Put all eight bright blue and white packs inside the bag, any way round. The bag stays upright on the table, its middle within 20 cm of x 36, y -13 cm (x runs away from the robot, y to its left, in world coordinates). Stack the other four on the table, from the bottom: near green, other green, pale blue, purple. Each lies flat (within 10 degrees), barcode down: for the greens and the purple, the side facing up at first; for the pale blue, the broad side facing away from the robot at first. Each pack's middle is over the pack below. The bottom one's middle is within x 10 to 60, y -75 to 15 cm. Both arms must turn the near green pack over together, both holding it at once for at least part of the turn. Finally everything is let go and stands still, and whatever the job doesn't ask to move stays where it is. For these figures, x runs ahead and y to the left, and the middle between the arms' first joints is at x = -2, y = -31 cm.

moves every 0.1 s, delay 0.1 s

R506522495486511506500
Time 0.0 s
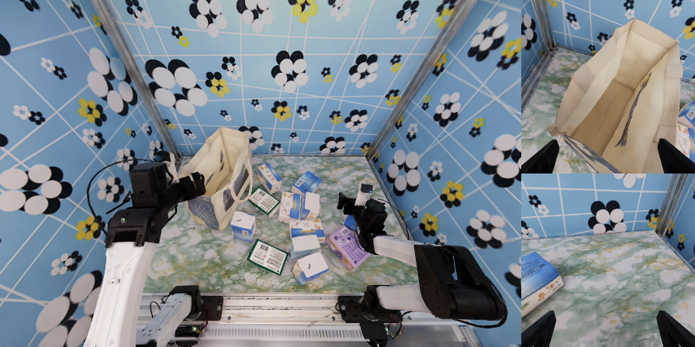C551 R601672360510531594599503488093 L443619339504555583596474513093

R512544489472523511500
R503540499464530514500
R493529509463533514500
R480517515462532513500
R473514511460531512500
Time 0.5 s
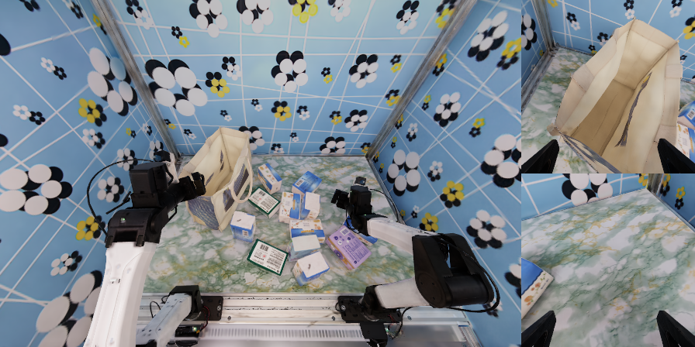C551 R598679366523559577593510465093 L443619339504555583596474513093

R468513509460528510500
R464510507460526508500
R465508510467522506500
R466504513472519504500
R472503512481514503500
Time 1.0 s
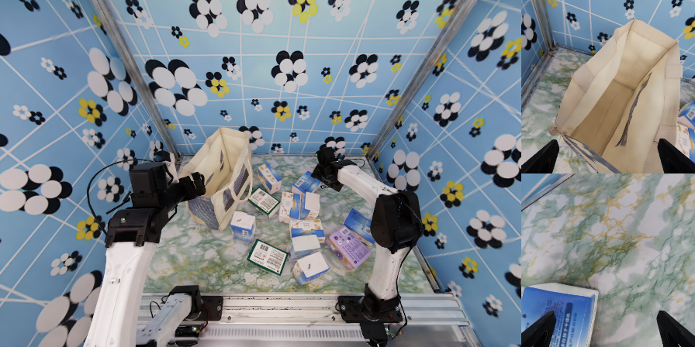C551 R580677386527585546579507440093 L443619339504555583596474513093

R476502514488509503500
R484503507493506502500
R489502508497503502500
R494504500497502500500
R497505496496501499500
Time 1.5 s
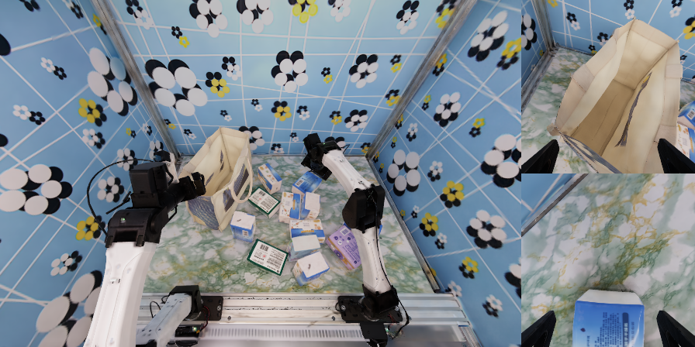C551 R571675397525588540573509433093 L443619339504555583596474513093

R498506493496501499500
R498505494496501499500
R498506494497501499500
R498505495497501499500
R498505496
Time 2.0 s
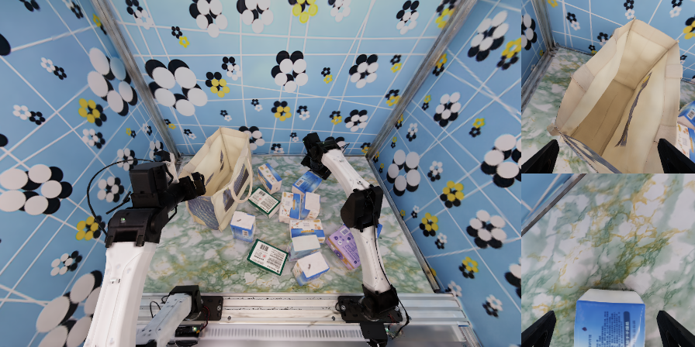C551 R571676397525589538573508432093 L443619339504555583596474513093

R499504497
R500502499
hold
R501498501
R501498501
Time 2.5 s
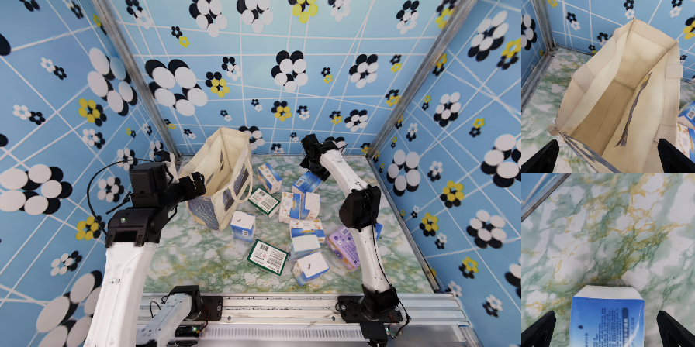C551 R570677395526590535573506432093 L443619339504555583596474513093

R501498501
R501499501
R501498501
R501499501
R501499501
R501499501
R498503500 L504504494497509511500
R496508498499500500500 L509508487495518523500
R494513496497500499500 L517506483495526530500
R492514496497500499500 L524500481498532531500
R494519497496500499500 L527494482501535531500
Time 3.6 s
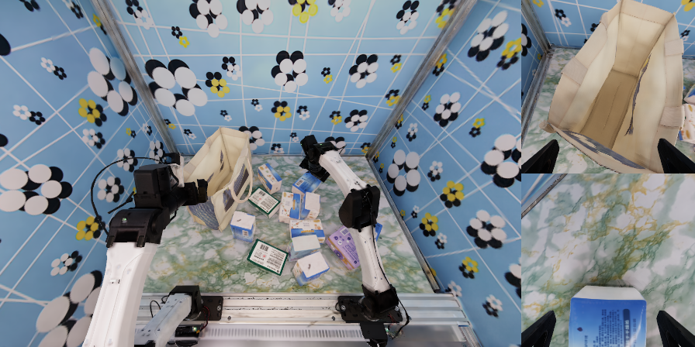C551 R569679395526590535573505432093 L446622337507560579600491497093

R497523497495501499500 L528489482503536530500
R500524498495501499500 L531488484504538529500
R501523499496502499500 L532490485504538528500
R501520500496502500500 L532492486504539528500
R501520500497502500500 L532494488504539528500
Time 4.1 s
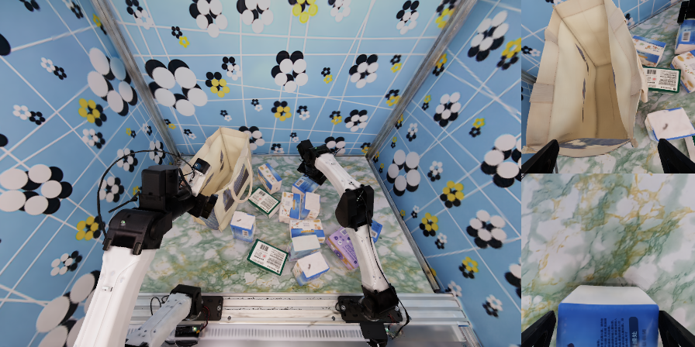C551 R568687394528591530572501431093 L459620331521564573583528451093

R501520500497501499500 L533494489505540527500
R501520499496501499500 L534494489506541527500
R501517498496501499500 L535493489508542526500
R501513498497500500500 L537493490509543526500
R501506497498500500460 L538492490511544525500
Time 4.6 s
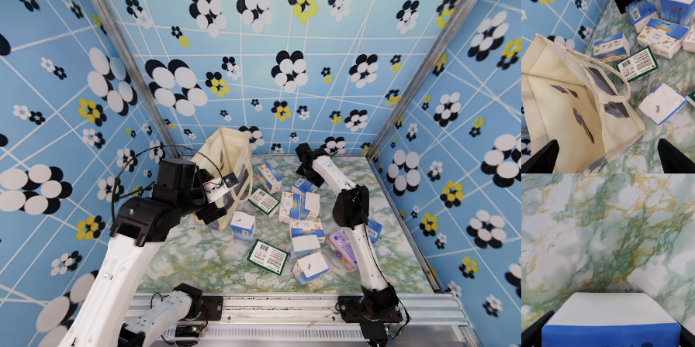C551 R568692395529592528572499430093 L471619328533569564542551424093

R501502497498500500460 L540492491512544524500
R501501498499500500460 L543492490514546523500
R501501498499500500460 L546491490515547522500
R502488503502498499460 L549490489517547520500
R503475508506496497460 L551490489518547519500
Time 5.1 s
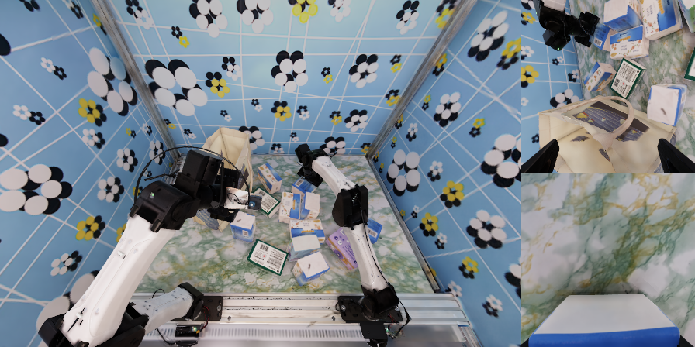C551 R568693395529592528572499430077 L488617326545572552480565427093

R497460518511489498490 L548491488516542515500
R492445527516483499490 L545491489514537512500
R482428525520481506490 L534493490509527507500
R474416520521481512490 L526493491506519504500
R461417505517481520490 L515495492503511501500
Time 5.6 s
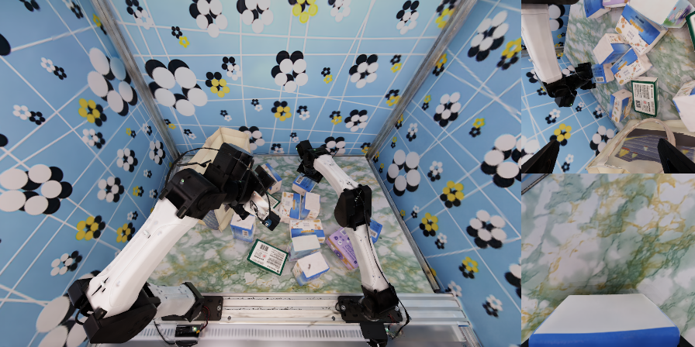C551 R566683399523589540581506441077 L506615323555573541440568459093

R450424495512480526490 L508495493501507500500
R438436473504474529490 L504496495500504499500
R429444458498469531490 L504496496499503499500
R425446442495464531490 L504496496499503499500
R424441434494461531490 L504496496499503499500
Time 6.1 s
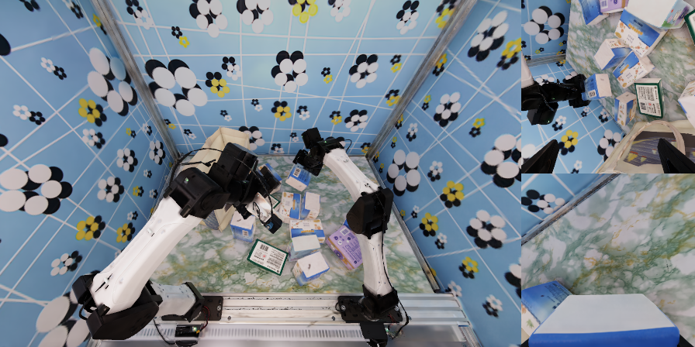C551 R550664392489589545586531460077 L507615323555573540438568462093

R427439426494460532490 L503498496
R430438422494459533490 L502500497
R435441420494461532490 L502501498
R440441421495463532490 L501500499
R449446430496468529490
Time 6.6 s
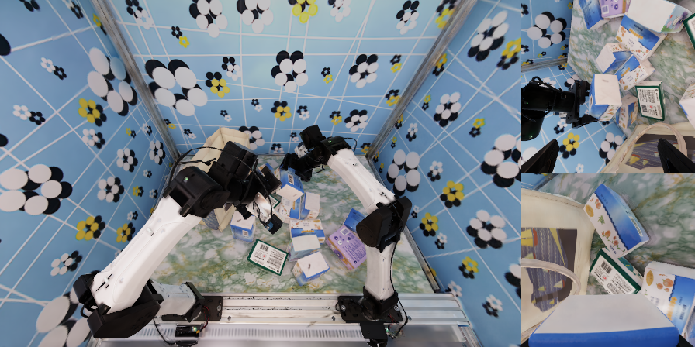C551 R526648367445581521581557491077 L508614322557573538437569463093

R458451439496473526490
R471459456499480520490
R481467467500486515490
R489473478501491511490
R493476484502493509490
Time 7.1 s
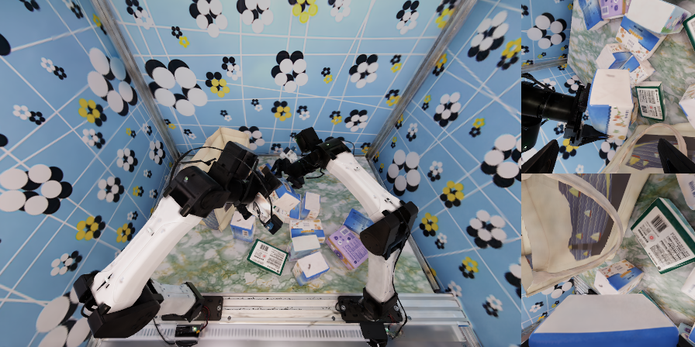C551 R513640351428569500569572504077 L508614322557573538437568463093

R495476487503494508490
R495477488503494508490
R495477488503495508490
R495477489503495508490
R496479490503496507490
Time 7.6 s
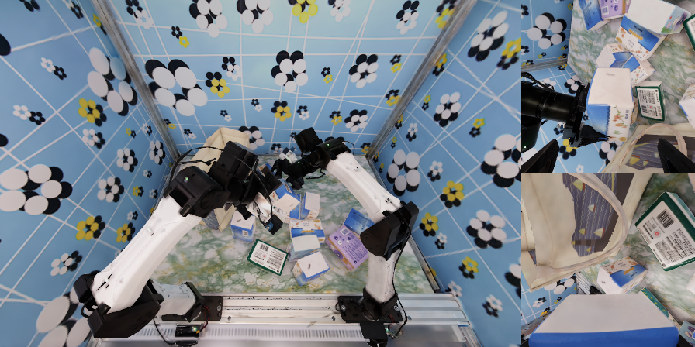C551 R513638350426568499567574505077 L508614322557573538437568463093

R496485494503496505490
R497493497502498503490
R498499501
R499501503
R500502502
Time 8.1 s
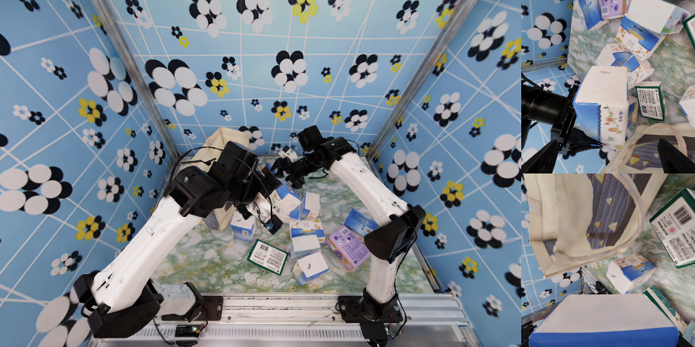C551 R512633347423563498563577509077 L508614322557573538437568463093

R500502502
R500502502
R500502501
R501502501
R501502501
R501502501
R501502501
L506504504499500501500
L513507507497500501500
L518514509495501503500
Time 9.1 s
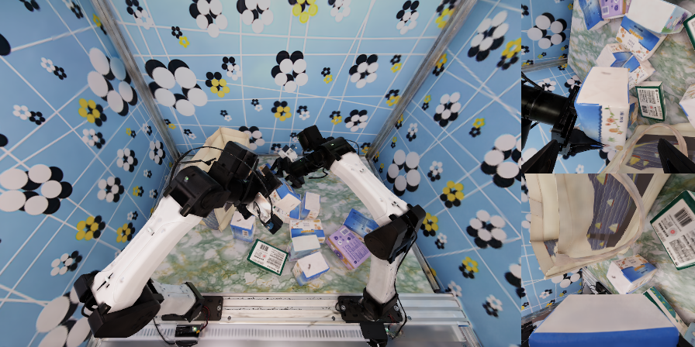C551 R512633348422563498563577510077 L509614322557573538437568463093

L520520509494501504500
L518524507493501504500
L517524505494501504500
L515521505494501504500
L515519504495501503500
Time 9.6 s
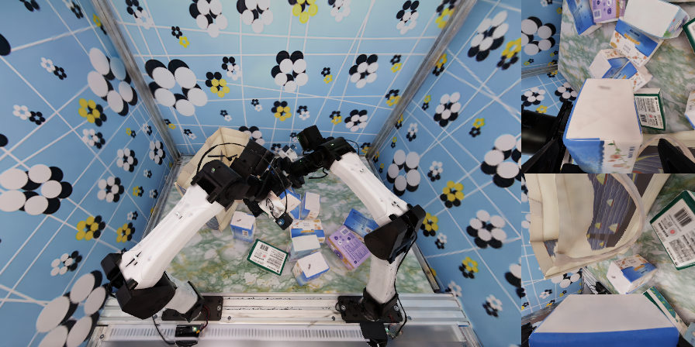C551 R512633348422563498563577510077 L515622325553579531432562460093

L511513503496500502500
L506507501
L503502500499499500460
L502500500499499499460
L502501500499499499460
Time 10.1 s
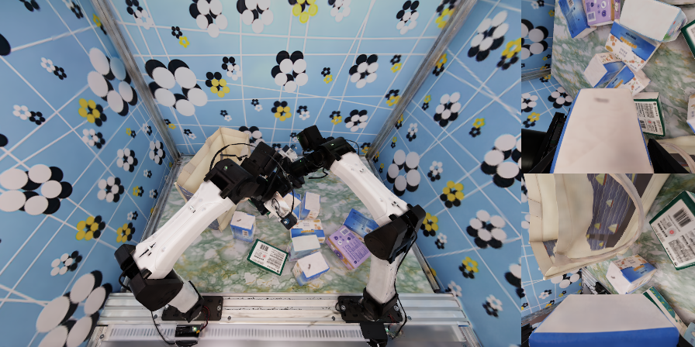C551 R512634348423563499563577510076 L518626327552581528430559460065

L501501499499499500460
L501502499499499500460
L501501499499499500460
L501501499499499500460
hold
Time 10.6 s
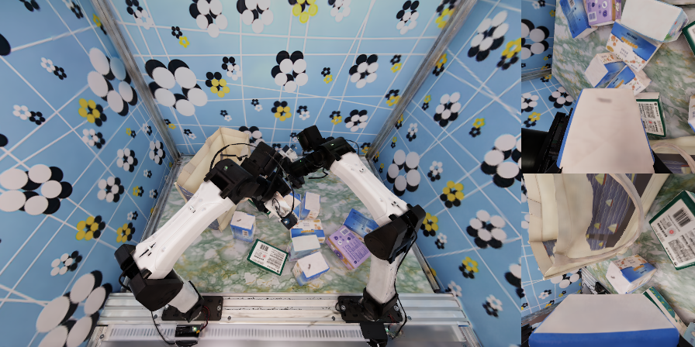C551 R512634348423564498563577510076 L518626327552581528430559459054

hold
hold
hold
R499499501500500500517
R499499501500500500517
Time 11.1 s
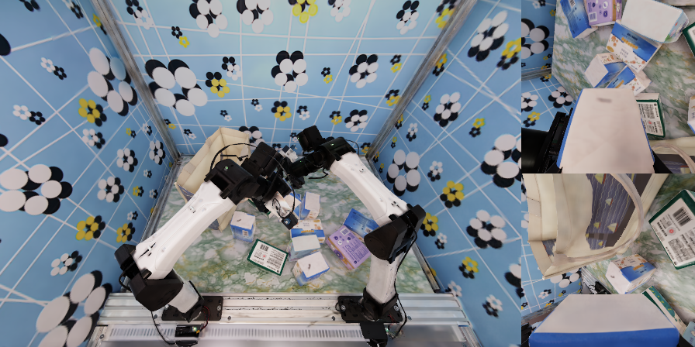C551 R512634348423564498563577510077 L519626326552581529431559459054

R499499501500500500515
hold
R506494503502501501500 L499499502
R512489505503503501500 L499499502
R518483506505504502500 L499499502
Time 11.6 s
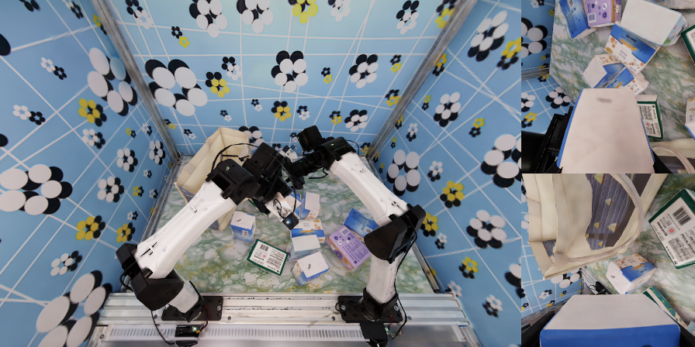C551 R512634348423564498563577509092 L519626326551581528431558457054

R523477506506505502500
R523473503507505503500 L492501491487491498490
R521474500507504502500 L486504480473480495490
R513482498505502501500 L475494478463466490490
R507491497 L468484481459456486490
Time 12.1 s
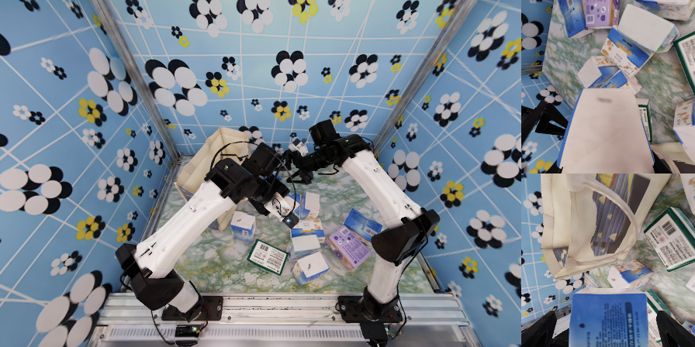C551 R519627351421561507562578509092 L516627324550584523436553444054

R504497497 L463469485460450482490
R503497497 L462460485462447479490
R503497497 L466451492467447474490
R503497497 L470444500472447470490
R503498497 L470441516480447468490
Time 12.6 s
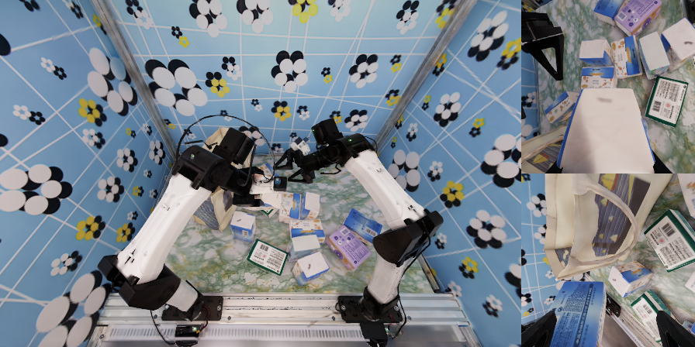C551 R520626351421561508562578509092 L501614325555579525505526404054

R503498497 L469440529487448467490
R503498498 L461443542498451471490
R502501499 L455442552508453475490
R501503500 L445451556513455484490
R501504500 L437457557516456490490
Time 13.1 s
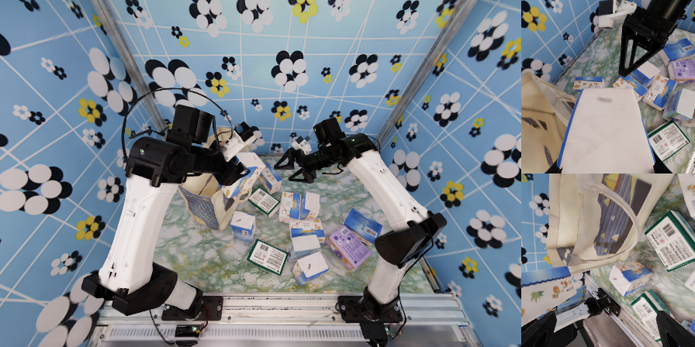C551 R521625350421561509561578511092 L487598340553565554563512423054

R500503500 L435476551511459496490
R500502501 L436492547505461499490
L444504542501467501490
L450510538499471502490
L464507529500480502490
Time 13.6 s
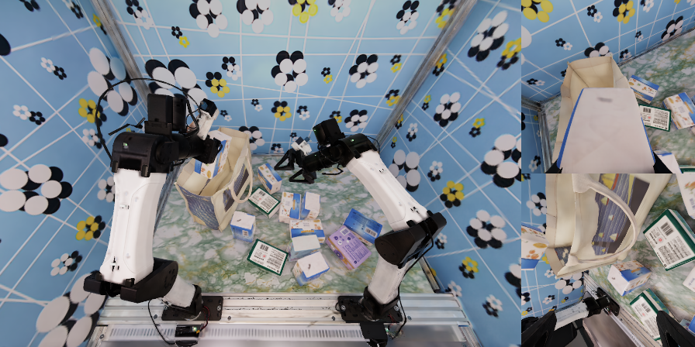C551 R521625350422562508562578510092 L462596358519563575592515464054

L475502522502486501490
L486494514504492500490
L491490509505495499490
L494488507505496499490
L495489506505497499490
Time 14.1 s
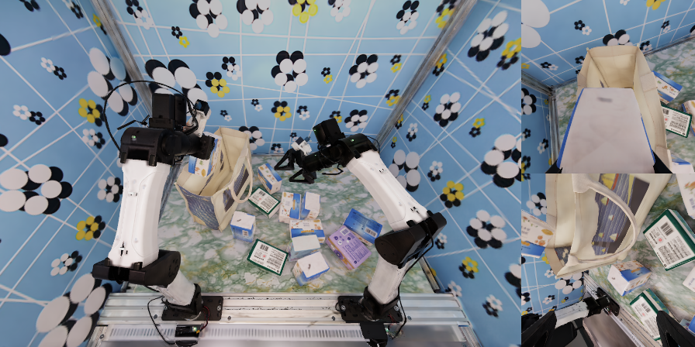C551 R521625350422562508562578510092 L457599362512565575595515472054

L496490506505497499490
L496492505504497500490
L496493505504497500490
L497494504503498500490
L498495502
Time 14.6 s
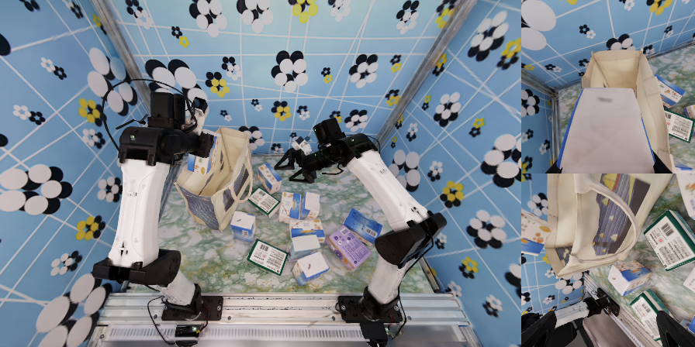C551 R521625350421561509562578510092 L456597363510563577595516474054

L499497501
hold
hold
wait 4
R496509503513495495500 L501516498494501501490
R492516507526489489500 L501531497488502502490
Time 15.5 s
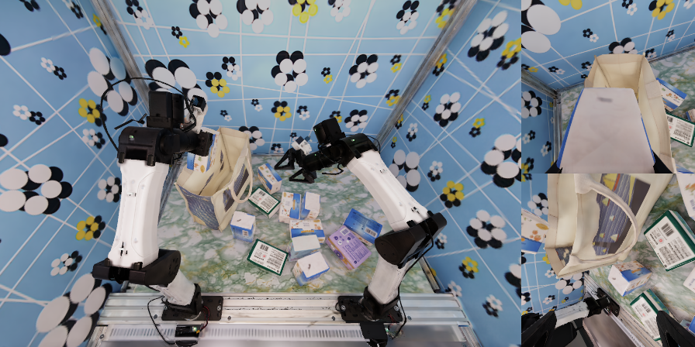C551 R521625350422561509562578511092 L455596364510562578596516475054

R481530498537480483500 L502554500480502503490
R469535486543473479500 L502574503474502503490
R458539473548466478500 L501584505471502504490
R454536470551463478500 L501584504471503503490
R454533471550463481500 L501577502474503503490
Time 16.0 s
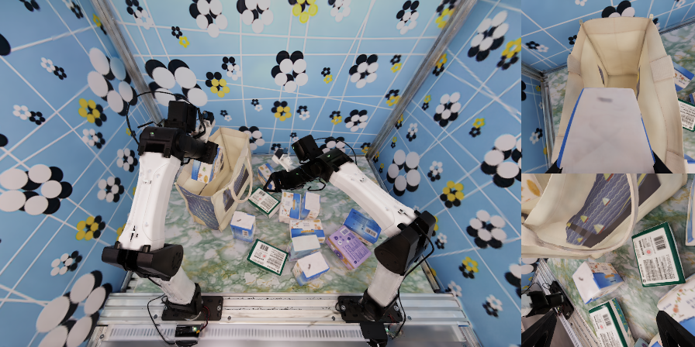C551 R511643344434575511566550555092 L455615366508577563595513472054

R454532474548465484500 L501572500476503502490
R460528477540470488500 L503570498476503502490
R465524478532475490500 L503570498477502501490
R474515483522483494500 L502571496477502501490
R480514485513488496500 L502572493476501501490
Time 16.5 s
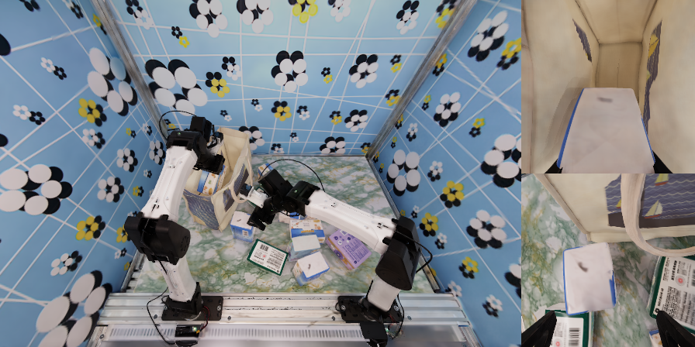C551 R494659329444581518537506593092 L455642370505592540595508469054

R490513492507494497500 L501568491477501502490
R495512496503498498500 L501567488476501502490
R498510498 L500563483476501503490
R498508498 L500558479476501503490
R499508497 L499548475478501503490
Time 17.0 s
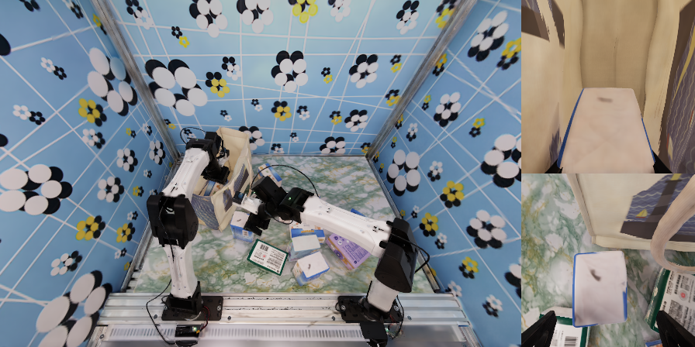C551 R490660327444581520531498595092 L455666372503598518595503468054

R499508497 L498539473479501504490
R499507496 L499532474481501503490
R498503497 L499529476483501503490
R498501499 L499520478486501502490
L499512479488501502490
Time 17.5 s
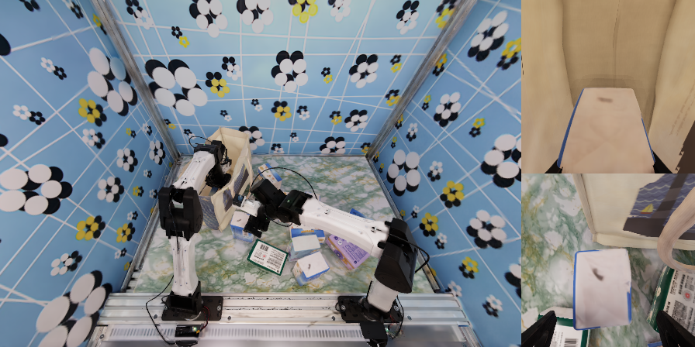C551 R490662326445581520530497595092 L455678371501600506595501468054

L499510479488501502490
L499510479488501502490
L499510479489501502490
L499510479489501502490
L499509479489501502490
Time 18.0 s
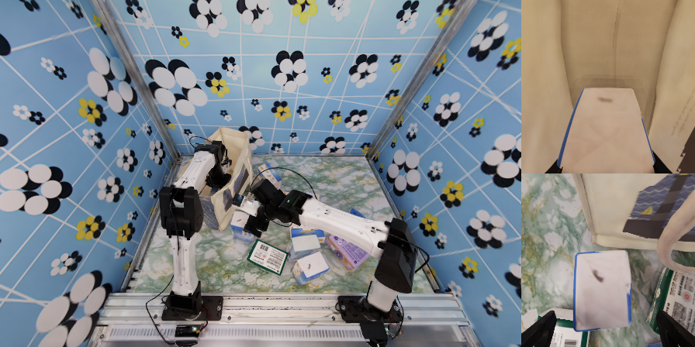C551 R490662326445581521530497595092 L455678370501600504595501468054

L500509481490501501490
L500507485492500501490
L501505490495500500490
L501503494
L501501497
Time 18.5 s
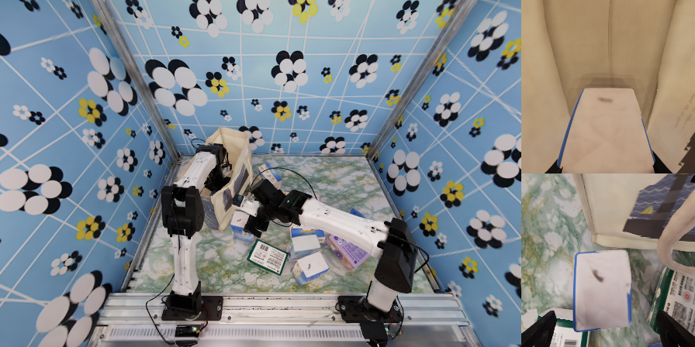C551 R490662326445581520530497595092 L454681366499600495595500468054

hold
L501499502
L501498502
L500498502
L500498502
L500498502
L500498502
L500498502
L500498502
R499507498500498498500 L500498502
R497513495499497497500 L500498502
R497521495498496495500 L500498502
R497525495498496494500 L500498502
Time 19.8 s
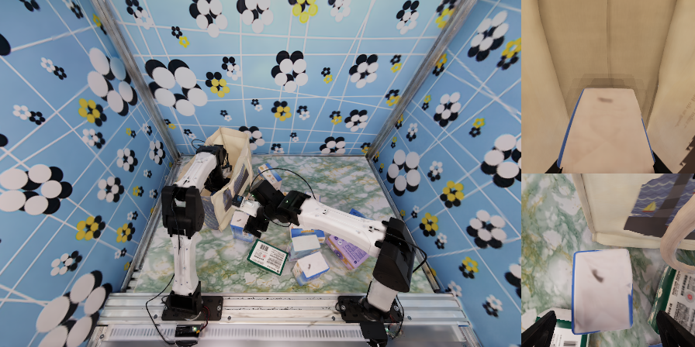C551 R490666326447582519530497595092 L454681365499600494595499468054

R498526495498496494500 L501499502
R499525496498497495500 L500499502
R500521496498497495500 L500499502501500500514
R499519497498498496500 L501499502501500500514
R498511498499498498500 L500498502501500500513
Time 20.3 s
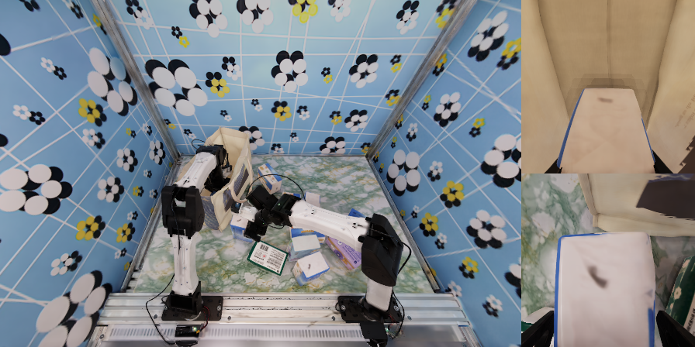C551 R490675325452587515528499596092 L454681365499600495595500468060

R498504498 L500498499
R498498498501498500460 L500490496498500500500
R498497498501498500460 L499482492497500501500
R498497498501498500460 L499471495500500500500
R498497498501498500460 L499466498504500500500
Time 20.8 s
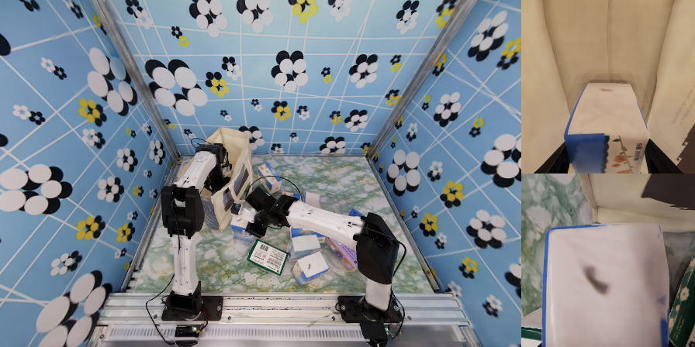C551 R490678325454588514528500596055 L455679366499600495595500468067

R498497498501498500460 L498460498507501500500
R498497499501499500460 L498451498511501499500
R506491492497498496460 L498443499514501499500
R515485486494497492490 L498440500516501499500
R516460488495499495490 L499442501516500498500
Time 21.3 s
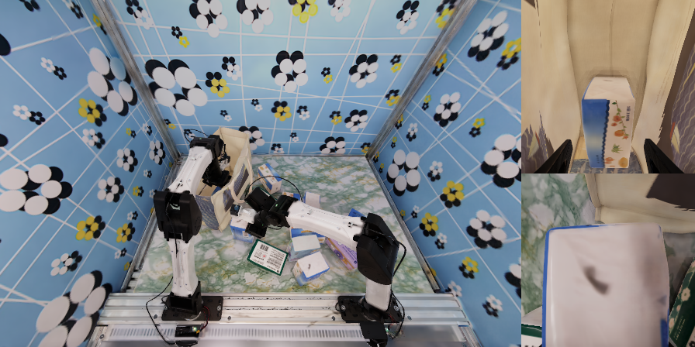C551 R490677324456589512526500597054 L455665366500600506595502468067

R513437493497502501490 L500445501516500498500
R508417499503503510490 L502441501518500498500
R507404502508503516490 L504434502521500497500
R515407509517501519490 L507427501523497494500
R521415517524499519490 L511423499524495491500
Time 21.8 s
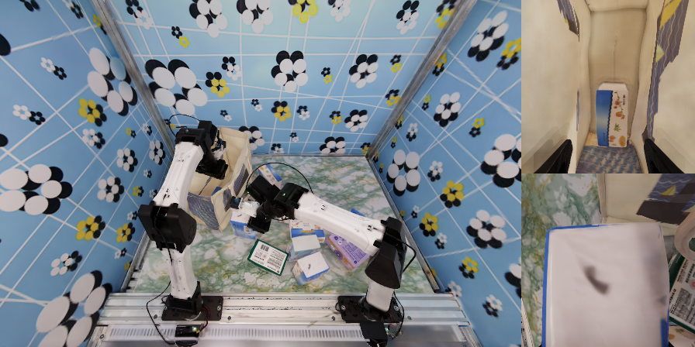C551 R493657322454588514525498597054 L455645367502596527595506469067

R534428527535500518490 L522433494519488483522
R542437538544503517490 L531445489513482475522
R547437540552507517490 L547457480503473462511
R546426541558509520490 L560462475497466452500
R543425534554511521490 L570463469489463444500
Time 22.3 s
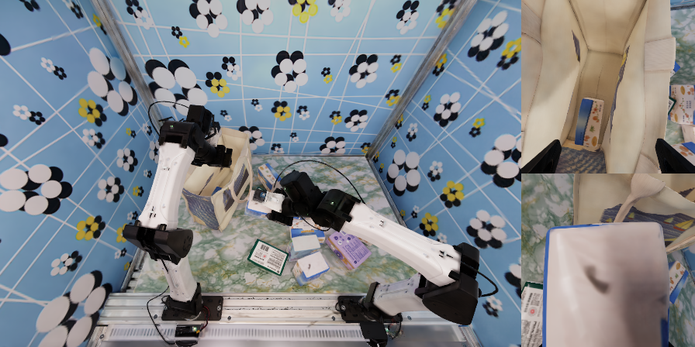C551 R509639327441568544526465590054 L465624364517587546598487488088

R542427528549512521490 L575464464484462440500
R533443520535510517490 L571467464479464442500
R526460513524508513490 L567470466476467445500
R516469510516506511490 L555473472477472454500
R510474508511505509490 L545478475479477462500
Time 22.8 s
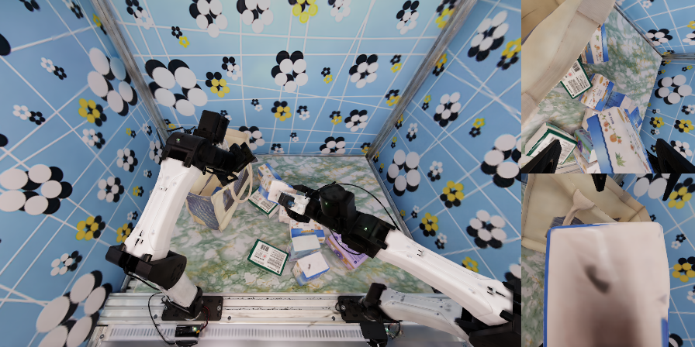C551 R522629332439538570538437568054 L491615347550576541567436536088

R507473507509504509490 L530483482486485474500
R506472507508504509490 L520489486491491483500
R506473506508503508490 L511489494497495490500
R506475506507503508490 L507491499500497494500
R505477505506503507490 L505491501502499496500
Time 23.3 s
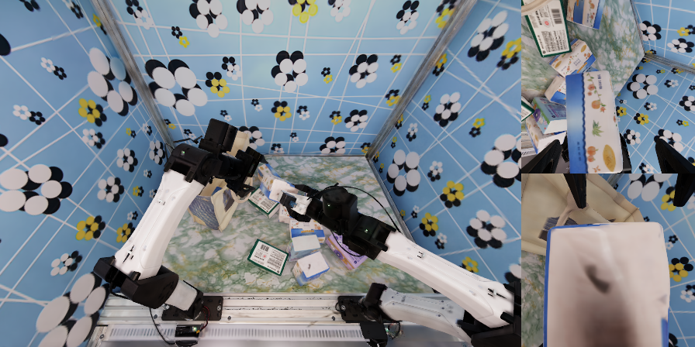C551 R523627333439534572540435564054 L501613340561570538543431558088

R503483503505502506490 L504492501503500497500
R501491502503501504490 L503492501503500497500
R500497501 L503492501503500498500
L502493501503501498500
L502494500
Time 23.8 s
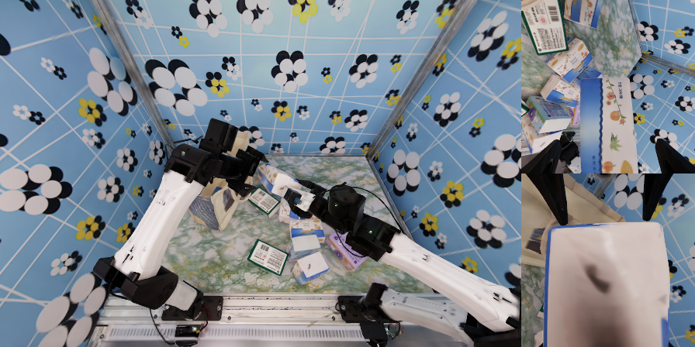C551 R524622334439526575545434560054 L502612340562568539541430558088

R500502500 L501495500
R500502500 L500497500
R500502500
R500502500
R500502500
R499502500
R499502499
R499502499 L506501496499501499500
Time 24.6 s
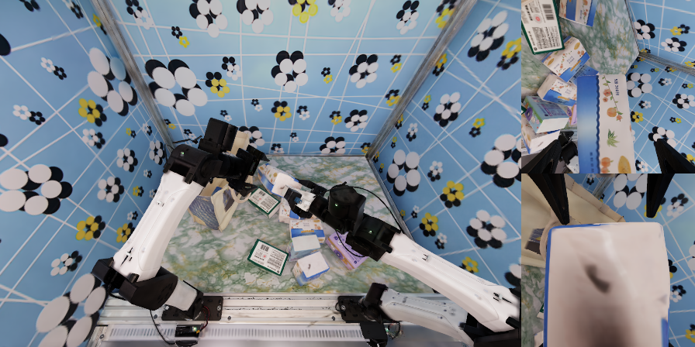C551 R524622334439525575546434560054 L502611340563567539540428557088

R499502499 L512502493497501499500
L518507493495503499500
L521513496494503500500
L521518503493502502500
L522523507492502503500
L521524509492501503500
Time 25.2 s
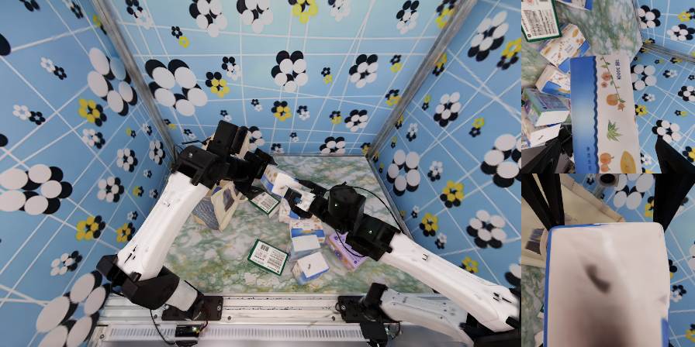C551 R525622334439526575546434560054 L509613337566568533543430557088

L518522507493501503500
L512514505495500502500
L507509504497499501500
L503506504497498501460
L502506504497498501460
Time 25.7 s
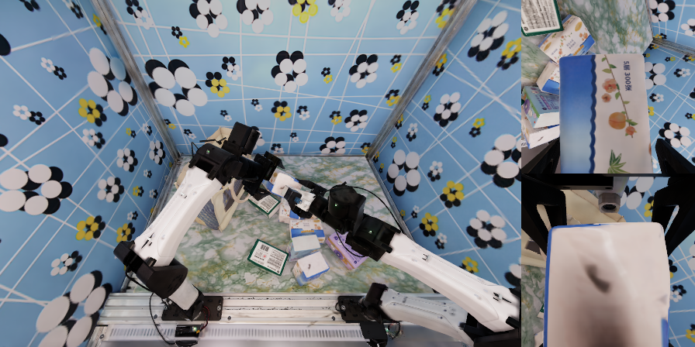C551 R525622334439526575546434560054 L514618338565570528546434559079

L502506504497498501460
L502505504498499501460
L502505504498499501460
L502505503498499501460
L501504503
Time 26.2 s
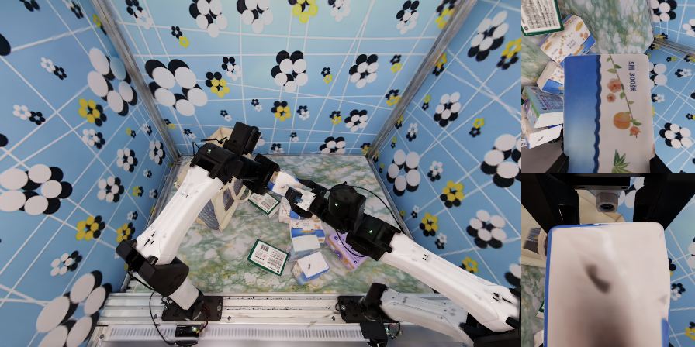C551 R525622335440526576547435559054 L514618339565571527547434559054

L500504502
R499500499500499499540 L500503501
R499500499500499499540 L500503501
R499499499500499499532 L500502501
hold
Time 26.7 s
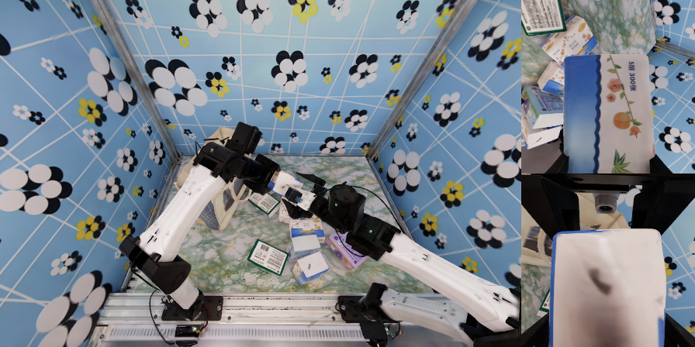C551 R525622335440526576547435559092 L514620340564572527546436562054

R502496493501499501500 L499497498
R506493487503498502500 L499497498
R511490480503498503500 L499497498
R514489477504498504500 L499497498
R514497475499498505500 L488495510516507508490
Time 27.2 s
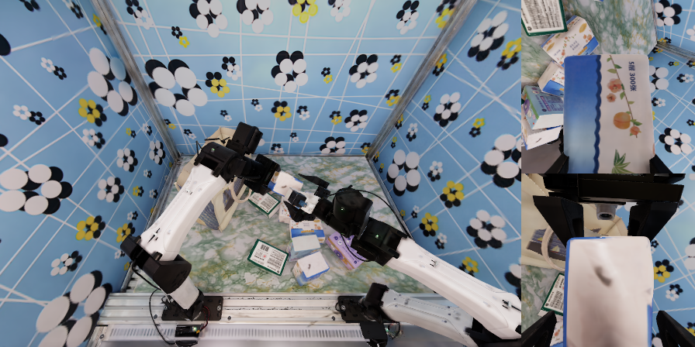C551 R527619331438522575547434558092 L514620340563573527546437562054

R514509475493499504500 L478492522530513517490
R517520478483501506500 L464480539544518526490
R519526482475503508500 L453468553554521532490
R522533492467508509500 L445456564557521535490
R524539500461513510500 L442457570556520539490
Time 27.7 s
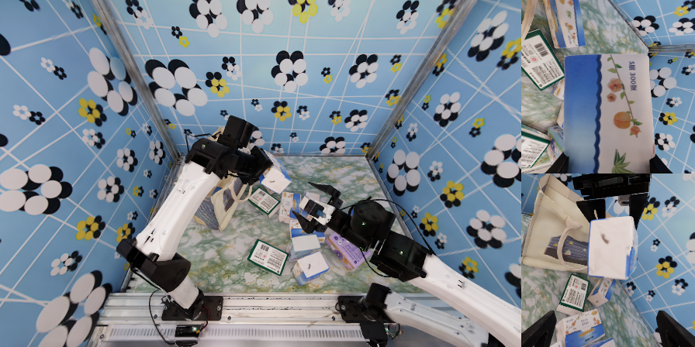C551 R533620321435525572552447567092 L502612352553570549572433518054

R526542508457518510500 L440464570548518541490
R525538510457521511500 L439471568542515543490
R524536512456524511500 L441485560533516545490
R525537512456527511500 L444496551526517546490
R526539512455531509500 L449508545517514540490
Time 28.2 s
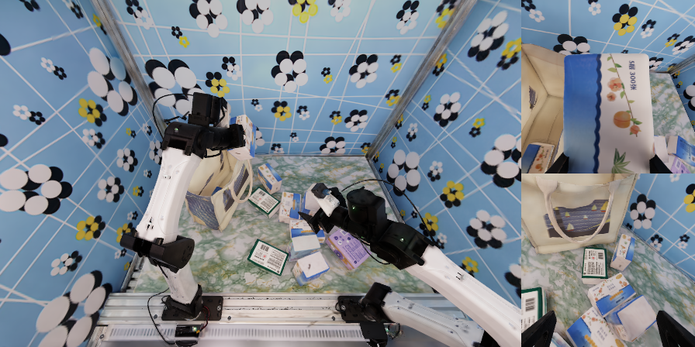C551 R541633327447551568571483568092 L481603374535561572593470480054

R527541511455533507500 L452518540510511534490
R529543511454537504500 L462519532504506523490
R531544511453541501500 L471516526502503515490
R531543513453544497500 L484507515502501508490
R531542515453545494500 L492501507502501504490
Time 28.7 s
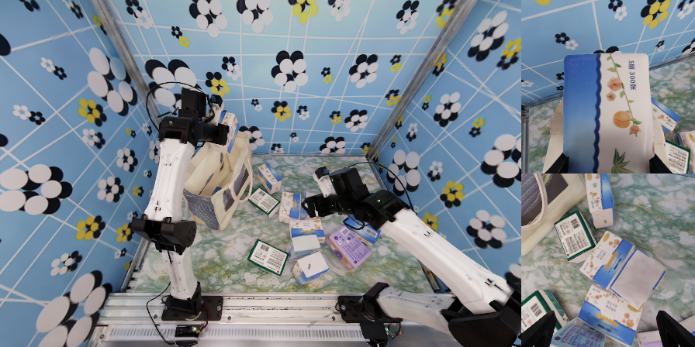C551 R550647336470582549594516532092 L465609388522564574595503469054

R526537519459541492500 L496497504502500502490
R523533521465536491500 L496497504
R516524519476525493500 L496497504
R512516518484517495500 L496498504
R511509506490511496500 L496499504
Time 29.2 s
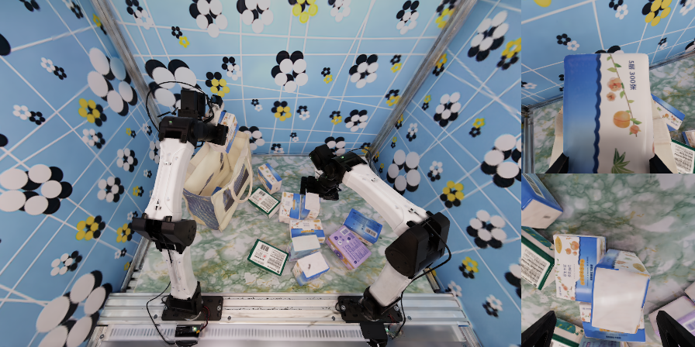C551 R554660351489597521598514485092 L464609388521563574595506468054

R510504499493507497500 L497501504
R510504492494505497500 L498501504
R510503493495504497500 L499500503
R509503494495504497500 L500499502
R509503495496504497500 L500498501
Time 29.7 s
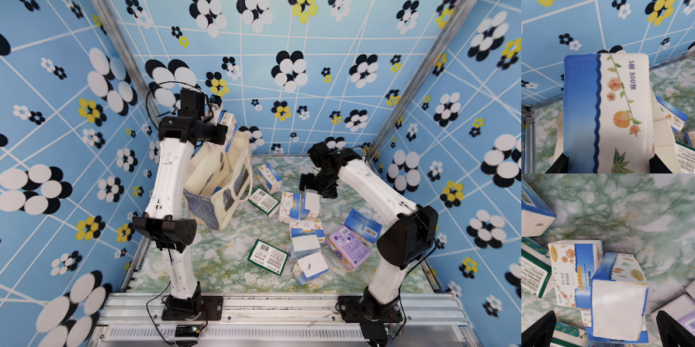C551 R554661352491598517597512480092 L463610389520563575595506469054

R508503496496503497500
R506503498497502498500
R504503499
R502501500
hold
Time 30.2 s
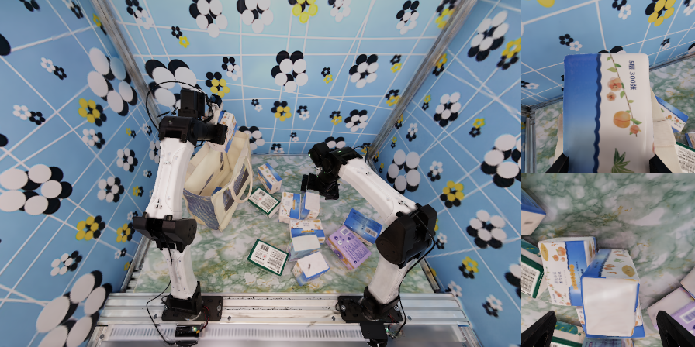C551 R556661351493599514597510477092 L463610389520563575595506469054

hold
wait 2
L501509502499501501490
L501518505497501501490
L501539506492501502490
L501550505489501502490
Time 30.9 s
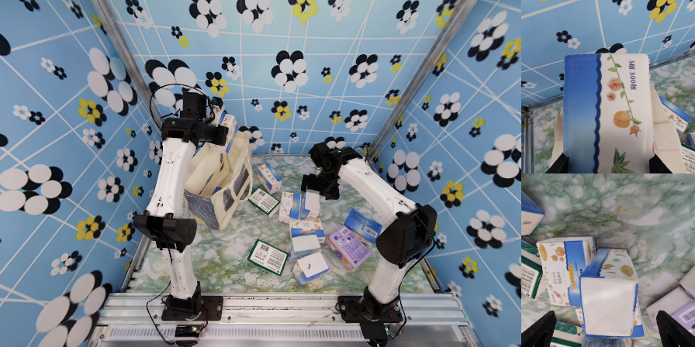C551 R556661351494599514597509477092 L463614391520565573595506469054

L502560505487501502490
L502561504488501502490
L502563505489500502490
L503567506489500502490
L503563505490500502490
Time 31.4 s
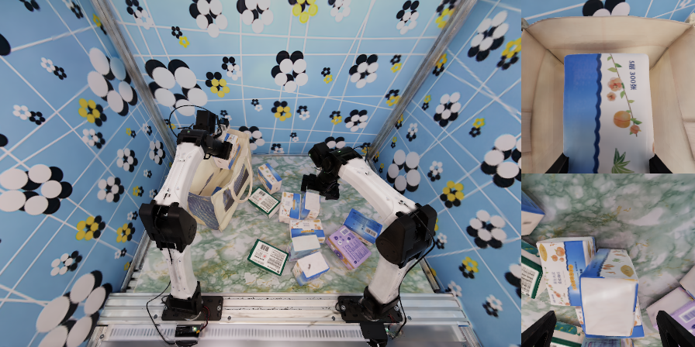C551 R556661351494599514597509477092 L463639392518578560595503468054

L504562504490501502490
L504555503491500502490
L503548503493500501490
L503542503494500501490
L504540502495500501490
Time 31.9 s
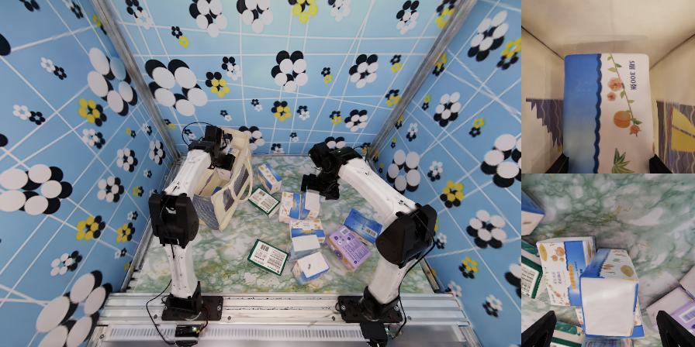C551 R556661351494599514597509477092 L463659393516584552595502468054

L504541502494500501490
L504543500494500501490
L505545499493500501490
L505546497493500501490
L505544494491501501490
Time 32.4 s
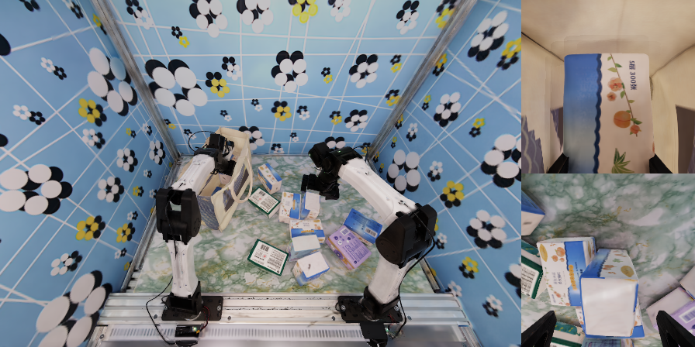C551 R556661351494599514597509477092 L463672395515586549595502468054

L505543490490501501490
L505531489492501501490
L505522489493501500490
L505514491495501500490
L505512492495501500490
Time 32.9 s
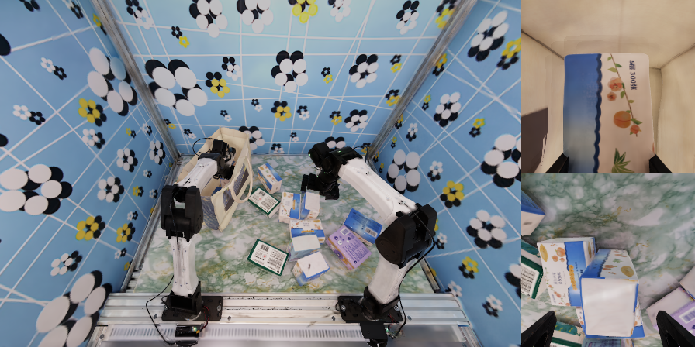C551 R556661351494599514597509477092 L463681395514588545595501468054

L505512491495501500490
L505512491495501500490
L504512491495500500490
L502511492495500500490
L500509493496500500490
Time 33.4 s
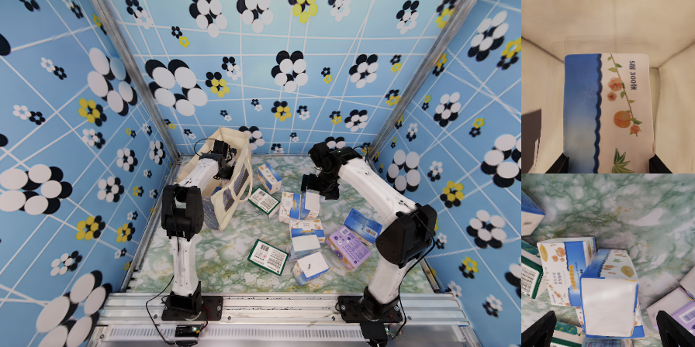C551 R556661351494599514597509477092 L464682394515589543594500467054

L499505495
L499504495
L499503496
L499503496
L499503496
L499502496
L500502497
L500502497
L500501497
L500501497
L500501498
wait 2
R499508498498499499500 L500500499500500500514
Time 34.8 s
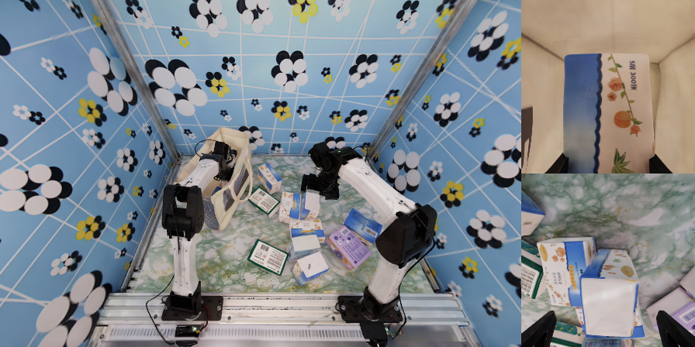C551 R556661351494599514597509477092 L464683394515589542595500467054

R498515496496498498500 L500500499500500500514
R498524495493498497500 L500500499500500500513
R499530494491498496500 L501495505
R501533494490499495500 L500488503501500500500
R501534494490499495500 L499483497498500500500
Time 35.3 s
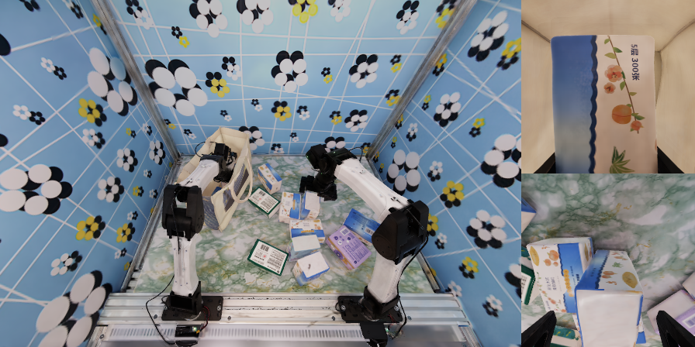C551 R556667352496599509597506476092 L464685391514592538595499467067

R501530493491499496500 L500473499
R501528493491499496500 L501466503501500500500
R502519492494499497500 L500461502
R501512493495499498500 L498461498503500500500
R501506493497499498460 L497456495504500500500
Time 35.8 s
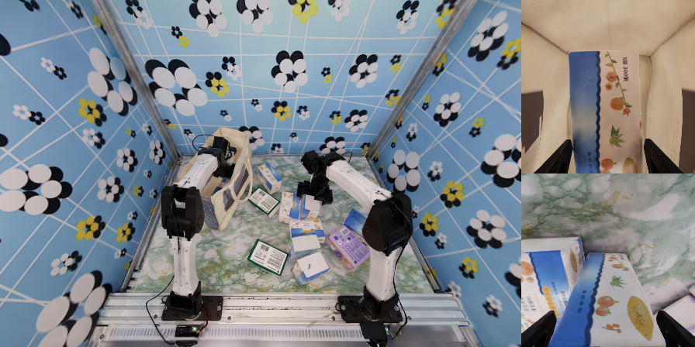C551 R556676352499600501597501476092 L464676390514592536595498467067

R501504493497499498460 L497448495506501500500
R501504493497499498460 L498435497510501500500
R501504493497499498460 L498427498512501499500
R501504493497499499460 L498426496512501499500
R501504493497499499460 L498430493511501499500
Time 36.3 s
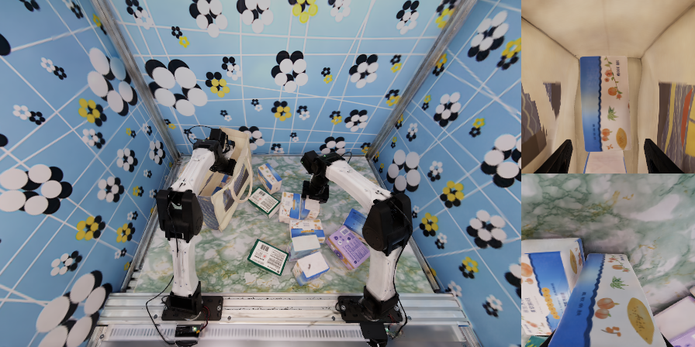C551 R556676352499600501597501476054 L464663389515591538595499467067

R506498490495498498460 L499427492513500499500
R510493488492497497490 L500421491514500498500
R511487492493497497490 L503417493518503498500
R512483499494498497490 L506416493520505498500
R512476502497497499490 L515429480517512500522
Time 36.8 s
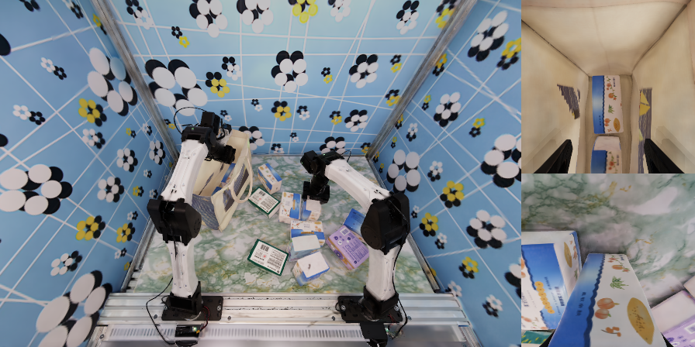C551 R557675351502600496598498479054 L464640388517585550594501467067

R512469502498496501490 L523438471515518502522
R508456505503500508490 L539447451513528505511
R503445508507504514490 L550451437513535506500
R488440507508513525490 L556457427514540507500
R476435505508519534490 L558461426517543507500
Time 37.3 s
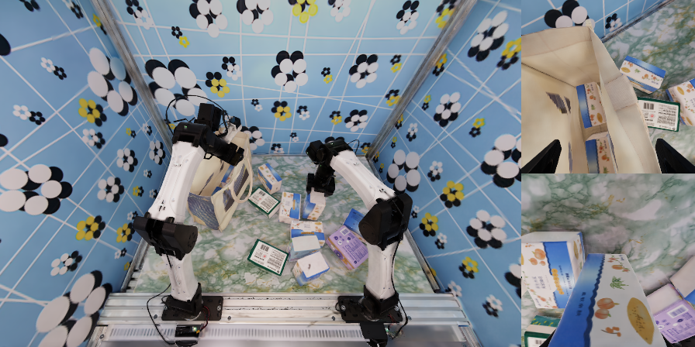C551 R559664354496600497598503479054 L476623373530579554582507444088

R459429496502529544490 L558467429520543507500
R447422491497537551490 L558471432522543507500
R440418487488541554490 L553475442521538505500
R438420485480542555490 L547478450520533502500
R442428482472538552490 L534483465515524500500
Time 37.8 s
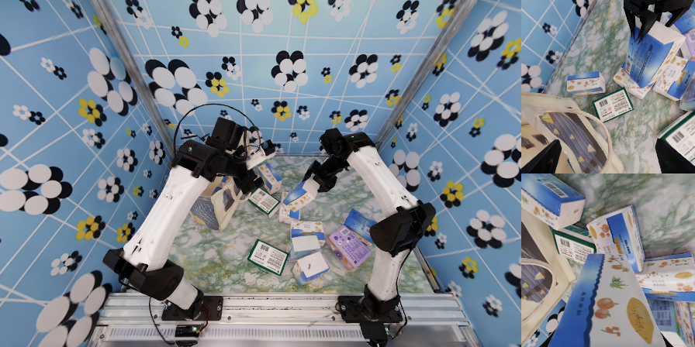C551 R543644351447585503566543439054 L502616341551575542537524410088

R447435481466534548490 L524486474512517499500
R457442482469526540490 L514484488510510498500
R464446482473519534490 L507485495508505497500
R476455484483511525490 L503483500508503497500
R485463487490506518490 L502483501508502496500
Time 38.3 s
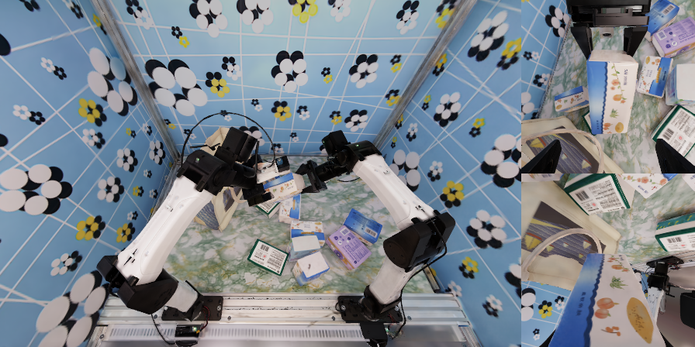C551 R530635344420560498522526406054 L507616334555575537525528407088

R491468491498502513490 L502483500508502496500
R494471493502501510490 L502483500508502496500
R495471494504500509490 L501485500506502497500
R496471494505499509490 L501490500504501498500
R496471494506498509490 L502496501
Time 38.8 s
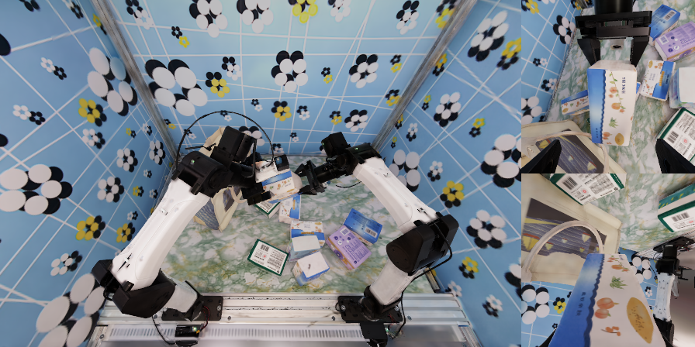C551 R528634343418557497518520404054 L507613334557571540524532408088

R496471494506498509490 L502498501
R497474495506498508490
R498482497504499505490
R498492500502499503490
R499499502
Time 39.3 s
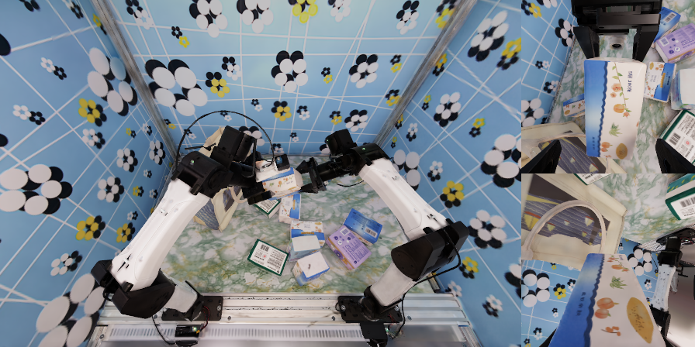C551 R527627341414551498518526405054 L508612334558570541524533409088

R500501503
R500502503
R500502503
R500502503
R500502503
R500503502
R500504502
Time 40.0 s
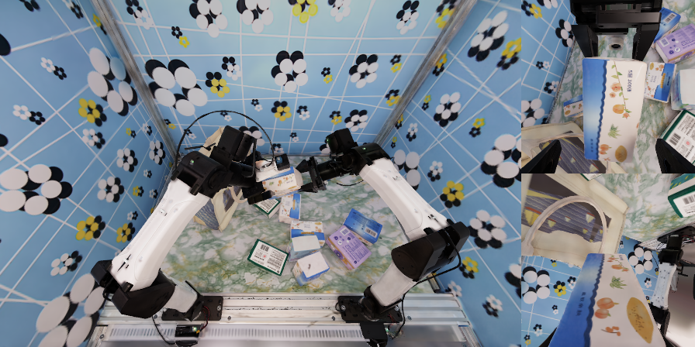C551 R527625341413550498518527405054 L508612334558570541524533409088

R500504502
R500504502
R501503501
hold
hold
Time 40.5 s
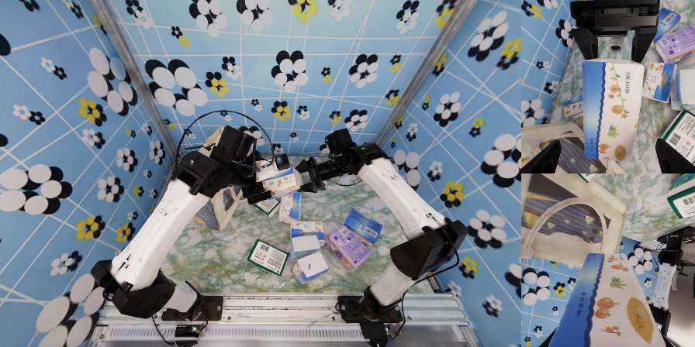C551 R527626341413550498518526405054 L508612334558570541524533409088

hold
L503506503500502502500
L507512506500504504500
L511518509498505505500
L514523511496504505500
L515524510496504505500
L515523508495503504500
L514519507496503503500
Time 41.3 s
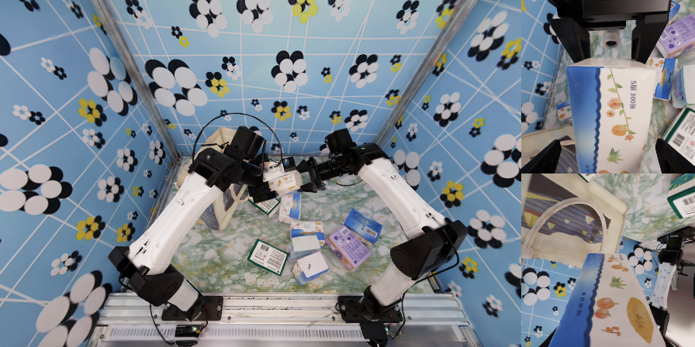C551 R527626341413550498518526405054 L512619337556575536518531407088

L512516507497502503500
L508511504498502502500
L504506502
L501502501500501500460
L500501501500500500460
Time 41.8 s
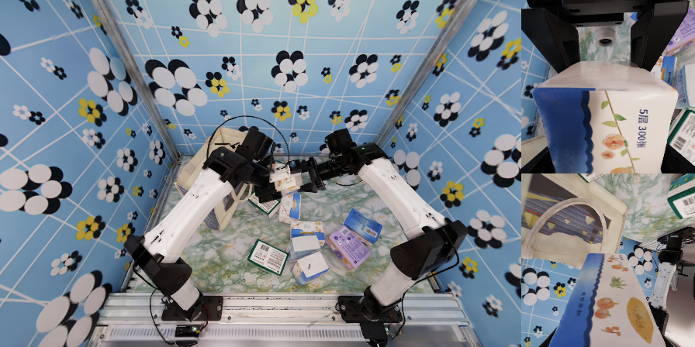C551 R527626342414550498518526405054 L516624339554578532515528405069

L501501501500500500460
L501501500500500500460
L500501500500500500460
L500501500500500500460
hold
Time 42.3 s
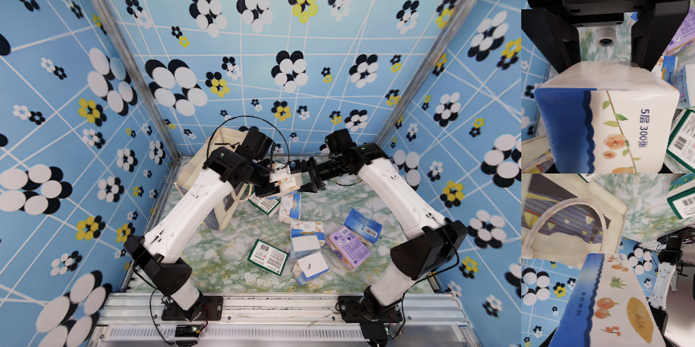C551 R527626341414550498518526405054 L516624339554578532515529405054

hold
R500500500500501500539
R500500500500501500539
R500500500500500500532
hold
R507495500501503500500
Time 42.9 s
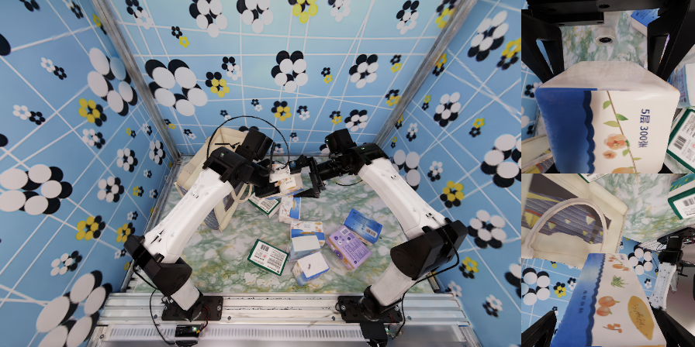C551 R527627342414550498518527405092 L516624339554578532515528405054

R514491500502504500500
R521486500503506501500
R526484501504508501500
R524487499503507501500 L491495497491490496490
R521490498502506500500 L481492494482480493490
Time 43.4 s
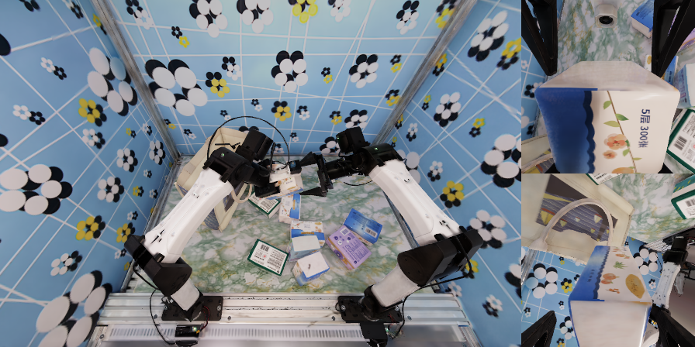C551 R534621341413549507511532406092 L516624339554578532516528405054

R512495499501504500500 L463473505482469486490
R506500500 L448453517487461481490
R502504500 L433444527495458483490
R501504501 L425442527501458486490
R501504501 L418450524504459492490
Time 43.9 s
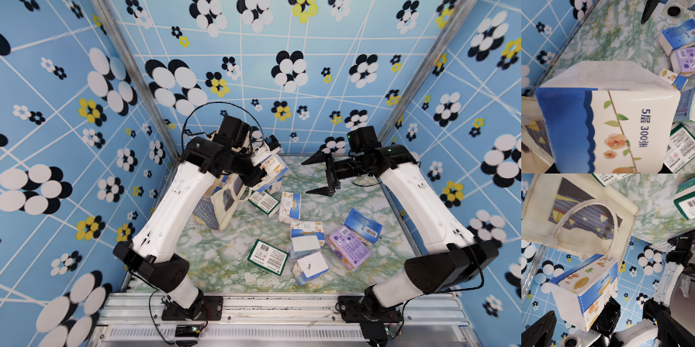C551 R537619341413548510508534406092 L500614347552574543554511417054

R501503501 L412461524504458498490
R501502501 L414479519500461502490
R501501501 L418492515497463504490
R501501501 L430511514492469505490
L438520514489472505490
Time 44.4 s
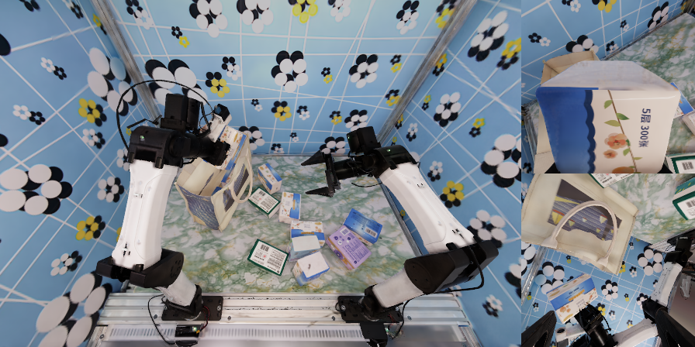C551 R537620341413548510508533406092 L469600357528568568587512452054

L454518512491479504490
L465512509494485503490
L478505503497491502490
L486499500499493501490
L490498499500495501490
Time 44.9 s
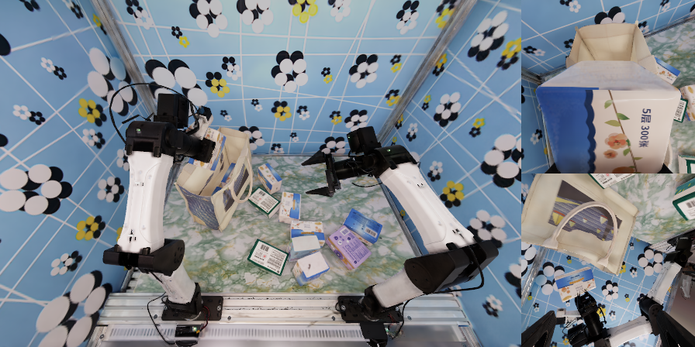C551 R537620341413548510507533406092 L456606361513575565594511468054

L492498499500495501490
L492499499500496502490
L492499499500496502490
L493499499500496501490
L494499499
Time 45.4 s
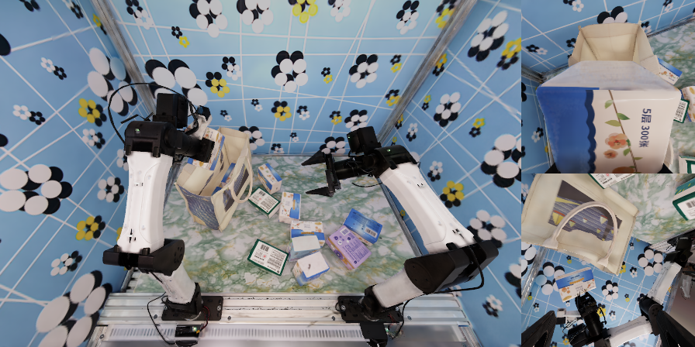C551 R537620341413548510507533406092 L455606361511575565595512470054

L496499499
L498498499
hold
hold
hold
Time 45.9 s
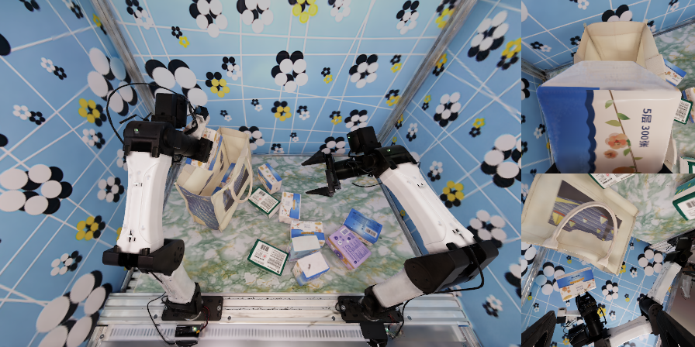C551 R537620341413548510507533406092 L454605361510575565595512472054

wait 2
R498509511517495493500 L500513497494501501490
R496517522534489486500 L499527495489501502490
R488531532548480478500 L498549496481501503490
R479543537555473473500 L498570498475501504490
R473554541557468468500 L498580499472501505490
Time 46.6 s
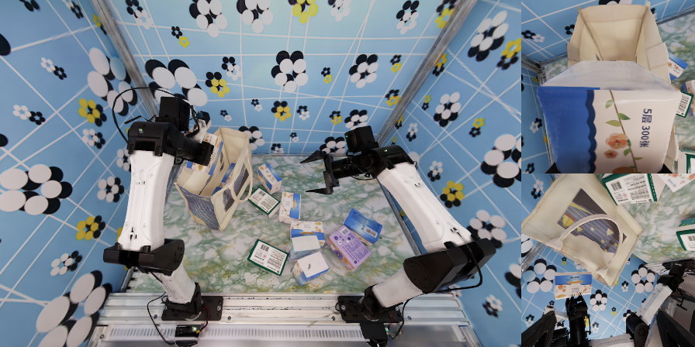C551 R537624346419556516521555419092 L454612360509581558595510471054

R473558545559466465500 L498584501472501505490
R477557551560465463500 L498582501473501504490
R480555555560464461500 L499580500474502504490
R483552561558465459500 L499570499478502503490
R485549565557465457500 L499563498481502503490
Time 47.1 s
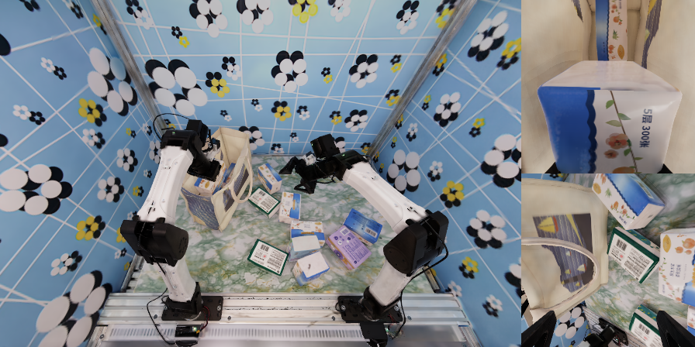C551 R527647360438574526571567481092 L453643359505596526595503469054

R486543566554467457500 L499549497485502503490
R485535567552469458500 L499539497488502502490
R485524560544473465500 L500533495489502502490
R484516553538477470500 L500532492488502502490
R484509539526484480500 L500526491490502502490
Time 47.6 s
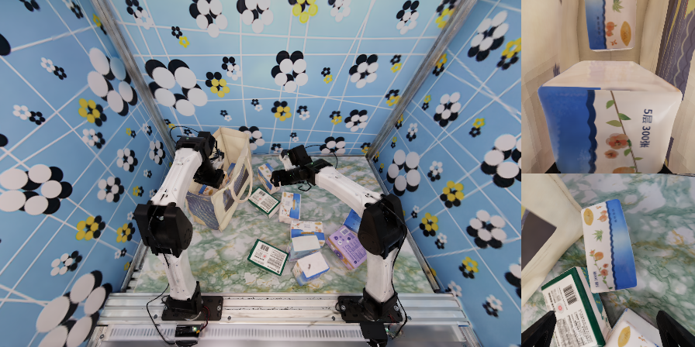C551 R523670380463580548589516542092 L453658360503599511595501469054

R484506527518489488500 L500520491491502501490
R486500518512493494500 L500514491493502501490
R488496512509496497500 L501511492494502501490
R489494510507497499500 L500511492494502501490
R489494509506497500500 L500511492494502501490
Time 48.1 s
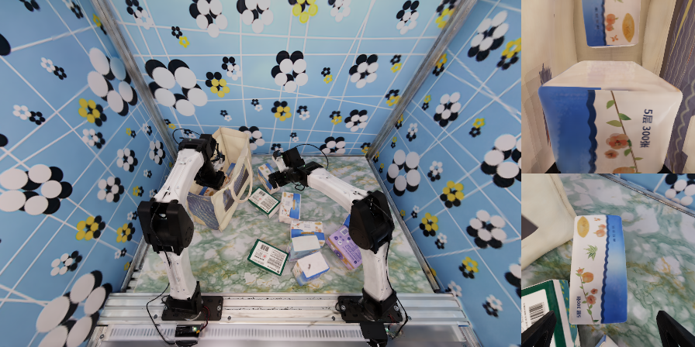C551 R522673384468578553587502549092 L452660360503600509595500469054

R488495508506497500500 L500511492494502501490
R488495508505498500500 L500508493495502501490
R490497506504498500500 L500504496497501500490
R494498504 L500501497
R498499502 L500500497
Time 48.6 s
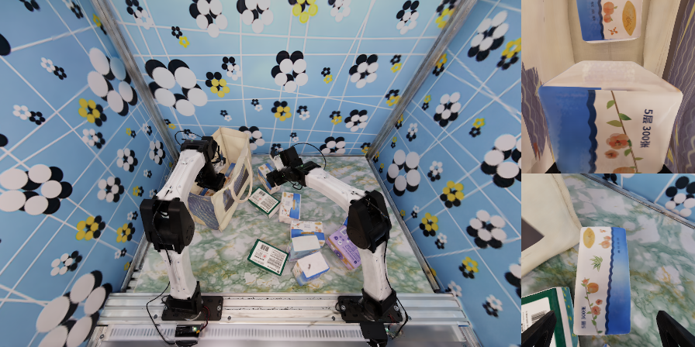C551 R519672386467576556586500552092 L452663359502600505595500468054

R501500501 L501499498
hold
hold
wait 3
R499510498498500500500 L500499500500500500514
R498520497496500499500 L500499500500500500514
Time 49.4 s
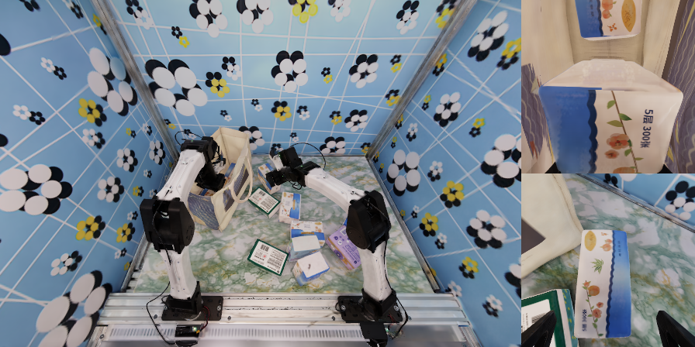C551 R519671387466575556585499552092 L452663358502600504595499468054

R498530497494500498500 L500499500501500500513
R499537497493501497500
R499536496493501497500 L500491499
R499531497494500497500 L501483496503500498500
R498518497496500499500 L500474497506500497500
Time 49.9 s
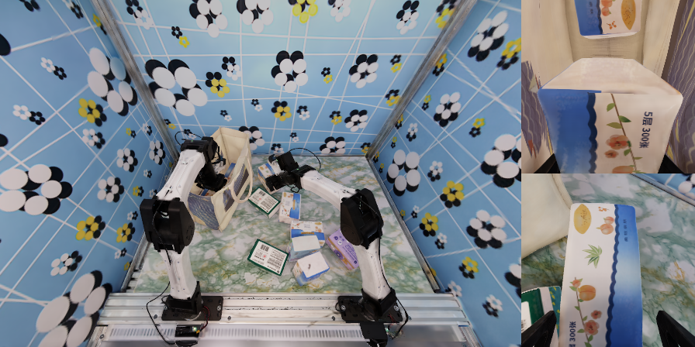C551 R519683386469580551585499552092 L452663358502600503595499468067

R498507498 L500465500509500497500
R498499498500500501460 L502454503514500496500
R498497498500500501460 L503449504516499496500
R498497498500500501460 L505440504520499495500
R498497498500501501460 L507433506523499495500
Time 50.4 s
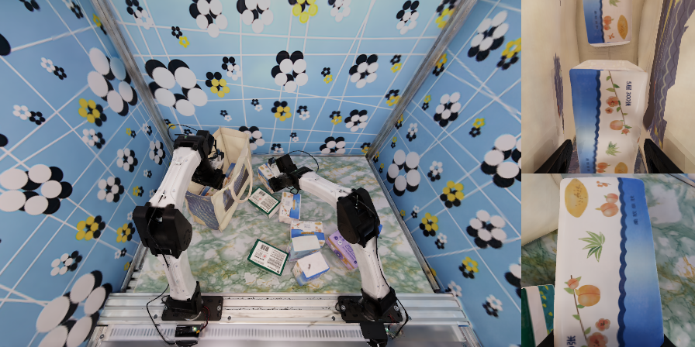C551 R519687386471582550585499552056 L452652358504599514595501468067

R498497498500500501460 L514427507525497490500
R498497498500500501460 L520424507526495486500
R502488501500503500460 L535432503521491475522
R506479503501506499490 L549440500515489465522
R510459512509515501490 L571446491506489451511
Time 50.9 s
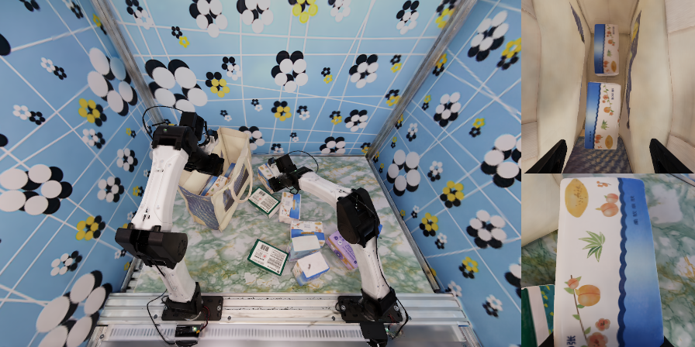C551 R519686386471582549586499551055 L457629359514591539596496473083

R513441522518522503490 L586446485499490441500
R510427516524530516490 L593445475491494437500
R506413509529536529490 L593444468485498436500
R501414490527536544490 L579449468483501445500
R495418480524535555490 L565455469483503453500
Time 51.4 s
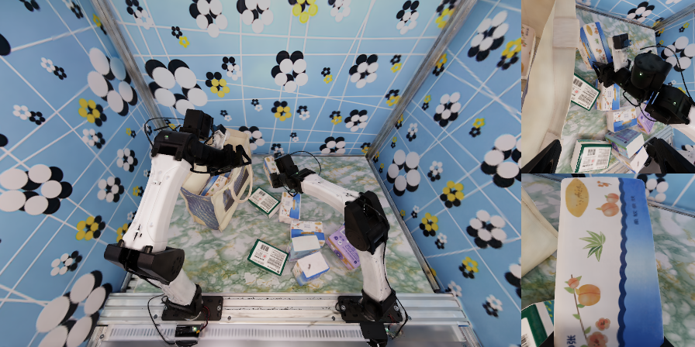C551 R522674386480571567596503526054 L487615351562570537577438489088

R491424470519529564490 L545466476488504468500
R488425466515524569490 L529476481493504479500
R489420463513518572490 L517480489498503487500
R490414461513514574490 L510484494501502491500
R495411458512509575490 L507484497503502493500
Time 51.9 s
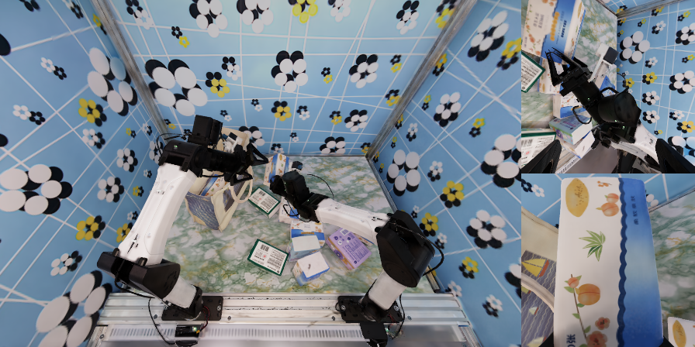C551 R517656366462539584572569501054 L500610343580554525555417502088

R500411456511506574490 L506485497504502494500
R507413455509503572490 L505486497505502495500
R511414454509500571490 L505486497505502495500
R516419452507498568490 L504488497504502496500
R520425451506496565490 L503491498503501497500
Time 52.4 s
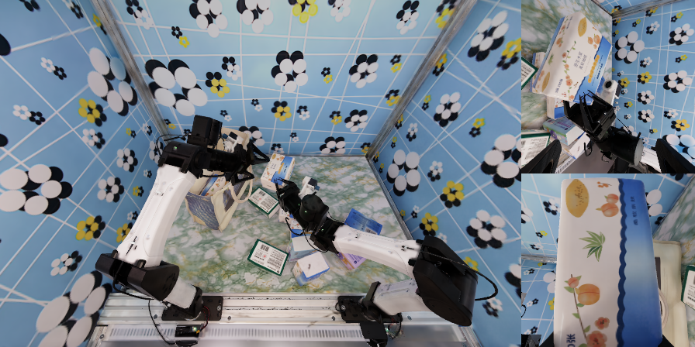C551 R516633347449498586501600503054 L501607343583550526552414500088

R520438455504494554490 L502496500
R519449460504493545490
R516464470503495530490
R511476478503496519490 L499502500
R509483487502498512490 L499502500
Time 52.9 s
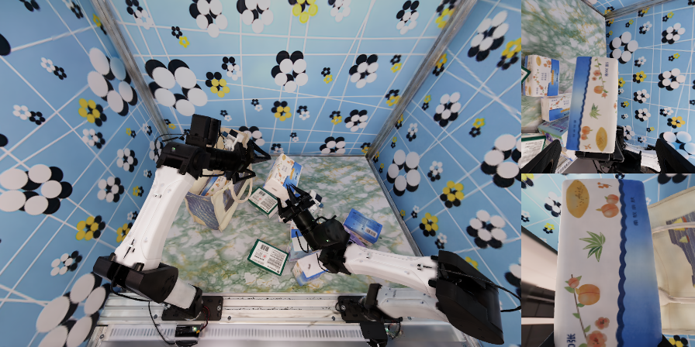C551 R519621333450474582457590502054 L502605343584548526550414498088

R508487493502500508490 L499502500
R508489496502500505490
R507489496503501504490
R507490497503501503490
R507490497503501503490
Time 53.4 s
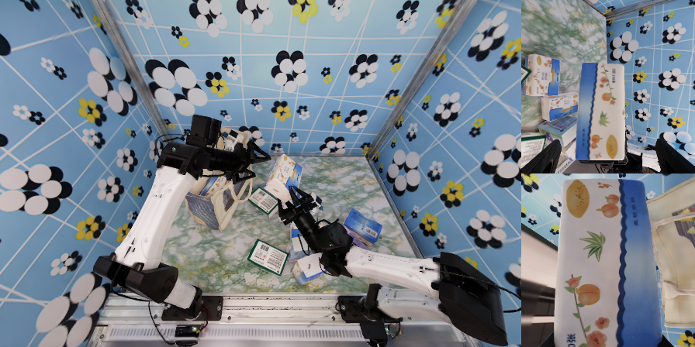C551 R519619331450471582451587501054 L502606343584548526550414498088

R506492497503500502490
R504494498
R502497499
hold
hold
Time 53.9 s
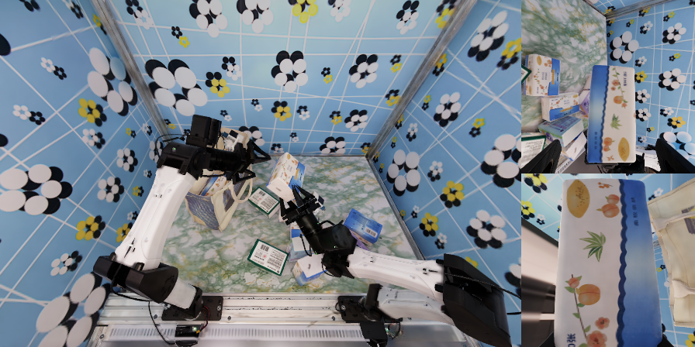C551 R521617330451468581449586503054 L502606343584548526550414499088

hold
L508503499501503501500
L516506498502507502500
L524510498500509502500
L528514500499509503500
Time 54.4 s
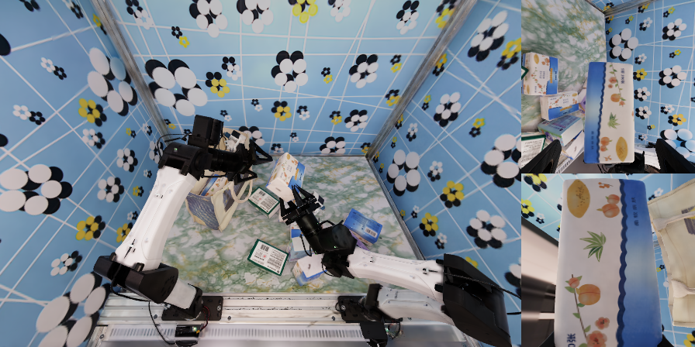C551 R521617330451468581449586504054 L504606341584548524550414496088

L529518503497508503500
L528519503496508503500
L525517503497507503500
L523514503498506502500
L515510503499504502500
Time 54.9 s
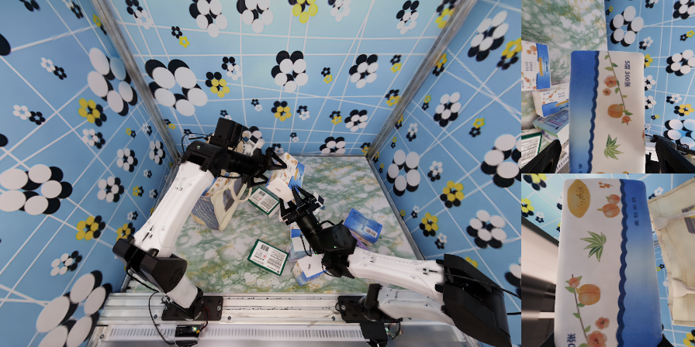C551 R521617330451468581449586504054 L515612340585551512552415494088

L509506504
L504503506500500501460
L504502506500500501460
L504503506500500501460
R499503501 L504502505500501500460
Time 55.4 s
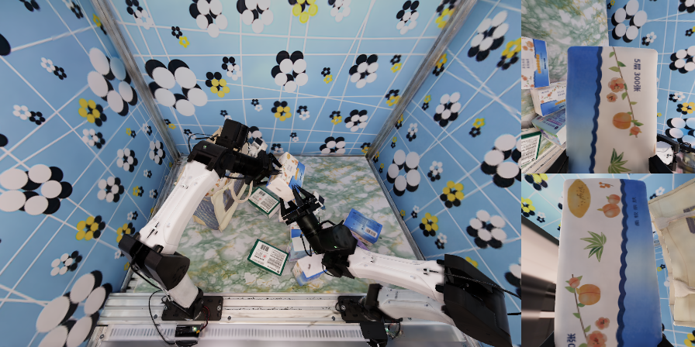C551 R521616330451467581449586504054 L517614339585552509553415494054

R498503501 L503502505500500500460
R498503501 L502502504500500500460
R498503500 L502501503
R497502500 L501501503
R497502500 L501501502
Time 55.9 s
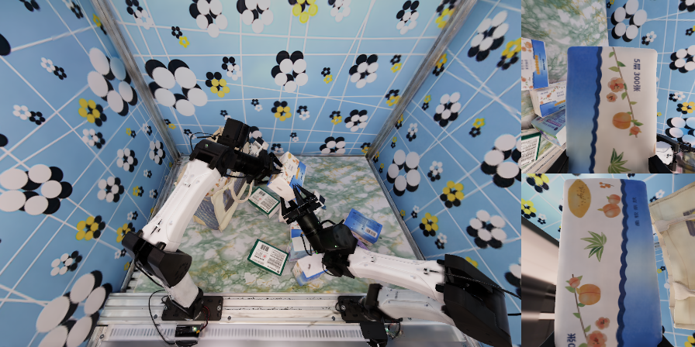C551 R522617331452467581449586504054 L518614340585552509553415494054

R497502499
R497501499
R497502499
R497501499
R497502499
R497501499
R497501499
R497501499
R497501499
R498501499
R498501499
R498501499
R498501499
R498500499500499500540
R498500499500499500540
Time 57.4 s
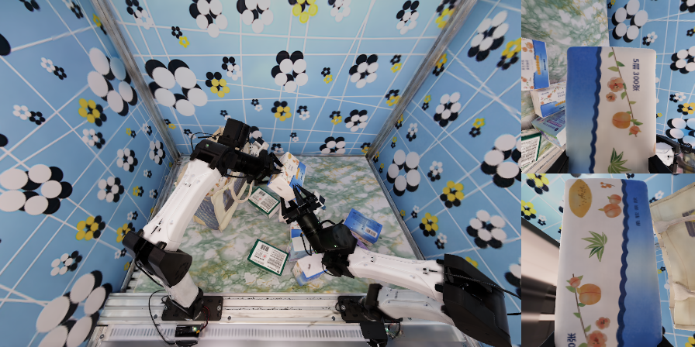C551 R522617331452468582449586504057 L518614340584553509553416494054

R498500499500500500532
R506499505499503501500 L499500496
R514502502499505501500 L498499494
R519505497499504501500 L498500494
R525509492499504501500 L498500494
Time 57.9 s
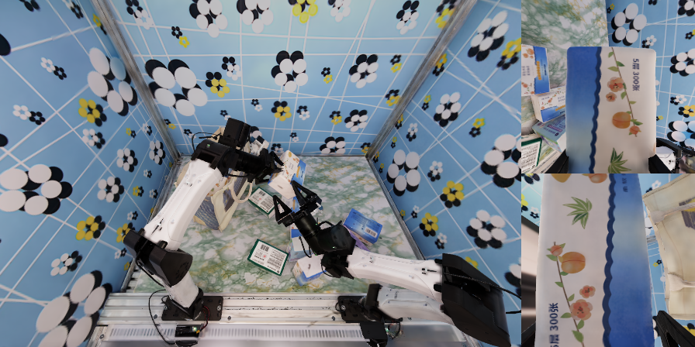C551 R519618329447468579451587502092 L518614342584552511553416493054

R529510488499504501500 L498499495
R525514487499502497500 L487501507510501506490
R520520486499501492500 L476502519522500513490
R516536486498500479500 L461491540535497518490
R513551487498498468500 L448480559544493521490
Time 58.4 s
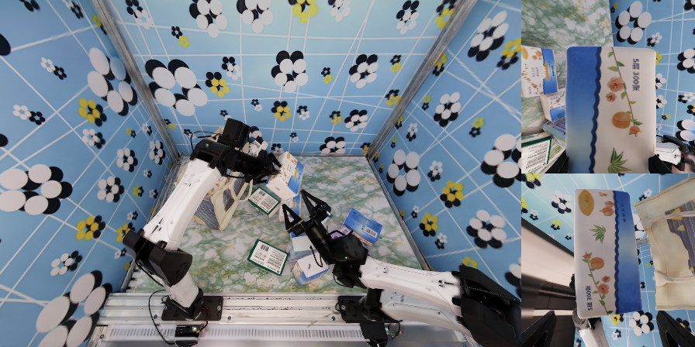C551 R527624324446472579455589500092 L515615343581556514558420486054

R518554493499499461500 L437471571548490525490
R522554499500500457500 L432469573547488528490
R527552505500501455500 L429474569542488532490
R527552506499500454500 L426480564536486534490
R527552506498499454500 L425493556528487538490
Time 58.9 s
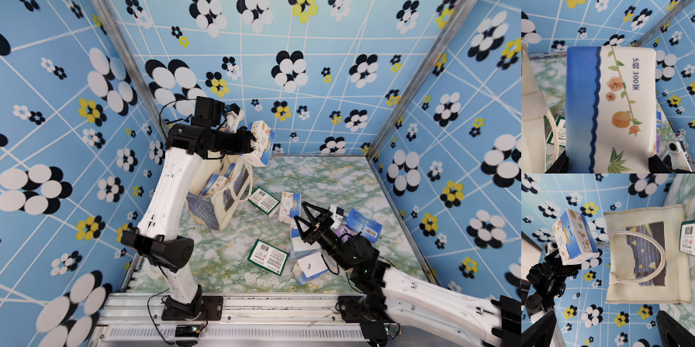C551 R534638321438497578496600501092 L492604368561558554579454460054

R528548505497498456500 L424502548522486541490
R530539504498497458500 L434511539514488537490
R532533503498496460500 L443515532508490532490
R534531502498495460500 L459511525505493522490
R536530500497494460500 L470506520504494514490
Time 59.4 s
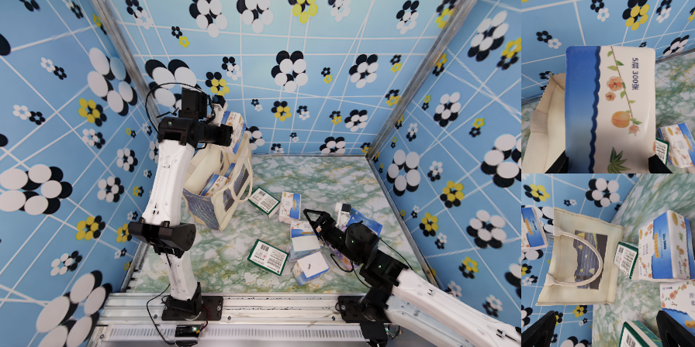C551 R546655324444535575550586497092 L468609385527564572594499466054

R539529499496492459500 L480500511503496509490
R541528498495491459500 L487494507504497506490
R544527497494489459500 L490491505504497504490
R546527495493487458500 L491492505504497503490
R548524494493485458500 L491492505504497503490
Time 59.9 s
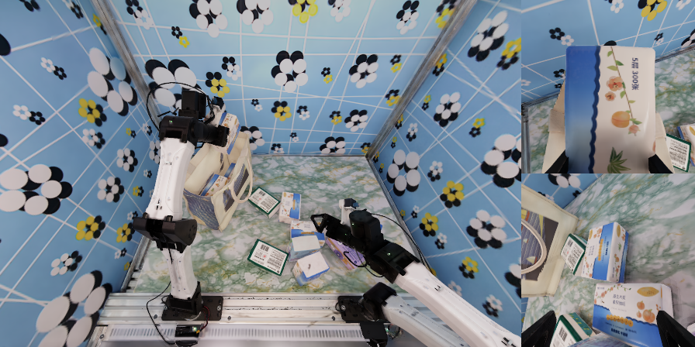C551 R559664325459562567582557498092 L465610386523566572594504466054

R549522494492483458500 L492493505504497503490
R552519493490479458500 L493494505503497502490
R554516493489477458500 L495495505503498501490
R556513492487473459500 L497496504
R557511491485470460500 L499499502
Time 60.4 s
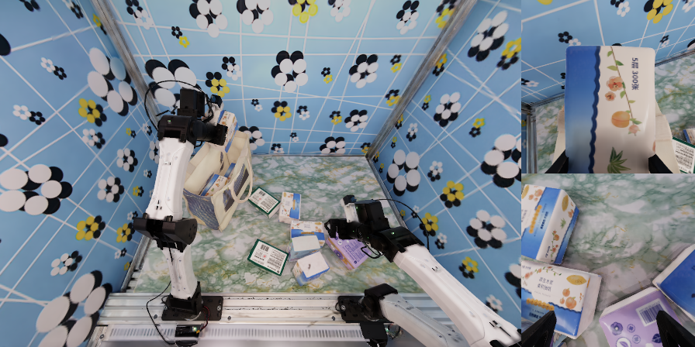C551 R577672324481584551598514513092 L463609387520565574595507469054

R560508491482467460500
R560506491480463461500
R561503493477460464500 L501499499
R561501494475459467500 L501497498
R556500499477463473500 L501496498
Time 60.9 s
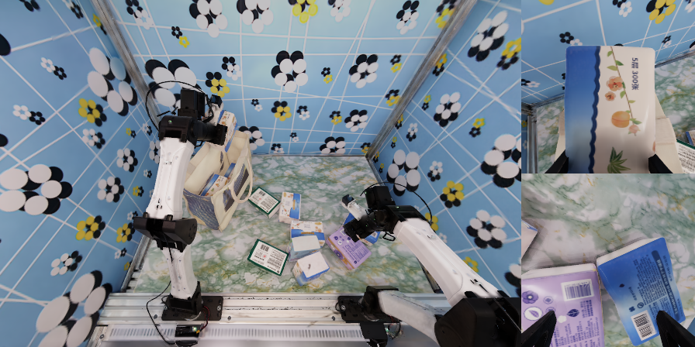C551 R598676324505596527584481551092 L463610388519564574595507469054

R549499502479468478500 L501497497
R537499503484478485500 L500497497
R527498503489487490500 L501497497
R518498498493494494500 L500494497
R512498494495498495500 L500494497
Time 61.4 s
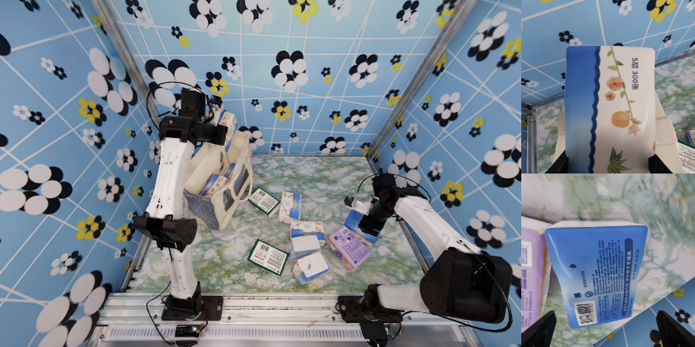C551 R611676329517598513560479577092 L463610389519565574595507469054

R510498492496500496500 L500495497
R509498493496500496500 L500496498
R508498493497501497500 L501497498
R508498493497501497500
R507498494497502497500
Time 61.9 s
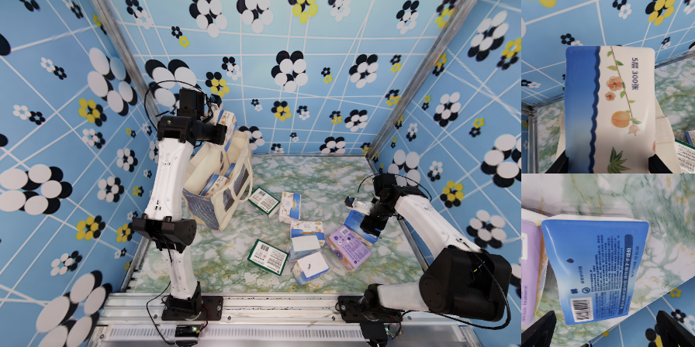C551 R612676329518598512558480579092 L463609388519564575595507469054

R505498496498501498500
R503499498
hold
hold
hold
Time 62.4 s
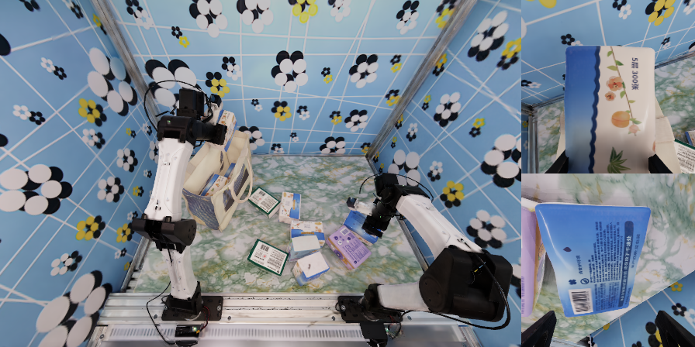C551 R614675327520597510558480579092 L463609388519564575595507469054

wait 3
L500516500494500501490
L500530500489500502490
L500551502484500503490
L501569506479500504490
L501581510476500505490
L501579511478500505490
L501571507480500505490
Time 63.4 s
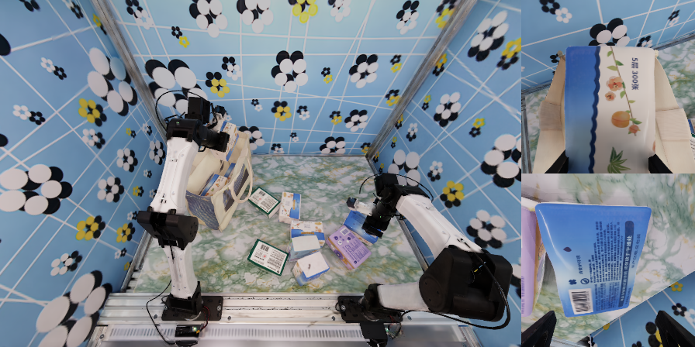C551 R614675327520597510558480579092 L463624389518575563595504468054

L501561503483500504490
L501552503486500504490
L500550502486500504490
L500551503486500504490
L500553503486500505490
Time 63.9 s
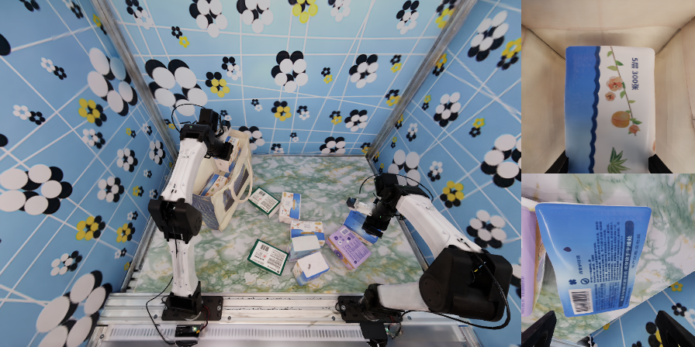C551 R614675327520597510558480579092 L463643391517585550595500468054

L500553501486500505490
L500552500486500505490
L500550499487500504490
L499548498487500504490
L499538497489500504490
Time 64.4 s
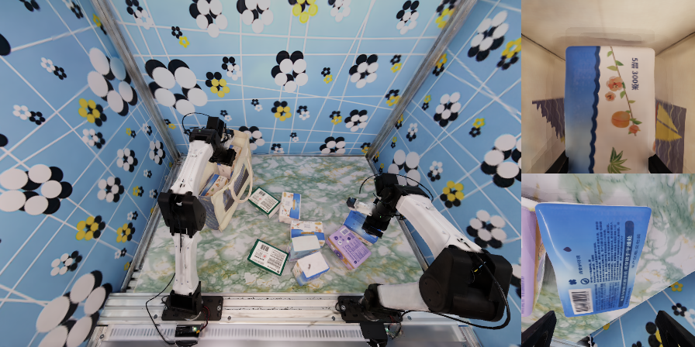C551 R614675327520597510558480579092 L464656393515590541595499468054

L499527497492500504490
L499520496494500503490
L499515495495500503490
L498515495495500503490
L498514495495500503490
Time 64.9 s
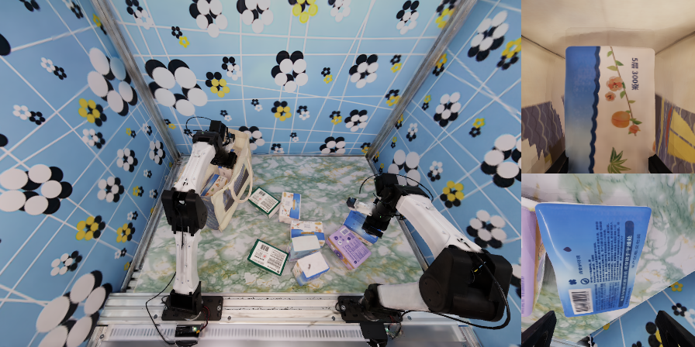C551 R614675327520597510558480579092 L464660393514591538595499468054

L498513496495500502490
L499512496495500502490
L499511496496500501490
L500505498
L499502497
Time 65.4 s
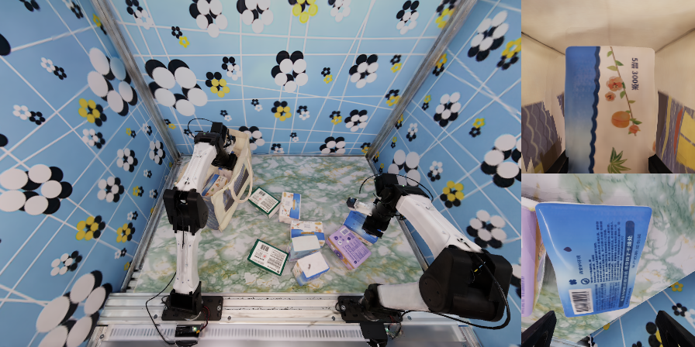C551 R614676327520597510558480579092 L464662392512593536595500468054

L499502497
L500502497
L499502498
L500502498
L500502498
L500502498
L500502498
L500502498
L500501498
L500501498
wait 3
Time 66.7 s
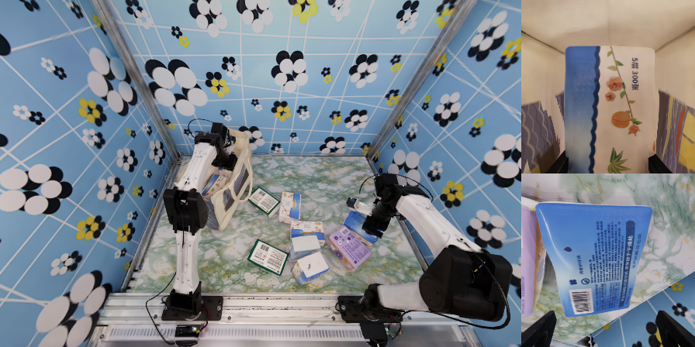C551 R614676327520597509558480579092 L464663392512593535595500468054

hold
hold
R499505501498502500500 L500498500500500500514
R498510502497504501500 L500498500500500500514
R497515503495504501500 L500498500500500500512
R497515504495503501500 L501496505
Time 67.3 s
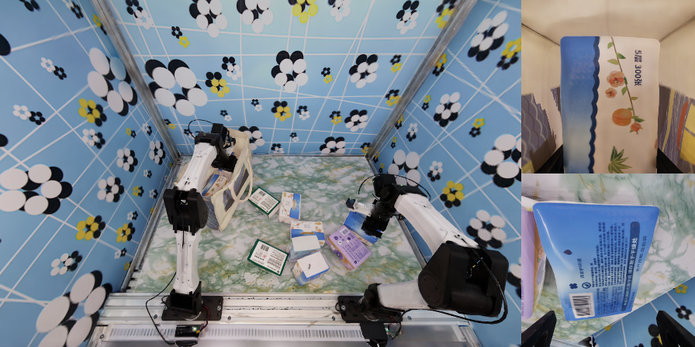C551 R614678327520598506559483579092 L464664390512594532595499468066

R498515504495503501500 L502487509506500498500
R498514504495503501500 L503479511509500497500
R498513504495503501500 L503472508509500497500
R499513505495503501500 L502465505510500497500
R499512507496502501500 L502455500510500497500
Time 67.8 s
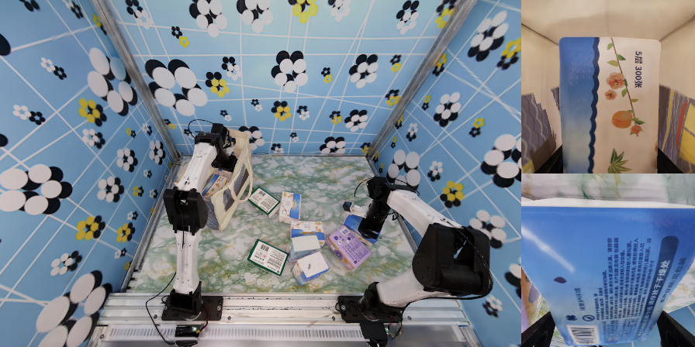C551 R614686326518598494561494579092 L464663391512594533595499468066

R499511508496503500500 L501448495511500497500
R499510508497502500500 L501433492514500496500
R499509508497502500500 L501423489516500496500
R499504507 L505412491521503494500
R499500508 L509409491523505493500
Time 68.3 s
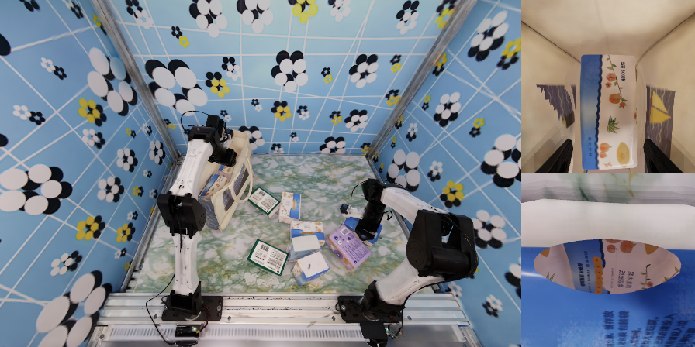C551 R614693326517597485562502579092 L464648389514590542595501468066

R499496507502501500460 L518418484522513492526
R499495507502501500460 L526427479520520493526
R499495507502501499460 L540438461517532493514
R499495507502501499460 L551445447517540493500
R500487505501500499460 L558451433518547493500
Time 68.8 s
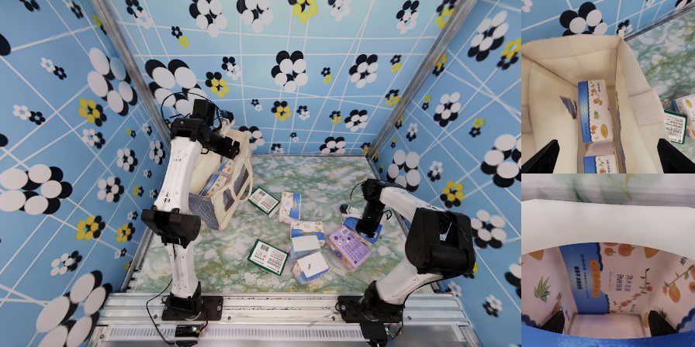C551 R614693327517597485562501578077 L471624381530578555587501450092

R500480501499498499460 L562450428522551492500
R500473519509494498490 L563449428528553491500
R499468536520490497490 L563452428532554490500
R488461545534488500490 L561457429534553490500
R477454550544487503490 L558457431536551490500
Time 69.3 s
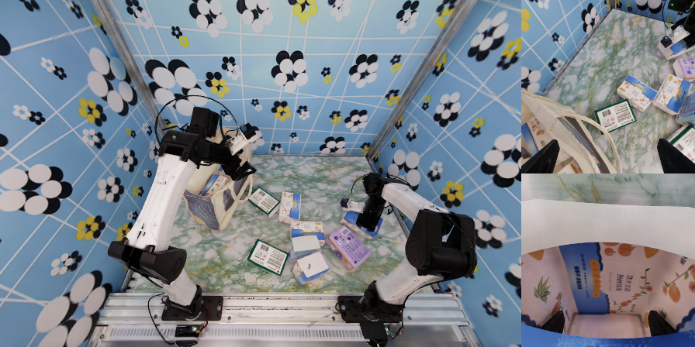C551 R614687333518598495560493580077 L493612352565565538543509410092

R456452545547488514490 L550462439532543490500
R439455539546487525490 L542467446528536491500
R426458532541486533490 L529476460520525492500
R420458526536486538490 L520482470514517493500
R417453520531484540490 L511486483509510494500
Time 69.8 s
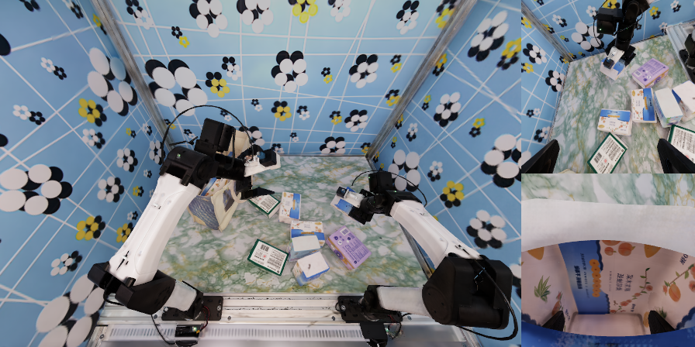C551 R594672345492588547554464576077 L511604329584551518499534406092

R417450517528483541490 L506486490507506495500
R418447511525481541490 L503486495506504495500
R419444506523480540490 L502486495506504496500
R421440500522477538490 L502486495505503496500
R423436496522475537490 L502486495505503496500
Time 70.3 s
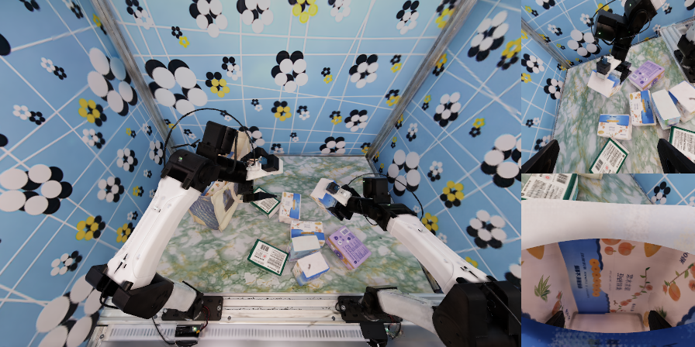C551 R568661347451565558554471579077 L512604328585550516496536407092

R425432490522473535490 L502487496504503496500
R427430486522472534490 L501489496504502496500
R430429480523470532490 L501491497503501497500
R433431477523469530490 L500495499
R441442477520471525490
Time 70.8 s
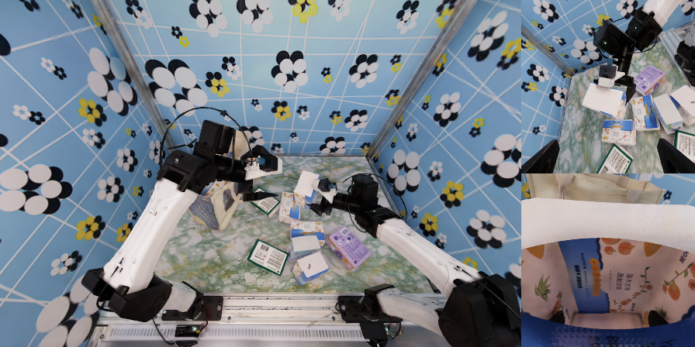C551 R541644343416529545539474589077 L512600326587546516495541409092

R448451477518474521490 L500504502
R462463482514480515490 L500505502
R472470487512486511490 L500505502
R485473492511492508490 L500505502
R492474495510495506490 L500505502
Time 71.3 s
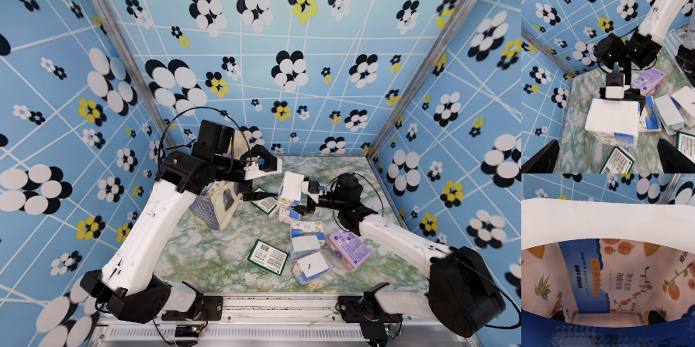C551 R523637337403511523520473594077 L512599326588545516495542409092

R496476496510497505490 L500504502
R497478497509498505490 L500503502
R498480497508498505490 L500502502
R498480497508498505490 L500502502
R498483497507498504490 L500501501
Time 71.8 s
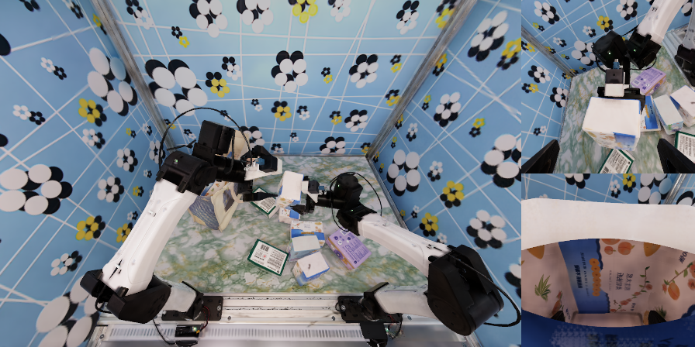C551 R522635337403507522519470594077 L512600326588546516495541409092

R498487498506499503490 L500502501
R499491499504499502490
R500494499
R501497500
hold
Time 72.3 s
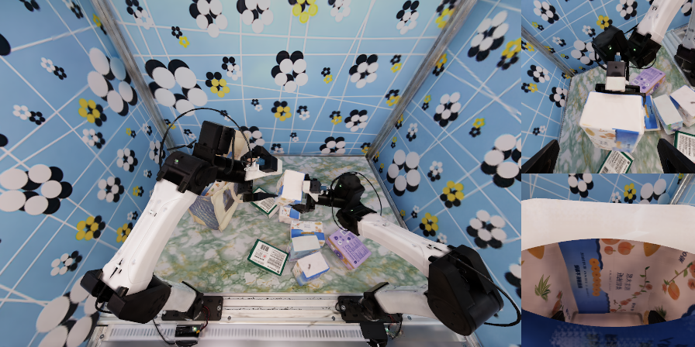C551 R522631336402503520518466592077 L512600326587546516495541409092

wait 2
L505503503499501501500
L510505504499502502500
L514508504499504502500
L514506503500505502500
L511505501501504502500
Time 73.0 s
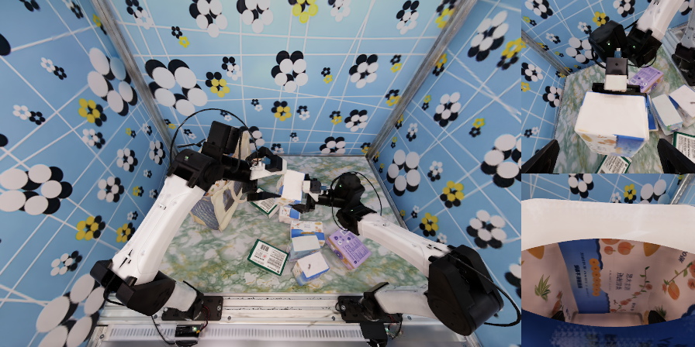C551 R522631336402503520518466592077 L516604328587548512493537407092

L510505501502504502500
L508508500502505502500
L507510501502504502500
L507512502501504503500
L508514502501505503500
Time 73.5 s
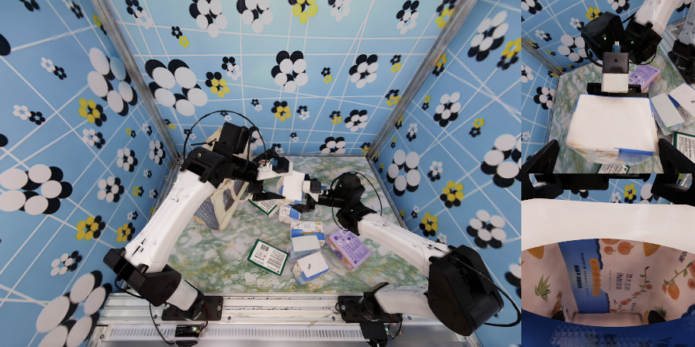C551 R522631336402503520518466592077 L519609330586551508488535407092

L509516503500505503500
L509516503500505503500
L509514501499504503500
L508513500499504503500
L505508499500503502500
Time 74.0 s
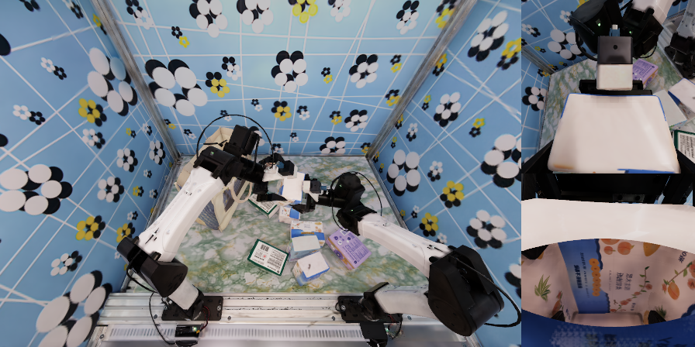C551 R522631336402503520518466592077 L523615331584554503483531407092

L502503499
L500499498501502500460
L500498497501502500460
L500498498502501500460
L500498498502501500460
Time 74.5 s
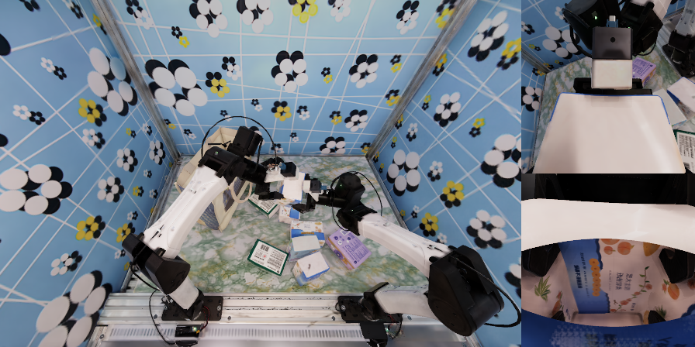C551 R522631336402503520518466592077 L524617332583555502482530406077

L500498498502501500460
L500498498502501500460
L500498498
L500498498
L500498498
L500498498
L500498498
L500498498
L500498498
L500498498
L500498499
L500498499
hold
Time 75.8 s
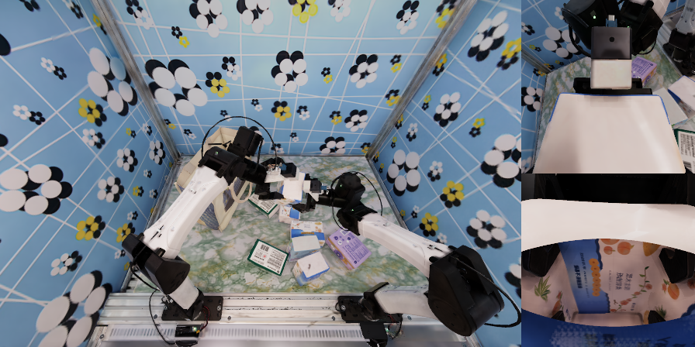C551 R522631337402503521518465592076 L524617332583555502482531407077

R499500499499500500517 L500498499
R499500499499500500517
R499500499500500500515 L500498499
R500502501 L499498501
R507504501499503500500 L499497502
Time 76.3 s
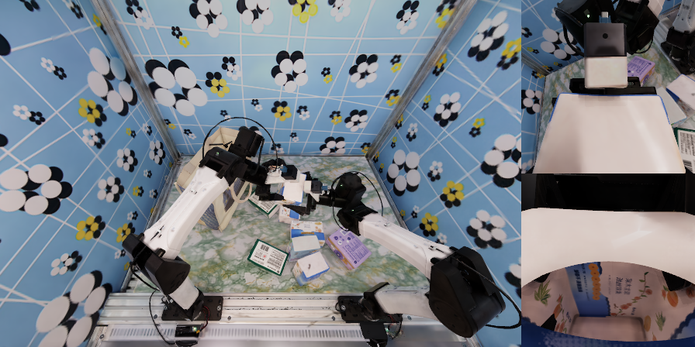C551 R522630336402503519517465592092 L524618331583556501479532408077

R515504500499506500500 L499497502
R524506498499508500500 L499497502
R529511497498509499500 L499497502
R531521501497511496500 L492491520495483498490
R531530504496513493500 L484485539491467498490
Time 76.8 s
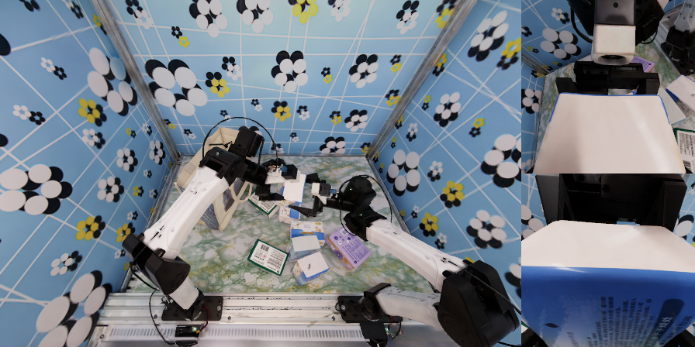C551 R528628333403501524522463590092 L524617331583556501481531407076

R536550504495516483500 L468473557488449494490
R542568504495518475500 L456465568486439490490
R549578502496519465500 L447458572486434484490
R553586498495517459500 L443455573486432479490
R553588492491513455500 L443457572490438477490
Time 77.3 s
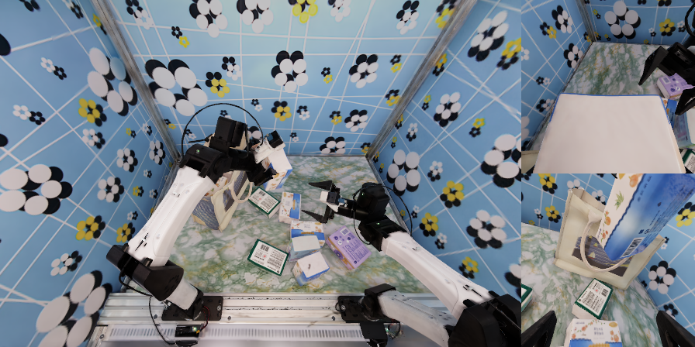C551 R542639334412518543531456584092 L510608350573553542541515410076

R553588485487510453500 L442460571493444477490
R547583476477507457500 L441472574500455484490
R543574469469506463500 L441486579504464492490
R529562467466504473500 L442506576503474499490
R517556466464503481500 L444514571502480503490
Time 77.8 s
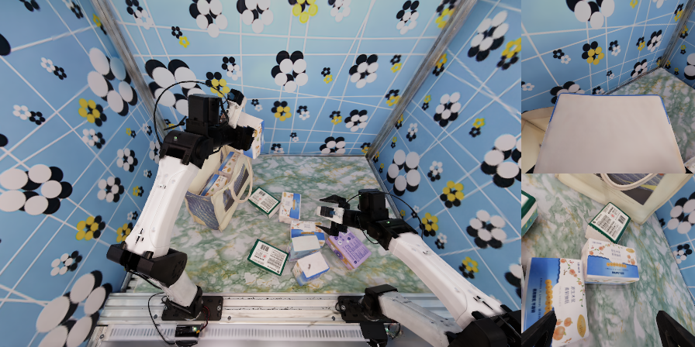C551 R559664330438566543521461590092 L485593377543542580588499453076

R508545471471501488500 L451521560500486503490
R503533477478499492500 L458525552498490502490
R502521484486499494500 L469525540498493501490
R502514489491500496500 L478523533498496501490
R503511491493500497500 L489516522
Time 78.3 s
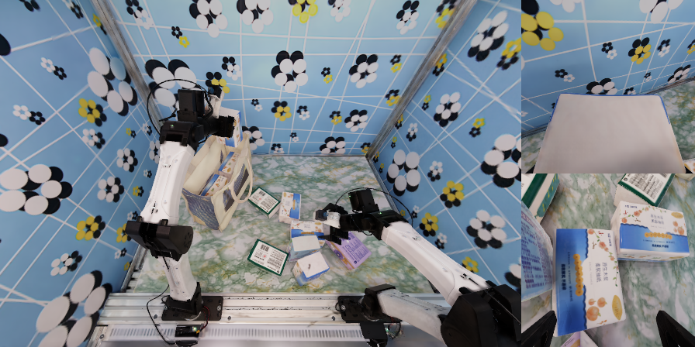C551 R560673325445578528519479596092 L468601394531545584594498466076

R503511491493500497500 L496508516
R503510491494500497500 L499505511
R503510492494500497500 L500504509
R502509493495500498500 L499506510
R502507495496500499500 L499506510
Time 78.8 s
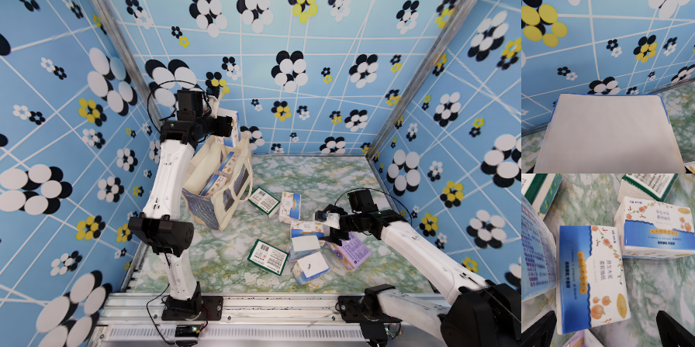C551 R560675323446580525519482597092 L467602396530546583594498467076

R501504497 L499506509
R500502498 L499504508
L499501505
L498499503
L498498501
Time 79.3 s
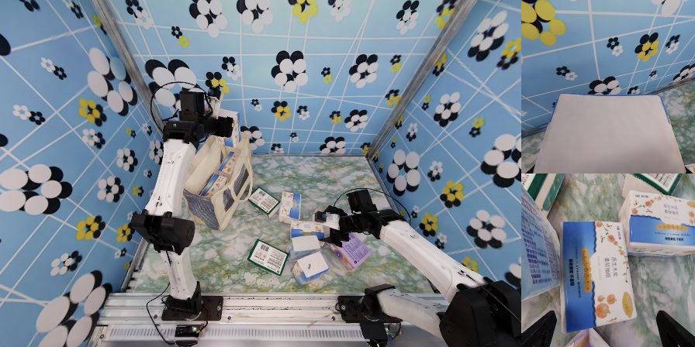C551 R561676323447581524519484597092 L467604398530546583594498467076

hold
hold
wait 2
L501500506504499500490
L502500512509499499490
L503512513508499499490
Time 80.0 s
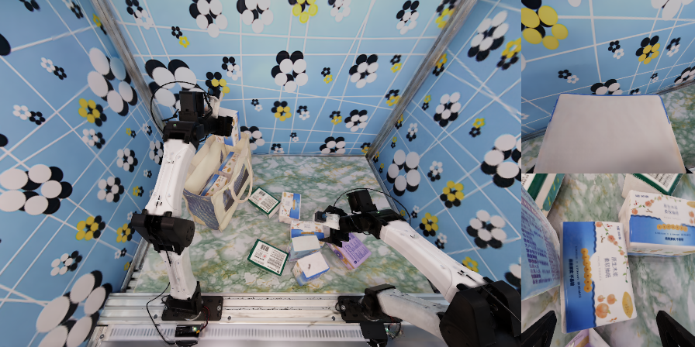C551 R561676323447581524519484597092 L467605400530544584594499467076

L503515508507500499490
L503510504509500499490
L503505502510500499490
L504505500509500499490
L503508500508499499490
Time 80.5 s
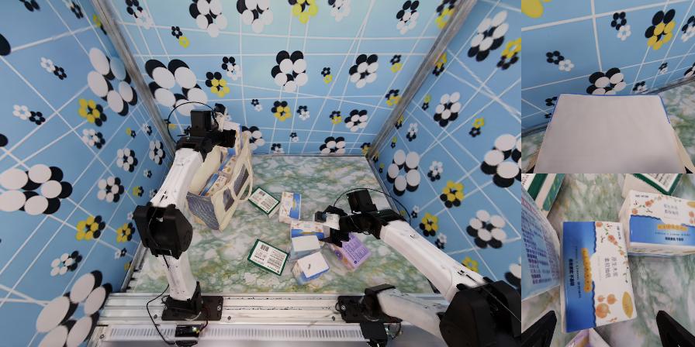C551 R561676323447581524519484597092 L467623405530546584594499467076

L503507499507499499490
L503505499507499499490
L503504497505500499490
L503508493501500499490
L503506493
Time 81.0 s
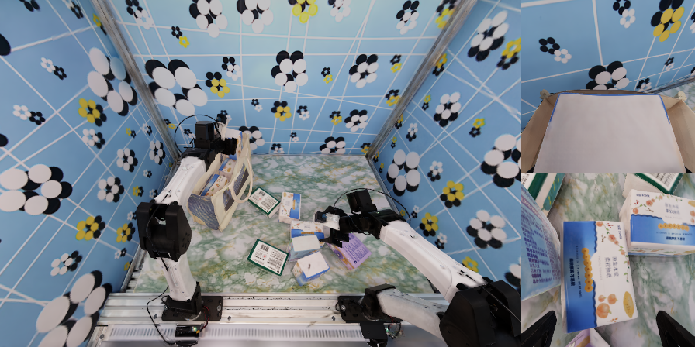C551 R561676322447581524519484597092 L467632406529543585595500468076

L503505493
L503504493
L503504493
L503504493
L503504493
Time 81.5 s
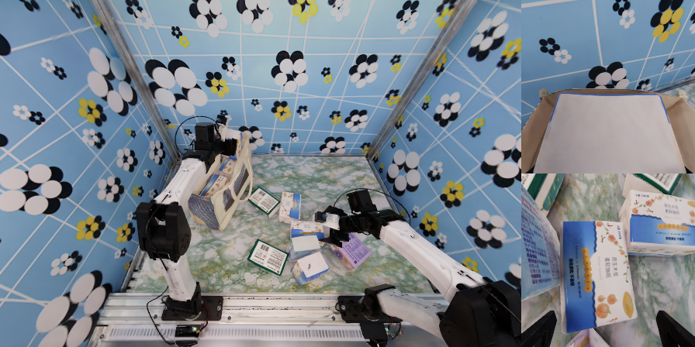C551 R561676323447581524519484597092 L467633406529542586595500468076

L503503493
L503503494
L502504495
L501504497
L500504498
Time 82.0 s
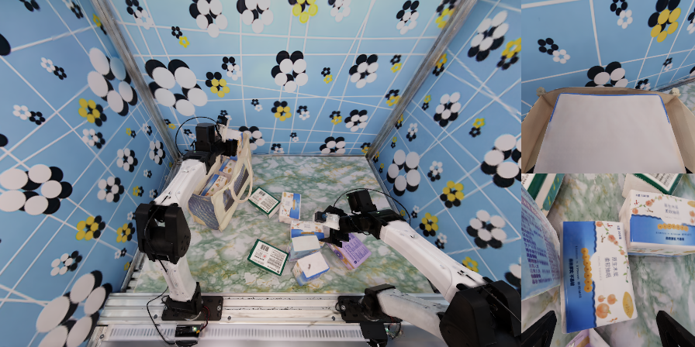C551 R561676323447581524519484597092 L468632405530542586595500467076

L500504498
L500504499
L500504499
L500503499
L500503500
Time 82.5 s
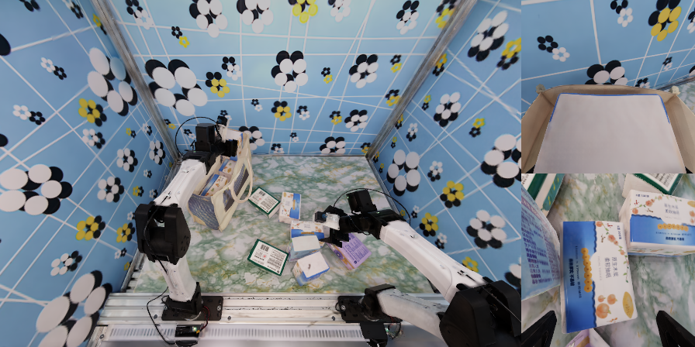C551 R561676323447581524519484597092 L468633404529543586595500468076

L500502500
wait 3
R498506500498498499500 L500501500500500500517
R496512500496496498500 L500501500500500500517
R496517500494495497500 L500501500500500500515
R497517501495494497500 L500496503
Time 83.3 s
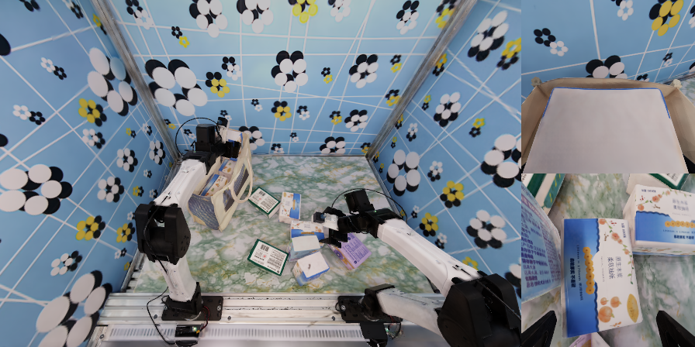C551 R560679322447583519517488598092 L468635403529546584595499468092

R498515503496494497500 L499493500500500500500
R499514504497494498500 L499491496497500501500
R499513505497495498500 L499480497498500500500
R499512506497495498500 L498469500501499500500
R499512505496496498500 L496471494500496496500
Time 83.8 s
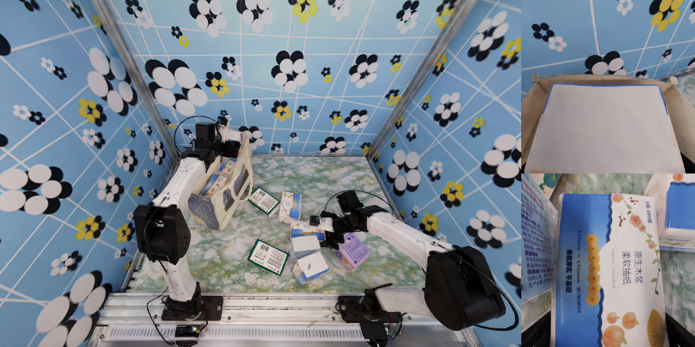C551 R560688321450586508512498599092 L468632402529548583595498468092

R499511506495497498500 L493480488496492493500
R499505505498497499500 L498491467485484482500
R499500505 L505490450479476472500
R499495505502498500460 L521481432475470462500
R499495505501499500460 L532478422472466456500
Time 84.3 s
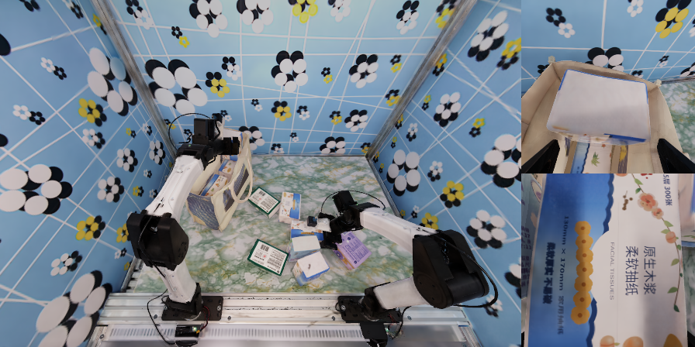C551 R560693321451587501509504599085 L469627392526555579596478484092

R499495504501499500460 L536483420469463454500
R499495505501499500460 L534491422465460454500
R500490498499499500460 L531495428464460458500
R502486491495499499460 L530495432465461462500
R501480487494498500490 L527494443470467469500
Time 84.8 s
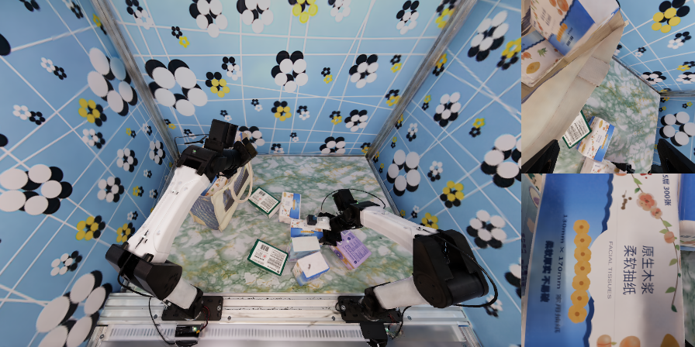C551 R560691322451587501509504600077 L490619359531570564565435539092

R499475487495497502490 L524492453476472475500
R498472490496497504490 L516491470485480483500
R497470492495498506490 L512492483491488490500
R499471496495499506490 L504496494496492495500
R501472498494500506490 L500498500498495498500
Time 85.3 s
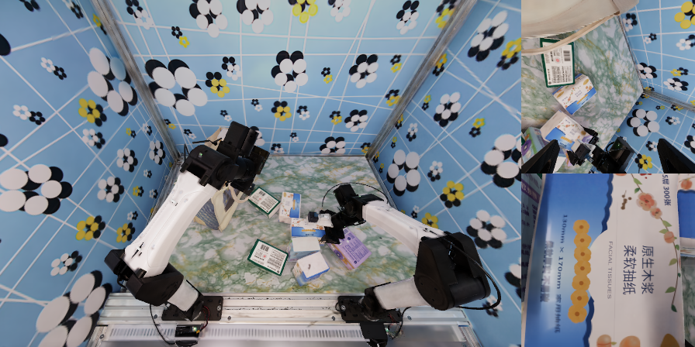C551 R559684321450587496505507600077 L500614346536574557540433562092

R504474498495501506490 L498503503499496501500
R505475496495501506490 L498502504499497501500
R505471503500502505490 L499502504
R504465512505503505490 L499501505
R500452533518506504490 L500502504
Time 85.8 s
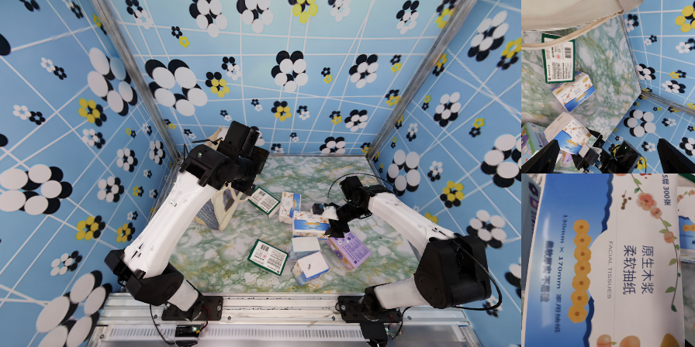C551 R560674324446584496506508600077 L500614345535574557537433564092

R496442547528509504490 L500502503
R481431550538512505490 L499501502
R469424552544516505490
R459421544545521508490
R457420541544527512490
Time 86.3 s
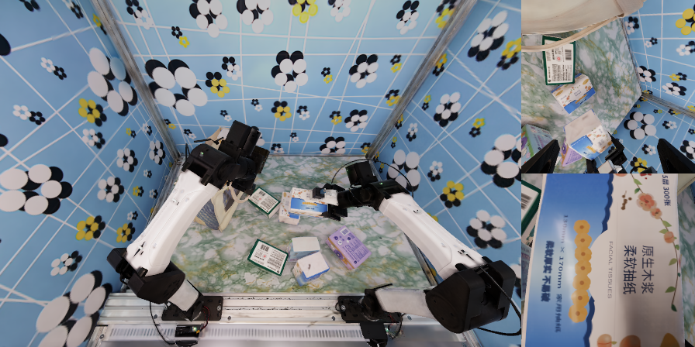C551 R553653338444576531513471595077 L500615346534575557537433565092

R462433530536528516490
R465441522530526518490
R473458512521519515490
R478470505515512512490
R491476506511509510490
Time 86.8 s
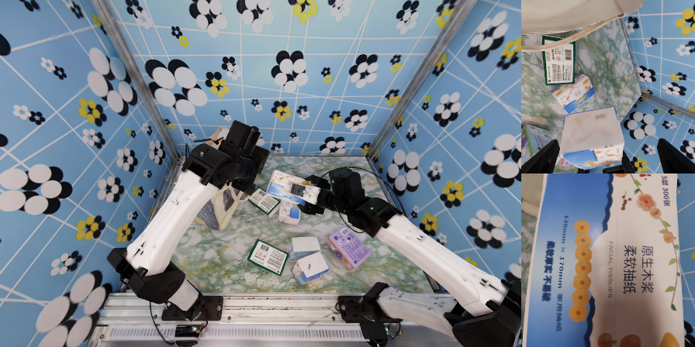C551 R534637340444555562530444577077 L500615346534575557537433565092

R500479508509508508490
R505478510508508508490
R505478509507507507490
R504479507507506507490
R503479507507505507490
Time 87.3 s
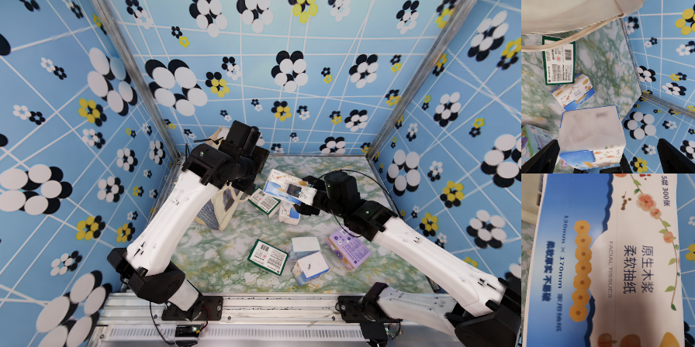C551 R532636340445552565534442574077 L500615346534575557537433565092

R502481506507504506490
R501486505505503505490
R500493504503501503490
R500498502
hold
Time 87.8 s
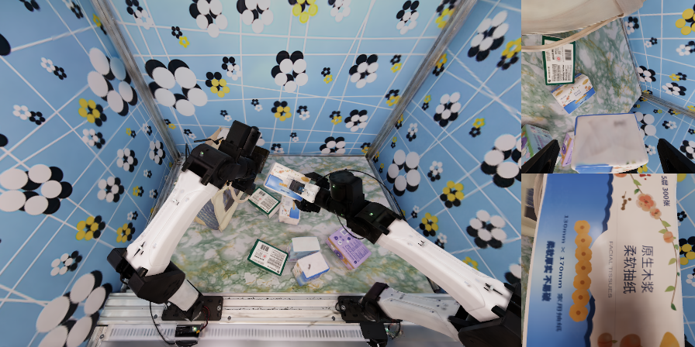C551 R533631342444545570540440570077 L500615346534575557537433565092

hold
hold
L505502501
L510505503499501500500
L514508504498501500500
L517509505497501500500
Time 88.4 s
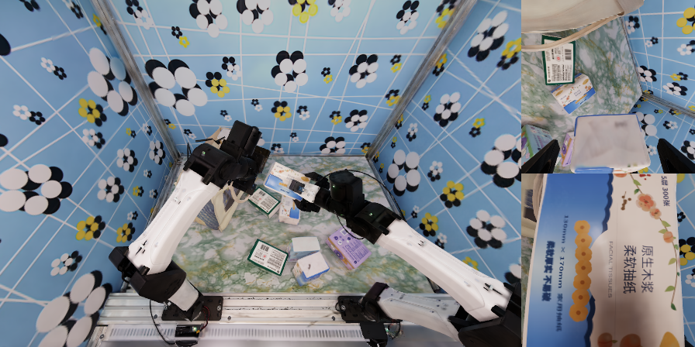C551 R533631342444544570540440569077 L501616347534575557538434565092

L517510504497500500500
L515510503497500499500
L514511501496499499500
L513511501496499499500
L515512502496499499500
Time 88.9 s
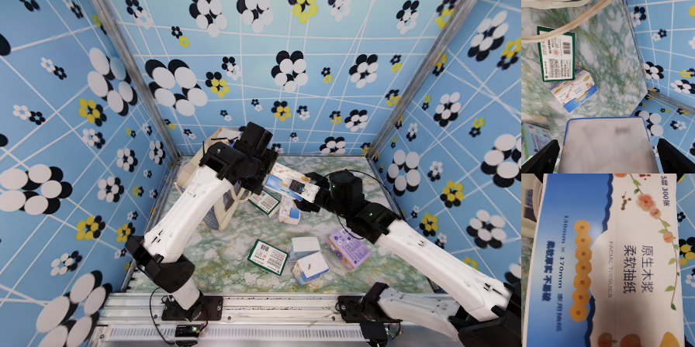C551 R533631342444544570540440569077 L507620348534578553540437567092

L515513502496499500500
L515512502497500500500
L515512502497500500500
L513511501
L514510502497500500500
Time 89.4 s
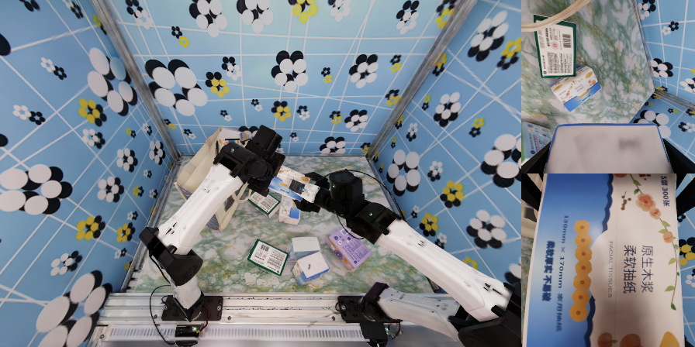C551 R532631342444544570540440569077 L512625349533581549543441569092

L510506502
L506503502
L502502499499498499460
L501500498499498499460
L502499499500498498460
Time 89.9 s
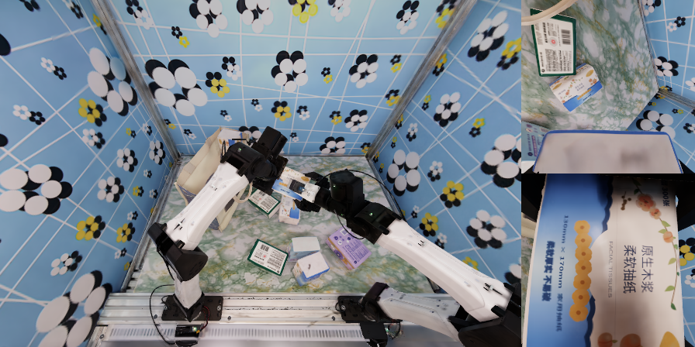C551 R533631342444544570540440569077 L514628350533582547544443569078

L502499499500499499460
L502499499500499499460
L502499499500499499460
hold
hold
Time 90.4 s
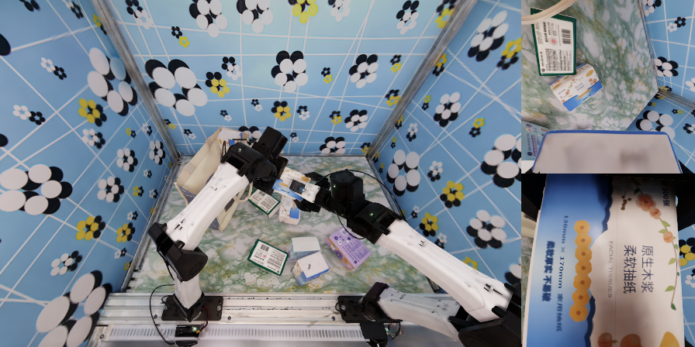C551 R533631342444544570540440569077 L515628350533582547543443570077

hold
R500501501500501500517
R500501501500501500517
R501501501500501500515
hold
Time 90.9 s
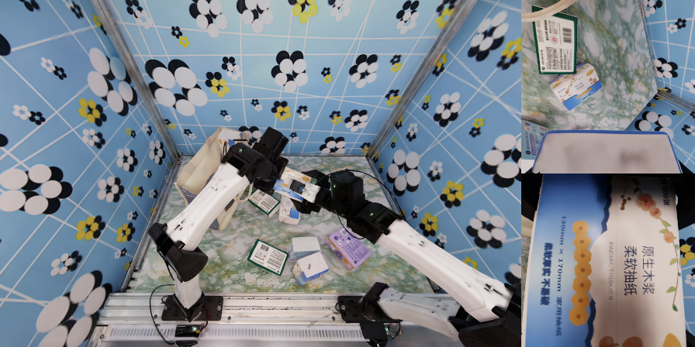C551 R533631342444544570540440569092 L515628349533582547542443571077

R503496495501501501500 L499499502
R505491489502500503500 L498500502
R508486482504500504500 L498500501
R509482478504499505500
R508483477504499505500
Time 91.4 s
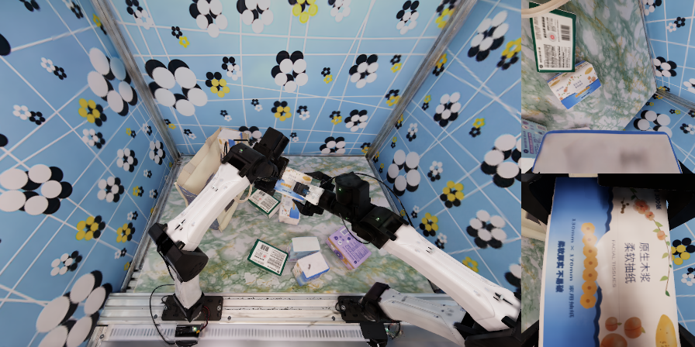C551 R535628338443541571541439568092 L516627349534581547541442570077

R507487477502498505500
R513485485502501505500
R520480494503504505500
R531473510504509504500 L497489508509511503490
R539468522505513504500 L495477515518521506490
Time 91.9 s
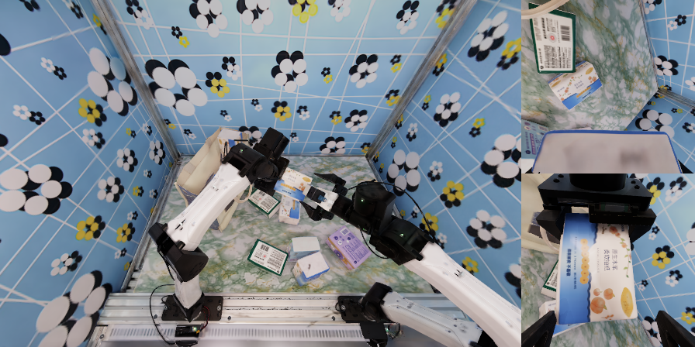C551 R540619333442531575547437562092 L516628349534582547544442569077

R543462530505515504500 L483460525529528510490
R541458532507515504500 L473445531537532512490
R541460534506515503500 L461432535543532514490
R540464536506515502500 L456426538546531516490
R542462537506516501500 L452430539545528520490
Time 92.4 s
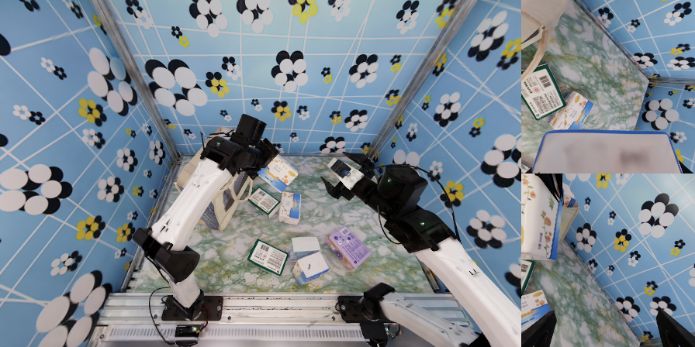C551 R559606346460521589562435543092 L504615362540569560567433531077

R543460538507516501500 L452434540545526523490
R543460536507515500500 L451446536540522528490
R542463535507514500500 L451460534535518533490
R532470527506511500500 L454480532529517539490
R523477521505508500500 L457496532524517544490
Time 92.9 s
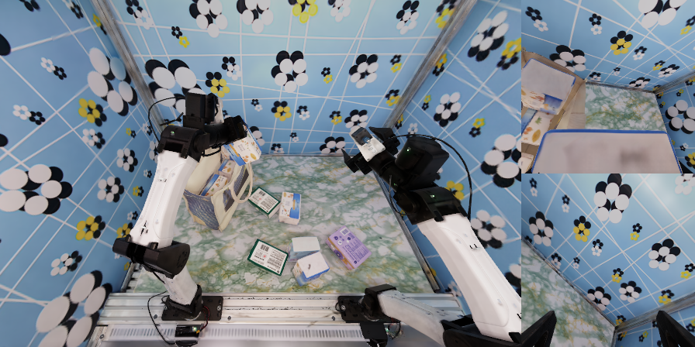C551 R577593360480515597571434525092 L479597376538550578588454487077

R512484511504504499500 L463511529516515540490
R507487506503502499500 L468515526511513533490
R504490503 L478513520506509522490
R502490503 L485511515503506513490
R502492503 L494505510502504506490
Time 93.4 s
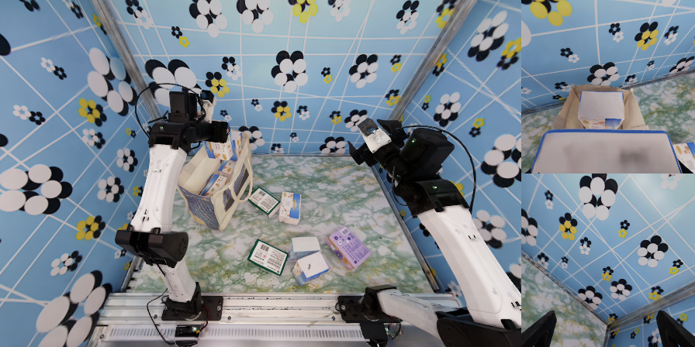C551 R581590364485513598572433520092 L463603386527553580595495471077

R502492503 L499500506502503502490
R502494503 L502497504
R501496502 L503497504
R501498501 L502497504
L502497504
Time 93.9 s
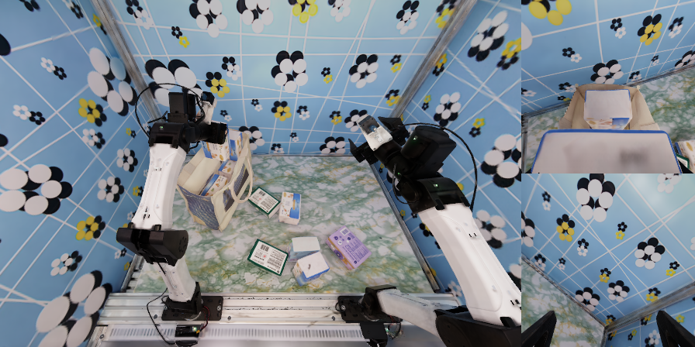C551 R581588365485512598571433519092 L462604387527554580595499468077

L502497504
L501497504
L501496503
L500495501
L500496501
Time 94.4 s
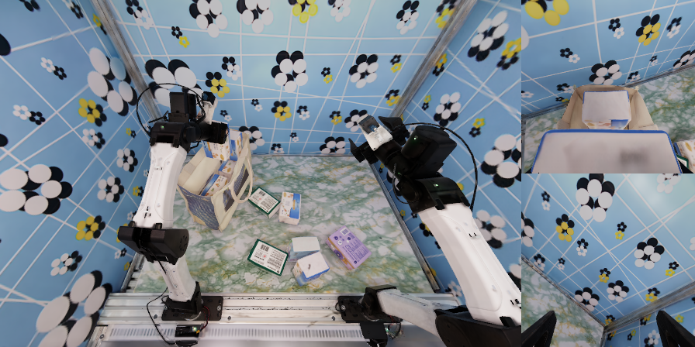C551 R581588365485511598571432519092 L463604387528554579595499467077

L500498501
hold
hold
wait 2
L500500505504500500490
L501500511508500500490
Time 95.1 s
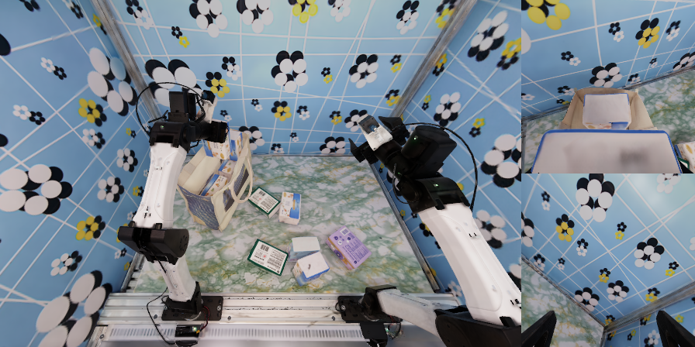C551 R581588365485511598571432519092 L463603388528552580595499467077

L501513511507500500490
L501519506506500500490
L501518501507500500490
L501515500508499500490
L501514498508499500490
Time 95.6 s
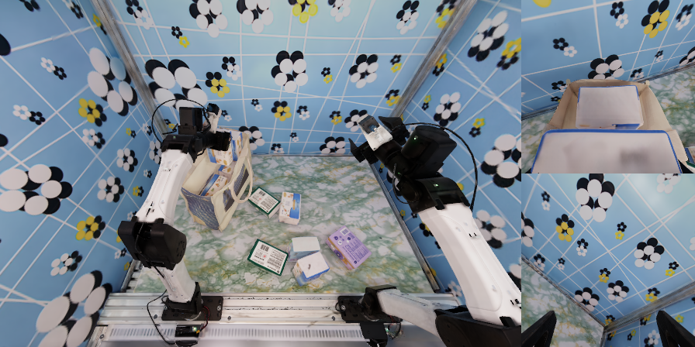C551 R581588365485511598571432519092 L463618392528553580594499467077

L501516498506499500490
L500513498505499500490
L500510499505499500490
L500510495503499500490
L501513491500499501490
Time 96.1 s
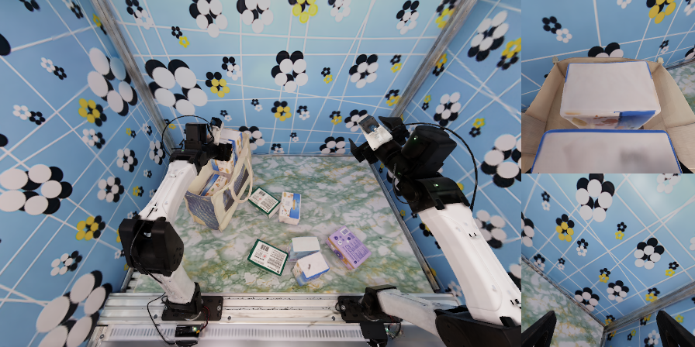C551 R581588365485511598571432519092 L463632392528553580594499467077

L500505491
L500502492
L499501492
L499501492
L499501492
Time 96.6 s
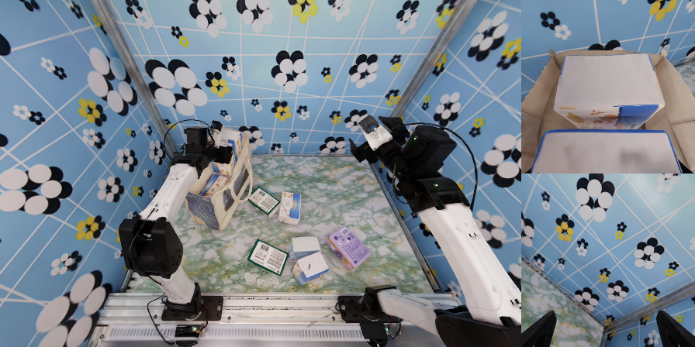C551 R581588365485511598571432519092 L463633392528552581594499467077

L499501492
L499501493
L500502495
L501502497
L501502498
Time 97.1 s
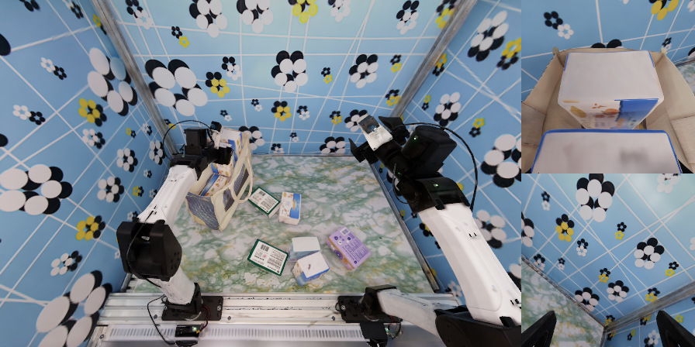C551 R581588365485511598571432519092 L463633391527552581595500468077

L501502498
L501502498
L501501498
hold
hold
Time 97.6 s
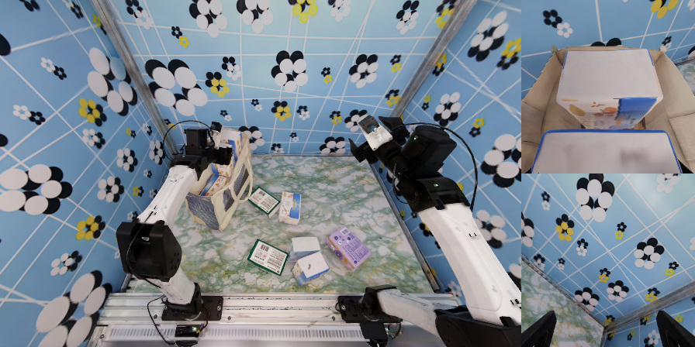C551 R581588365485511598571432519092 L463633390527553581595500468077

hold
hold
L500501500500500499517
L500500500500500499517
L500501501500500499515
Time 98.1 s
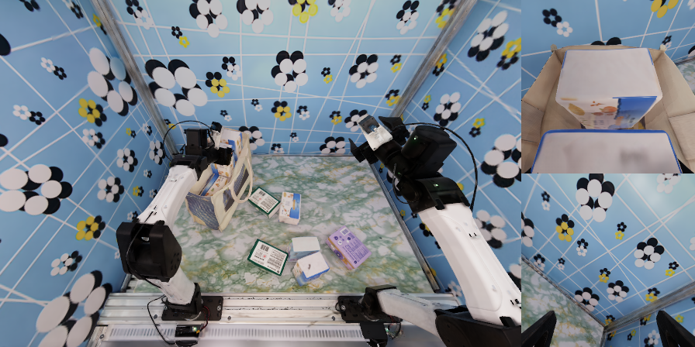C551 R581588365485511598571432519092 L463633390527553580595500468085

hold
L500498497497500500500
L500496493494500500500
L499485495495499500500
L498473500
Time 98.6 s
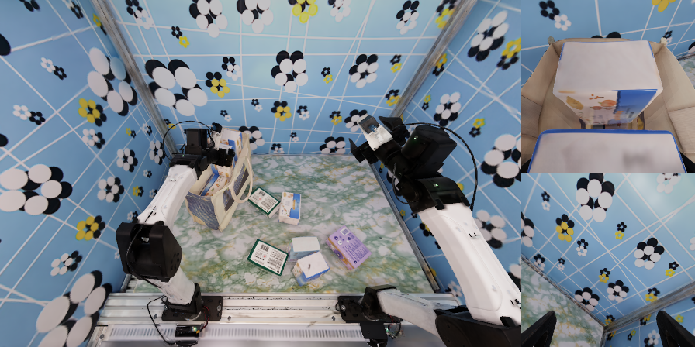C551 R581588365485511598571432519092 L463633389527556578595499468092

L495474497499494499500
L491484492496490499500
L497500477491484501500
L505499463489481503500
L522494448492482507500
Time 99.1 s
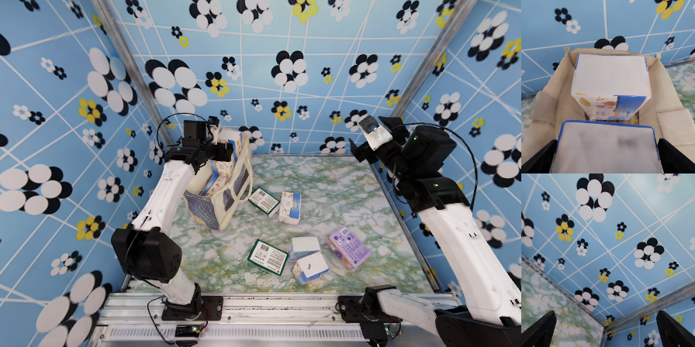C551 R581588365485511598571432519092 L464626383519560578598498478092

L531495439492484511500
L538506434492491517500
L542517433489497521500
L547531431485510525500
L554541427481521526500
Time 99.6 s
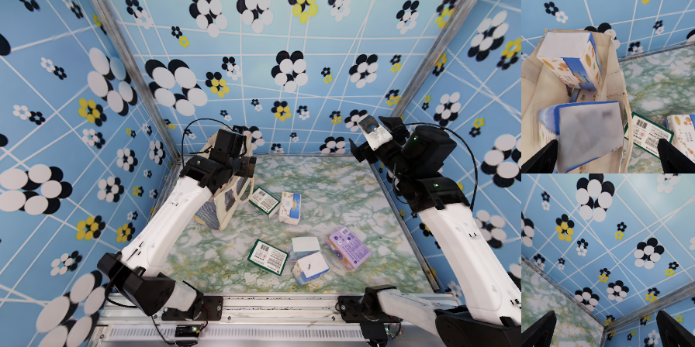C551 R581588365485511598571432519092 L484620360509564576597512479092

L552544427481534528500
L547543430482543530500
L543542434483552529500
L544542436483559527500
L543541439483564523500
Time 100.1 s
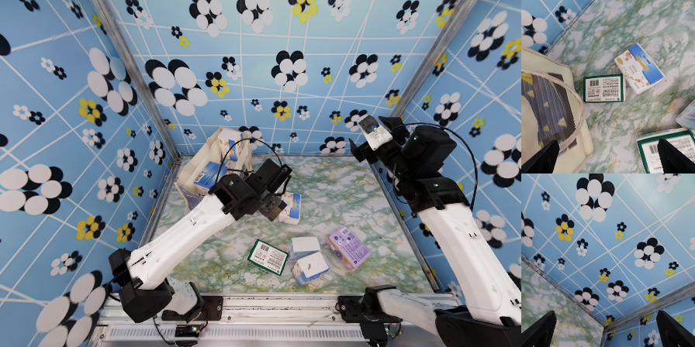C551 R581588365485511598571432519092 L508632330522582554567528431092

L543539440483567519500
L544535441484569513500
L545531441484571507500
L545530441485572502500
L545529441485573498500
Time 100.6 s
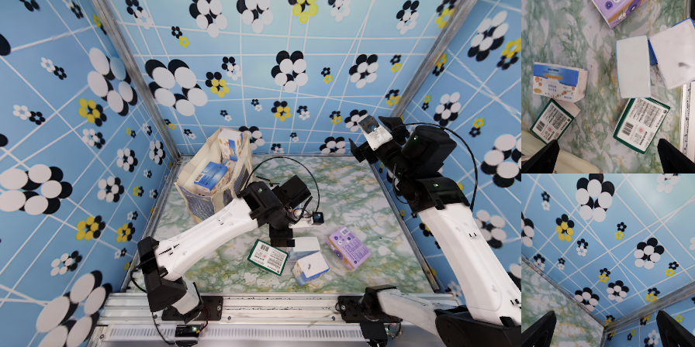C551 R581588365485511598571432519092 L526646306534594508482515403092

L544529441486570494500
L544529442487567491500
L538527449488557490500
L533525456490547490500
L523520469492532493500
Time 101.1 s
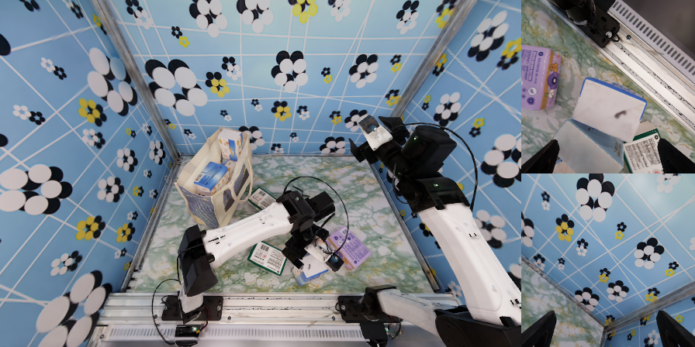C551 R581588365485511598571432519092 L542657289533590472423508437092

L517516478493521496500
L510509487495512498500
L506506492495507500500
L502505494495504501500
L502506495495503502500
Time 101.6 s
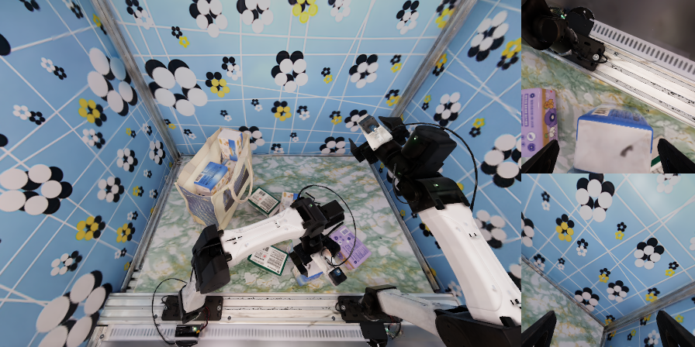C551 R581588365485511598571432519092 L547660284531587463412512454092

L500507494495503503500
L500508495495502503500
L499507495496502503500
L498504496497501502500
L498501498
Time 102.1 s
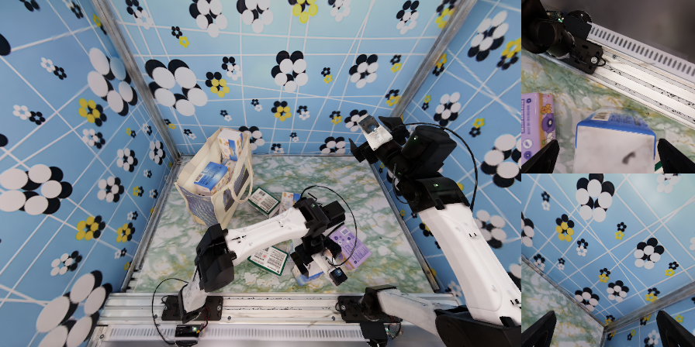C551 R581588365485511598571432519092 L548662283529587460411509456092

hold
hold
hold
hold
L499506502501503500500
L498512503501507500500
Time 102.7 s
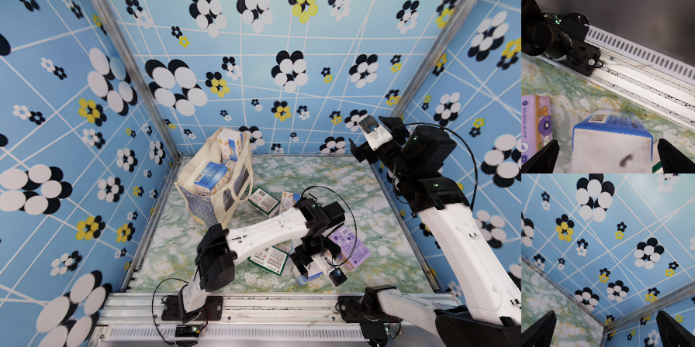C551 R581588365485511598571432519092 L547662282528586458410508456092

L498518503500507502500
L498524502499505504500
L499525501499504505500
L499524501499503505500
L498524501498502505500
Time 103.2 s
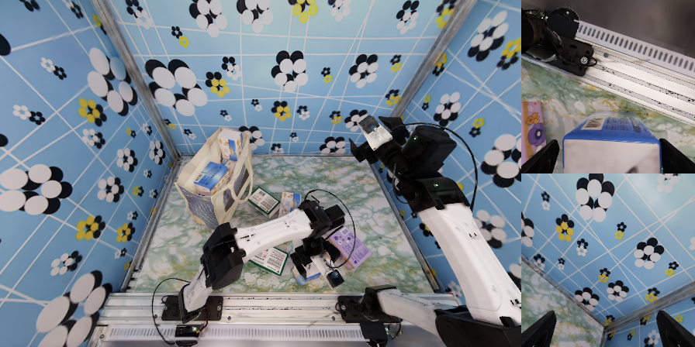C551 R581588365485511598571432519092 L547668282523587456407506463092

L498524502498501506500
L497517502499501504500
L497511501
L497506501500500501460
L497504501500500501460
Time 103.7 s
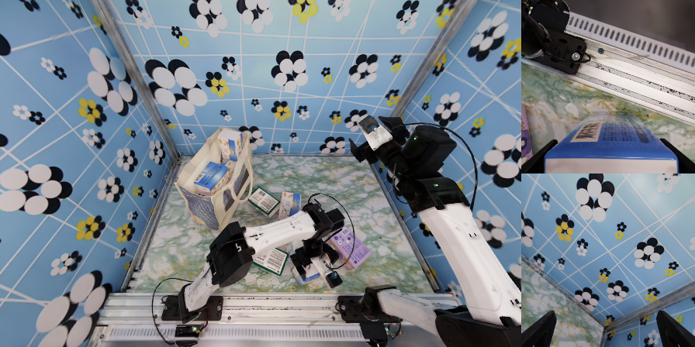C551 R581588365485511598571432519092 L547673282519587454407501464085

L498504501500500501460
L497504501500500502460
L497504501500499502460
L497504501500499502460
L498504501
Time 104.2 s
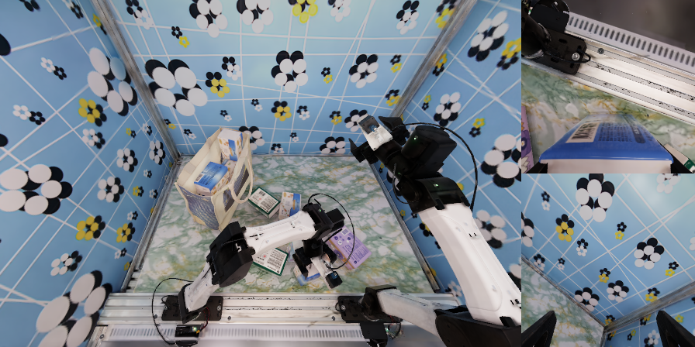C551 R581588365485511598571432519092 L547673282519587454406501465076

L498503501
L493494491497497505490
L488485481494494509490
L484469472489485514490
L480453464485477518490
L471445470486465523490
L469437482491456524490
L464431504501446521490
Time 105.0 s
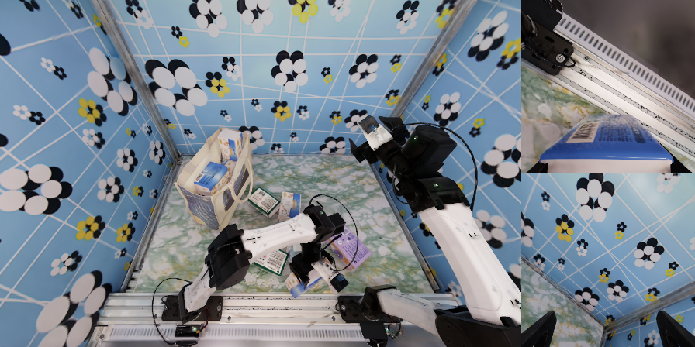C551 R581588365485511598571432519092 L542668275512585448419478446076

L459433519508440521490
L456436538517435516490
L456440550524434512490
L457439560531435505490
L457435567538438499490
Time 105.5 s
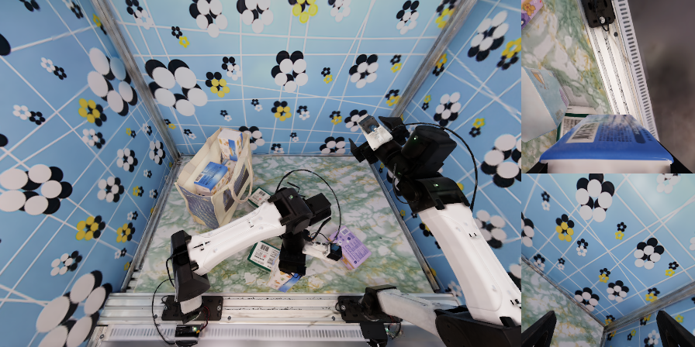C551 R581588365485511598571432519092 L527645284522594474479478405076

L459429571540441492490
L461424573541444487490
L464422572537450481490
L467422570534455477490
L469422568530463472490
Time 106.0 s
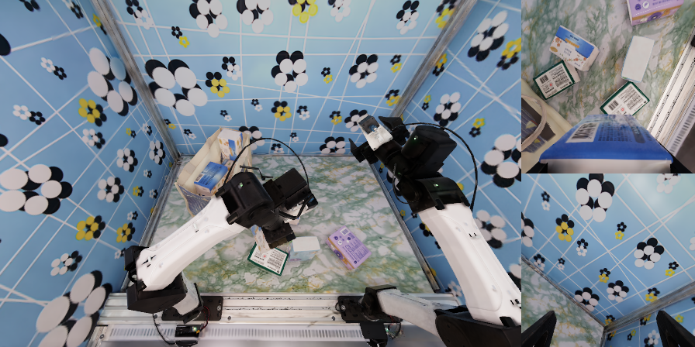C551 R581588365485511598571432519092 L513624307526592530542517411076

L472420564528469469490
L470419563527475469490
L468418561526479469490
L461426559524482474490
L457434555521486478490
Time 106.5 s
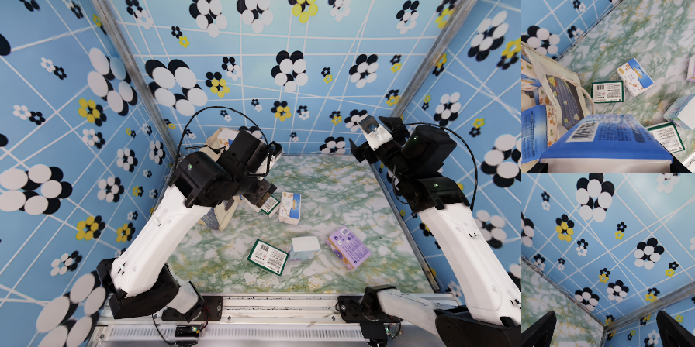C551 R581588365485511598571432519092 L498606332529575560576519439076

L451445552518489483490
L448453552515490487490
L450467550511492490490
L454478548507494493490
L460489540503496493490
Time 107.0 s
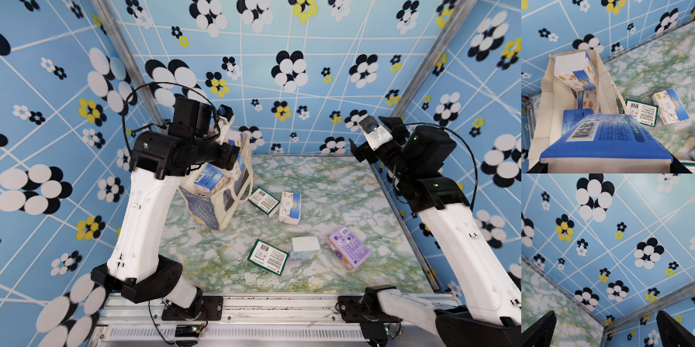C551 R581588365485511598571432519092 L473597354523566571591511460076

L465492534502497492490
L472491526503497494490
L478487522506497496490
L490482513508499498490
L497479506510501499490
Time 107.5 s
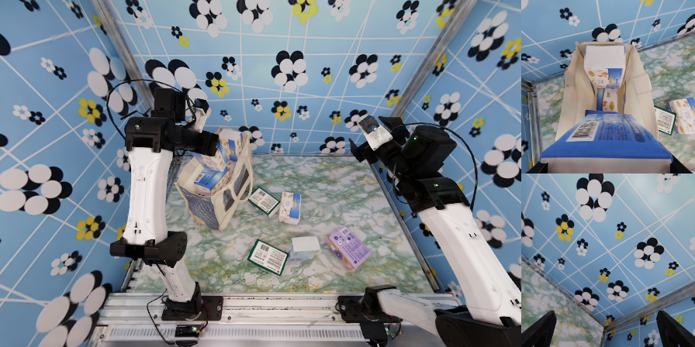C551 R581588365485511598571432519092 L457603367521571567595501469076

L501475503511501499490
L501475503511501500490
L500473503512500500490
L500473503512500500490
L500474503511500500490
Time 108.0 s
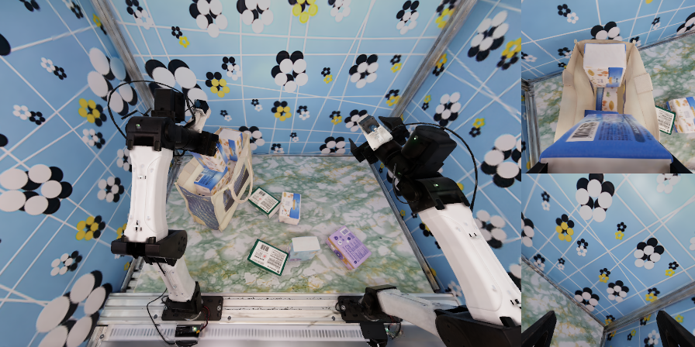C551 R581588365485511598571432519092 L457604367522571567595500468076

L500476501510500500490
L499481500508500500490
L499489500504500500490
L500497500
L500503502
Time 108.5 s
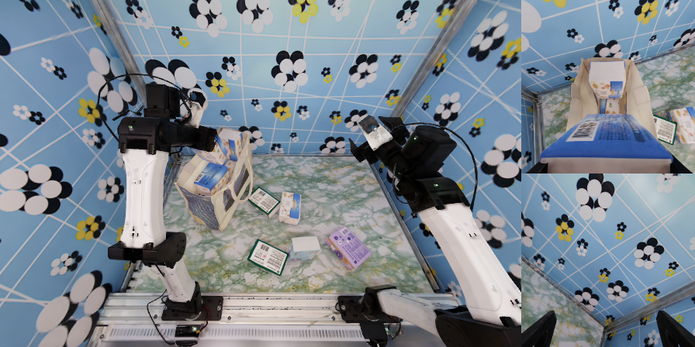C551 R581588365485511598571432519092 L457596367522563574595504468076

L500510503496500500490
L500511503496500500490
L500511503496500500490
L500509502497500500490
L500507501
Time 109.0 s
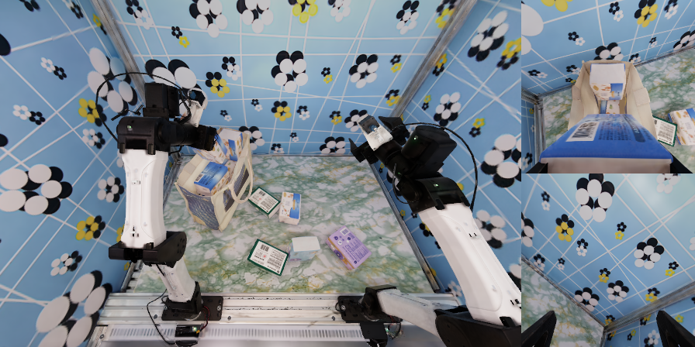C551 R581588365485511598571432519092 L457596368522563574595504468076

L500506501
L500503500
hold
hold
L500497499
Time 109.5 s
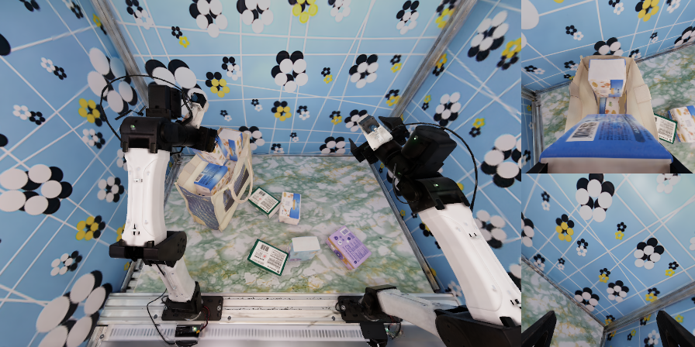C551 R581588365485511598571432519092 L457598368522565572595503468076

L500497499
L500497499
L500496499
L500494499
L500494499
R499516498493504506500 L504489513508500497490
R499532496486507513500 L508485526513501494490
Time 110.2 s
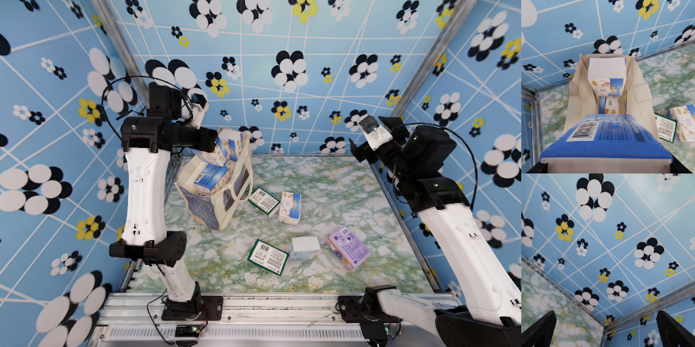C551 R582588365486511598572433518092 L457599369523565573595503468076

R490551492480508517500 L506498533510500495490
R479565489476506518500 L503510534505499496490
R471574486474506518500 L502514529502498497490
R471575485474507518500 L503515527500498498490
R472574483475509518500 L504519526
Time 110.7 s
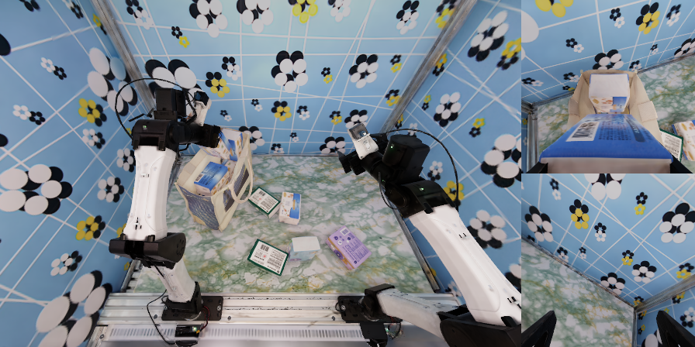C551 R575604362488529595584453526092 L459600377525559577595502468076

R473573483475511518500 L506522525497499499490
R472572482476513518500 L505525520495499500490
R471573482476515518500 L504528517493499501490
R470578482475517517500 L505528515493499501490
R470580482475519517500 L506527513493499502490
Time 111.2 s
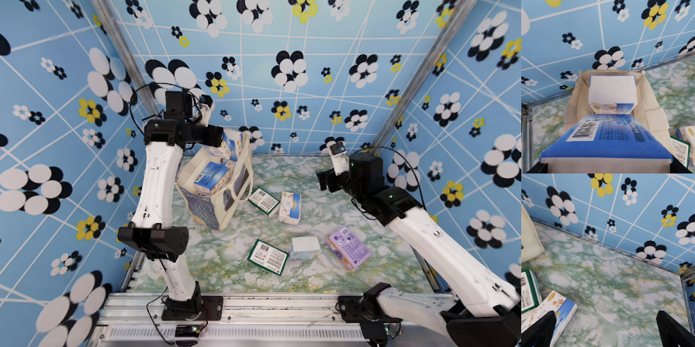C551 R561626356487550586595481525092 L459608384525562574595501468076

R469580480476522516500 L505526509493499502490
R469580479477524515500 L504529506492499503490
R467580477477525513500 L502533500489499504490
R467581476478525511500 L501540496485499505490
R471574478481522507500 L499539491484499505490
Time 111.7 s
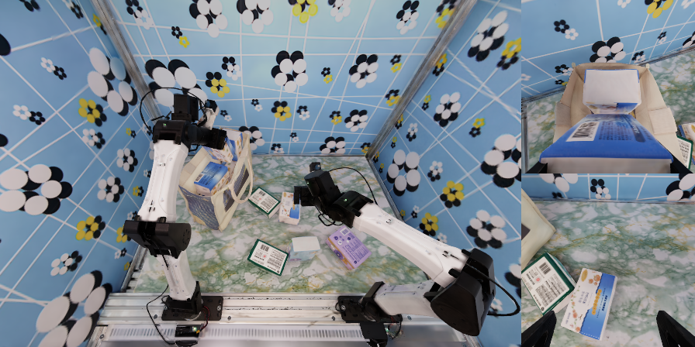C551 R545653350491570571600507505092 L460614386524567571595500468077

R474566480484518503500 L498536487484499505490
R483548485488512499500 L496526484487499505490
R487534489492507497500 L495520483488500504490
R495517493496504497500 L494516482490499504490
R500509494498502496500 L494512481491499503490
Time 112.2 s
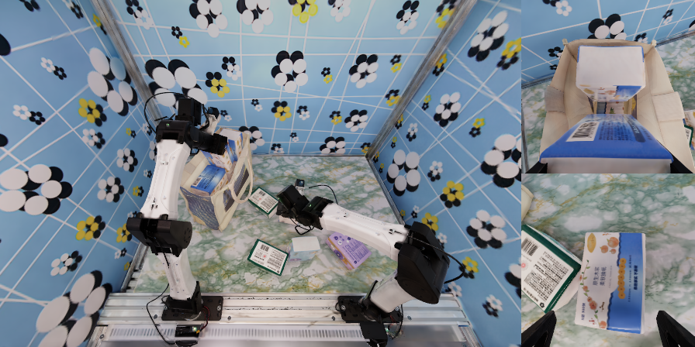C551 R533674344497581558598512487092 L460621382522575562595499467077

R503507495498501495500 L496509484493499503490
R504507495498500495500 L496506486495499502490
R504507494498500495500 L496504488496499502490
R504508494498499494500 L496502489497499502490
R504508494498499495500 L497501491497499502490
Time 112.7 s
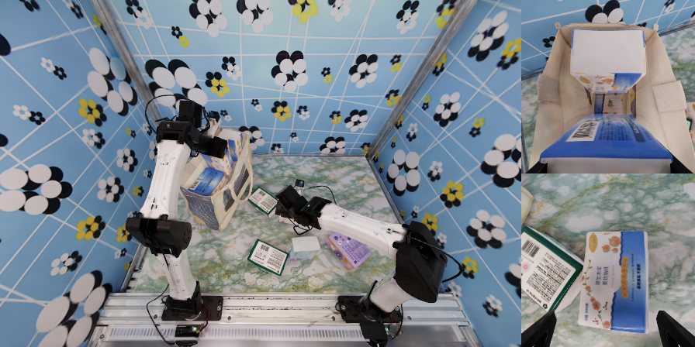C551 R533674344498581559598512486092 L460623381522577560594499467077

R503507496498499496500 L497501491497499502490
R503505497498500497500 L497501492498499502490
R502503498 L498500494
L499499496
hold
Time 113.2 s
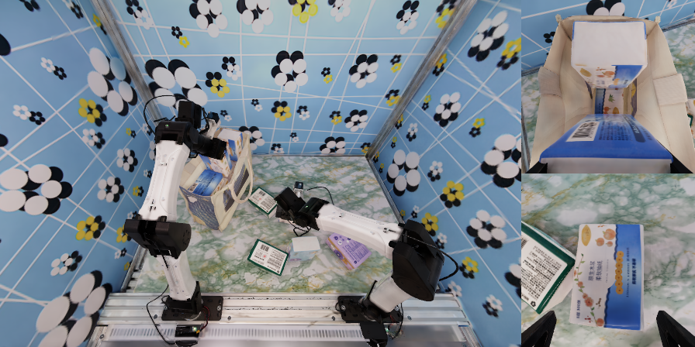C551 R534676343502582557599508486092 L459622378520578559595500468077

R499498501 L500503500
R499498501 L500503500
R499498501 L501503500
R499498501 L501502500
L501502500
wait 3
L504497517506499498490
L508493533512499497490
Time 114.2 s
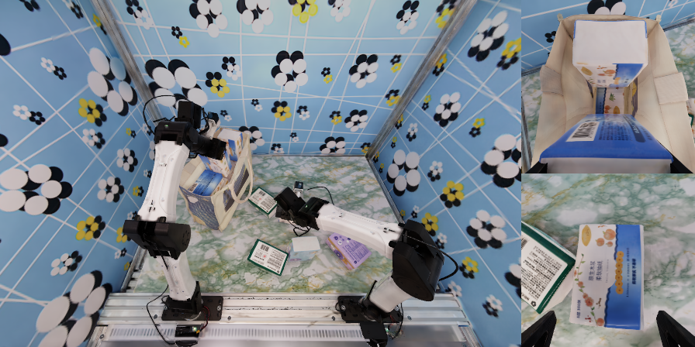C551 R534676343502582557599508486092 L458623378520579558595500468077

L510499537511499496490
L512505538509500496490
L512513533505500497490
L511518529502500497490
L510515526
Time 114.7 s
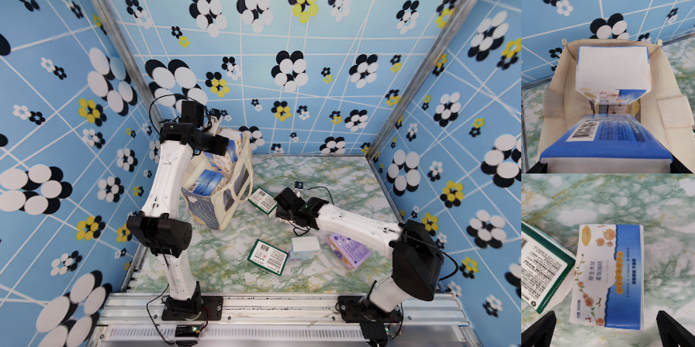C551 R534676343502582557599508486092 L460623386521574564595501468077

L509510525502500498490
L508506521503500498490
L506501517504500498490
L505499513503499498490
L504500512502499499490
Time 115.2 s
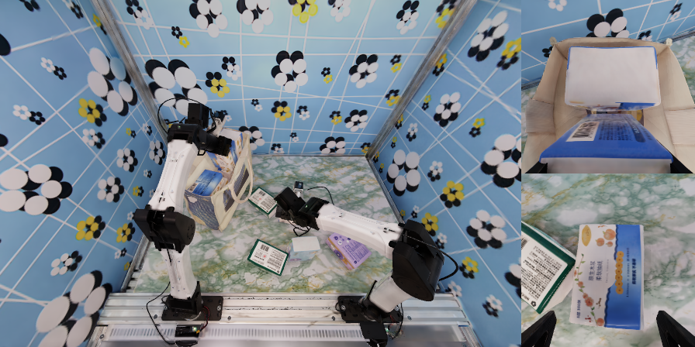C551 R534676343502582557599508486092 L462627389521575563595500468077

L504502512501499499490
L504504511500500499490
L504505510
L504505510
L504504509
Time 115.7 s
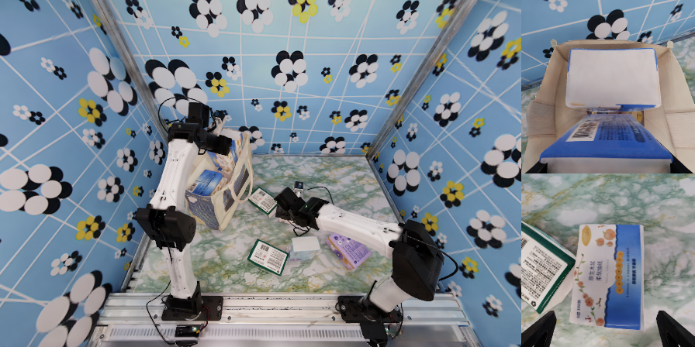C551 R534676343502582557599508486092 L462627390521575563595501468077

L504503509
L504503509
L504503509
L504502508
L503501506
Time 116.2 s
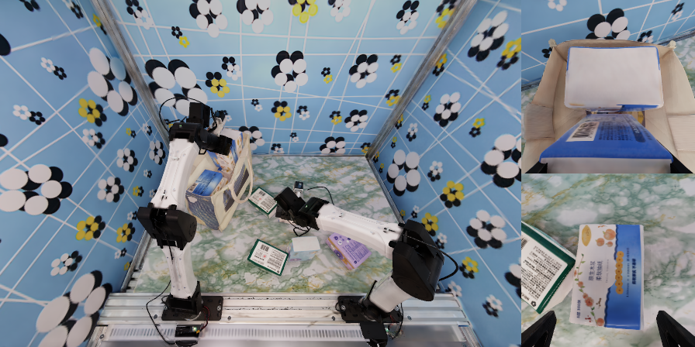C551 R534676343502582557599508486092 L462628391521575563595500468077

L502500505
L502500503
L502499503
L501499502
L501499502
L501499502
L501499502
L501499502
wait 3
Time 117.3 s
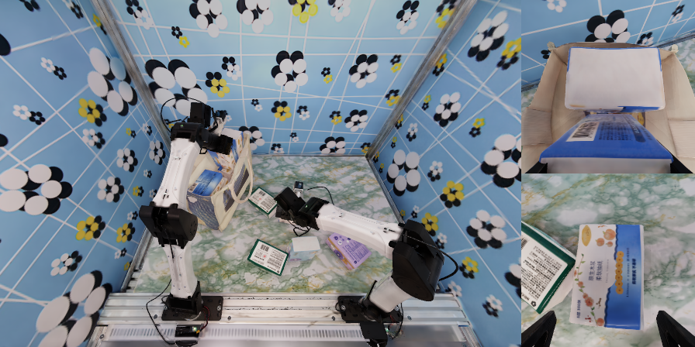C551 R534676343502582557599508486092 L462628392521575563595500468077

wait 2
R498506501499501500500 L501499500500500500517
R496512501498503500500 L501499500500500500517
R495518502497503499500 L501499500500500500515
R495524501496504498500 L499503496
R497527500495503497500 L497506494496499501500
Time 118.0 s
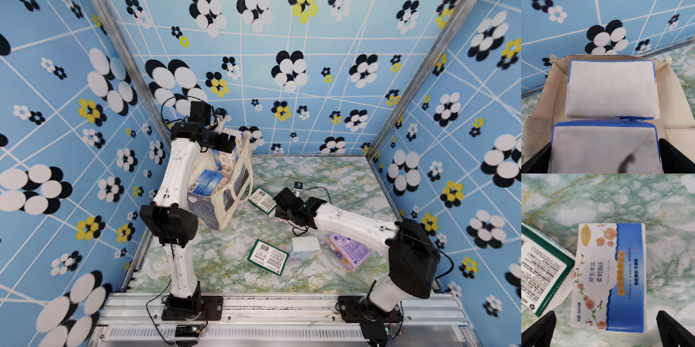C551 R533679344503583555598507484092 L463627394523572566595500468092

R498526499495503497500 L497507494496499501500
R498525499496503497500 L496501492497499501500
R498525499496503497500 L496495490499499501500
R498525499496502497500 L495486488502499500500
R498524499496502497500 L494477486504499499500
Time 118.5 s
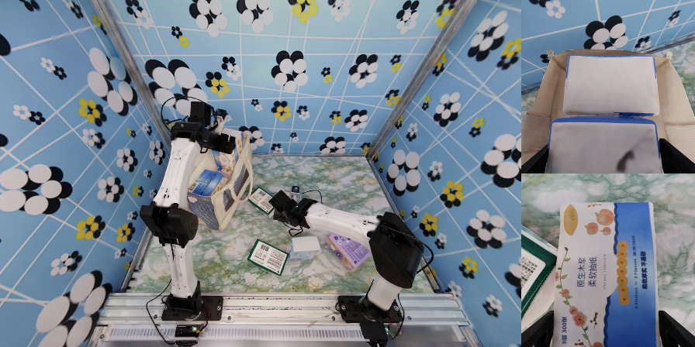C551 R534687343508586551598502481092 L463627393522573564595499468092

R498517499497501498500 L493469483506499499500
R498511499 L493462482508499498500
R498507499499500499460 L494463480507498496500
R499506499499501499460 L494467479504497493500
R499506499499501499460 L499477475498492487500
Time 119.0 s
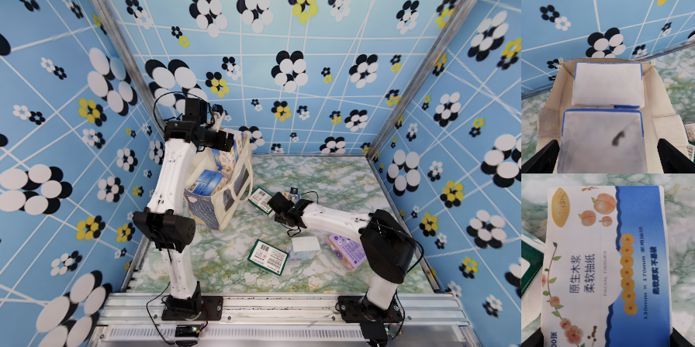C551 R533690344509587549598501480077 L463619389524569568595499468092

R500506499499500499460 L504484471493487481500
R506500492497501496460 L517488459486480471500
R512493486496501493460 L528490449481475463500
R521481486498500486490 L544491439476471457500
R531471487501498479490 L552491434473468454500
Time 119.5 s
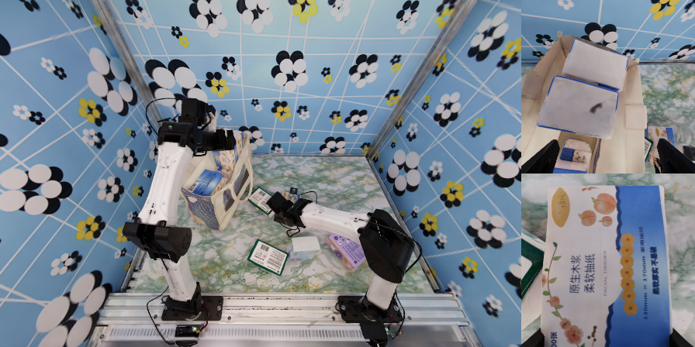C551 R533690343511587548598499479076 L469616378530570565595469490092

R524457495507490477490 L553492434471468456500
R514444503513482478490 L550495436471469459500
R497427505518466481490 L541497445474474467500
R486416503520453483490 L533499452477479473500
R481406499525445484490 L521498465485486483500
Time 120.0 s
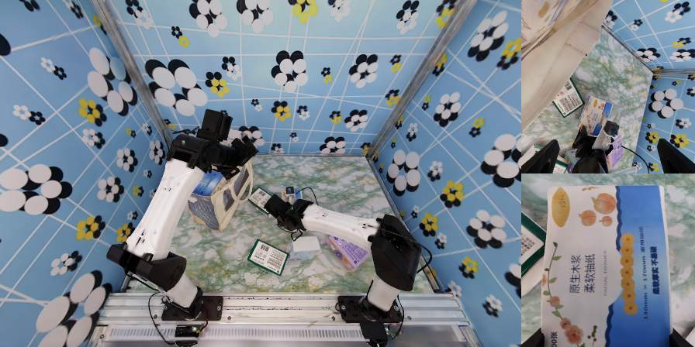C551 R535678340518580557598478500076 L492614355546572553567433532092

R481405495529443483490 L513499473490492490500
R482408495535447483490 L504498484495495495500
R481410496539451484490 L498498490498497498500
R485422496538460486490 L495499493
R488430496536468489490 L494499493
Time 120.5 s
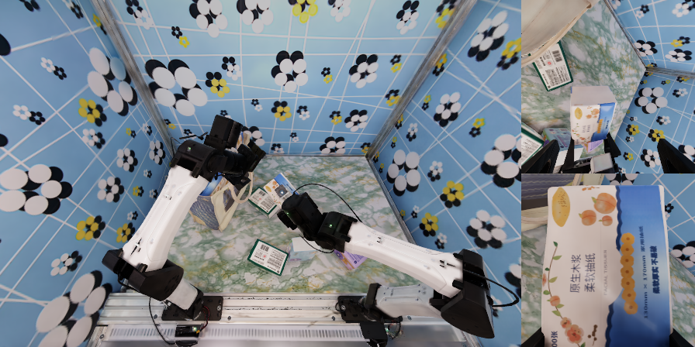C551 R529647336482557580575455548076 L498614348550572549556430545092

R493448496527479493490 L494498494
R497463495519487497490 L494498494
R498474497513492500490 L495497495
R499480498509495502490 L496499496
R499482498507497504490 L498501499
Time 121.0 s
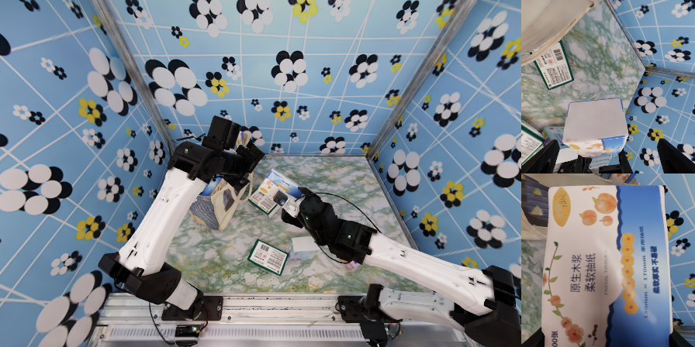C551 R527636334469541586557436551076 L497613346550571549555430545092

R500482499506498505490 L499503500
R500482499506498506490 L499503501
R500482499505499506490 L499503501
R500484499505499505490 L499502501
R500487500503499504490
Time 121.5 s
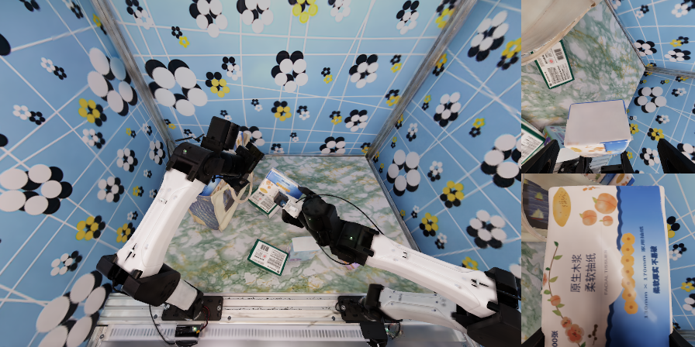C551 R527634334467538586557435550076 L497613346550571549555430545092

R500494500
hold
R500502500
R500503500
R501503500
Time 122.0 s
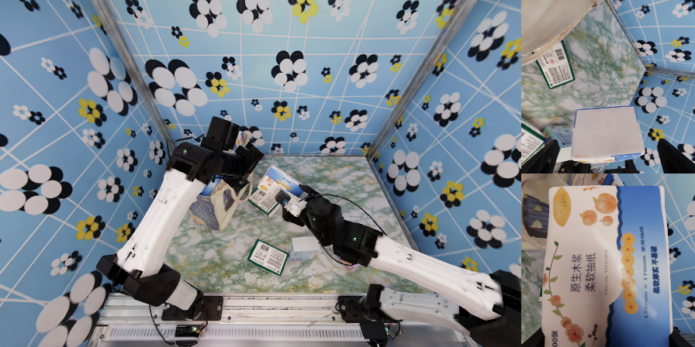C551 R527631334465535587559436549076 L497613346550572549555430546092

R501502500
R501502500
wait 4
L505504503499500500500
L508508504497501500500
L512511506496501500500
L515511505496501500500
L516509502497502499500
L516506500497501499500
L515505500497501499500
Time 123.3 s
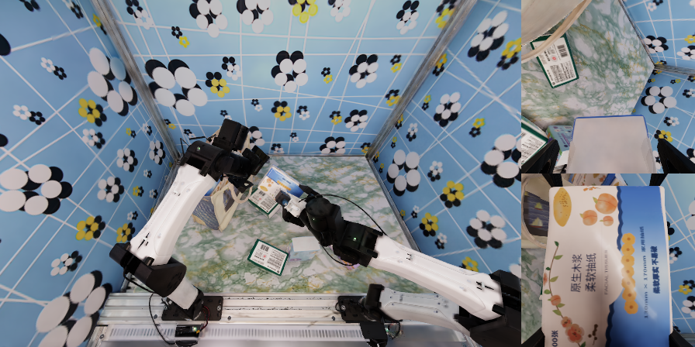C551 R527631334465535587558436550076 L501619348548576544558435548092

L516507500497501499500
L516508500496501499500
L516508499496501499500
L516508499496501499500
L516508499496501499500
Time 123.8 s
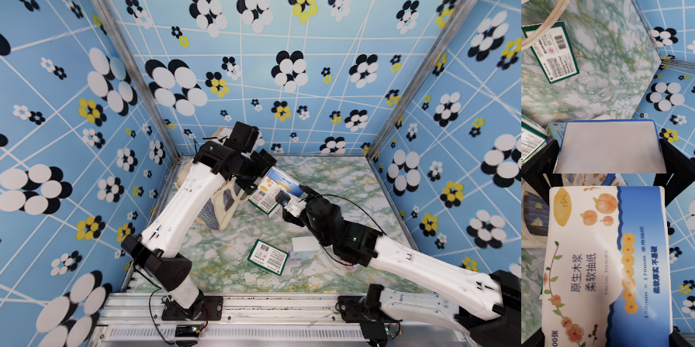C551 R527631334465535587558436550076 L507625348549579538561438550092

L515507499497501499500
L515506499497501499500
L511502499
L508498500
L504495500500499498460
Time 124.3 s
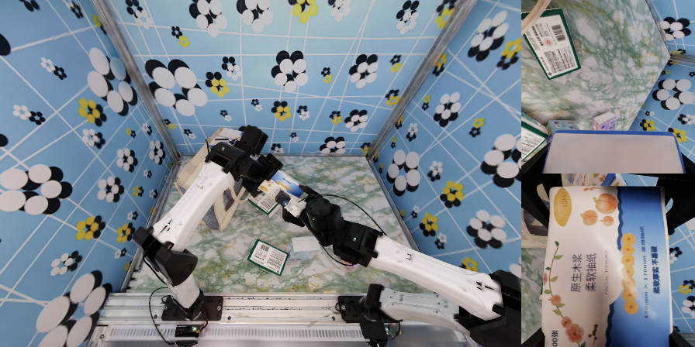C551 R527632334465535587558436550076 L511629347548581534563441550092

L503494500501499498460
L503495500500499498460
L504495500500499498460
L503495500501499498460
L503495500
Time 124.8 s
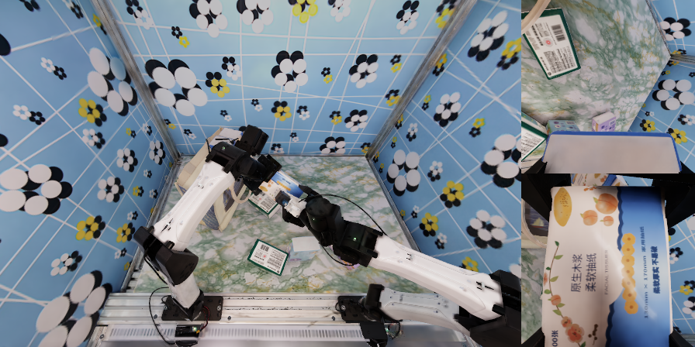C551 R527632334464536586558436550076 L511629347548581534563441551078

L503496500
L503496500
L503496500
L502496500
L502496500
L502497500
L501497500
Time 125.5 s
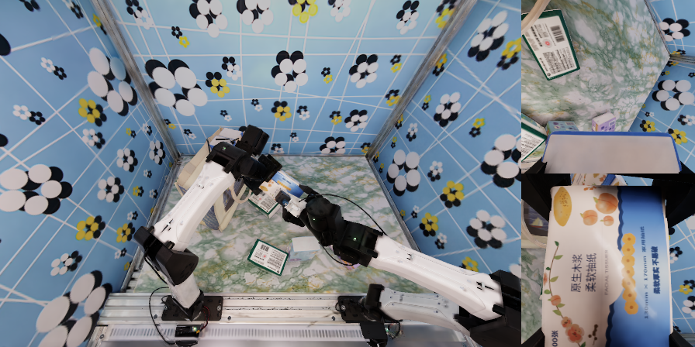C551 R527632334465535587558436550076 L511629348548581535563441550078

L501497500
L501497499
L501498499
L500498499
hold
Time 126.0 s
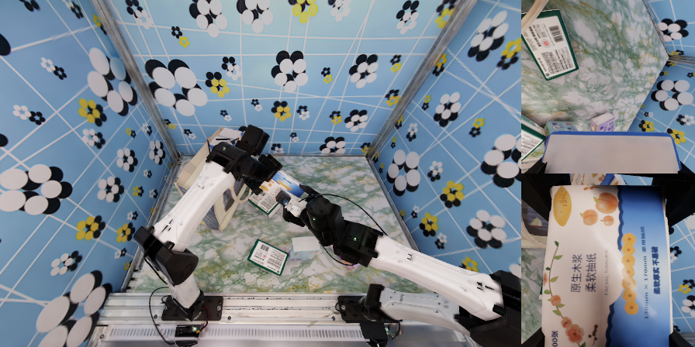C551 R527631334465535587559436550076 L511628348548580535563440550078

hold
hold
R499501500500500500518
R498500500500500500518
R499500500500500500515
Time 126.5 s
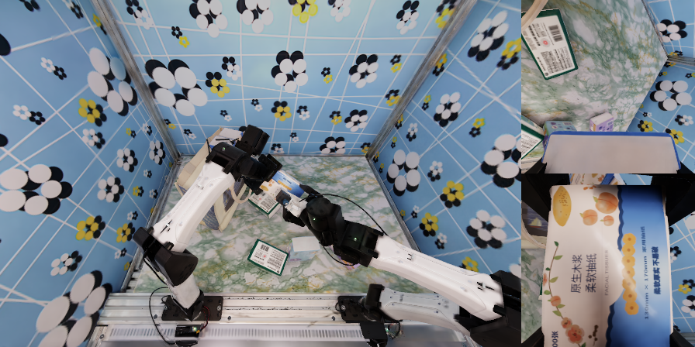C551 R527631334465535587559436549085 L512628348549580536561440552077

R498503500 L498501499501503502490
R499500492500497500500 L497502500502504503490
R500497485502495500500 L497502500502504503490
R502493478503494501500 L497502500502504503490
R505491473504493502500 L497501500501502503490
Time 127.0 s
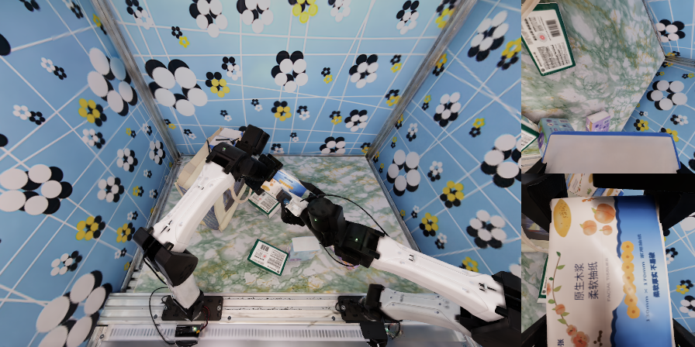C551 R527629333464532587560436548092 L512627347550579535560439552077

R506497471501492502500 L492494504508509505490
R506505471497492502500 L486486507515515508490
R498518465490489502500 L474468517525519509490
R491531458482486502500 L465450525533520508490
R482544454476483501500 L456435531539519509490
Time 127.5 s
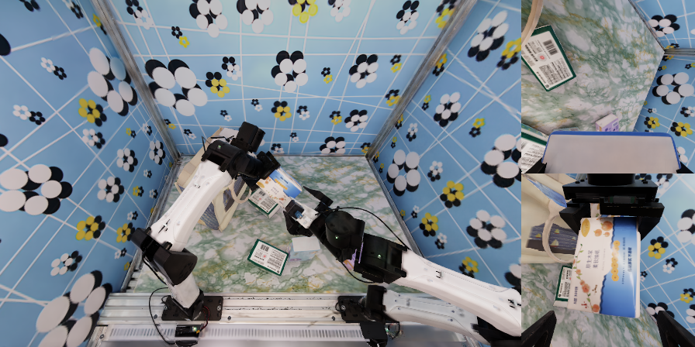C551 R527623321452527583560441554092 L508624351550577540570437534077

R477552452472483500500 L452427533544519510490
R474559457470484497500 L447433535544516516490
R472564461469485495500 L443442537542513522490
R473573470467489492500 L444460534537511530490
R474575474467491491500 L447474533532511536490
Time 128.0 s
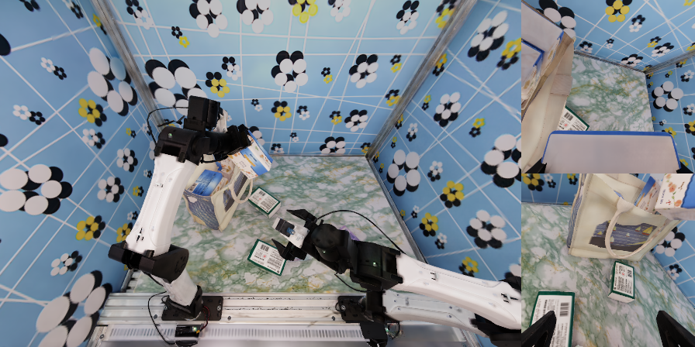C551 R516638307436548560548463580092 L485599364547558566582443491077

R477578479466494489500 L452497532524511540490
R480579483466497488500 L453510532519511543490
R485574489469501488500 L461522526510510535490
R488565495472504488500 L469526521504509527490
R494548498480504490500 L478528516499505517490
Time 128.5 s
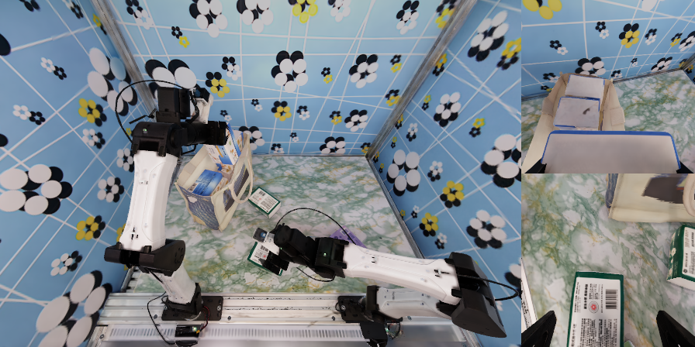C551 R505668301444575534541490591092 L466595372533554577594487469077

R498535500486503492500 L484531514495502510490
R504520498492502494500 L491527512494501506490
R506512498494501496500 L495517510496500503490
R507507498496500497500 L497512509497500502490
R507507498496500497500 L497510508
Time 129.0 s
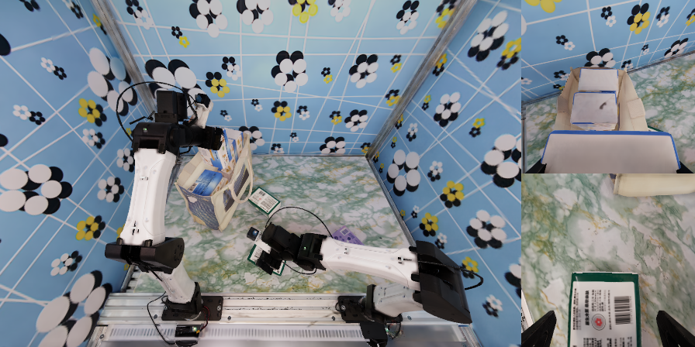C551 R502677302449582526544498590092 L462601374530559575594497465077

R507507498497500496500 L497510509
R507507498497500496500 L497509509
R507507498497500497500 L497507508
R506506498498500497500 L498503504
R504504499 L499498501
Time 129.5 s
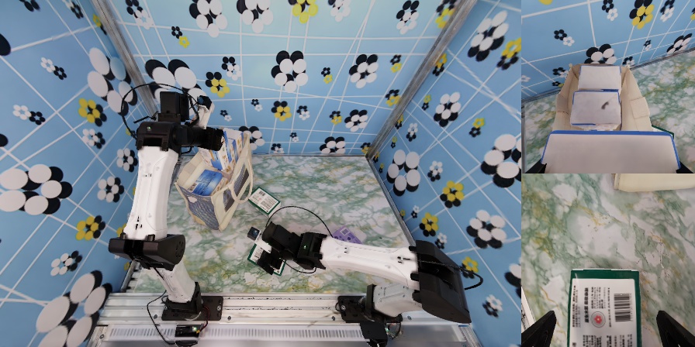C551 R503678302451583525544499590092 L461604376529562573594496465077

R502504498 L499496499
R501502499 L499497499
hold
hold
hold
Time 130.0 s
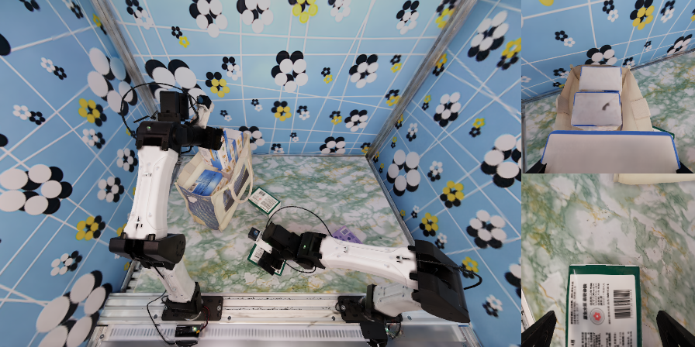C551 R504679302452585524544500590092 L461603376529561573594497466077

L500499506503499500490
L500499514506498500490
L500504516506498501490
L500506515506498501490
L500505511506498501490
L500502508507499500490
L500499505507499500490
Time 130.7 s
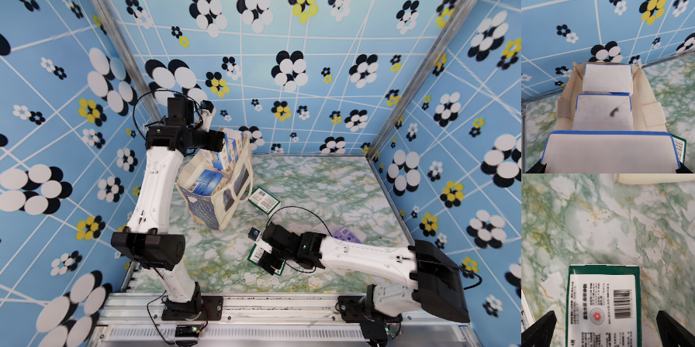C551 R504679302452585524544500590092 L460611381526562574595499468077

L500499504507499500490
L501501503507499500490
L501504503507500500490
L502506503506500500490
L502505503506500499490
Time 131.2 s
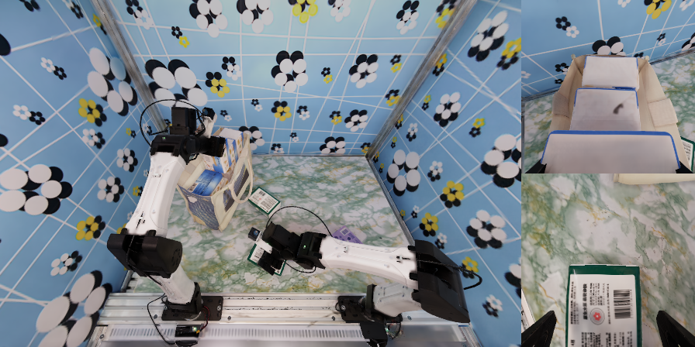C551 R504679302452585524544500590092 L459617382525561575595500469077

L502507502505500499490
L503508502505500499490
L503507502505500499490
L502506502506500499490
L502507501505500499490
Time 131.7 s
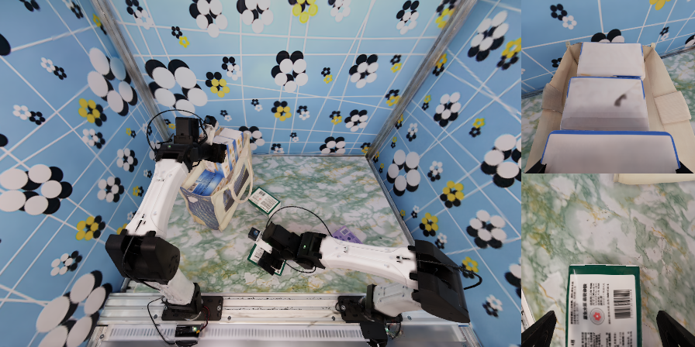C551 R504679302452585524544500590092 L459624382525562575595500469077

L502508501505500499490
L502511498503500500490
L502514495501500500490
L502509496
L502503496
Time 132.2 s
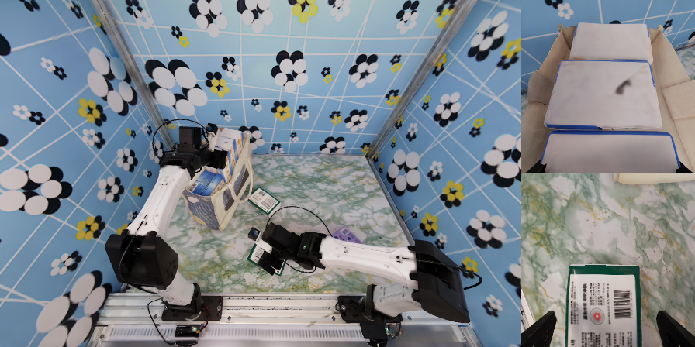C551 R504679302452585524544500590092 L459631381525561575595500469077

L502500496
L502500496
L502500496
L501500496
L501500497
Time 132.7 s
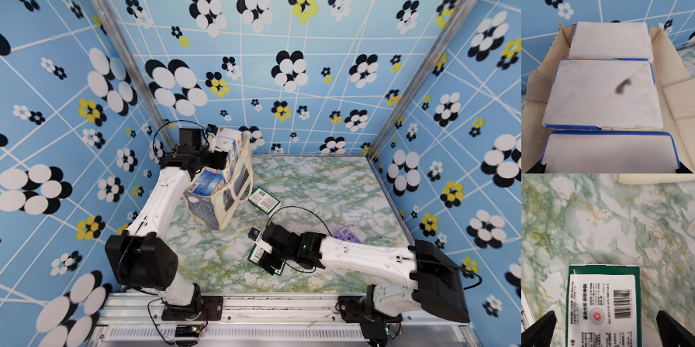C551 R504679302452585524544500590092 L459632381525561575595500469077

L500500498
hold
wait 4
R498506499499500499500 L499484494503500498490
R497512498497501498500 L498467490507500497490
R497518498497501496500 L498469490506500497490
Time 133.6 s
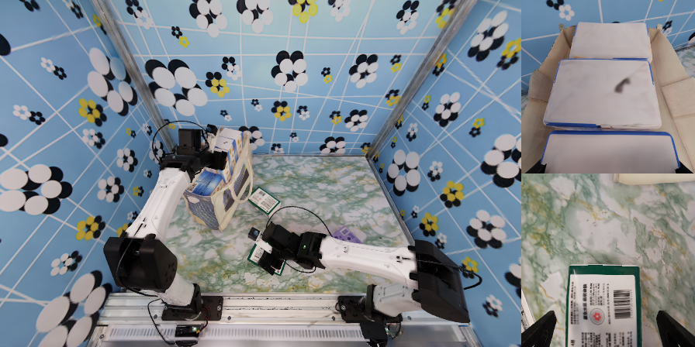C551 R504679302452585524544500590092 L459630380525560576595500469077

R498523499496501494500 L499476493505500498490
R498523500496501494500 L499487497
R498521500497501495500 L499494500
R499521500497501495500 L499495501
R499521500497501495500 L499495501
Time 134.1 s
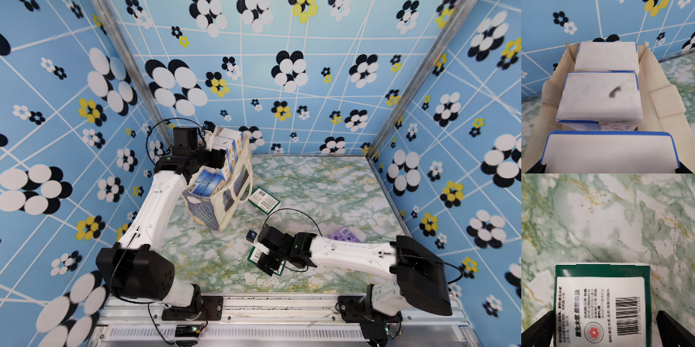C551 R504687302458589521544500590092 L459625378526556579595501468077

R499521500497501494500 L499495501
R498520500497501495500 L499495501
R499514500497501496500 L499496501
R500509499498501497500 L499498501
R500504499498501499460 L501517505496501501517
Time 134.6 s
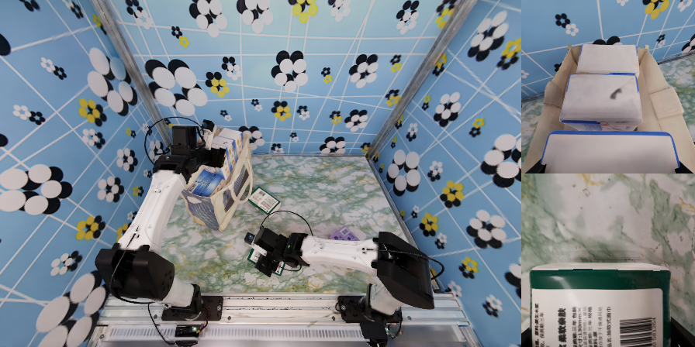C551 R504694302464591519544499590092 L459623378526555579595500469077

R500504499498501499460 L503534510492501502517
R501504499499501498460 L503534510492501502515
R501504499499501498460 L503531509493501502500
R506499496497501496460 L503517504496501502500
R512494491494502494460 L502507500499501501500
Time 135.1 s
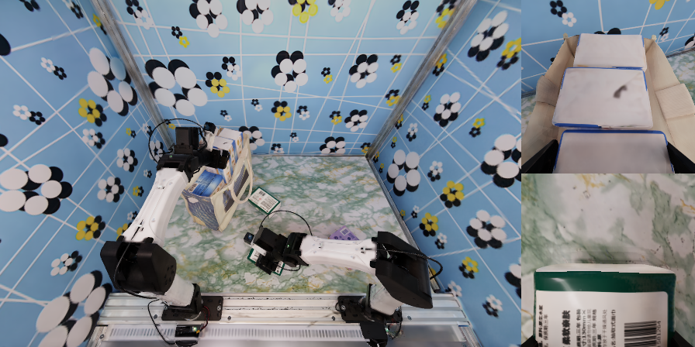C551 R503694302464591518545500589076 L459628380525559577595499469092

R506483490491508499490 L501500499500501501500
R496473490488514505490 L501494497502501500500
R491460491485524512490 L501488496503501500500
R489448492483532517490 L500482494505501499500
R497439495483536518490 L504474494506499492500
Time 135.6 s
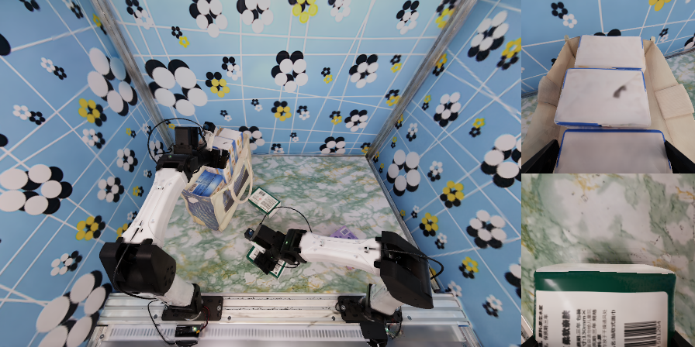C551 R503689300464592513558511581076 L459626379525558578595499469092

R504436499483538518490 L508468495506497485500
R514429507486537518490 L521465489504495471500
R521425513488536517490 L532463484503493459500
R526421520491534518490 L545465471501494450500
R528420522494531518490 L555470463498496445500
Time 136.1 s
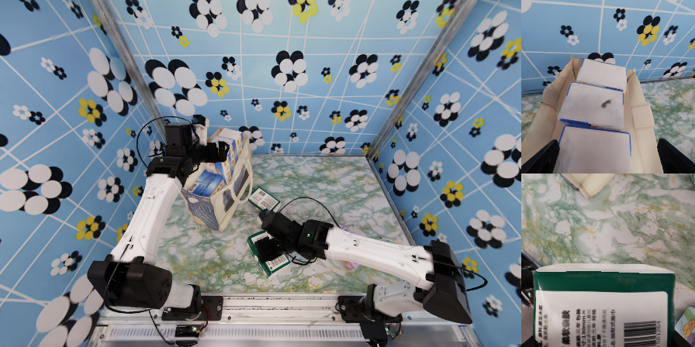C551 R505661303449584519581541541076 L464612373534542584592469477092

R530423522496528518490 L557472460497499444500
R530427523497526518490 L554470461497500444500
R530428524498525519490 L549473461498502445500
R530428525499524519490 L545475460499504447500
R530427525501522520490 L539482458500506449500
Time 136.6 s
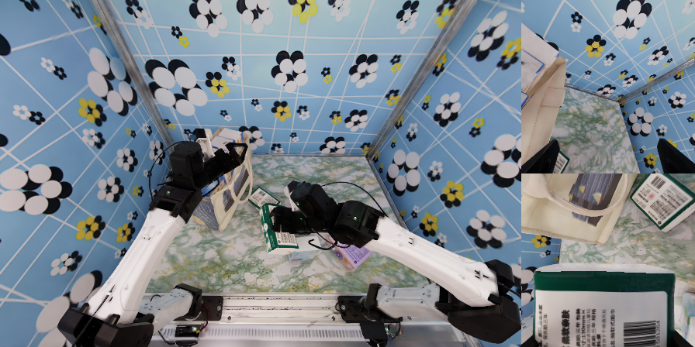C551 R514635312440572533579560514076 L485603355555518582558422478092

R530426525502521521490 L535486456501507451500
R529431523504518519490 L529490454501509452500
R527436520506515517490 L525490453501510452500
R522449514506511513490 L519492453500511453500
R518460509506507510490 L515493452499513453500
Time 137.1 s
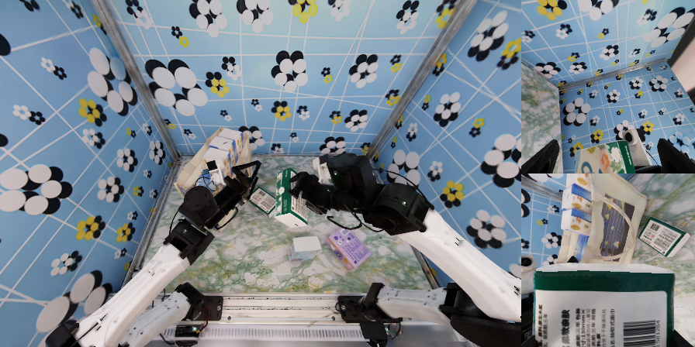C551 R523610324436557552565576497076 L500603334567486573504403478092

R512474503505504507490 L509496453496515454500
R508482500504502505490 L505497453495516455500
R505485497504501504490 L504505456493517461500
R504486497504500503490 L505512459491517468500
R504486497504500503490 L508522471491513481500
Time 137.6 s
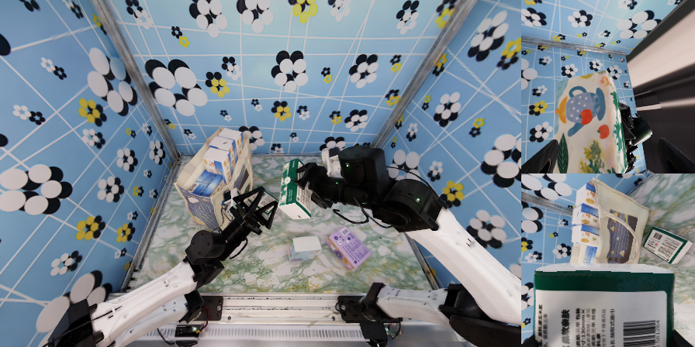C551 R526606326436553556561579494076 L508606315568459560454412491092

R504486497504500503490 L512529479492510492500
R504486497504500503490 L507522490495505497500
R503489499503500503490 L503516495497502499500
R501492501503500502490 L500510498
R499497502 L500511498
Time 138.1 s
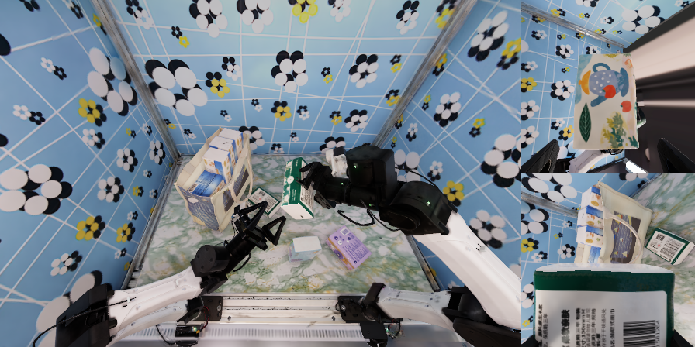C551 R528603325435551557559580496076 L511611308570455556444417503092

R498499502 L502512499
R498499502 L502513499
R498501501 L502511499
R499501501 L501508500
R499502501 L501503500
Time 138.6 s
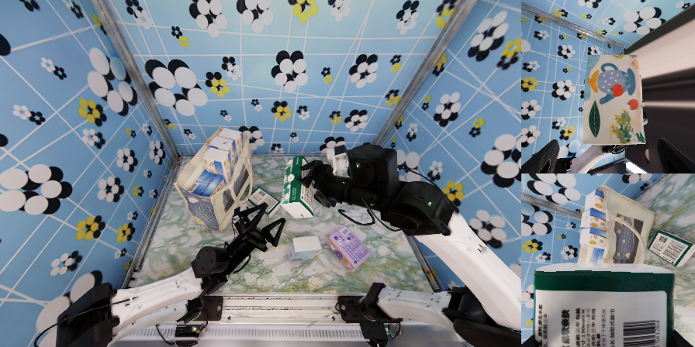C551 R527601326435549558558581497076 L511614308570456556445417504092

R499503500
R499503500
R499503500
R500503501
R500503501 L502495498502500500500
R500503500 L504489496504500500500
R499503500 L507484496504501499500
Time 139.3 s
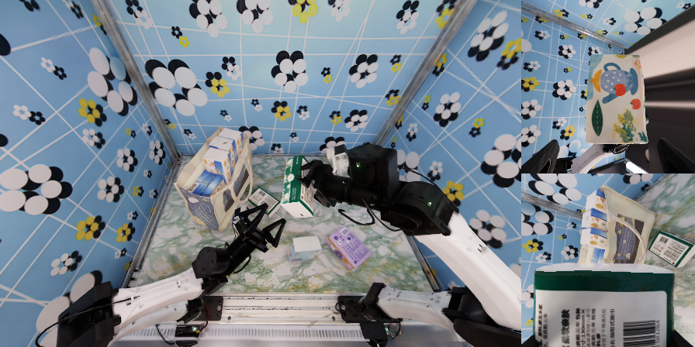C551 R527601326434549558558581498076 L512614308570456556445417504092

R500503500 L509478497505501498500
R500503501 L511474499504501497500
R500503501 L513475501504501497500
R500502500 L515478503504500498500
L516480505503500499500
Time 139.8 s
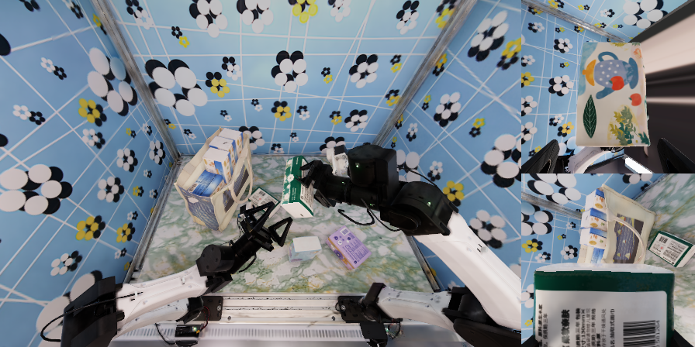C551 R527602326435549558559581498076 L516610307571454553444417503092

L515480504503500499500
L514479504503500498500
L515481503503500499500
L516482504503500499500
L510485502503500499500
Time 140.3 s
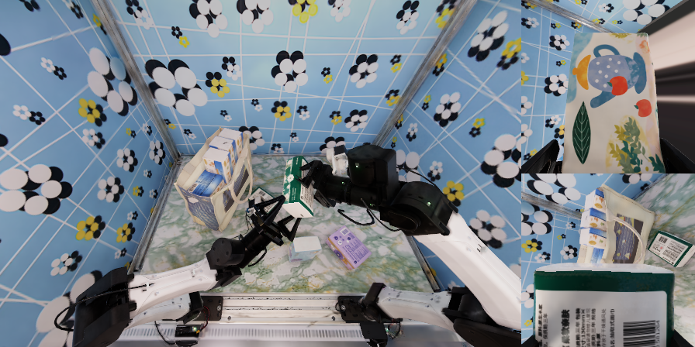C551 R527602326435549558559581498076 L523605309571453552443418503092

L505488501
L501491500502500499460
L501491500502500499460
L502493500502500500460
L502493500502500500460
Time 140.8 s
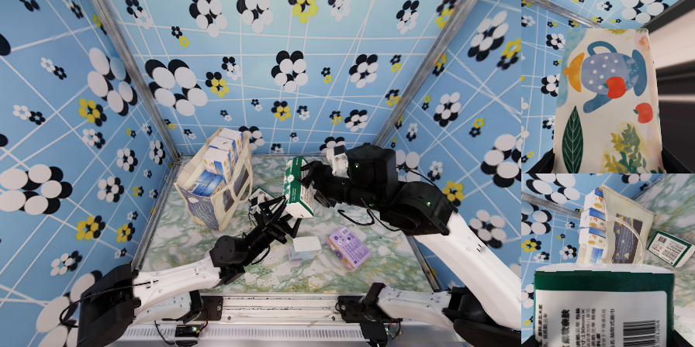C551 R527602326435549558559581498076 L524604309571452551442418502076

L502493500502500500460
L502493500
L501494499
L500494499
R498502500 L500495499
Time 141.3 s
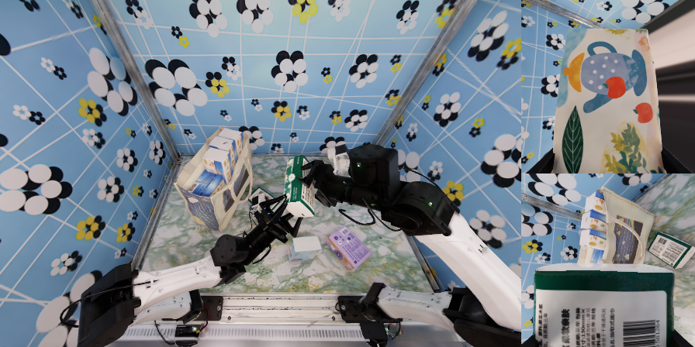C551 R528601326435548558559581498076 L525603310571452552443418502076

R498502500 L500496498
R498503500 L500496498
R498503499 L500496498
R499503499 L500497498
R499504499 L500497497
R498504499 L500497497
R498504499 L500497498
R499504499 L500498498
R499504499 L500498498
R499504499 L500498498
R499504500 L500498498
R499504500 L499498498
R499504500 L500498498
R494493501500499507490 L507510497501502509490
R488481502503498515490 L514522496501504518490
R487476502505498524490 L515528496502504527490
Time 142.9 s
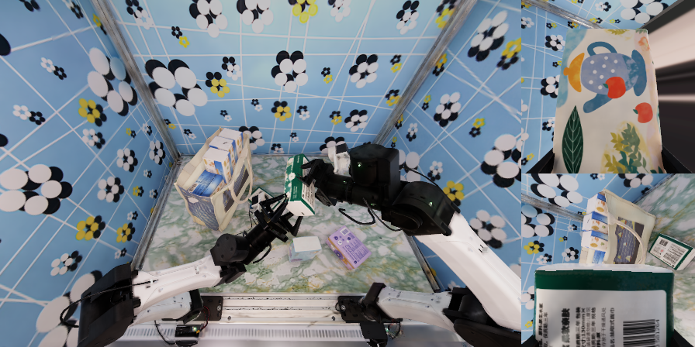C551 R528600326435547559558582499077 L524602310571452552443418501076

R488472501506497531490 L517536495502506535490
R492468500508497537490 L516540493503507541490
R494464499509497542490 L514544493503507546490
R497462498511498546490 L510546493503507549490
R502459497512499548490 L506547493503507551490
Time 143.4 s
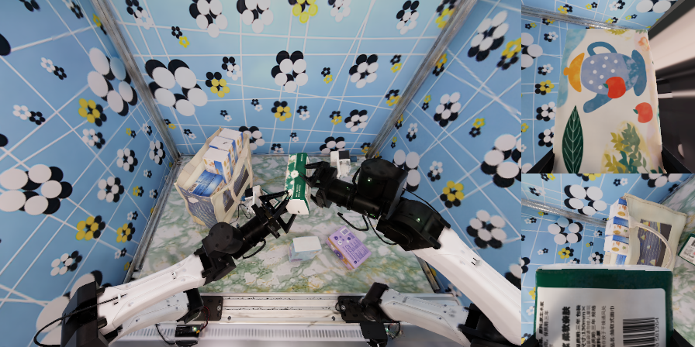C551 R527600327425523562532595505077 L523601311581471551469405495076

R506459495513499550490 L502546493502506552490
R510459493514499551490 L498545493502505552490
R513462491514498549490 L497543493502504550490
R516464489515499547490 L495539493502504547490
R516469489514499543490 L495533493502504543490
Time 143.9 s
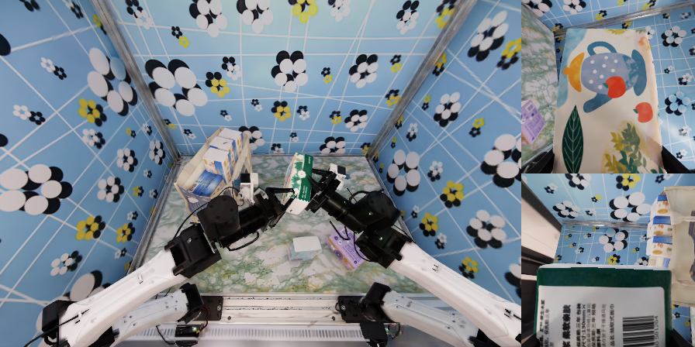C551 R526600328425479563484598513076 L522601312586508551517402487076

R515474489513499539490 L494529493501504540490
R510481490511499531490 L497521491500504532490
R506488490509499523490 L500514490500504525490
R501496492506498513490 L503509490499504515490
R497504495503498505490 L506503490499504508490
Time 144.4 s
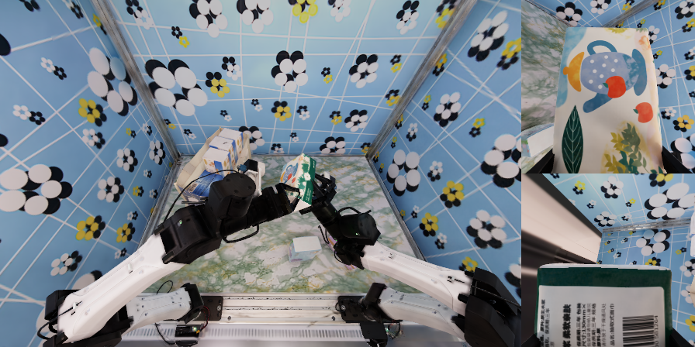C551 R526600328440448560447583519076 L521601312577538551553418481076

R497504496 L506503491498504503490
R497504496 L506503491498504501490
R497504496501499497490 L506503491498504500490
R497505497501499497490 L506504492497503499490
R497504497501499496490 L506503492498503499490
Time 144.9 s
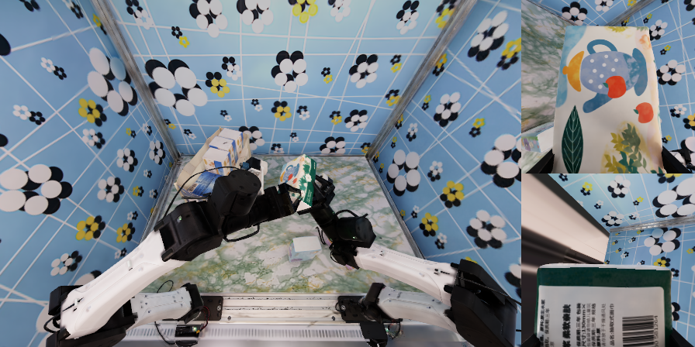C551 R526600328441445559444581520077 L521601312576541551556420480076

R497504497501499496490 L507503492498503499490
R497504498500499496490 L506503493498503499490
R497504498500499496490 L506503494497503499490
R497504499500499496490 L505503494498503499490
R496503499500499497490 L505503495498503499490
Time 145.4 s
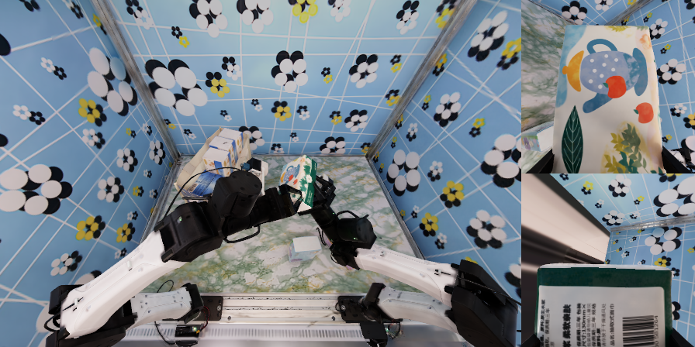C551 R526600327441445559444580520077 L521601311576541551556420480076

R496503500500499497490 L504503496498503499490
R496503500 L504503496498503499490
R496503500 L504503496498503499490
R496503500 L504503496498503499490
R496503500 L504503496498503499490
R496503500 L504503496498502499490
R496503500 L504503496498502499490
R496503500 L504503497
R496503501 L504503497
R496503501 L504503497
R496503501500500498517 L504503497
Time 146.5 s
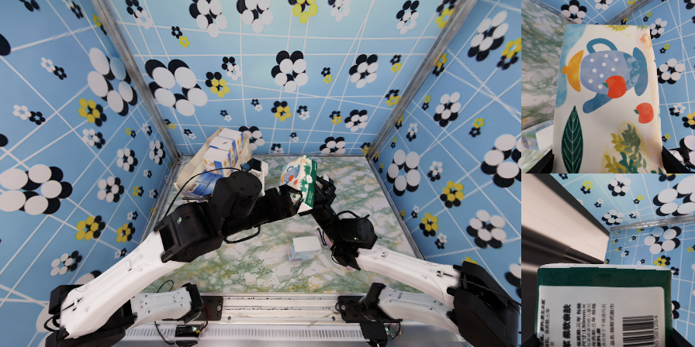C551 R526600327441445559444581520077 L521601311576541550556419481076

R497503501500500498517 L504503497
R497503501500500498515 L504503497
R499503503 L499501504
R505508500 L496498507502497500490
R512511497498502500500 L496497508503496500490
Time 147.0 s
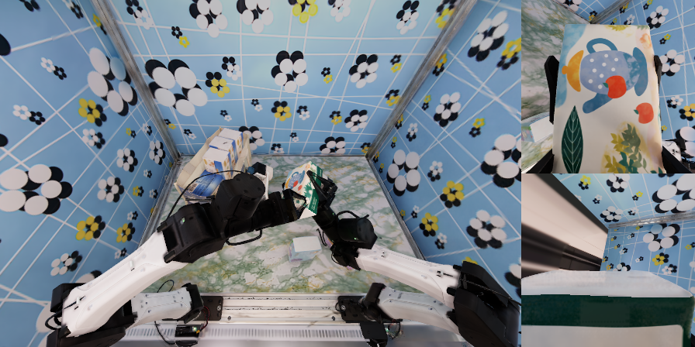C551 R525600326439445557446582520093 L523602307579542544554418481076

R518516494497502499500 L495496508503496500490
R523517492497503500500 L495493509504496499490
R526516492497504500500 L493489511505494498490
R527516494498504500500 L493488512506493498490
R533508496500507502500 L493488511505494498490
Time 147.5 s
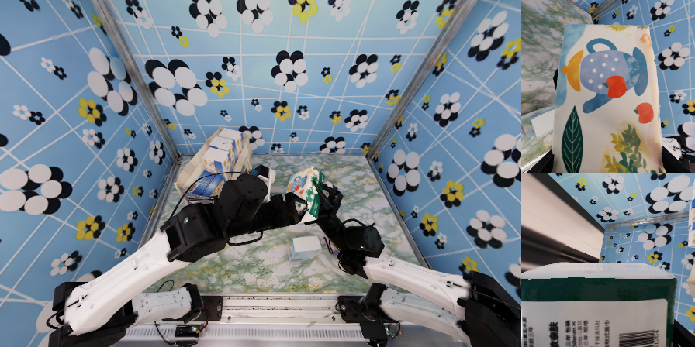C551 R530605322437448558448583518093 L524605306580545541555419481076

R540500497502510504500 L494488509504495497490
R550484499506514507500 L496489506503496497490
R558469499510517510500 L496494503501497499490
R565450497516519514500 L495508499497499504490
R566442493519519516500 L497522498494500508490
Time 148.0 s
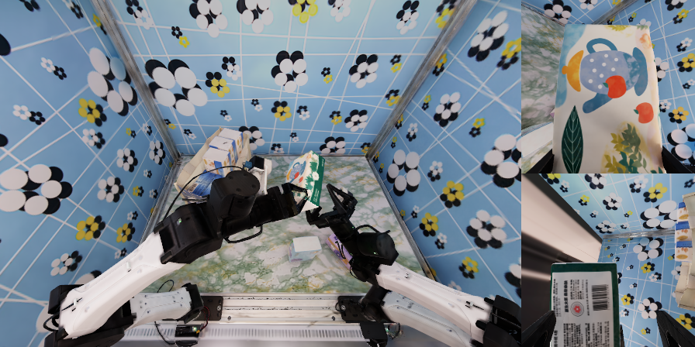C551 R542608322443450565452585523093 L524595309581533549549416475076

R563442492519520515500 L503535502498504514490
R562441490520520514500 L508543505503508520490
R555441487519517514500 L516559516506510526490
R549444485519515513500 L522574523507512530490
R535454482516510511500 L525585529507513532490
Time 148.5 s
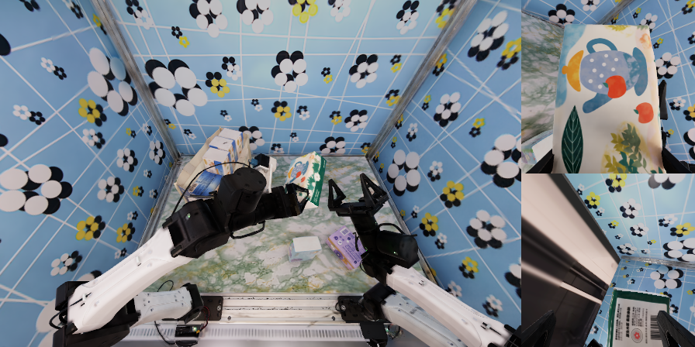C551 R560598325461439569453578542093 L526602314578539549558425468076

R526462482514507510500 L526587532508515532490
R522465481513505509500 L527583534510517531490
R522466481513505509500 L528580535512519529490
R522466481513505509500 L529581537513522528490
R521466481513505509500 L530580540514523526490
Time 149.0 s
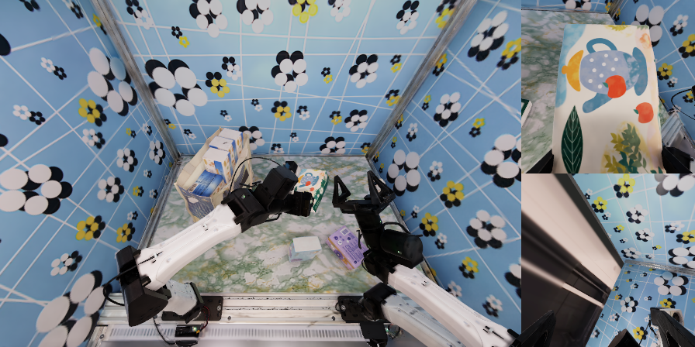C551 R562595326464437569454576545093 L536632329566561544575455451076

R519469482512504509500 L531578542515524524490
R515477486510503507500 L533573544515525521490
R510487491507502505500 L534569543515525518490
R505494495504501503500 L533569542514524516490
R502498497 L527565534510520513490
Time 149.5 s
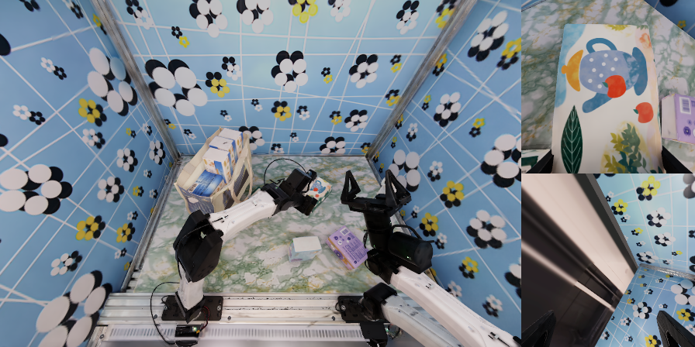C551 R568587321472427562451567556093 L550666351556573540565491425076

R499501500 L522560528506516511490
R498503502 L515547518502511508490
R497504503 L511535511499507505490
R498503503 L505523502497505503490
R499503502 L502516497496503502490
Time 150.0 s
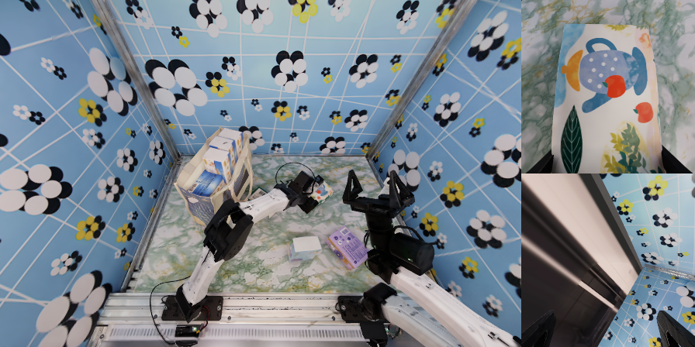C551 R568586320472426562450566557093 L556681360554574539556502418076

R499502501 L499514494495502502490
R498502501 L499514493495502502490
R499502501 L498515493494502502490
R499502501 L498515493494502502490
R499502501 L498515493494501503490
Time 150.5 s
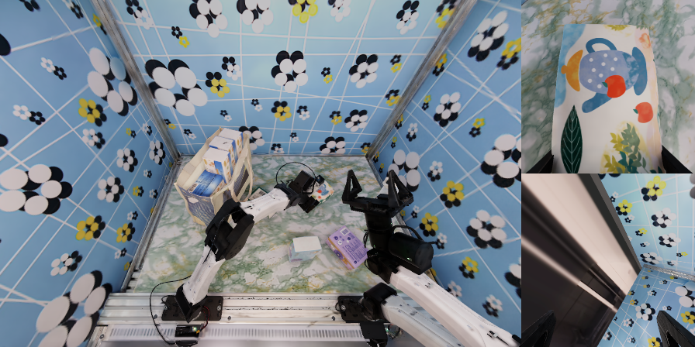C551 R568586321472427562450566556093 L557681361555574539555503417076

R499502501 L497514494495501503490
R499502501 L497510495496500503490
R499502501 L498505496
R499502500 L499501498
hold
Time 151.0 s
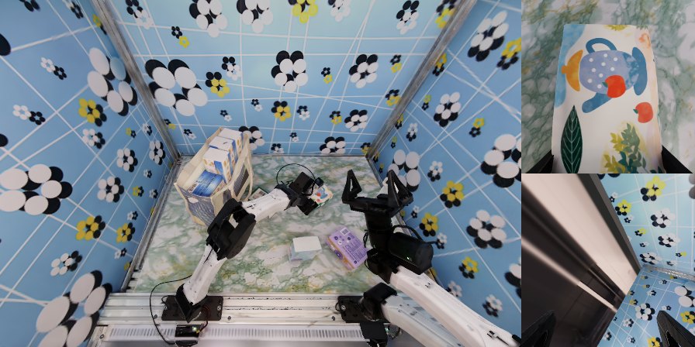C551 R568587321472427562451567556093 L556685359554577535554500416076

hold
hold
L501506500
L500513500499500501490
L500520500498501502490
L500524500498501503490
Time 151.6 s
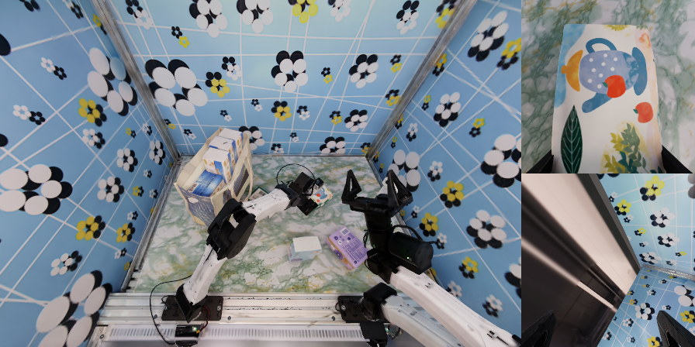C551 R568587321472427562450567556093 L556686359553578534554500416076

L501523500498501503490
L501519501
L500513500
L499513499
L498512498
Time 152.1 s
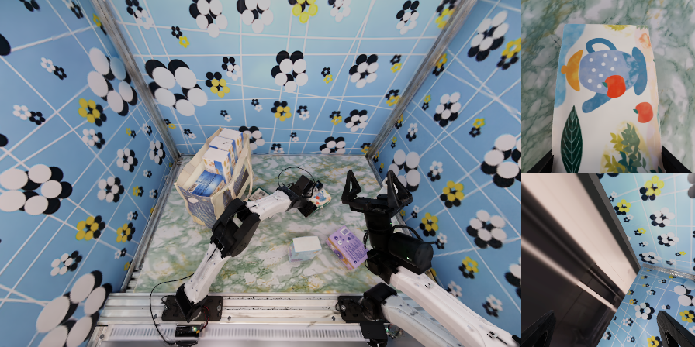C551 R568587321472427562450567556093 L557692360552579533554500416076

L497512497498500503490
L497511497498500503490
L497511497498500503490
L496511497498500503490
L496510497498500503490
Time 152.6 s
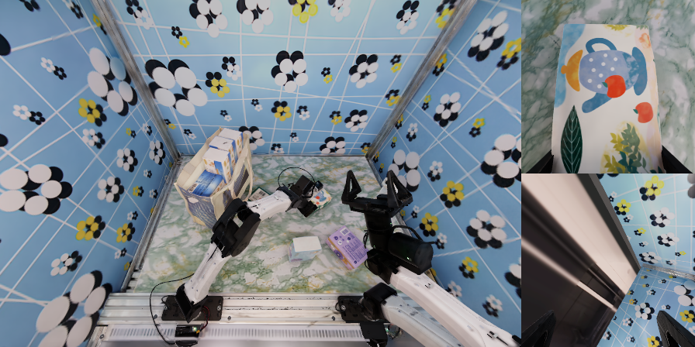C551 R568587321472427562450567555093 L557692360552579533554500416076

L496509497
L496509497
L496508497
L496508497
L496508497
L496507497
L496507497
L496507497
L497506498
L497505498
L497505498
L497505498
L498505498
L498505498
L498504498
L498504498
L498504498
L498504498
L498504498
L498503498
L498503498
L498503498
L498503498
L498503499
L498503499
L498502498
L499502498
L499502498
L498502499
L498502499
L499502499
L499502499
L499501499500500500517
L499501499500500500517
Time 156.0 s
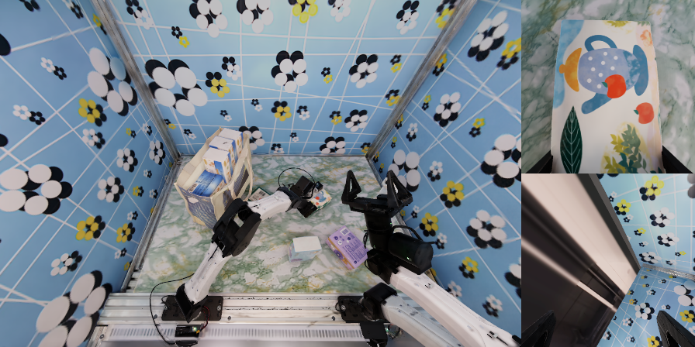C551 R568587321472427562450567555093 L557693360551579533554500416077

L499501499500500500515
L510482510505500494500
L510473509506500492500
L508466508507500491500
L506458506507500490500
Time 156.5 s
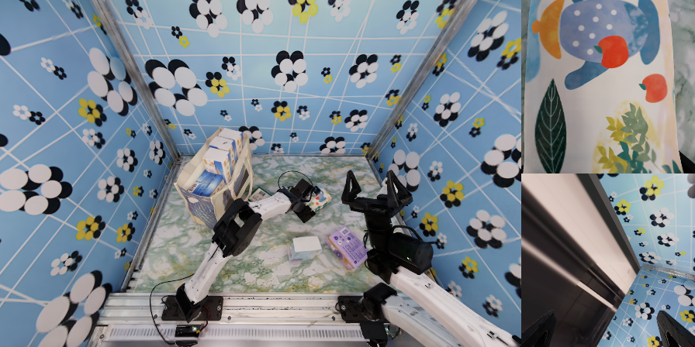C551 R568587321472427562450567555093 L553699357546584529554500416092

L504450505507499490500
L499446505509500493500
L496442506511501495500
L485440507516507503500
L477436511520513510500
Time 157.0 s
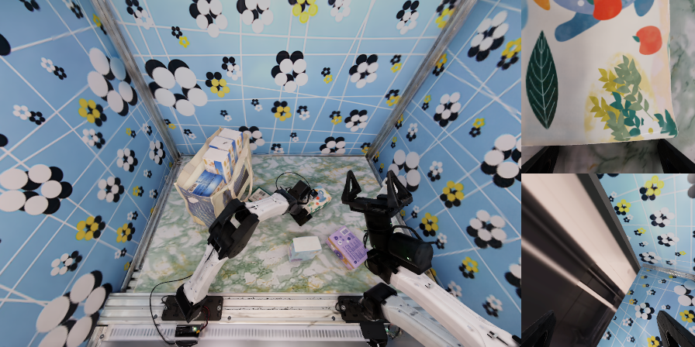C551 R568587321472427562450567555093 L547699352540588525552501415092

L465434517525523520500
L457433522528531528500
L454432527528539534500
L455430531526543537500
L458431533521546538500
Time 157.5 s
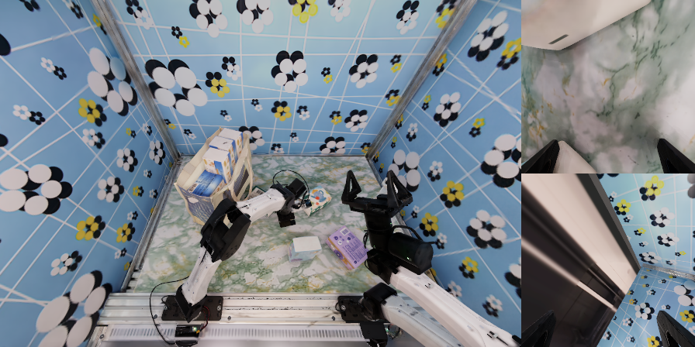C551 R568587321472427562450567555093 L526694349508597524514523404092

L459435531517548539500
L464445530511546537500
L469457528507543536500
L480469527504535529500
L489478526503529522500
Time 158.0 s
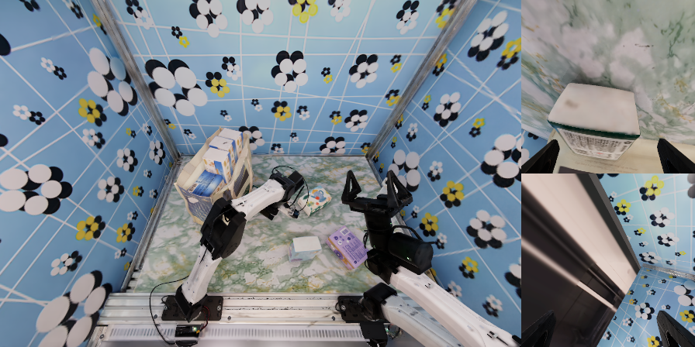C551 R568587321472427562450567555093 L507684354471591531444511418092

L499480524505519511500
L507479525508512502500
L513475524510506496500
L515475523511503493500
L515475522511501491500
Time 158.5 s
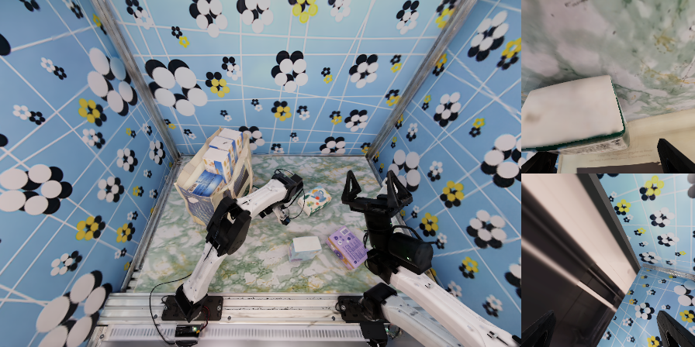C551 R568587321472427562450567555093 L503686355461587531431494428092

L515475521512501490500
L515475521512500490500
L515475521512500490500
L515476521512500490500
L513479517510500491500
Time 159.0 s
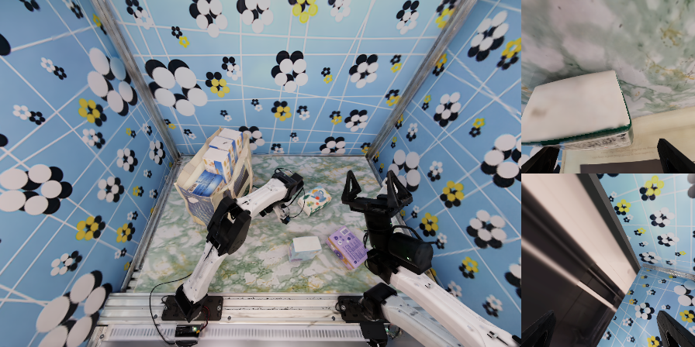C551 R568587321472427562450567555093 L505684357463587534430498429092

L510483512508500493500
L507486507505500495500
L504488504504500496500
L502493502
hold
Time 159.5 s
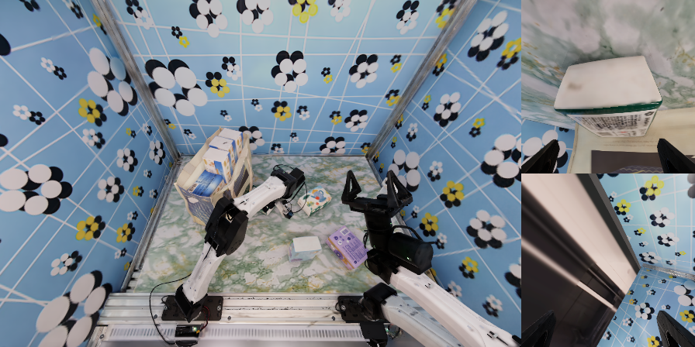C551 R568587321472427562450567555093 L507680361469586540430508429092

L499504498
L498505498
L498505498
L498505498
L499505498
L499505498
L499504498
L499504498
L500503499
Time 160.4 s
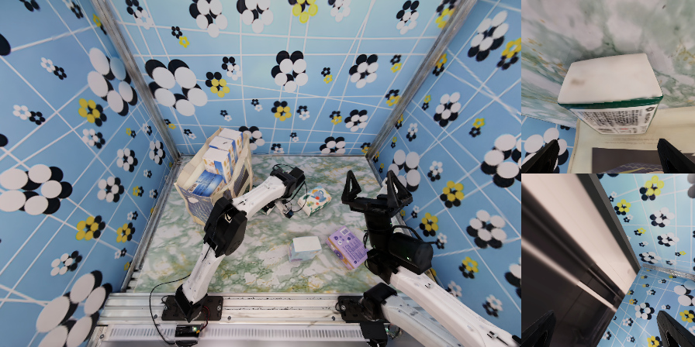C551 R568587321472427562450567555093 L507679361469586540430508429092

hold
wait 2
L494500495497492502500
L488498490495484503500
L494498498497485501500
L499502505499488499500
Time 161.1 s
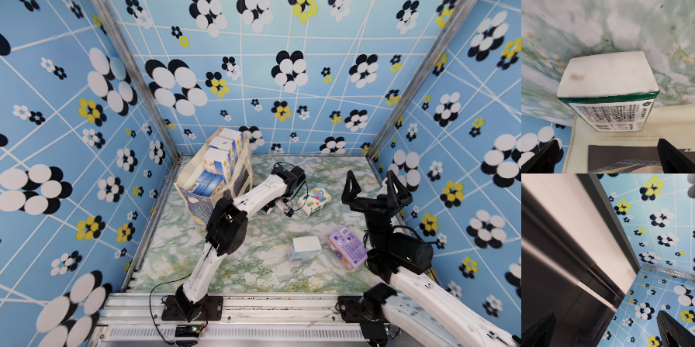C551 R568587321472427562450567555093 L507677360467586538435508425092

L499506504499493500500
L498506501498495500500
L497506498497497501500
L498505498498498500500
L499506498
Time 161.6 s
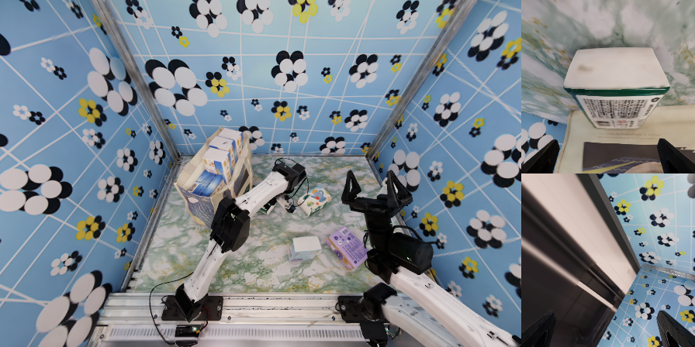C551 R568587321472427562450567555093 L507677362465586536440509420092

L499507498
L500507498
L500506498
L499506498
L499503499
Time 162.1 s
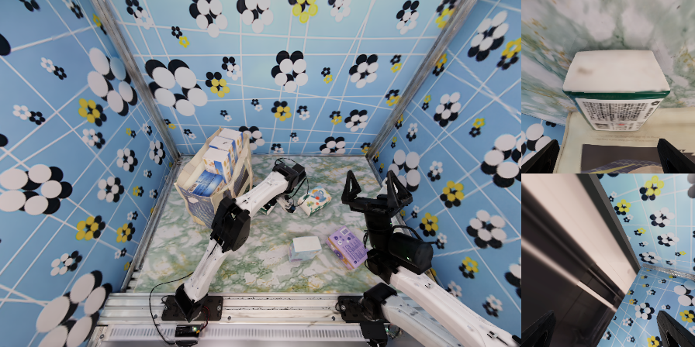C551 R568587321472427562450567555093 L507678362465587535441508419092

hold
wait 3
L500506499499498501500
L499512499499496501500
L500518499498496502500
L501519500499496502500
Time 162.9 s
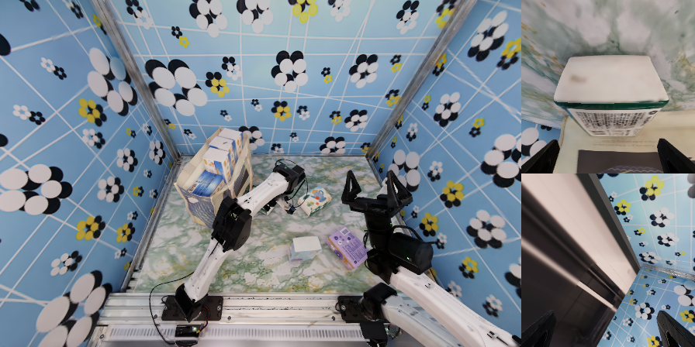C551 R568587321472427562450567555093 L506681361463587532443506418092

L501518501499497502500
L502516502499498501500
L502515502499498501500
L503515503500498501500
L503515503499498501500
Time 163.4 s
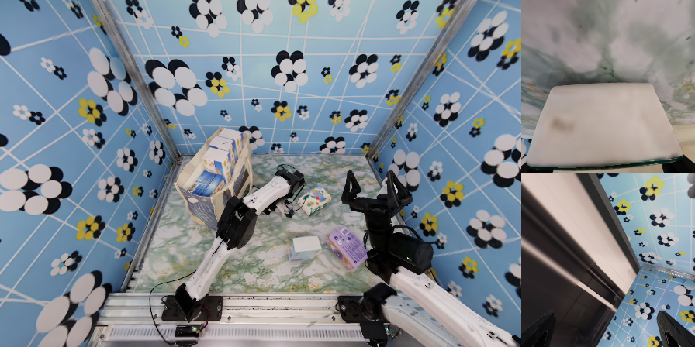C551 R568587321472427562450567555093 L505690360458587527446500416092

L503514503499499501500
L503507503
L502501502
L503496503502500499460
L503495503502500499460
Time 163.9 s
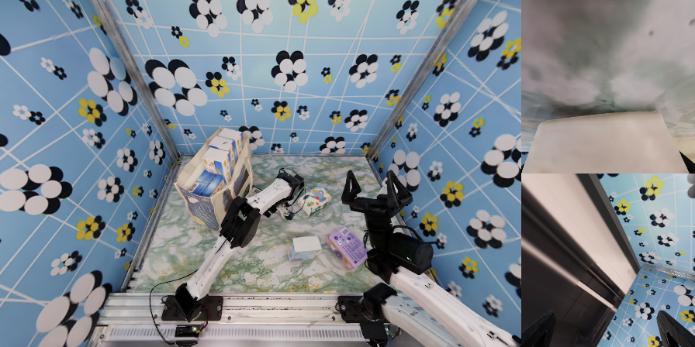C551 R568587321472427562450567555093 L505695360456586525447497416078

L503495503502500499460
L502495503502500499460
L501488495499499501460
L499481486496498504490
L510479490498499500490
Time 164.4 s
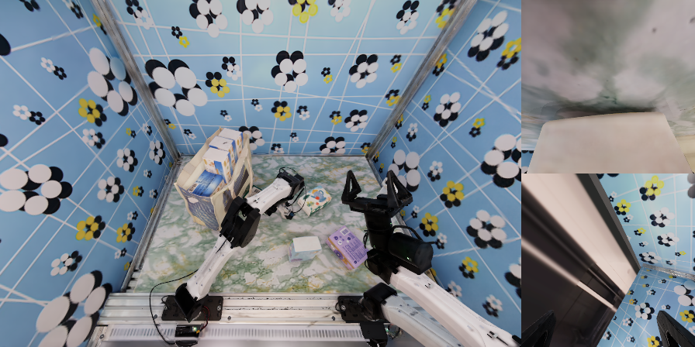C551 R568587321472427562450567555093 L506694361456586525447498415078

L518484493500500497490
L525486494502502492490
L526486493503503489490
L521484492503503489490
L518477493504503487490
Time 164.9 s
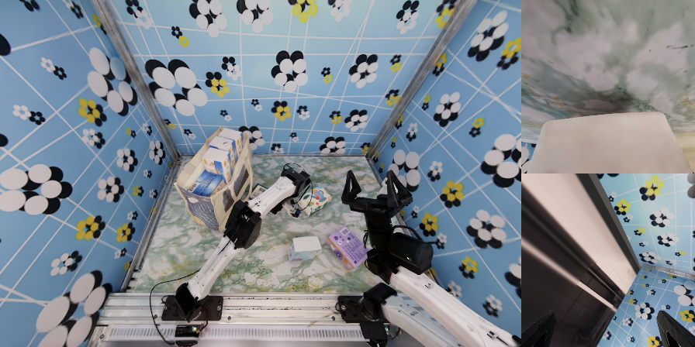C551 R568587321472427562450567555093 L513691359462589524447501415078

L518468496507503484490
L519465498508504482490
L527465502511505478490
L534468506512507474490
R484520515489497489500 L545458508519509463490
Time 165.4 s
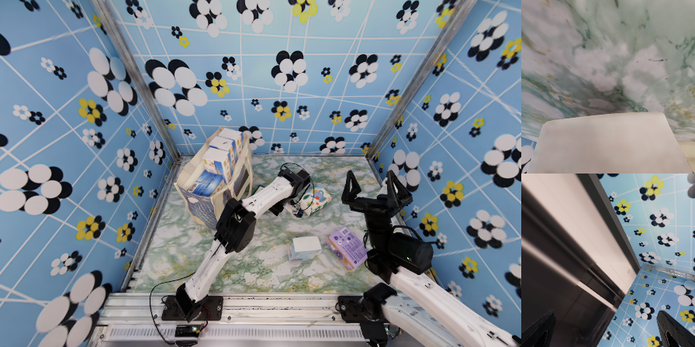C551 R568587321472427562450567555093 L516685356476593528447512416078

R467540529479494478500 L555444511525511453490
R460551537473492471500 L551422503532511442490
R459552538472491469500 L549402498537511434490
R463549533472490468500 L539391489540511431490
R465550528472489468500 L534383487541510429490
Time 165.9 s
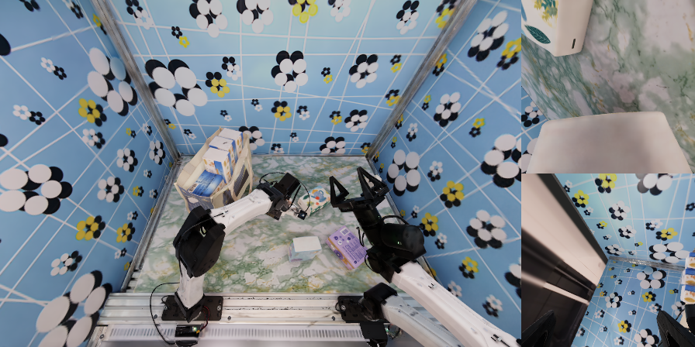C551 R558600330452453574466588534093 L522674350523585548457553426077

R468552523472488468500 L526383483539509429490
R470555520471486467500 L517383477538509429490
R474556515471485467500 L508383471535509430490
R477555511471483467500 L500380466534509430490
R480552506471481468500 L495392465529509437490
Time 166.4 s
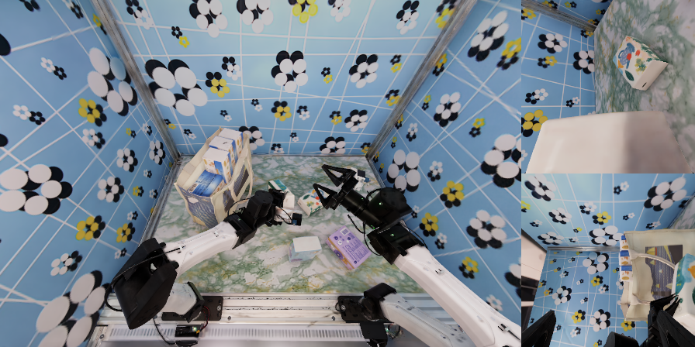C551 R546616340432501573500600498093 L525653341567537565501586450077

R483549503472480468500 L491403464526509444490
R486538505476482472500 L492425470520507458490
R488528508480484477500 L496443476516506471490
R491514511488488484500 L497452482513504480490
R493503514494492491500 L496461486511503485490
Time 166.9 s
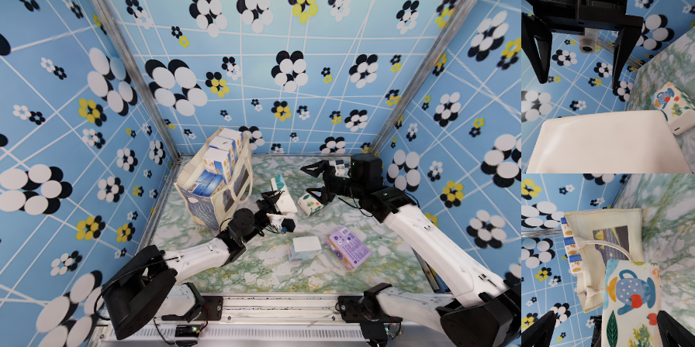C551 R539628347426545551535589472093 L525639334577496564536585462077

R497500507498495495500 L497467488509503488490
R499498503500497497500 L496471489509502490490
R500498501 L497472490508502491490
R500496502 L497473490508502491490
R500495503 L497474491508502492490
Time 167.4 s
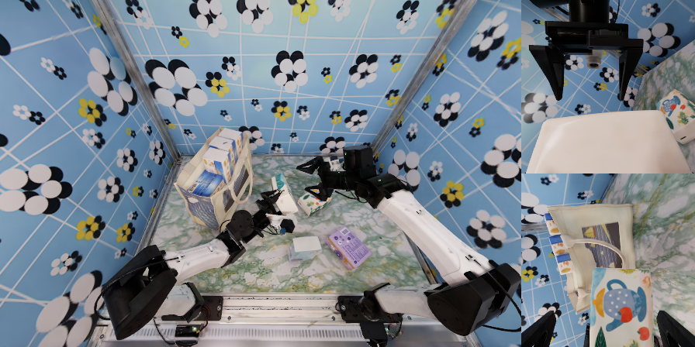C551 R538629348427551545542586470093 L525636333577491563540584463077

R499495503 L496476493507501493490
R499497503 L497481495506501494490
R500499502 L498488497504500496490
L499496499
hold
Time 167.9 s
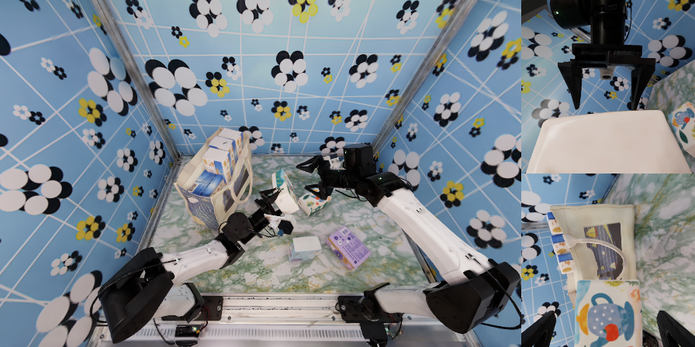C551 R538628349427551545543586472093 L524629331577481561545583468077

L500503501
L500503502
L500503502
L500503502
L500503501
L500503501
L500503502
L501503501
L501503501
R495501501500499500500 L501503501
R490503502499497500500 L501503501
R485505503499496499500 L501503501
R483507502498496499500 L501502501
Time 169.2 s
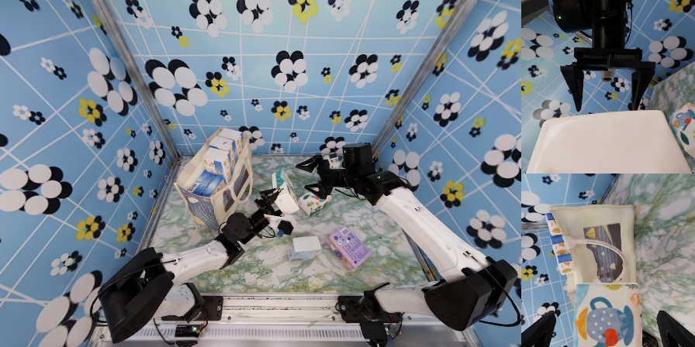C551 R537629350427551545543586471093 L524629331577481561546583469077

R480508499498495499500 L501502501
R480508498498495499500
R481509500498496499500
R482509500497496499500
R481509500497496499500
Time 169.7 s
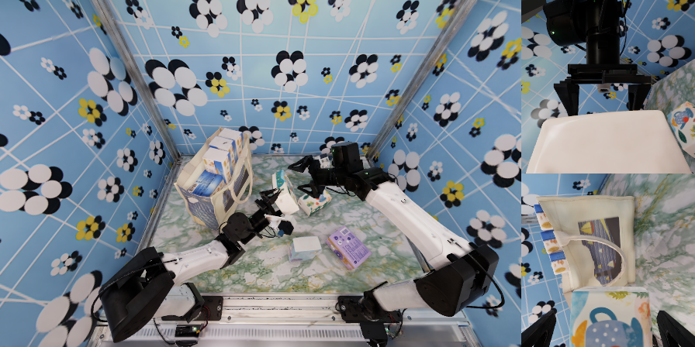C551 R531632352425554539545584471093 L524630331577482561545583468077

R481509500497496499500
R482509499497496499500
R483510498497497499500
R487507497498497500500
R490503496
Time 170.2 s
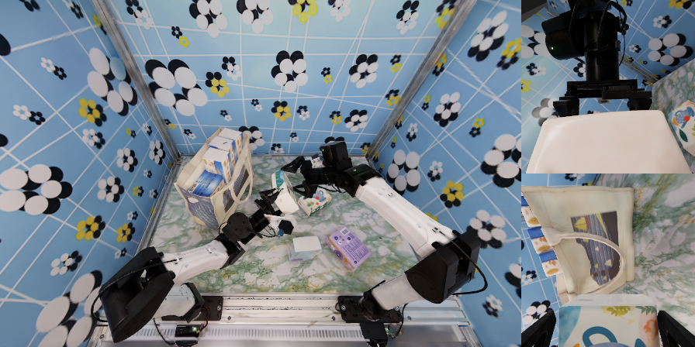C551 R525637353425557534548582470093 L524630332576482562545583469077

R494500498500499500460
R495499498500499501460
R494498498501499501460
R494498498501499501460
R495498499501499501460
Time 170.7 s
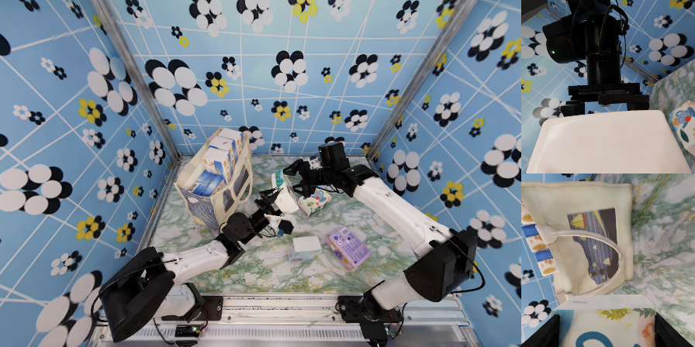C551 R525637352425557533548582469077 L524630332576482562545583469077

R495498499
R495498499
R495498499
R495498499
R496498499
R496498498
R497498498 L501500498
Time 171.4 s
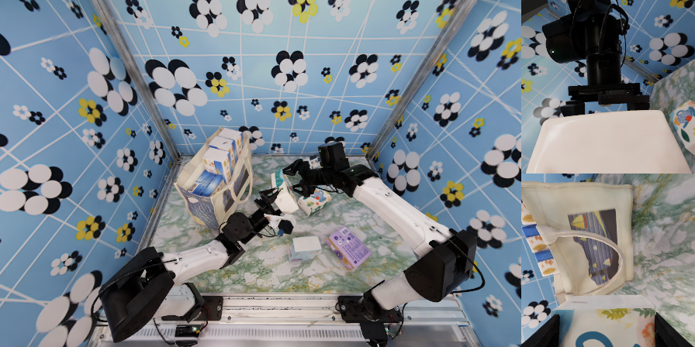C551 R525637353425557534548582470077 L523630332576481562545584469077

R497498498 L501500498
R497498498 L501500498
R497498498 L501500498
R497499498 L501500498
R498499498 L501500498
R498499498 L501500498
R498499498
R498499498
R498499499 L501501499
R498499499 L501500499
R499499499
R499499499 L501501499
L501501499
L502501499
L502501499499501500517
L501501499499501500517
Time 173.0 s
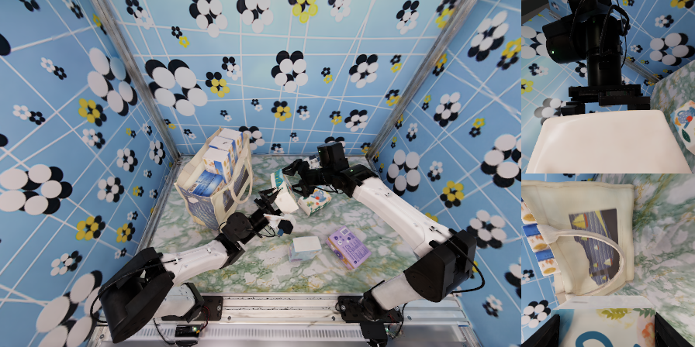C551 R524637353425557534548582470076 L523629332576481562546584470077

L501501499499501501515
R507504504499503498490 L498506503
R512506508499506496490 L489512502498496503500
R512506509499506496490 L481515499498495503500
R512506508499506496490 L473518496498494503500
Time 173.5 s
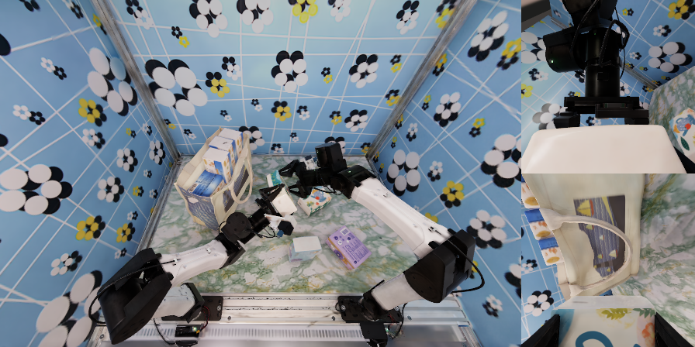C551 R520635350421554529547584473076 L524627330578479559546583468092

R510505507499505497490 L468521495497493503500
R521514505501495491490 L470520496497493503500
R532524503503485485490 L472519497497493502500
R544536518516478473490 L479513502499493501500
R549543529528473464490 L483505506500493500500
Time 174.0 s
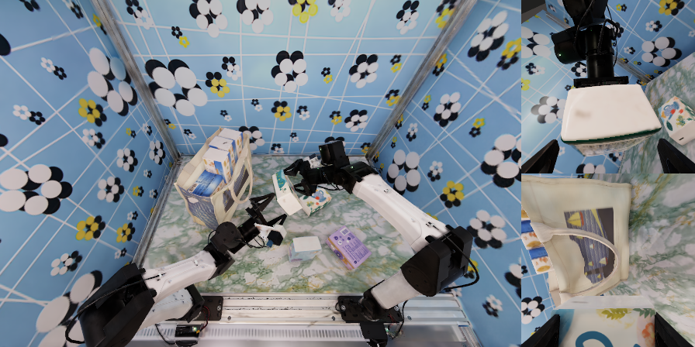C551 R528639355426560530555580476076 L517634324578484560543583465092

R551549535536469455490 L487499508501493499500
R554551540540467449490 L488498508502494499500
R554547540537468447490 L488497507502494498500
R554543540533469447490 L488497507502494498500
R547536534526473455490 L490496506502494498500
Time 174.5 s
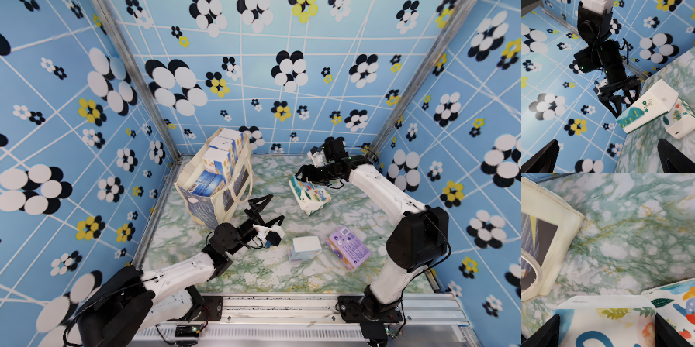C551 R547658370453579538588541523076 L515635325578486561543583465092

R541531528520477461490 L492494504503495498500
R529525516511484473490 L494494503502496498500
R519524506504489482490 L496496502502498499500
R511519499500493489490 L498498501
R506515497499495493490
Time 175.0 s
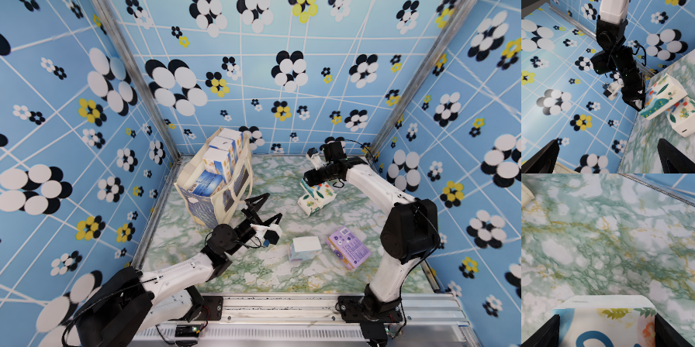C551 R559667379474584547589502546076 L513634326575483564546583468092

R504511496498496495490
R503509496498497496490 L501502499
R503509495498497497490 L501502499
R503509495497498497490
R502509496497498497490
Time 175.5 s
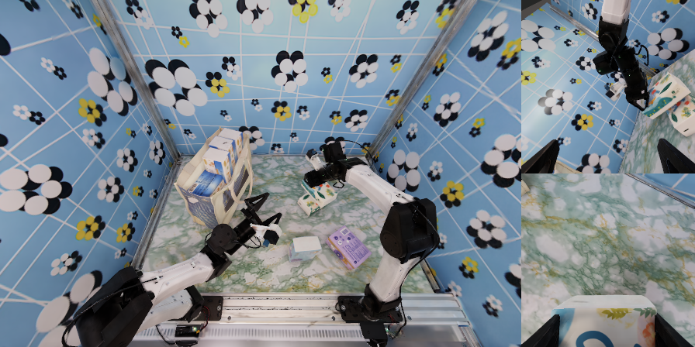C551 R560668379475584547588499548076 L513634326575483564546583469092

R502507496498499498490
R501504496
R501502496
R500500498
hold
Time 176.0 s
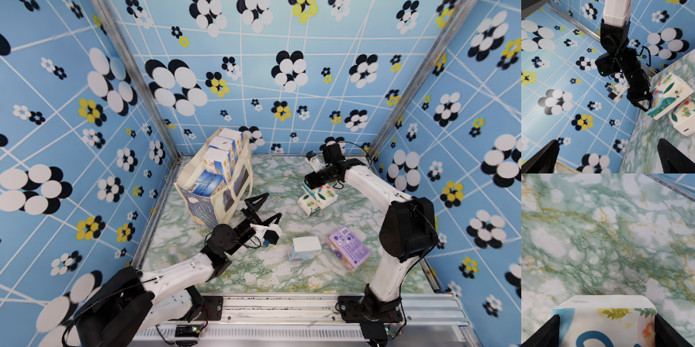C551 R560671379476586546587498549076 L513634326575483564546583469092

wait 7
R500498500
R499503501499499500490 L505528502487499510486
R499508502 L510556504474498520486
R499513503498499500490 L517562498467500526492
R499519503497498500490 L521553492465501526500
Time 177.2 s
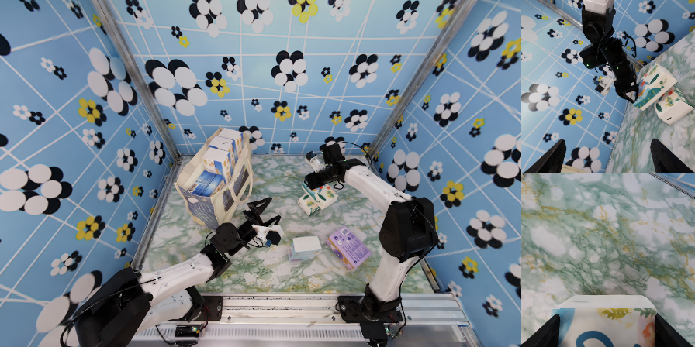C551 R560671378476586545587498549076 L515643326576499565537583459079

R500524503496499500490 L520543485464501526500
R500524503496499500490 L516541480462500528500
R500517503 L511544474458498531500
R499510504 L506549469455496535500
R498505504 L499549461452492538500
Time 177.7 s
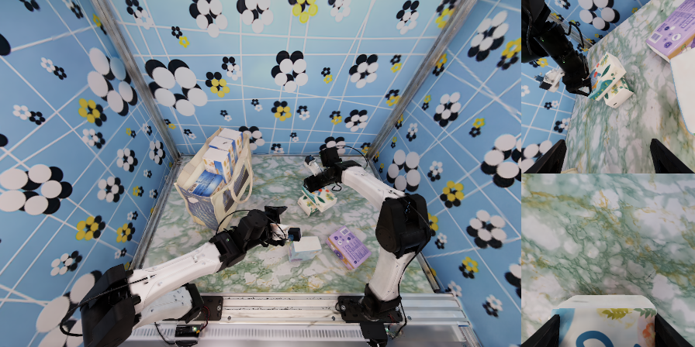C551 R561677378478589541587499549076 L527654320570551550509564423079

R498504504 L492545454450489541500
R498505504 L492532454451485541500
R499505504 L493521455453482541500
R499504503 L501511463462483535500
R499504502 L505506468470485529500
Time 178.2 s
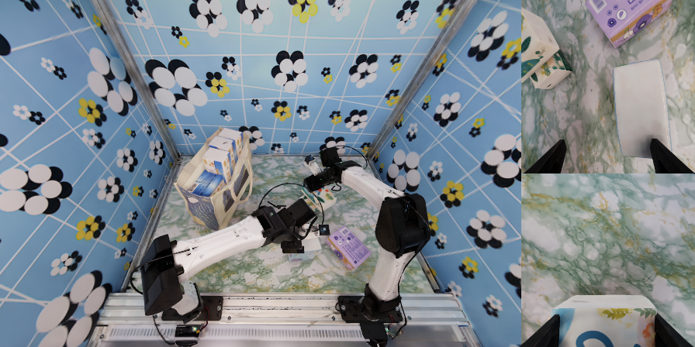C551 R561678379477588541587499550076 L536661310539589522502523403079

R499503501 L506503477480490520500
R499502500 L508500485488494512500
L499500488492496508500
L495500490494498506500
L492501490495498505500
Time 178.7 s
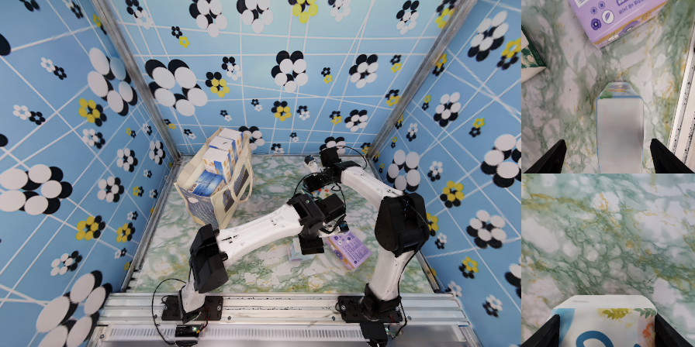C551 R561678379476588541587500550076 L544661307523597509509508401079

L493502492496499504500
L495502492496499504500
L495502493497499503500
L497501494497500503500
L498500496
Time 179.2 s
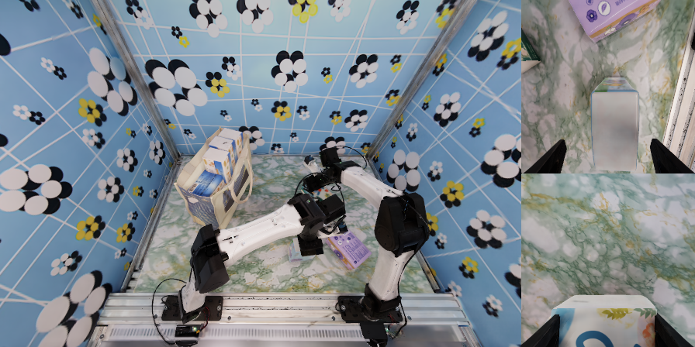C551 R561679379476588541587500550076 L542661305521598507510505401079

L499500498
hold
hold
hold
hold
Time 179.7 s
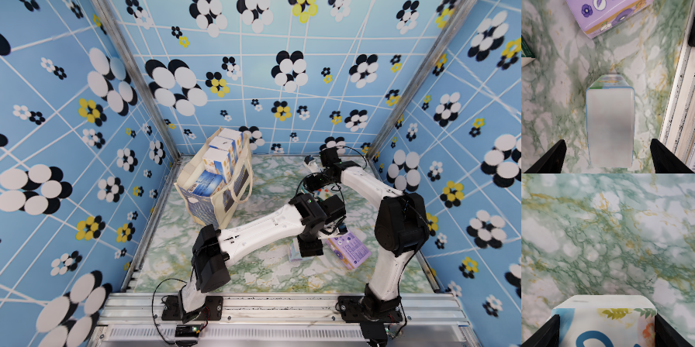C551 R561679379476588541587500550076 L542661304519598506510504401079

R500500499499500500518 L501509501500500502500
R500500499499500500518 L501517502499501504500
R500500499499500500515 L501527502498501506500
R501498500 L500532502497501508500
R501487500503501500500 L500531501497501507500
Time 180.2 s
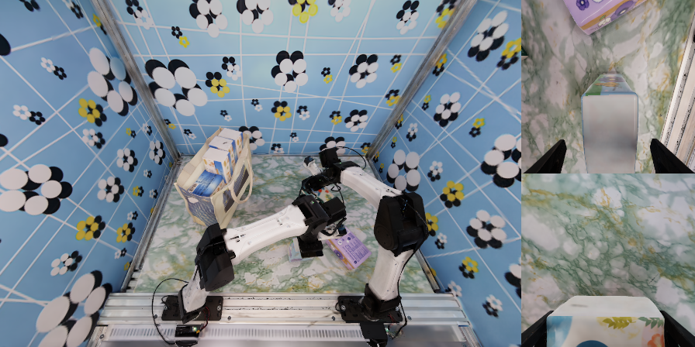C551 R560680378476589539586501550092 L542667305514599503510502400079

R502479498505501501500 L499528501497501507500
R504470496507501501500 L498518501498501504500
R505462494508501501500 L498510501
R506458492509502502500 L499504501500501501460
R507459491508502502500 L498503501500500500460
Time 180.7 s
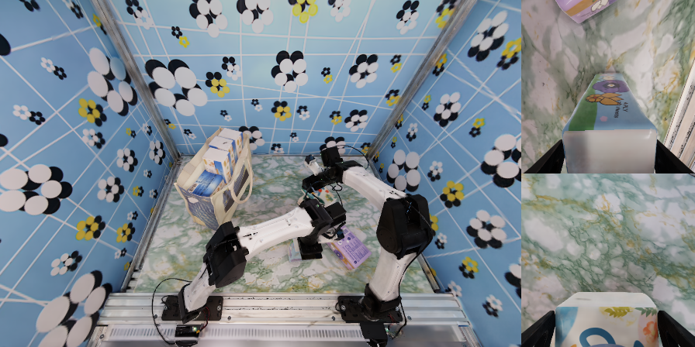C551 R561675378475587543586500550092 L542673304508600501510500400069

R508457488508503502500 L498503501500500500460
R509454487509504502500 L498503501500500501460
R509434486514505504500 L502491500499498499460
R509415487519506505500 L506480498498495497460
R509400488524506506500 L520466506498487485490
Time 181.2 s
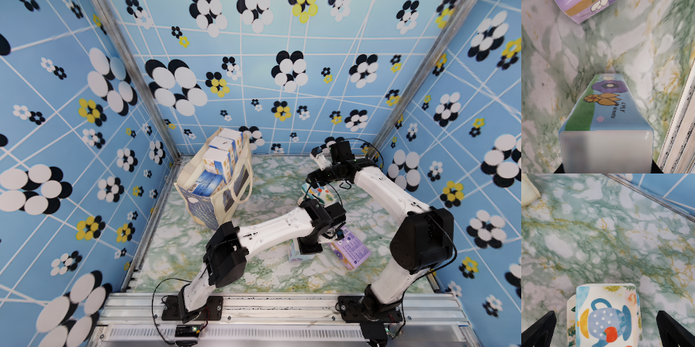C551 R562658375473580553587497549092 L542673304509600500510499400044

R509392490527506507500 L530456514498480475490
R508388492529507507500 L533450522494472462490
R508389492529507508500 L535437532493465451490
R509392490529507508500 L532428538490463442490
R509395489529506509500 L536420543489463436490
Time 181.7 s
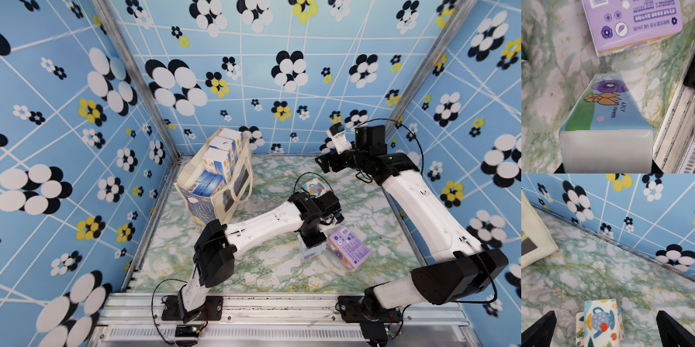C551 R564620371470557576590490543092 L548666310536593500536486408044

R508403488527505508500 L536422545487466433490
R507410488525505508500 L534424547486468433490
R506428489521504506500 L528428550483468433490
R506443489517504505500 L523427553481467433490
R505461491512503504500 L516428555478467432490
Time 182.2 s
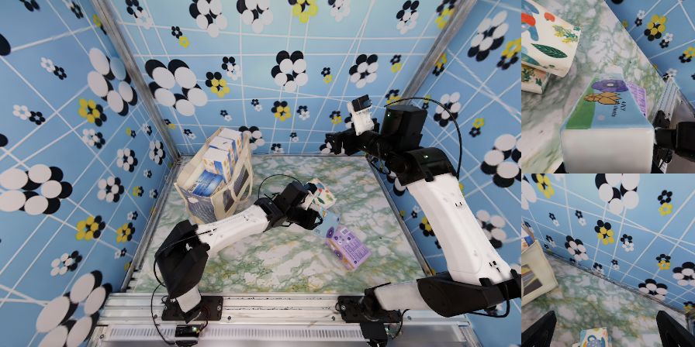C551 R565592369468534589592487538092 L553658326580557515554440441044

R505470493509503503500 L510429558476467431490
R504474493508503503500 L504447562476468434490
R504475494508503503500 L497469566475468438490
R504477494507503503500 L492488561480472450490
R504477494507503503500 L489492554487476459490
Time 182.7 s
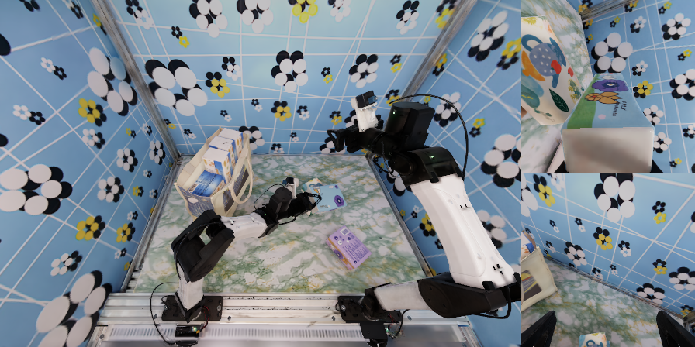C551 R565588369469531590592487537092 L557658346589515542523404487044

R503478494507502502500 L492486540496483470490
R502482494506501502500 L495484530501488479490
R500489496504500501500 L497476521504492485490
R499497499 L497473515505494489490
R498503502 L497472511506495491490
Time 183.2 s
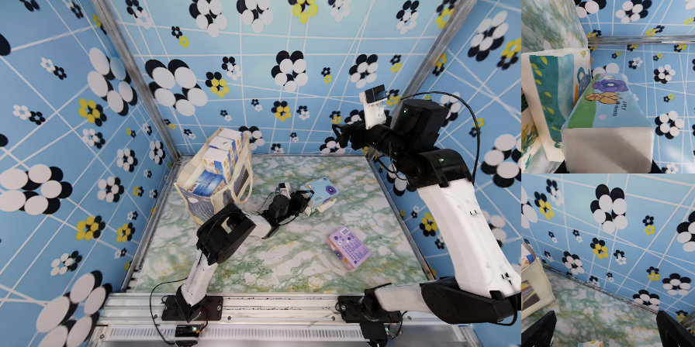C551 R567582366470524592593486534092 L555666357583505556504400502044

R499506503 L498472510506496492490
R499506503 L498472509506496492490
R499506502 L499472509506497492490
R499506502 L499474508506497492490
R499506502 L499480505505498494490
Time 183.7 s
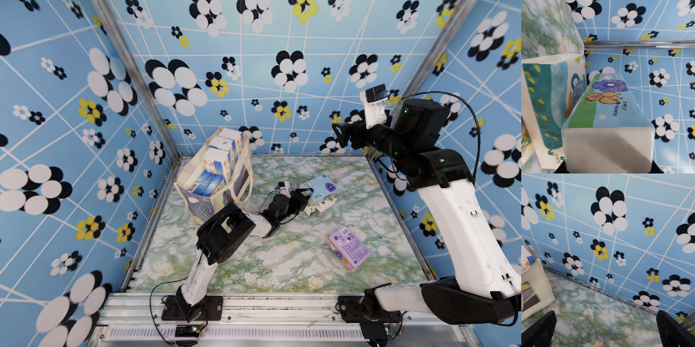C551 R566581366470523593593486534092 L555663358581501558500400501044

R499506502 L499489502503499496490
R499506502 L500497500
R499505502
R499505502 L501502499
R499505502 L501503499
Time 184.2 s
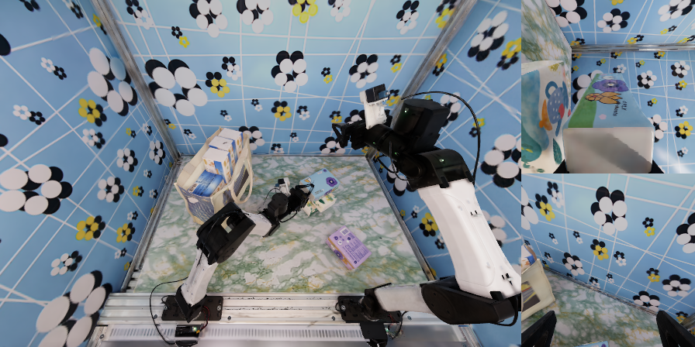C551 R566582367470523592593486534092 L555659360580494559495400497044

R500504501 L501503499
R500503501 L500503500
L500502499
L500501499
L500501499
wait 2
R503517493494501496500 L501509500498501503490
R506534487489500493500 L502517501496500505490
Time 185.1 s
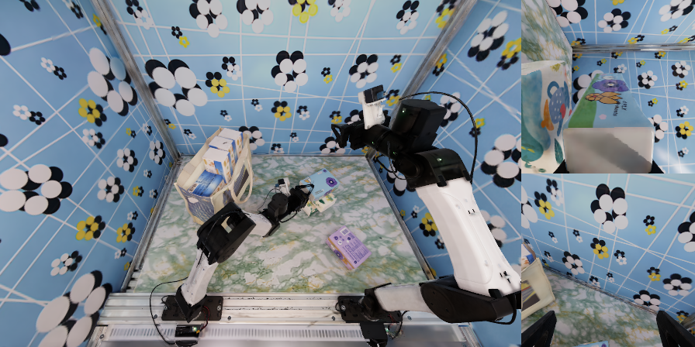C551 R566583367470525592593486534092 L555659360580494559495400497044

R510553476483500491500 L502521502495500506490
R514558466481500489500 L502522503495500506490
R517556459482500489500 L503519503496500505490
R519553457483501489500 L503514503498500504490
R519555458483501490500 L502508502
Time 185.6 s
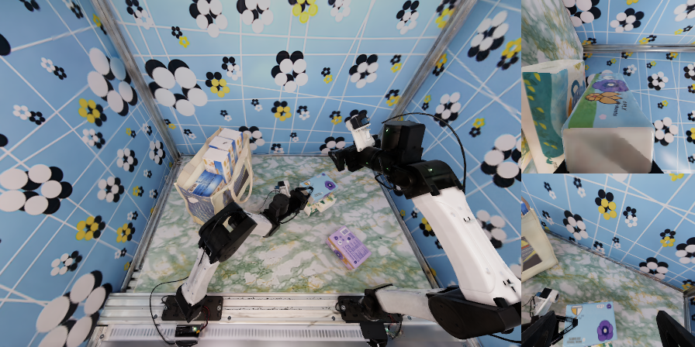C551 R569608357473552581591485539092 L555665360580502559501400502044

R519556459483500490500 L501505501
R519556460483500490500 L501503501
R519554461483500490500 L501503501
R519552461483500490500 L501502501
R519551461483500491500 L501502501
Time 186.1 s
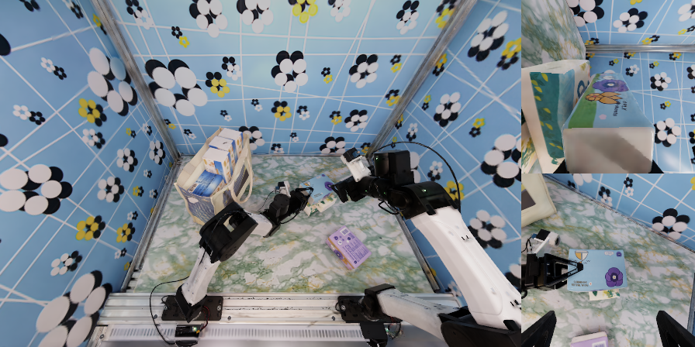C551 R574630344479571567589485543092 L555666360580502559501400502044

R519551461483500491500 L501502501
R519550461483500491500
R518548462483499491500
R518547462483499492500
R518547462483499492500
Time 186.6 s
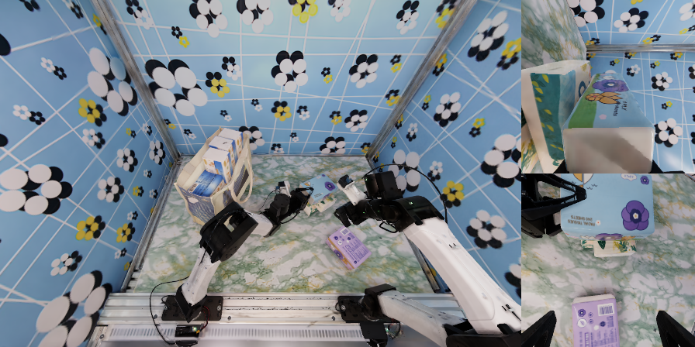C551 R580653330487587547587487547092 L556666360580503559502400502044

R518547462483499493500
R516544464483500493500
R514541465484500494500
R511531471487500496500
R509524476489500497500
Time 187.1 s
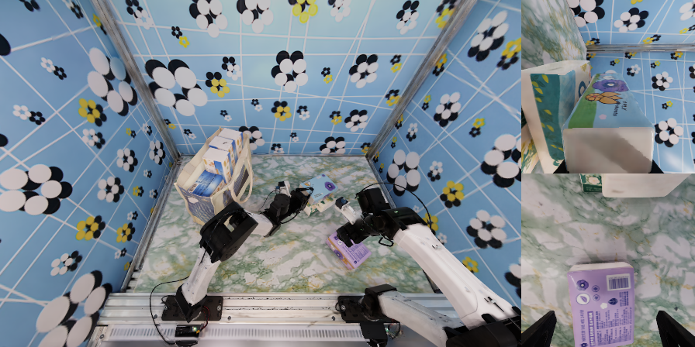C551 R585672317495596526586491550092 L556666360580503559502400502044

R507512485494500498500
R505505491496500498500
R504502493
R504501494
R504501494
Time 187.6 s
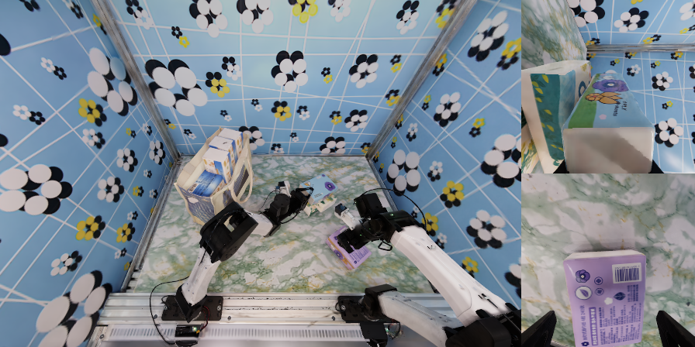C551 R586677313496598521586492550092 L556667360580503559502400502044

R503501494
R503501494
R502500495
R502500497
hold
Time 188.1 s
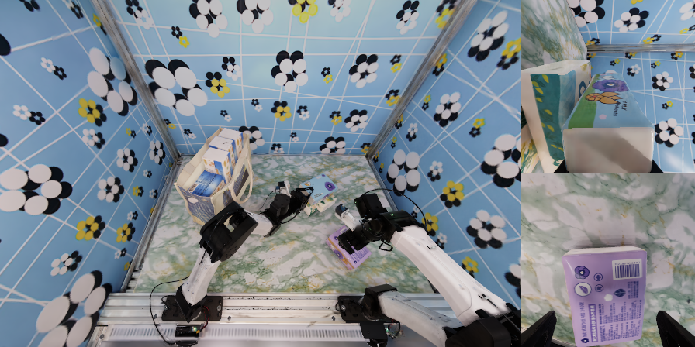C551 R587677312497598519586493550092 L556667360580503559502400502044

hold
hold
hold
R500505502497498500500 L499500500499500499540
R500510505493496499500 L499500500500500499540
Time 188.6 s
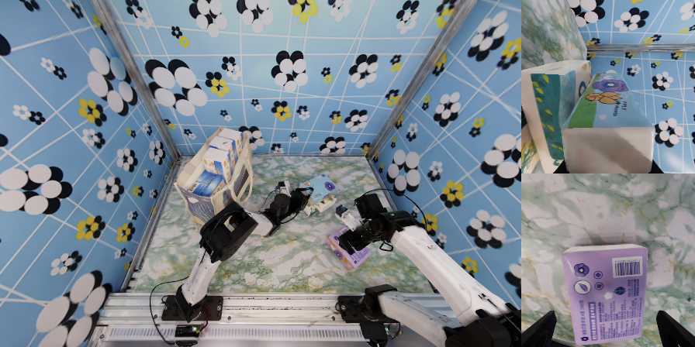C551 R587677312498598518586493551092 L556667360580503559502400502047

R500516506490496498500 L499500500500500499540
R499517507489497498500 L500500500499500500512
R498513509491499499500 L500501499499500500507
R498511510492499499500
R498508509494500500500 L494502495
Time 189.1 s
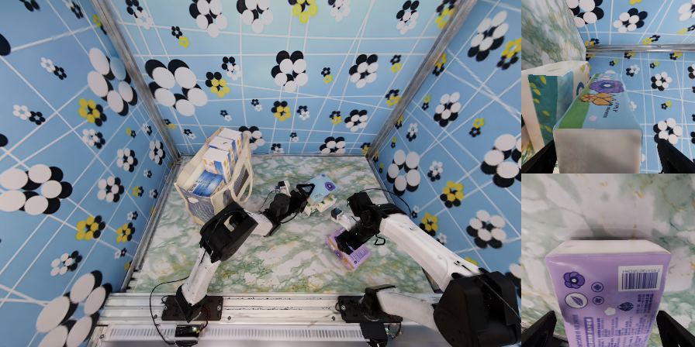C551 R588685311500600502584499554092 L556666361580502559502400501092

R499507508496500500500 L487502491498500502500
R499505508497500500500 L481502487498499503500
R498505508497500500500 L477497485498499503500
R498506507496500500500 L475482486502498502500
R498508506496500500500 L473476489506496502500
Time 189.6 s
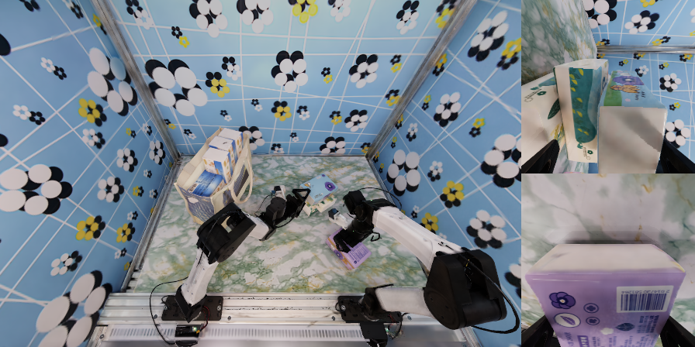C551 R588688312502600494584502554092 L550671357580509560506400506092

R498510506495500500500 L469471490514492506500
R498512506494500500500 L466468489522489510500
R498513505493500500500 L457457480534484517500
R498513505494501500500 L451446471544480523500
R498510504496501500500 L447435461550478527500
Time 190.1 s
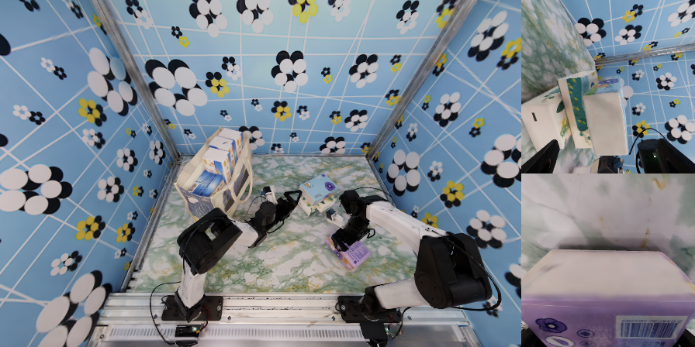C551 R588692312503599485584506554093 L537664352572506569519402489092

R499507505 L448428456552477529500
R499505505500501500460 L450430457549476528500
R499504505500501500460 L451435459544476526500
R499504505500501500460 L459447465535479522487
R499504505500501500460 L466457469528482518487
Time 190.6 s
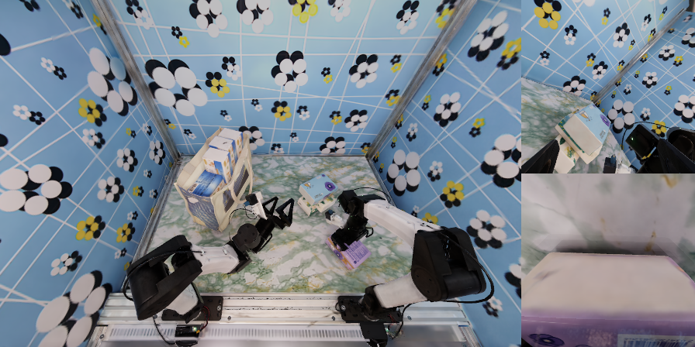C551 R587693312503598483584507554088 L520638334557481580551433447089

R497490496496504501460 L476470476519488512493
R495476485492506502490 L484482481512493508500
R485465483492517506490 L490494488506496506500
R476457480492528511490 L495500493503498504500
R459450488494542518490 L497503495501499504500
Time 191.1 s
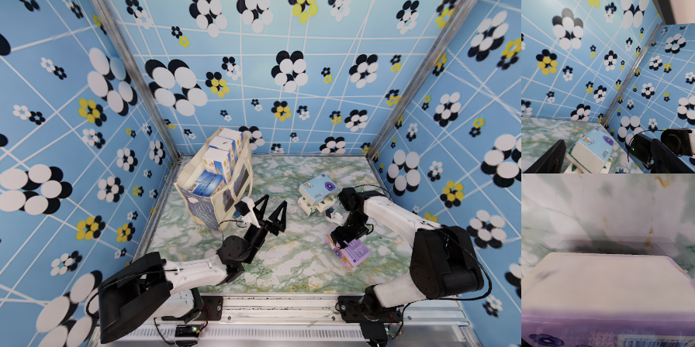C551 R585688312497598479589512544088 L513626327550468580563450440080

R446445498495552523490 L498504496501499503500
R435440510493557529490 L498504496500499503500
R429437518491559533490 L498504495
R427432524488557536490 L498503496
R428426529487554539490 L499502498
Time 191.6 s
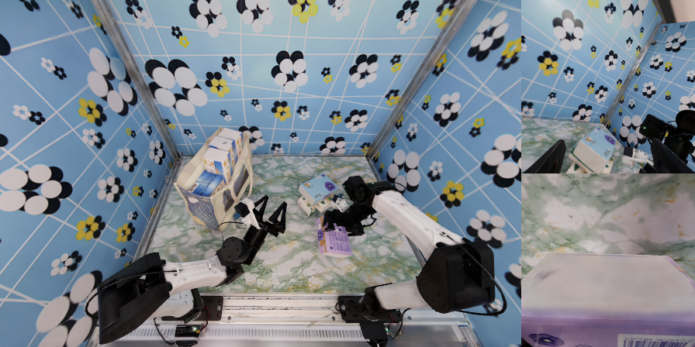C551 R568672318462592489592537488089 L513626326550468580564451441080

R436422541492551538490 L500502500
R444419550496548537490 L501504500
R452416558507542535490 L501503500
R457412564516538533490
R459418553521528528490
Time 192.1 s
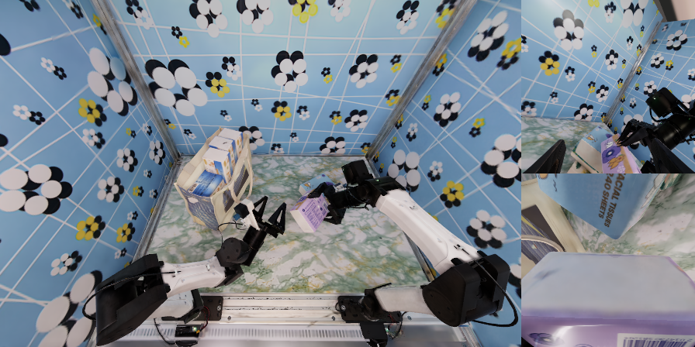C551 R548651335433571519550563440089 L513627326550469581565452441080

R461424542523521524490
R469444523519512517490
R476460509514505512490
R487472502510502508490
R493476500508501506490
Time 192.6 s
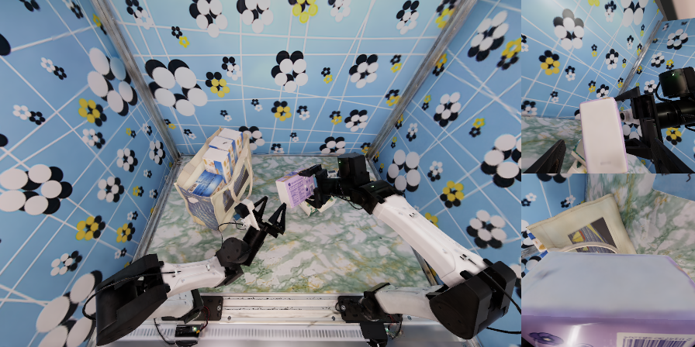C551 R536636346427553543524579444089 L513627326550469581565452441080

R496477499508501505490
R496478498508500504490
R496479497507500504490
R496479497507499504490
R496481497507499503490
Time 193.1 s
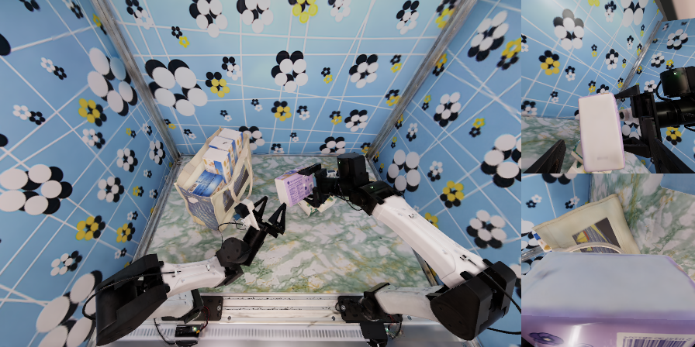C551 R535635346426551545522580445089 L513627326550469581565452441080

R498487498505499502490
R498494500
hold
hold
hold
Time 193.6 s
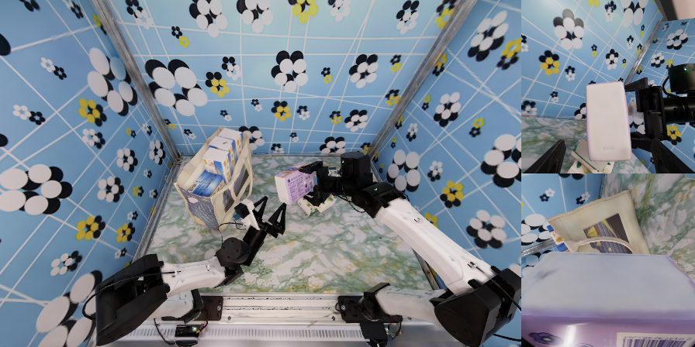C551 R534630346425546547520584450089 L513627326550469581565452441080

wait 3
L503498507499500497500
L505496514498500495500
L510495521498499495500
L514493525499498496500
L517493524500498497500
L518494523
L517494521
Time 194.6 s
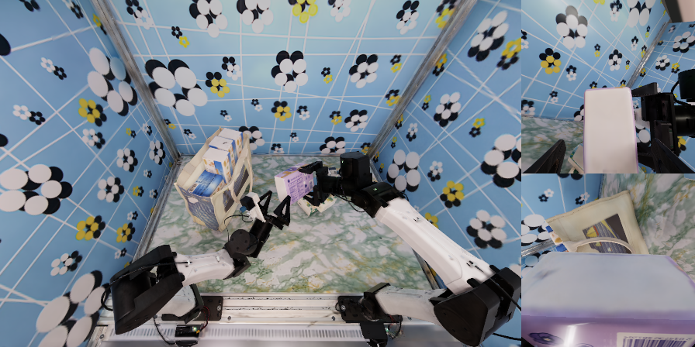C551 R534631346425547547520584449088 L518627333548470583565449444080

L515494520500499498500
L510495514
L506498509
L503501506500500500460
L503502505500500501460
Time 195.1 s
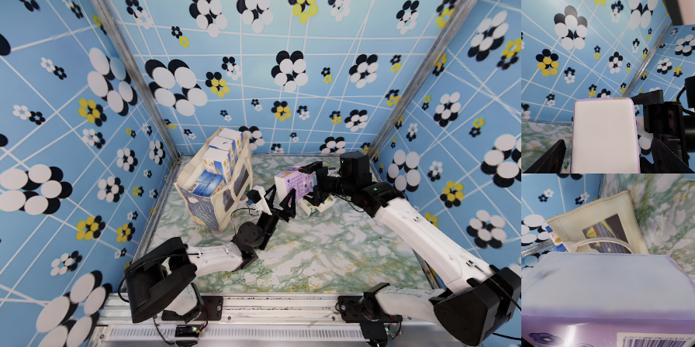C551 R534631346425547547520584449088 L521625337546469583565448445070

L504501505500500501460
L505500503501501500460
L505500503501501501460
L505500502500501501460
R499500498 L505500501
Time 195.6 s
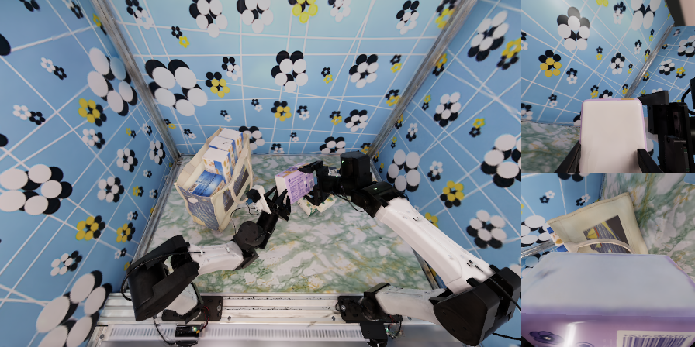C551 R535630347425547547520584450088 L520625338545469584565447445044

R498500497 L504500500
R498501497 L503500500
R498501496499499501514 L503500500
R498501496499499501505 L502501500
R497501496499499501505
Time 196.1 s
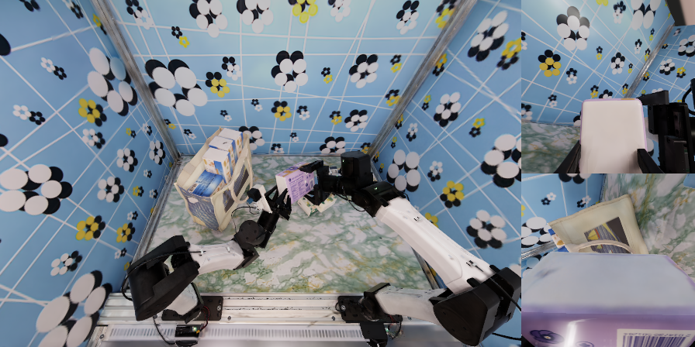C551 R535630347426547548520584450091 L521625339545469584565448445044

R498501496
R504497493500500502500
R511493489501502503500
R517489485503503503500
R521485484504504503500 L497501500
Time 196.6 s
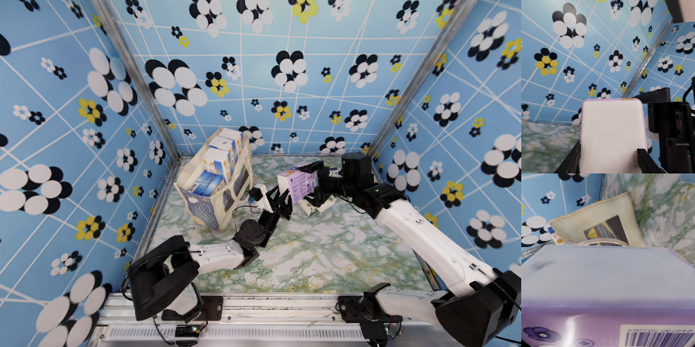C551 R536630344425546549519584450093 L523625338549469581564449442044

R524485485506505501500 L494502503499496499490
R528486488508506499500 L492504505498495499490
R537482492513508495500 L493505511506485513490
R545477496518510491500 L495505516514477526490
R553468504524514486500 L512505517523473542490
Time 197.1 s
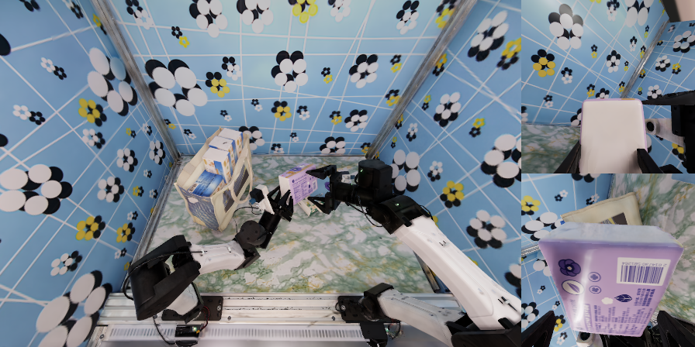C551 R542623338426540554516589457093 L523626338547470583569454445044

R558467509525517483500 L526497515529473550490
R561464514526519480500 L536494515531473556490
R563457517527521479500 L541496513531474561490
R562453516527521477500 L544501511528475564490
R563453516526522477500 L545507511524476567490
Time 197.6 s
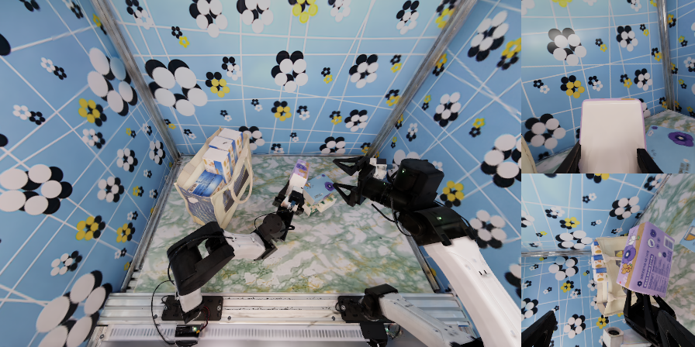C551 R560607339440528574526595485093 L534634348537475589592526469044

R563454515524523476500 L548515508518477570490
R564456514523524476500 L550520505514479573490
R562457512520523478500 L554522502510482571490
R561459511517523480500 L557525500507484569490
R551466510513520486500 L556522498504488556490
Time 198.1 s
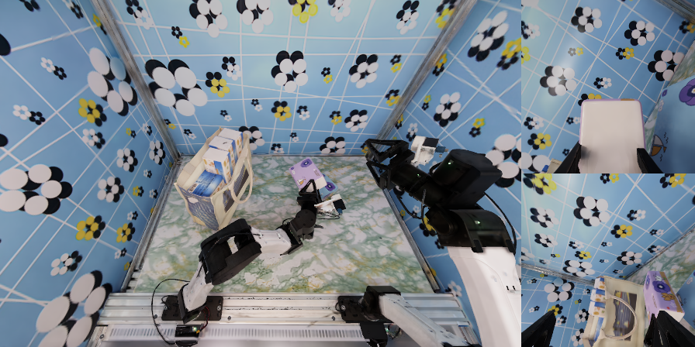C551 R581587342465514592548588505093 L557643353529489595534594500044

R541475509509517490500 L554520496501491545490
R530487507505513494500 L544509495501496527490
R524492507503511496500 L537498495502499512490
R520494506502510496500 L522494495502501504490
R519494505502509497500 L513491495
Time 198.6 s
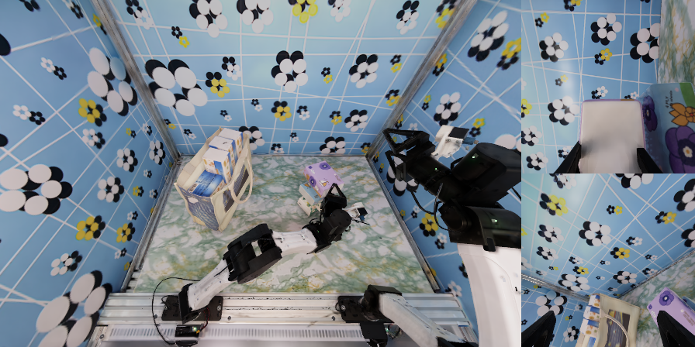C551 R586582343472510595554584507093 L574649354524498597497600502044

R519495505502509497500 L507491493
R518496504502509497500 L507490493501502497490
R515496504502508498500 L507489493502503496490
R510496503501506499500 L508488493502503495490
R506497502501503499500 L507488493502503495490
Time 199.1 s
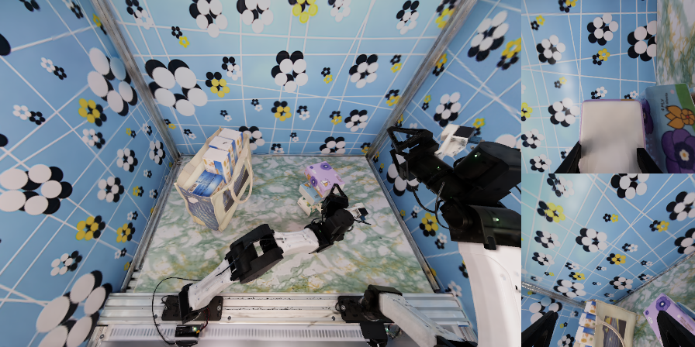C551 R590582344477510597556583504093 L573650354523500597494600502044

R503498501 L506489495502502495490
R501500500 L503492498501502496490
L501495500501501497490
L500498501
hold
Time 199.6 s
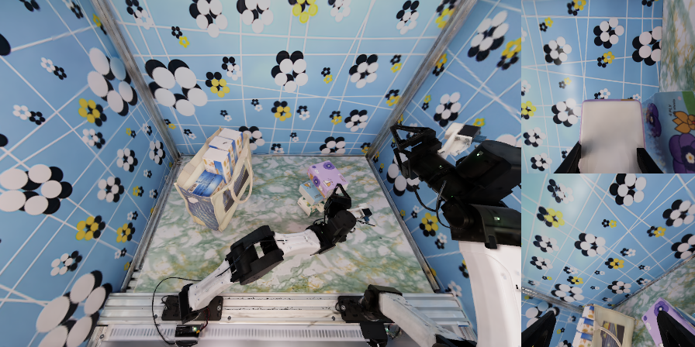C551 R592581345480509598557582504093 L575647352525497597497600503044

hold
hold
hold
hold
hold
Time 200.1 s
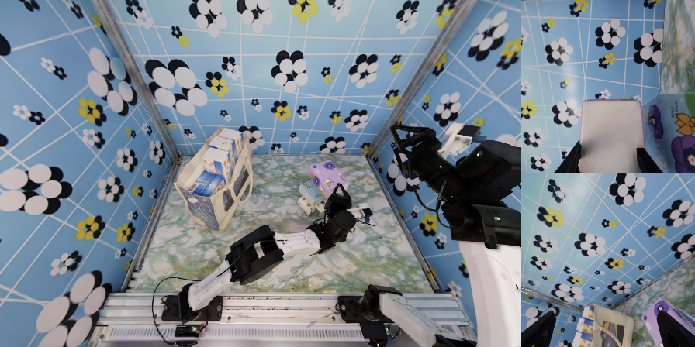C551 R592581345480509598557582504093 L575646352525497597498600504044

hold
L499508500498499500490
L499515499496499500490
L500520499495498500490
L500524499495498502490
L500526498496498504490
L501526497497499505490
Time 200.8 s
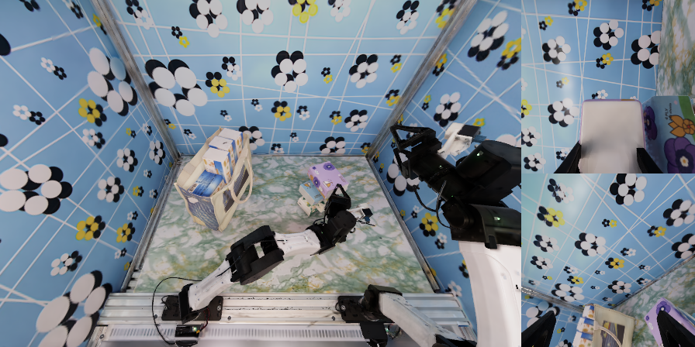C551 R591581345480509598556582504093 L576648352526498597501600501044

L500521497497499505490
L500517497498499504490
L499516497498498504490
L499515497498498504490
L499515497498499504490
L499514497498499504490
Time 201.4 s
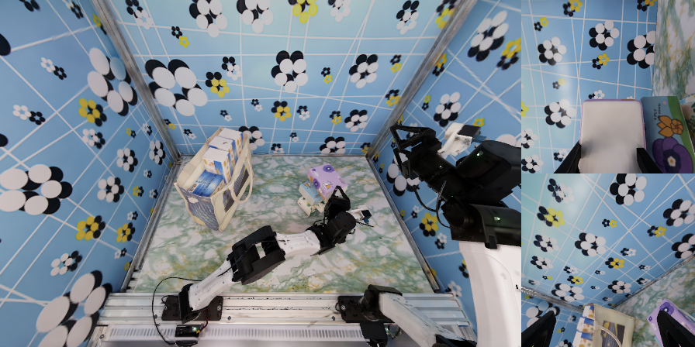C551 R591581345480509598556582504093 L576651352525500597500600500043

L499513498498499503490
L499511498499499503490
L499507499
L499503500
L499502500
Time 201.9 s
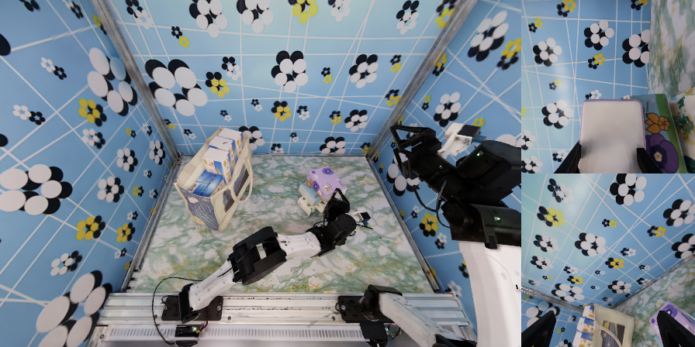C551 R591581345480509598556582504093 L576654351525502597498600499043

L499502500
hold
hold
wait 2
L500500501500500500540
L500500500500500500540
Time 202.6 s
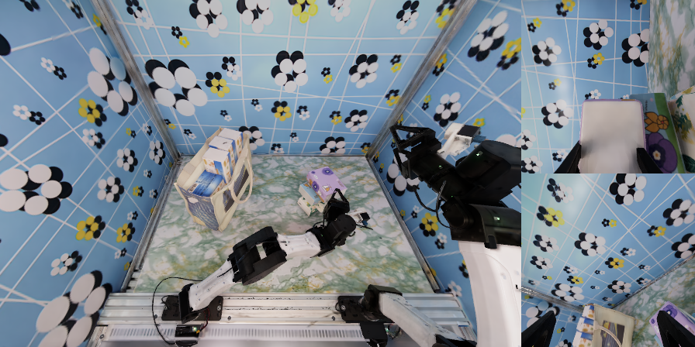C551 R591581345480509597556582504093 L576654351525502597497600499046

L500500500500500500540
L500500500500500500512
L501499500500500500507
hold
L501499493499501499500
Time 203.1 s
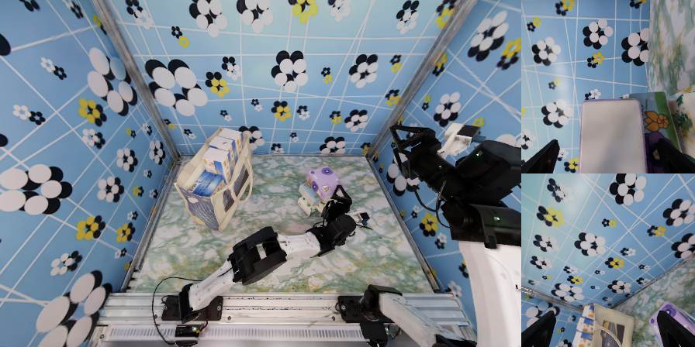C551 R591581345480509597556582504093 L575654351524502597497600499092

L502500485498503499500
L502499478498504499500
L502493474498505498500
L504486473498506496500
L505482472496508494500
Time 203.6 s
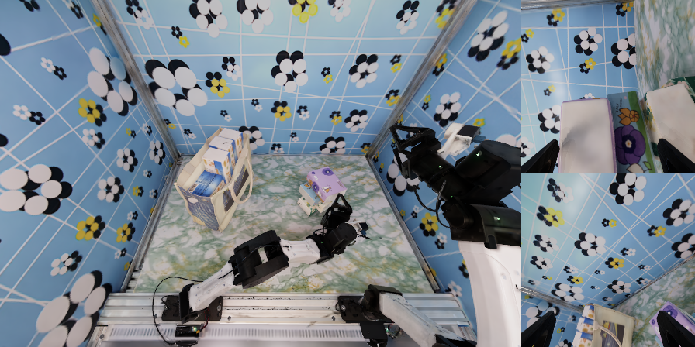C551 R591581345480509597556582504093 L577663343529507596490599496092

L510482469490512490500
L514486466483516486500
L520477459475520480500
L523469454468523476500
L521456458469521475500
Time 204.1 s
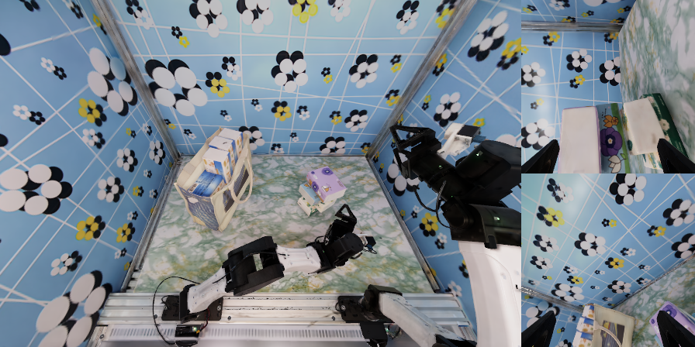C551 R591581345480509597556582504093 L581663332543519588497598481092

L519448464472518476500
L514447476481512480500
L510448485488508483500
L504459490493505488500
L502466493496503491500
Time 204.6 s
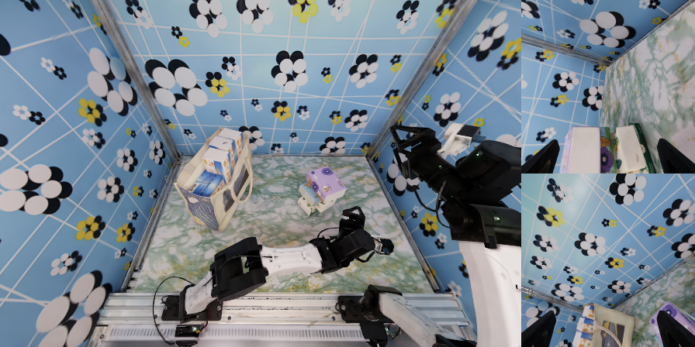C551 R591581345480509597556582504093 L587653322561528574512589456092

L500468495498502492500
L500467496499502492500
L500466496499501492500
L500466496499501492500
L500468497500501493500
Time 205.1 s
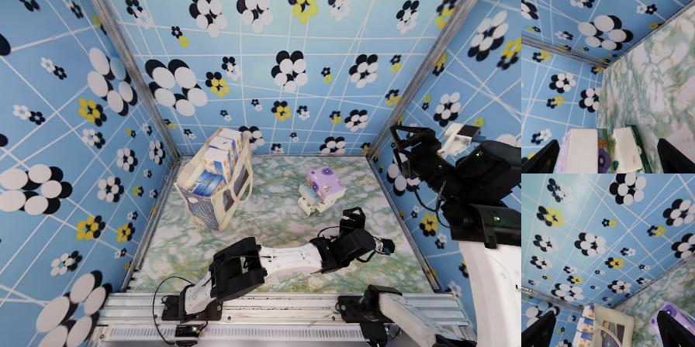C551 R591581345480509597556582504093 L588651321562529572513588454092

L500476498500501494500
L500490500
L501502500
L501507501
L501507501
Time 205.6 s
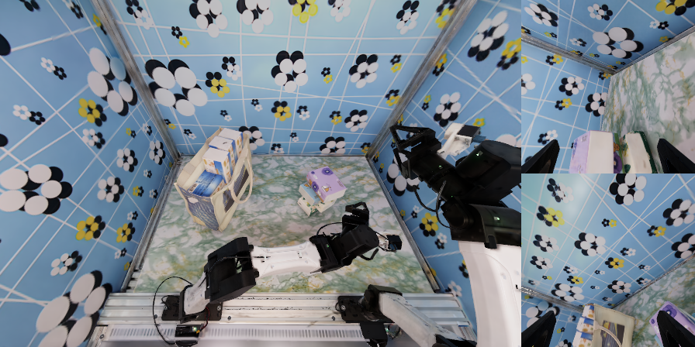C551 R591581345480509597556582504093 L588642320565525572519587453092

L501507501
L501507501
L501507501
L501507501
L501507501
L501506501
L501506501
L501506501
L500505501
L500502501
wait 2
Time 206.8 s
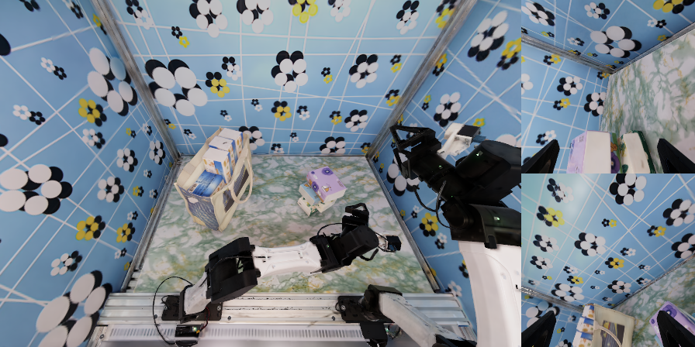C551 R591581345480509597556582504093 L588644320565526572518587453092

hold
hold
hold
hold
hold
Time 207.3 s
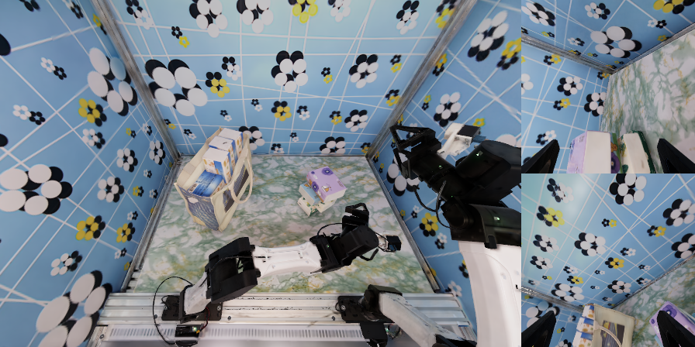C551 R591581345480509597556582504093 L588644320565525572518587453092

done
